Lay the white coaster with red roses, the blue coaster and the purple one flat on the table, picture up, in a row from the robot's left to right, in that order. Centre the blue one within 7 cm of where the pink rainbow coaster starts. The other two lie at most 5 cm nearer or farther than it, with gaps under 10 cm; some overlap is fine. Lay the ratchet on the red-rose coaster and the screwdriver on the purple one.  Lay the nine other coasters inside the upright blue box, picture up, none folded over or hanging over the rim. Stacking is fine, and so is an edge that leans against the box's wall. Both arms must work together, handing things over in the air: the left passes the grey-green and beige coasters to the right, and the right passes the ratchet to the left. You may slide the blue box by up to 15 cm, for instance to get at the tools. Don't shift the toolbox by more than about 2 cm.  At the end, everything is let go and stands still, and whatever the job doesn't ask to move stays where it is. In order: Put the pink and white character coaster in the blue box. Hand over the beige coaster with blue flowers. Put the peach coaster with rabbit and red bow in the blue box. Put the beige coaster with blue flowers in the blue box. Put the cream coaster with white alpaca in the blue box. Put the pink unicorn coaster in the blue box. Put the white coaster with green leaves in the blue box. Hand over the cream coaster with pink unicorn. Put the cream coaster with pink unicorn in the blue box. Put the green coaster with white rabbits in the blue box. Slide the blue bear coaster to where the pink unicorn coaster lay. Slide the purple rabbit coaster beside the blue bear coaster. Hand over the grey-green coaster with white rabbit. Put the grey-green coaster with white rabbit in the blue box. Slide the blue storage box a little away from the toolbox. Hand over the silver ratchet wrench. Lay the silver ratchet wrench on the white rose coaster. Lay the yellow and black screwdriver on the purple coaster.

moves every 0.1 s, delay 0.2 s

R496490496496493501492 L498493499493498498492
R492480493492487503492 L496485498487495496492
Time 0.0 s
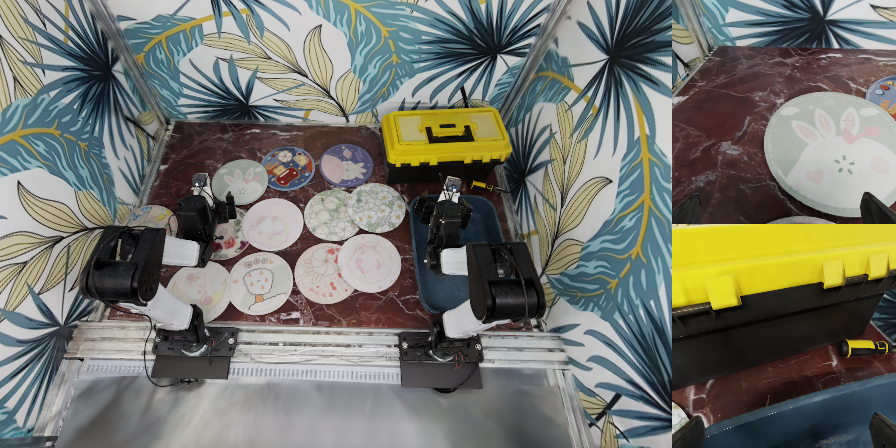C561 R575703386526532591596497474094 L412709388485538591599505513094

R478478479484474504484 L483484495475491491484
R466484469477463504484 L471490490464487488484
R447508449467453501484 L455518477450484482484
R434529433459448498485 L450542462441483478485
R426538421456445494490 L453558452437483472489
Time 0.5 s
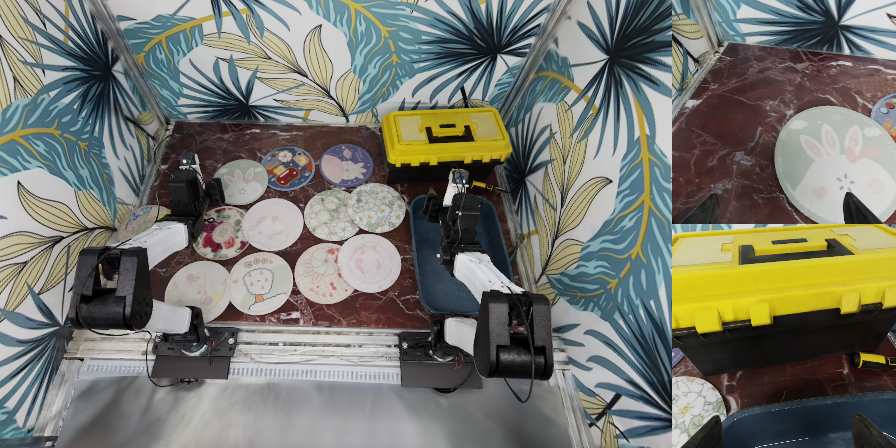C561 R572692381505540592600497496071 L406697392482552583598501521071

R426535415457445492500 L461559447437485468495
R428528413461445487500 L473552450449488471500
R434523411464446484500 L482544455462491476500
R440521412467448479500 L498538462475496483500
R447519413471450475500 L505532474485499489500
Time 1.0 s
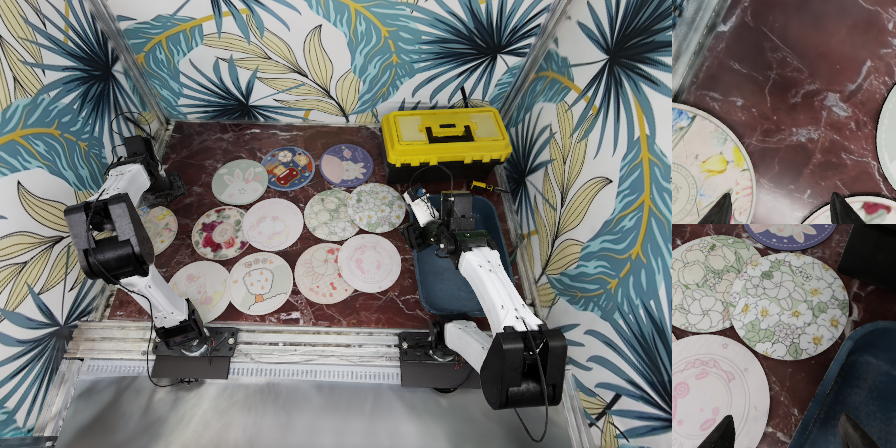C561 R545700357463577552581500559059 L382713386490594531589494545058

R460522424477454471500 L506518485492501494500
R472524436482457469500 L505510490496502497500
R486535456489473476500 L503507491496501498500
R493543470495486485500 L502506491496501498500
R501540484499496493500 L502505492496501498500
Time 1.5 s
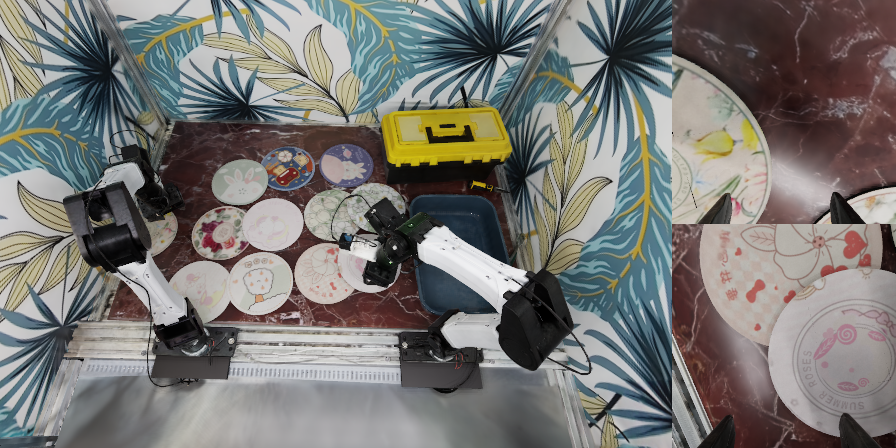C561 R521709328473596499526509596059 L382722380499598518587492549058

R503537494500501497500 L502505492496501498500
R499521501 L502505492496501498500
R497510503 L501504494497500498500
R498503502 L501502495
R501502500 L501501497
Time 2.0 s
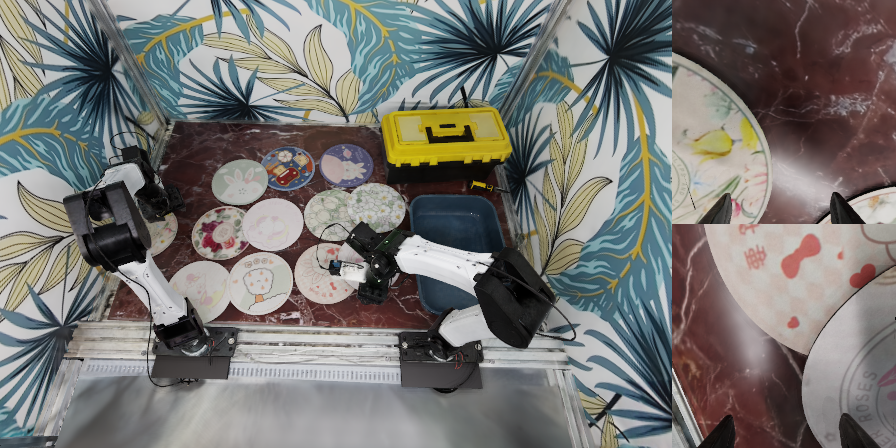C561 R520722322482598494519510598059 L382722379500599517587492548058

R503503497
R504503496
R504503496
R504502496
R503501497
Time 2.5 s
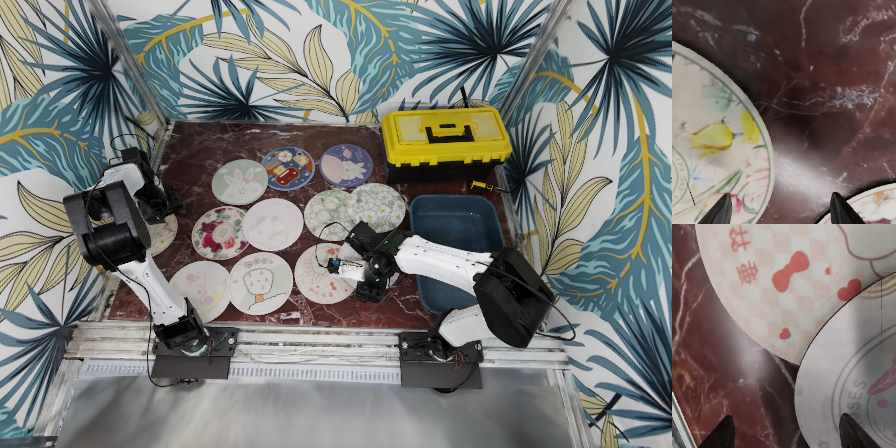C561 R519722323480598495520509598059 L382723378501599515587492549058

R503501498
R502501498
R501501498
R501500499
hold
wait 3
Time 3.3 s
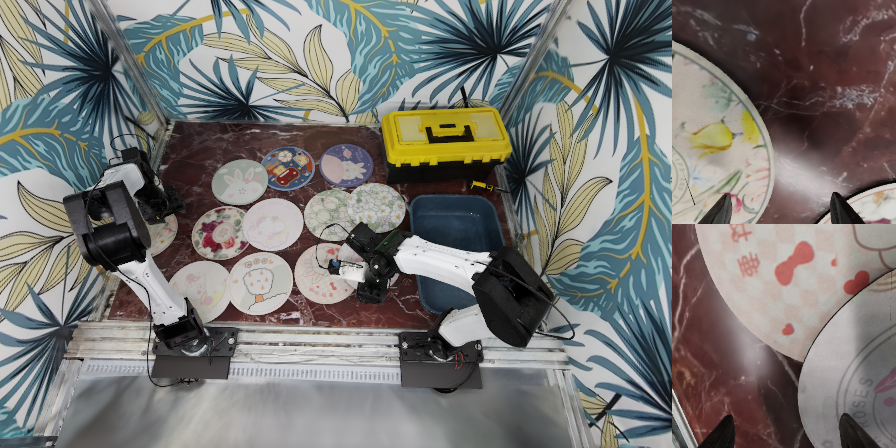C561 R520723322482598494520509598059 L382723378501599515587492549058

R499513502501500500492 L498514501500500501492
R499527504500500500492 L497529501500500501492
R499525504500500500484 L497527500500500500484
R495513506502500502484 L497517500501500501484
R494506505502499503484 L499508501501500500484
R494506502500499504484 L502508503502501500484
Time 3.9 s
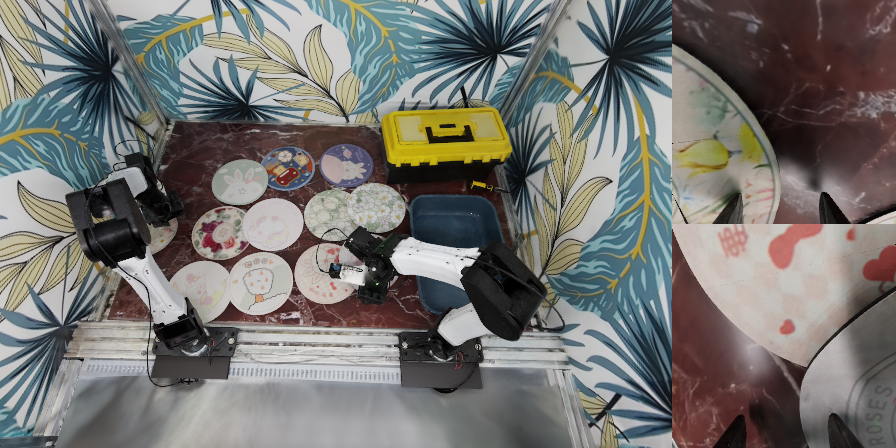C561 R521728322485599494520509597042 L381728377501599513587493549041

R494505499499499504484 L503508503502501499484
R494505497498499504484 L504508504502502499484
R494505494497498504487 L505508504502502499487
R495505493496498503489 L503508503501502500490
R496505492496498503492 L502508502501501500492
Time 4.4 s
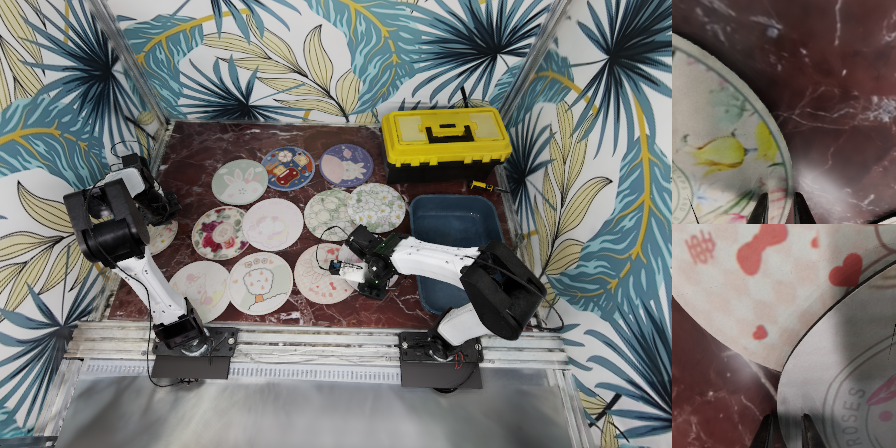C561 R521728325485599498521505598013 L380728377501599514586492550013

R496505492496499502493 L502508501501501500492
R497505492496499502495 L502508501501501500495
R497505492496499502495 L502507502
R497504492496499502492 L502507502
R497490493496499502492 L502508501
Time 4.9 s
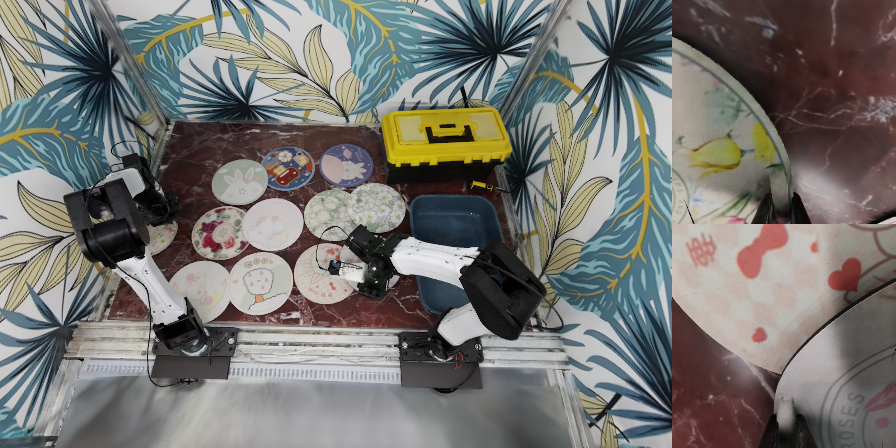C561 R521728325484599498521505598009 L380728377501599514586492550010

R497476494496499502492 L502507501
R497450503498497502492 L502508501
R496427514502496502493 L502508501
R498413524505495502493 L502508501
R504413526506495500493 L502507501
R516418524505494497493 L502508501
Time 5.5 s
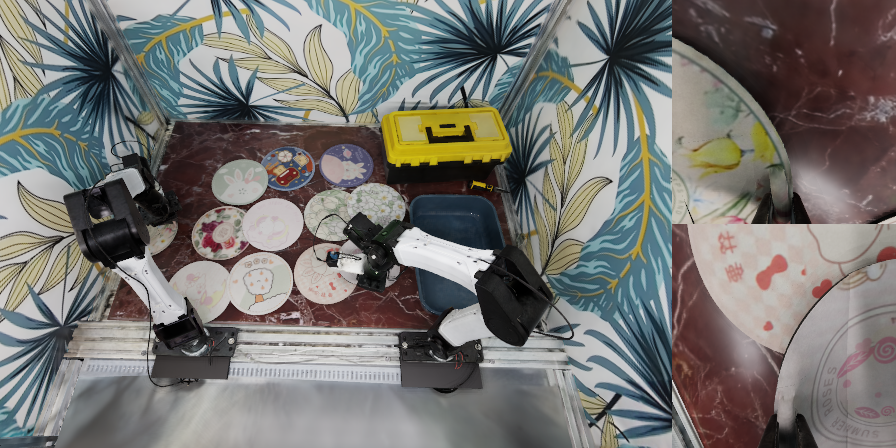C561 R519714328483598498519505598008 L380728377501599514586492550010

R524420522505494495493 L502507501
R534425522509493496493 L502508501
R540428522513492498493 L502508501
R550435522516491498493 L502508501
R556435525519490499493 L502508501
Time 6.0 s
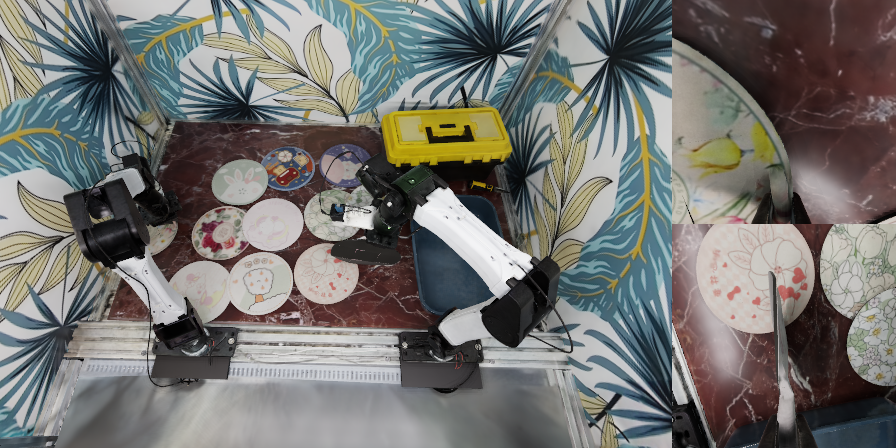C561 R522680342480597511516492598008 L380728377501599514586492550010

R562446531522490499493 L502507501
R565458536522488497493 L502508501
R565479540514488495493 L502508501
R562490544507487494493 L502508501
R557510546502486495493 L502507501
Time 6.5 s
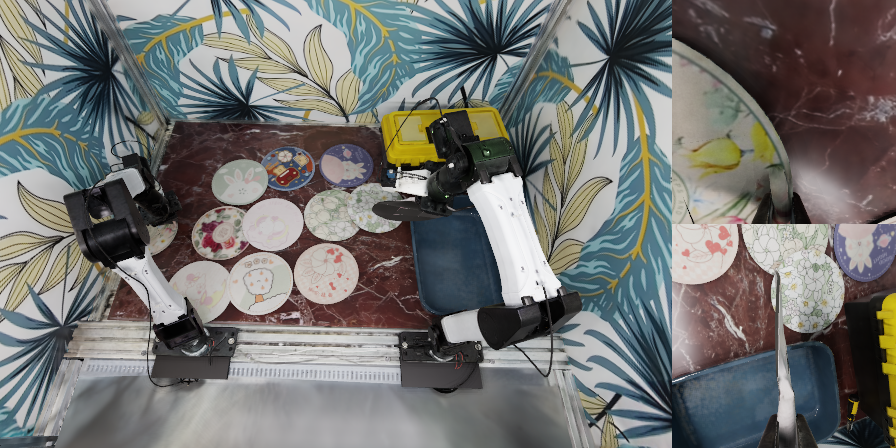C561 R548661355483593532515471594008 L380728377501599514586492550010

R555525544499485497493 L502507501
R547537537499485499493 L502508501
R541540536501486501493 L502508501
R528531530505488502493 L502508501
R519523523507490502493 L502507501
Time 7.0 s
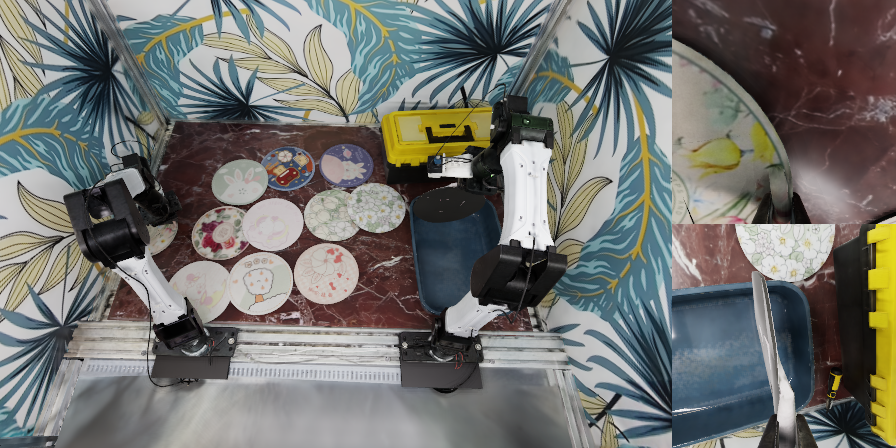C561 R574670371486596525507476597008 L380728377501599514586492550010

R508508516508493502493 L502508501
R501499512507495501493 L502508501
R498496510506496502493 L502507501
R498496507505497502493 L502508501
R498497506504498502493 L502508501
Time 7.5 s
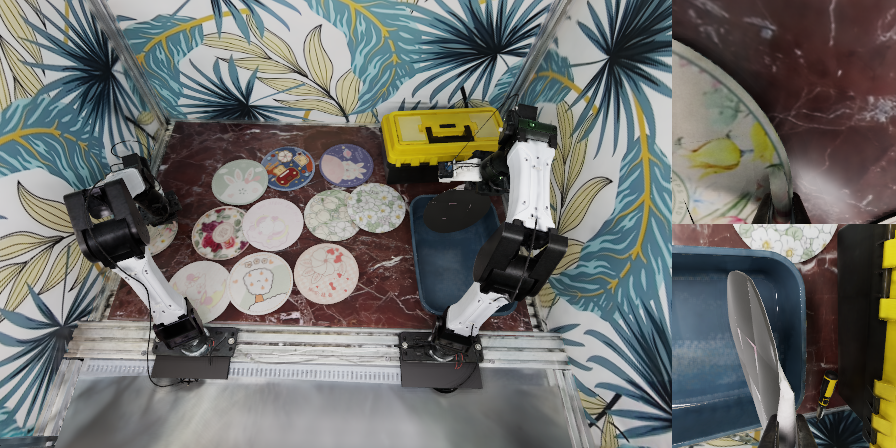C561 R581679376484595525500474597008 L380728377501599514587492550010

R498497505503499502493 L502508501
R499498504 L502508501
R499498502 L502507501
L502508501
L502508501
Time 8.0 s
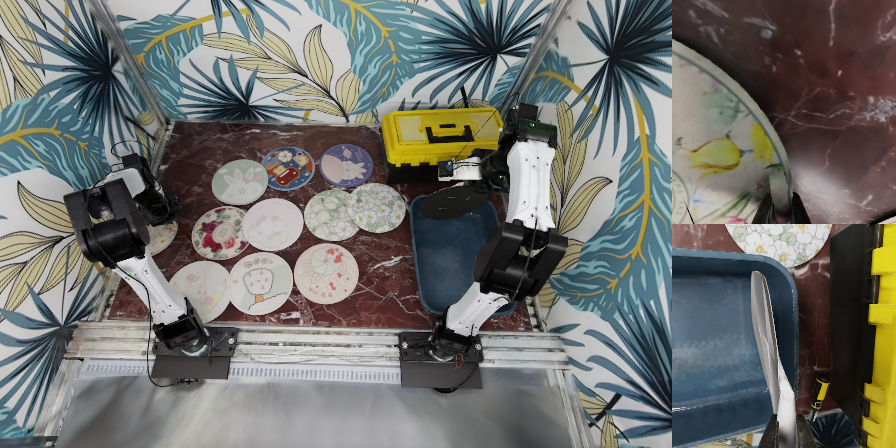C561 R581678378482594528498472596008 L380728377501599514587492550010

L502508501
L502508501
L502508501
R502504489500502499493 L502508501
R503509479499503500493 L502507501
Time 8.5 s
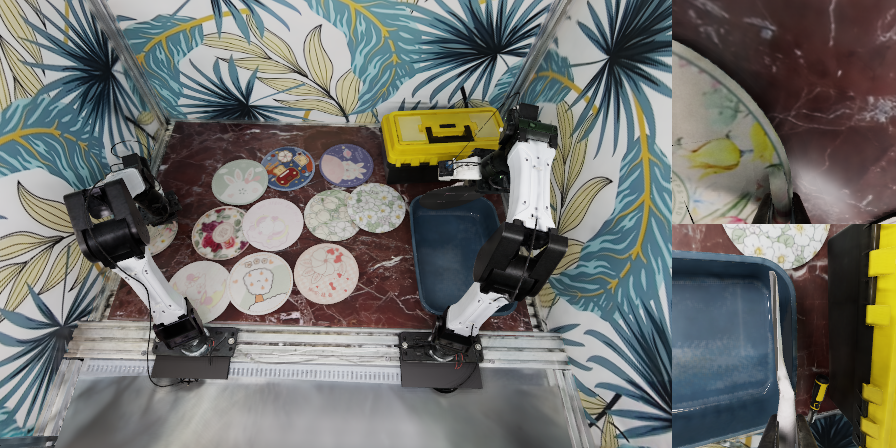C561 R581678378482594528498471596008 L380728377501599514587492550010

R504517457498507500493 L502508501
R505518444499509499493 L502508501
R502521436500510498493 L502508501
R501525435500511498493 L502508501
R498534438499511498493 L502508501
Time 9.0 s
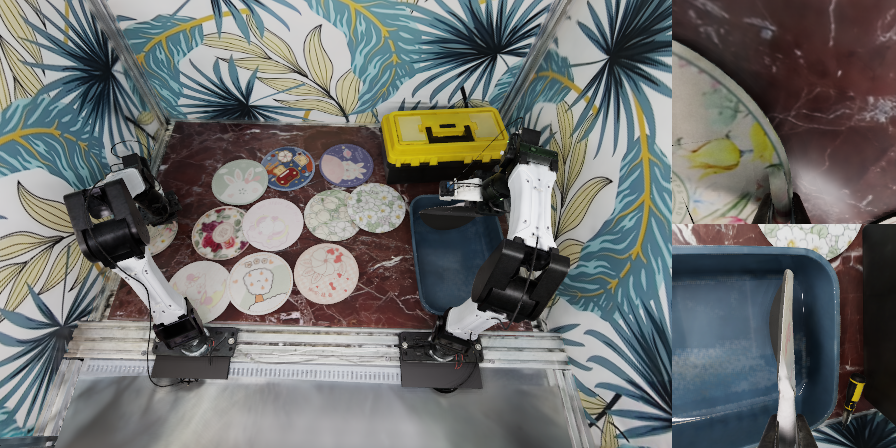C561 R582686363482595525505475597008 L380728377501599514587492550010

R496540441498510498493 L502508501
R493546447498509498493 L502507501
R493550452499509498493 L502508501
R494549461499508497493 L502508501
R495547469499508497493 L502508501
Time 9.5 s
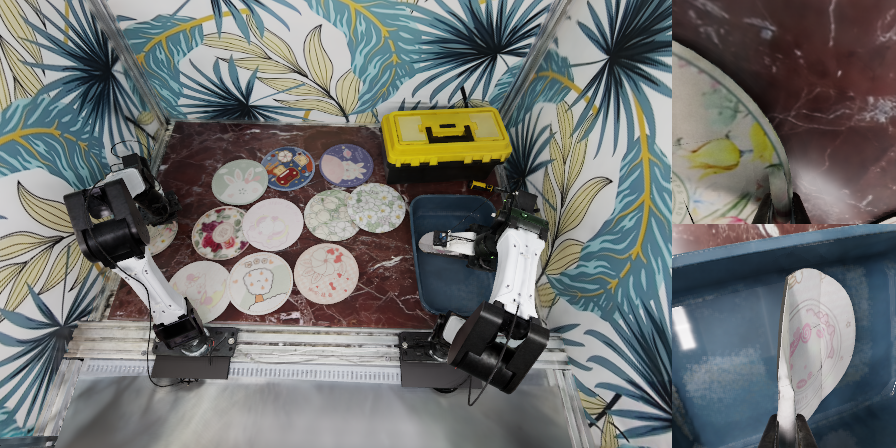C561 R578701337484596525517478596008 L380728377501599514587492550010

R498542480492506499493 L502508501
R501539485484505501493 L502508501
R503531491482503502493 L502507501
R503526492482502501493 L502508501
R503515494489501499493 L502508501
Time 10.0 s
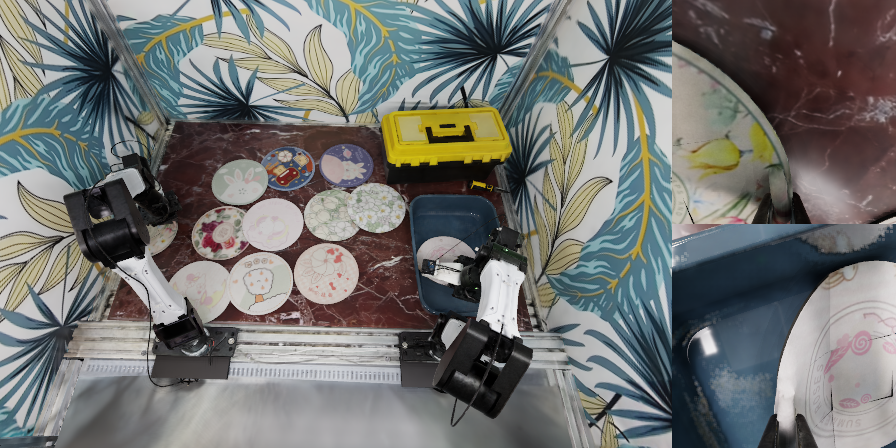C561 R575719326483597516525488596008 L380728377501599514587492550010

R503506496494501497493 L502508501
R503502497497501497493 L502508501
R502501496498501497493 L502507501
R502501496498500498493 L502508501
R502501496498500498493 L502508501
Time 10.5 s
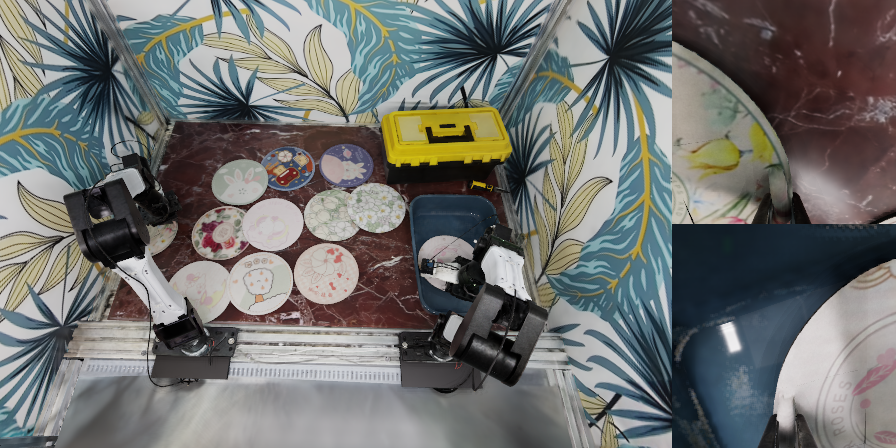C561 R575724325481598506526499597008 L380728377501599514587492550010

R501501496 L502508501
R501501496 L502507501
R500500497 L502507501
R499500497 L502508501
R499500497 L502508501
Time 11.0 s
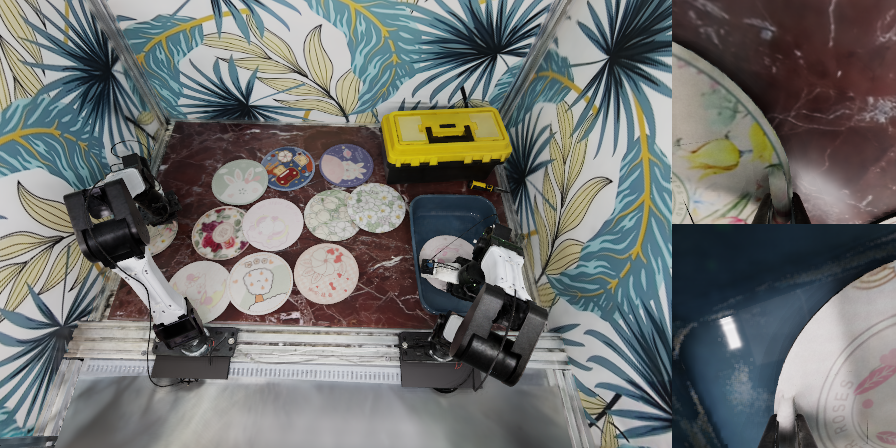C561 R576724325483598505526500597008 L380728377501599514587492549010

R498500497 L502507501
R498501497 L502508501
R498501497 L502508501
R498501498 L502508501
L502508501
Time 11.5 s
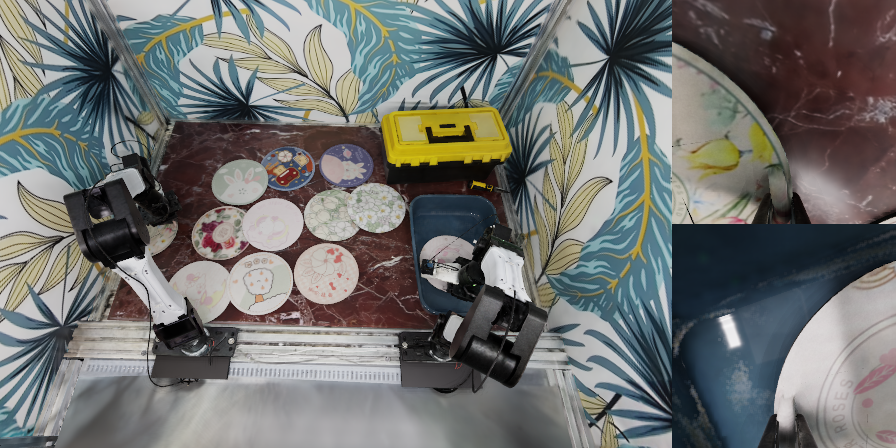C561 R576724324484599505526499597008 L380728377501599514587492549010

L502508501
L502508501
R498486501501500506540 L502493500
R496473502503499512540 L501479500
R479456514507498525540 L493454496500507500491
R462445526511496536540 L485428493501514500491
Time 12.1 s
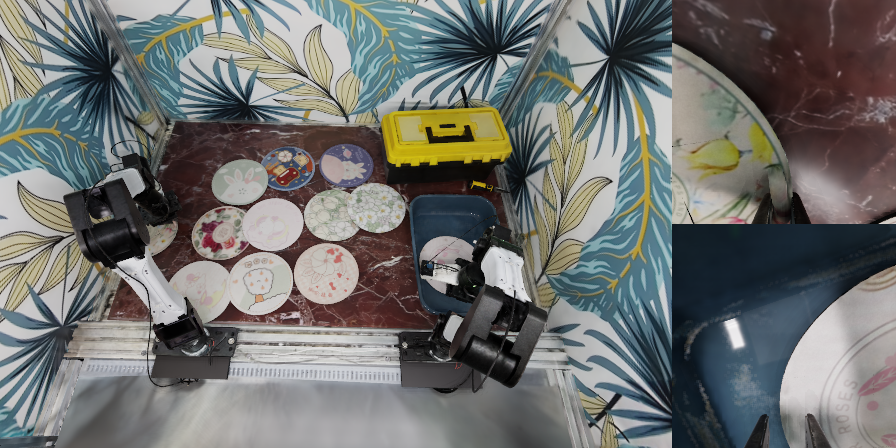C561 R576723323481598503526502596033 L380728377501599514587492549010

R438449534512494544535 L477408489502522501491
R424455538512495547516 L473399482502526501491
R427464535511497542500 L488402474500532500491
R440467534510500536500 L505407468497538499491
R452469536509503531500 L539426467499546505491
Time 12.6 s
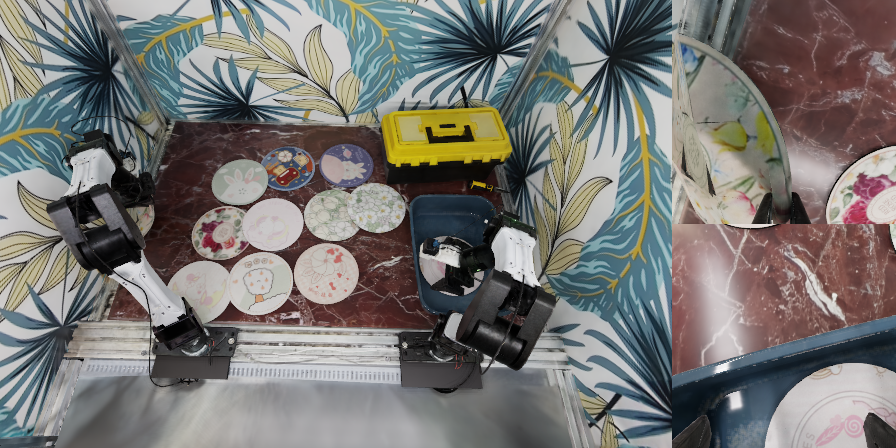C561 R560709332444582509519503598087 L370703378501598517594493533010

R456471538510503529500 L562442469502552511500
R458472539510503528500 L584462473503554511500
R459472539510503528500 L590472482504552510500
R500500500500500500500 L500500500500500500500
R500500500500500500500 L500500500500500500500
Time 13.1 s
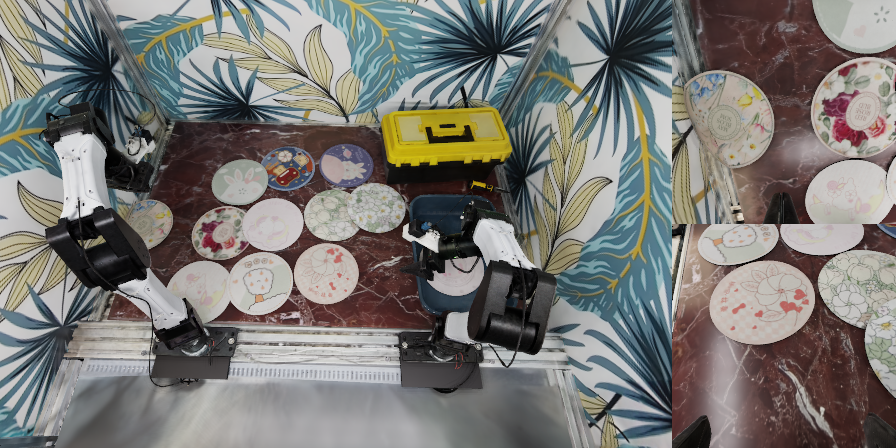C561 R541701341419558512517503599087 L387679372503598520597502476000

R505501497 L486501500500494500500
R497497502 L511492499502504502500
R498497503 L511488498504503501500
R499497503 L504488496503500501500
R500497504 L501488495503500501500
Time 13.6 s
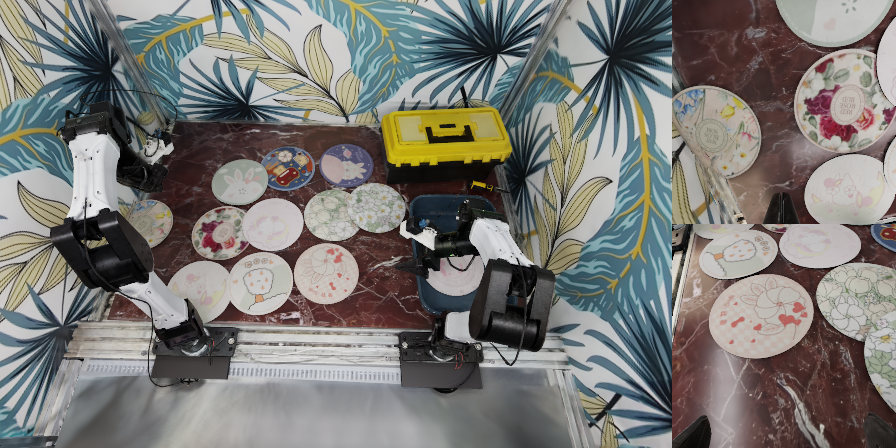C561 R539701341418556511517505598087 L391681372505598518595501468000

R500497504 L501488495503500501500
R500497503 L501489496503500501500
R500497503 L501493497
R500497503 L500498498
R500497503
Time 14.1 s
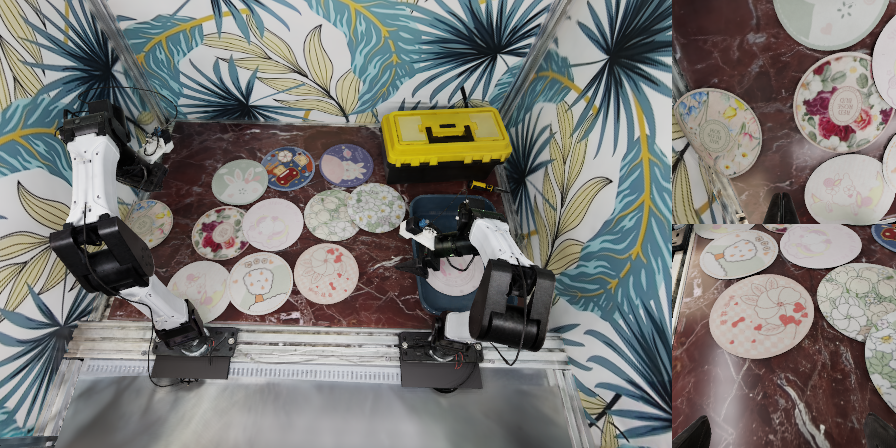C561 R539701341418556511517505599087 L392678372503598521595504468000

R500497503
R500497503
R500497503
R500498502
R500498502
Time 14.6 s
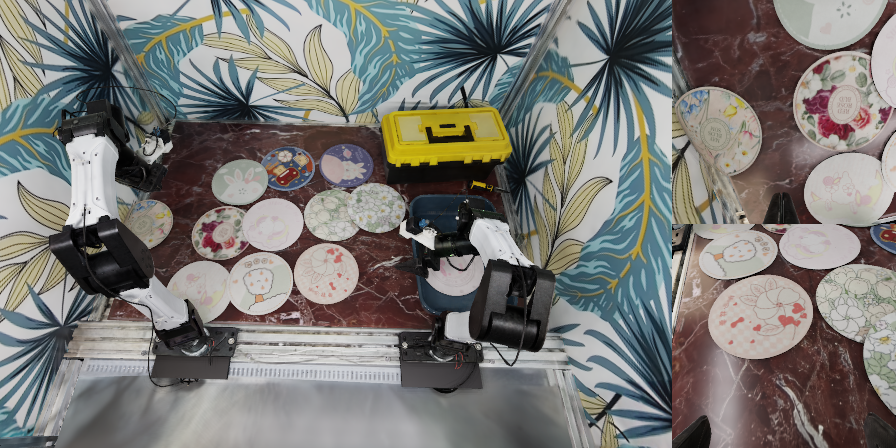C561 R539701342418556512517504599087 L392678371503598521595504468000

R500499502
hold
hold
hold
hold
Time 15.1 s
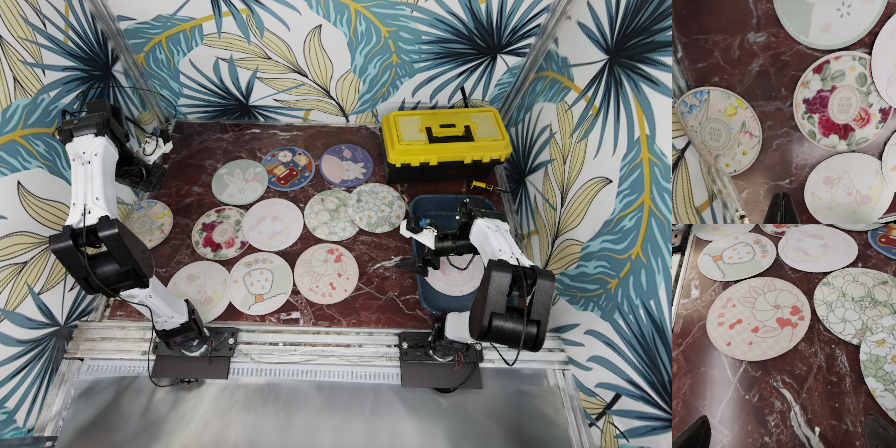C561 R539700342418555512516502599087 L392678371503598521595504468000

R497492498499499496492 L499495501499496499540
R493483496498499492492 L498489502499493499540
R477489485495498482484 L494504504498487497540
R463501473491498474484 L490522504498481496519
R453521464488501469484 L486549504496478495511
R453536468488506466491 L484568508496476495500
R455545474489512465500 L482575513499476496500
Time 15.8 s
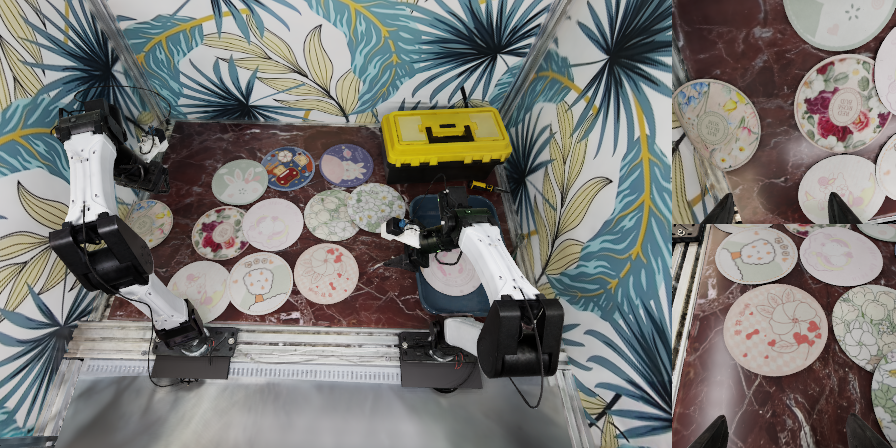C561 R527694336425566504504498600065 L390681371504598518597500478056

R455546481493514464500 L480575518502475497500
R454544486498515464500 L482566519504479499500
R449537491502514466500 L484558520506484500500
R453535497506513473500 L489544519507490501500
R460538499506512479500 L492534516506493502500
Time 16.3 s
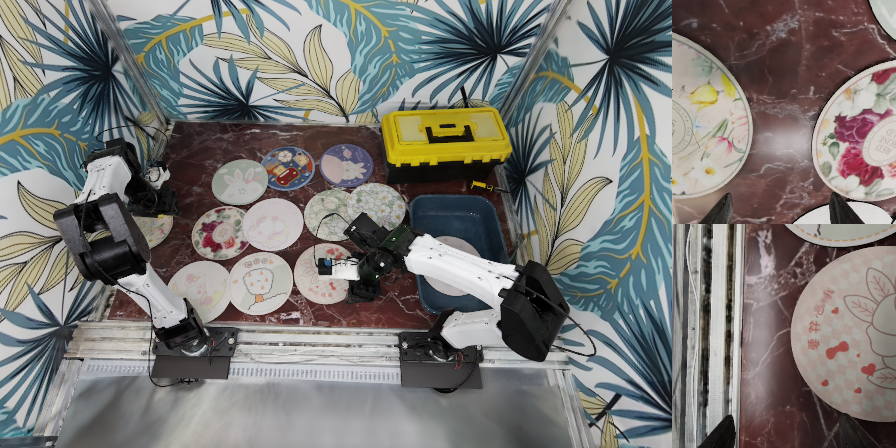C561 R505708316461591486496514599059 L385711370507599510600493504057

R480538504506511486500 L494518513506495502500
R491534508506509492500 L496509510504497501500
R497521511507507497500 L498503507503497501500
R499513510506505499500 L499503504
R502511507505503498500 L499503502
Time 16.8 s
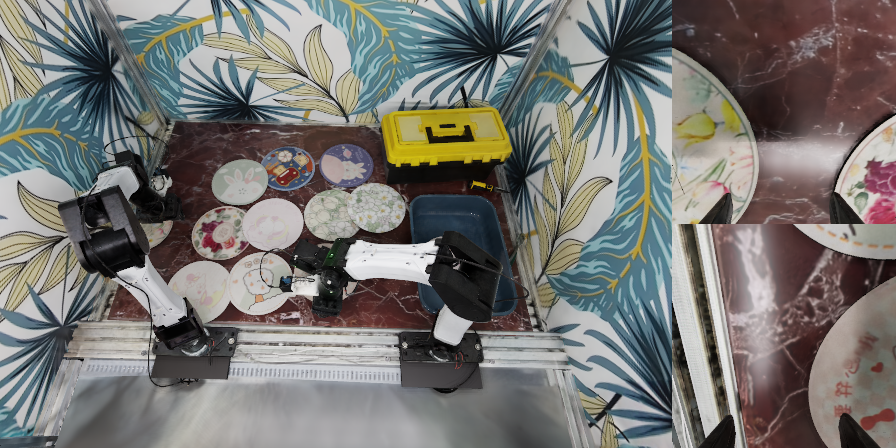C561 R492721312481597488506513599059 L383721374505599515599493509057

R504511505504502497500 L500503501
R505511504504502497500 L500503500
R506511504504502497500 L501503499
R505509503503501497500
R502506503502501498500
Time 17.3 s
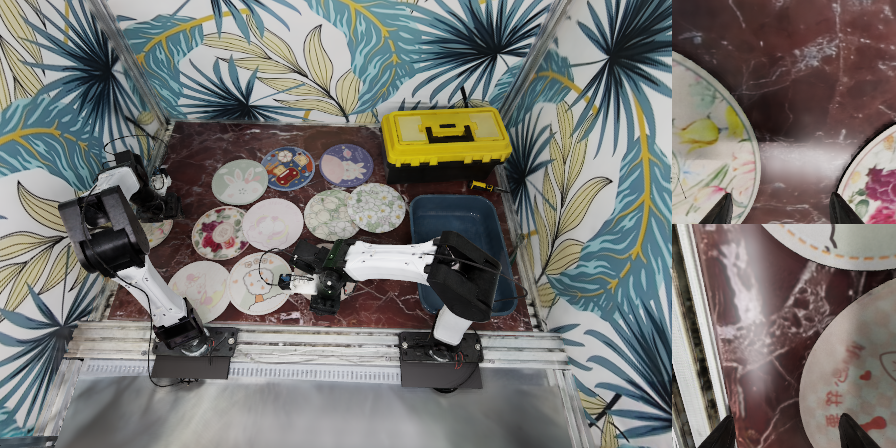C561 R491722314480598491508511599059 L383721374505599516599493511057

R500502502
hold
hold
hold
hold
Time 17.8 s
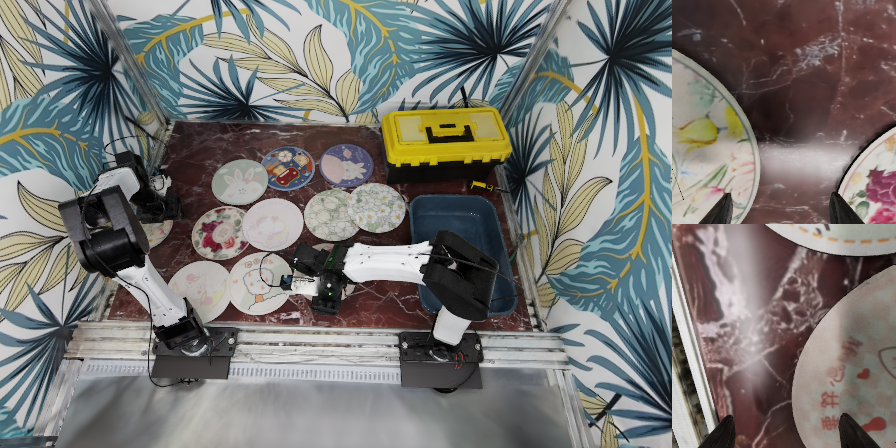C561 R492724315482598494509508599059 L383721374505599516599493512057

R498510501500499500492 L495502501498500499500
R496520503500499500492 L490505502497499498500
R496520502500499500484 L488507503498499498500
R498512502500500500484 L488504505
R497504501499500501484 L492498505
R499504499498499500484 L495495507
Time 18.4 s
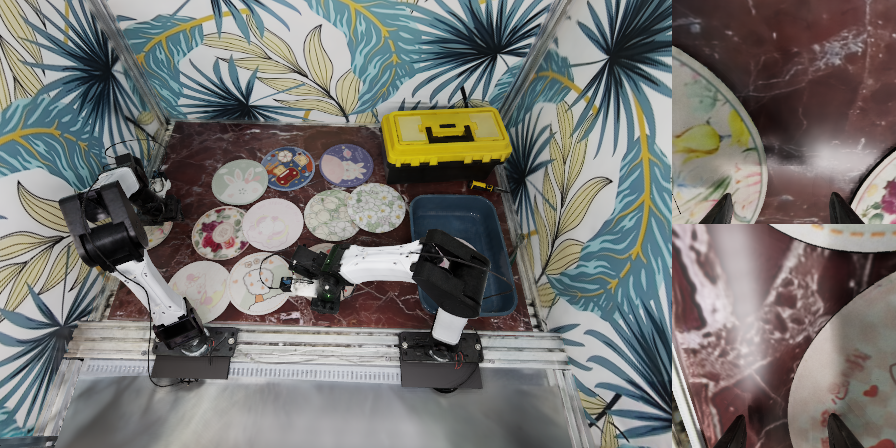C561 R492728315483598495510507599042 L381725374506599512599492514057

R500504498498499500484 L496493508503502501500
R501504497498499500484 L495493507502502501500
R502503497497499500487 L495493507
R503503496497499499490 L495493507
R503503495497499499492 L497495504
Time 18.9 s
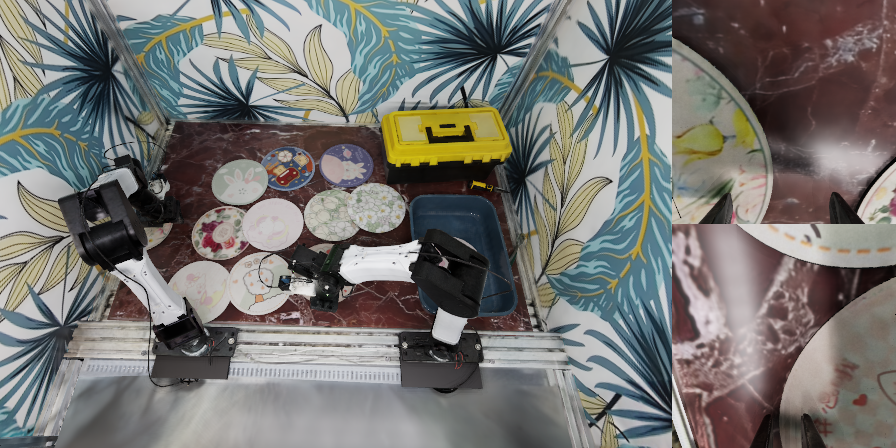C561 R491728316481598496510506599012 L380726374507599512599491515057

R503503496498499499493 L499498501
R503503496498499499495
R503503496498499499495
R503502496
R503502496
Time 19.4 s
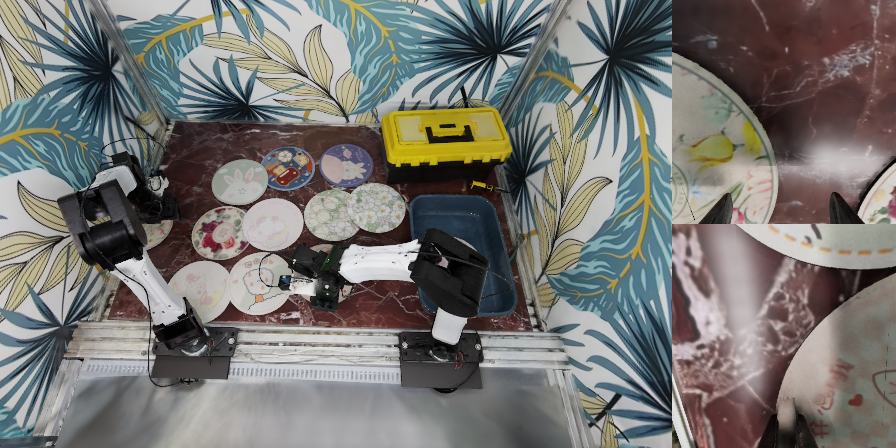C561 R490728316481598495509507599009 L379725375506599514599492513057

R503502496
R503502496
R503502496
R503503496 L500510500501499500492
R503502497 L500521500501499500492
R503502496 L500521499500499500484
R503502497 L501517498500499500484
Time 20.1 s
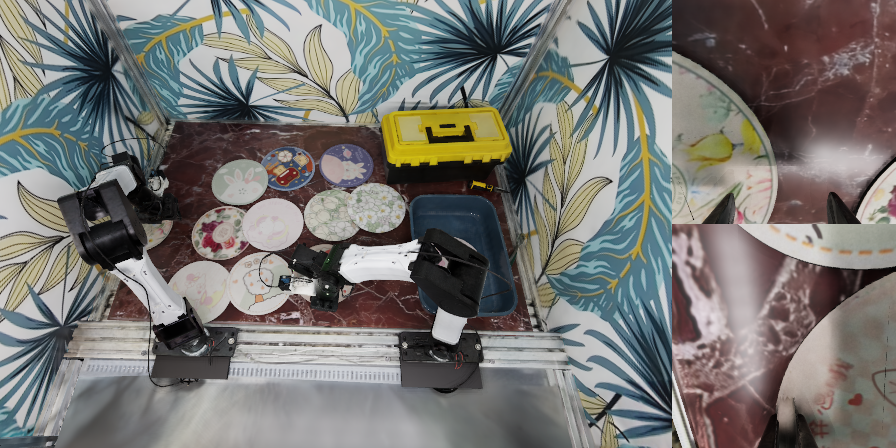C561 R490728316481598495509507599008 L379725375506599513599492513052

R503502497 L501509498500500500484
R503502497 L505509497499500499484
R503502497 L505509496499500498484
R503502497 L505509496499500499484
R503503497 L505508495499500498487
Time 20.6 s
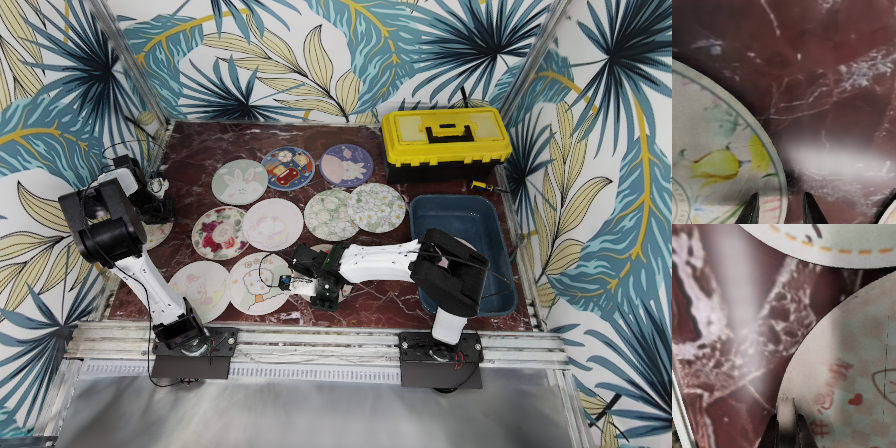C561 R490728316481598495509507599009 L378728376505599515599493513022

R503502497 L506507494498500498490
R503502497 L506507494498500498492
R503502497 L506507494498500498495
R503502497 L505507494498500498495
R503502497 L505507494
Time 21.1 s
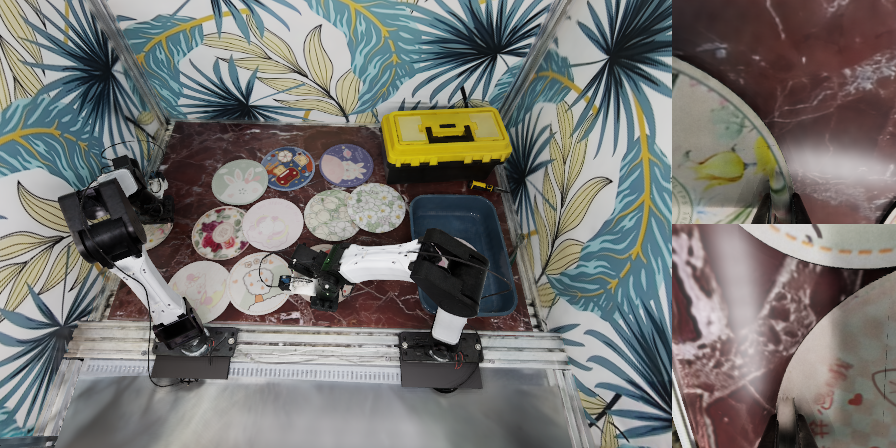C561 R490728316481598495509507599009 L378728377505599516599493514011

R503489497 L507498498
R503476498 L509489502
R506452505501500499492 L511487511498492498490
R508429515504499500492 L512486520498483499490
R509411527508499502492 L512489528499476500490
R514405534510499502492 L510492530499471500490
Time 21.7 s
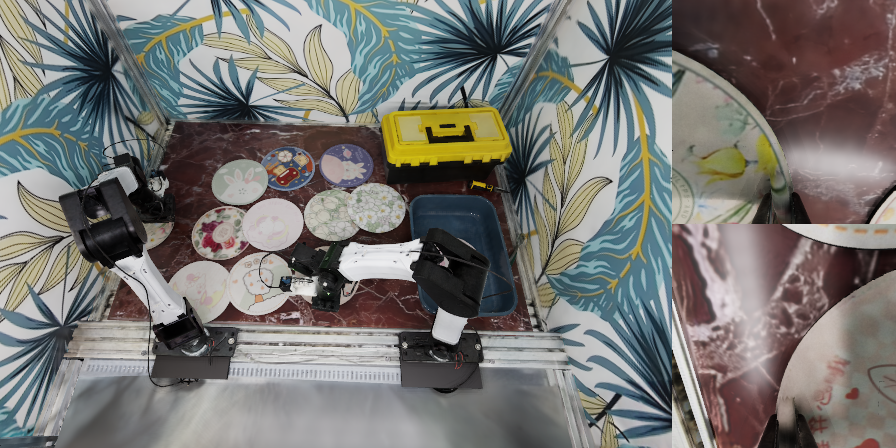C561 R492724315485598491508510599009 L379727378506599514598492516010

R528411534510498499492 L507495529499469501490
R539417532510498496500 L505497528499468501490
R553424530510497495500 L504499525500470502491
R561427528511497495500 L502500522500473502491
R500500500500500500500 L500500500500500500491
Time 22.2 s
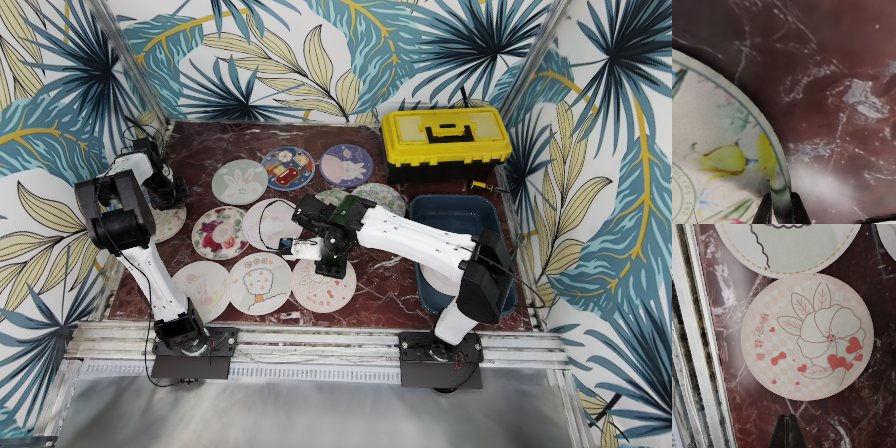C561 R495693327480598498507503600000 L385727389504599515589490544010

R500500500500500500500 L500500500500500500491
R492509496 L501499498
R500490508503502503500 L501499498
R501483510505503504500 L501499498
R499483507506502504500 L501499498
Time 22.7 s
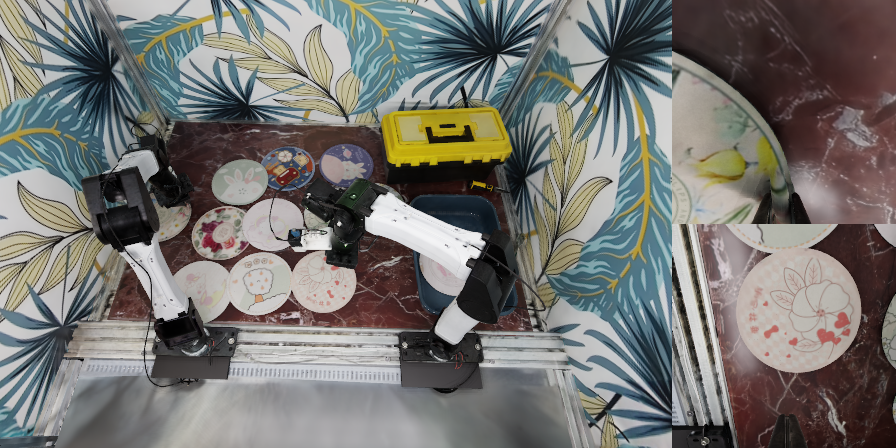C561 R500689329484599496505505600000 L387728392503599515585490551010

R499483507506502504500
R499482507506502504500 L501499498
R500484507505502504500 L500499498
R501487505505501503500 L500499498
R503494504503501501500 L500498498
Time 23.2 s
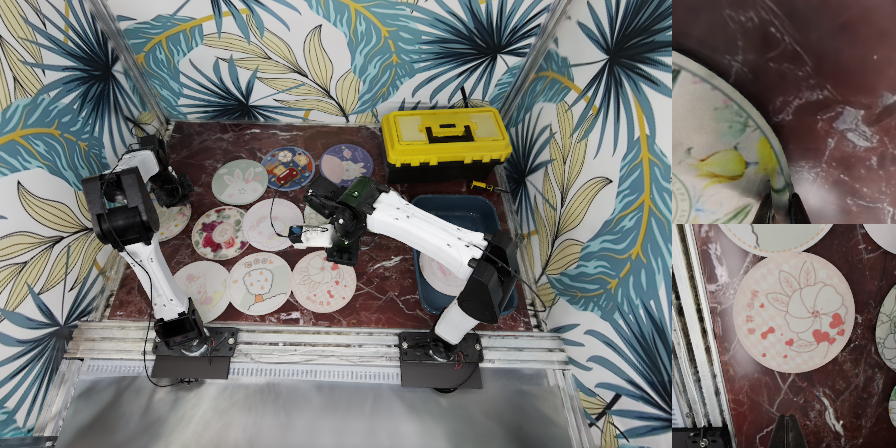C561 R500687330482598497506504600000 L387728392503599515585490551010

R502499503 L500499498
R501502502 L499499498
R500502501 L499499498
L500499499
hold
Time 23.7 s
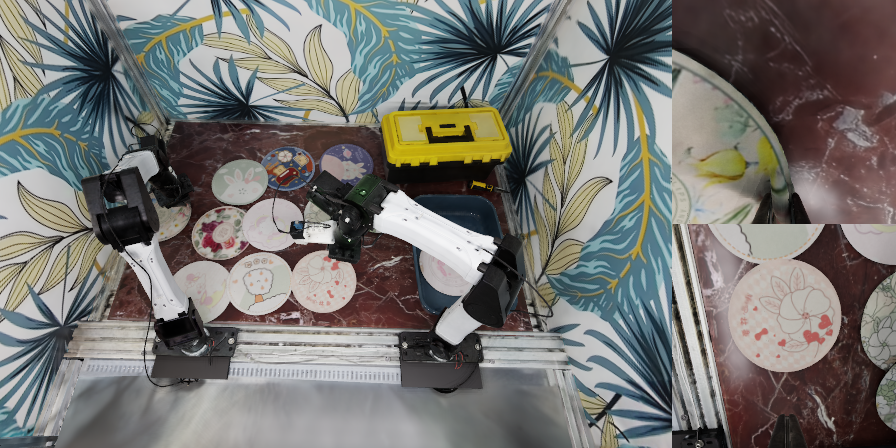C561 R501685331480598501507500600000 L387728392503599515585489551010

R500495499499493499540 L504493495500506501540
R501489498499486499540 L508487492500513503540
R505499494498472499540 L508487490500514504537
R510515488496460499519 L507489494501514504510
R517542480495448497511 L503490501503510503505
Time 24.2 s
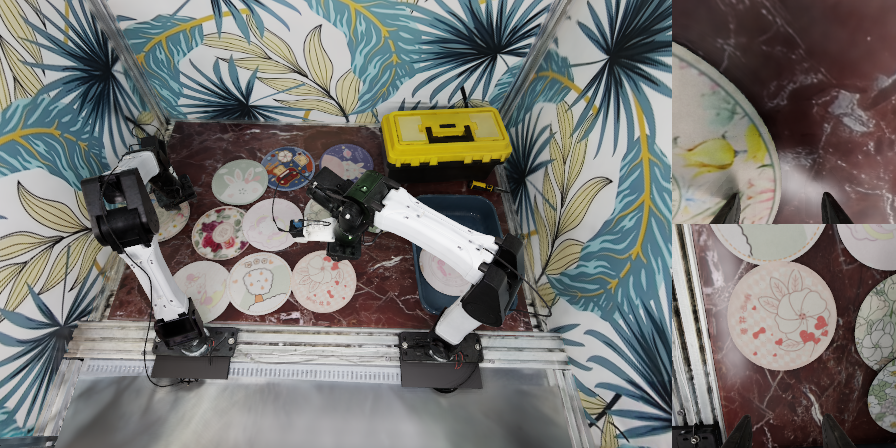C561 R500682332479598502501498600043 L388727390504599513587490548050

R521561474494441497500 L500490505503507503500
R520568474495437499500 L498491507504504503500
R514564478496436503500 L497491507504503503500
R507557485498448506500 L497491508504503502500
R504555488498460505500 L497490509504503502500
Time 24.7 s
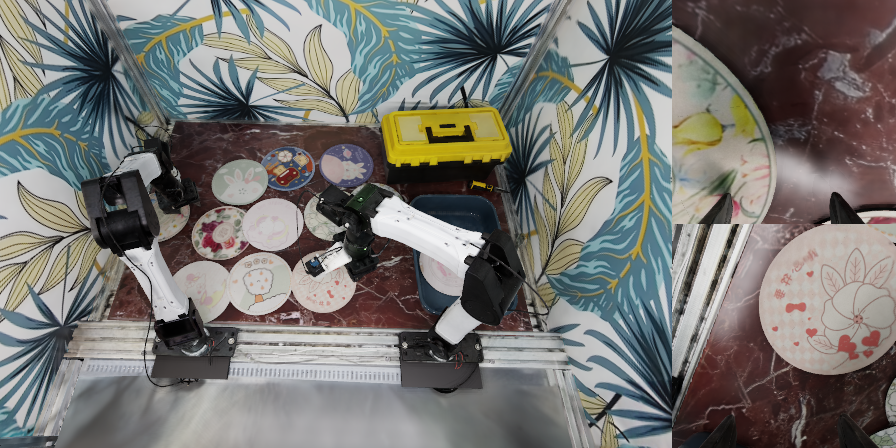C561 R509699326490598485445507583057 L390727387504599511591492541057

R501548491498475504500 L498491509504502502500
R498541494498485504500 L498492509504501502500
R496526496498492504500 L498493508503501501500
R497515495498495503500 L498495507
R498508494497497502500 L498497505
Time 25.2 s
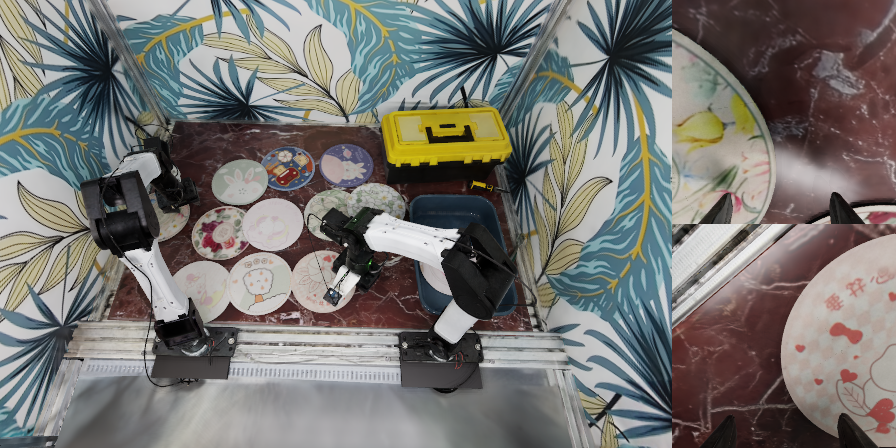C561 R512717323494598482418506557057 L390725387503599512592492539057

R501507492496497500500 L499500502
R503507490495498499500
R504507490495498499500
R504506491496498499500
R503504493497499499500
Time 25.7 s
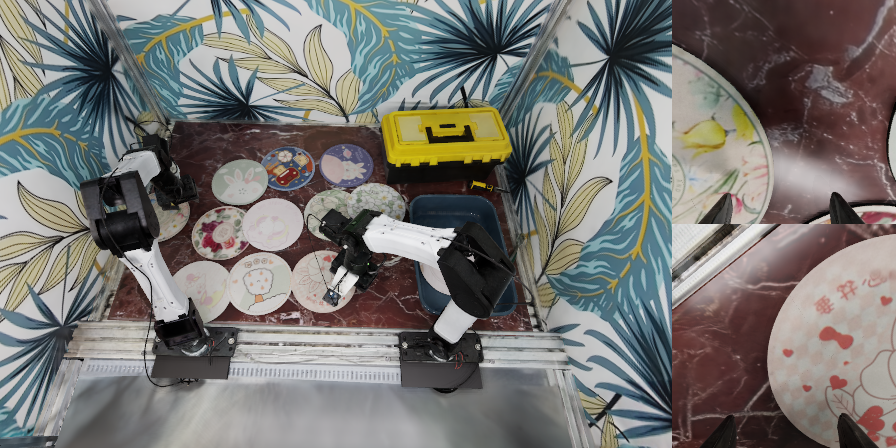C561 R510719324492598483416503555057 L390724389502599514592492538057

R501502496
R501501498
hold
hold
hold
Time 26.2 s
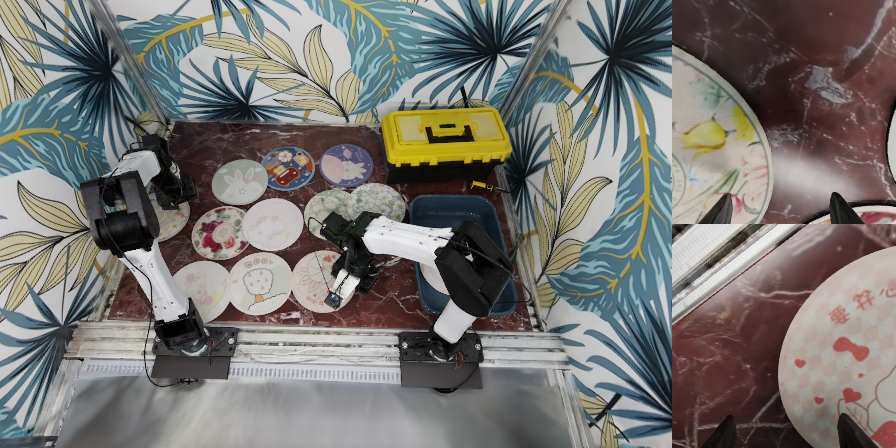C561 R511720322493598480416505554057 L390724389502599514592492538057

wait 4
R501519494501498496492 L498513499500500500492
R502539487501496493492 L497525498500499500492
R501535489501497493484 L498524497499500500484
R498520498503499497484 L500522493497500500484
R497507504504501499484 L500514494498500500484
R500507502503500498484 L500510495499500500484
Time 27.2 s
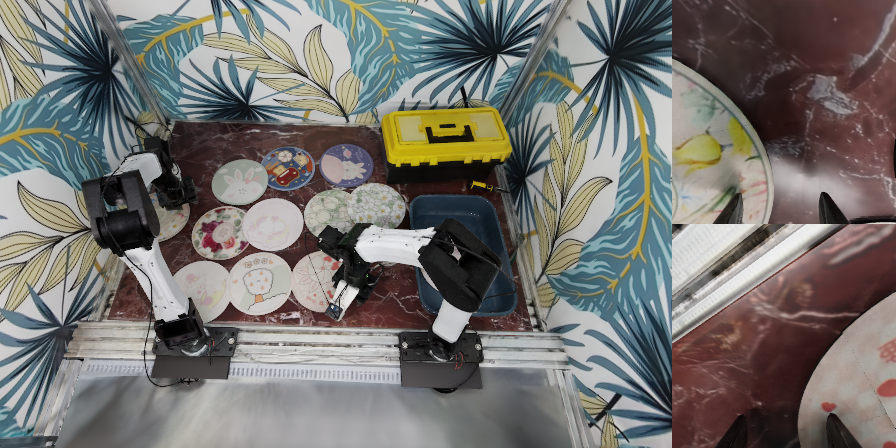C561 R512728318498597478414510551041 L389727390502599516592492538041

R502507501502500497484 L500510493498500499484
R505506500501500496484 L501509492497500499484
R508506498500500495488 L501509493497500499487
R509506497500500495490 L504508494498500498490
R508506498500500495492 L504508494498500499492
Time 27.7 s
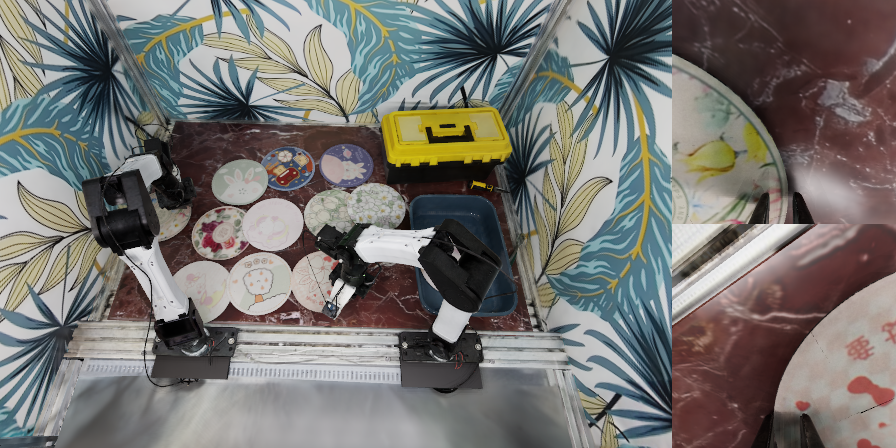C561 R510728320495598480414506551012 L388728390501599516592493538012

R507506498501500495495 L504507494498500499495
R507506498500500496495 L503507494497500498495
R507506498500500496491 L503507493497500498491
R507506498500500496491 L503507494497500498491
R507506498500500496491 L504507494497501498491
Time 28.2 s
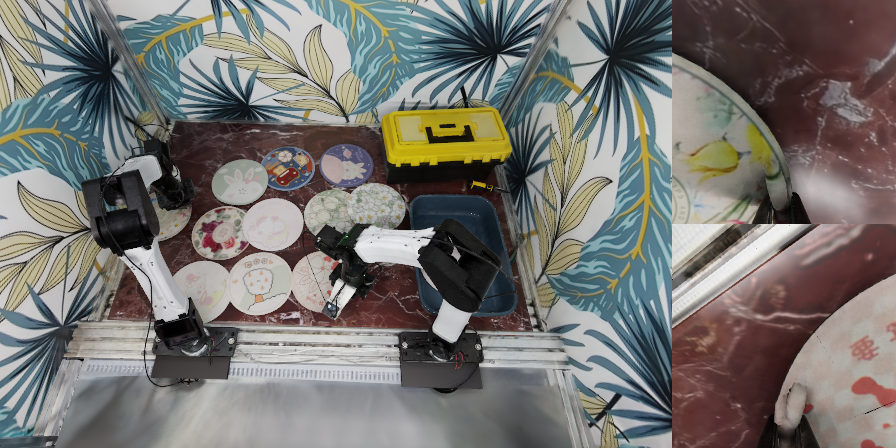C561 R510728320496598480415507552010 L388728390501599517592493538010

R507495498500500496491 L504507494497501498491
R507485498500499496491 L504507494497501498491
R505471500501501496491 L504507494497501498491
R503458502501502497491 L504507494497501498491
R495443507503506501491 L504507494497501498491
R491434510504510503492 L504507494497501498491
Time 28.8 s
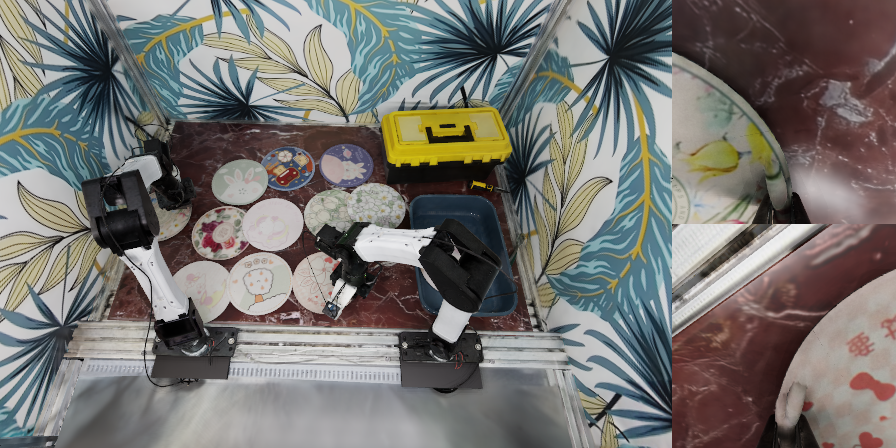C561 R511726319499598479415510552009 L388728390501599517592493538010

R489430512504512504492 L504507494497501498491
R491430512504514504492 L504507494497501498491
R499432512503515503492 L504507494497501498491
R505432512503515503492 L504507494497501498491
R517431515506517506492 L504507494497501498491
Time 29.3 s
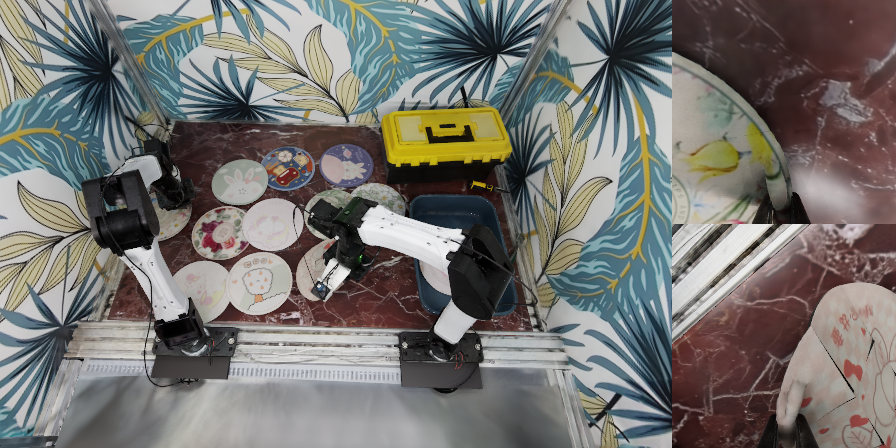C561 R505704324492598484421504561009 L388728390501599517592493538010

R526430518508518509492 L504507494497501498491
R543430521512519512492 L504507494497501498491
R552431525516519515492 L504507494497501498491
R560436527518517514492 L504507494497501498491
R561440527520515512492 L504507494497501498491
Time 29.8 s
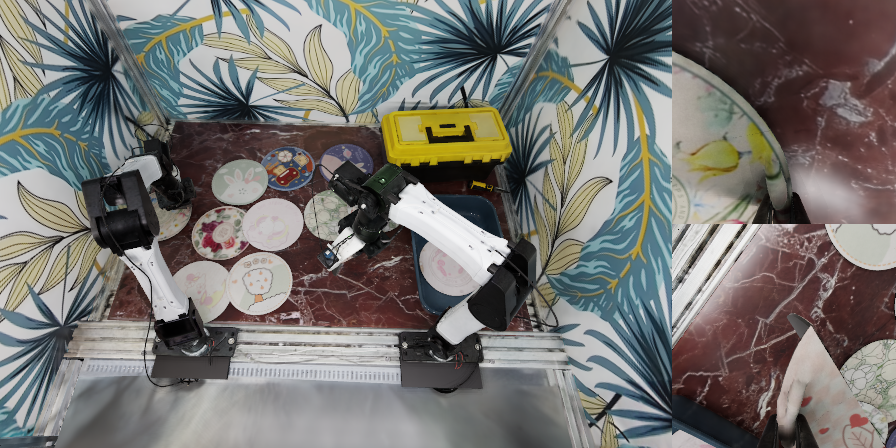C561 R513680332480598495437491577009 L388728390501599517592493538010

R560448532521513510492 L504507494497501498491
R560456536522513508492 L504507494497501498491
R558467544520512505492 L504507494497501498491
R555474550518511502492 L504507494497501498491
R553482556513510501492 L504507494497501498491
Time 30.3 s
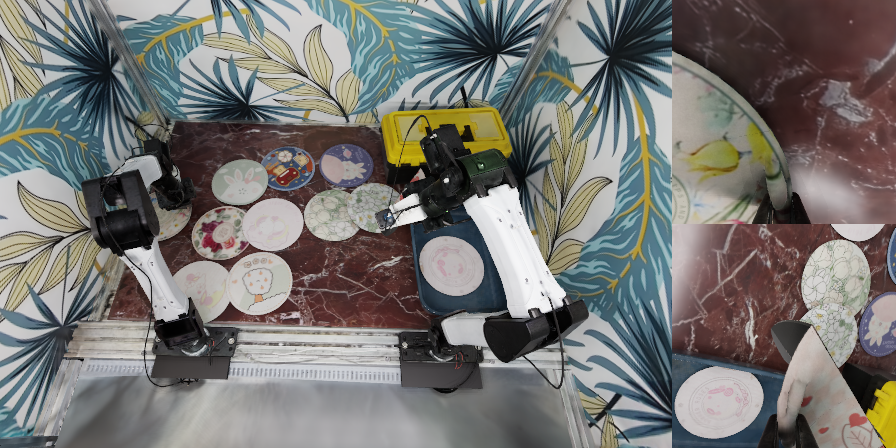C561 R541663346473594522465469588009 L388728390501599517592493538010

R553490561509510500492 L504507494497501498491
R553504559505510500492 L504507494497501498491
R552515554503511500492 L504507494497501498491
R548524544501510500492 L504507494497501498491
R545528539501510500492 L504507494497501498491
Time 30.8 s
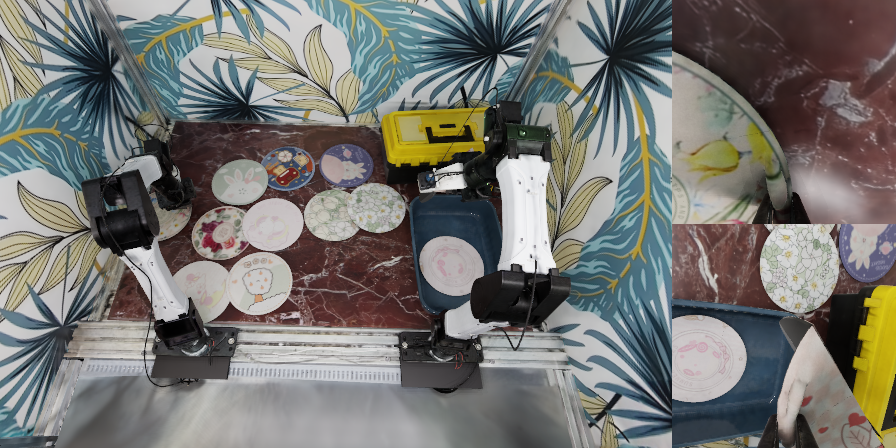C561 R566666365479594528485468594009 L388728390501599517592493538010

R533519531503507500492 L504507494497501498491
R524512525504505500492 L504507494497501498491
R512501516505502500492 L504507494497501498491
R506495512506501499492 L504507494497501498491
R503492509506500499492 L504507494497501498491
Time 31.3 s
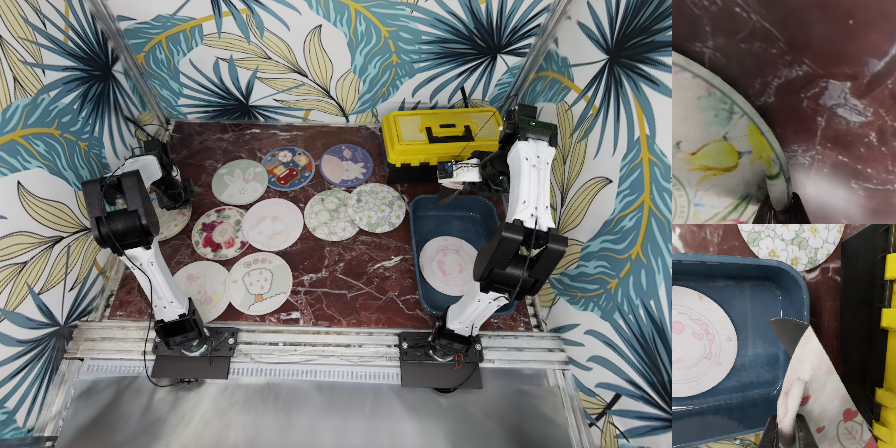C561 R580679375481595523498476597009 L388728390501599517592493538010

R502492508506500499492 L504507494497501498491
R502492506505500499492 L504507494497501498491
R502492506505500499492 L504507494497501498491
R501492505504500500492 L504507494497501498491
R501493504504500500492 L504507494497501498491
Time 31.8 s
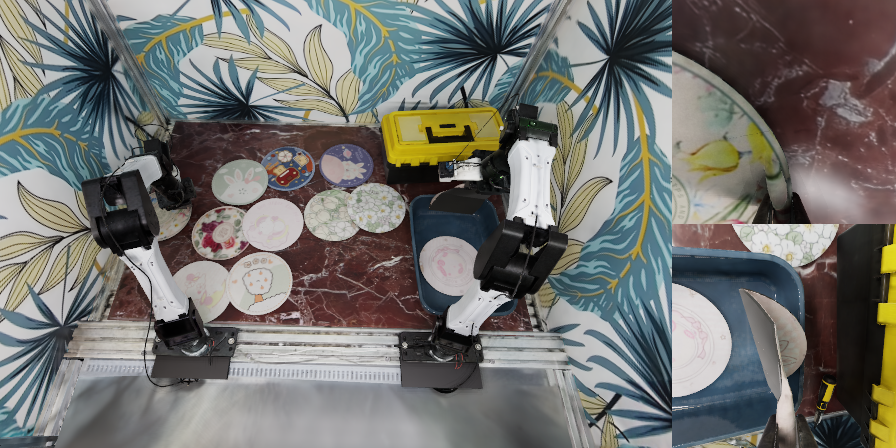C561 R581679377482595525498475597009 L388728390501599517592493538010

R501493503503500500492 L504507494497501498491
R501493502503500500492 L504507494497501498491
R500494501 L504507494497501498491
R500494501 L504507494497501498491
R500495500 L504507494497501498491
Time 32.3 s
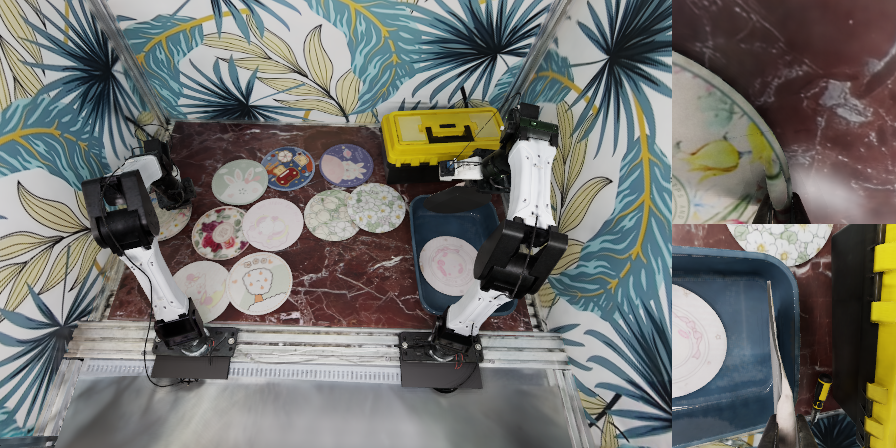C561 R581679378482595527498473596009 L388728390501599517592493538010

R500496500 L504507494497501498491
R500498499 L504507494497501498491
L504507494497501498491
L504507494497501498491
L504507494497501498491
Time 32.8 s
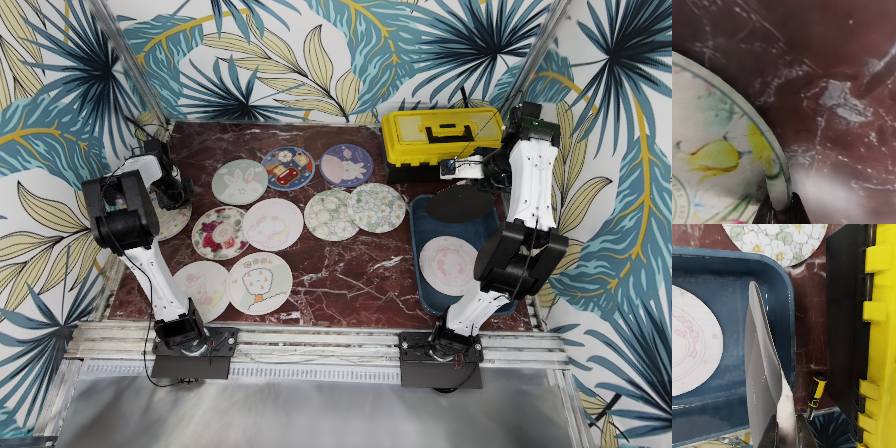C561 R581677378482594528498471596009 L388728390501599517592493538010

L504507494497501498491
R501505489499502500492 L504507494497501498491
R502510478499503500492 L504507494497501498491
R503520457497507500492 L504507494497501498491
R504527444496509500492 L504507494497501498491
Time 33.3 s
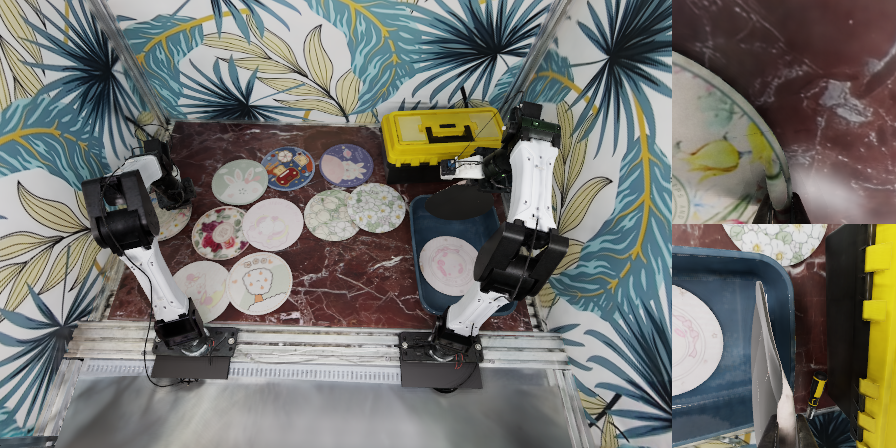C561 R582677377482594529499471596009 L388728390501599517592493538010

R502534437496511500492 L504507494497501498491
R501537436496512500492 L504507494497501498491
R498544438496511500492 L504507494497501498491
R496549441496510499492 L504507494497501498491
R493555447496509499492 L504507494497501498491
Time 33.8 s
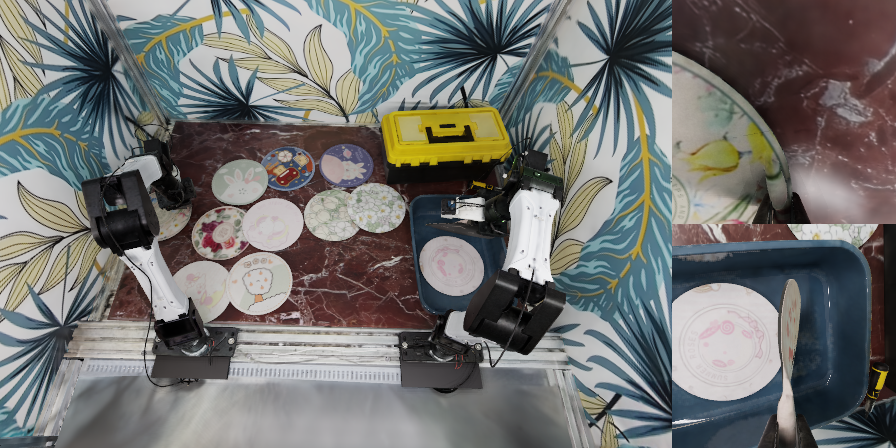C561 R582687352484595528510474596009 L388728390501599517592493538010

R491558452496509499492 L504507494497501498491
R494557462496508499492 L504507494497501498491
R496554469496508499492 L504507494497501498491
R499549478489506501492 L504507494497501498491
R500546482481505502492 L504507494497501498491
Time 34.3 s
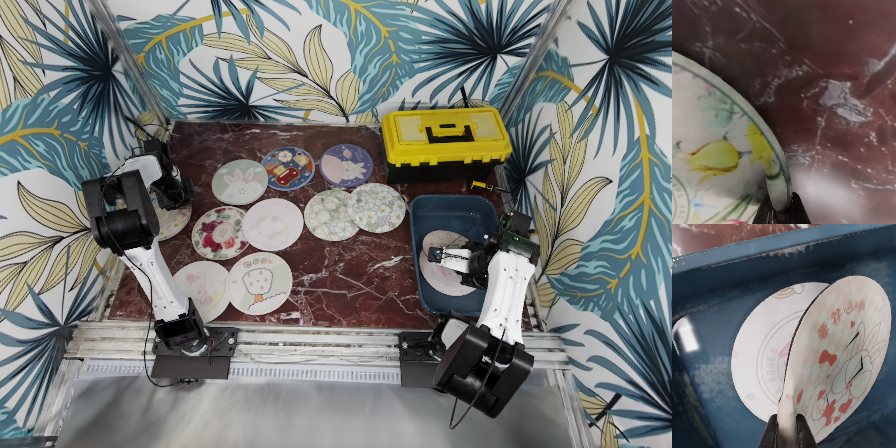C561 R577707330486595526520477595009 L388728390501599517592493538010

R501538488479503503492 L504507494497501498491
R501534488479503503493 L504507494497501498491
R501522490486502501492 L504507494497501498491
R501513491491502499493 L504507494497501498491
R500508491494501498493 L504507494497501498491
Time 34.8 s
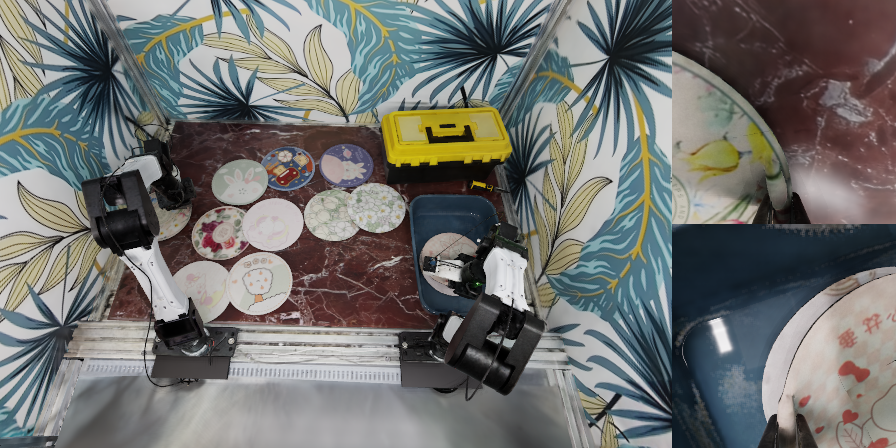C561 R576721326482598510525495597008 L388728390501599517592493538010

R500507491494500499493 L504507494497501498491
R499507490494500499493 L504507494497501498491
R499507490494500499493 L504507494497501498491
R499507491495500499493 L504507494497501498491
R499506492496501500493 L504507494497501498491
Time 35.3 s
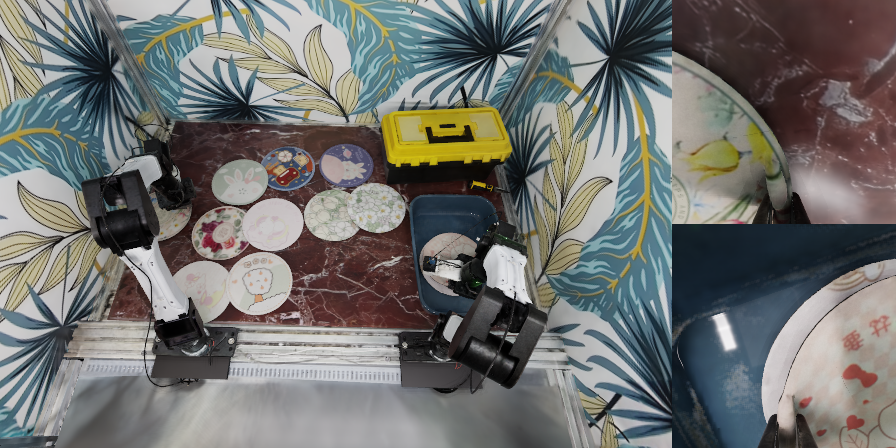C561 R577722326483598507525497597008 L388728390501599517592493538010

R499504494497501500493 L504507494497501498491
R499502497 L504507494497501498491
L504507494497501498491
L504507494497501498491
L504507494497501498491
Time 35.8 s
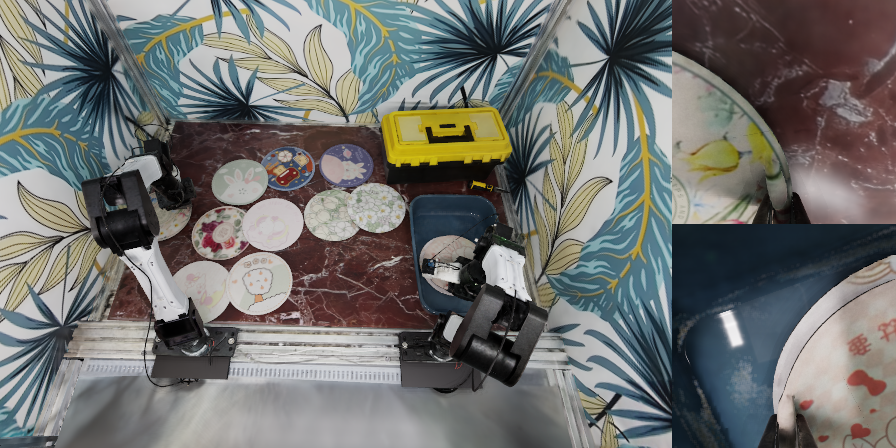C561 R577723324484599504526501597008 L388728390501599517592493538010

R497486501502499507540 L504496494497501498491
R496473502503498513540 L504484494497501498491
R478455513507497526540 L504469493497503499491
R459444524511495537540 L504454492498506499491
R435449531512494544536 L502436493500510500491
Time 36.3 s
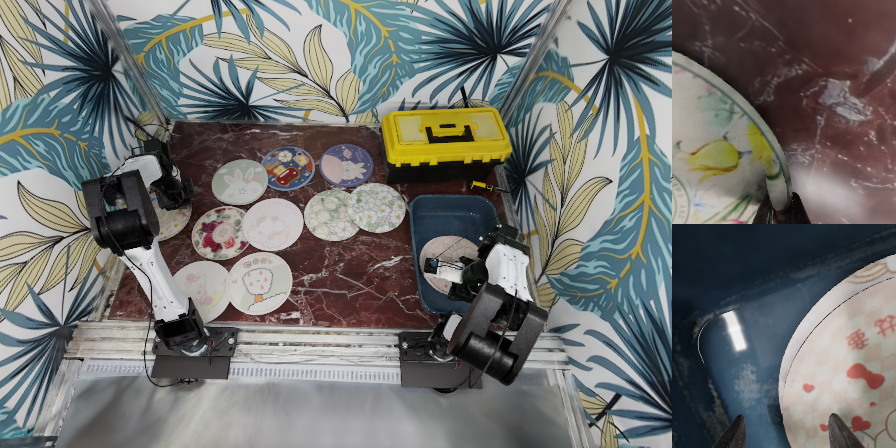C561 R577720324479598504527502596050 L388728389501599516592493538010

R420455535512495548516 L500421494503515500491
R424463533510497543500 L500413493503517500491
R437465532509500537500 L500415488502519500491
R449467533509503532500 L507420482500521500491
R454469535509503530500 L514424476499522499491
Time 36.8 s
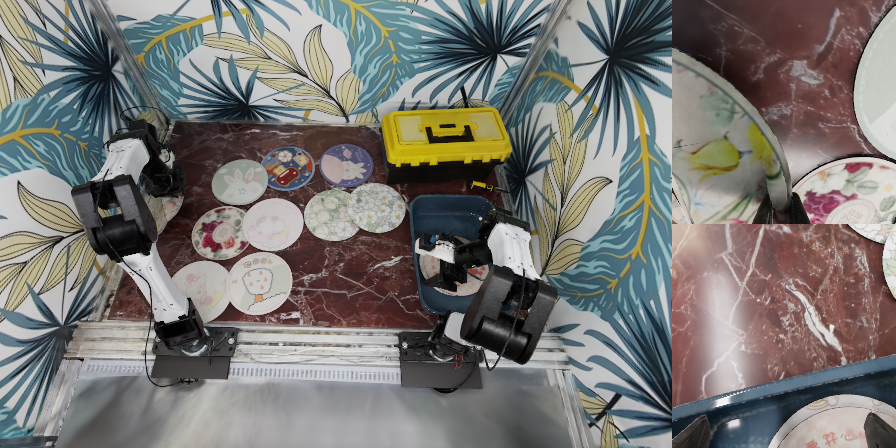C561 R555707334437577509517503598088 L388708389504599515597493524010

R456470536509503529500 L527429474502528504491
R457471535508503529500 L537433473507532508491
R457472534508503529500 L556443472508542510491
R457473532507502529500 L567452474508549512491
R457473533507501530500 L575469475506552511491
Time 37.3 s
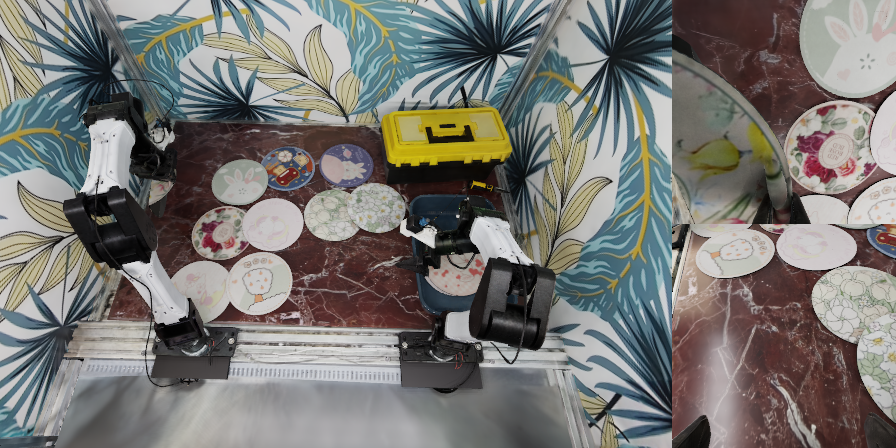C561 R538700344417554513516502599088 L395685384505598517600496493010

R458471534508501530500 L577482476505552510491
R459471533508500528500 L578486478507551509491
R460469533509500526500 L577485480509550508491
R459470531510499523500 L577482482507549506491
R457471528511499521500 L577480485504548505491
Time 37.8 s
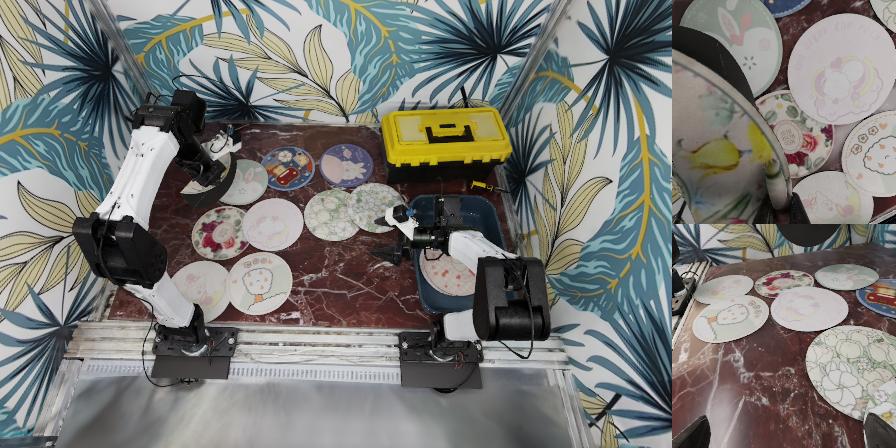C561 R522699351406529516518507598088 L430677375508598518571507430010

R456473524512498518500 L578480487506548503491
R456474521512499515500 L579483487508548502491
R459477520513501512500 L566488486508542501491
R464479519513503509500 L556486489508536499491
R474479520513504507500 L535486496507524498491
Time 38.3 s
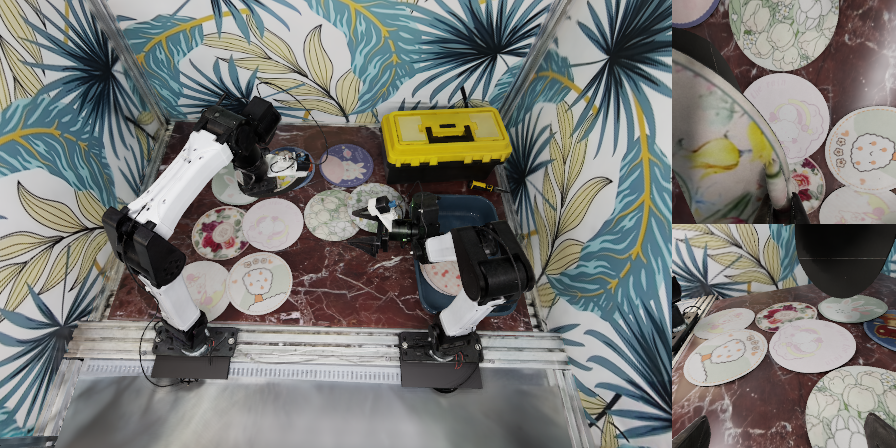C561 R508699357402514512514511598088 L464674368515597516513514402010

R480480520512504506500 L520487499505515498491
R484483517511504505500 L509487500504508498491
R485487514509503504500 L505487500503504497491
R489487512509503503500 L503488500502502497491
R494486511509502503500 L503489500502501497491
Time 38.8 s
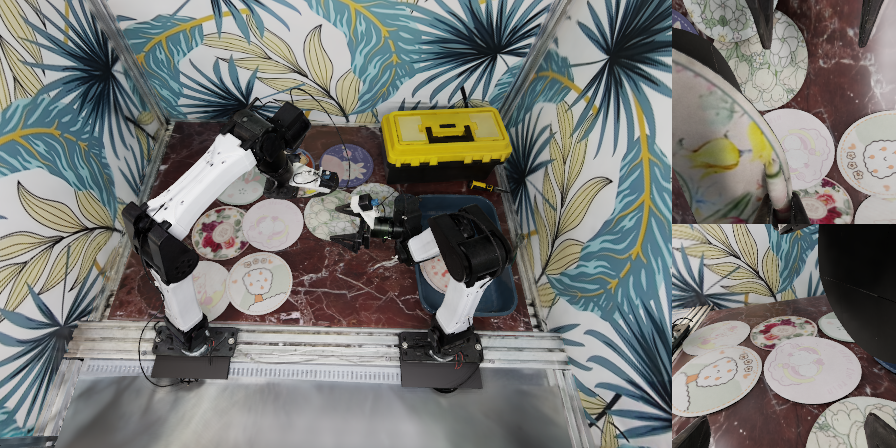C561 R498699360401510513514508599088 L476674366519597516486518403010

R498486510508502503500 L503489500502501497491
R498486509508502503500 L503489500502501497491
R498486509508501503500 L503489500502501497491
R498486509508501503500 L502492499
R499488507507501503500 L500495498
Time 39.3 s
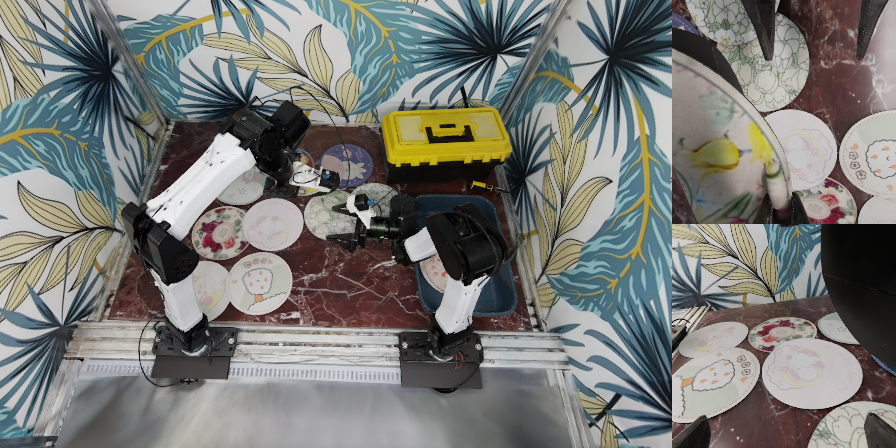C561 R496699360402510514515507599088 L476673366520597517485520403010

R500493504505501502500 L499497498
R500497502 L499497499
L499497499
L499497499
L500497500
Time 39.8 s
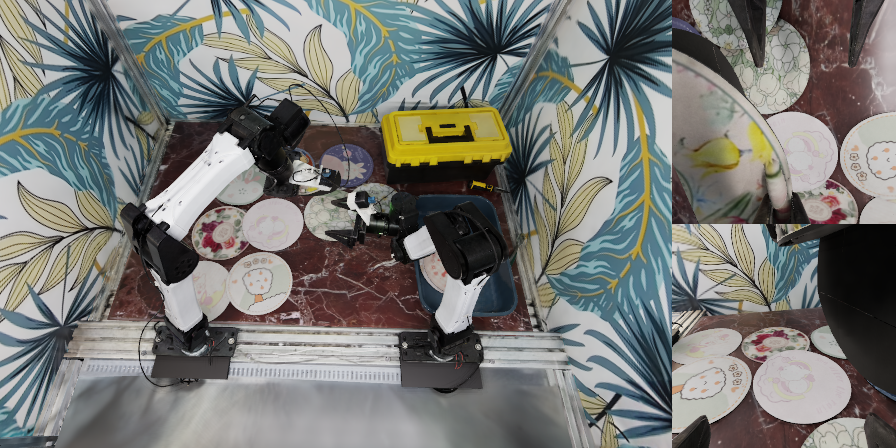C561 R495695362401506516516500599088 L477672366521596517485520403010

L500497500
L500497500
L500497500
L500498500
hold
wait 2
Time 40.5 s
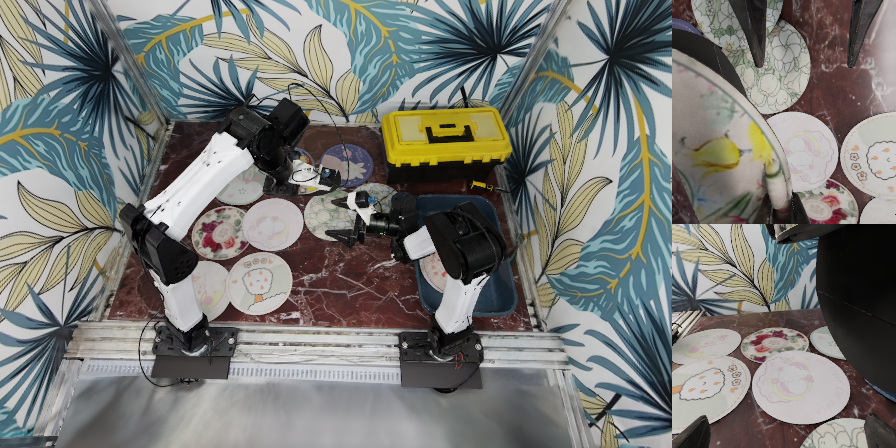C561 R495695362401506516516500599088 L477671366522596517485521403010

hold
R511497501
R522493503
R527475516
R528456525
R509447529502496500500
R493453528500495500500
R480479514496495499500
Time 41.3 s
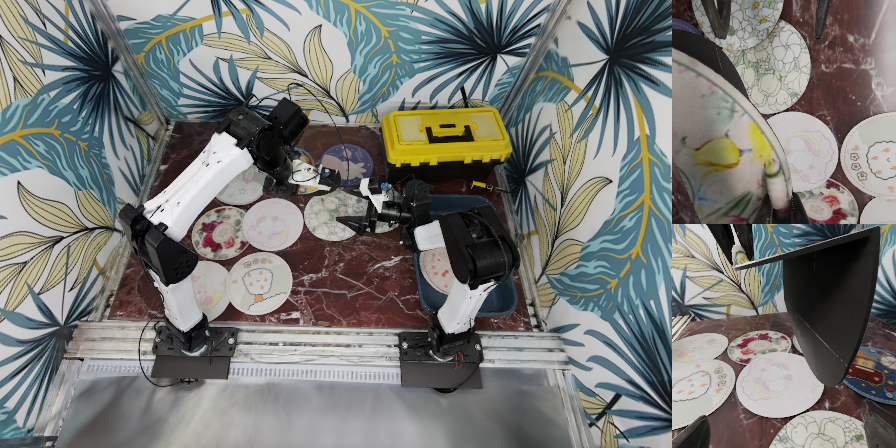C561 R504687372402505521521500598088 L477671366522596517485521403010

R474498503494495498500
R481510497493497498500
R490511498494499498500
R498504500497500499500
hold
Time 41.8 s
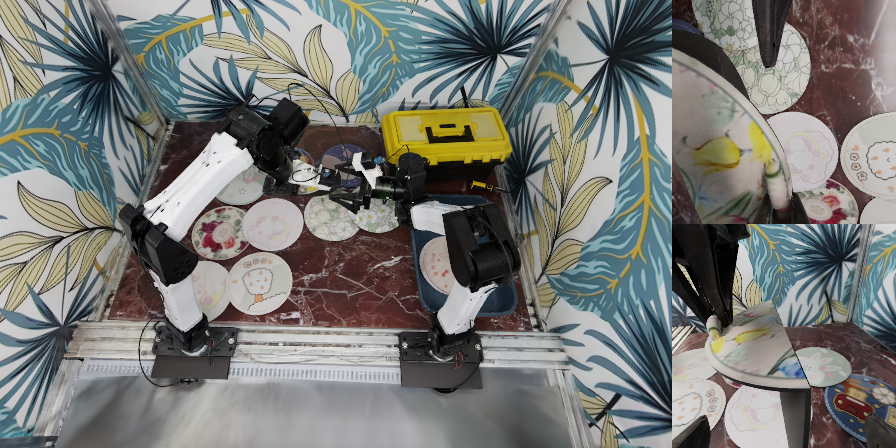C561 R497678378401505516516499599088 L477671366522596517485521403010

hold
hold
R499500499500500500460
R499499499500500500460
R499500499500500500460
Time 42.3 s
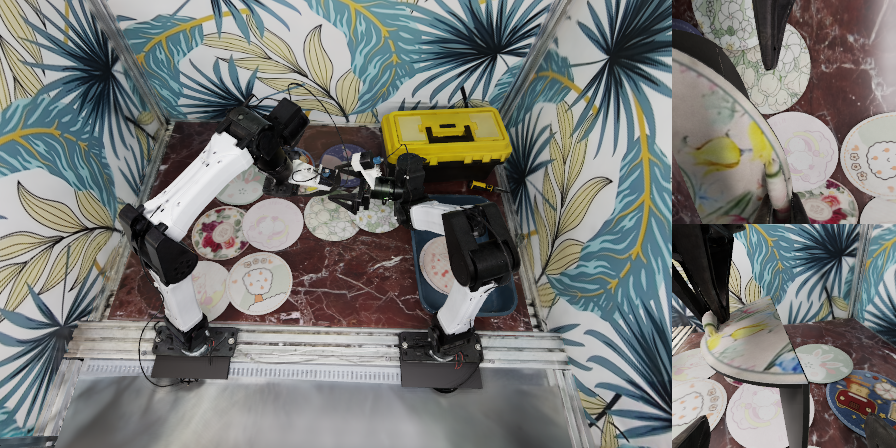C561 R497679378401506516516501599079 L477671366522596517485521403010

R499499499500500500460
R499499499500500500461
R499499499500500500481
R499499498500499500491
R499499498500499500491
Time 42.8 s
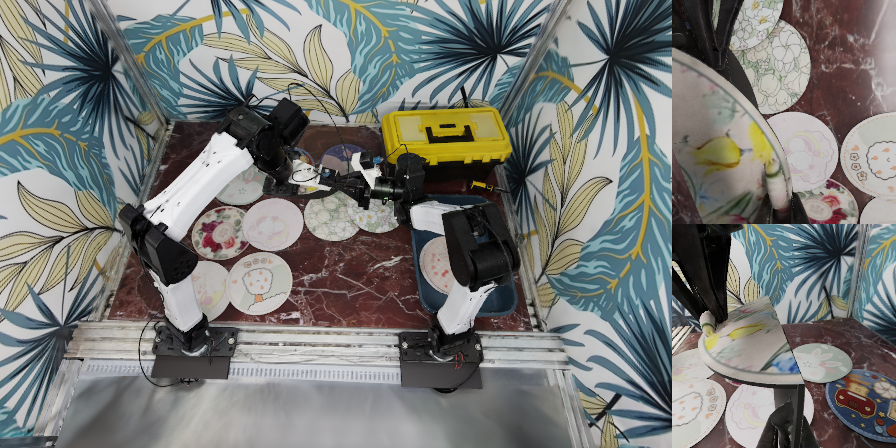C561 R497679378402506516517501599010 L477671366522596517485521403010

R499499498500499500491
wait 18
R503499500500500495491 L501500500498499495491
R505500501499500489491 L502501501496498490491
R512501501499500478491 L505501501493498478491
R518505501498501469491 L509499501491498467491
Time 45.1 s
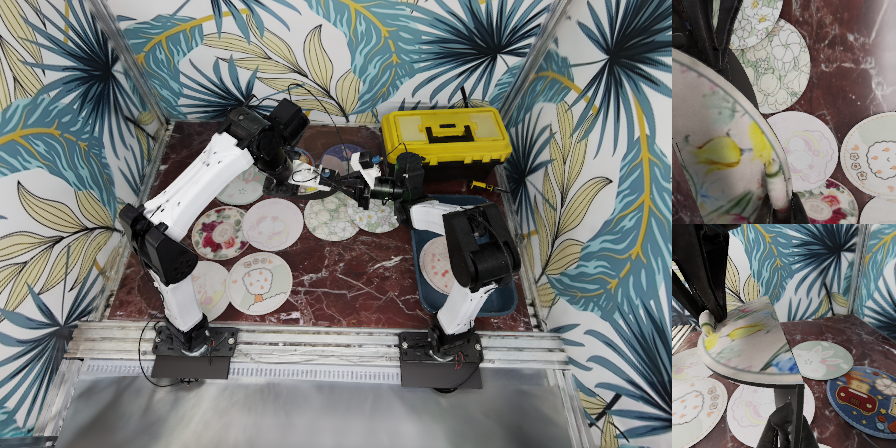C561 R497679378402509516516503599010 L476672366522596517485520403010

R529511494497502459491 L514502500489498457491
R538520486495502451491 L517506498488499452491
R546524476494502444491 L520513497487499450491
R553523469494502440491 L522514498488499448491
R556520464496502441491 L525514501490498449491
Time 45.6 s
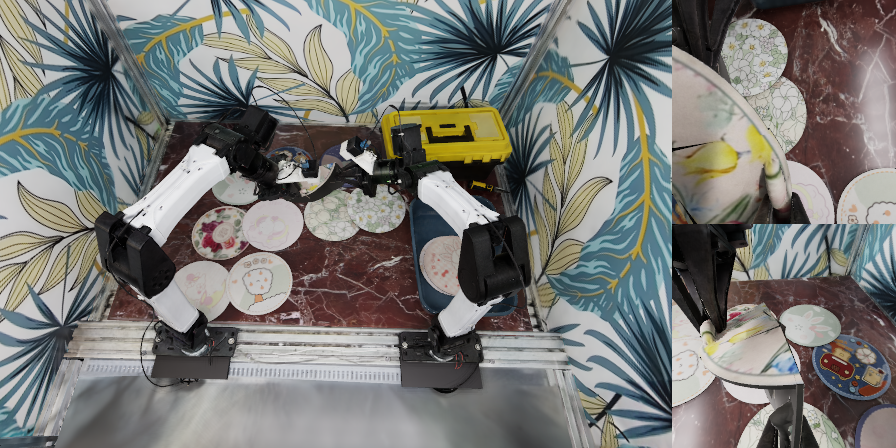C561 R500674379411543517516493599010 L479676366561579508495513401010

R557517461496502442492 L523514505491497451491
R553512465497502447492 L521513511493495457491
R547504469499501453492 L518511516494493462491
R539504477498500462492 L515511521495492470491
R534508481496500468492 L513514520493491477491
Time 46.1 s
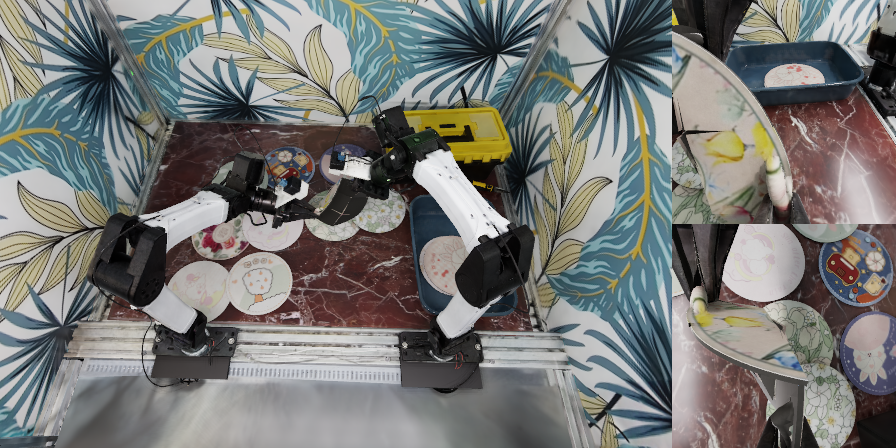C561 R511674371454586522509480598010 L490685358596528494492504400010

R527511484493499478492 L506511520491489486491
R520511487493499485492 L500507521489488493491
R515508489494499490492 L496502521489488498491
R512509490494498492491 L495505521489488500491
R511512490493498493492 L495508520490488502491
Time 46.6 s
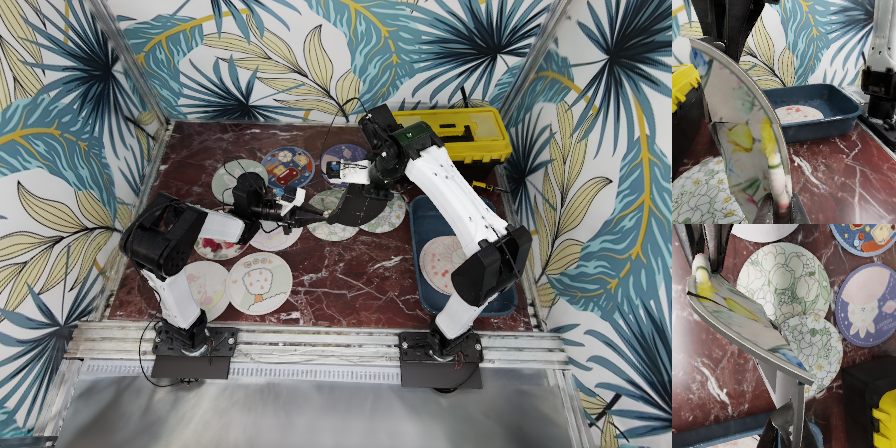C561 R518672368478594525505475597010 L495687358599503490490508401009

R510513489493498493492 L495510520490489502491
R509512490493498494492 L496510519491490503491
R508512491494498495492 L497510517492490503491
R506510492494498496491 L498509515493491503491
R504508492495498497492 L499508514494492503491
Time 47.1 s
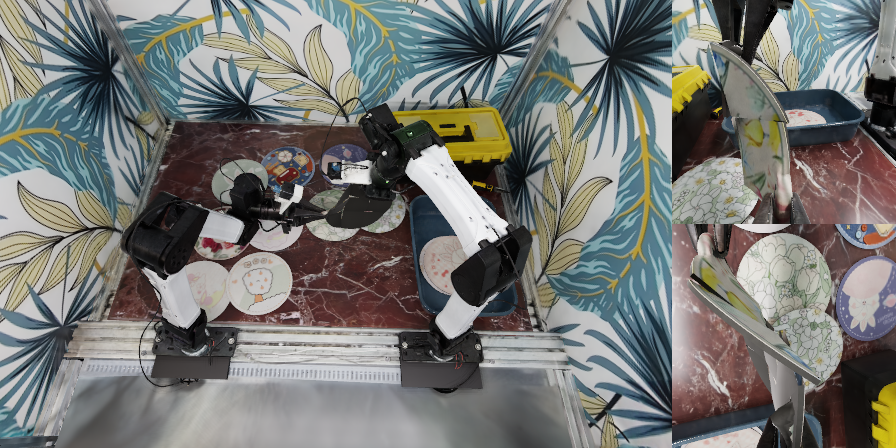C561 R519673368481595524504476597010 L494686359600502493493505400009

R503507492496498497492 L499507511495493502491
R502505493497498498491 L500505509497495502491
R500504496 L501500503
R498502502 L504494492505505499491
R499499510504504501492 L505490486508509497491
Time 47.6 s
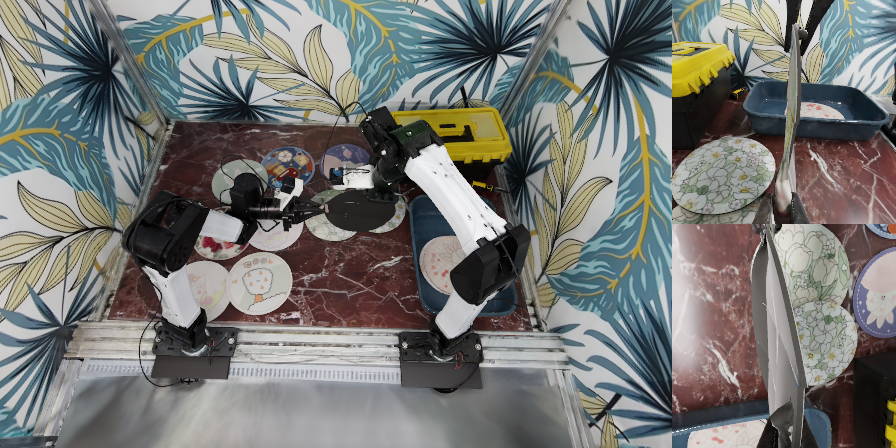C561 R521675364483597517500483598010 L492691366600506506507493400009

R499497512505505502491 L505488485509510497491
R500497511504505502492 L503488486510509497492
R500498510504504501491 L503489487509508497492
R500498508503503501492 L503489489507507497492
R499498507503502501492 L503490490506506497492
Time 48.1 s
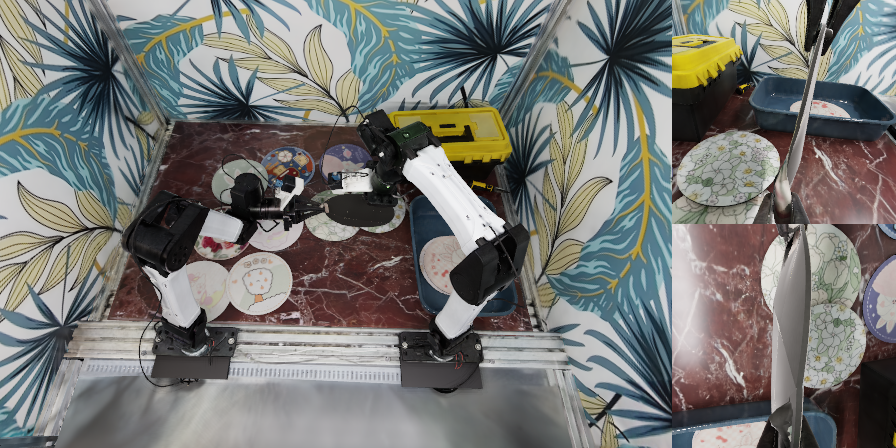C561 R520676363484597516499484599010 L492691367599507507508492401009

R498498505 L502490492505505497492
R498499501 L502491495504503498492
R498499498 L501492498504502498492
R499500496 L501493500503500498492
R499501495 L500494503503499499492
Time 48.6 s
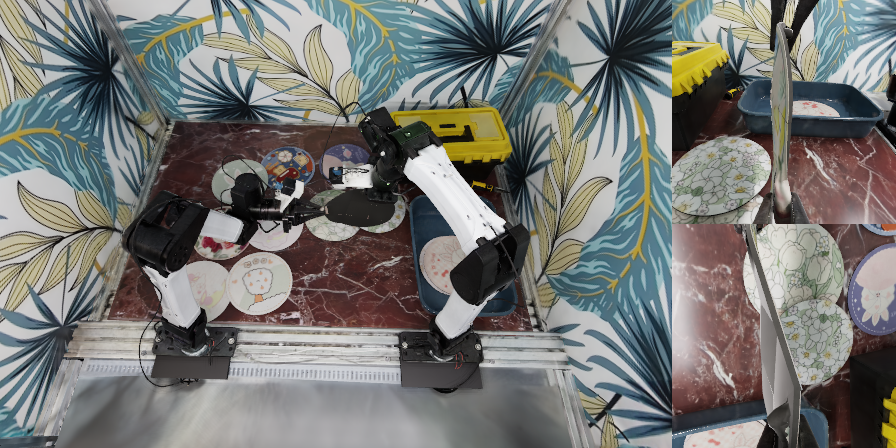C561 R521675366484596521503479598010 L493691364600506501501495400009

R499501494497499500492 L500494504502498499492
R499501494497499500492 L500495504
R500501494497499500492 L500495504
R500502495497499500492 L500496504
R499502495 L500496503
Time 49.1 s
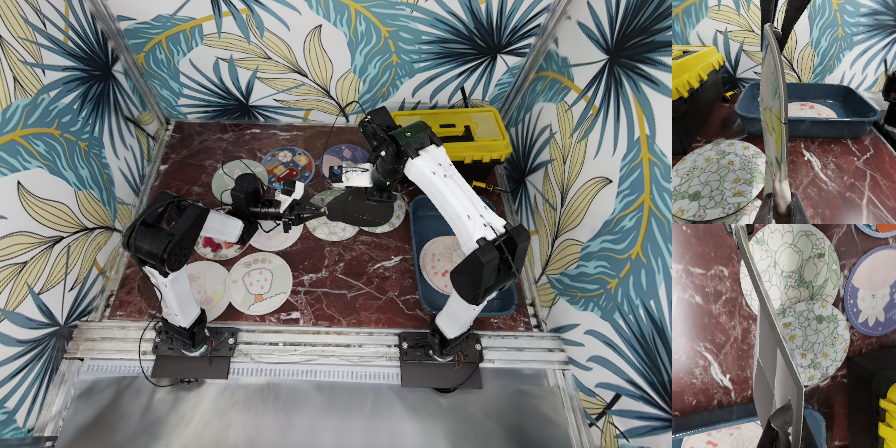C561 R521674367484596522503478598010 L493690363600505500500497400009

R499502496 L500496503
R499502496 L500496502
R499502497 L500497502
R498502497 L486493502501494505540
R498502497 L473489501500488510540
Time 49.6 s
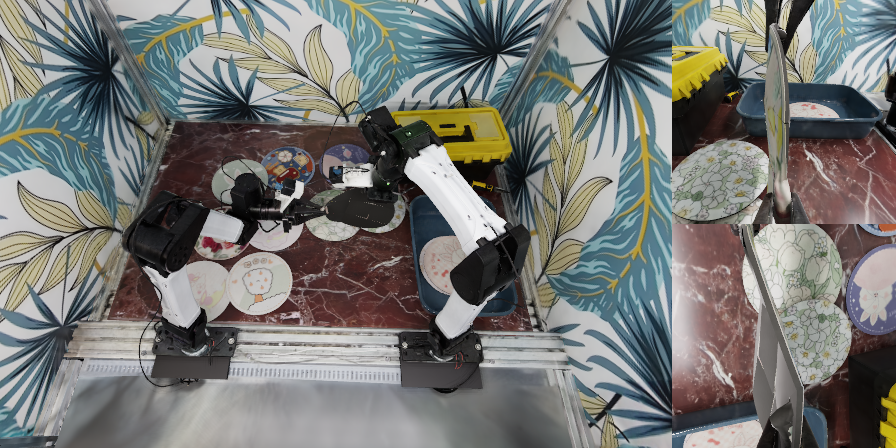C561 R521674366484596521503479598010 L493690364600505501501497400009

R508494499 L449494501496479520537
R517484505502500500492 L430524501485471530511
R537469508508500500492 L419558501471465537506
R553456511513500500492 L412579498461462540500
R569454510517499499492 L403584493455459541500
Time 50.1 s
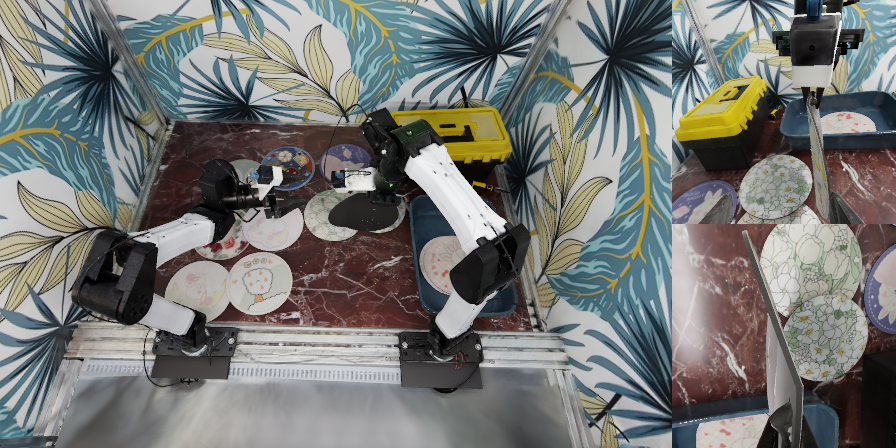C561 R524674363486598515501485599010 L481668366597507523522519404057

R576454508520497498492 L395579488454457540500
R578470510517497495492 L390570484452456538500
R578487514512496492492 L390565480450457536500
R570513523503495491492 L394565474447459531500
R565528533498495490492 L403566468445461525500
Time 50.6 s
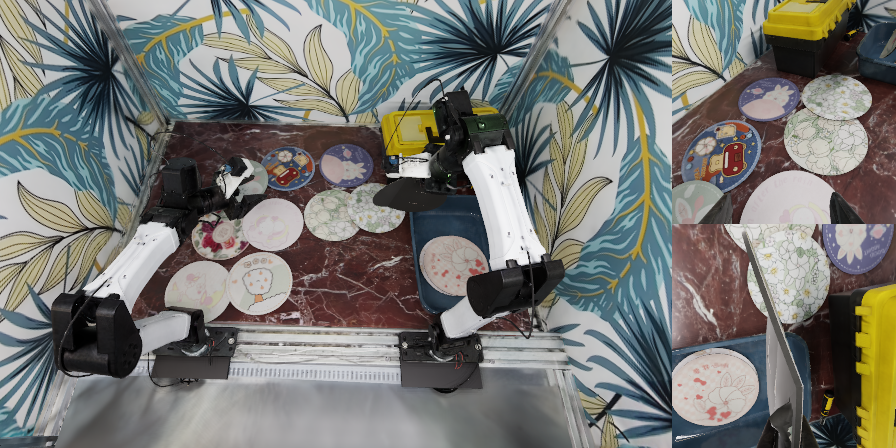C561 R553662366489595530506471595009 L449676373567544561562513423057

R555541542495494492492 L411566464443464518500
R550548546495494493492 L415562462443465513500
R540541523501497494492 L425553461448468508500
R533533499508501494492 L438546458452471504500
R523522466512505494492 L463540457460480500500
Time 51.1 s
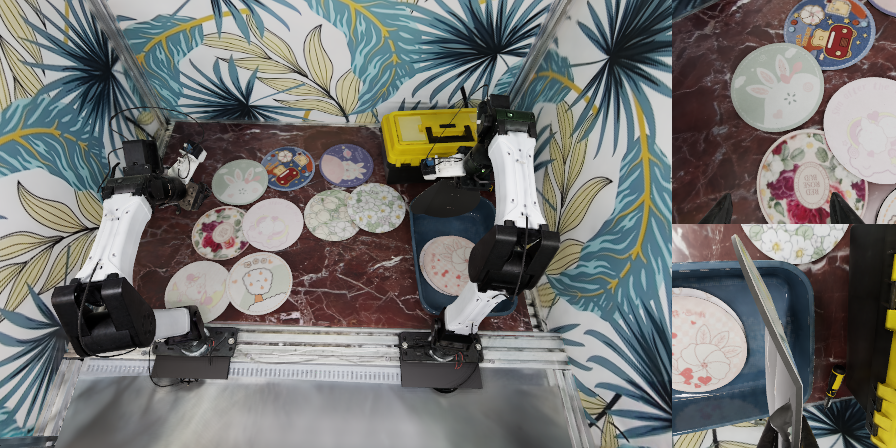C561 R576678376496598517502483598009 L411684376516580557591510460057

R518510450517507494492 L481536459467487497500
R513508447523509493492 L496533460473493495500
R511517448525510493492 L502529463476496494500
R506529454526510493492 L504527467478497494500
R503534460528511493492 L505527469479497494500
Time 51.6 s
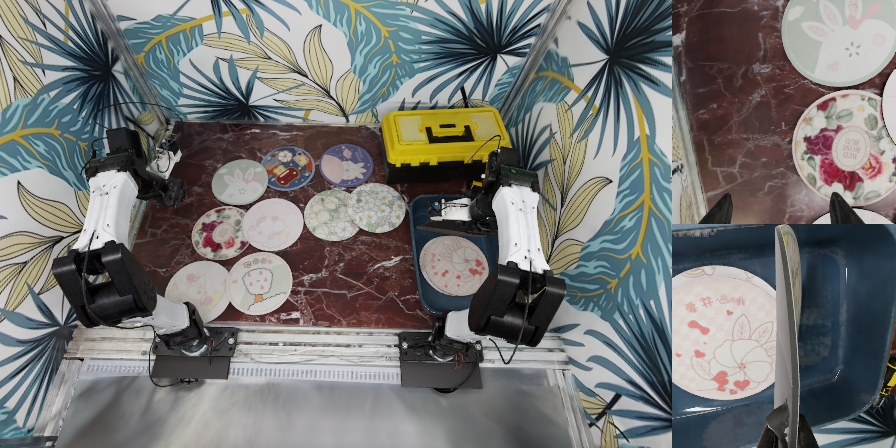C561 R581693353499598522508478597009 L396688374500591542597510478057

R501536471527510493492 L505527469480497493500
R501535479526511494492 L506528469480498493500
R503525492522509495492 L506524471482498493500
R504519498517508496492 L507518473485499495500
R505506505512506496492 L508511477488499496500
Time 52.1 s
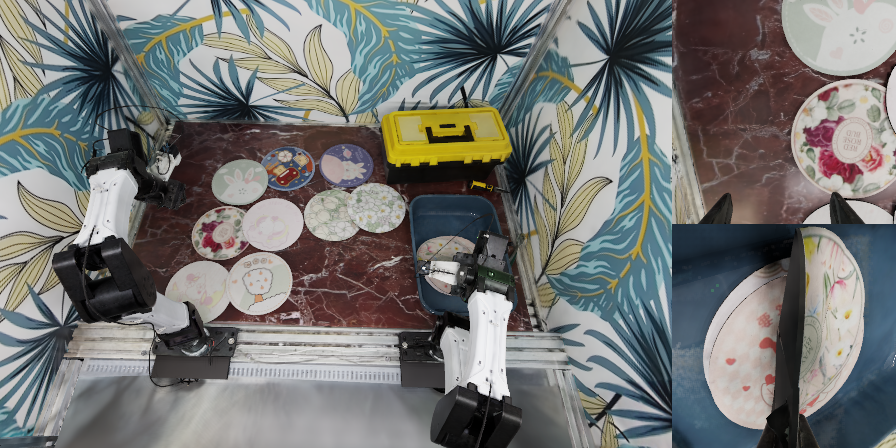C561 R578712331509588546516453587009 L395691372501594535598507479057

R507498508509505497492 L507508481491500496500
R507494509507504497492 L506507485493500497500
R507494509506504498492 L504505490495500498500
R507494509506503497492 L503504494497500499500
R507493509506503497492 L502503497
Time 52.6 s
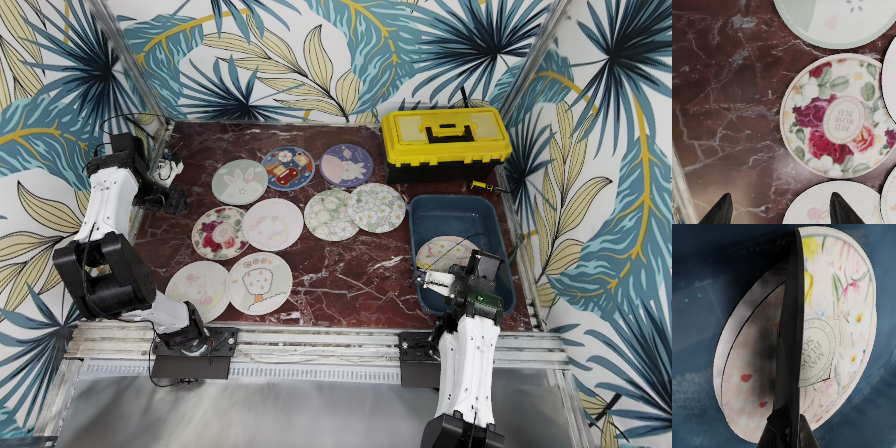C561 R578717329512584552519447582009 L396694367503596526598502480057

R507493508505502497492 L501502499
R506493506505502498492
R504495505503502498492
R503497503
R502499501
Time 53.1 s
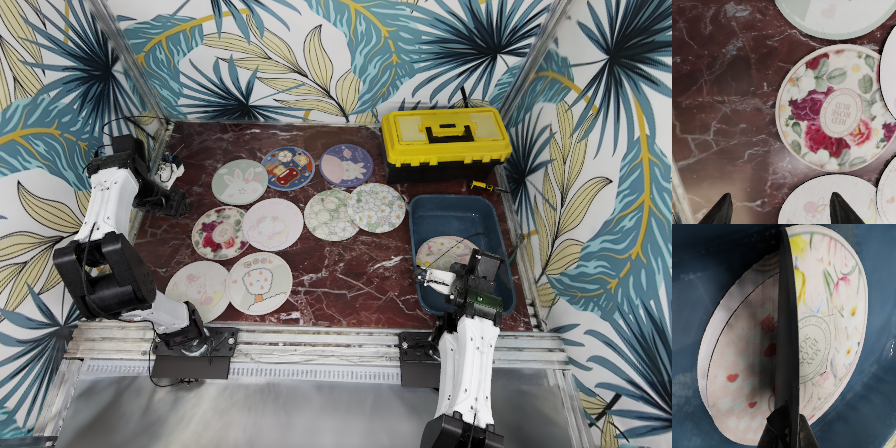C561 R579716331514582555519443580009 L397695366504597524598501480057

hold
hold
hold
R499497495492500502540
R498494492484499504540
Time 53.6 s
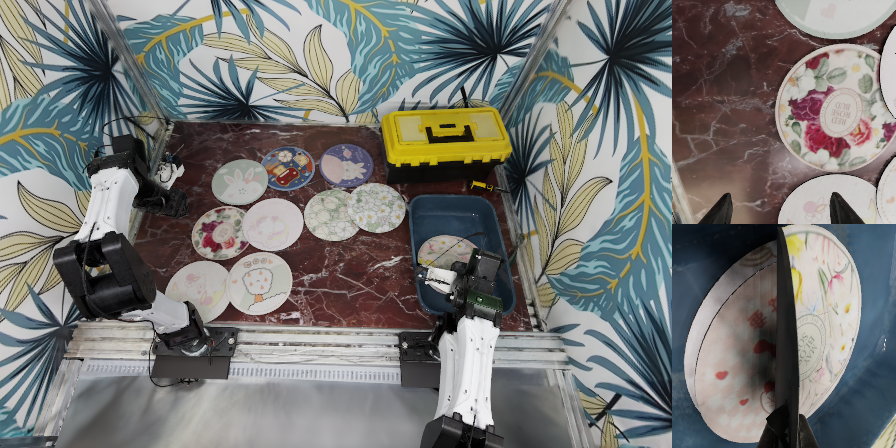C561 R580715332515581557520441579009 L397695366504597524598501480057

R496486486471499508538
R495479483463499510511
R493464482468491507506
R490453480476483505500
R468459477484472502500
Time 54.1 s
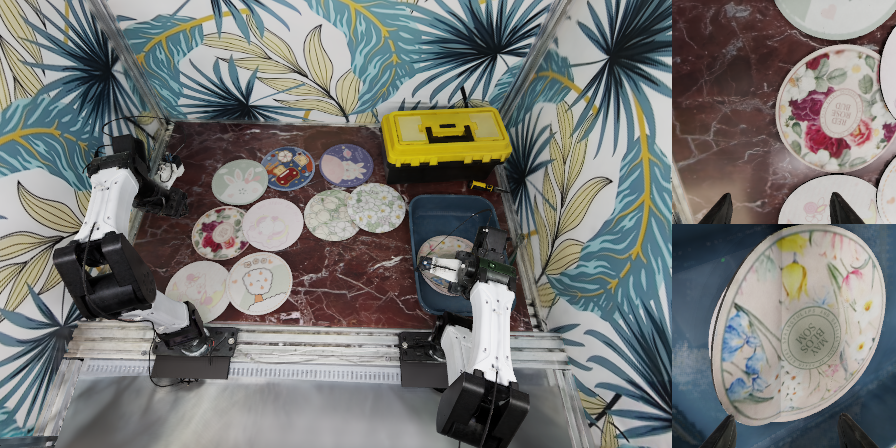C561 R580711331509594532524467591058 L397695366504597524598501480057

R446471477485464502500
R424496475483460502500
R421508475484465500500
R422513481486470497500
R424514487489475496500
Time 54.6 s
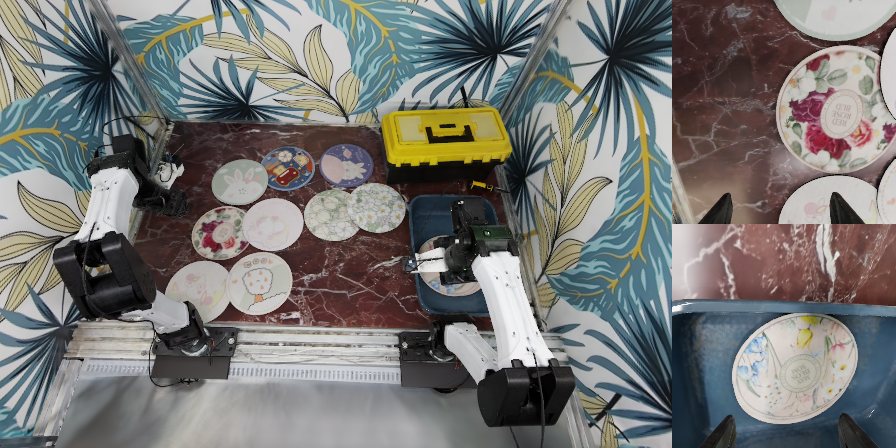C561 R561698330497598519480480596058 L397695366504597524598501480057

R424512494493476495500
R421510500496476497500
R418509502497474498500
R417509502497472498500
R417510501497469498500
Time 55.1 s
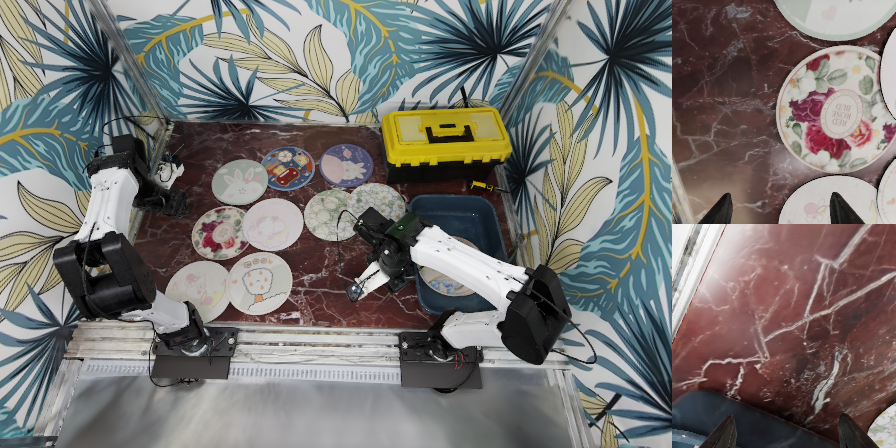C561 R528706325500600502438498579058 L397695366504597524598501480057

R418511499496467497500
R419511497496465495500
R421513495495463494500
R433519493495464492500
R447525492495466490500
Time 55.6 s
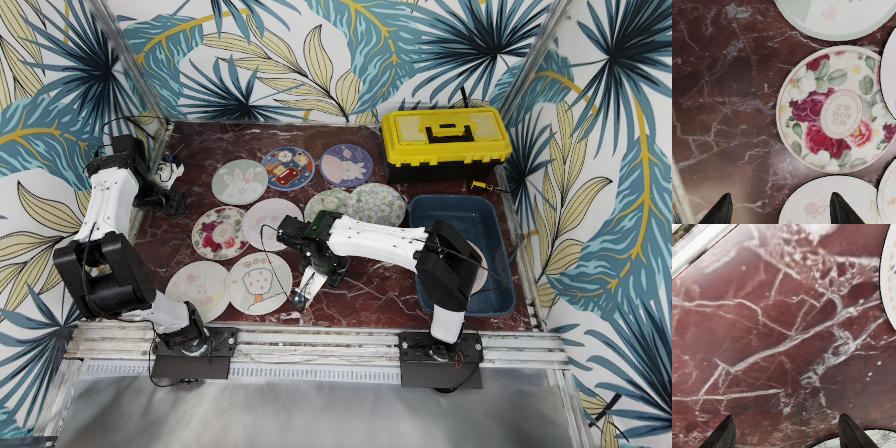C561 R490712327501600501412500548058 L397695366504597524598501480057

R475529491496476489500
R496531492496485490500
R511520492497492491500
R511510495497495494500
R511507495497496494500
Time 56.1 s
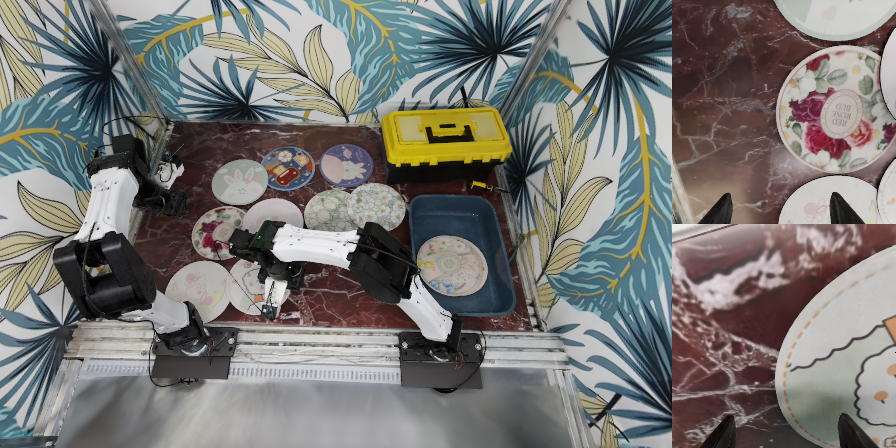C561 R469723326505600500402505520058 L397695366504597524598501480057

R511506495497496494500
R512506494497497494500
R512506494497497494500
R512506494497498494500
R510505495498498495500
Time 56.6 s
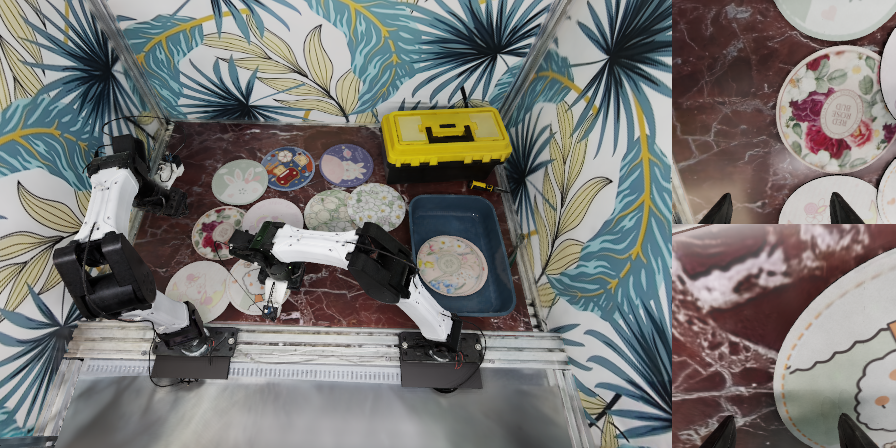C561 R469723326505600500402505518058 L397695366504597524598501480057

R507503496498499496500
R504501497
R501499498
R499498499
R498498500
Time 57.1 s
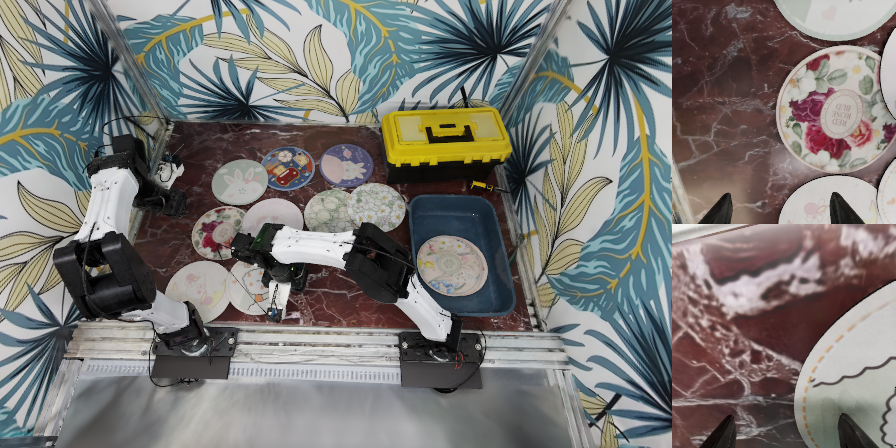C561 R472725325511599498402511516058 L397695366504597524598501480057

R497498500
R497498500
R497498500
R497498500
R497498500
R497498500
R498499500
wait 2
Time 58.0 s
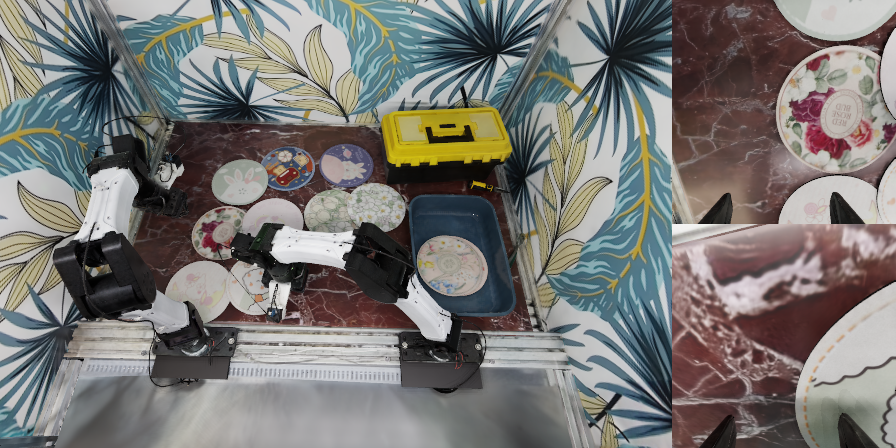C561 R472725325511599498402511516058 L397695366504597524598501480057

hold
R499511500500500500492
R498523500500500500492
R498522500500500500484
R501519499500500499484
R501511499500500500484
R504509499500500499484
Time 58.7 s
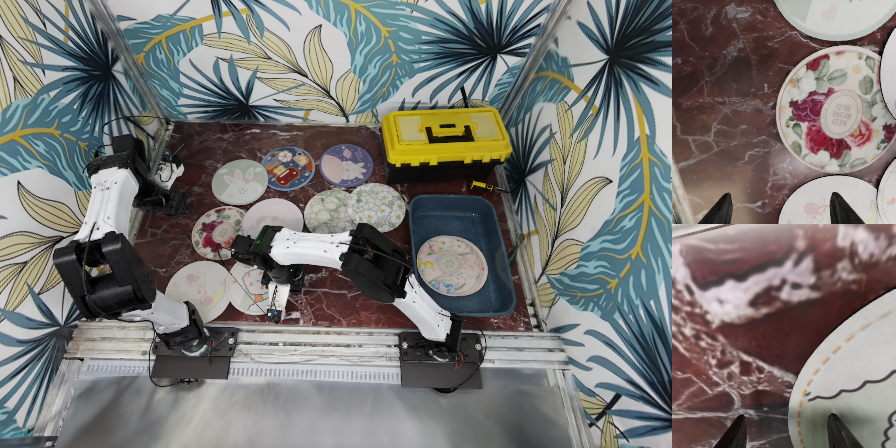C561 R470728325510600498402510516042 L397695366504597524598501480057

R506509499500500498484
R508509498499500497484
R510508498499500496487
R509508498499501497490
R507507499499501497492
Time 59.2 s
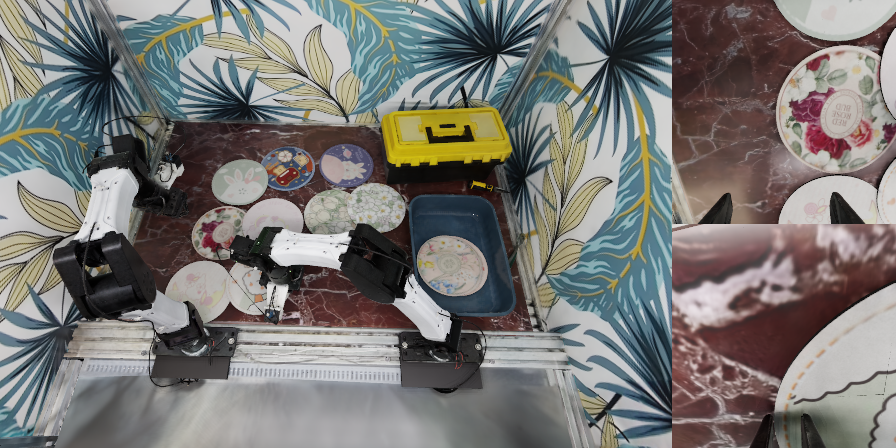C561 R469728325507600499401507516013 L397695366504597524598501480057

R506507499499500497492
R506507499499500497495
R506507499499500497491
R506496499499500497491
R506485499499500497491
R506470499499502498491
R504456501499504499491
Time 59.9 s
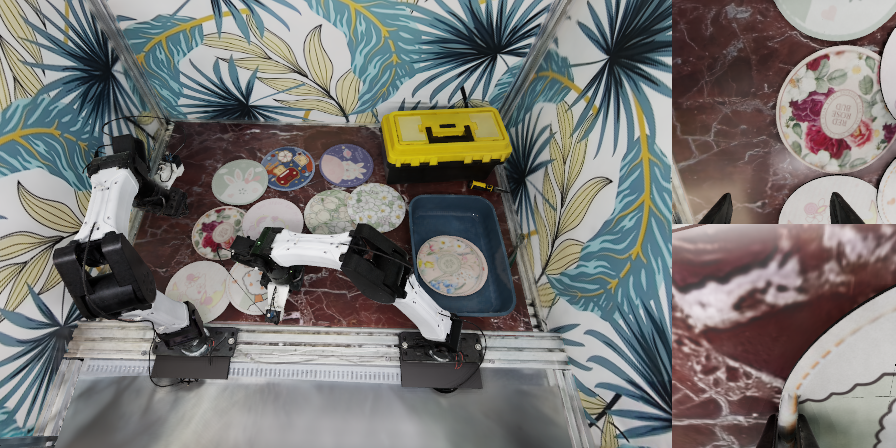C561 R470728325508600499402508516010 L397695366504597524598501480057

R498439504501509503491
R495426506502513505491
R498418507503516511491
R502414508505518515491
R515416508505520514491
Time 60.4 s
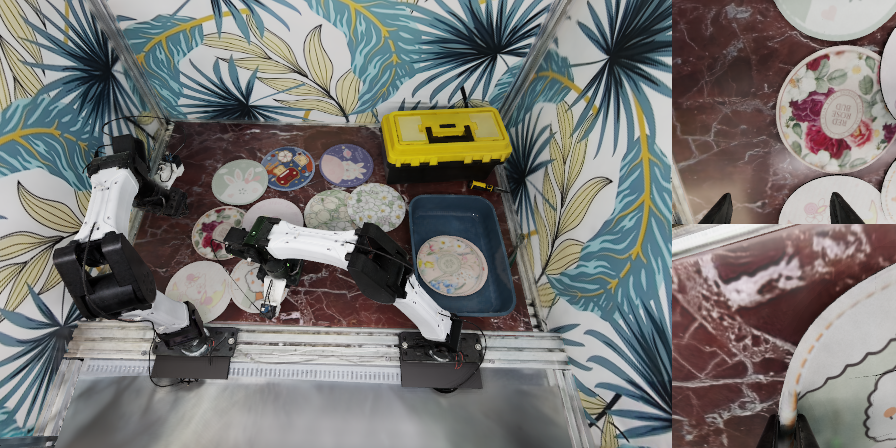C561 R469716325510599498403510522010 L397695366504597524598501480057

R521418512504521513491
R538425517505524515491
R553431519507526518491
R569439519507526516491
R570444522509525515491
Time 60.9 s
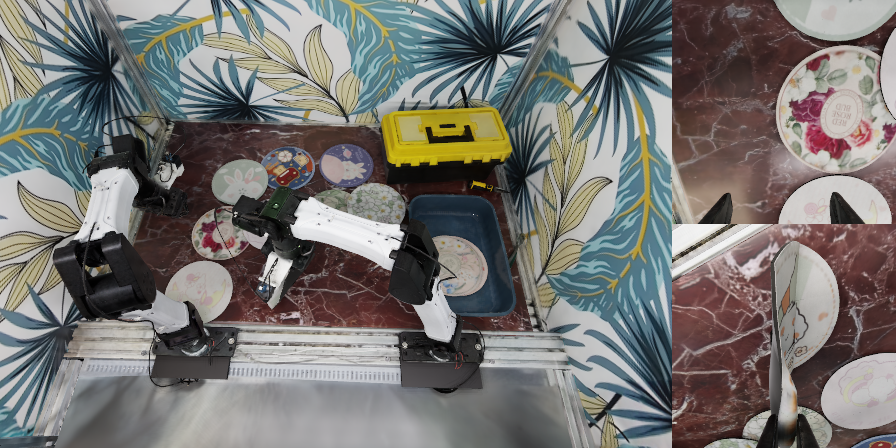C561 R478691328497600502410497544010 L397695366504597524598501480057

R569452525509524513491
R571460524508523509491
R574462523511522510491
R576461522515521512491
R577462524516520510491
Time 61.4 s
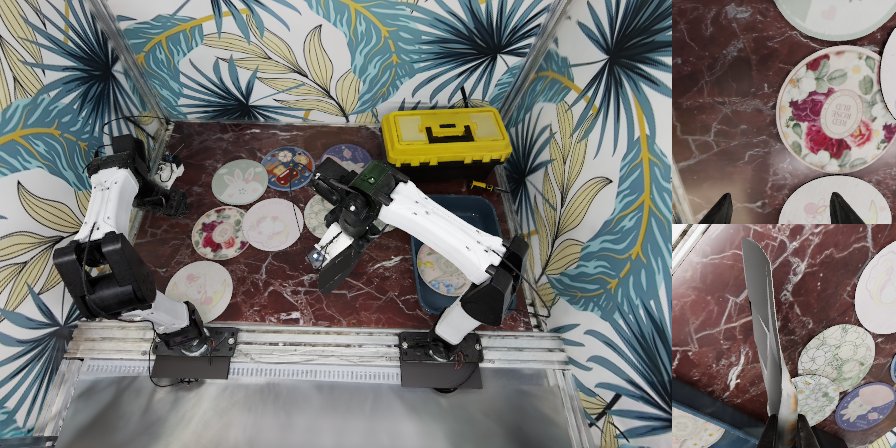C561 R508674336486598512431482570010 L397695366504597524598501480057

R576462528515520507491
R570471539513519503491
R566478546512518501491
R561482553509516501491
R558484559507515500491
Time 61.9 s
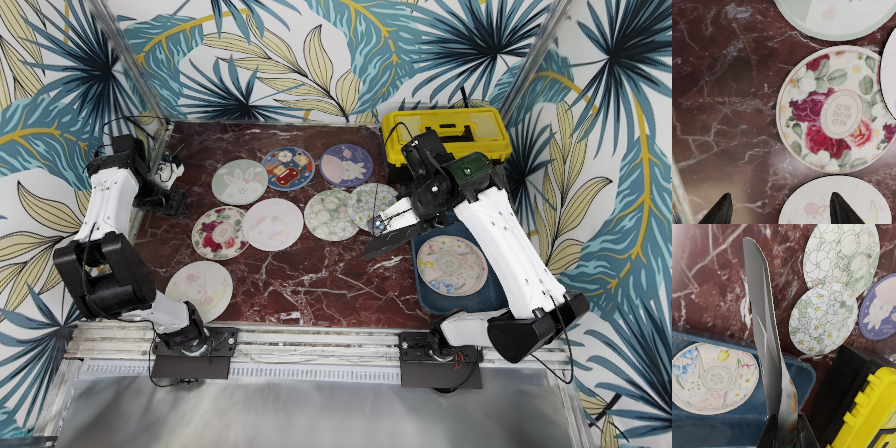C561 R542665347488595527460470587010 L397695366504597524598501480057

R556494562505514501491
R557504558503514501491
R555515549503514501491
R553520545503514501491
R539514535507510500491
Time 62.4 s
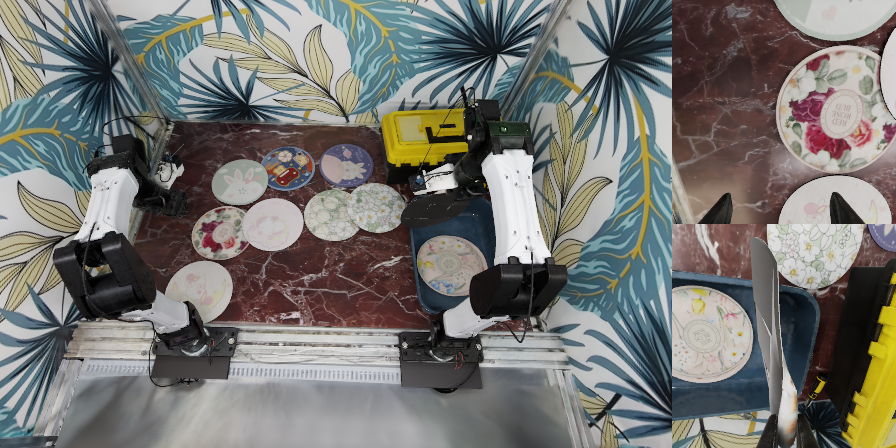C561 R568669367497597524485476596010 L397695366504597524598501480057

R529507529509508500491
R515496521511503499491
R508490516510501499491
R503490513508500499491
R503490510507500499491
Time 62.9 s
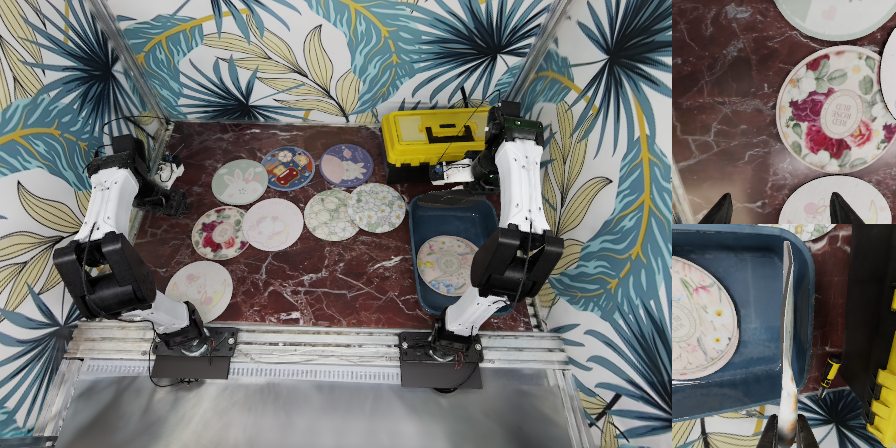C561 R581678375499597522498478597010 L397695366504597524598501480057

R503490509507500499491
R503490509507500499491
R503491508506500499491
R503491505505500500491
R502492503503500500491
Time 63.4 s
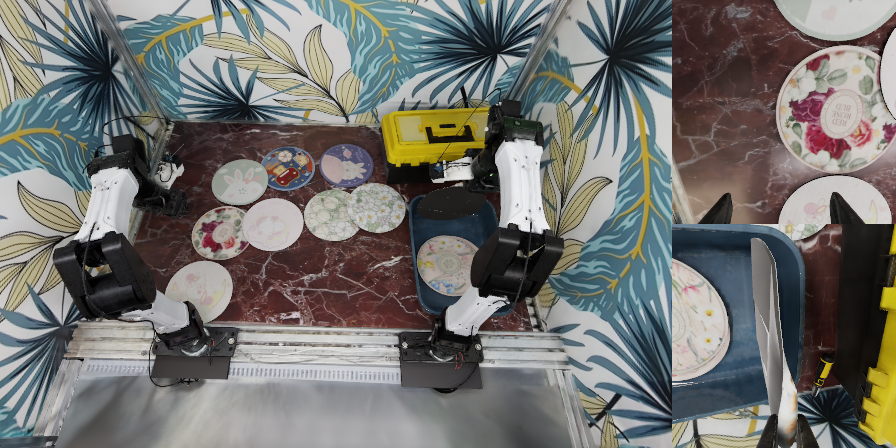C561 R581678377499597525498475597010 L397695366504597524598501480057

R501493501
R500493500
R500494500
R500495500
R500496499
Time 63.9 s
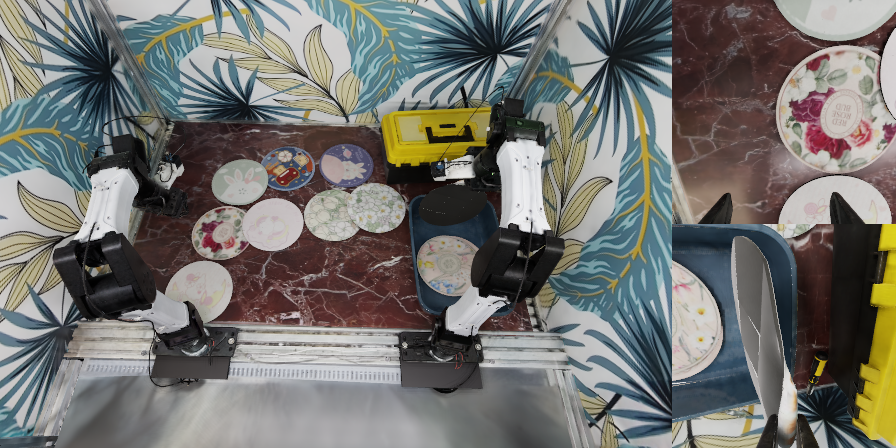C561 R582677378499596528498472596010 L397695366504597524598501480057

R499498498
R499500498
R499501498
R500502498
hold
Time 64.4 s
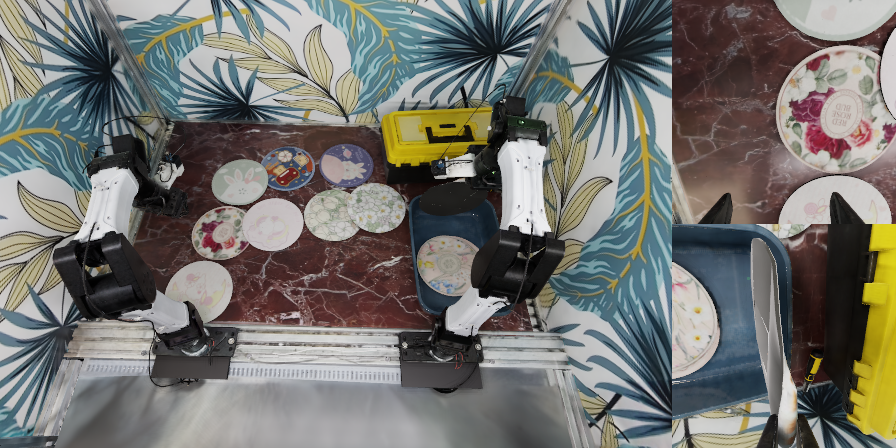C561 R582675378499596529498471596010 L397695366504597524598501480057

hold
hold
R500506489499501500491
R501511478499502500492
R502520457498504500492
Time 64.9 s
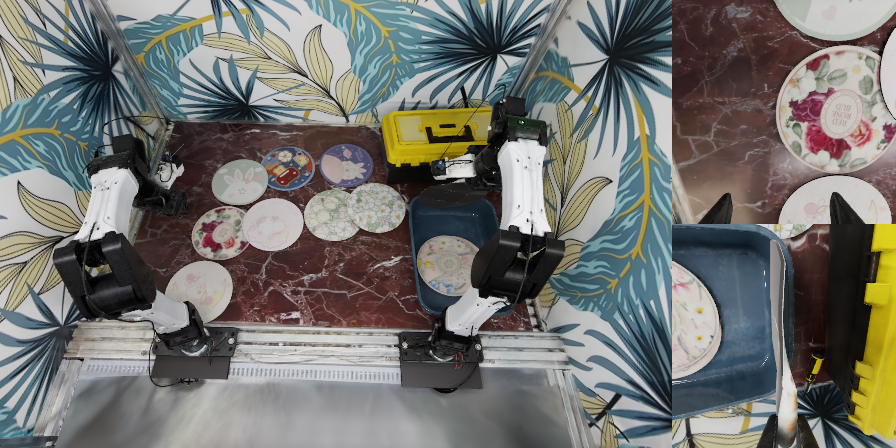C561 R581675378499596529498471596010 L397695366504597524598501480057

R504526445498505500492
R504532438498506499492
R502535438498506499492
R500542441498505499492
R499547444498504499492
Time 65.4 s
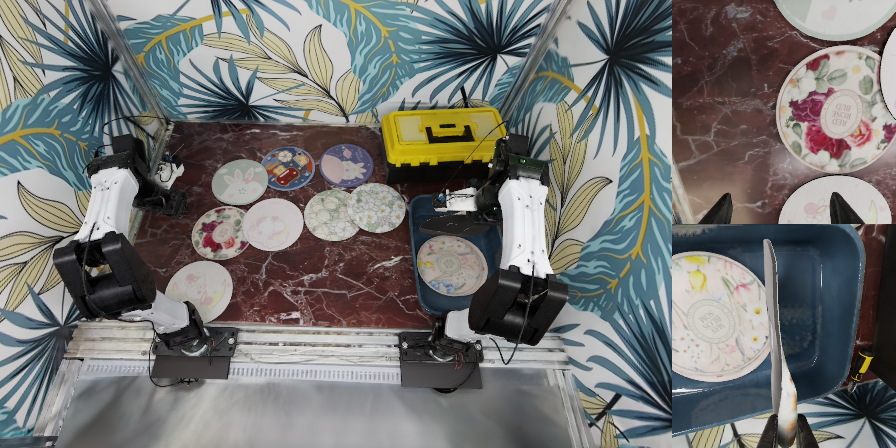C561 R581684356500597525504475597009 L397695366504597524598501480057

R499553450498504499492
R498555455498503499492
R498554465
R498551473499502499492
R499545483492500505492
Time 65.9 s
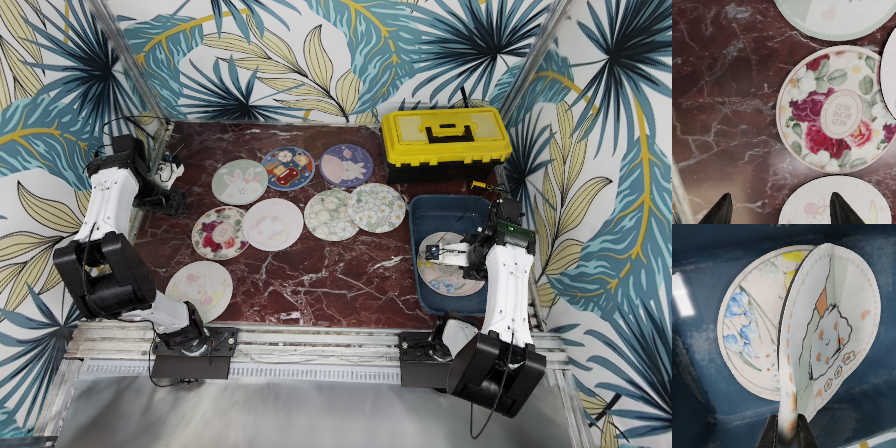C561 R580703331502598521511479597009 L397695366504597524598501480057

R500541489484499511492
R501533494482499513492
R498528495484497512492
R498515498492497507492
R498506500497498503492
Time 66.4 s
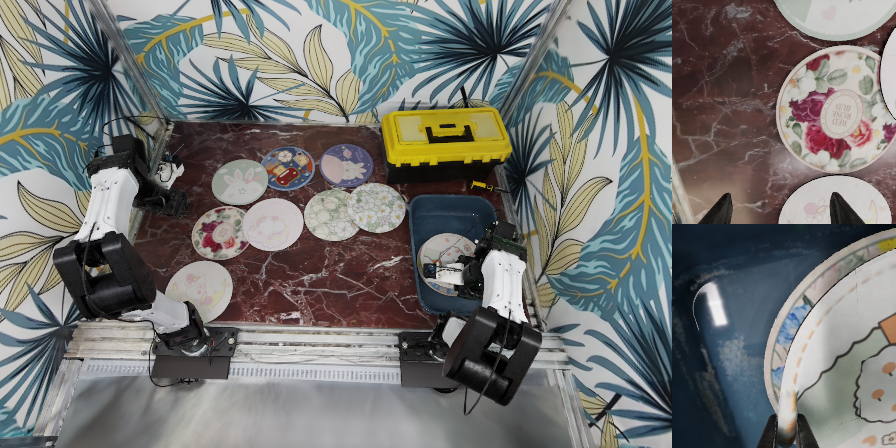C561 R579719324492600505514496599009 L397695366504597524598501480057

R499502500
hold
R499501500
hold
hold
hold
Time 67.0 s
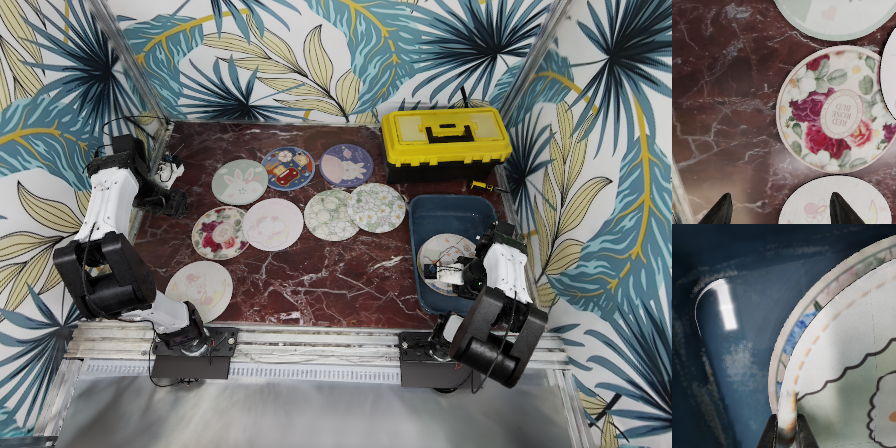C561 R579721323489599501513500599009 L397695366504597524598501480057

hold
hold
hold
hold
R499488500500500501540
R499476499500500501540
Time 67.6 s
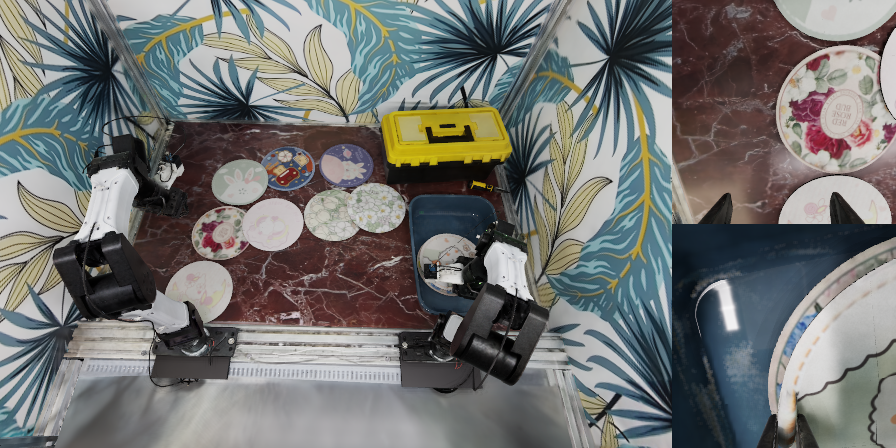C561 R579722324488599500512501599009 L397695366504597524598501480057

R493455500499500503538
R485441497498500504511
R461450497496500506505
R439466496493501507500
R422490495491503508500
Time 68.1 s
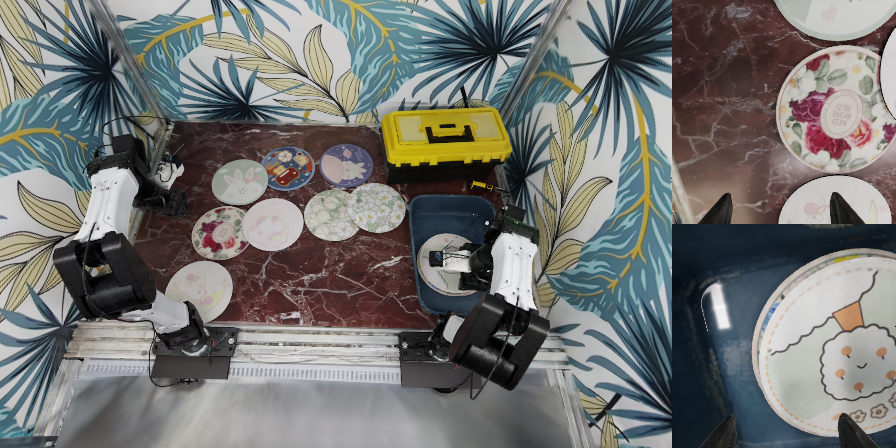C561 R579707329488599506510496599058 L397695366504597524598501480057

R422502499491508507500
R424507507493513505500
R425510515496515504500
R424509522499515504500
R422508527502515505500
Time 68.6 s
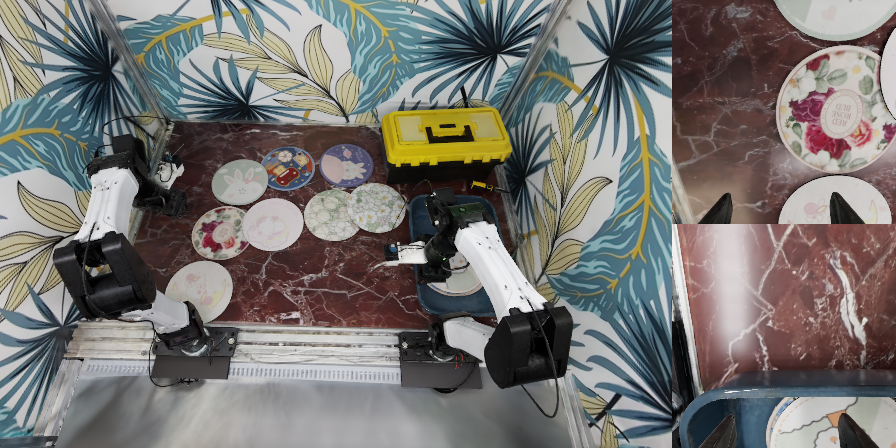C561 R548703328482598495499505600058 L397695366504597524598501480057

R420507529502514506500
R418507529502512507500
R417507529502511507500
R416507527503509507500
R415507526502508507500
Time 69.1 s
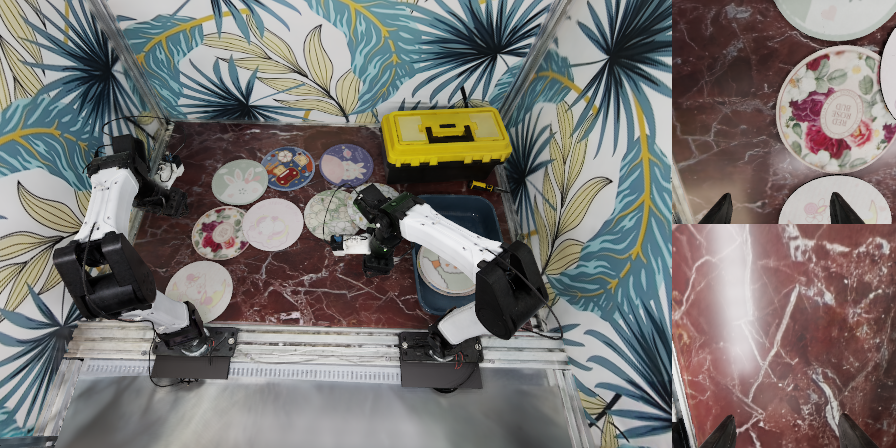C561 R518708335479598492504509600058 L397695366504597524598501480057

R416507524502507507500
R417507524501506507500
R418507522501506507500
R418508521500505506500
R419510519500504506500
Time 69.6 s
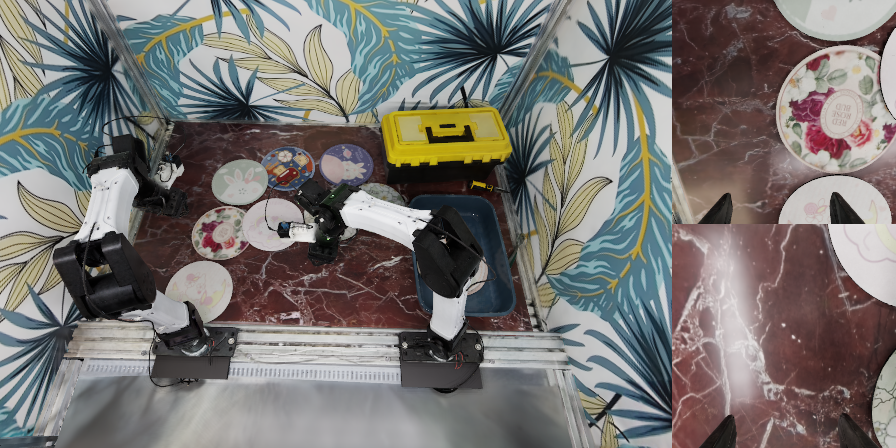C561 R485712344474596494507508599058 L397695366504597524598501480057

R428518515499504505500
R440526511498504503500
R465532505498503500500
R482533502498503500500
R494522499
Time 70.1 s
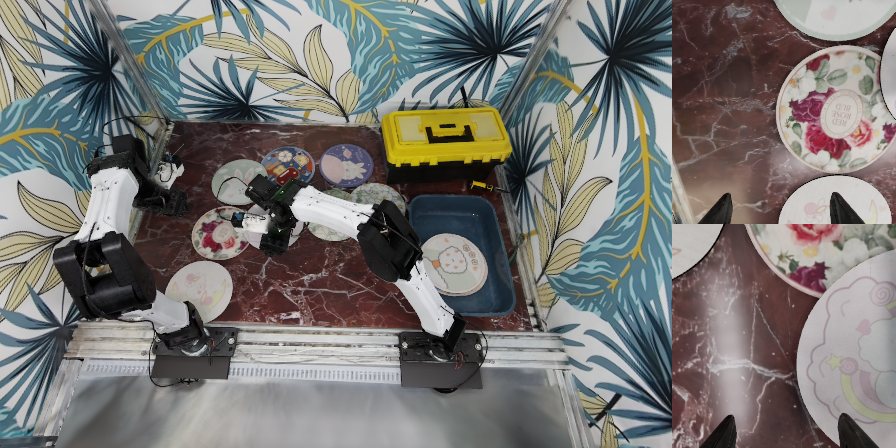C561 R455718352466594495508508599058 L397695366504597524598501480057

R494512501
R495508501
R496509500
R497509500
R497509499
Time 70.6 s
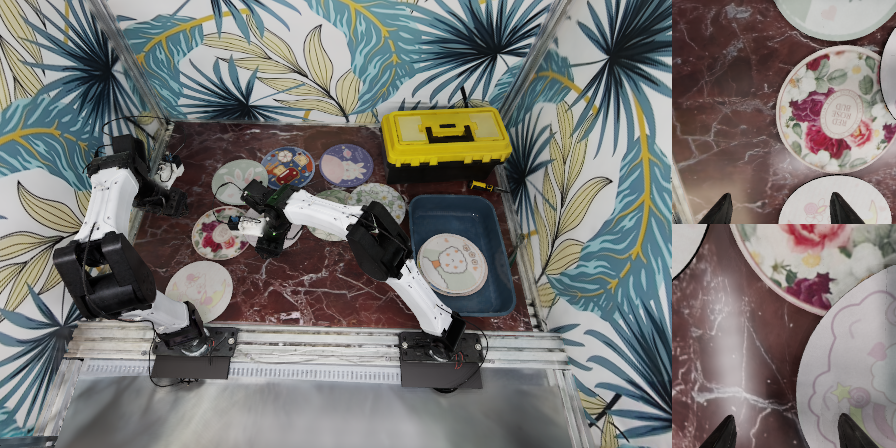C561 R452723352467594494509509599058 L397695366504597524598501480057

R498509499
R499508498
R499505499
R499501499
hold
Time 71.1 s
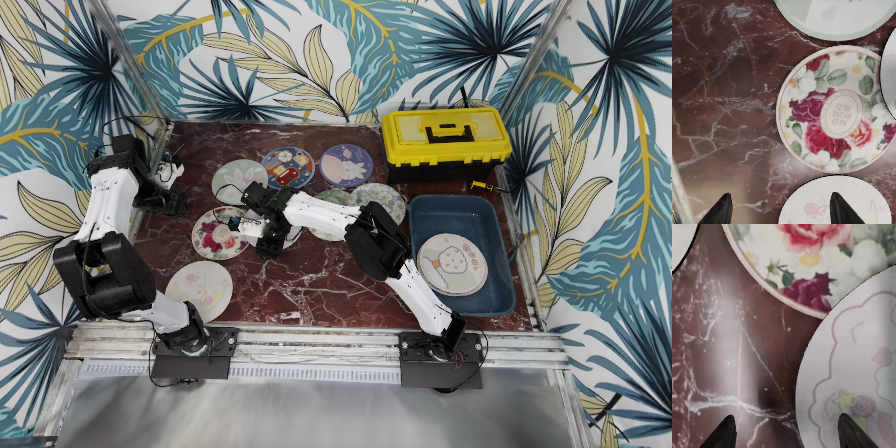C561 R452725352466594494511510599058 L397695366504597524598501480057

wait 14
R499510503501500500492
R498522505501500500492
R498522504500500500484
R500521503500500499484
R502515502500500498484
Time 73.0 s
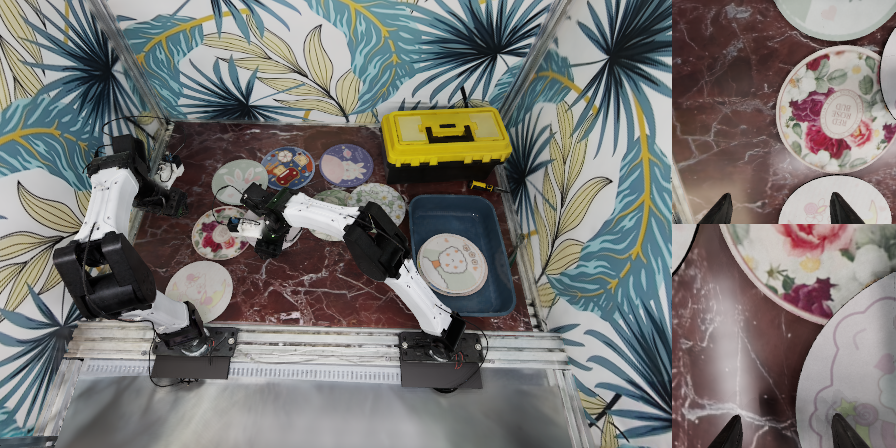C561 R451726352465594495511509599048 L397695366504597524598501480058

R503512500499500498484
R504512500499500498484
R504512500499500498484
R504511499499500498487
R504511498499500498490
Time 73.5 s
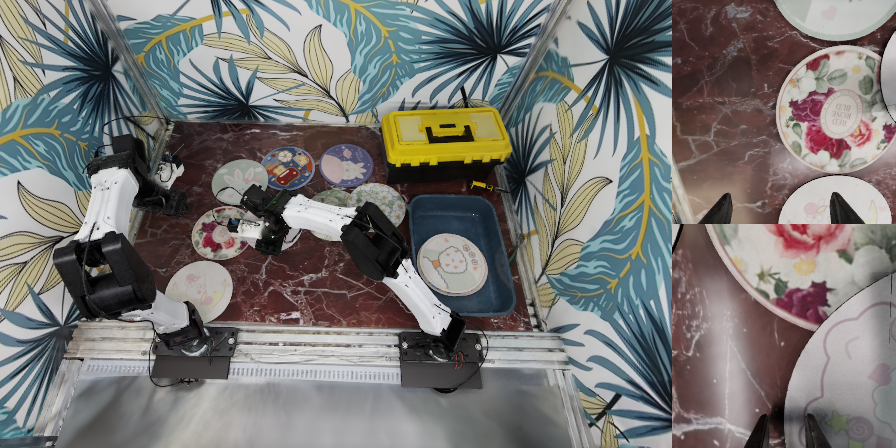C561 R450728353465594496511508599017 L397695366504597524598501480058

R504510496498499498493
R504510496498499498493
R504509497498499498495
R504509497498499498493
R505498497498499498493
R505487497498499498493
R508473500
R510459504500499498493
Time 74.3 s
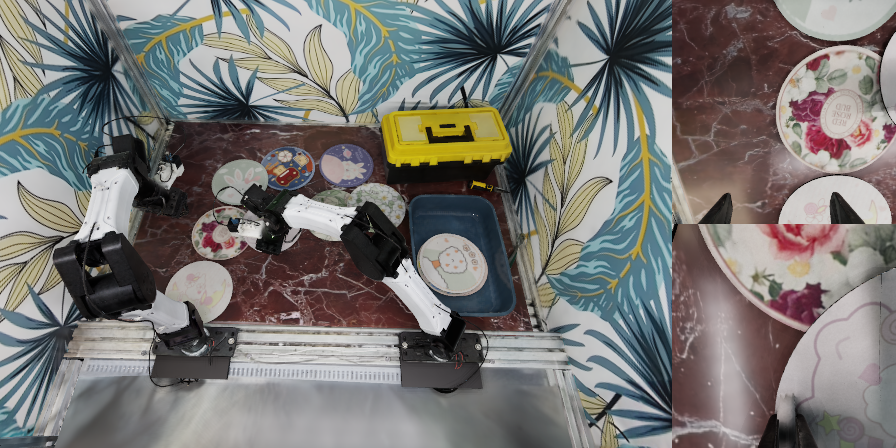C561 R450728354465593496511508599008 L397695366504597524598501480058

R513444512502499500493
R516432519504499501493
R521423525506500502493
R525416528507500503493
R532415524507499502493
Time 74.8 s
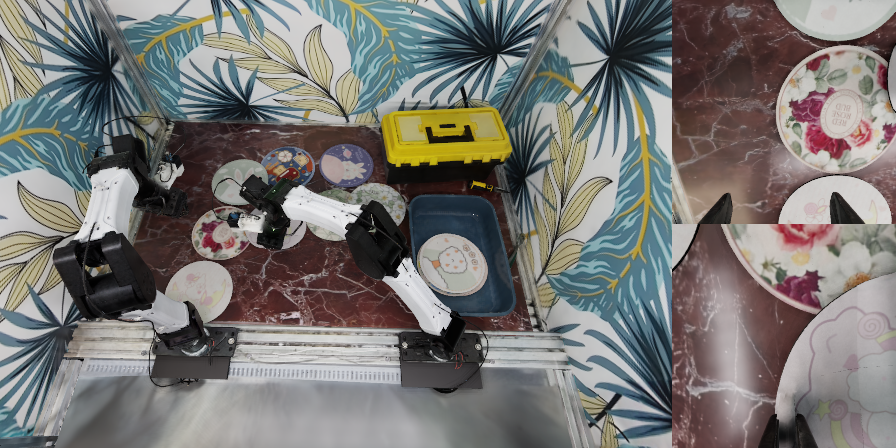C561 R453720355469595494509509599008 L397695366504597524598501480058

R536414521508498501492
R545416516508498501492
R552418512508498501492
R567423507509498501492
R576423506510498502492
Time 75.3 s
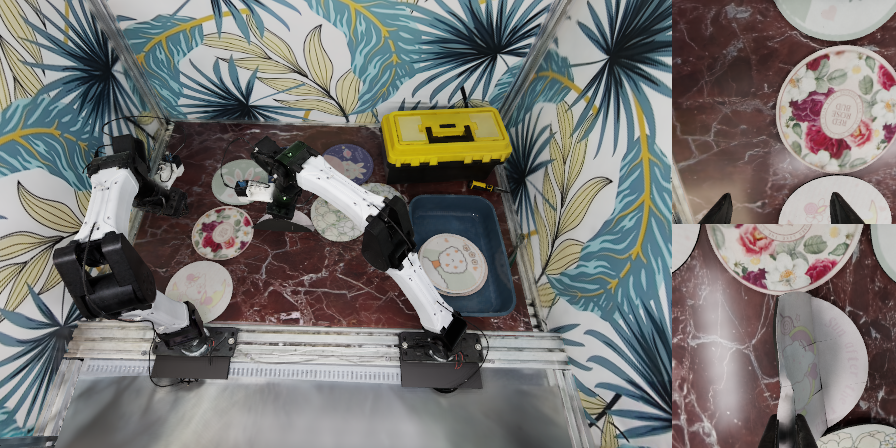C561 R463699365469595498508505600009 L397695366504597524598501480058

R584429502511497502492
R585435500512496503492
R585445498512496502492
R583449496511495502492
R581450496516494504492
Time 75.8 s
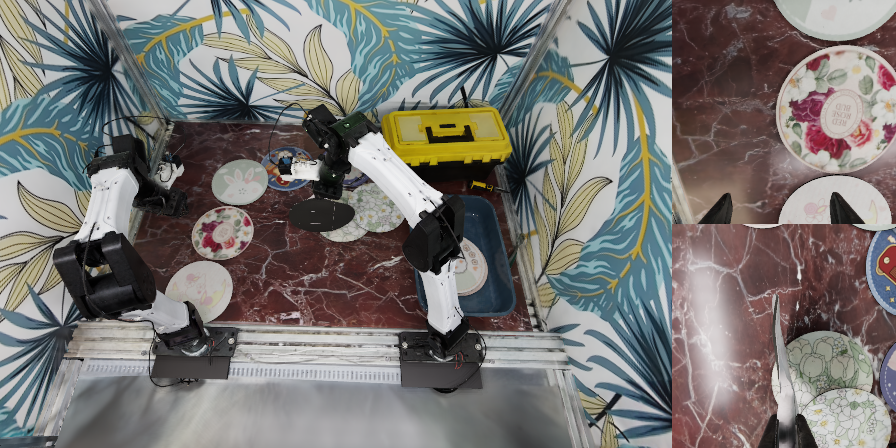C561 R493680368470595504508498600009 L397695366504597524598501480058

R580450494519493506492
R580453491518492506492
R577452494518492505492
R576461494518491503492
R576471491519490502492
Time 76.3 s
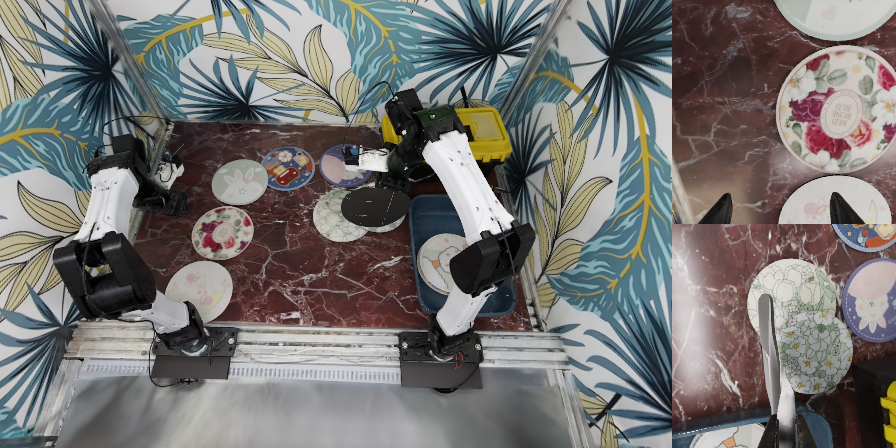C561 R528667370469593517509485598009 L397695366504597524598501480058

R575483494517490501492
R572490499516490499492
R560505514511489499492
R551519526506489499492
R541531527502491500492
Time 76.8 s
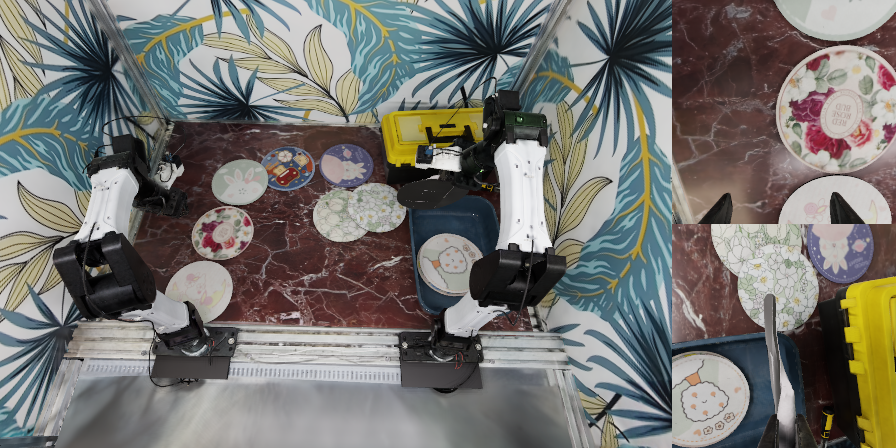C561 R563664372469590530508471595009 L397695366504597524598501480058

R536531522501493501492
R524517488504500501492
R516510457504507500492
R505508432504511500492
R501500428507514498492
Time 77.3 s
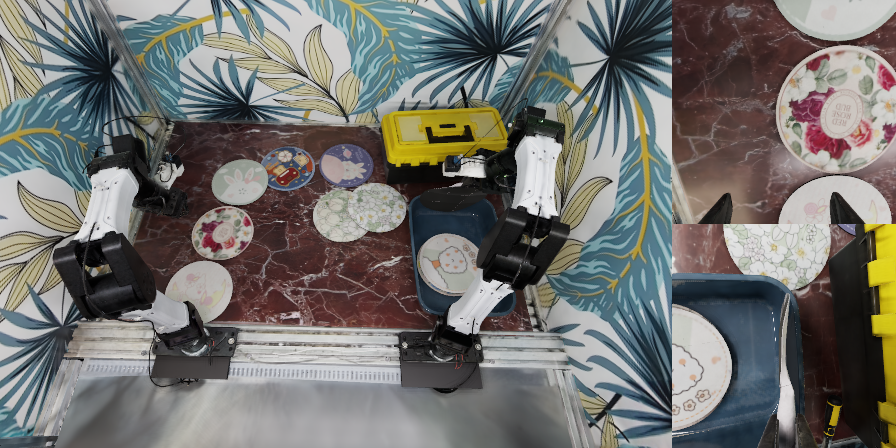C561 R581683376467592522505479598009 L397695366504597524598501480058

R496507432508514497492
R492520436506514498492
R486534442504514498492
R484540448504514498492
R485540461504513498492
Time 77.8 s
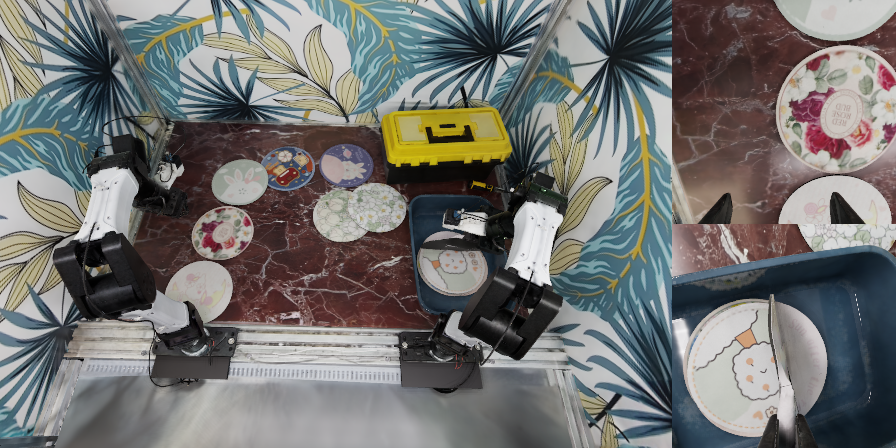C561 R579694344470592525522481596009 L397695366504597524598501480058

R489539470504513497492
R494537482497511499492
R497535488491509502492
R502526496488506503492
R503521498487504504492
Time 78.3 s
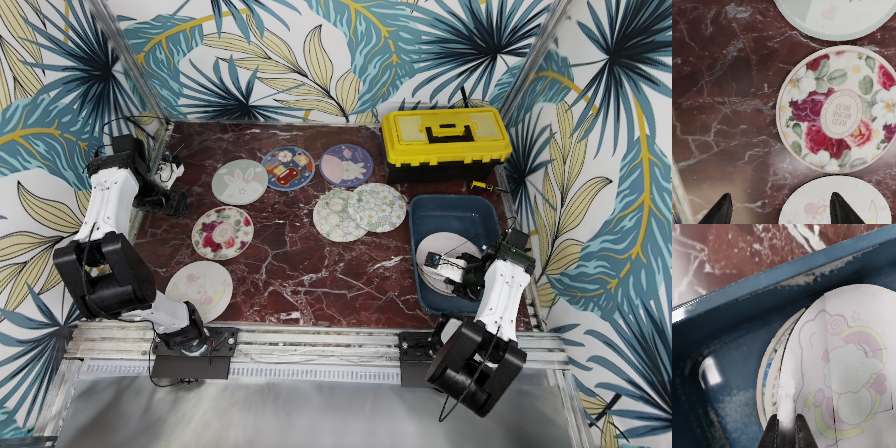C561 R571714326472593525535486593009 L397695366504597524598501480058

R504509501493503500492
R504500503498502498492
R504494504502502496492
R503493503502502497492
R503493503502502497492
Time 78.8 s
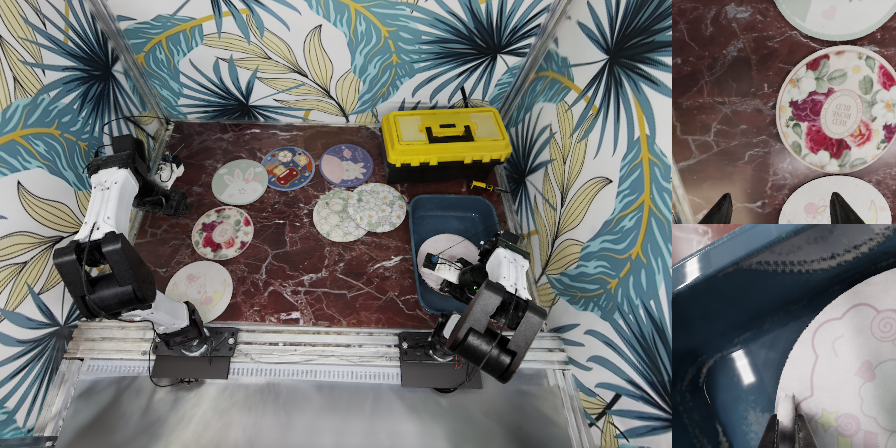C561 R571722325466593510538504592009 L397695366504597524598501480058

R503493503503502497492
R503494503502501498492
R502495502
R501497501
R500497500
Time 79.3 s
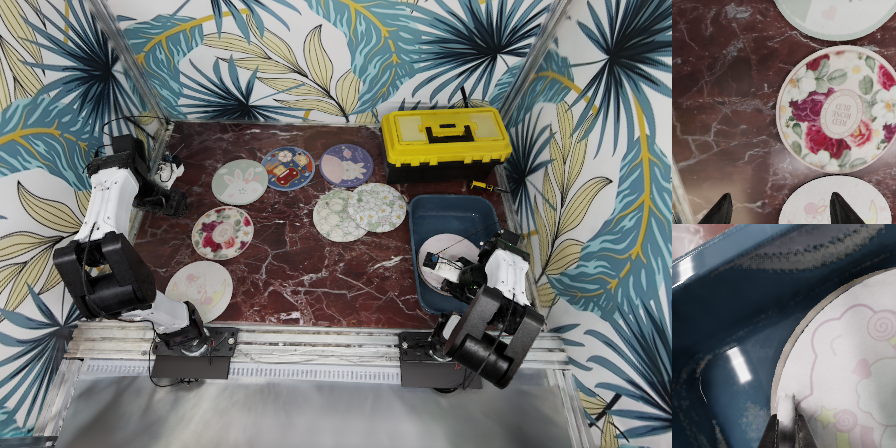C561 R572722325468594513539501592009 L397695366504597524598501480058

hold
hold
hold
hold
hold
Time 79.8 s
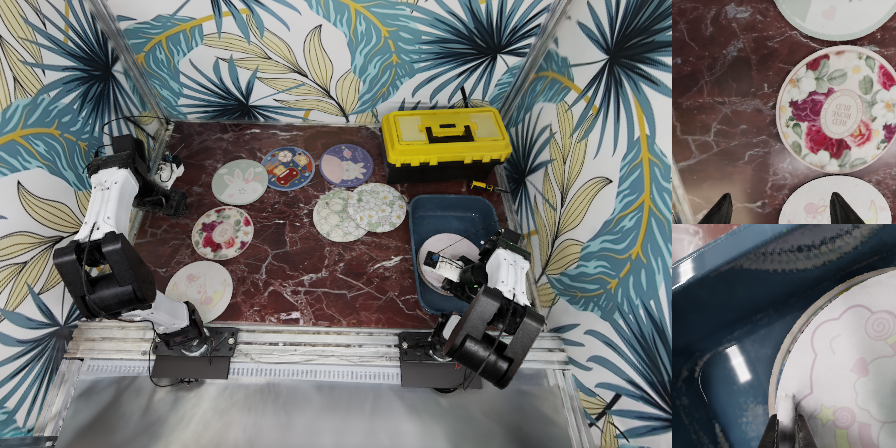C561 R572721325469594513539501592009 L397695366504597524598501480058

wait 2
R499486501500498499540 L503492496
R499472502499497498540 L506483492499499499500
R485458515497493497539 L518490475497498498500
R470453525494490496512 L530497461497497498500
R452466536491490497506 L541513445496497498500
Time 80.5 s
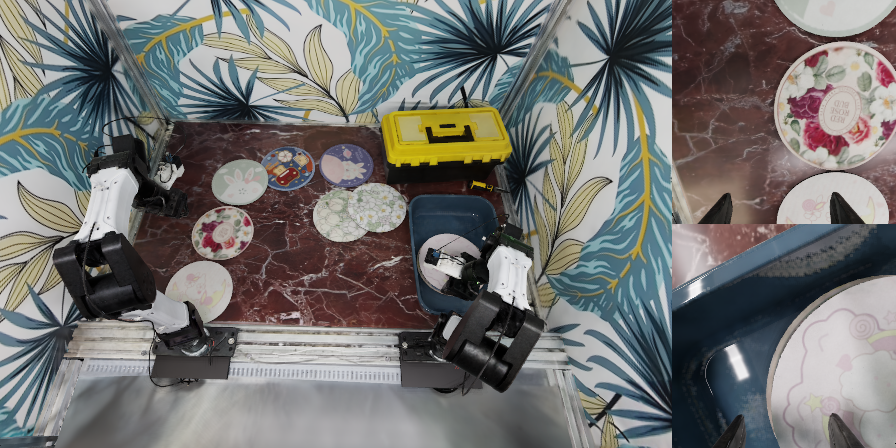C561 R572715327470595513537499593049 L397694365505597523598500480058

R446482544490495496500 L544527436494495498500
R445495549490498495500 L542534436494493498500
R445498556492500493500 L540535440495492498500
R446498563496499493500 L539535443496491498500
R445500565498498493500 L538535445496490499500
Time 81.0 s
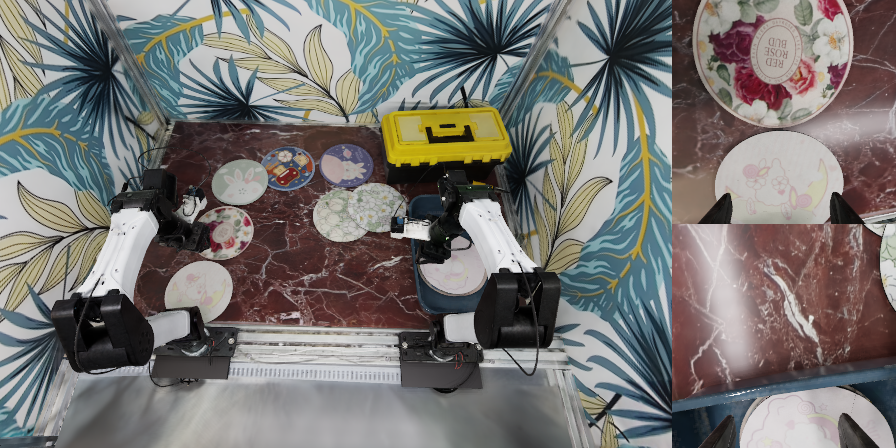C561 R551703344474596497515507599058 L415702342508598516598495479058

R455518553498498494500 L533538454497489499500
R465535539498499495500 L526541462498487499500
R482552520498500496500 L514538480500486500500
R491560514 L506533495502487500500
R496553511 L501519507504488500500
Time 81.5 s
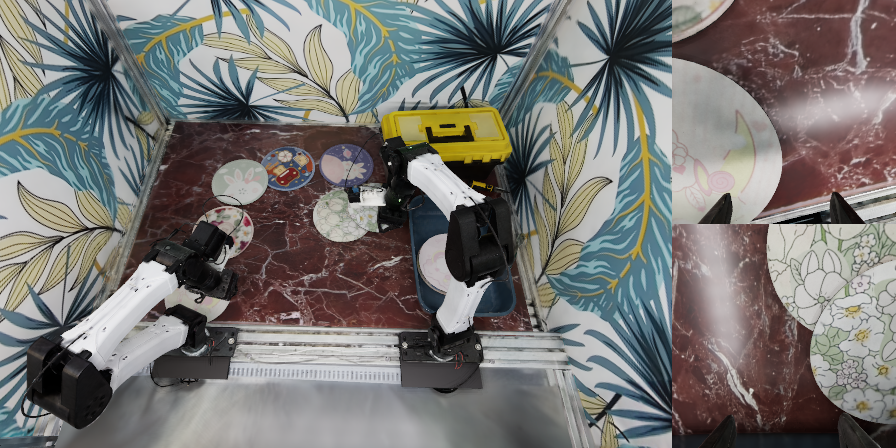C561 R531707365481598491509511599058 L431718318511599509597492478058

R497546509 L500508510504492500500
R496529510504501500500 L501501509504495500500
R496518509504500501500 L499501506503497500500
R497512506 L498501504502498501500
R498511503 L498501504502498501500
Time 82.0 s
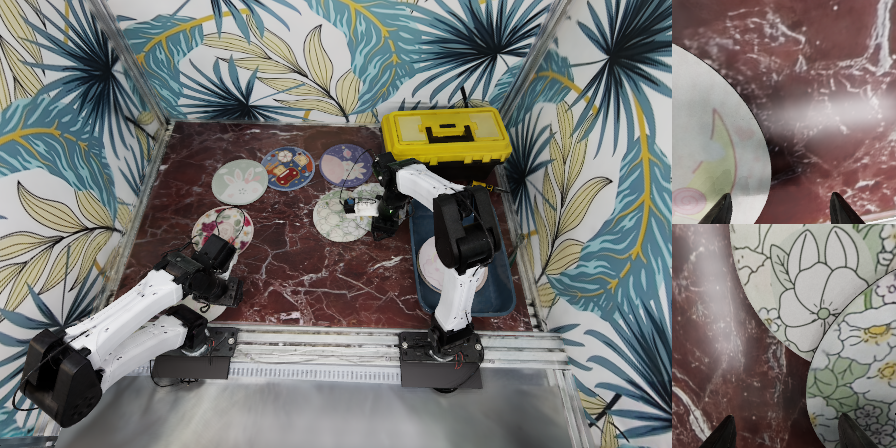C561 R530722367483598491511511599058 L432724318511599511599491487058

R499511500 L498501502
R499511499 L498501501
R500510499
R499507500
R499503501
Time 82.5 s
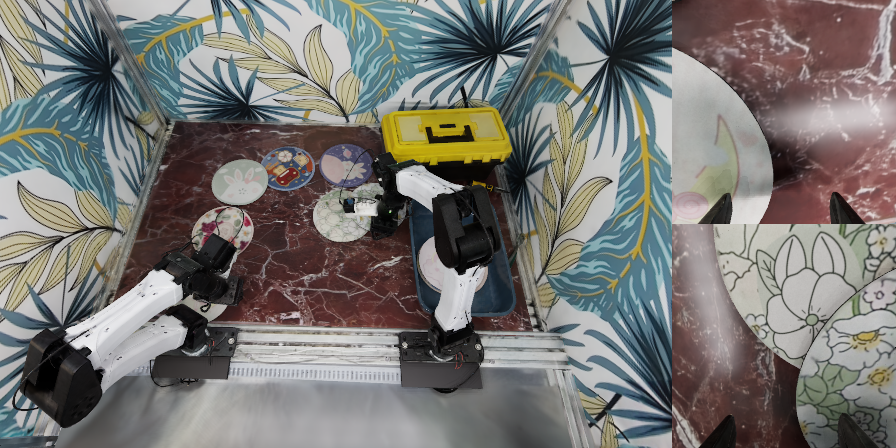C561 R529724368482598493511509599058 L432724318510599512599492488058

hold
hold
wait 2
R502511500499498499492 L500511500500500500492
R503522502499496499492 L499522501500500500492
R503521502499496500484 L499519502500500500484
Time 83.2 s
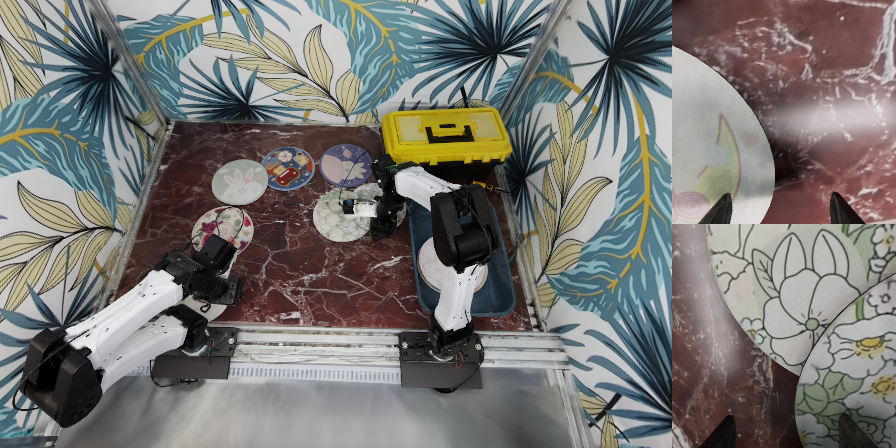C561 R529725368482598493510509599056 L432724318510599512599492488056

R503513502500498500484 L501510504501500500484
R503511499499499500484 L503505505501501499484
R502511496498499500484 L506505504501501497484
R502510493497499500484 L509504504501501495484
R502510490495499500484 L512504504501502493484
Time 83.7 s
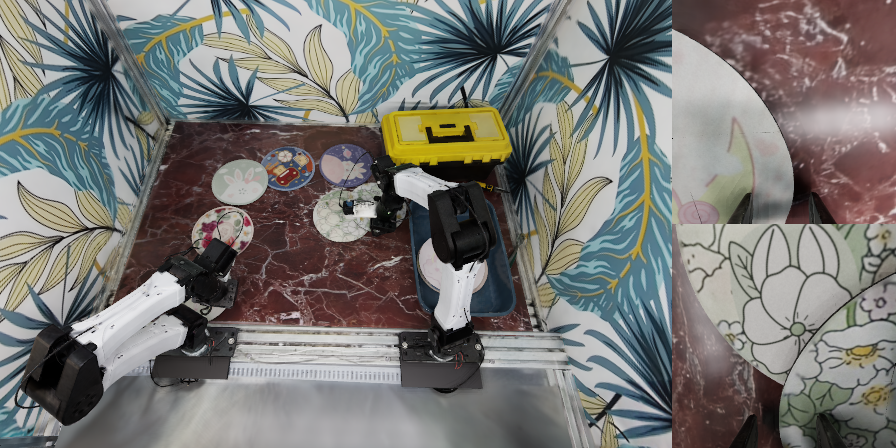C561 R529728371482598496508506599030 L429728318504599513599497490029

R502510488494499500487 L514504503500502492487
R502510488494499500489 L512504503500502493489
R502510491495499499492 L509504503501501495492
R502510491495499499493 L509504503501501495493
R502509491495499500495 L508504503501501495495
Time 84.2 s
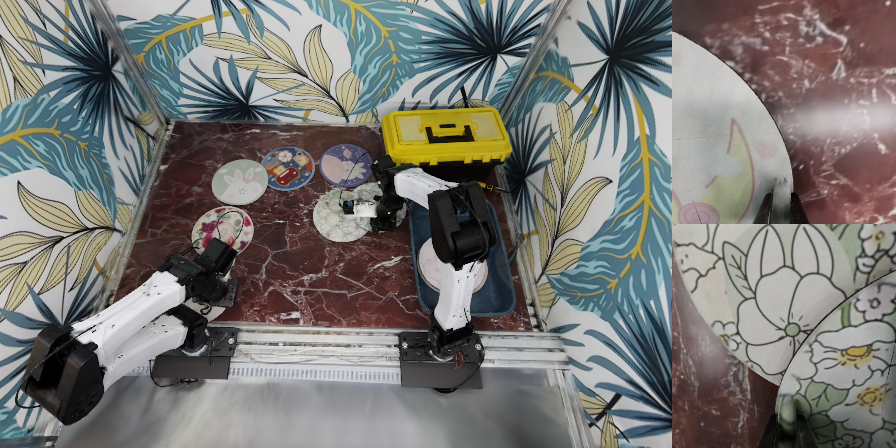C561 R529728371482598496508506600009 L429728318505599512599496489009

R502509491495499500492 L508504503501502495495
R494501491495499499492 L508504503501502495492
R487493491495499499492 L508504503501502496492
R481483492496499500492 L508504503501501496492
R476474494496499500492 L508504503501501496492
R480459503499500501492 L508504503501501496492
R485446513502501501492 L508504503501501496492
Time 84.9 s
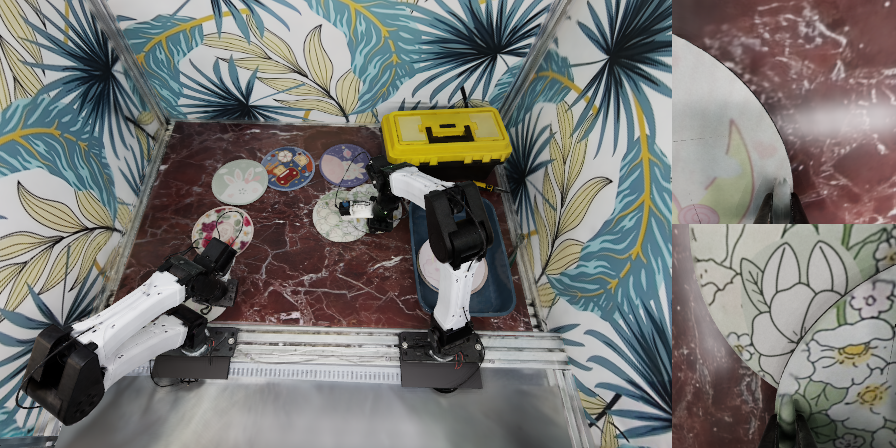C561 R526727369484598493506508599009 L429728318505599512599496489009

R491438518504502501492 L508504503501501496492
R495435518504501500492 L508504503501501496492
R498434515504500499492 L507504503501501496492
R501436513503500498492 L507504503501501496492
R506438508507499499492 L508504503501501496492
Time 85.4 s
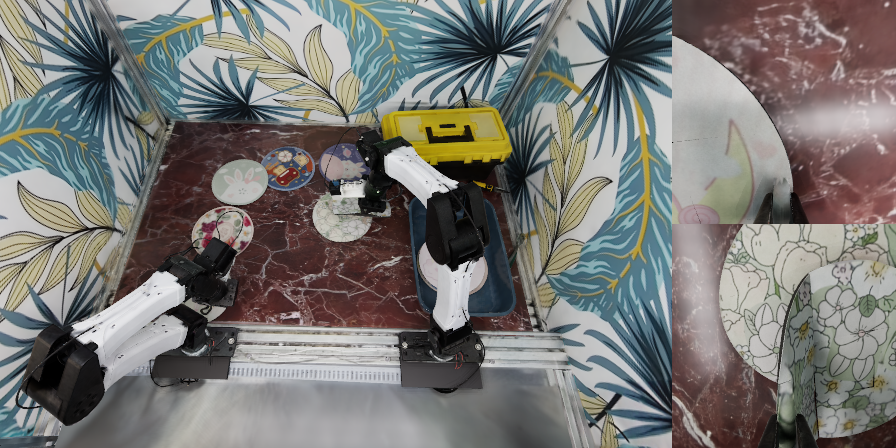C561 R520707377482598499505502600009 L429728318505599512599496489009

R511439505511499501492 L508504503501501496492
R521433498515498502492 L508504503501501496492
R527417498520498503492 L507504503501501496492
R539405493525498504492 L507504503501501496492
R549404487528498504492 L508504503501501496492
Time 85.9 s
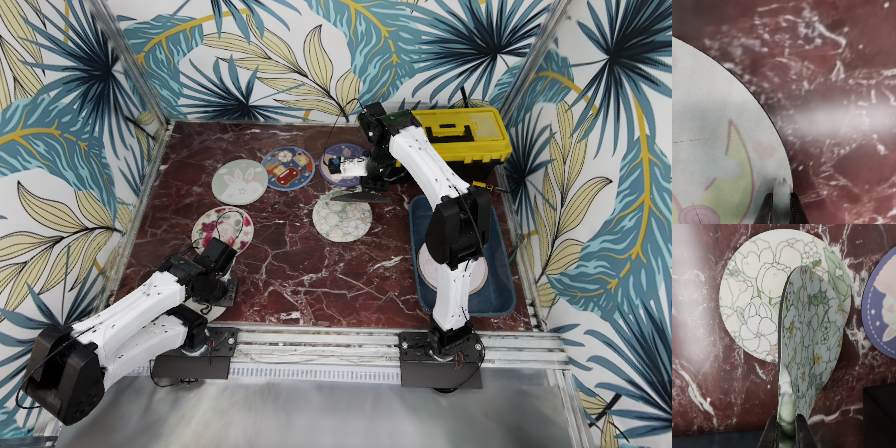C561 R520689380481598507503494600009 L429728318505599513599496489008

R562421477523498501492 L508504503501501496492
R570438473517497498492 L508504503501501496492
R576465476512497495492 L507504503501501496492
R578484477510497495492 L507504503501501496492
R574505487505495495492 L508504503501501496492
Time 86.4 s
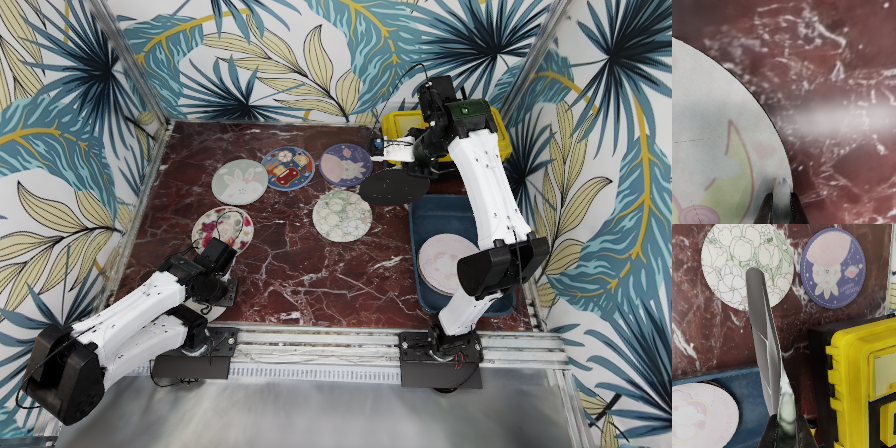C561 R543660375479592533504467594009 L429728318505599513599496489009

R569515498503493496492 L508504502501501496492
R555524514501491498492 L508504503501501496492
R546533523499491500492 L507504503501501496492
R531527524500491501492 L507504503501501496492
R521517520502493501492 L508504503501501496492
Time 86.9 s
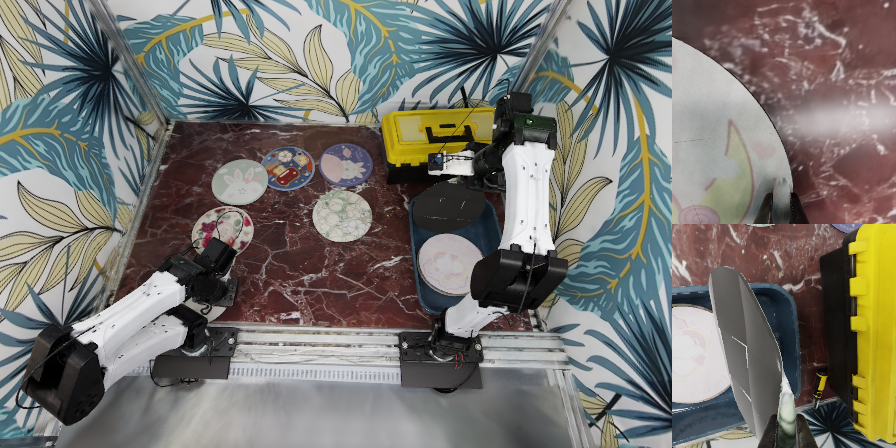C561 R574667372485594529504471596009 L429728318505599513599496489009

R509500513505495501492 L508504503501501496492
R503491507506496501492 L508504503501501496492
R500488505506498501492 L507504503501501496492
R501488504506499501492 L507504503501501496492
R501488504505500500492 L508504503501501496492
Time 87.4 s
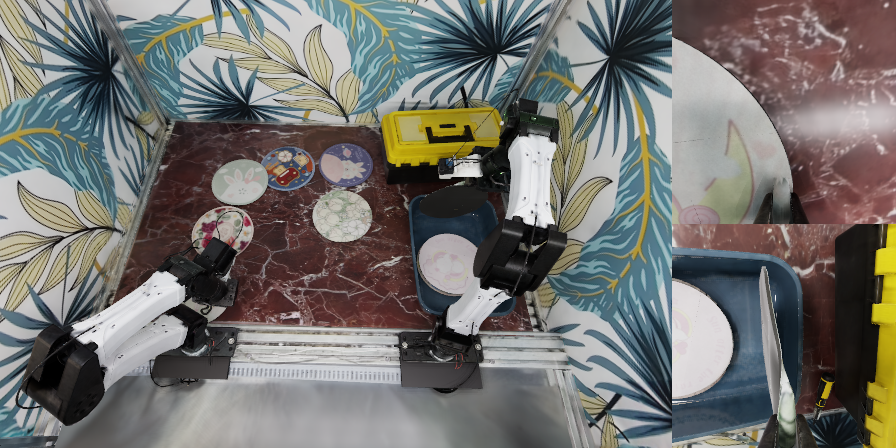C561 R581677377483596524498476597009 L429728318505599513599496489009

R501488504505500500492 L508504503501501496492
R501489504505500500492 L508504503501501496492
R501490503504500500492 L507504503501501496492
R501492501503500500492 L507504503501501496492
R500494500 L508504503501501496492
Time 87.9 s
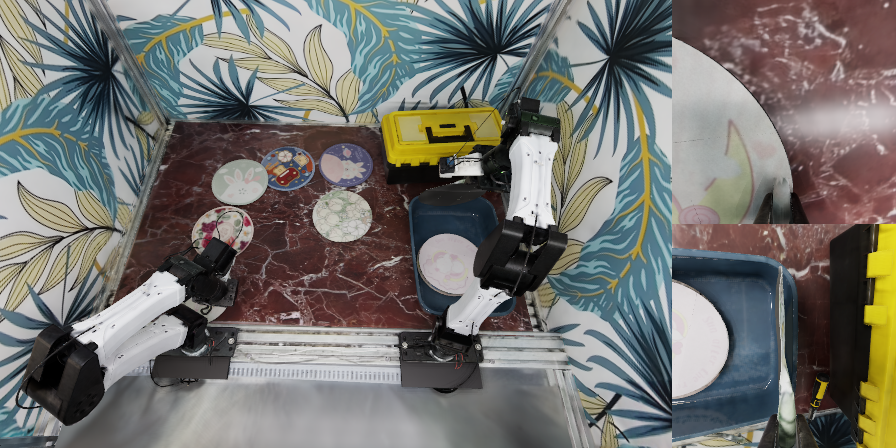C561 R581676378482595526497473596009 L429728318505599513599496489009

R499496499 L508504502501501496492
R500497498 L508504503501501496492
R500497498 L507504503501501496492
R500498499 L507504503501501496492
L507504503501501496492
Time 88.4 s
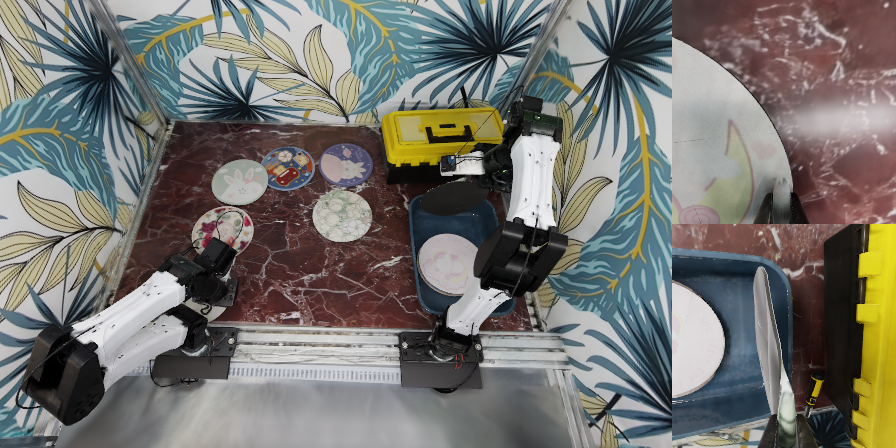C561 R581674378482594528497471596009 L429728318505599513599496489009

L508504502501501496492
L508504502501501496492
L508504503501501496492
R501505489499502500492 L507504503501501496492
R502510478498504500492 L507504503501501496492
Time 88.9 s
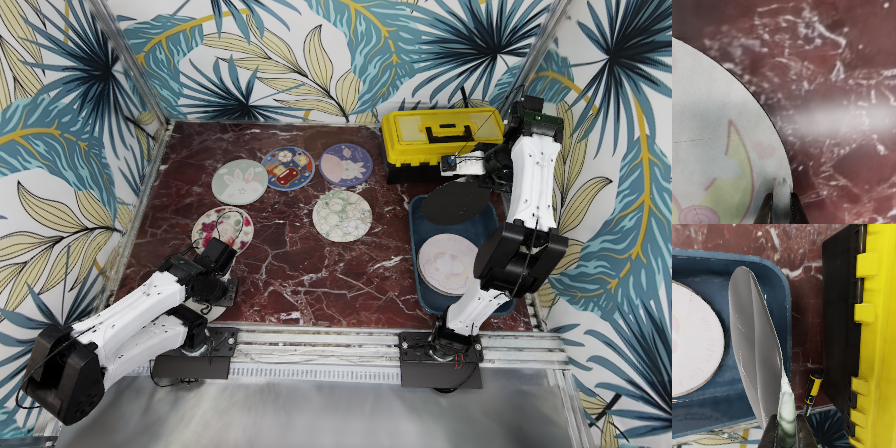C561 R581674378482594528497471596009 L429728318505599513599496489009

R504520457497507500492 L508504503501501496492
R505526444497510500492 L508504503501501496492
R504533437497511500492 L508504503501501496492
R502535437497512500492 L507504503501501496492
R498542441497511499492 L507504503501501496492
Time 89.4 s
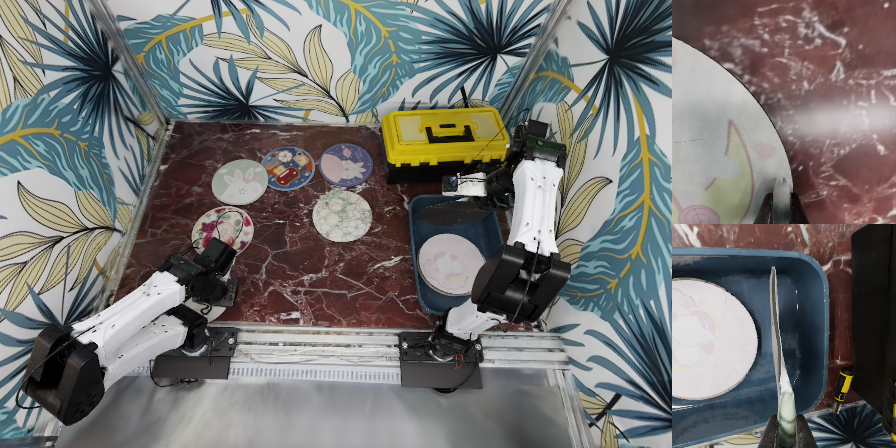C561 R581679363483595527504474596009 L429728318505599513599496489009

R495547443497510499492 L507504503501501496492
R493553448496509499492 L508504503501501496492
R493556452496509499492 L508504502501501496492
R494555462496508499492 L508504502501501496492
R496553469496508499492 L507504503501501496492
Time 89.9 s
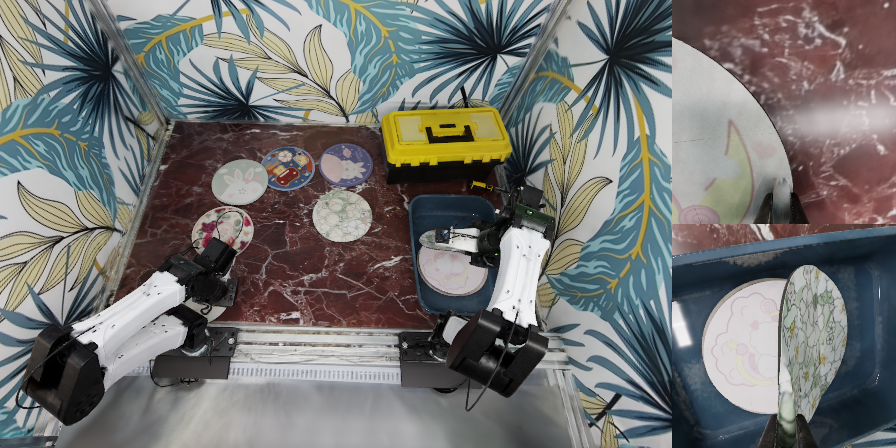C561 R578695337485595526516476596009 L429728318505599513599496489009

R499548479490506501492 L507504503501501496492
R501545484482505502492 L507504503501501496492
R502537489479504503492 L508504502501501496492
R502532490479503503492 L508504502501501496492
R502521491486502500492 L508504503501501496492
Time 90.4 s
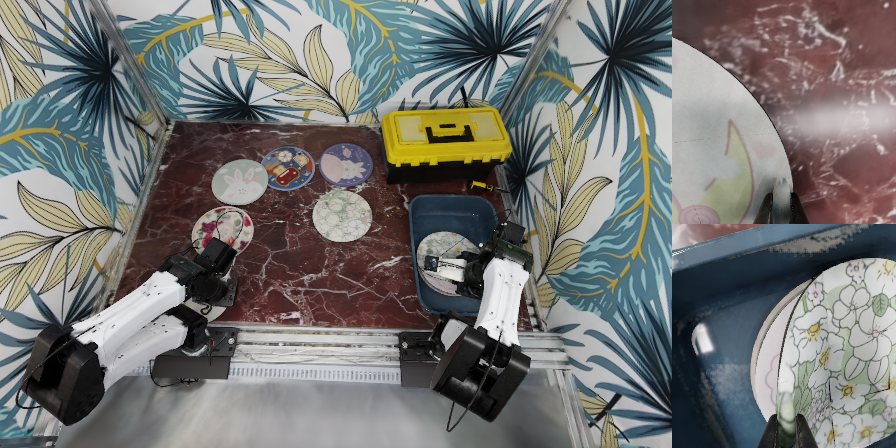C561 R576713326484597518523485596009 L429728318505599513599496489009

R502512492492501498492 L507504503501501496492
R501507493495501498492 L507504503500501496492
R500507492495501499492 L508504503501501496492
R499507492495501499492 L508504502501501496492
R499507492495500499492 L508504502501501496492
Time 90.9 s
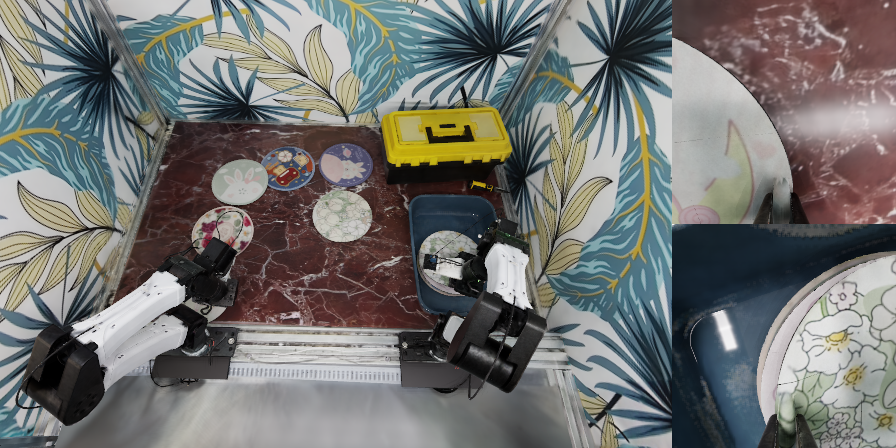C561 R576718326482598508525497597009 L429728318505599513599496489009

R499506492495500499492 L507504503501501496492
R499505493496500500492 L507504503501501496492
R499503495 L507504503501501496492
R499501497 L508504503501501496492
L508504502501501496492
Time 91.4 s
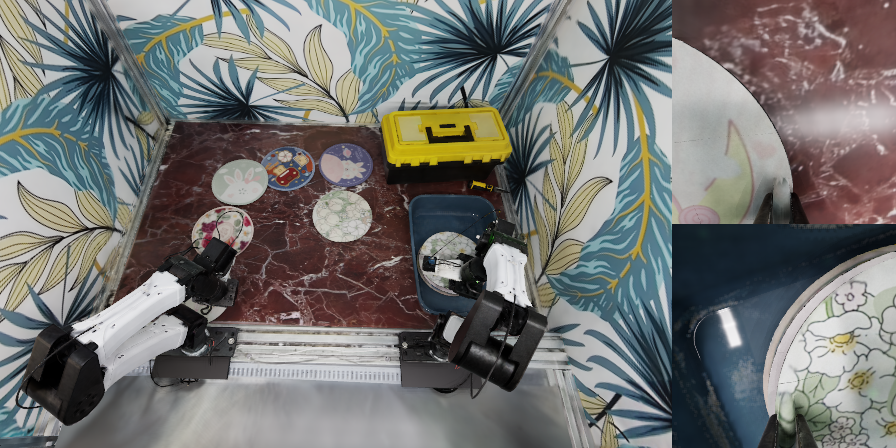C561 R576720325484599504525500597009 L429728318505599513599496489009

L508504502501501496492
L507504503501501496492
R498487500501500506540 L508493503501501496492
R496475500503499511540 L508481503501501496492
R479459511507498523540 L512467502500503496492
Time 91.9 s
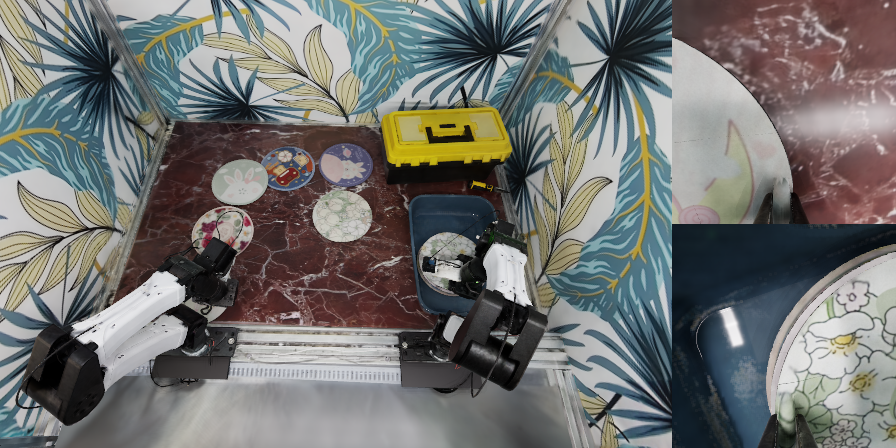C561 R576720324483599503525501597014 L429728318505599513599496489009

R461450522510496533540 L516454502500504496492
R438456530511495541535 L523446498499507497492
R423464534511495544516 L526444494498509499492
R425471532510497540500 L527443491497510500492
R435473532509501535500 L526443491496509501492
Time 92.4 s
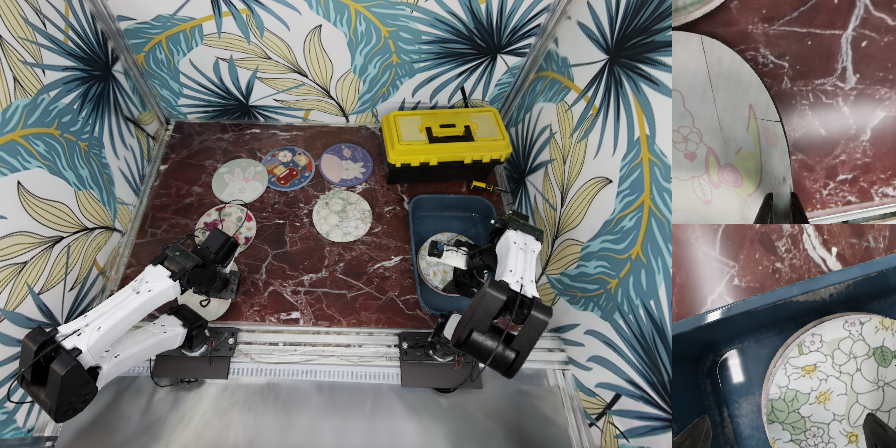C561 R567708330457590508522502597087 L435715320510598515598493482009

R446476533509503531500 L523445492496508502492
R449479533508503529500 L522445493497508503492
R451480533507503529500 L523447500498510503492
R452479534507503529500 L524448506498511503492
R453478535508503529500 L523455517500520505492
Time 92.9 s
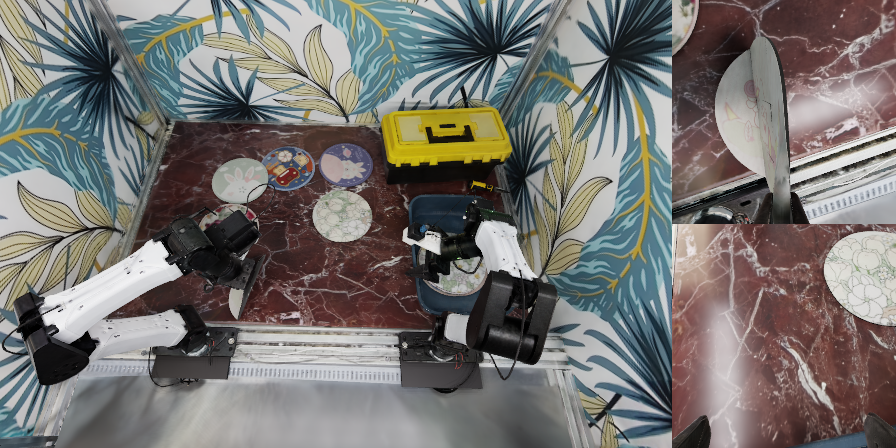C561 R544703339427567511517502599088 L449692319514598511594491467009

R453477535508502529500 L522462523502531507492
R453475536509502529500 L521472532505543509492
R453473537509501529500 L520476541507552509492
R454472537510500530500 L520482552510557509492
R455469536511500530500 L521486559512560507492
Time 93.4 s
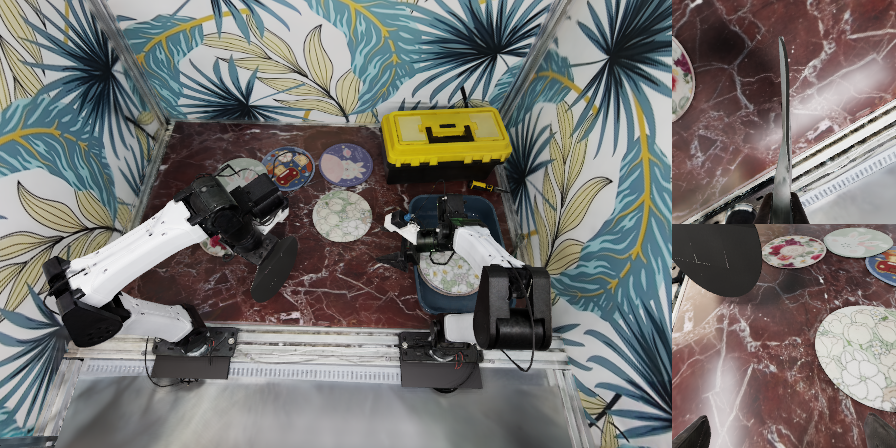C561 R526701347411544513517505598088 L461677329512599510581496441009

R455469534512499529500 L523489562513562505492
R451468531514498528500 L525489565514564503492
R450469527514498524500 L526488559513559501492
R449470523514498520500 L526489552512554499492
R454472519514499516500 L521491534509542498492
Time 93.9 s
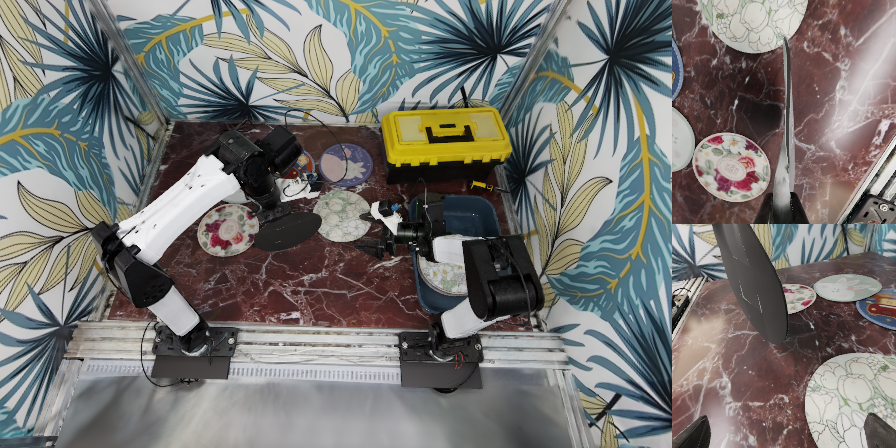C561 R513701356404523516518510598088 L469673354512598515528512405009

R464473518514501512500 L516493520506531497492
R477470520515504509500 L512494508503520497492
R483474519514504507500 L510494504501512496492
R489481514511503505500 L509495503500508496492
R493485510508502504500 L508497502500505496492
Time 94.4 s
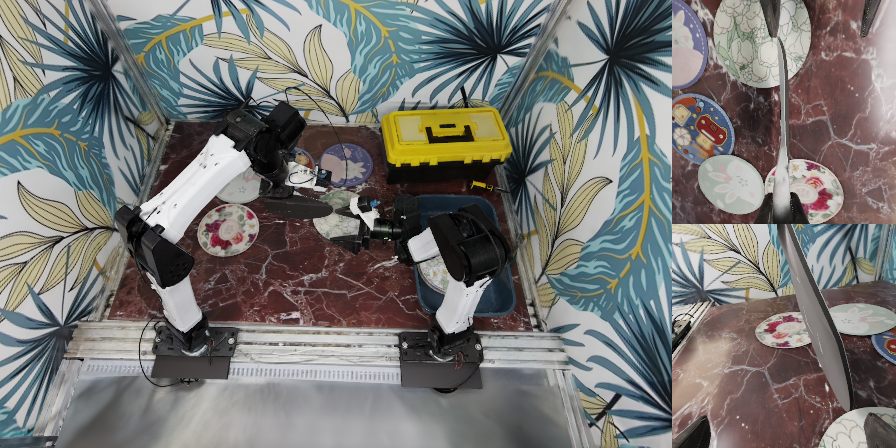C561 R498700360402511513514508599088 L473672365517597518489520403009

R497485509508502504500 L507497502500504497492
R497485508508502504500 L507497501500503497492
R497485507508501504500 L507497502500502497492
R497486506508501503500 L505498501
R498488505507500503500 L503499501
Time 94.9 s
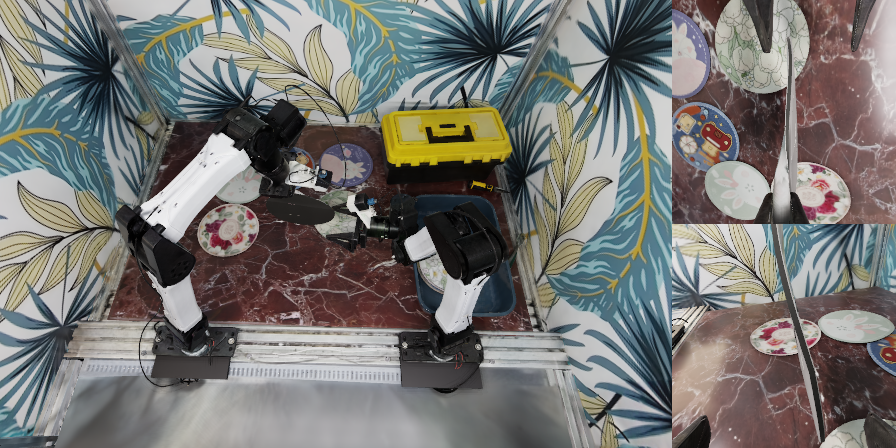C561 R496699361402510515516507599088 L474671365519596518485521403009

R498491503506500502500
R499495502504500501500
R500498501
hold
hold
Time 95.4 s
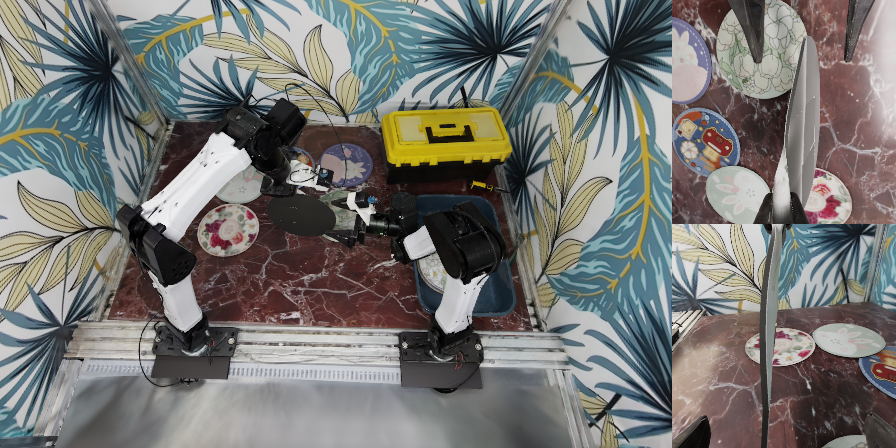C561 R495696362401506516516501599088 L475671365521596517484521403009

hold
hold
hold
hold
hold
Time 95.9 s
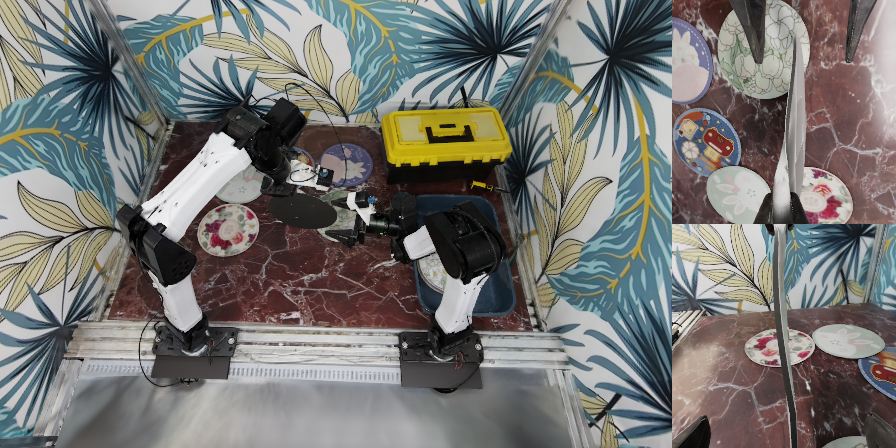C561 R495695362401506516516501599088 L476671365522596517484521403009

hold
hold
hold
hold
hold
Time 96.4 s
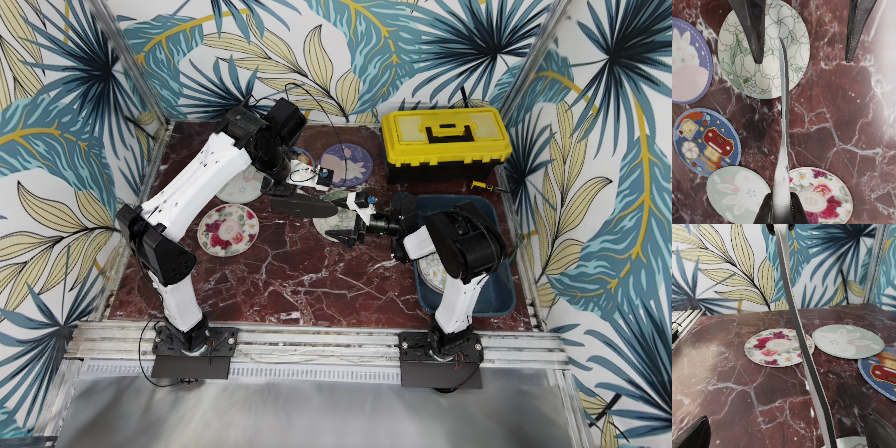C561 R495695362401506516516500599088 L476671365522596517484521403009

hold
hold
hold
hold
hold
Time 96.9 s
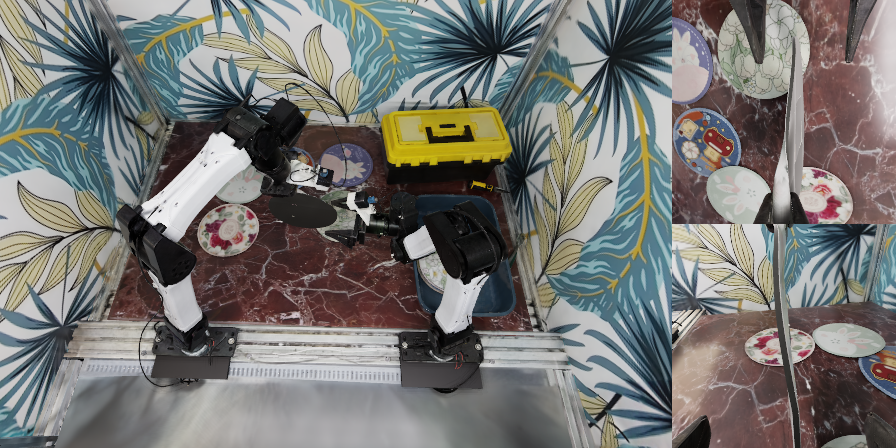C561 R495696362401506516516501599088 L476671365522596517484521403009

hold
hold
hold
hold
hold
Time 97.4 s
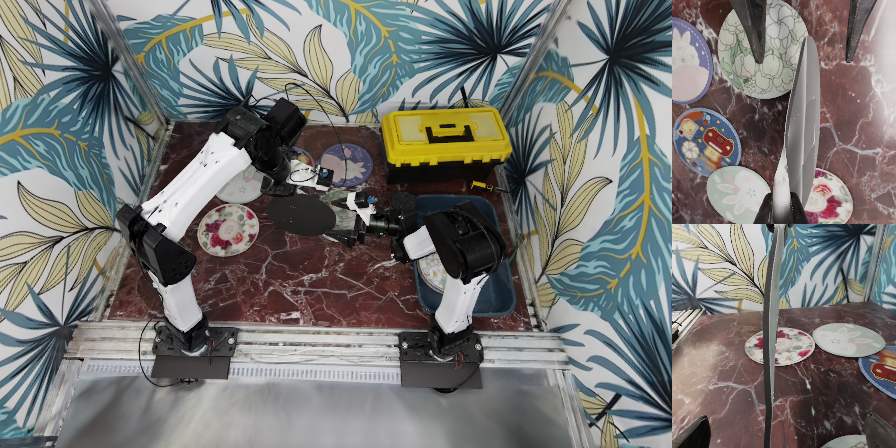C561 R495696362401506516516501599088 L476671365521596517484521403009

hold
hold
hold
hold
hold
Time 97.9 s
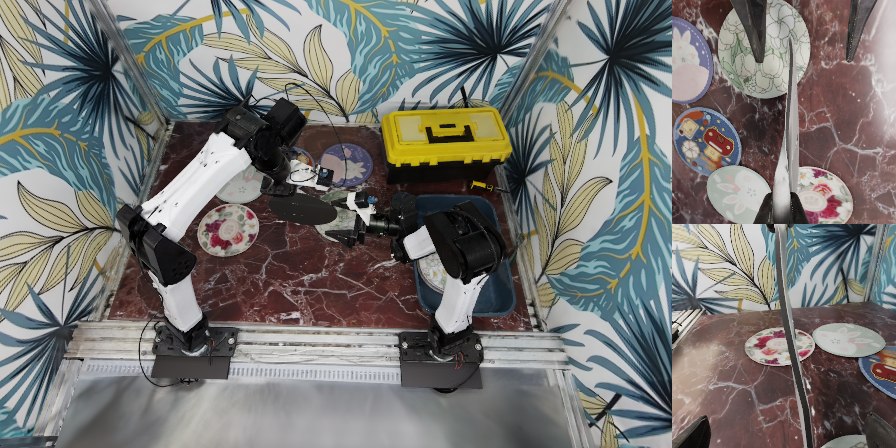C561 R495696362401506516516501599088 L475671366521596517484521403009

hold
hold
hold
hold
hold
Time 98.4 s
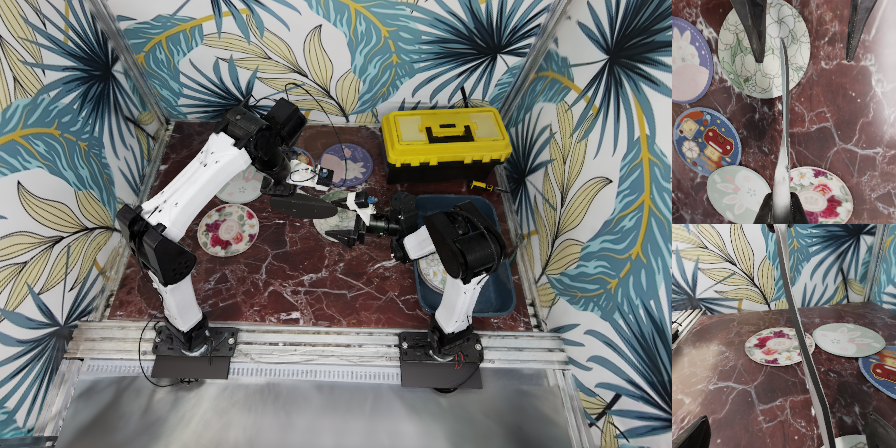C561 R495696362401506516516501599088 L475671366521596517484521403009

hold
hold
hold
hold
hold
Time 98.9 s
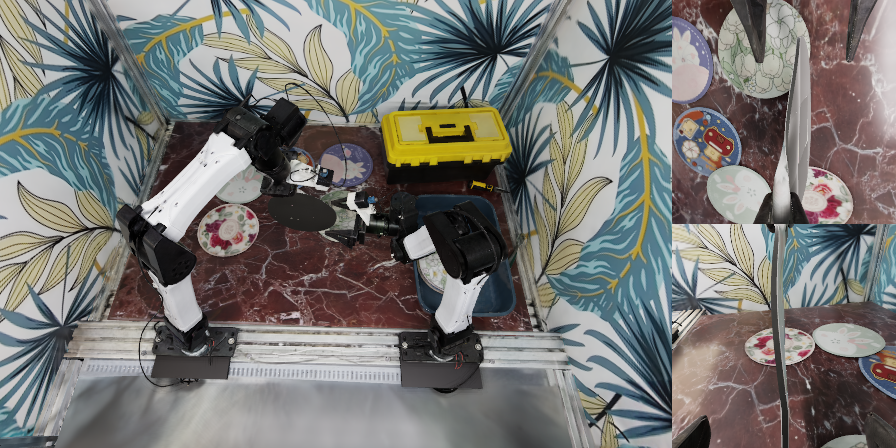C561 R495696362401506516516501599088 L475671366521596517484521403009

hold
hold
hold
hold
R500500500500500500460
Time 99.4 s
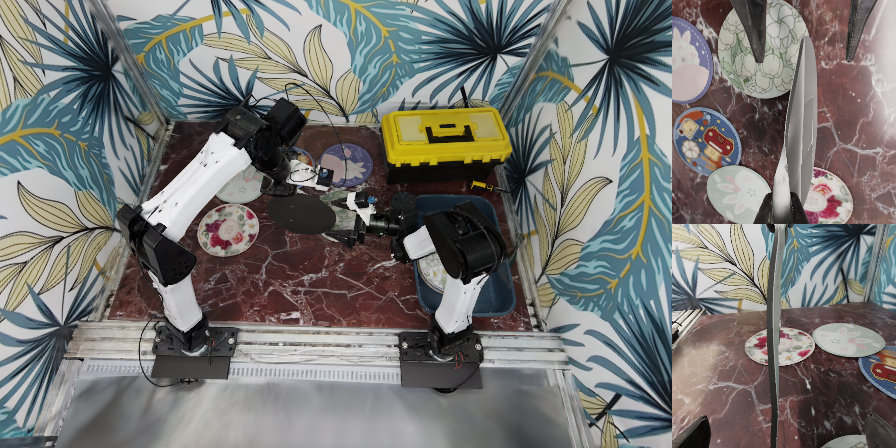C561 R495696362401506516516501599088 L475671366521596517484521403009

R500500500500500500460
R500500500500500500460
R500500500500500500460
R500500500500500500461
R500500500500500500481
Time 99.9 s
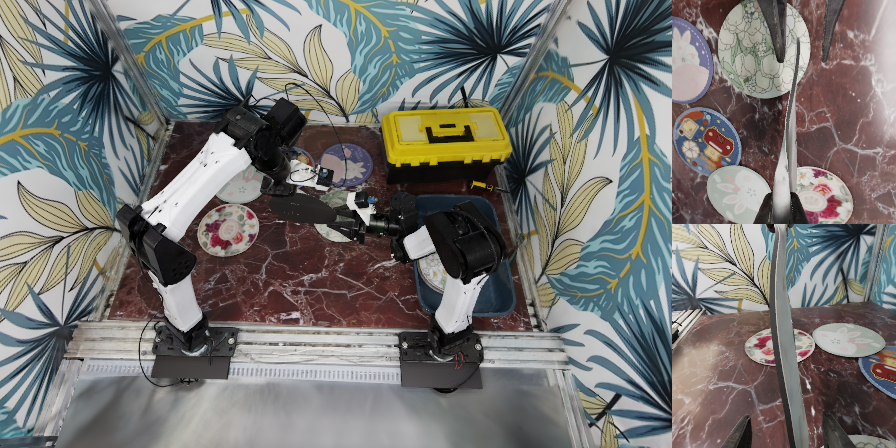C561 R495696362401506516516501599029 L475671366521596517484521403009

R500500500500500500492
R500500500500500500492
R500500500500500500492
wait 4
R505496500499500495492 L501500500498500495492
R510492500498500490492 L502501500496499489492
R520484501497500478492 L505504501493498478492
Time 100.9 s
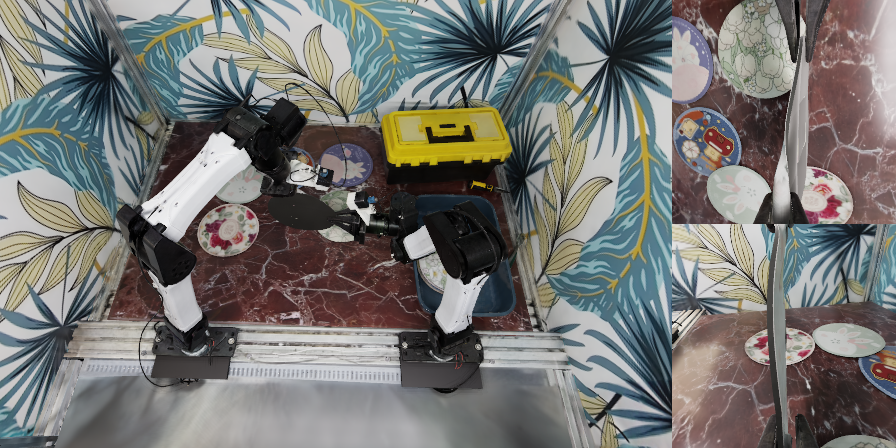C561 R495696362401507516516501599009 L475671366521596517485521403009

R529481502496501469492 L508506499491498469492
R534476501497499459492 L513510497489499460492
R538474497497498451492 L518515494487500454492
R541475490496496445492 L524521495488501450492
R544478481495495439492 L529520501492500448492
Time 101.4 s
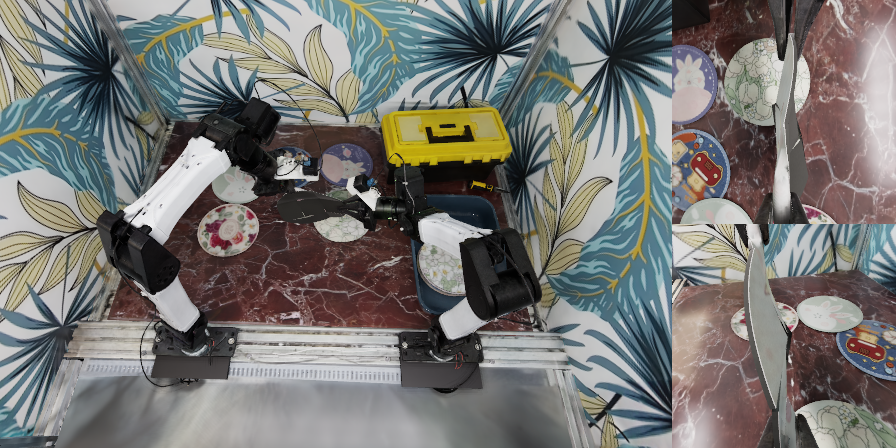C561 R502688368408533521521498598009 L476673366550586510495514401009

R545482475494494437492 L531518504495499448492
R544487473494494436492 L529518505496497450492
R541498474494495443492 L525519507496496457492
R539506476495497451492 L522522509495494463492
R533506481496498463492 L519520510495494470492
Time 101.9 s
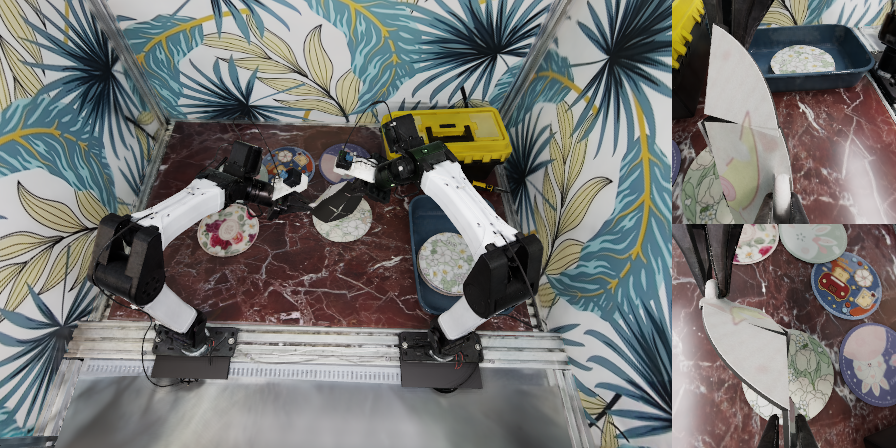C561 R511675370445581523514481597009 L487683361592538497495504400009

R524501488498498472492 L517516507496495474492
R515499492499498483492 L512509503496495481492
R510498495500498490492 L507504500496496488492
R506497497500499495492 L501499499496496494492
R503496499 L499498500497496497492
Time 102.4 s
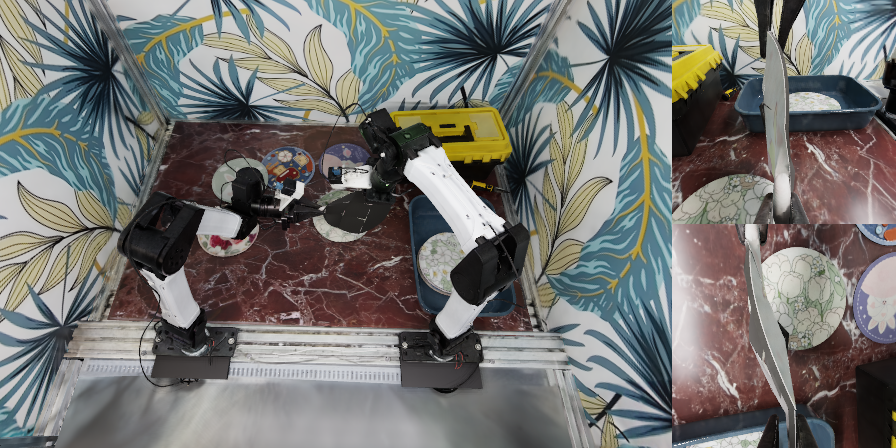C561 R520676366481596519504482598009 L493690364600508498498502400009

R502498498 L499500498498497499492
R502500496 L499503497
R501501496 L499504496
R500501497 L499503496
L500502497
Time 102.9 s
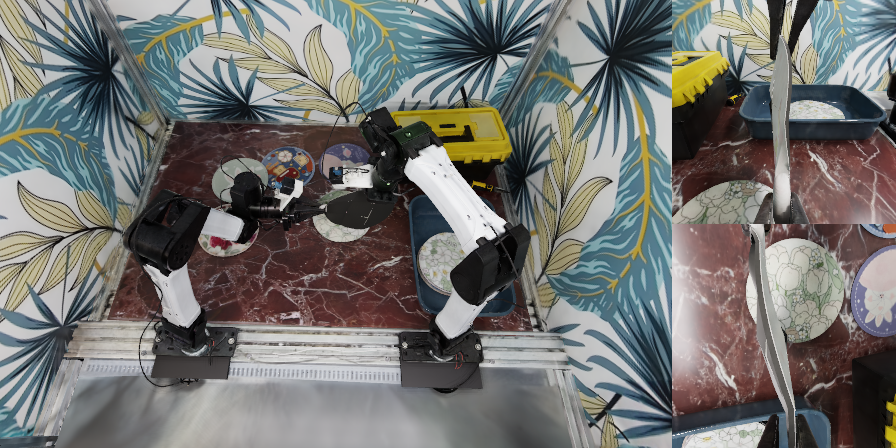C561 R521675366483597520503480598009 L493689365600504501501500400009

L500502498
hold
R499500502
R499500502
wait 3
L491498500498499507540
L482495501498497514540
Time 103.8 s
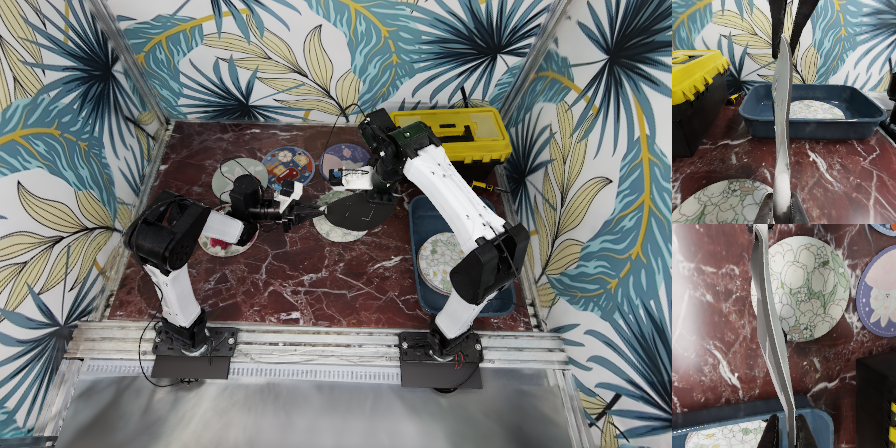C561 R521676365484597518502482598009 L493690364600504502502500400009

R509492501 L471499513498494527538
R518486500500500498492 L464503526499492537511
R538474500504499498492 L466524545495490548506
R555466498507499498492 L465547553488489557500
R572468496509499496492 L464562558482488563500
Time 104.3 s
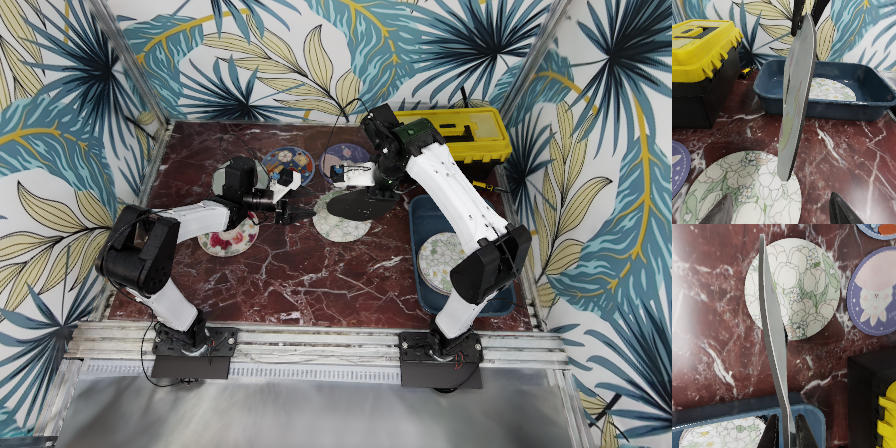C561 R523672367483596522502478598009 L487687369596526509510498401057

R577468494511498495492 L460571560478487566500
R578483497508497493492 L458571549475488564500
R576499501503496491492 L458564538474489561500
R568522512495495491492 L464554525478492548500
R561537520489494492492 L468549515482494536500
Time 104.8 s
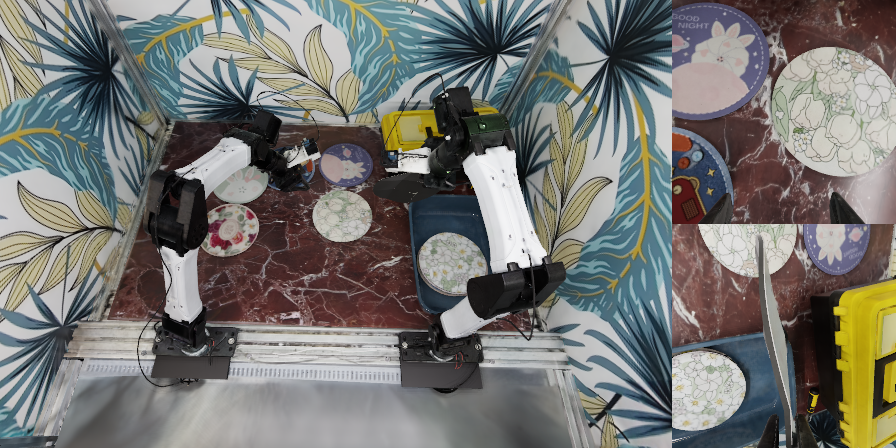C561 R553659370491592537506463593009 L478705399554583513531494405057

R550550528485493494492 L471542499486495523500
R544552532486493496492 L480535495491497513500
R532543508494496498492 L488520495495498506500
R524534482501500499492 L496510500
R513528450505504500492 L499505504
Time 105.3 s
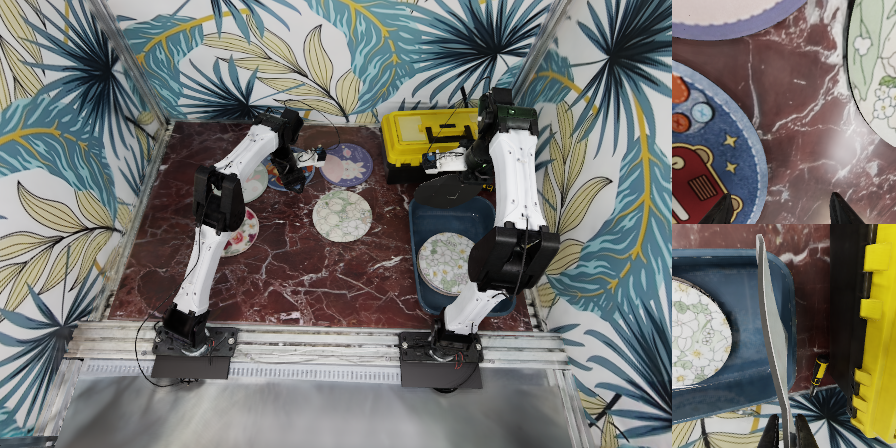C561 R577674379500597523501477597009 L470722405519598499538492408057

R507520434509507500492 L500504504
R501522432515508499492 L501504504
R498529435518508499492 L501504503
R494541442519509499492 L502504503
R493547448520509500492 L502504503
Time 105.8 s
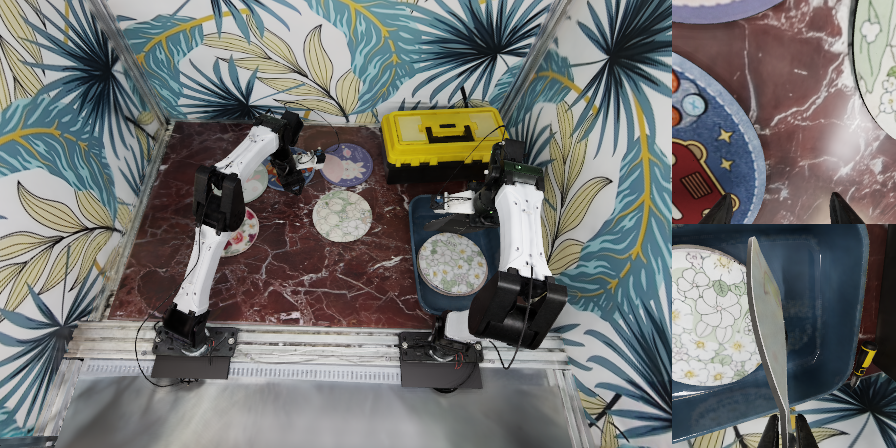C561 R583687356504596529507471595009 L470723404517599499539492408057

R491550459519509500492 L502503503
R491550465518509500492 L502500504
R492541479515508500492 L502497504
R495534487511507501492 L502496504
R498521495506505501492 L501498502
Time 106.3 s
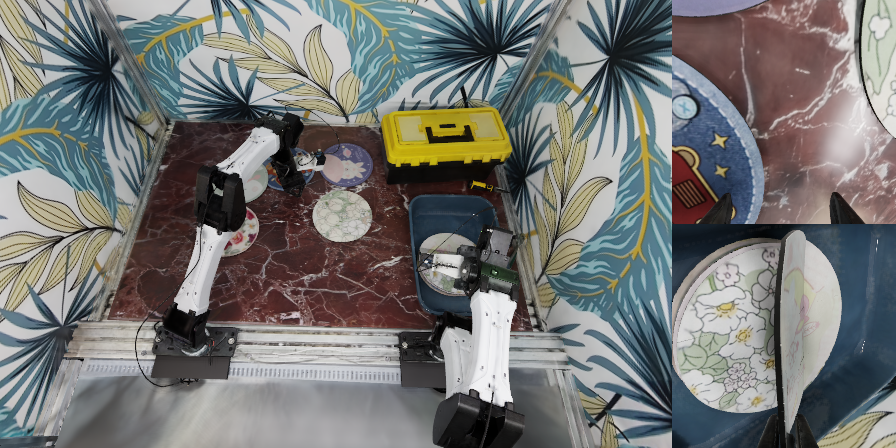C561 R579705333512585551514448584009 L470725404517599498539491408057

R500512499503504501492 L501498501
R501507501501503501492
R501507501501503502492
R500507500
R500508499
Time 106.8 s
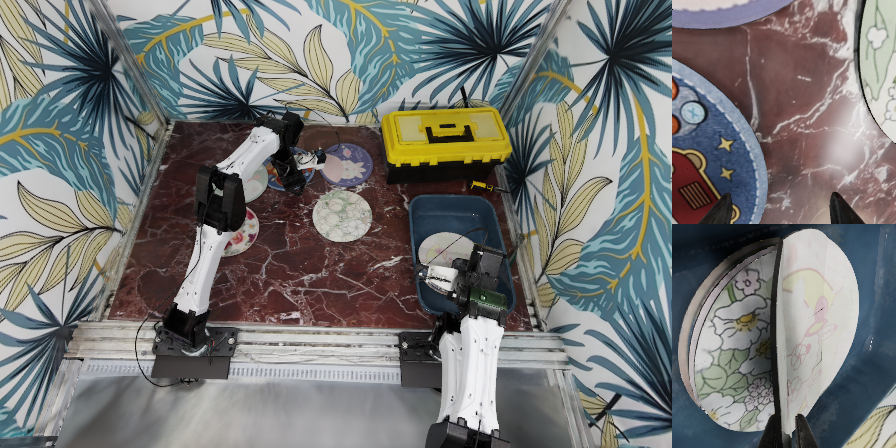C561 R579710331515581556517442579009 L470724405518598499539491408057

R499506499
R499504500
R499501500
hold
hold
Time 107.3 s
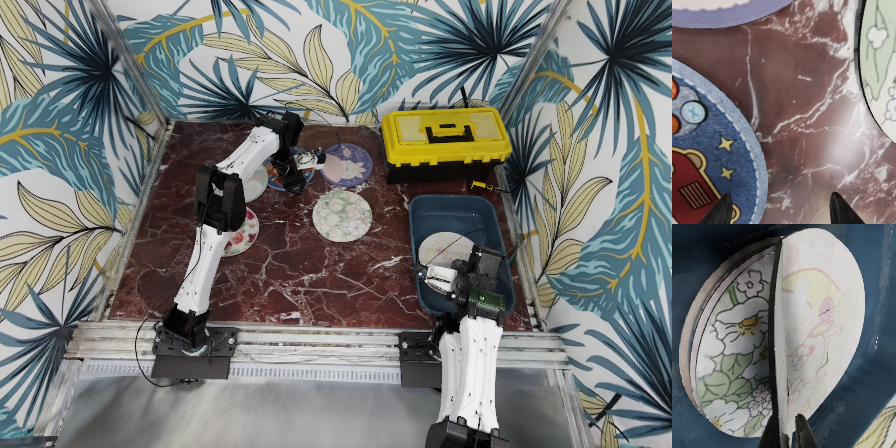C561 R579712331515581556519442579009 L470724405518598499539491408057

hold
hold
hold
R498498497493499502540
R498495493486499503540
R497488488473499507539
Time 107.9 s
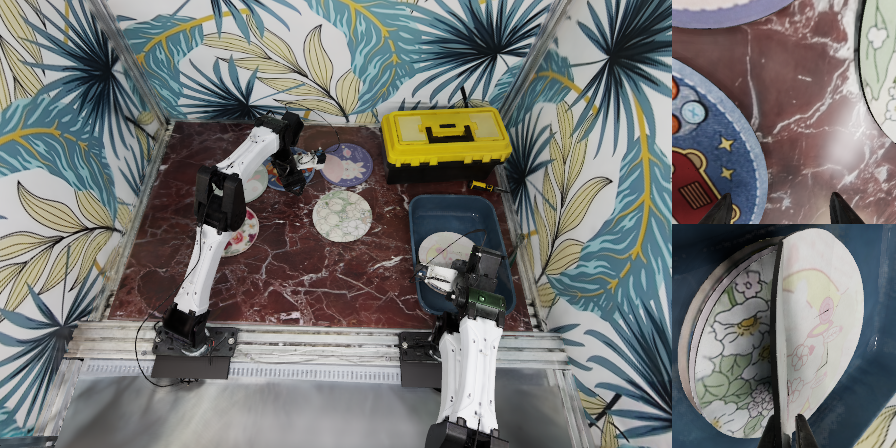C561 R579712331515581556520442579014 L470724405518598499539491408057

R496480484465499509511
R495474484469498508505
R493472481475496506500
R477478488482493505500
R461484498485491506500
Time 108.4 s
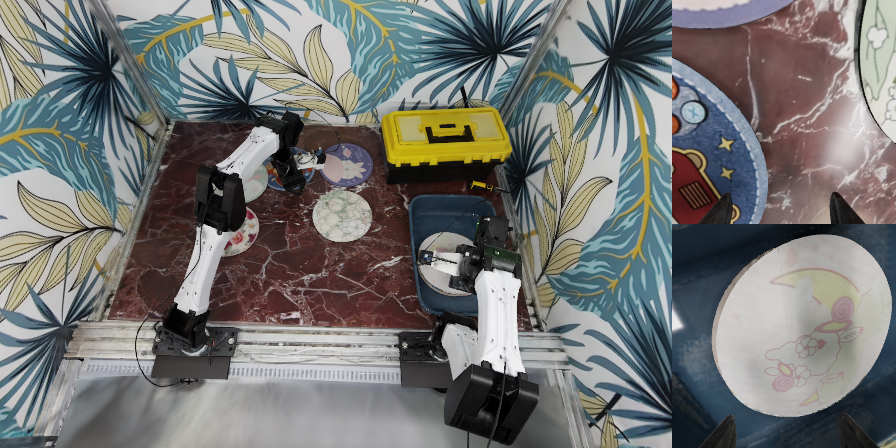C561 R578706331506596529524471593058 L470724405518598499539491408057

R442496510485489506500
R436504517485493506500
R433506524487495505500
R434504531491497504500
R432503536493497505500
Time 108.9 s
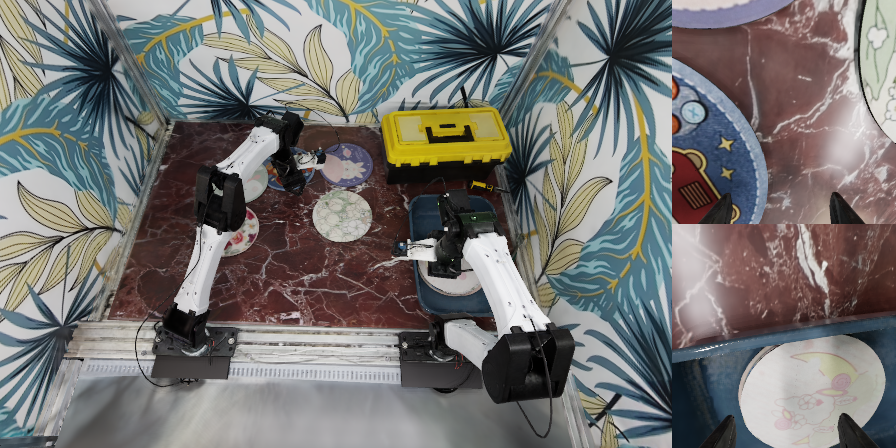C561 R558703335495599511506490599058 L470724405518598499539491408057

R429503537493496506500
R428504536492495506500
R427505534491493506500
R432512530490492506500
R437520526489491505500
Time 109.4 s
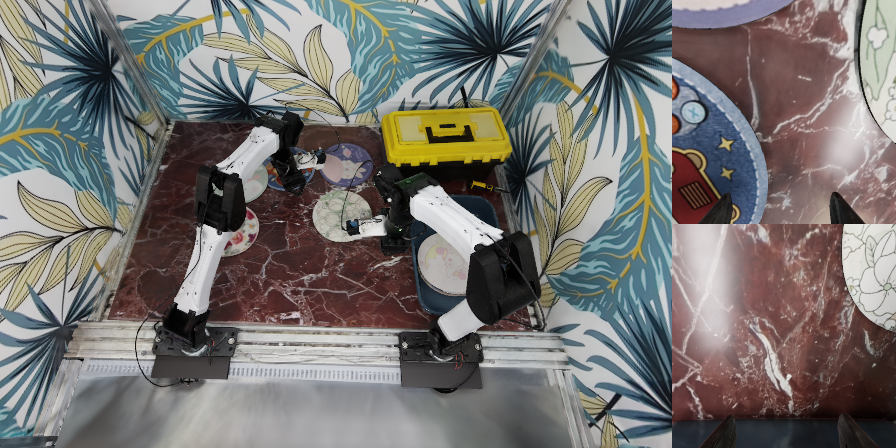C561 R530706350489599500496500600058 L470724405518598499539491408057

R455534515491493503500
R469543507493496501500
R485540499495498500500
R493535498497499500500
R497524496
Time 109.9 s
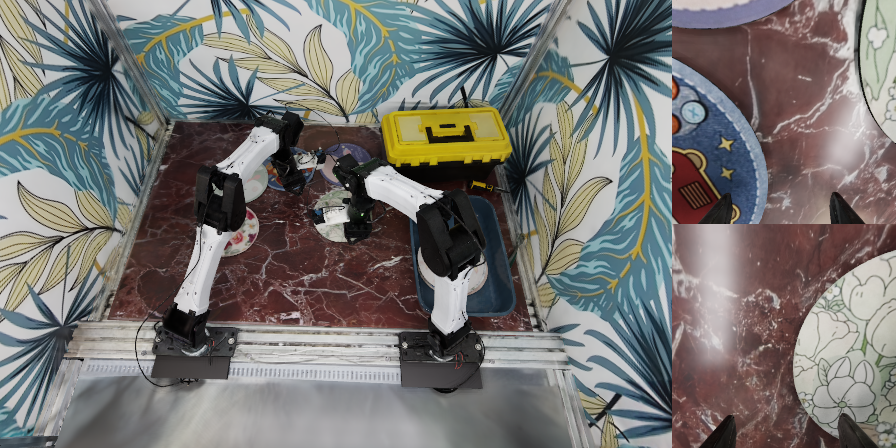C561 R509717361485598491487507599058 L470724405518598499539491408057

R498515495497499500500
R499508495497499499500
R500507493496499499500
R502508492495499498500
R502507491495499498500
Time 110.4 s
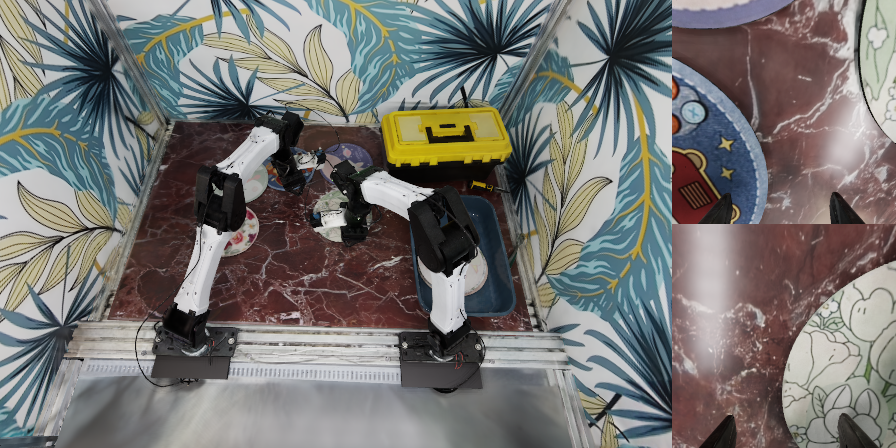C561 R508723362483598492487505599058 L470724405518598499539491408057

R502507491496499498500
R502504492496499498500
R502502494497499498500
R501501496
hold
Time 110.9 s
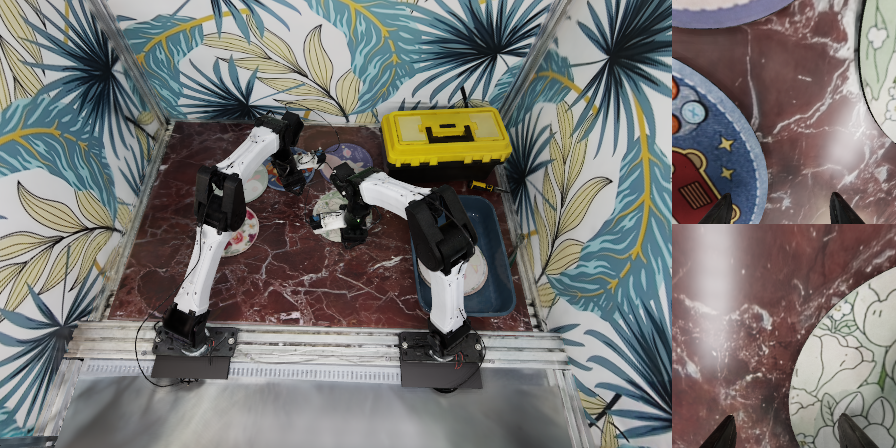C561 R508725360484598489487509599058 L470724405518598499539491408057

R499498501
R499498503
R499498503
R499498503
R499498503
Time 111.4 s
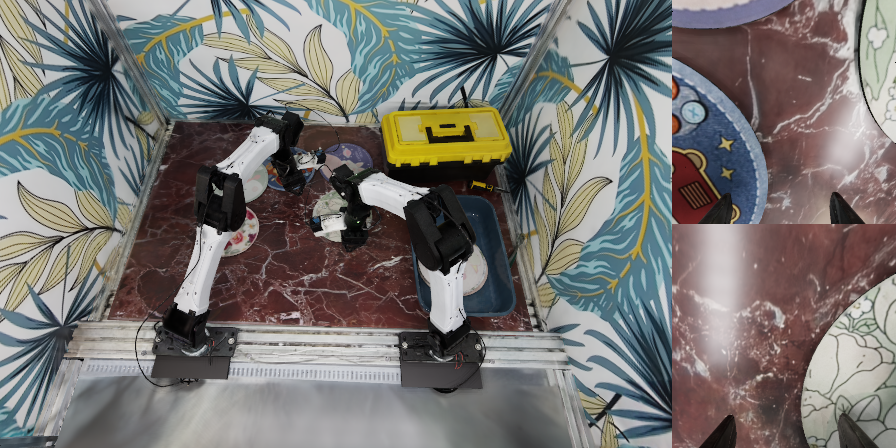C561 R509725359485598487487511598058 L470724405518598499539491408057

R499498503
R499499502
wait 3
R500511502501500500492 L498512502500500500492
R498523504501500500492 L497523503500500500492
R499522503500500500484 L497523503500500500484
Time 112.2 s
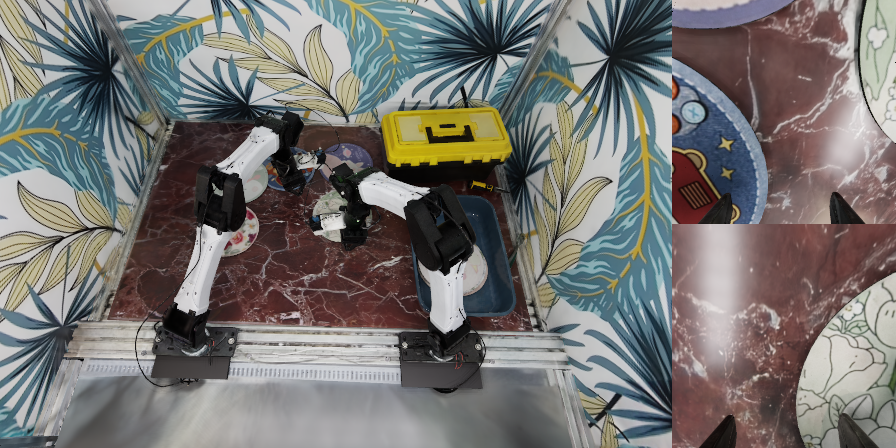C561 R508725360485598488487510599056 L470724405518598499539491408056

R500518500500500500484 L497518502500500500484
R502510498500500500484 L499511502501501500484
R503510495498500499484 L499511500500501500484
R504510494498500499484 L500510497499501500484
R505509493497500498484 L500510495498501501484
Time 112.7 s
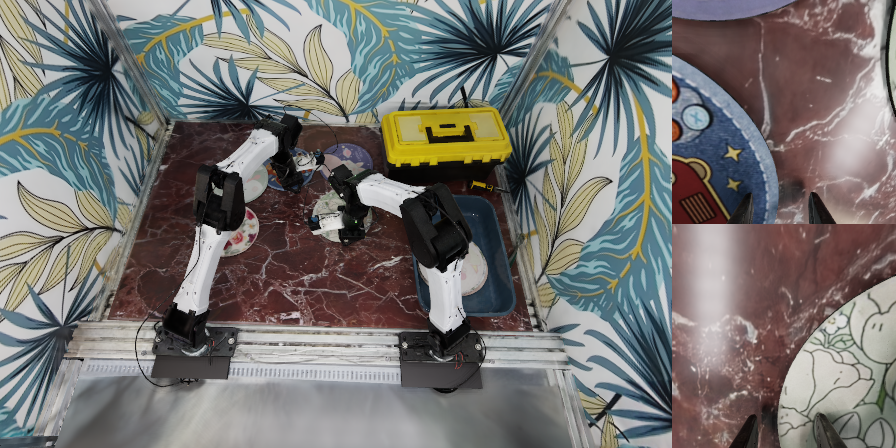C561 R507728362483598490487507599029 L469728407519598501540493409029

R505509492497500498487 L499509493497501501487
R505508492497500498490 L499509492496501501490
R505508494498500498492 L500508491496501501492
R505508494498500498495 L500508491496501501495
R505508494498500498495 L500508492496501501495
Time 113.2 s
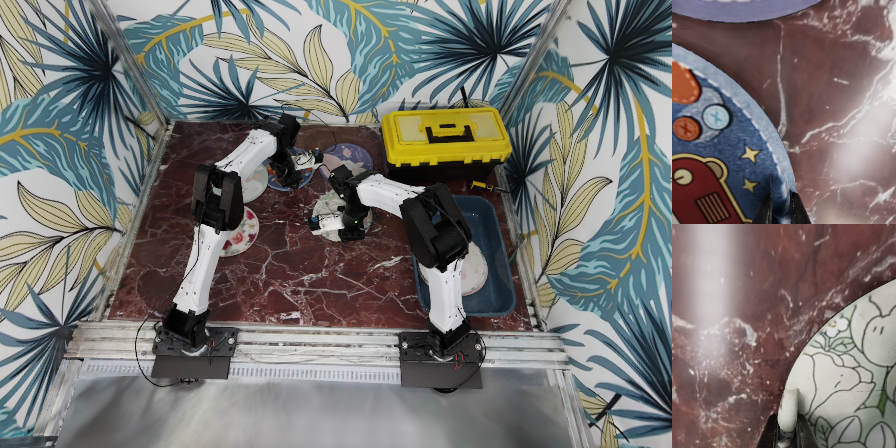C561 R506728362483598490487507599010 L469728408519598503541495409010

R505508494497500498492 L500508492496501501490
R505496494498500498492 L500508492496501501491
R505485495498500498492 L500508492496501501491
R505470498 L500508492496501501491
R505455502499500498492 L500508492496501501491
R503440513503501500492 L500508492496501501491
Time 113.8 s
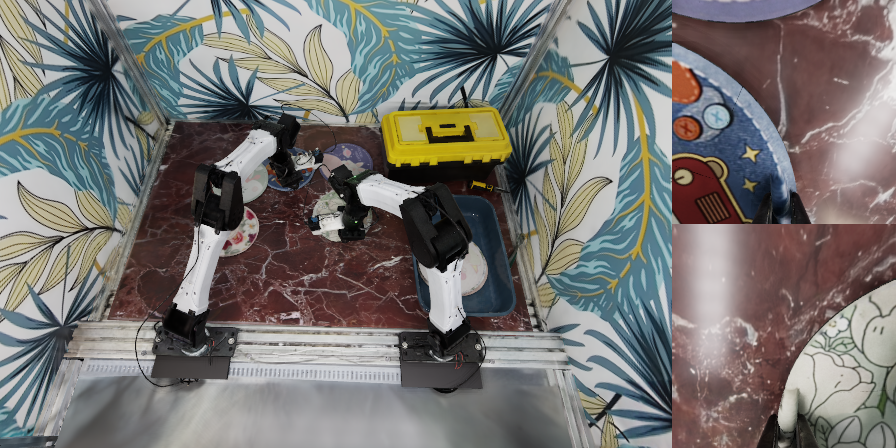C561 R507728362483598489486508599009 L469728408519598503541495409010

R503430520506502501492 L500508492496501501491
R505424522508502501492 L500508492496501501491
R509422523509502500492 L500508492496501501491
R517422519509502499492 L500508492496501501491
R522424515508502499492 L500508492496501501491
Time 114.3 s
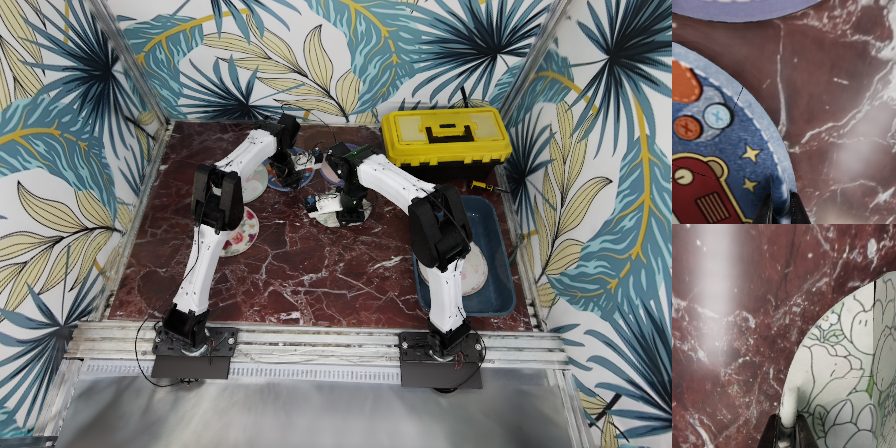C561 R505710368483598491487506599009 L469728408519598503541495409010

R534426509511503500492 L499498486496501501491
R543425506515503502492 L499488480496501501491
R557425499519502503492 L497485462496506502491
R564419498524502505492 L497483449497511501491
R572424494527501504492 L498484442499515500491
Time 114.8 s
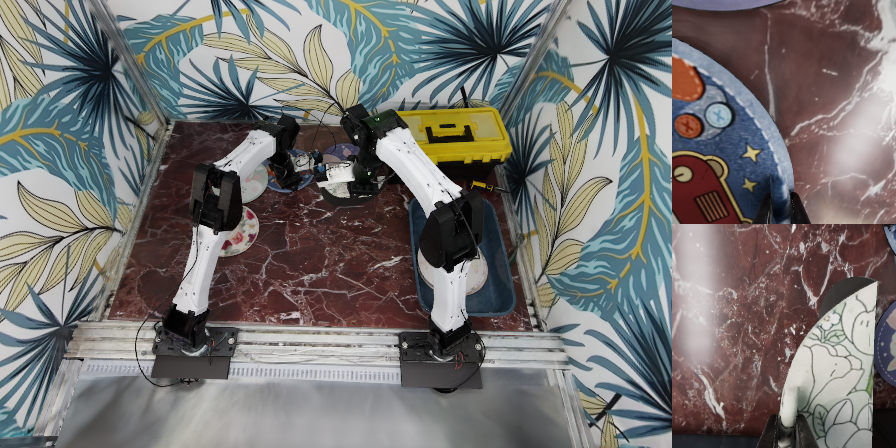C561 R513685374480598503491495599009 L468728405519598501540493409010

R576435491526500502492 L501484449504516498491
R580456489521500498492 L504485457508517496491
R581470490517500496492 L504486459509517495491
R580491496510500495492 L505487461509517494491
R578504502506499495492 L505489462509517494491
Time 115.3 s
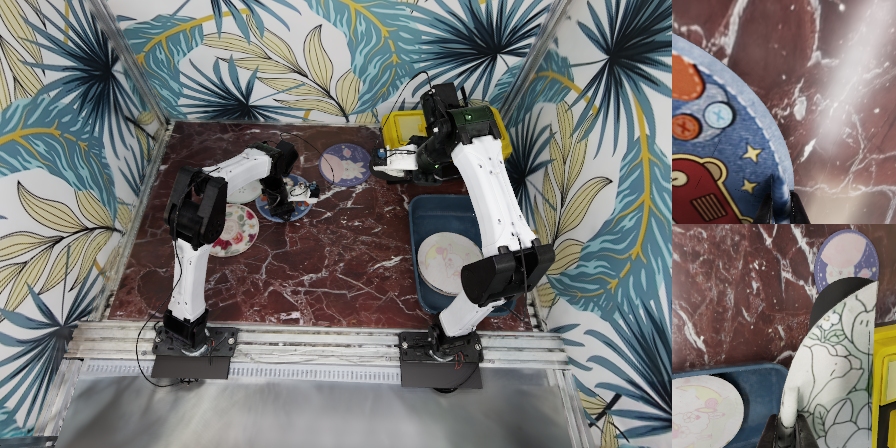C561 R544662371478593530499469595009 L464727376514598488524485404009

R568518513501497497492 L506492467508515494491
R560527522499496498492 L506495472507514495491
R540526525498494499492 L507497481507511495491
R527518523499494500492 L507499487507509495491
R513500515503495500492 L508497497506506495491
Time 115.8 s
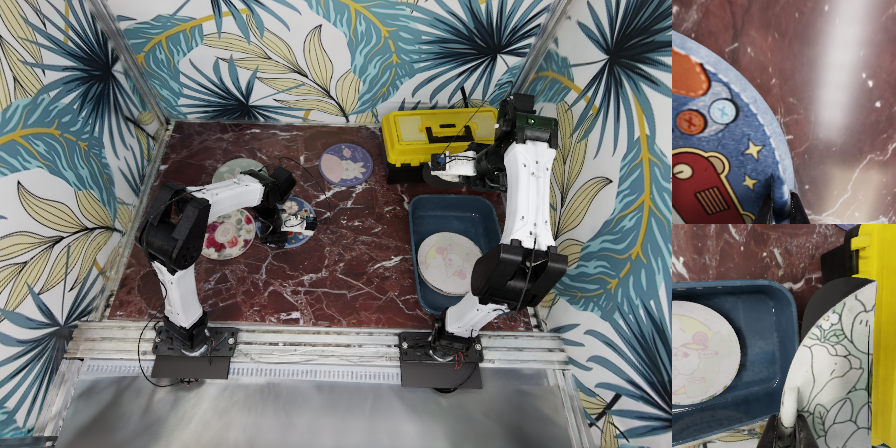C561 R575669373484595528504472596009 L463726355513598487505486401009

R506488510507496500492 L509494506506504495491
R502484505507498499492 L509493511506502496491
R502485504507499499492 L509493511505501496491
R502485503506500499492 L508493510505501496491
R502485503506500499492 L508492510505501496491
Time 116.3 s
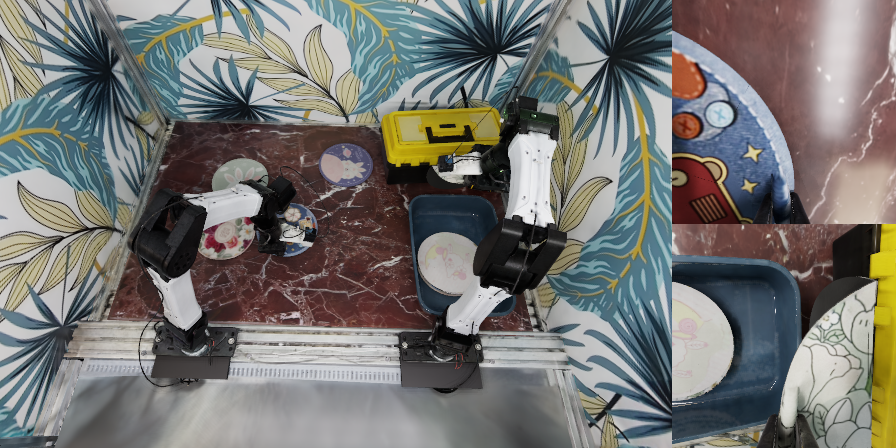C561 R580675377482596523499476597009 L462728350513598487499487401009

R501486503506500499492 L507492510505501496491
R501489501504500500492 L506493508504501497491
R500492500503500500492 L505495506
R500495501 L503497504
L503498503
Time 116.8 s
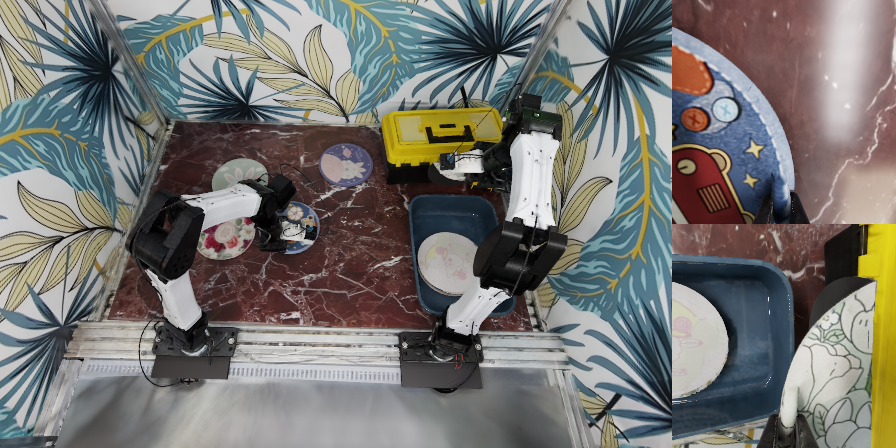C561 R580673378482595527499473596009 L464726352516598491497491400009

L502498503
L501499502
hold
hold
hold
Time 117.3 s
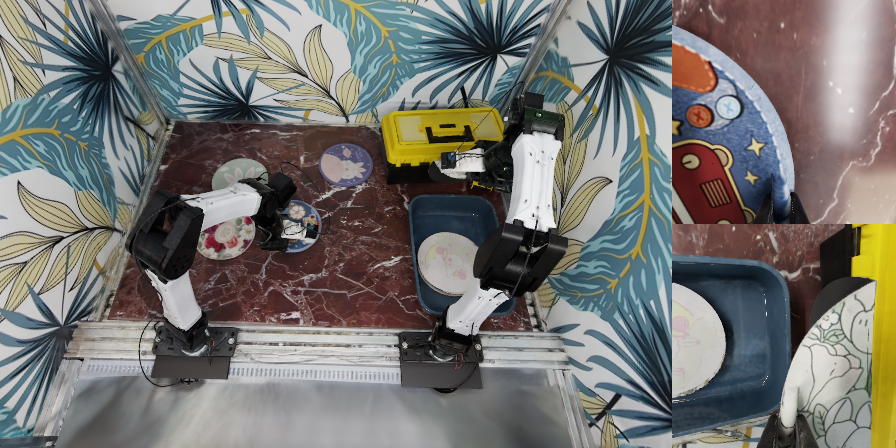C561 R580672378482594528499471596009 L465726353517598492497492400009

hold
R500514494493501500492
R501527487486501500492
R502546467477502500492
R504563449469504500492
R503569432468505500492
R503561424473507499492
R503552424480507498492
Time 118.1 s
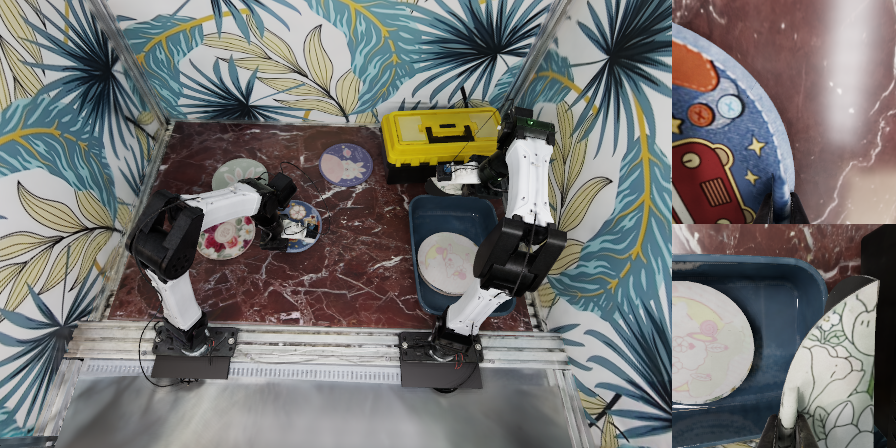C561 R580684370480597512500488599009 L465726353517598492497492400009

R502545430485506497492
R502540441491505497492
R501539447494504497492
R500539451497504497492
R499539452498503497492
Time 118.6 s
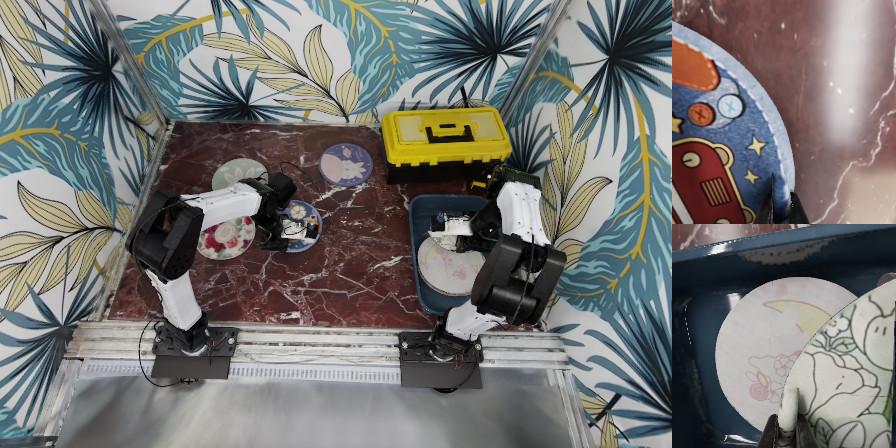C561 R578704341479597491508511599009 L465726353517598492497492400009

R499534459498501497492
R500529467497500498492
R502518480497499498492
R502511487497499498492
R502506490496499498492
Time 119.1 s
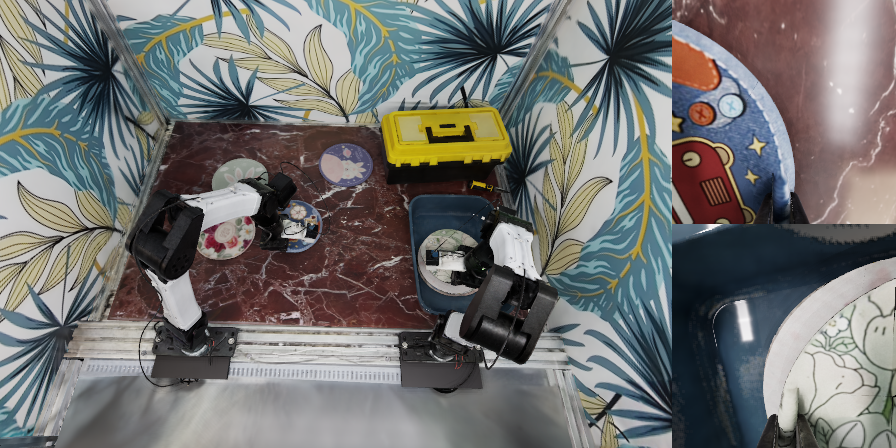C561 R577716326480598492514510599009 L465726353517598492497492400009

R501505490496499499492
R500505488494499500492
R499505487494499500492
R499504488494499500492
R499503490495500500492
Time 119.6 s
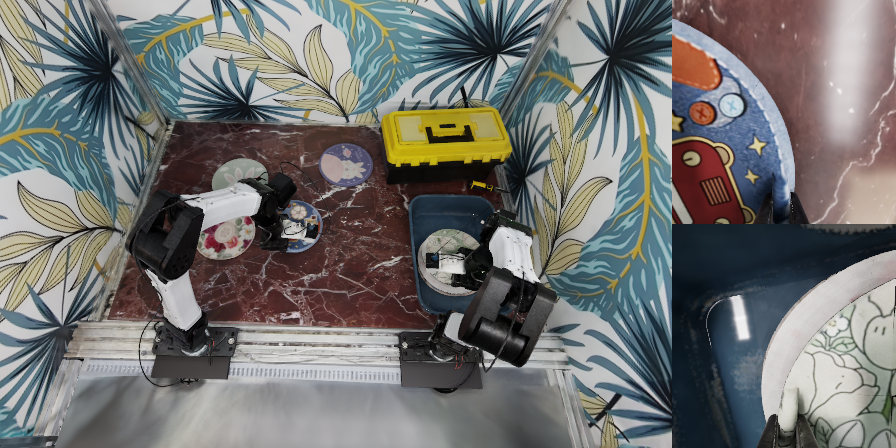C561 R577717326481598494513509599009 L465726353517598492497492400009

R499502493496500501492
R498501495497500501492
R498500496
R498500498
hold
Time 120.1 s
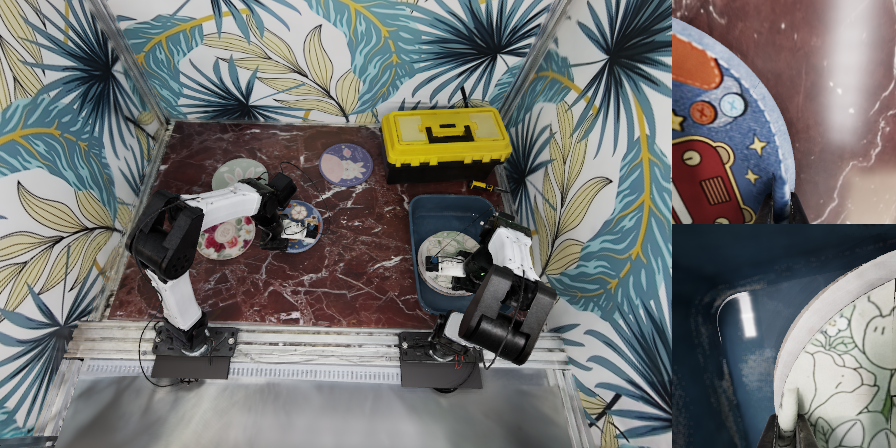C561 R578719324481598490513512598009 L465726353517598492497492400009

hold
hold
hold
R500487500500501501540 L499490503499492500540
R500474500501502501540 L497479508499484501540
R495451507502504503538 L492475525499469501538
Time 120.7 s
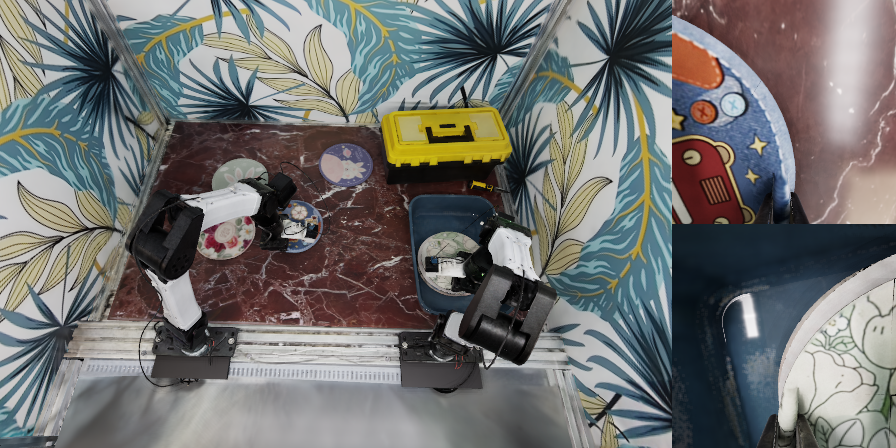C561 R577718323481598489513514598015 L465725353517598492497492400014

R491433515504505504511 L486475539500457501511
R473440530503507506506 L478481558499446502506
R454456540501508508500 L473490568498441502500
R440479549499509510500 L471499574496439503500
R439492557499513509500 L469502574495438503500
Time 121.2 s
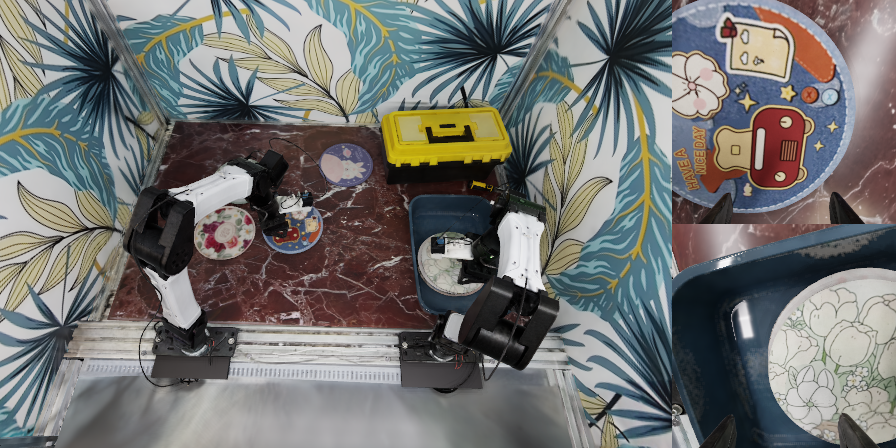C561 R575700330480598493514510599058 L462716369520598501537493407057

R441497565502516508500 L470501572495437503500
R441497573506516507500 L471500571496436503500
R441496578508516508500 L474507557496444503500
R439496579508515508500 L476516545495453502500
R438496579508514509500 L482526522495468503500
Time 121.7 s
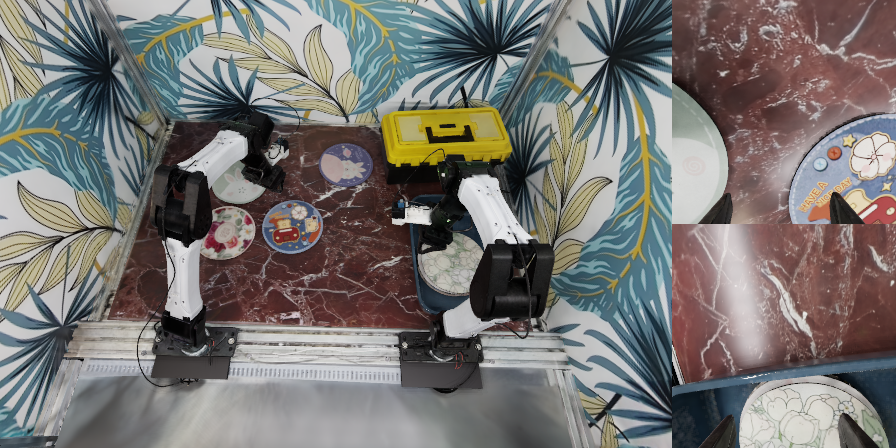C561 R552699349473596489519516597058 L453715402515598512590491457057

R437496578508513509500 L487532510495481503500
R437496577508512509500 L491524502497489503500
R436495577508512509500 L494515502499494502500
R435495576508511510500 L494509502500495502500
R435495574507510510500 L494508502500496503500
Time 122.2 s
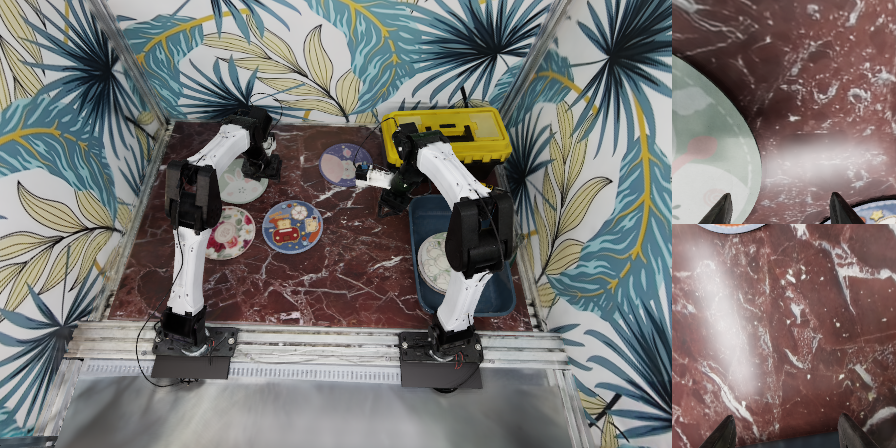C561 R529701376468595496529513595058 L449722410511599510599490486057

R437500571506510510500 L494508502500496503500
R438505567505510509500 L494508502500497503500
R451521550503508508500 L494508501500497502500
R462535535501506506500 L495507500
R478546519500504505500 L496505500
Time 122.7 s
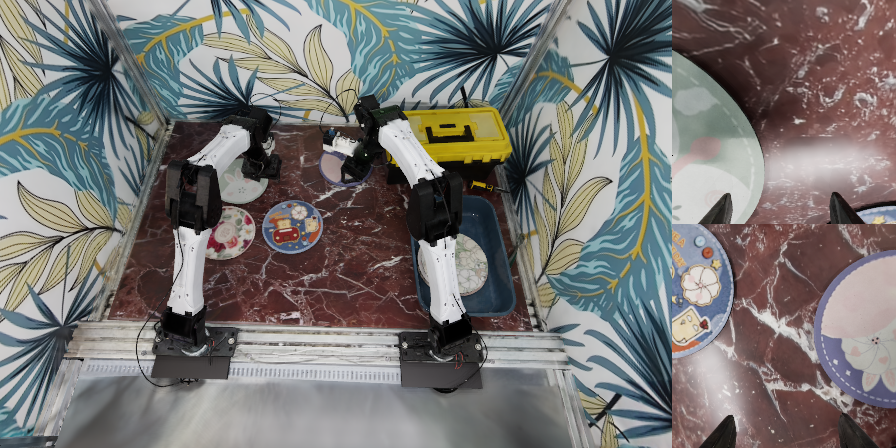C561 R506703404461592507537508592058 L448722410510599511599491488057

R483548519503503505500 L498502500
R486538517506502506500
R485529518507501506500
R485514519508500506500
R485504519508500506500
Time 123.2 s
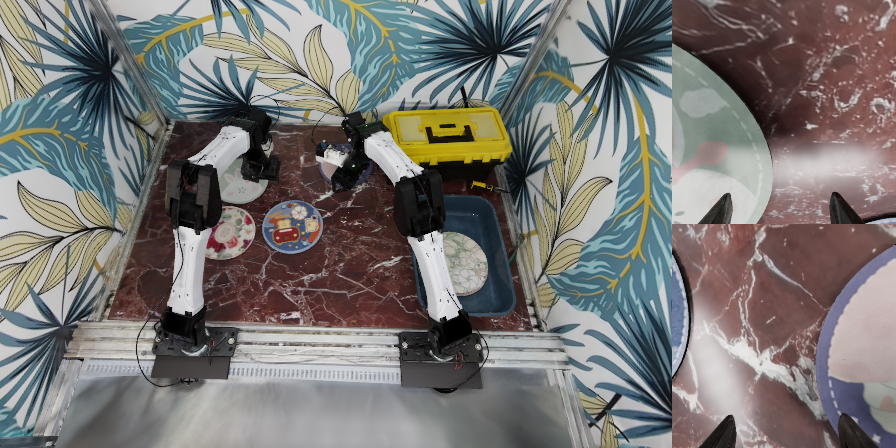C561 R502722405463593503541514590058 L447724410509599511599492490057

R487500515507500506500
R488501512505500505500
R489501510504500505500
R489499510504500505500
R490499509504500504500
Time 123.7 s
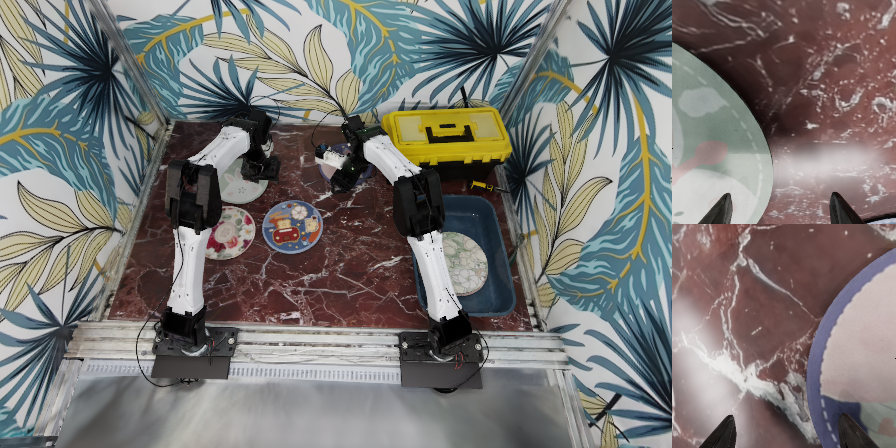C561 R501725408461592506541511590058 L447724410509599511599492490057

R492500507503500503500
R495500504
R497500502
hold
hold
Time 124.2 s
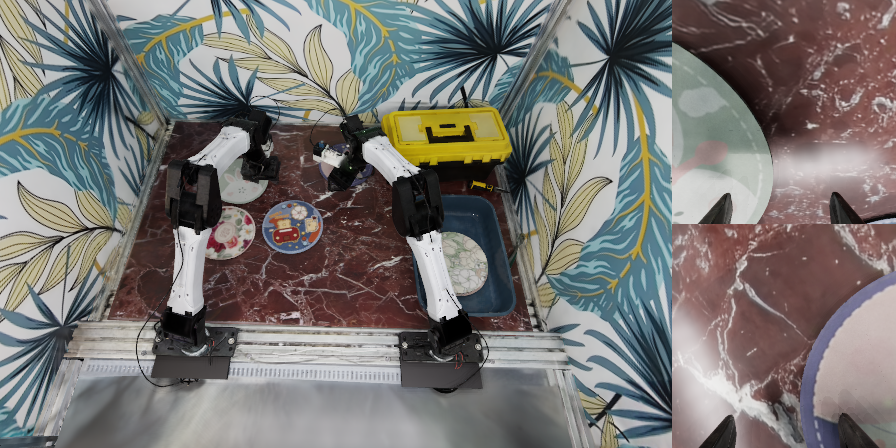C561 R498725410458590509541510591058 L447724410509599511599492490057

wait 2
R501511503500500500492 L499511502501501500492
R500523505500500500492 L498523502501500500492
R501522505500500500484 L498521502501500500484
R502515503500500500484 L499512505501500500484
R503513500499500499484 L500508505501501499484
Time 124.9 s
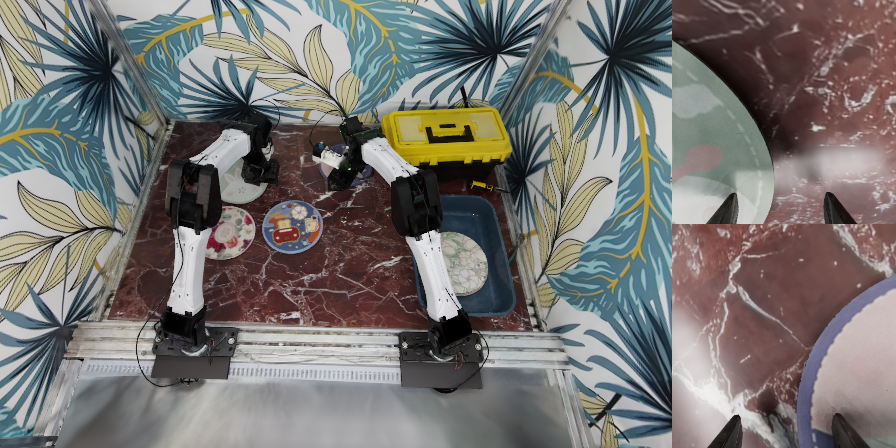C561 R498727411457590510541509591048 L447727409508599510599493490048

R504513497497500499484 L504508505501501499484
R504512495497500498484 L505508504501501499484
R505512494496500498484 L506508504501502498484
R504512493496500498487 L507508503501502498487
R504511492496499498490 L504508501500501499490
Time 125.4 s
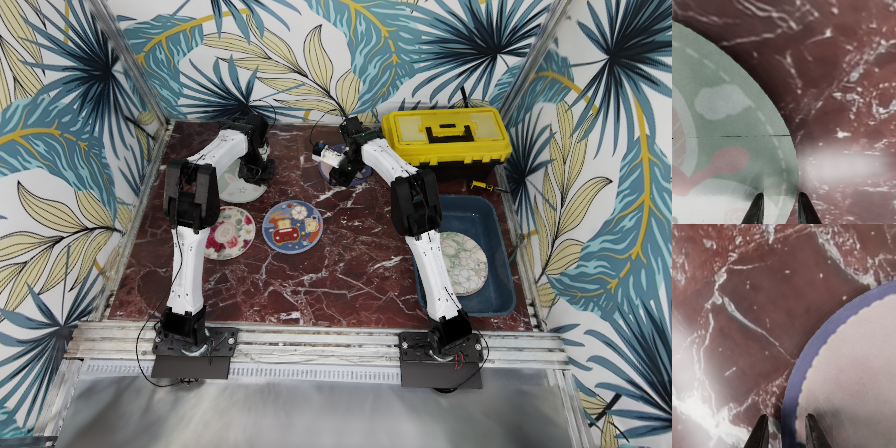C561 R497728414456589513541507591017 L444728410507599511600494492017

R504511492496500498492 L502508500499501500492
R504511493496500498492 L502507500499501500495
R504510493496500498495 L502507500499501500495
R503510493496500498490 L502507500
R506498486497499498490 L502507500
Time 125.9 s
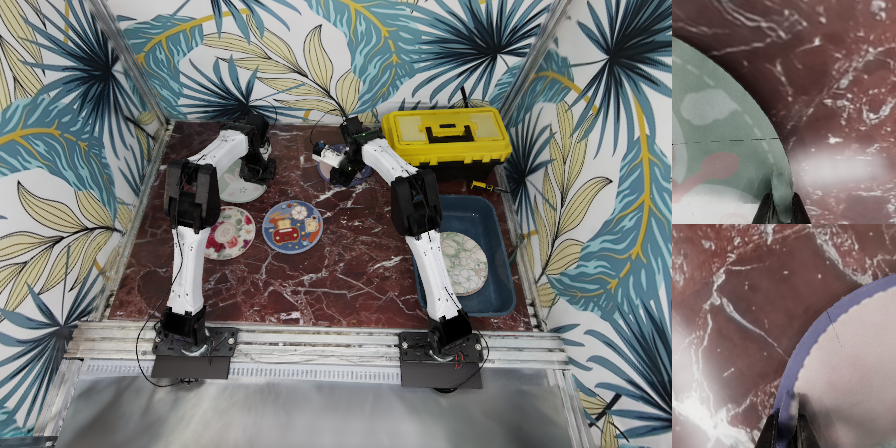C561 R497728414456589513541507591011 L445728411508599512599493491010

R509487478497499498490 L502507500
R517486457497490497490 L502507500
R523485440496483497490 L502507500
R527486431498477497491 L502507500
R527486431500474499491 L502507500
R527485434503473500491 L502507500
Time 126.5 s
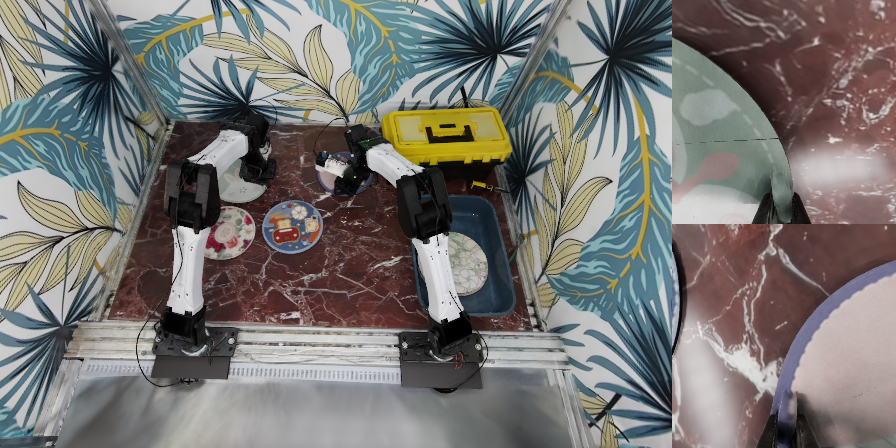C561 R501728401456590505532511594010 L445728411508599512599493491010

R526485436504472501491 L502507500
R526485437505471501491 L502507500
R526485438505471501491 L502507500
R525488443505473501491 L502507500
R523490448505475501491 L502507500
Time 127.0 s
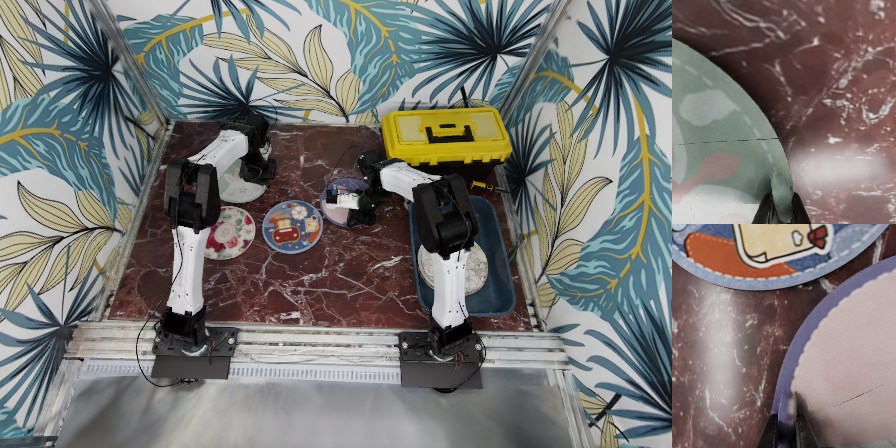C561 R511728372457590488500514599010 L445728411508599512599493491010

R519493459505479501491 L502507500
R516496466504483501491 L502507499
R512495480504488500491 L502507500
R509495489503493499491 L502507499
R508495495502496498491 L502507499
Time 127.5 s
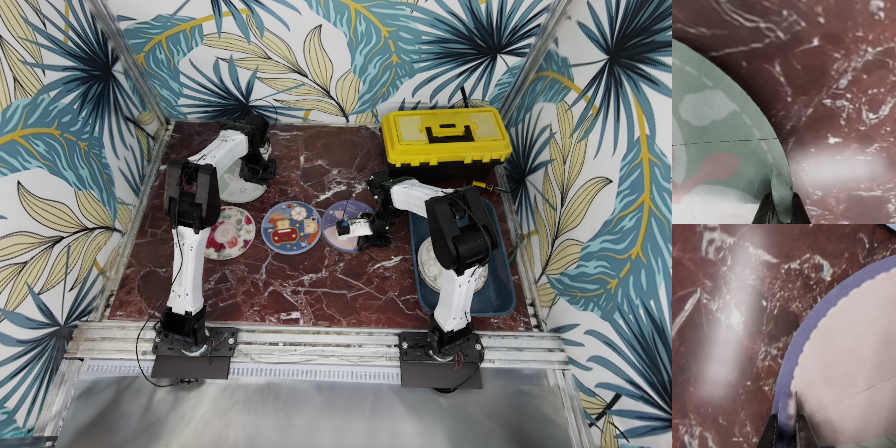C561 R518728354459589478474511596010 L445728411508599512599493491010

R508494496502498498491 L502507499
R507494496 L502507499
R507494496 L502507499
R507494496 L502507499
R507494496 L502507499
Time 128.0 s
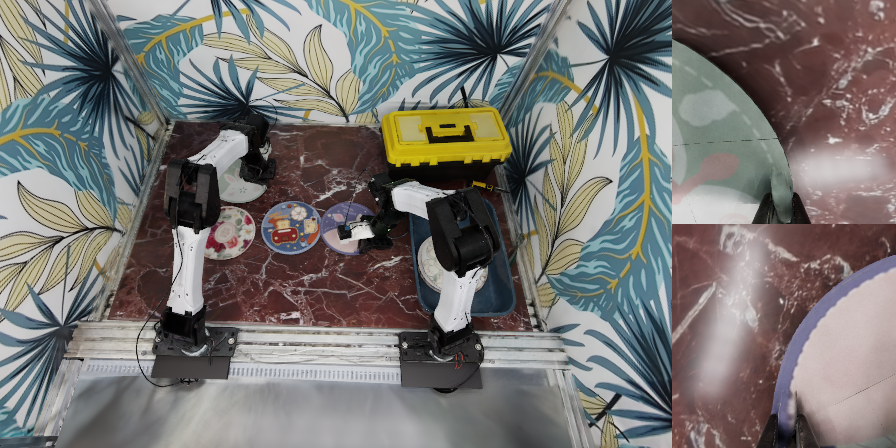C561 R518728353459588478470510595010 L445728411508599512599493491010

R506485496500503504540 L502496500503500497491
R506476496498506511540 L502485500506499493491
R499458501498513526540 L499471500506501493491
R491441517502520539540 L497458501504503493491
R480425522505525551535 L490440501503507498491
R468415527509527558515 L483423503504510503491
R467426525511521550500 L475413503506512509491
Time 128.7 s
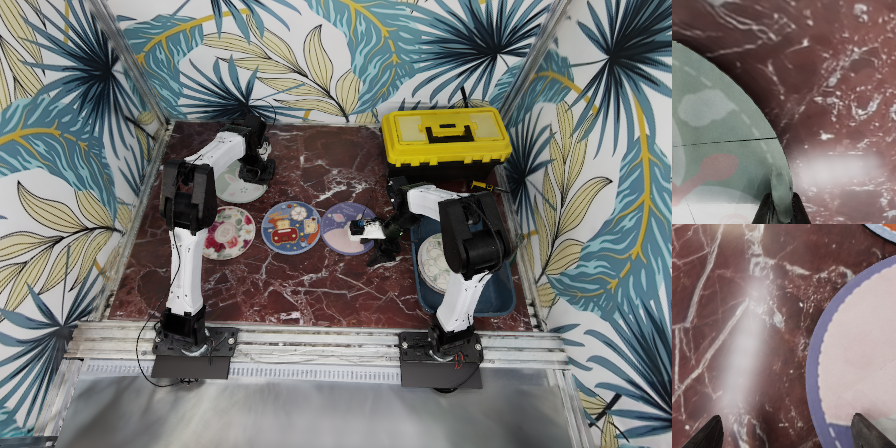C561 R521722350439575477483516597080 L446726411513598514599489489010

R471437526512514540500 L469414498505513514491
R477444528514510532500 L467420489504514521491
R482449527515509527500 L465425484503514526491
R484449523516509525500 L472435475504516532491
R484447523517508524500 L478441468505518536491
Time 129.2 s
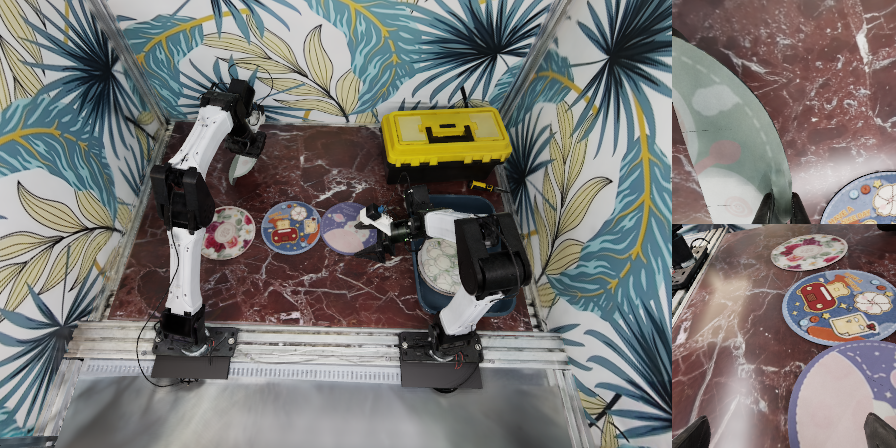C561 R513710353408540498504514599088 L440698417507597525596500473010

R483447522518506521500 L496449455508529534491
R482448522518505518500 L508441451514539529491
R482454520517504515500 L522438448517546516491
R483459517516504512500 L536439456518549504491
R484462517515505510500 L548452457513550498491
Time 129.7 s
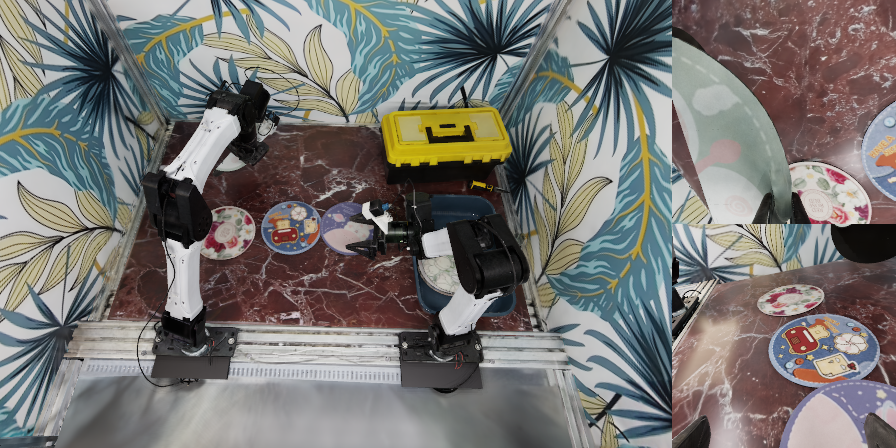C561 R508705357403520509512513598088 L441688402484594529575531441010

R485464517515506509500 L556467452507551496491
R486466516514506508500 L559474446503551495491
R487468515514506508500 L559475441501551494491
R488470514514505507500 L552473445499545494491
R489472514513504506500 L544473450497540495491
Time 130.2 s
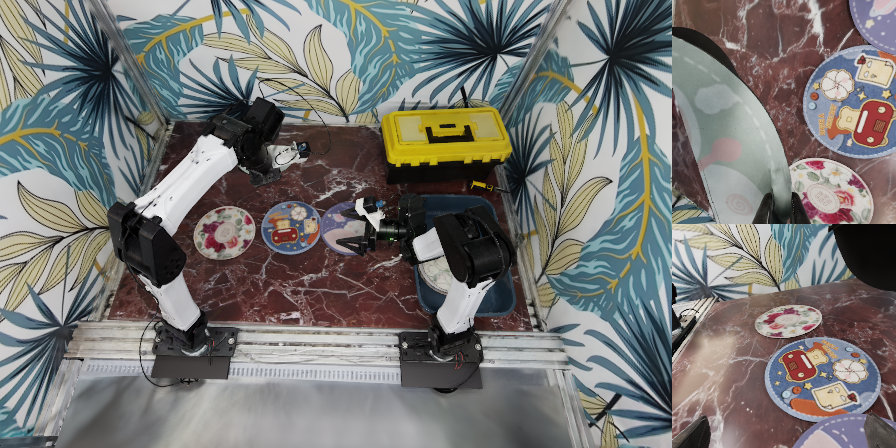C561 R502702359401513511513511599088 L462678382509592538526535410010

R490473514513504505500 L526477462491527500491
R489472514513504505500 L513478473487517505491
R488471515514504505500 L503484483489508506491
R488471515514504505500 L493492483492504505491
R492470516514504505500 L488492480494502504491
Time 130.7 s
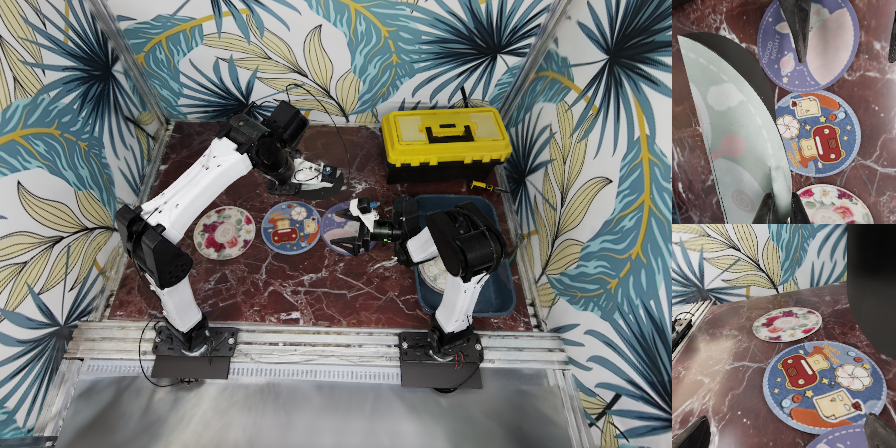C561 R498703359402512512514512598088 L479673370525594524488527404010

R495470515513504506500 L489487484
R497469514513503506500 L492485488
R497469513513503506500 L494485491
R497468513513503505500 L496485493
R497468513514503505500 L496488494
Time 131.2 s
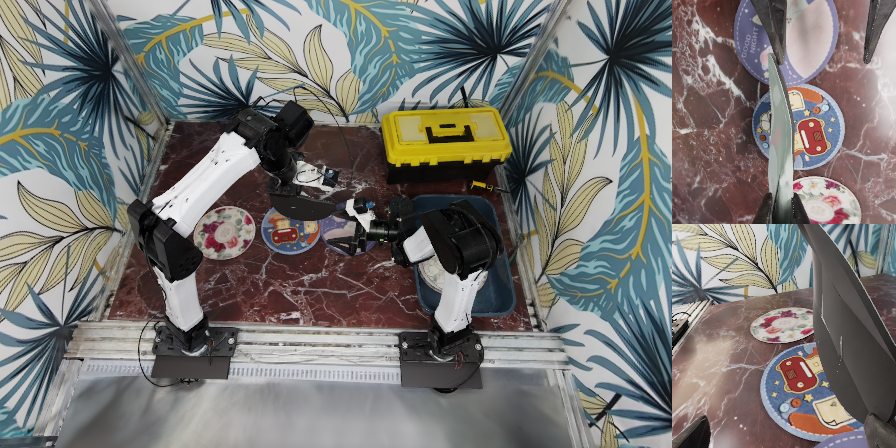C561 R496704359402512513514512598088 L478674367520597516485519403010

R497470511512502505500 L497489496
R498475507510502504500 L498492497
R499483503507501503500 L500496499
R500492501504500501500
R500498500 L501502502
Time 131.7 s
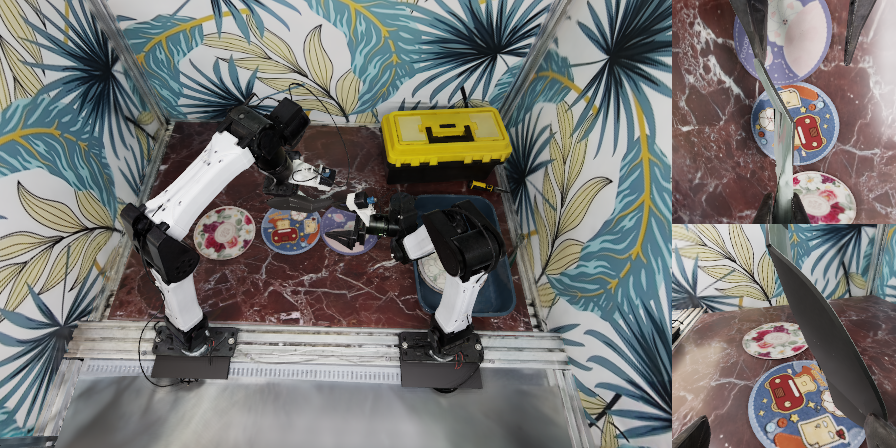C561 R495697363401507516516503599088 L476671365521596517485520403010

L501502502
L501502502
L501502502
R500502499 L501502502
R500502499 L501502502
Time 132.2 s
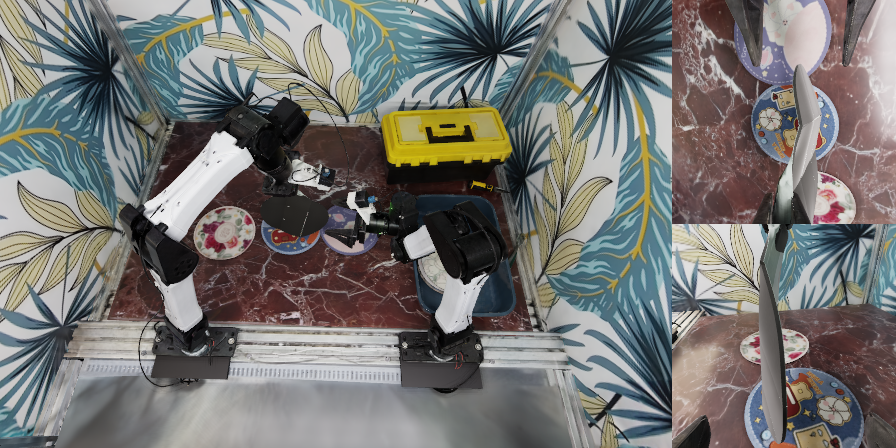C561 R495695363401506516516500599088 L476670365521596517485520403010

R500502499 L501502502
L501502502
L501502502
L501502501
L501502501
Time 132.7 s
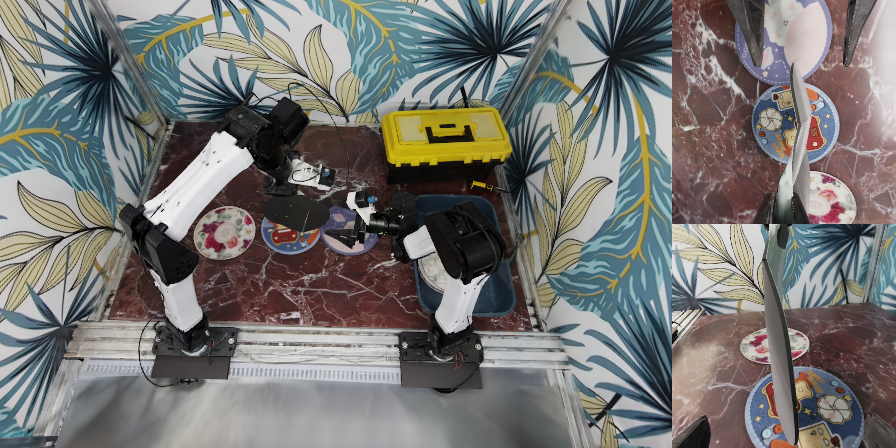C561 R495696363401506516516500599088 L476670365521596517485520403010

L500502501
L500502501
hold
L500502500
hold
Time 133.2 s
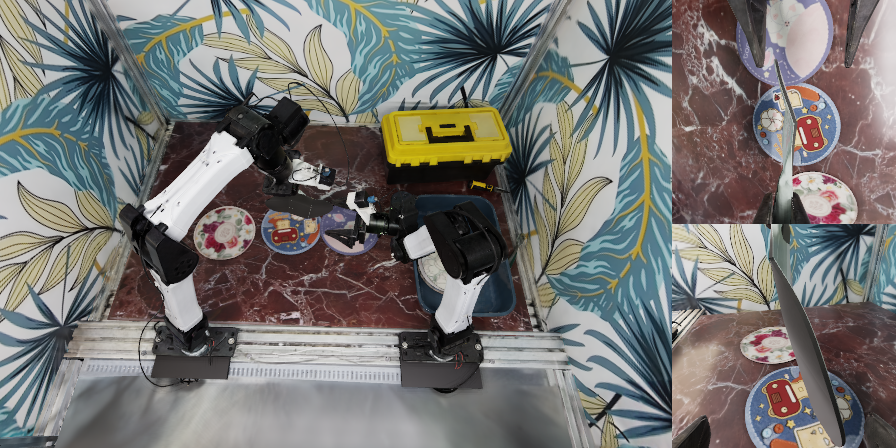C561 R495696363401506516516501599088 L477670365521596517485521403010

hold
hold
hold
hold
hold
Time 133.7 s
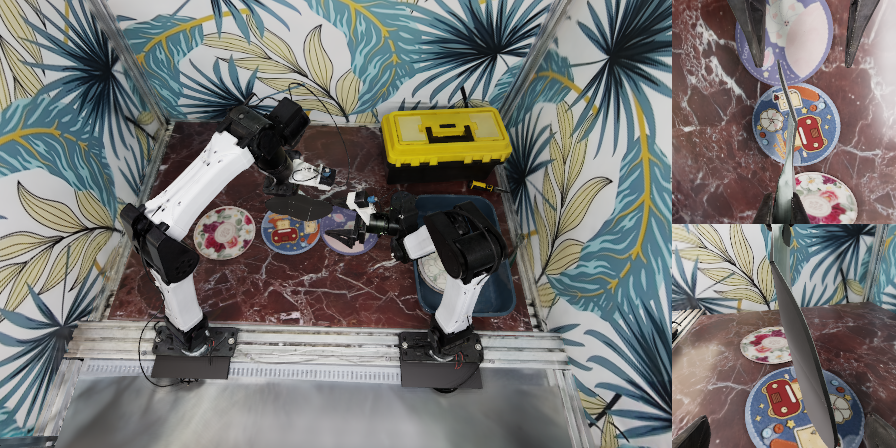C561 R495696363401506516516501599088 L477671366521596517485520403010

hold
hold
hold
hold
hold
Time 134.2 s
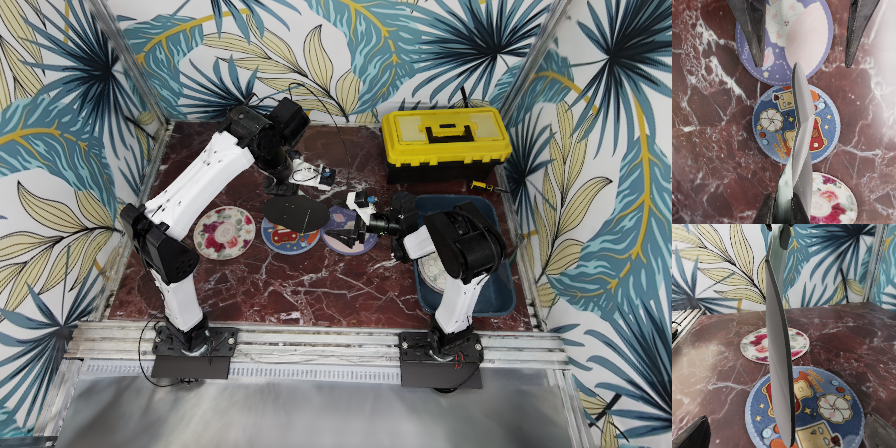C561 R495696363401506516516501599088 L477671366521596517485520403010

hold
hold
hold
hold
hold
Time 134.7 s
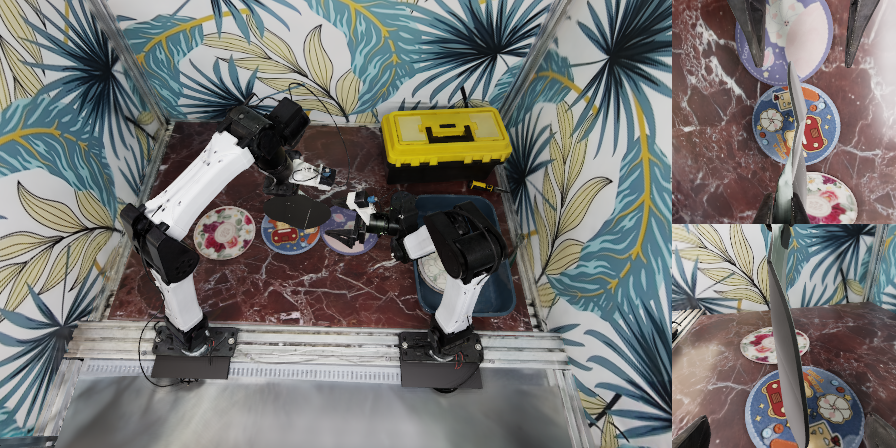C561 R495696363401506516516501599088 L477671366521596517485520403010

hold
hold
hold
hold
hold
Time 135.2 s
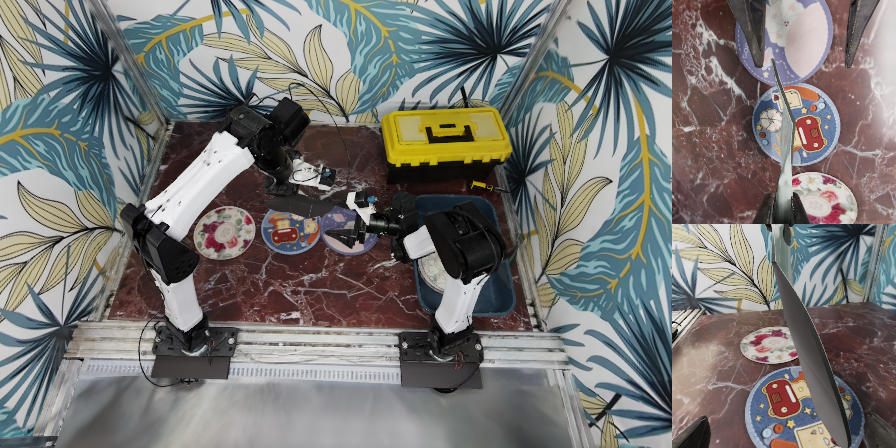C561 R495696363401506516516501599088 L477671366521596517485520403010

hold
hold
hold
hold
hold
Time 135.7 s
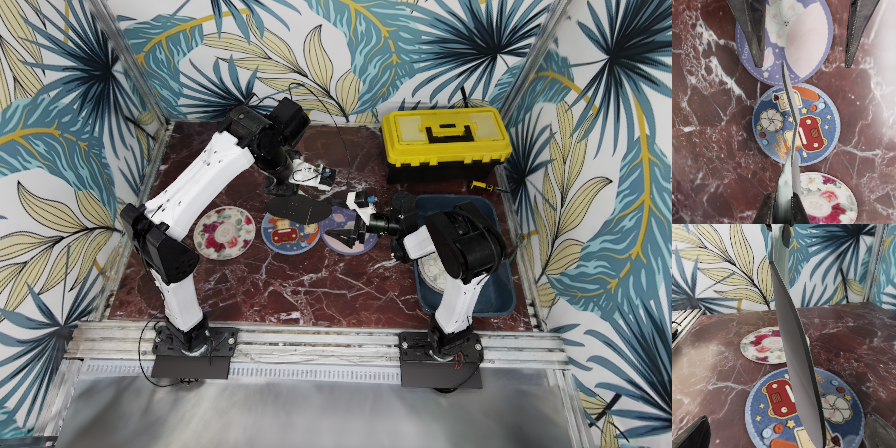C561 R495696363401506516516501599088 L477671366521596517485520403010

hold
hold
hold
hold
hold
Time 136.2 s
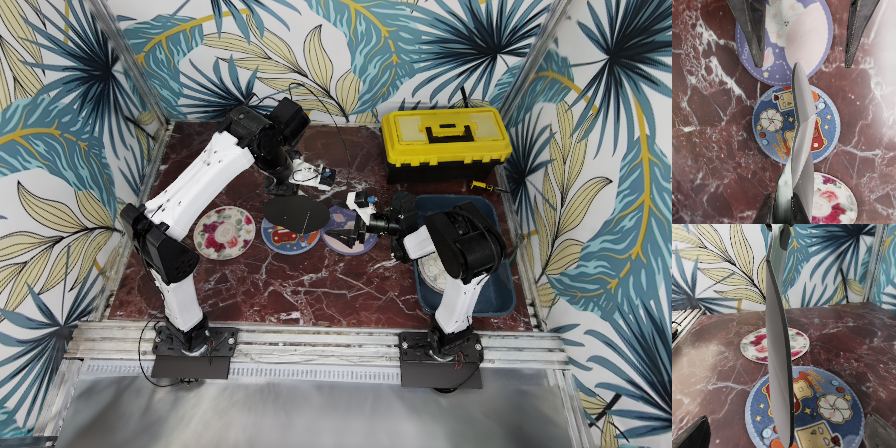C561 R495696363401506516516501599088 L477671366521596517485520403009

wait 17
R499500494500500500492
R498500487499500500492
R498500487499500500484
R499500492500501500484
R501500499500502500484
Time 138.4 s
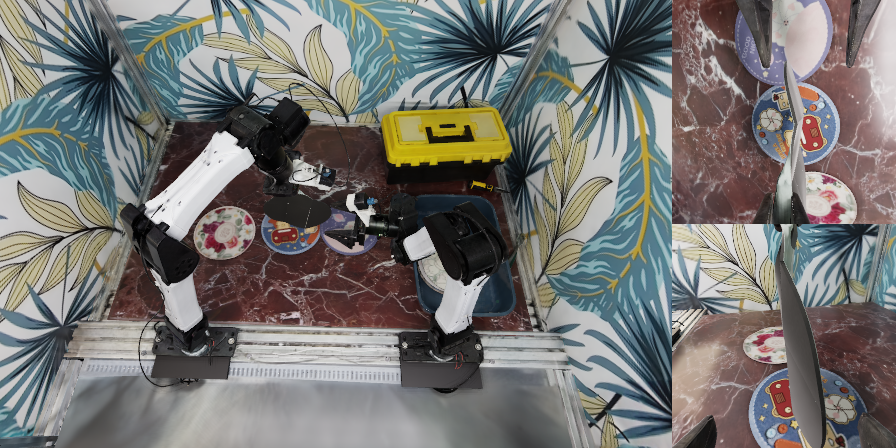C561 R495696361401506515515501599078 L477671365521596517485520403009

R501501500499502500484
R501501499499501500484
R501501499499501500484
R501501499499500500484
R500500499499500500484
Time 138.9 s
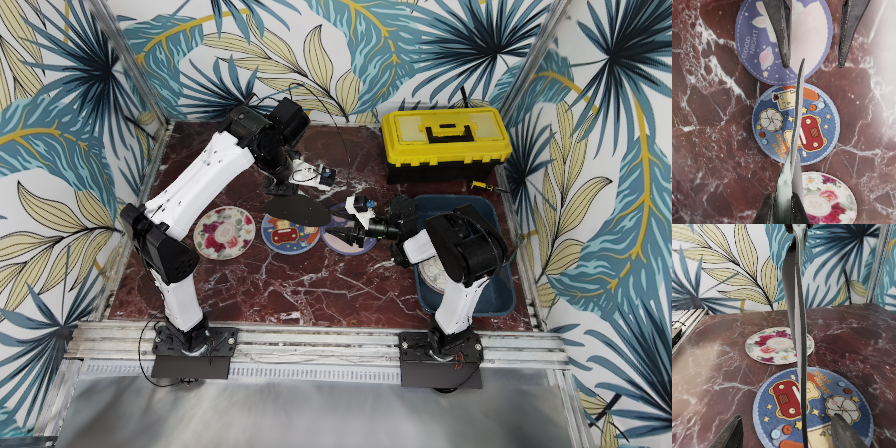C561 R495695360401506516516500599047 L477671365521596517485520403009

R500500500500500500484
R500500500500500500484
R500500499500500500484
R500500499500500500487
R500500500500500500491
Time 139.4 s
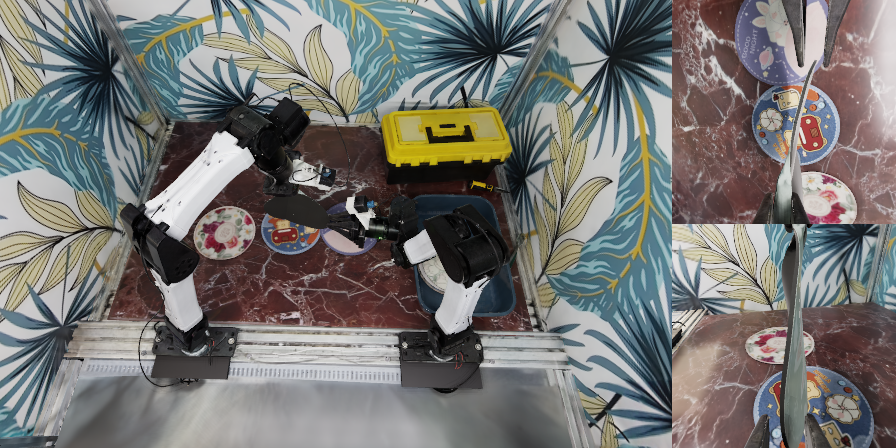C561 R495696359401506516516500599016 L477671365521596517485520403009

R500500500500500500492
R500500500500500500495
R500500500500500500495
R505496501499500495492 L501500501499499494491
R511492502498500490492 L502500501497498489491
R521485504497500478492 L505501501494498477491
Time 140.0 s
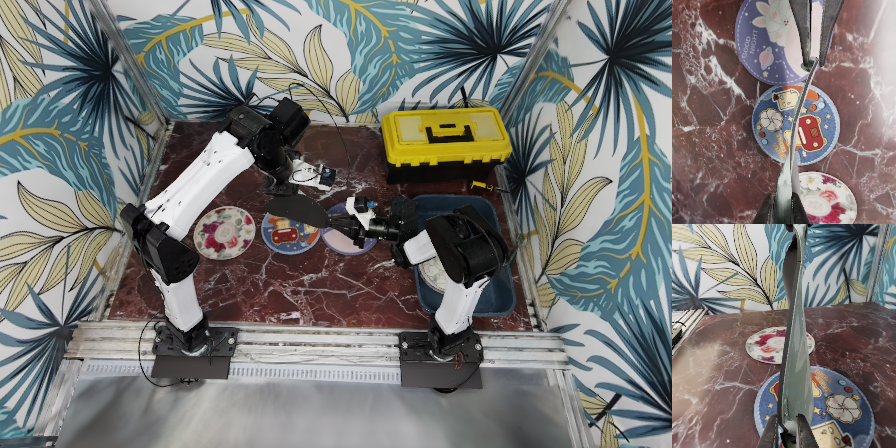C561 R495696359402507516516501599009 L477671365521596517484520403009

R529479508498500469492 L507497501492497467491
R534473509498499459492 L511501499490498458491
R539472506498498451492 L517507497488499453491
R542473499497496444492 L525514497489501449491
R547474493496496437492 L530514500491500446491
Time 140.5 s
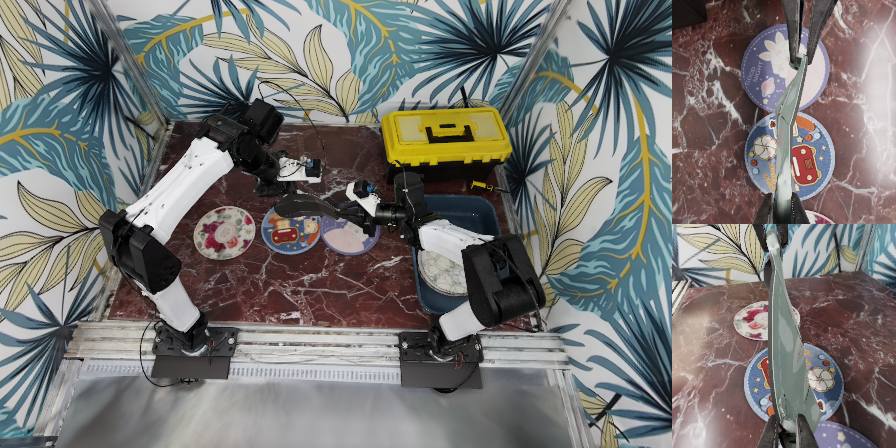C561 R502688364407532520521498598009 L476674366549587510495514401009

R547475488497495435492 L535513501494501447491
R545479486497494434492 L536511501496501448491
R540491484497494441492 L532511503497500454491
R536500485497495450492 L527511504496498460491
R533504489498497461492 L523509506496497468491
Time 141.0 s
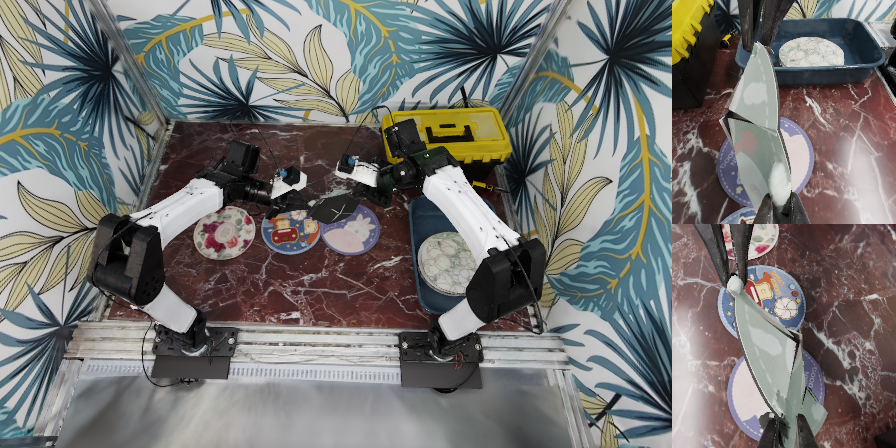C561 R512676368444580522515484598009 L485684363592540500499503400009

R527501495499498470492 L520506505497497473491
R520498499501499481492 L513499503498497480491
R514496501501500489492 L506492502499497487491
R509495502501500494492 L500488503499497493491
R506495502500500497492 L499488502500498496491
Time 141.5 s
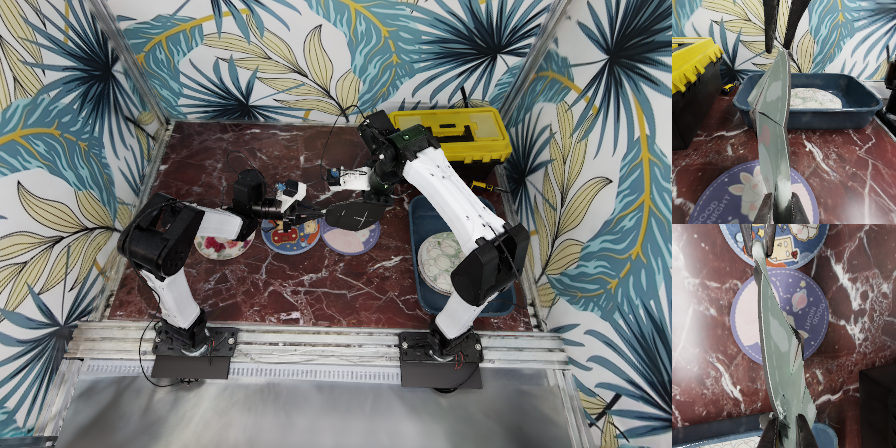C561 R519677365480596518503482598009 L493691363600509500500499400009

R505498500 L499492501501499497491
R504500499499499497492 L499494500
R503501499 L499495500
R503502499 L499497500
R502503499 L499497500
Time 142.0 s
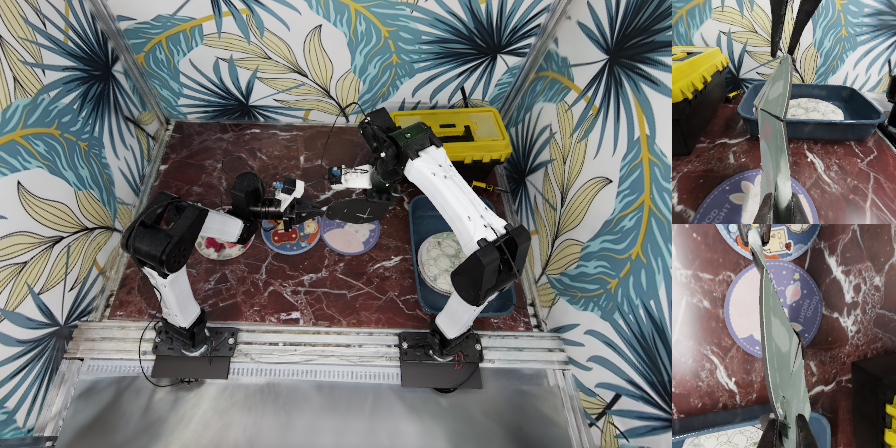C561 R520675365482596520502480598009 L493689364600505502502497400009

R501504499
R500504499
R500503500
R500502500
R500502500
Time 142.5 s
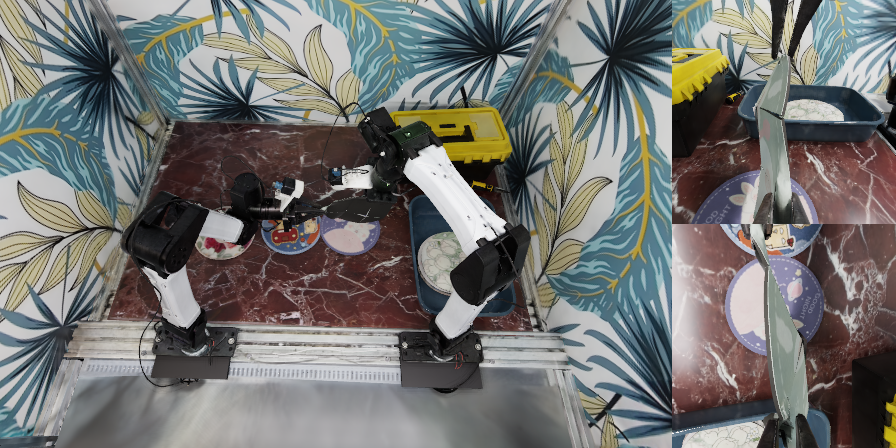C561 R520675365483597520501480598009 L493689364600505502502497400009

hold
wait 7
L487494500501500501540
L474490500501500503540
R509493500 L449486499500500506537
R518483499500500500492 L431490497497500509511
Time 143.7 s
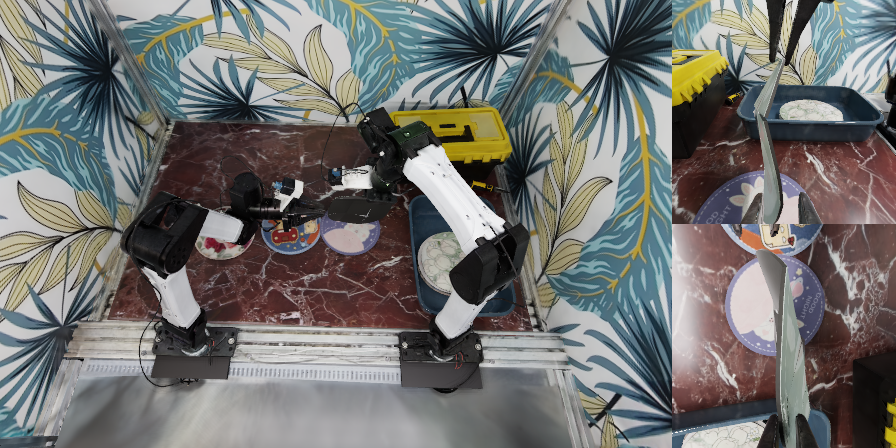C561 R521675365484597519501481598009 L492688364600504501501499400033

R536468500505500500492 L424499493493501511506
R550455502510499500492 L426505488489503511500
R564455500514497499492 L440510485487505510500
R572455498517496498492 L443508482486504508500
R575470501514495496492 L451505481487503506500
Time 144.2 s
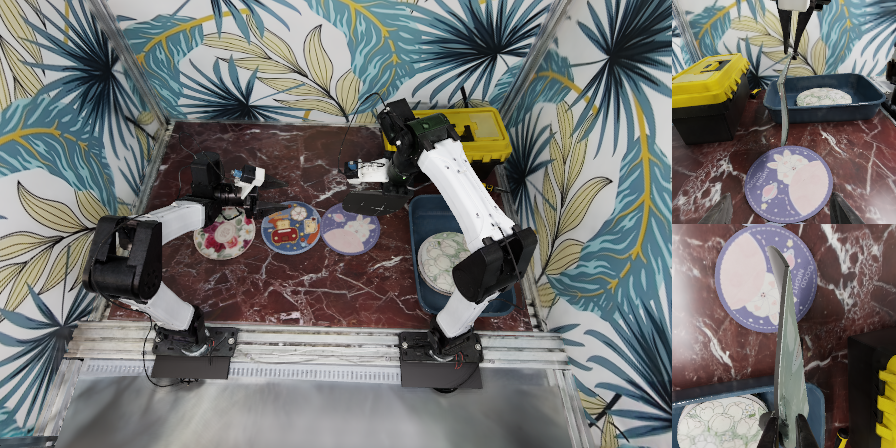C561 R533670368488597521504479598009 L470680368599511506505510401057

R573487504508495493492 L459502479486502504500
R566510515499494492492 L469498476487503502500
R559523525494493493492 L478495475487503500500
R549534532491492495492 L487495476487503498500
R543535534491492496492 L495498478486502497500
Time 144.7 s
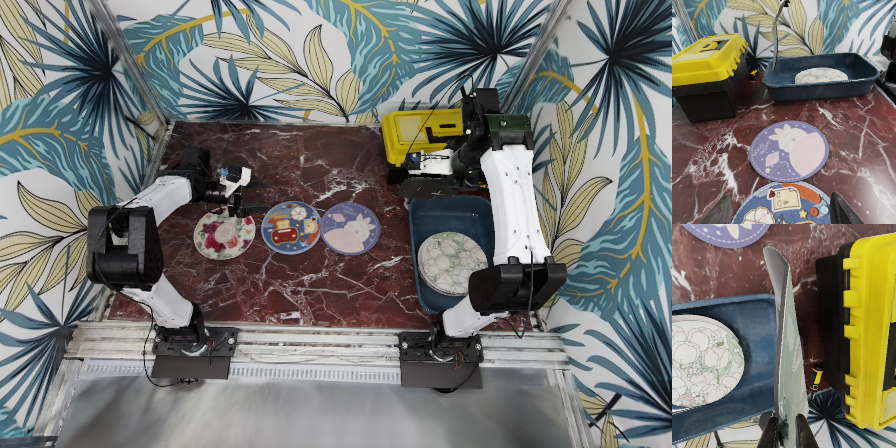C561 R566664371497595531506469595009 L459682369598519505503511401057

R530527509499495498492 L500500482487502497500
R521520486506499498492 L501500488487501497500
R511515455511503499492 L500500490488500497500
R505507441515505499492 L500500492488500497500
R501509440521507498492 L500500493489500498500
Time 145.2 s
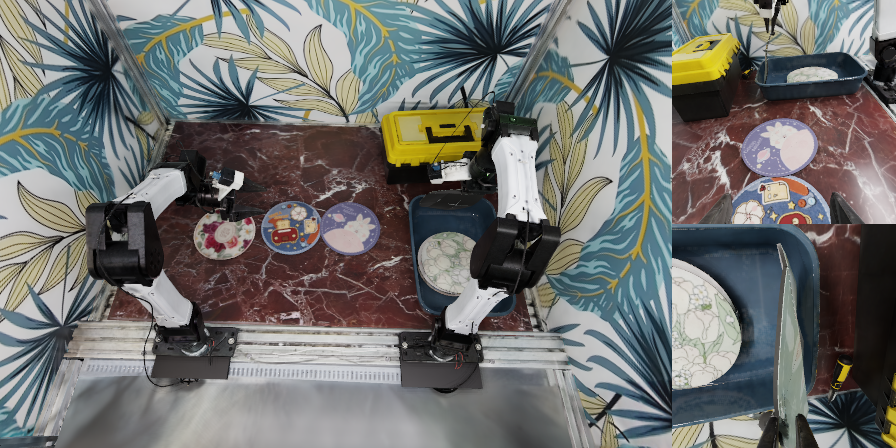C561 R582683373500599516504484599009 L457681365598520503501510400057

R498517444524508498492 L500500494490500499500
R494529451525508498492 L500498496492500499500
R492535457526508498492 L500497497495499500500
R492537467525508497492 L500499498
R492537474523508497492
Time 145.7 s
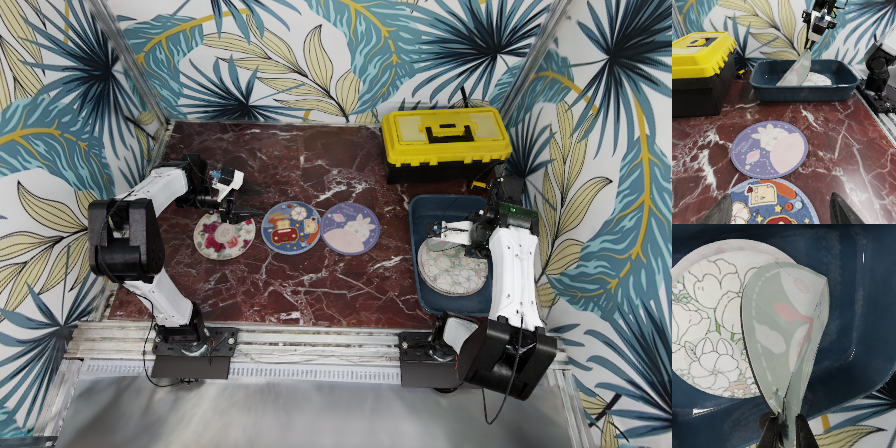C561 R581695342507594533512466593009 L457681364598518501501501400057

R494528487519507498492
R497521494516506498492
R500507503512505499492
R501499506509503499492
R502495508506502500492
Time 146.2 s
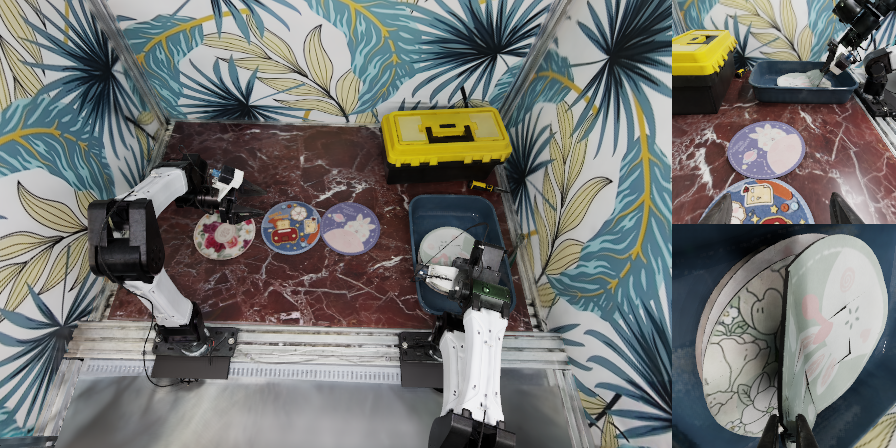C561 R578711330513585551518447583009 L457681364598518501501498400057

R501495507505501500492
R501496506505501500492
R501496506504501500492
R501497505504501500492
R501497504503501500492
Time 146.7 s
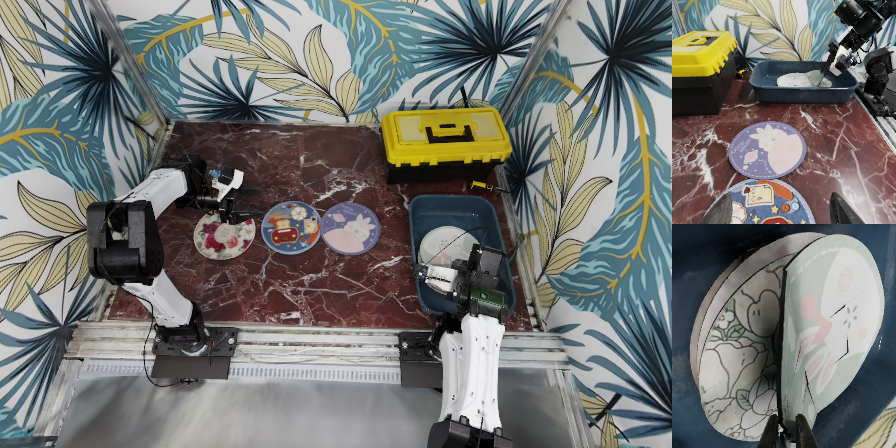C561 R578711330514583554519444581009 L457681364598518501502499400057

R500498502
R500498502
hold
hold
hold
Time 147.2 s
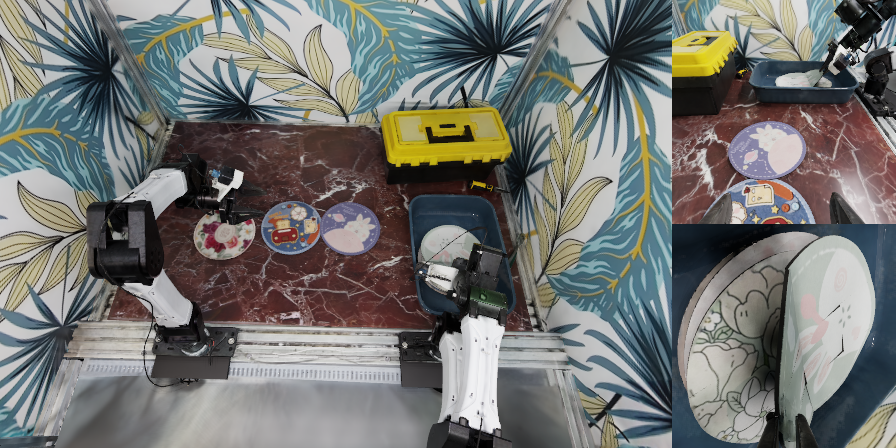C561 R579710331515581556520442579009 L457681364598518501502499400057

hold
hold
R499497496493499502540
R498494493485500504540
R496487487473500507540
R495482483465499509533
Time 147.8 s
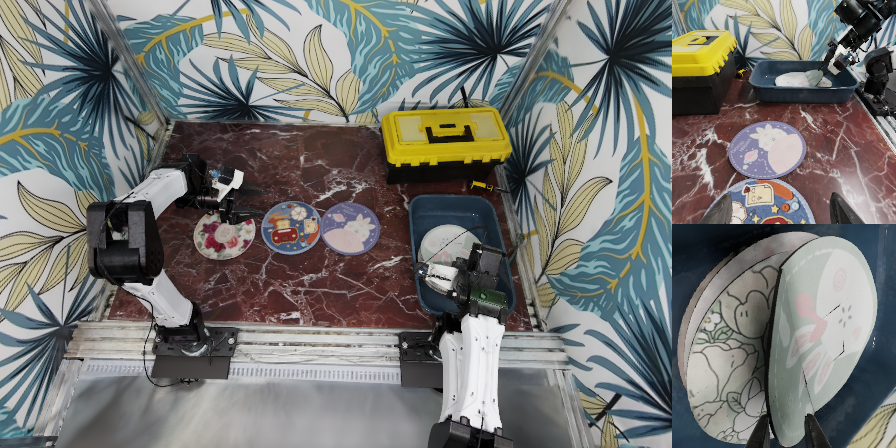C561 R579710331514583554521444581033 L457681364598518501502499400057

R494480483468498508527
R493482482474496506511
R484495496478490504500
R478505512480485504500
R471517529479481503500
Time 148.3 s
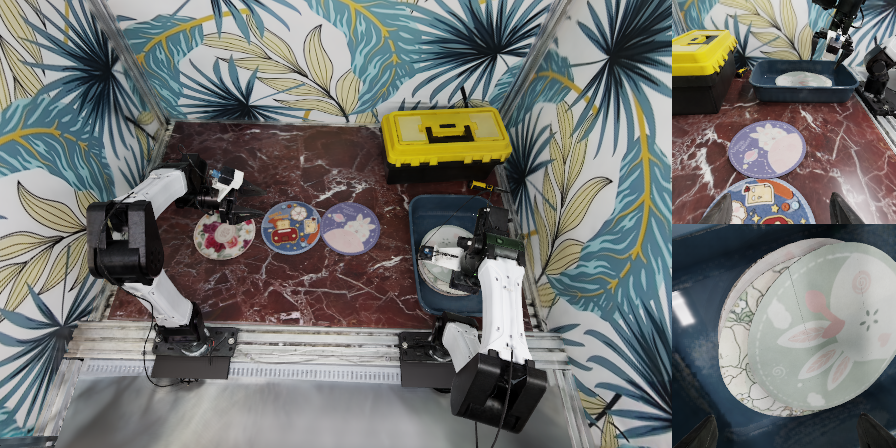C561 R578703331506597524522476594079 L457681364598518501502499400057

R471524539479482502500
R471520533488488501500
R472515524496494500500
R472512508
R472512502
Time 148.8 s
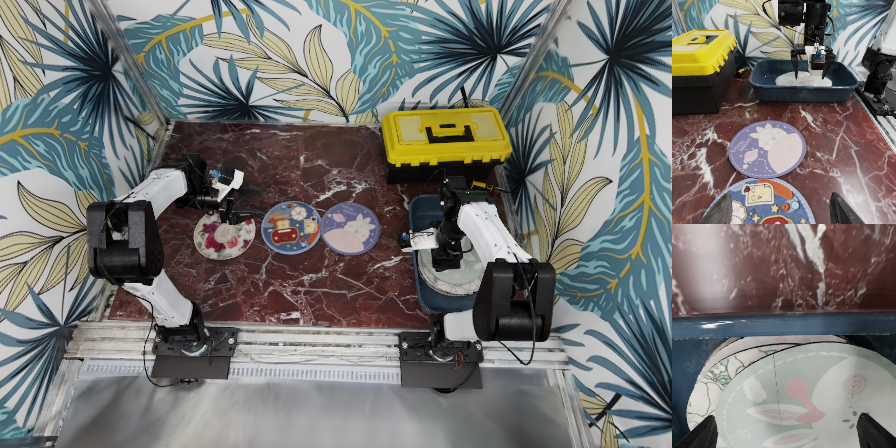C561 R566712344500600500499500600079 L457681364598518501502499400057

R474510497497503500500
R476509494496504499500
R476506493496503500500
R473504493495502501500
R474503493495503501500
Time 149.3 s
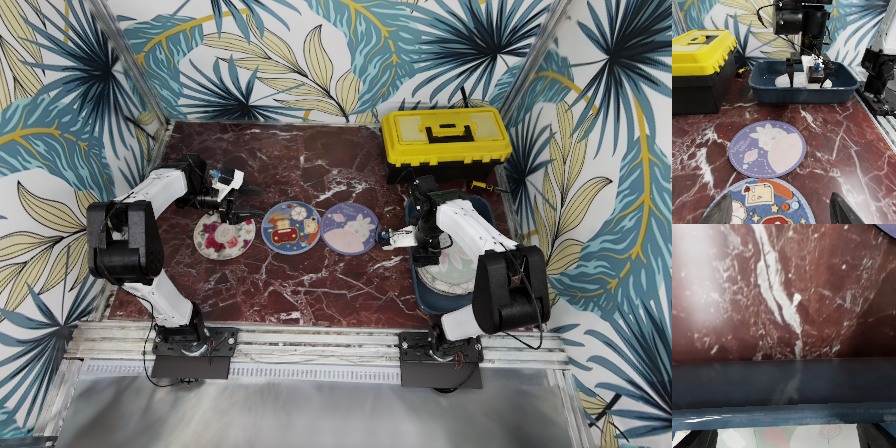C561 R554715347501600503497497600079 L457681364598518501502499400057

R475501495496503502500
R482499496496503502500
R490498496496502502500
R495499496496502502500
R496499496496501502500
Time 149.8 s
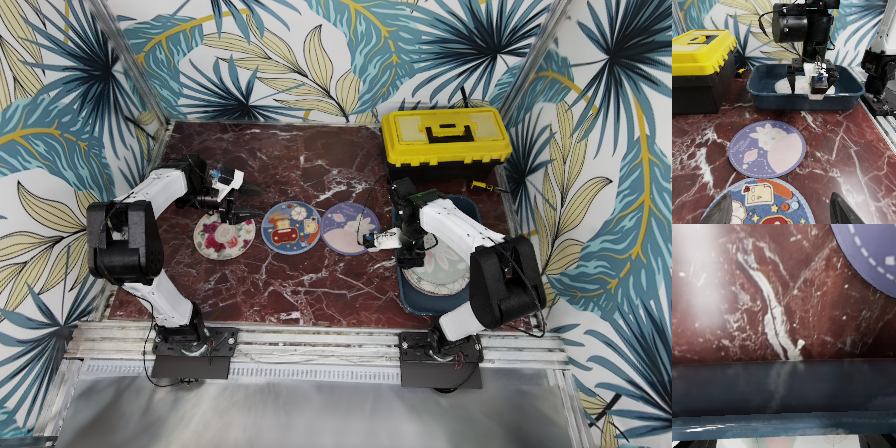C561 R546716347502600502498498600079 L457681363598518501502499400057

R496499496496501502500
R496499496496501502500
R496499496497500502500
R497499496497500502500
R498499496
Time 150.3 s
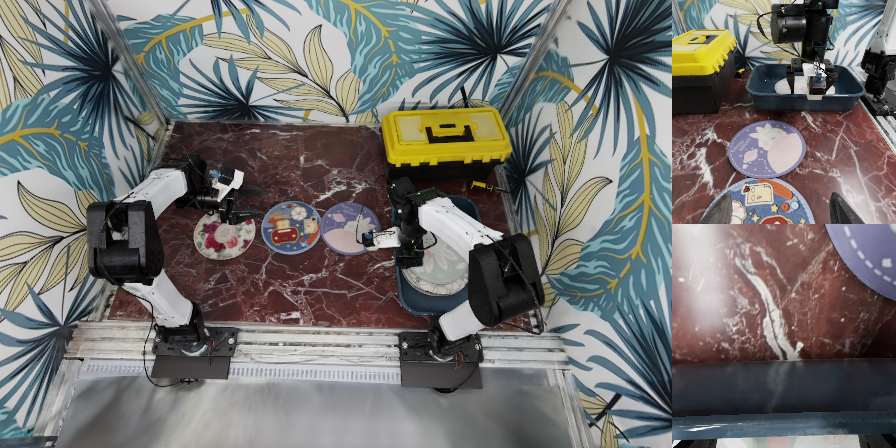C561 R546716347502600501499499600079 L457681363598518501502499400057

R499499496
R500500497
R500500498
hold
hold
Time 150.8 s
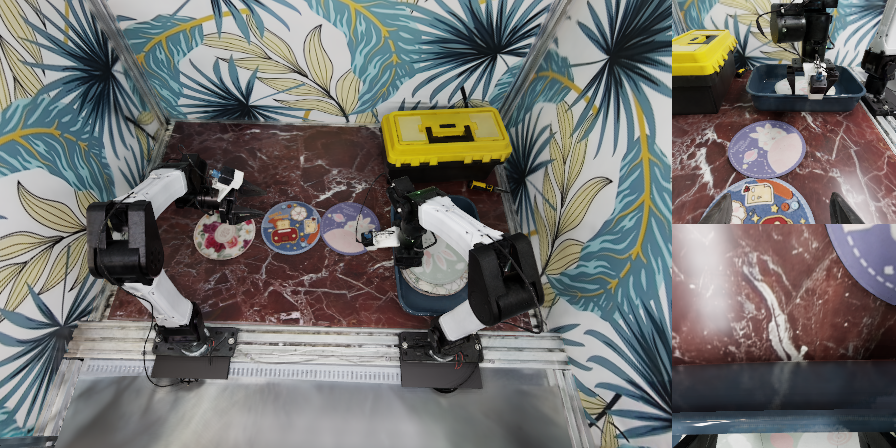C561 R545716346500600499499501600079 L457681363598518501502499400057

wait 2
R503488500500500499492
R506475500500500499492
R510465501502510500484
R515460500504519501484
R530468499505532501484
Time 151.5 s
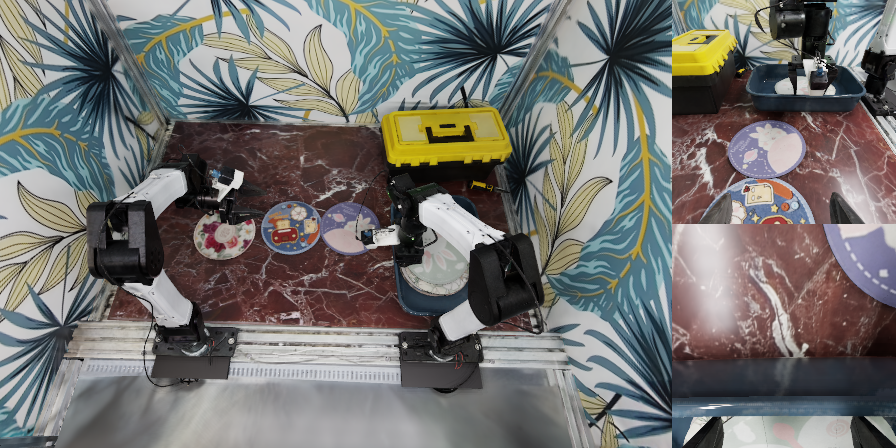C561 R544712346499600498500502600070 L457681363598518501502499400057

R540477499506541502484
R555487501507550501484
R562492503508555501488
R569497503508558499495
R571498506510558498500
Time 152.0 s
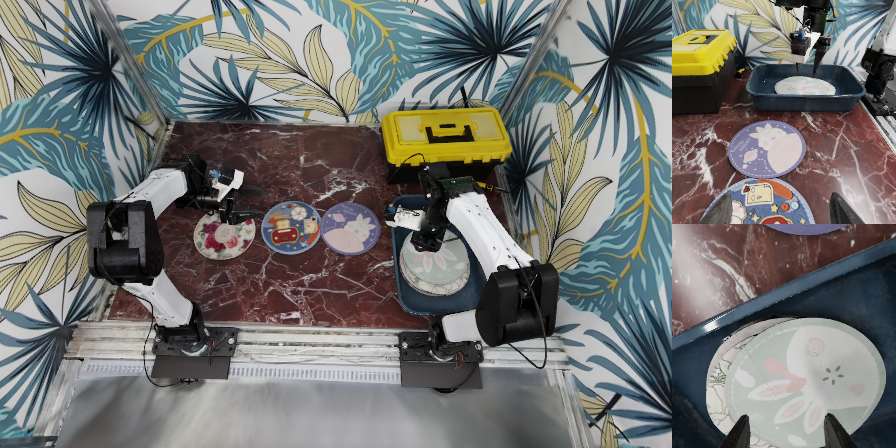C561 R558701348496600507543495590040 L457681363598518501502499400057

R573498508511558496500
R575497510512558493500
R577496511511559490500
R579495512510560488500
R579497514509561486500
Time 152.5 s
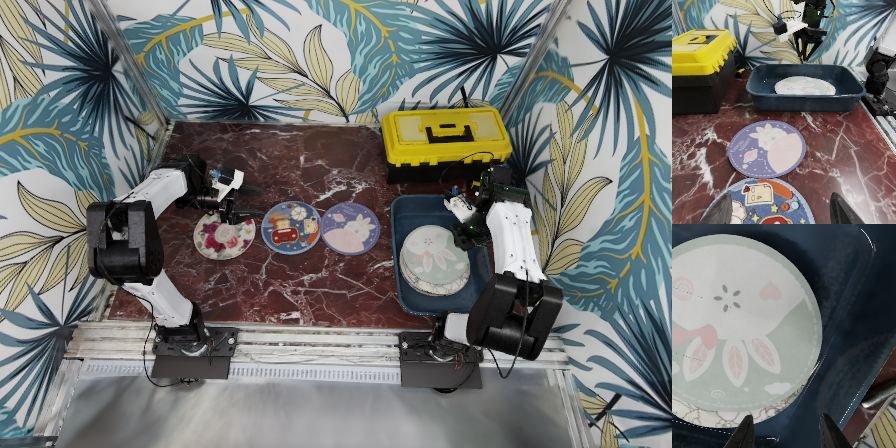C561 R584700348504599515593491535037 L457681363598518501502499400057

R580498515509561484500
R572506513508551485500
R566513511507541486500
R556525510505526487500
R550532511505516489500
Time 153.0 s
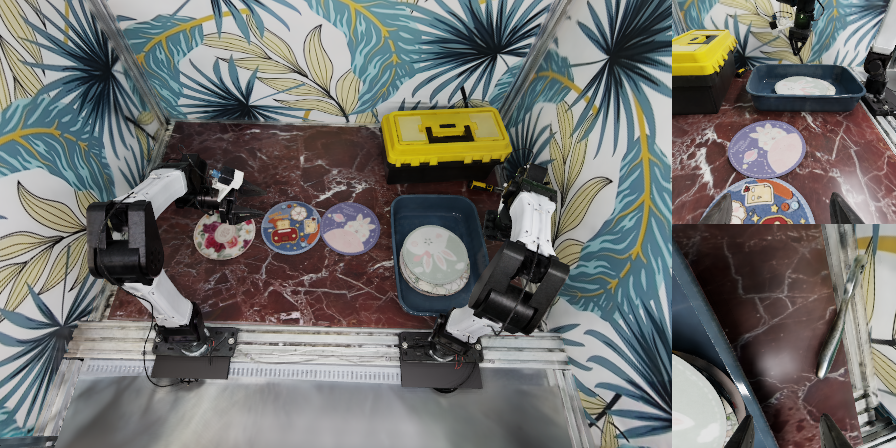C561 R608704351522597509593482468037 L457681363598518501502499400057

R540530510504508490500
R532527506503505491500
R523514505503503491500
R519505504503502491500
R516500501502502492500
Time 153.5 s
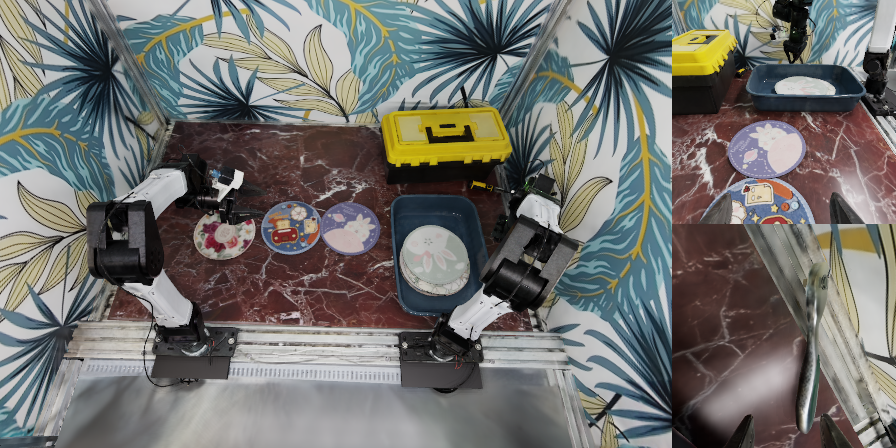C561 R620716354526596507586480453037 L457681363598518501502499400057

R514500499501502493500
R512501497500502493500
R512501496499502493500
R510500496499502494500
R509498498500501496500
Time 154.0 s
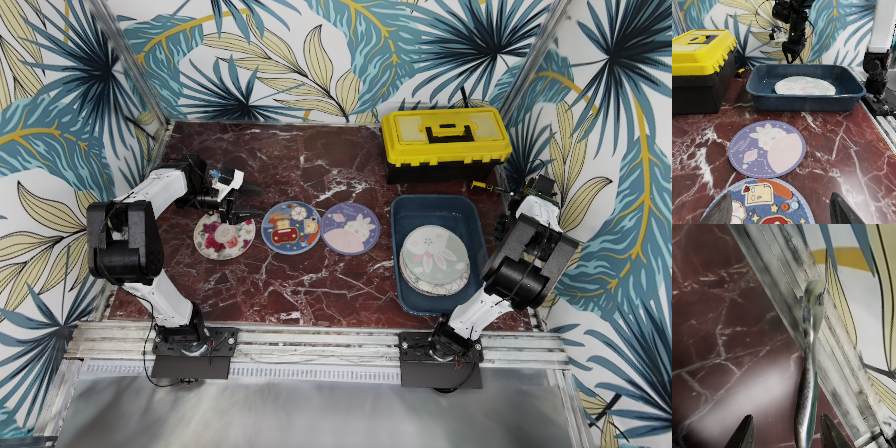C561 R622717355529595509585479452037 L457681363598518501502499400057

R505498499
R502499499
hold
hold
hold
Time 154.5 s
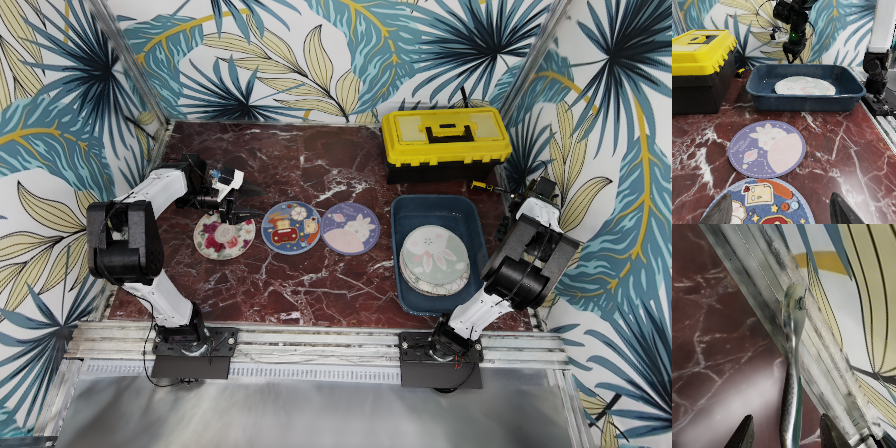C561 R624717354533594508583475451037 L457681363598518501502499400057

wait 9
R505506505501500495500
R511513509502499490500
R516519510502499488500
R520522512502499489500
R521523513502500492500
R520524511501500494500
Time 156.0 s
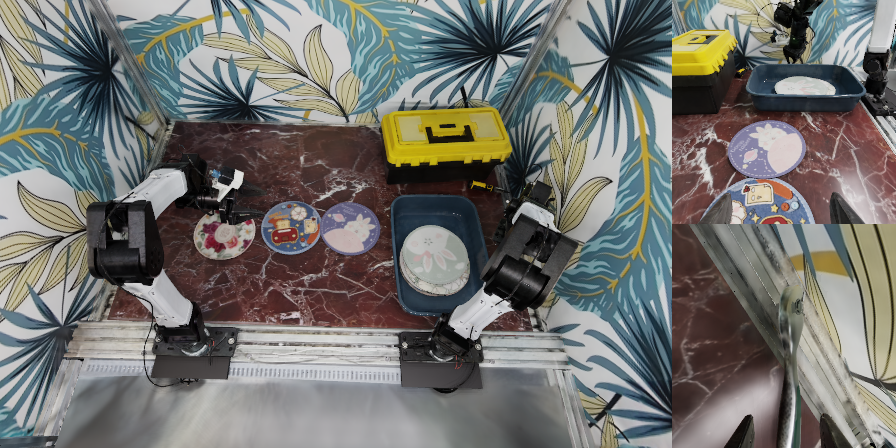C561 R626721355539592510582471451037 L457681363598518501502499400057

R515516508501500496500
R511510505500500496500
R508505502500501497500
R506505501
R505506500
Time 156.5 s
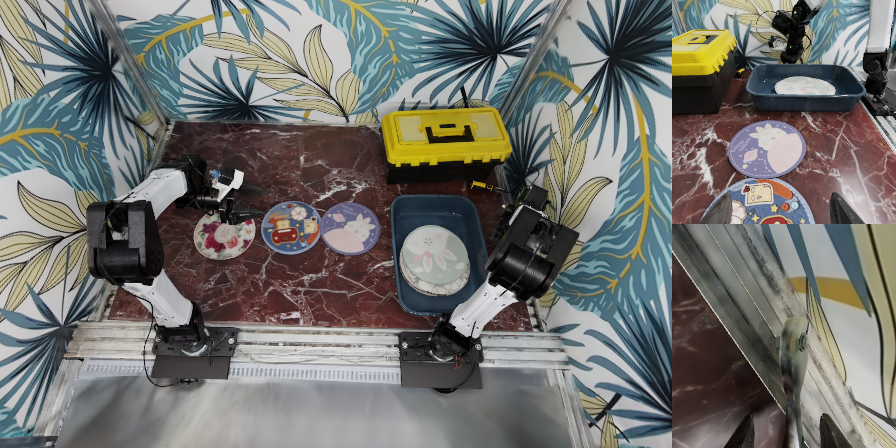C561 R629726358542590512582468452037 L457681363598518501502499400057

R505507499
R504506499
R503504499
R502502499
R500502499
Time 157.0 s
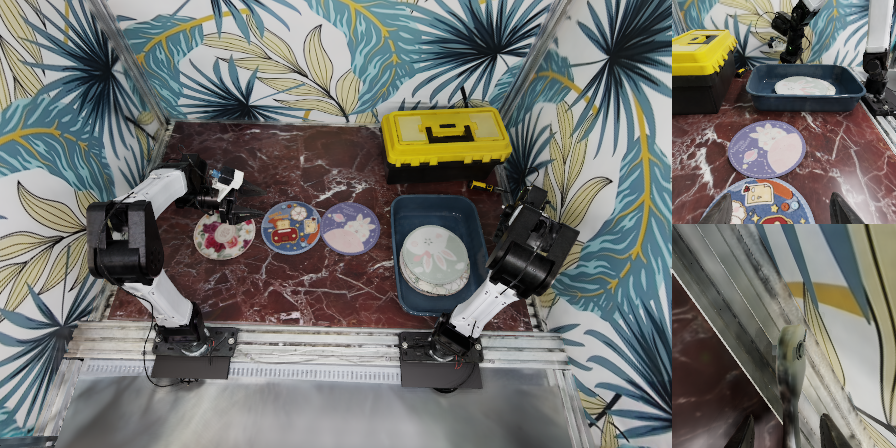C561 R630727358544589512581467451037 L457681363598518501502499400057

R500502499
R499502499
R499502499
R499502499
R499502499
R499505499499500501491
R499509499499500501491
R499508498499500501482
R498507497499500501482
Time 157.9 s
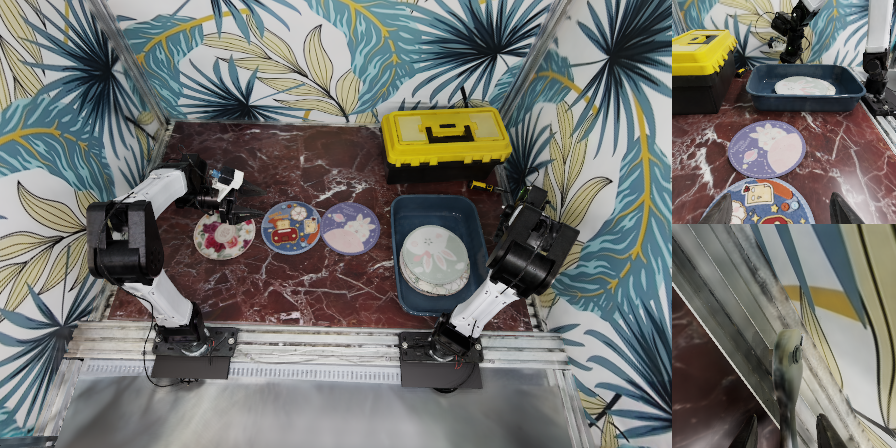C561 R631727359545589512580466451031 L457681363598518501502499400057

R497507496499500501485
R496505496499500502489
R494505497499499502490
R494505497499499503494
R494505497499499503494
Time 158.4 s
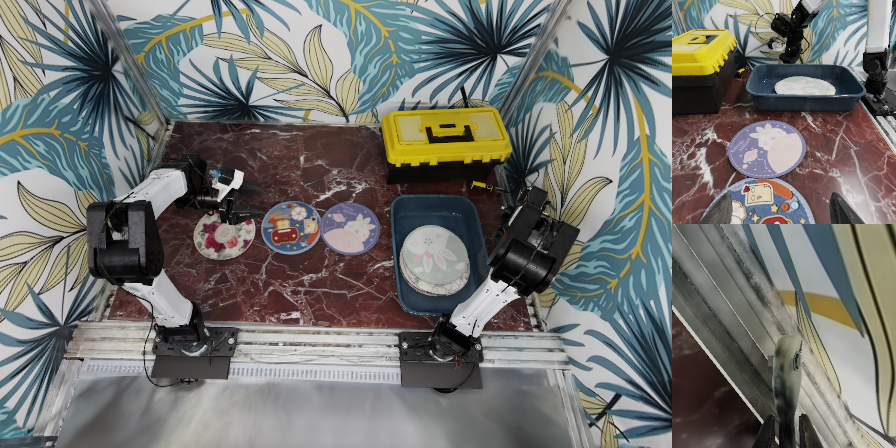C561 R632728359546588512579465450013 L457681363598518501502499400057

R493505497499499503494
R494505497499499503490
R494505497499499503490
R492492496498499503490
R490479496498499503490
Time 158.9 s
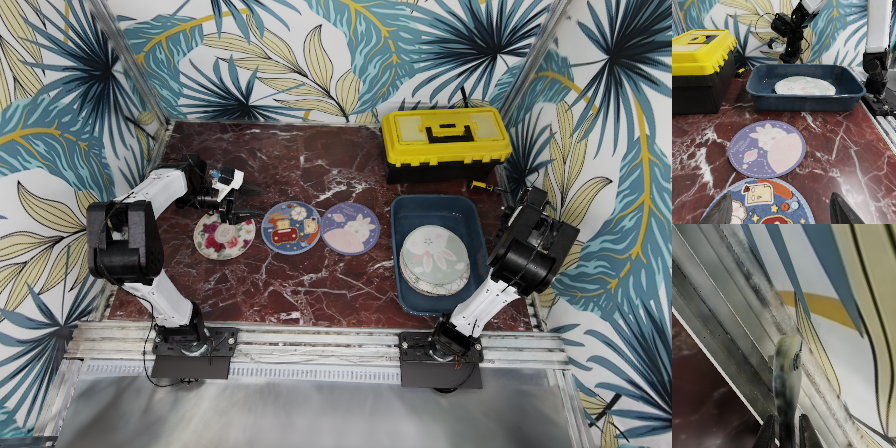C561 R633728359547588512579465451013 L457681363598518501502499400058

R487453497
R485427500
R482406506505498498490
R477396511508496496490
R453416507515482495490
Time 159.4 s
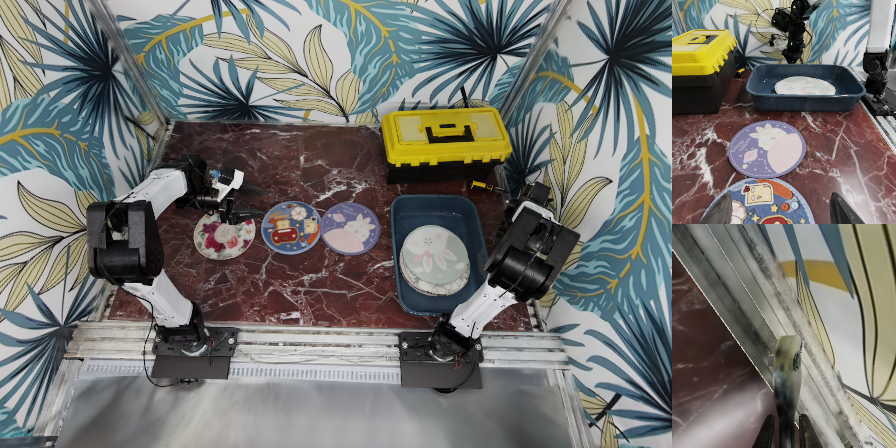C561 R629720356541591507582466453013 L457681363598518501502499400058

R434438503520470495490
R419456501525459497490
R416461509529454498490
R418457520534452500490
R416454524537451503490
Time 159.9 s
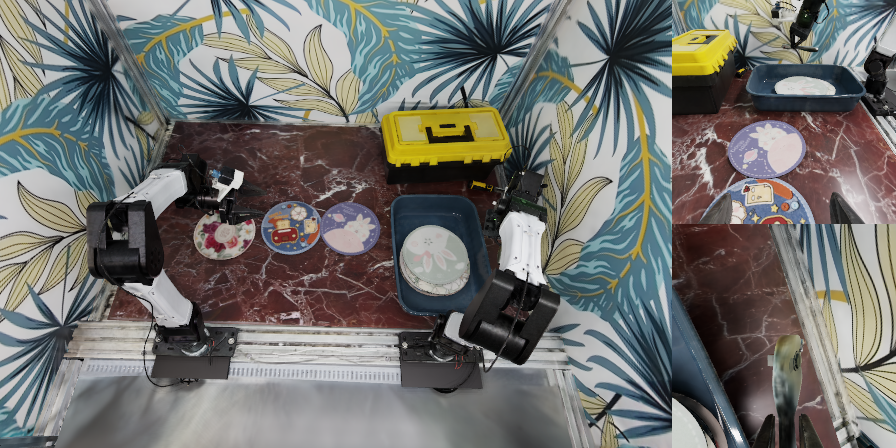C561 R607697354537586534592471473013 L457681363598518501502499400058

R413452524537451506490
R410451522537450510490
R406449520536450513490
R405447517535450517490
R402444514534450520490
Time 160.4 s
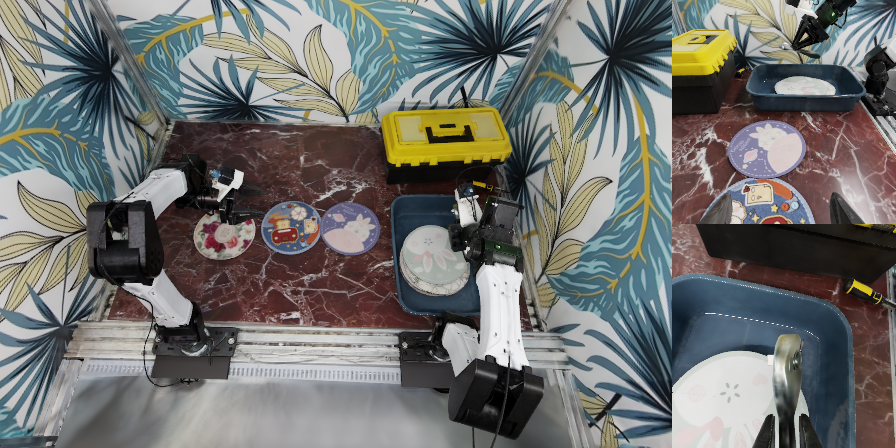C561 R575690357497570571596483521013 L457681363598518501502499400058

R402441511533450523490
R402439508532450526490 L510495499500500496500
R403437506530450530490 L520491497500500492500
R404436503526451532490 L535486498501500487500
R433439500524465525490 L532479501503501487500
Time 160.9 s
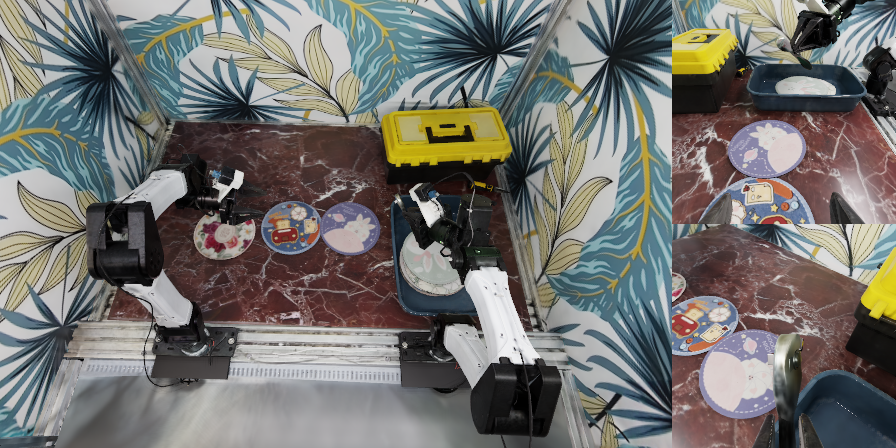C561 R539683360438543565571497570013 L458682363598518502503498400058

R434434496523465527490 L542470506505500482500
R431429494522462531490 L547468504505501482500
R417434493518454535490 L555464498505501481500
R422433491517461530490 L559463495506501483500
R428425490520469527490 L561466494505500485500
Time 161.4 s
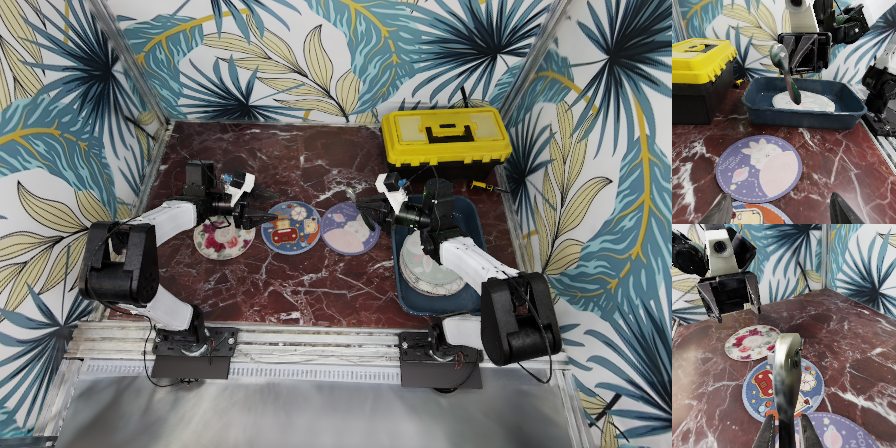C561 R510680363406515530532512594013 L466682362600510502503494400058

R439430488521479521490 L560467495505498486500
R456442488519489515490 L555468497506496488500
R479454492515497511490 L541472504506494490500
R491463498512500509490 L526479511505492493500
R497470502510502507490 L514486515504492495500
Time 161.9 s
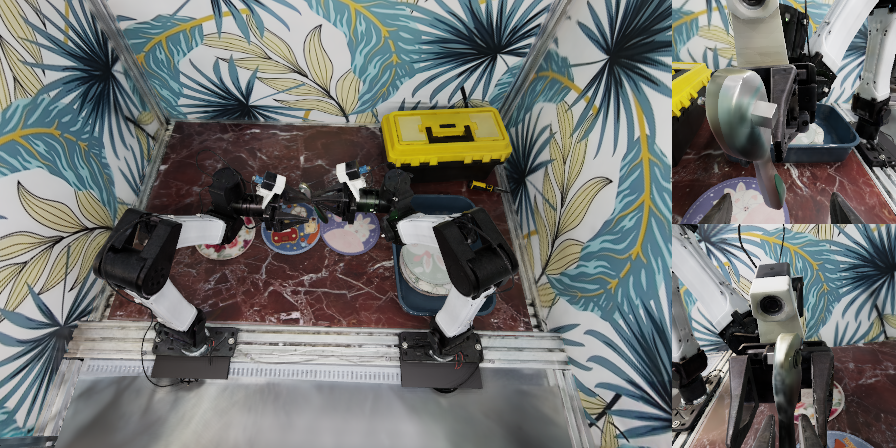C561 R485670361400494499498510599013 L486677357600501494494494400058

R498471502509502507490 L509489514504494496500
R498472502509501506490 L506490511505495496500
R498472501509501506490 L505491510505496497500
R498475501509501506490 L504491509505497497500
R499481499506501504490 L504491508505497497500
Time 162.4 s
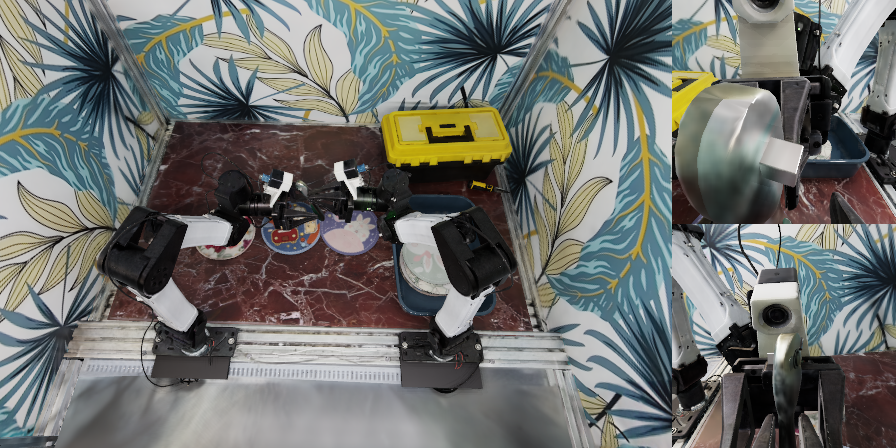C561 R484667361400491499498507600013 L490675359600498499499494400058

R499488498504500503490 L503492506505497497500
R500493498 L502495503503498498500
R501494499 L501497502
R501496499
R501497499
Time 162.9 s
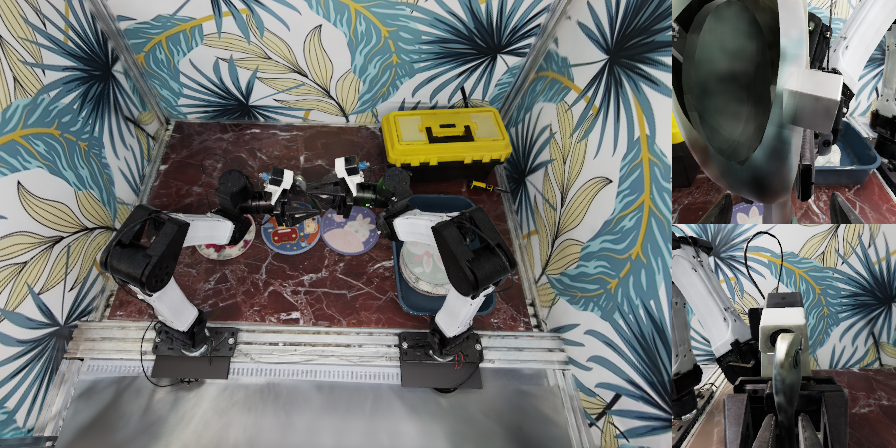C561 R483663361401487499498501600013 L491673360600496501501498400058

R501498499
hold
hold
hold
hold
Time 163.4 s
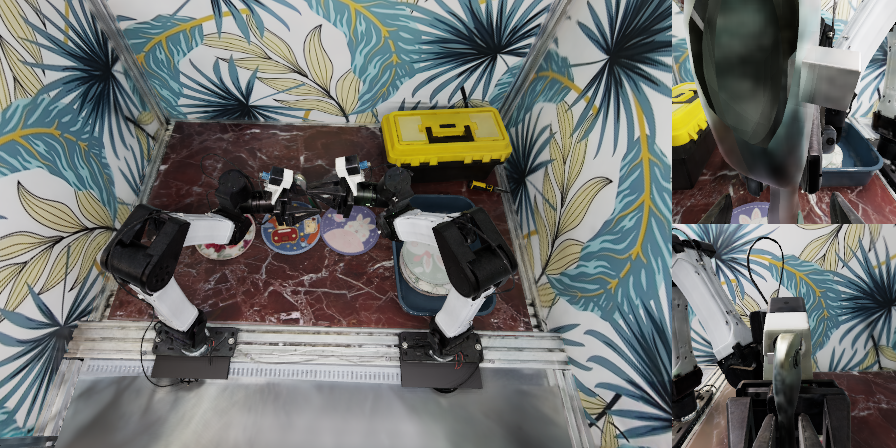C561 R483662361401486498498500600013 L491673361600495502502499400058

L500501500500500500491
L500501499500500500491
L500501500500500500482
L500500499500500500482
L500500499500500500482
L500500499500500500482
L500500499500500500482
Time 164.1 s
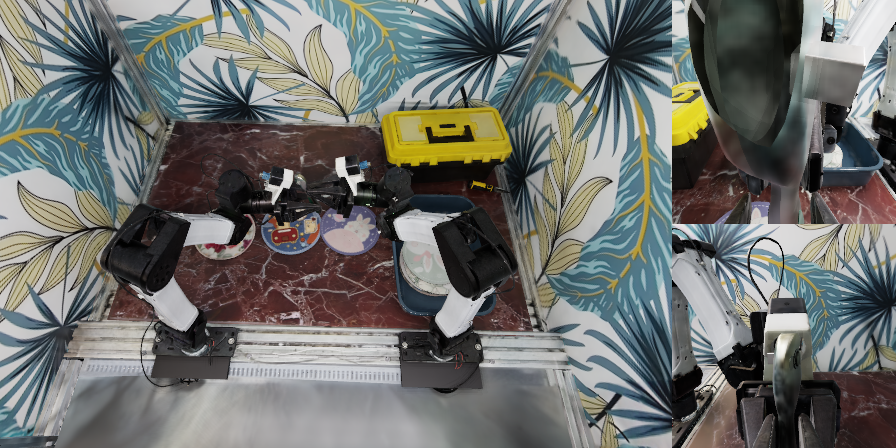C561 R483662361401486498498500600013 L491673361600495502502499400032

L500500499500500500485
L499500501500500500489
L499500501500500500489
L500500501500500500494
L500500500500500500494
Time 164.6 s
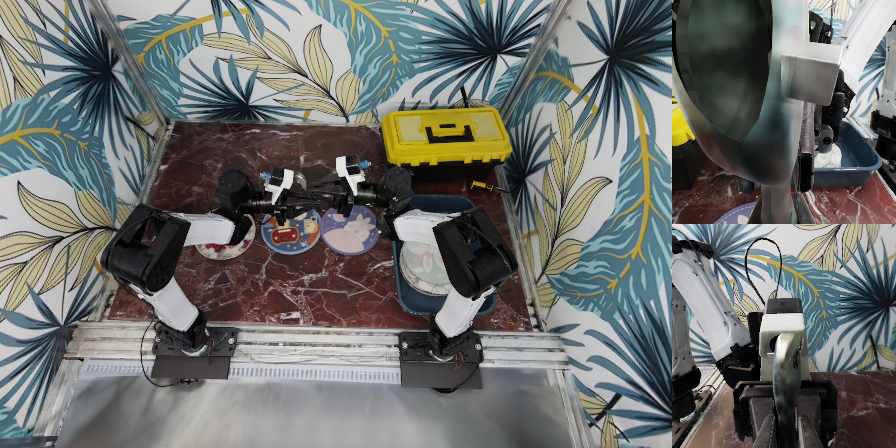C561 R484662361401486499499500600013 L491673360600495501501499400014

L500500500500500500494
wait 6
R512503499500500499534
R525504500500500499534
R535498500500501497525
R540494503500503495500
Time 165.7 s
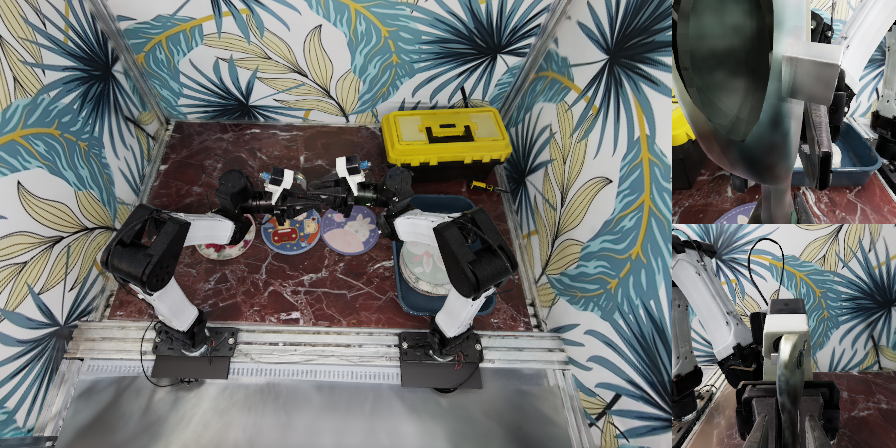C561 R484661360401486498498500600033 L491673361600495501501498400014

R539496504501504490500 L487501500
R538503507500505485500 L475502500
R549524516499508477500 L457510499500496510490
R560539524499511472500 L445515496500492520490
R571553526498512469500 L440522490498488533490
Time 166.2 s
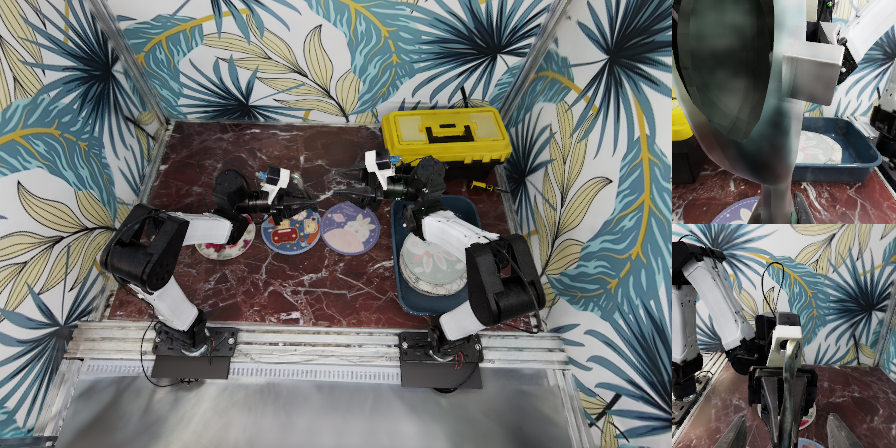C561 R501654361400494503504491600045 L487675362600497504503497400014

R583563524497513466500 L439534486495486544490
R596566522498513463500 L433552488486481553490
R606569520498513460500 L421563486480477562490
R614573517498514458500 L408565482475474568490
R617574512497513457500 L402564476471474571490
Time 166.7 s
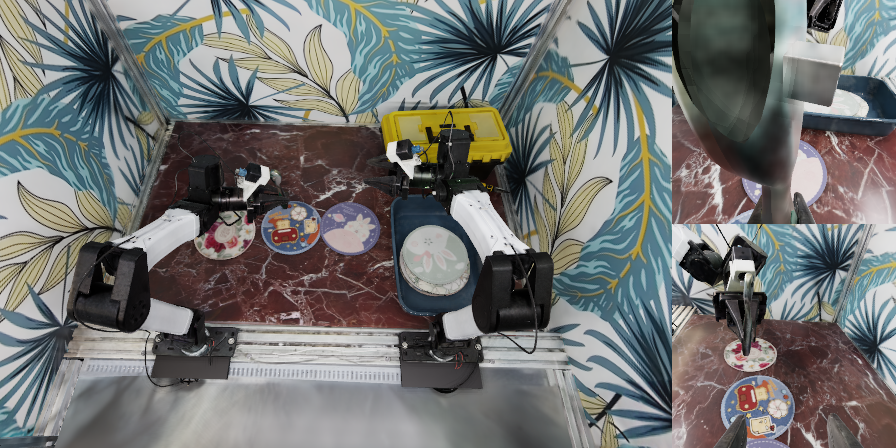C561 R519660373403517520517482597045 L470679366594525522522500403014

R613572506496511457500 L401562471466475569490
R598567501494507461500 L406559468462477563490
R578560499493504466500 L415555470460478555490
R572553505494504469500 L420550475459477550490
R576550511495507470500 L431542478463478543490
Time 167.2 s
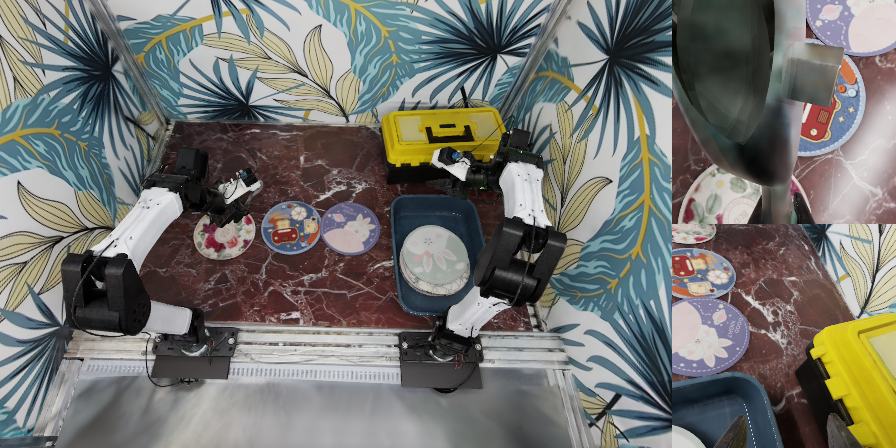C561 R561679384428556542528467590045 L440698366541587528554501416014

R582549515496509470500 L441535481466478537490
R583548518497510470500 L455537482477484525490
R584547520497510470500 L466540484486490515490
R583548522498511469500 L478534485493495507490
R583549524498512468500 L488531489496497503490
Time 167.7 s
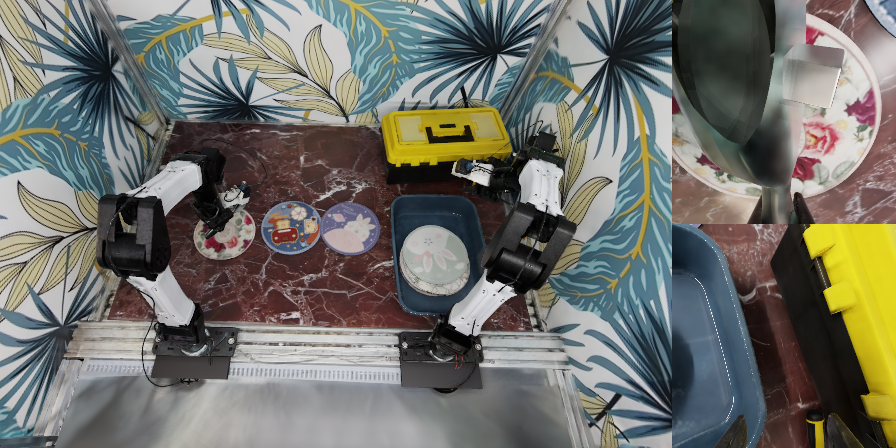C561 R589693390459577548524458587045 L418718364493599493572500430014

R568553526497510475500 L496520493
R554555527497507482500 L498510494
R535551524497505490500 L499504492
R522544519498503494500 L499502490497499500490
R513529511498502497500 L499502488496499500490
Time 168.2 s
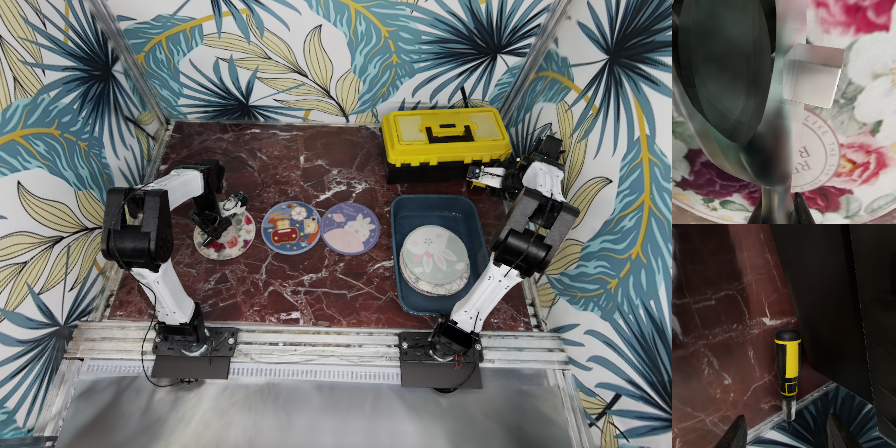C561 R613709400489585551520451585045 L414727363489599491574502433014

R509518506 L499502487495499500490
R506514502 L499501488496499500490
R504514499497501500500 L499499490496499500490
R503516497496501501500 L499499492497500500490
R502517497496501501500 L499498495
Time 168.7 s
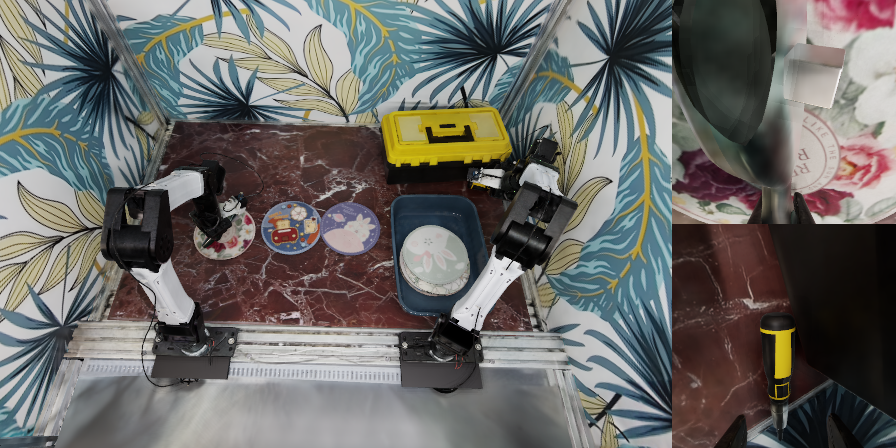C561 R617714404494585553518449584045 L414727362489599490574502433014

R502516497496501501500 L500498498
R501512497497501501500
R501505498
hold
hold
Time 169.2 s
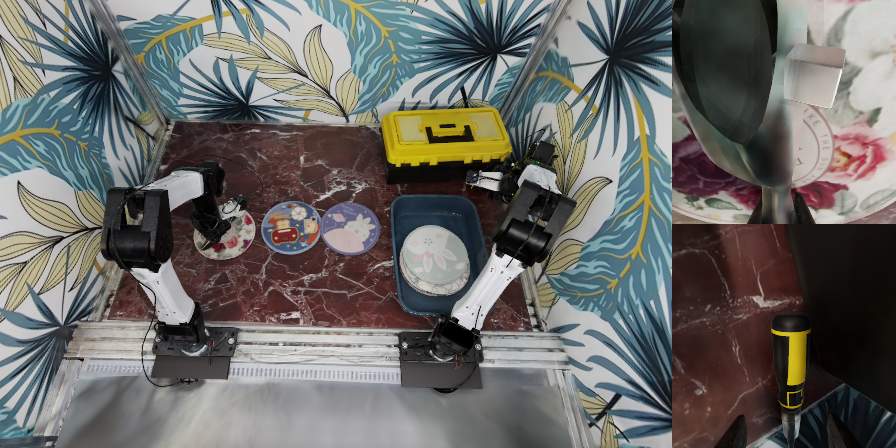C561 R617718404494586550519452585045 L414727360489599488574500433014

hold
R508504504501497497491 L500499501498500503490
R516509508502494493491 L500500500495500505490
R516516512503493492494 L500500501493500507490
R515521513502494493500 L500501503492500508490
R510521513502496495500 L500502502494500506490
R507518514502497496500 L499502500496499504490
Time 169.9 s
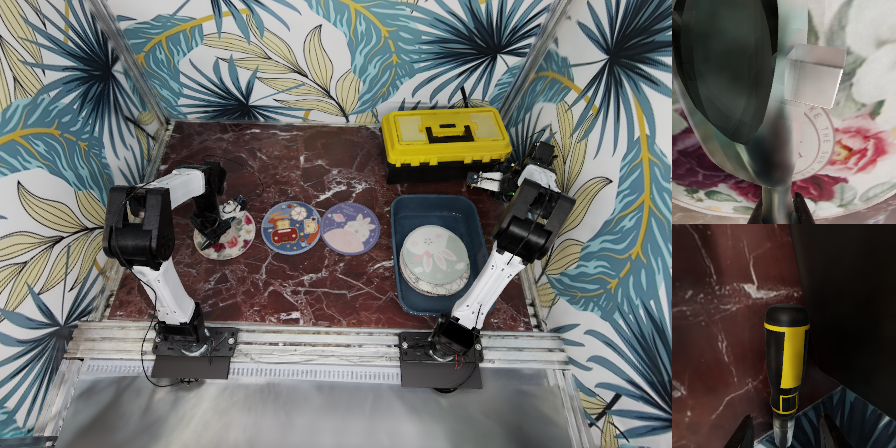C561 R620721406495586551514450585037 L413727360485598484574500433014

R504509511502498497500 L498501500497499503490
R503503507502499497500 L499501502498499502490
R501504502 L499502503
R500504501 L500502502
R499504500
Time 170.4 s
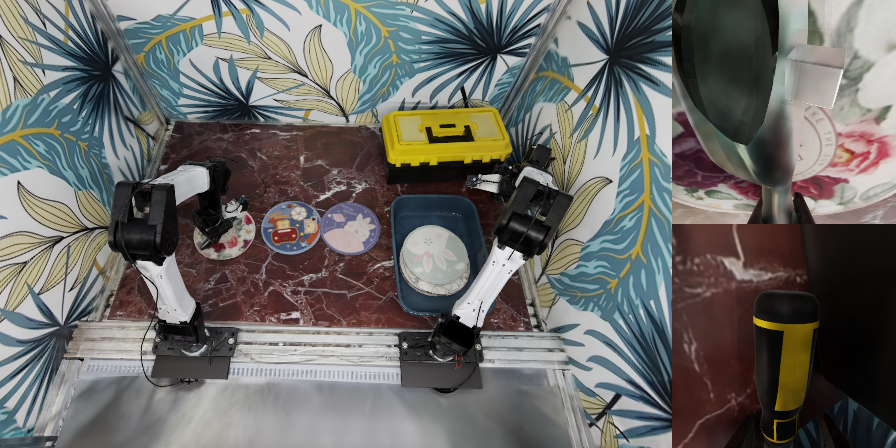C561 R622726409497585552512448585037 L413727360482596480575500433014

R499504499
R498505499
R498505499
R498505498
R498504498
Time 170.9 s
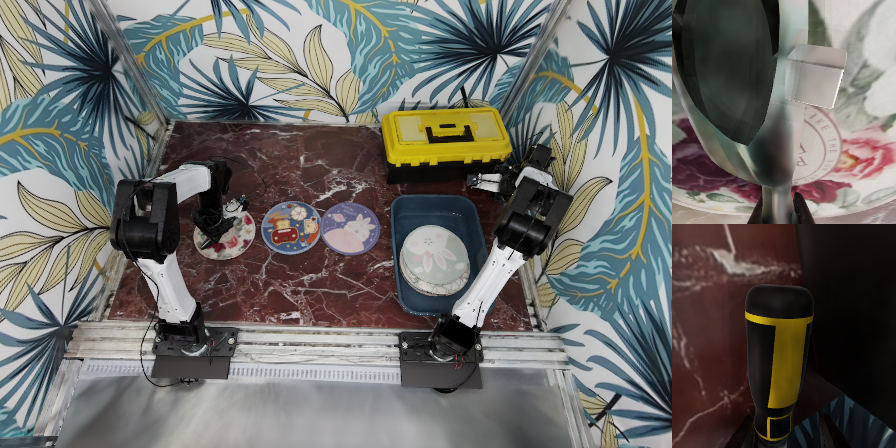C561 R623726410498585553511447584037 L413727360481596479575500434014

R498504497
R498504497
R498504497
R497503497
R497505497498500501491
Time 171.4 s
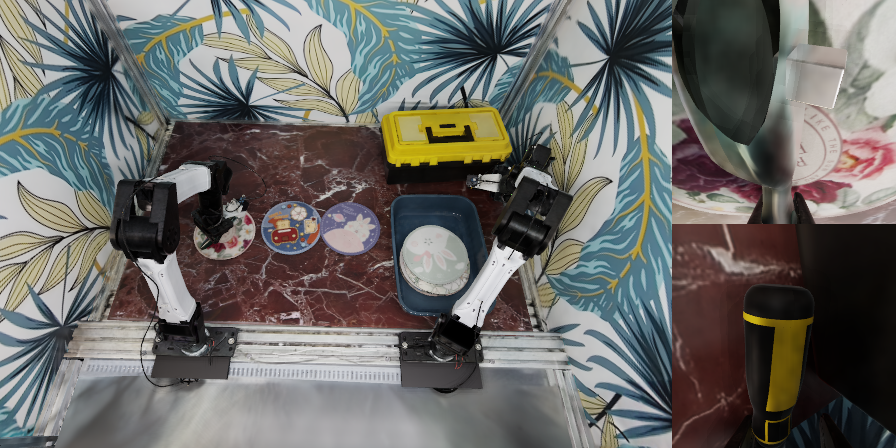C561 R623726410499584554510447584037 L413727360481596479575500434014

R498506497498500501491
R498505498499500501482
R498504499499500501482
R499502500499500501485
R499501500500500501487
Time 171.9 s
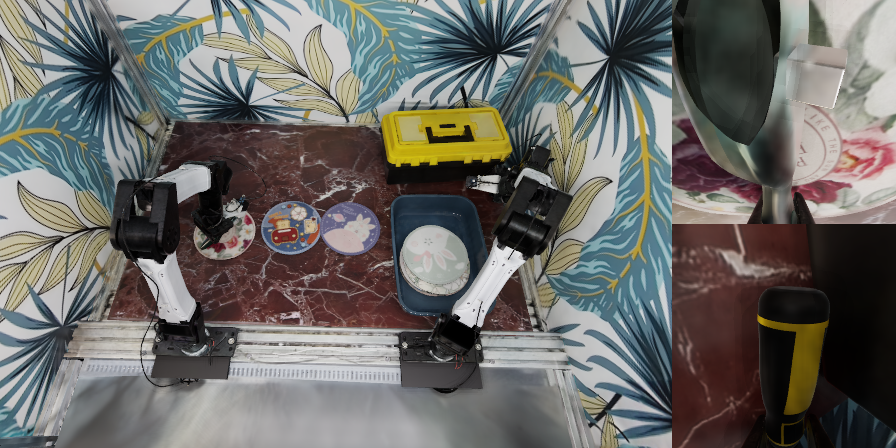C561 R623727410498585553510448585021 L413727360481596479575500434014

R499502500500500501491
R499502500500500501491
R499502500500500501491
R499494491 L500500500500501500539
R498486482 L500500500500501500539
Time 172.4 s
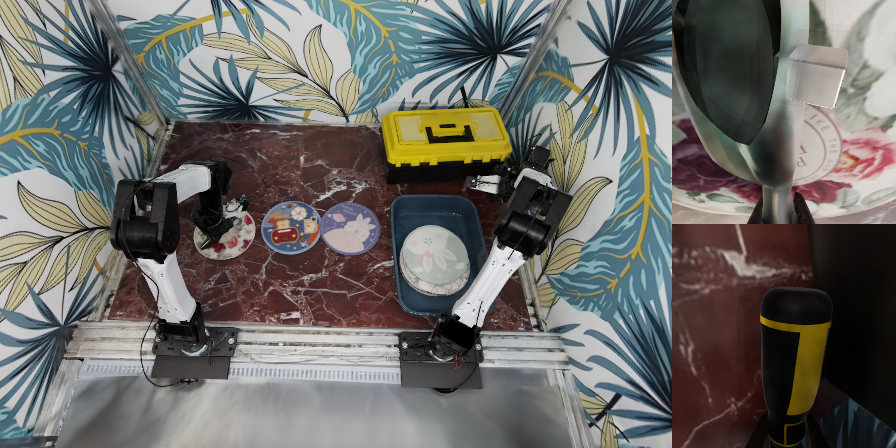C561 R623727410498585553510448585019 L413727360481596479575500434014

R495468470503500499490 L500500500500501500527
R491449461506501497490
R489427458511502495490 L500487500
R491406465517503492490 L500474500
R473412475509500495490 L495457495
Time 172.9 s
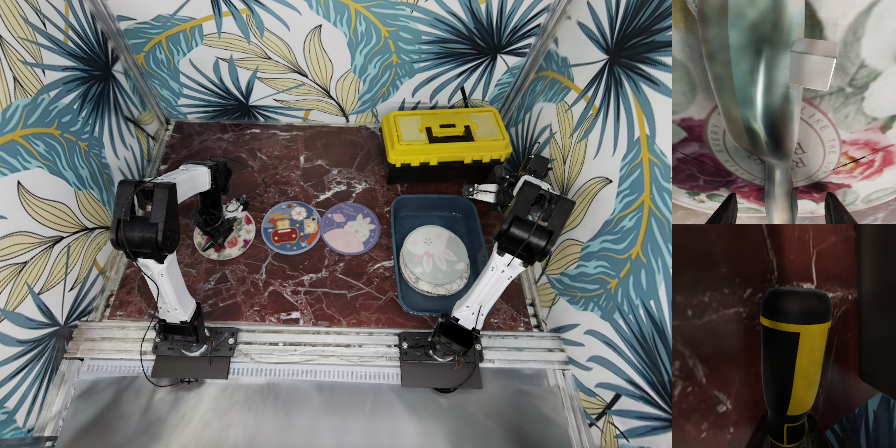C561 R618725399497586550512450586019 L413727360481596479575500434051

R454429480497497500490 L491444489
R435457483486496504490 L477438471
R422474482480497506490 L464439456
R420478479482499504490 L456446445
R424475477486502502490 L456454440496502501500
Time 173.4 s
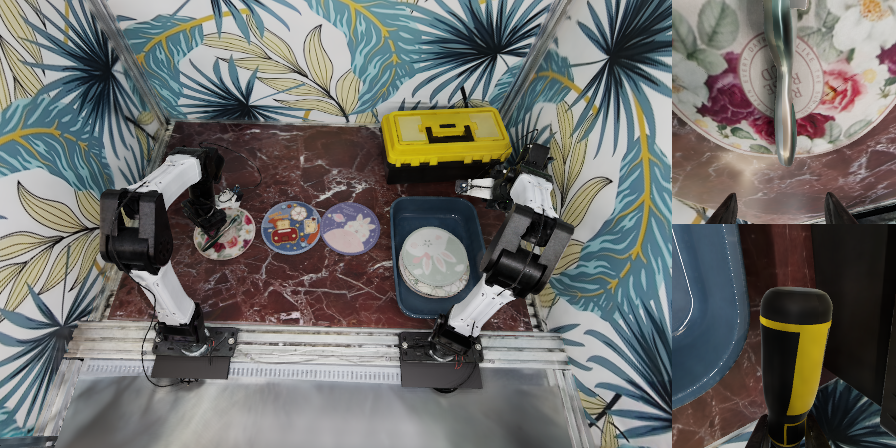C561 R600705389495588548507453588019 L411711358482597482575502434051

R427471480490504501490 L469470450494503500500
R429469483492505500490 L479481462494504500500
R429470485492506500490 L490493477494505499500
R429471487492506501490 L496499486496504499500
R428474487492506501490 L498500491498502499500
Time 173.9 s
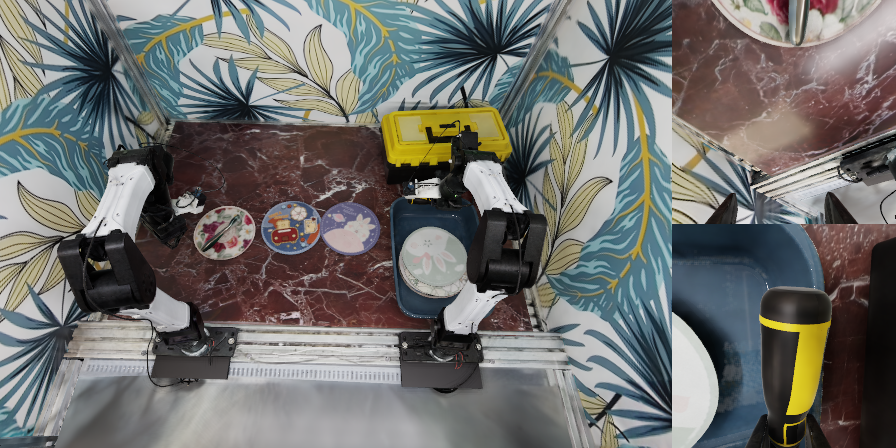C561 R565704381488597523500477597019 L396695343481596482576503435051

R428480487490506501490 L499501493
R427485485488506501490 L499501493
R426486485488506502490 L499501493
R436498487490506502490 L500500495
R446510488491506502490 L500499497
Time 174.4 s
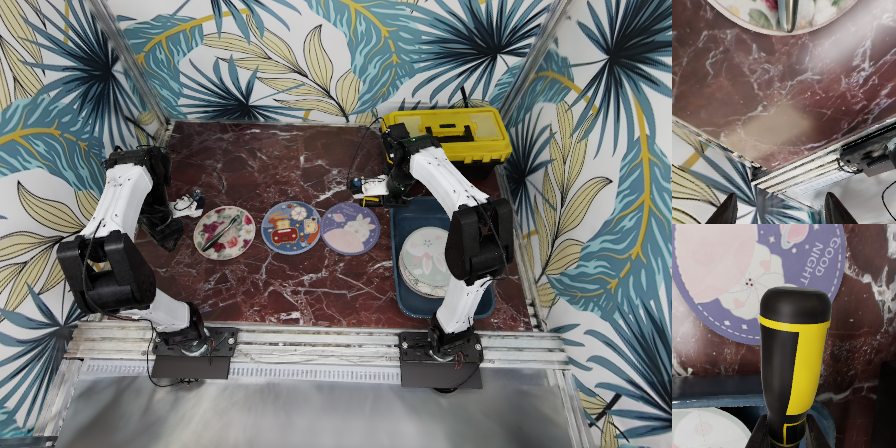C561 R531701376488599508496491600019 L395695341481596480574501433051

R467526492494507502490
R480535498498506503490
R490539504502506504490
R493543508504504505490
R491533513506503506490
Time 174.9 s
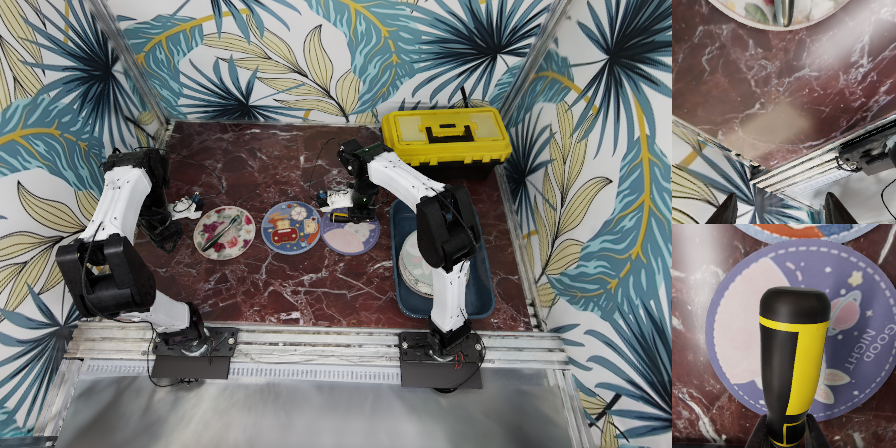C561 R515714369491599495499505600019 L395695340481596480574501433051

R490522515507502506490
R489504517507502507490
R491498515507502506490
R491498515507502506490
R491498515507502505490
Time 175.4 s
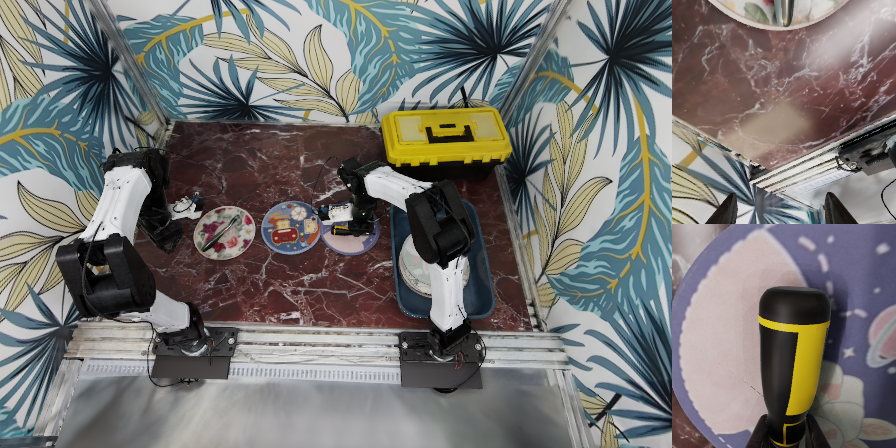C561 R515727368492599493500507600019 L395695340481596480574501433051

R491497515507502505490
R491497515507502505490
R491497515507502505490
R491497515507502505490
R491497515506502505534
R491497515507502505534
R492496513506501505523
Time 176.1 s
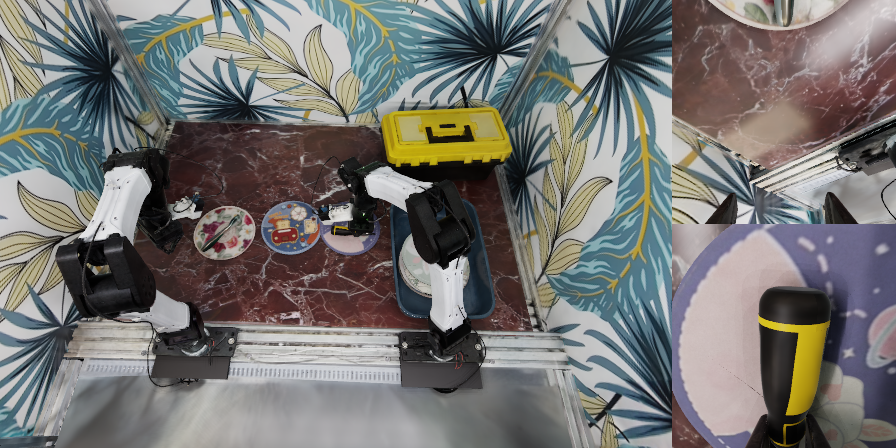C561 R515727368491599493501507600024 L395695340481596480574500433051

R496494507503501503500
R498494503
R499494501
R500494501
R500494501
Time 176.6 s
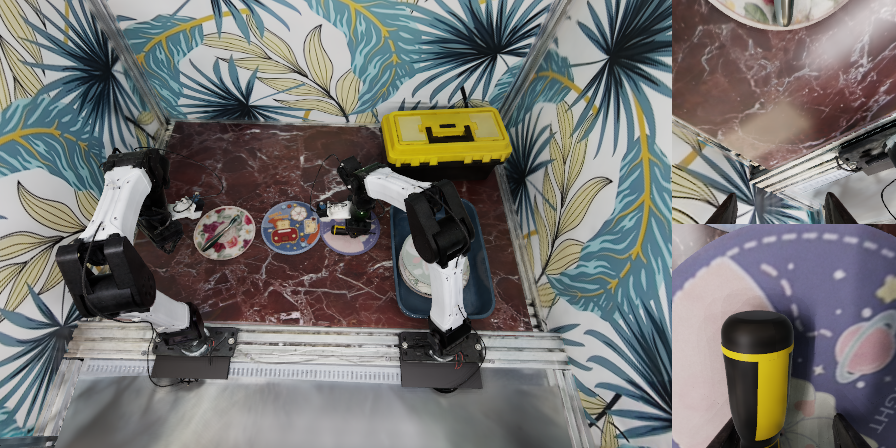C561 R513728371488599499502502600052 L395695340481596480574500433051

R500481501
R499468501
R504451496
R510439490
R526436472
R538439458
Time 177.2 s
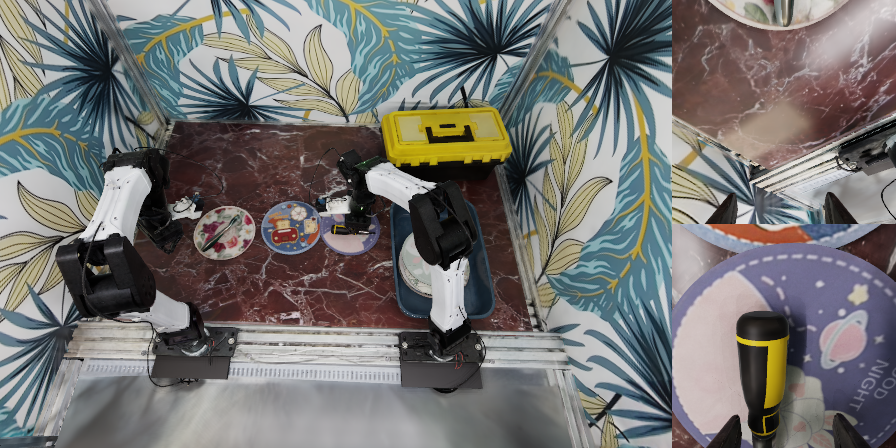C561 R512720372486599500502501600052 L395695340481596480574500433051

R548449448497499498500
R551459444495499496500
R540475454495498496500
R529485465494498496500
R518496478495497496500
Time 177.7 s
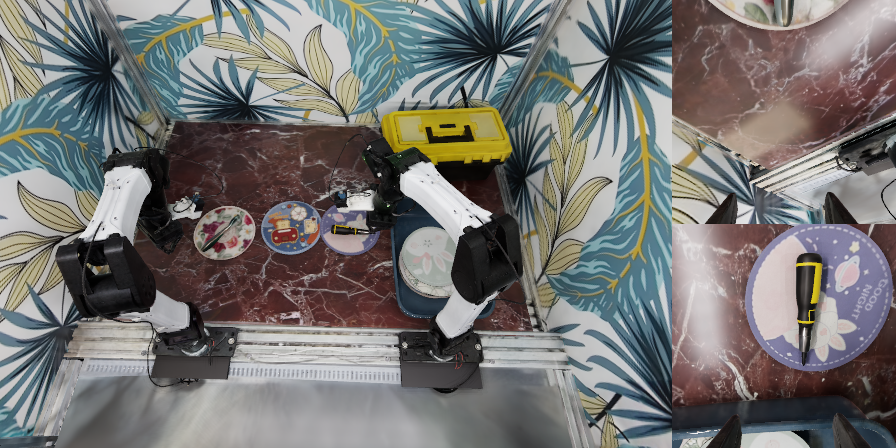C561 R525696359483598504504496600052 L395695340481596480574500433051

R511502486495498497500
R507504491496498497500
R506503493497498498500
R505502494498498498500
R505502494
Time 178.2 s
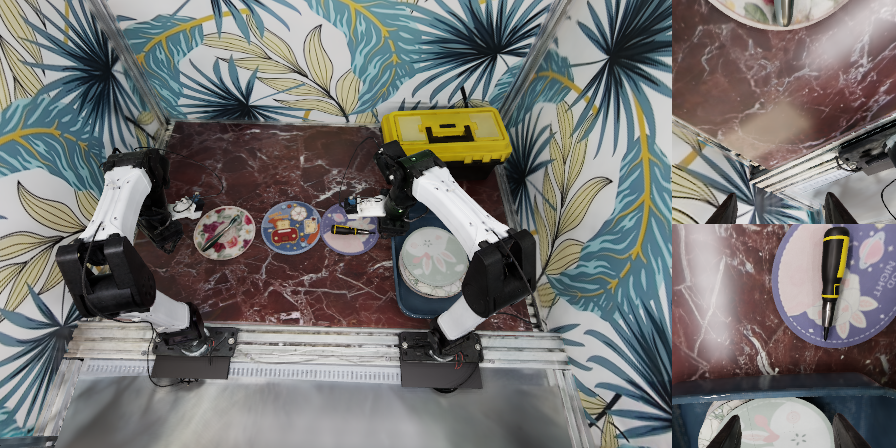C561 R530693353485599501503499600052 L395695340481596480574500433051

R504502495
R503501497
R502500499
hold
hold
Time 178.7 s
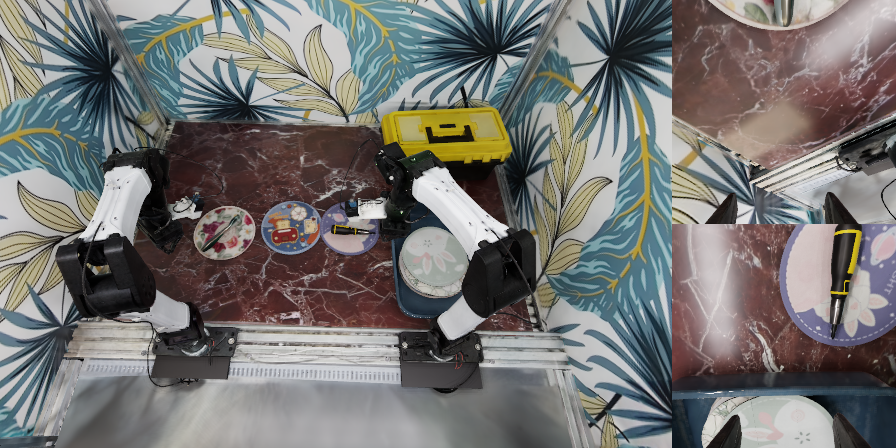C561 R531694352486599499501501600052 L395695340481596480574500433051

hold
hold
hold
hold
hold
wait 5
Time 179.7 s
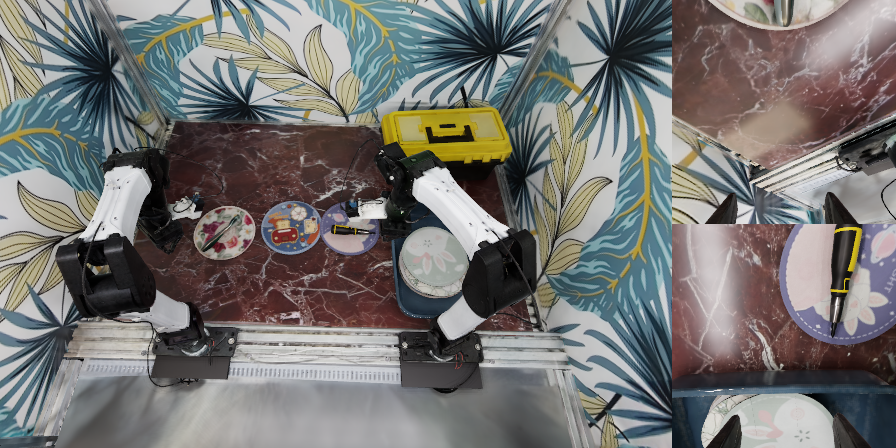C561 R531694352487599499501501600052 L395695340481596480574500433051

hold
hold
hold
hold
hold
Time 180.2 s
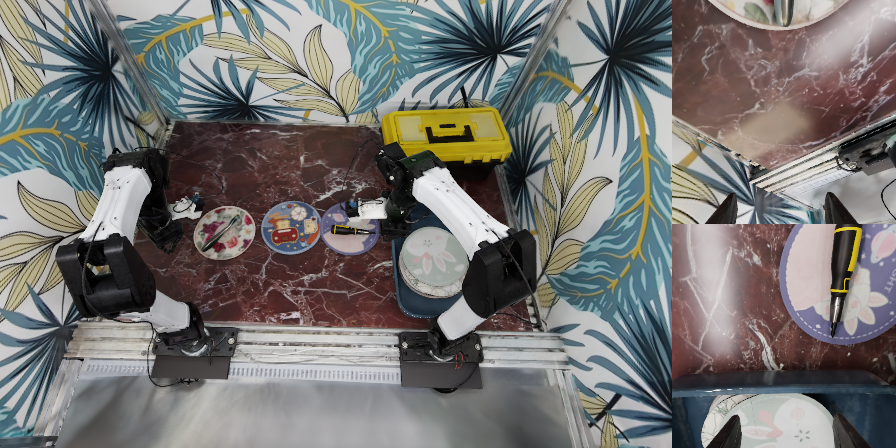C561 R531694352487599499501501600052 L395695340481596480574500433051

done
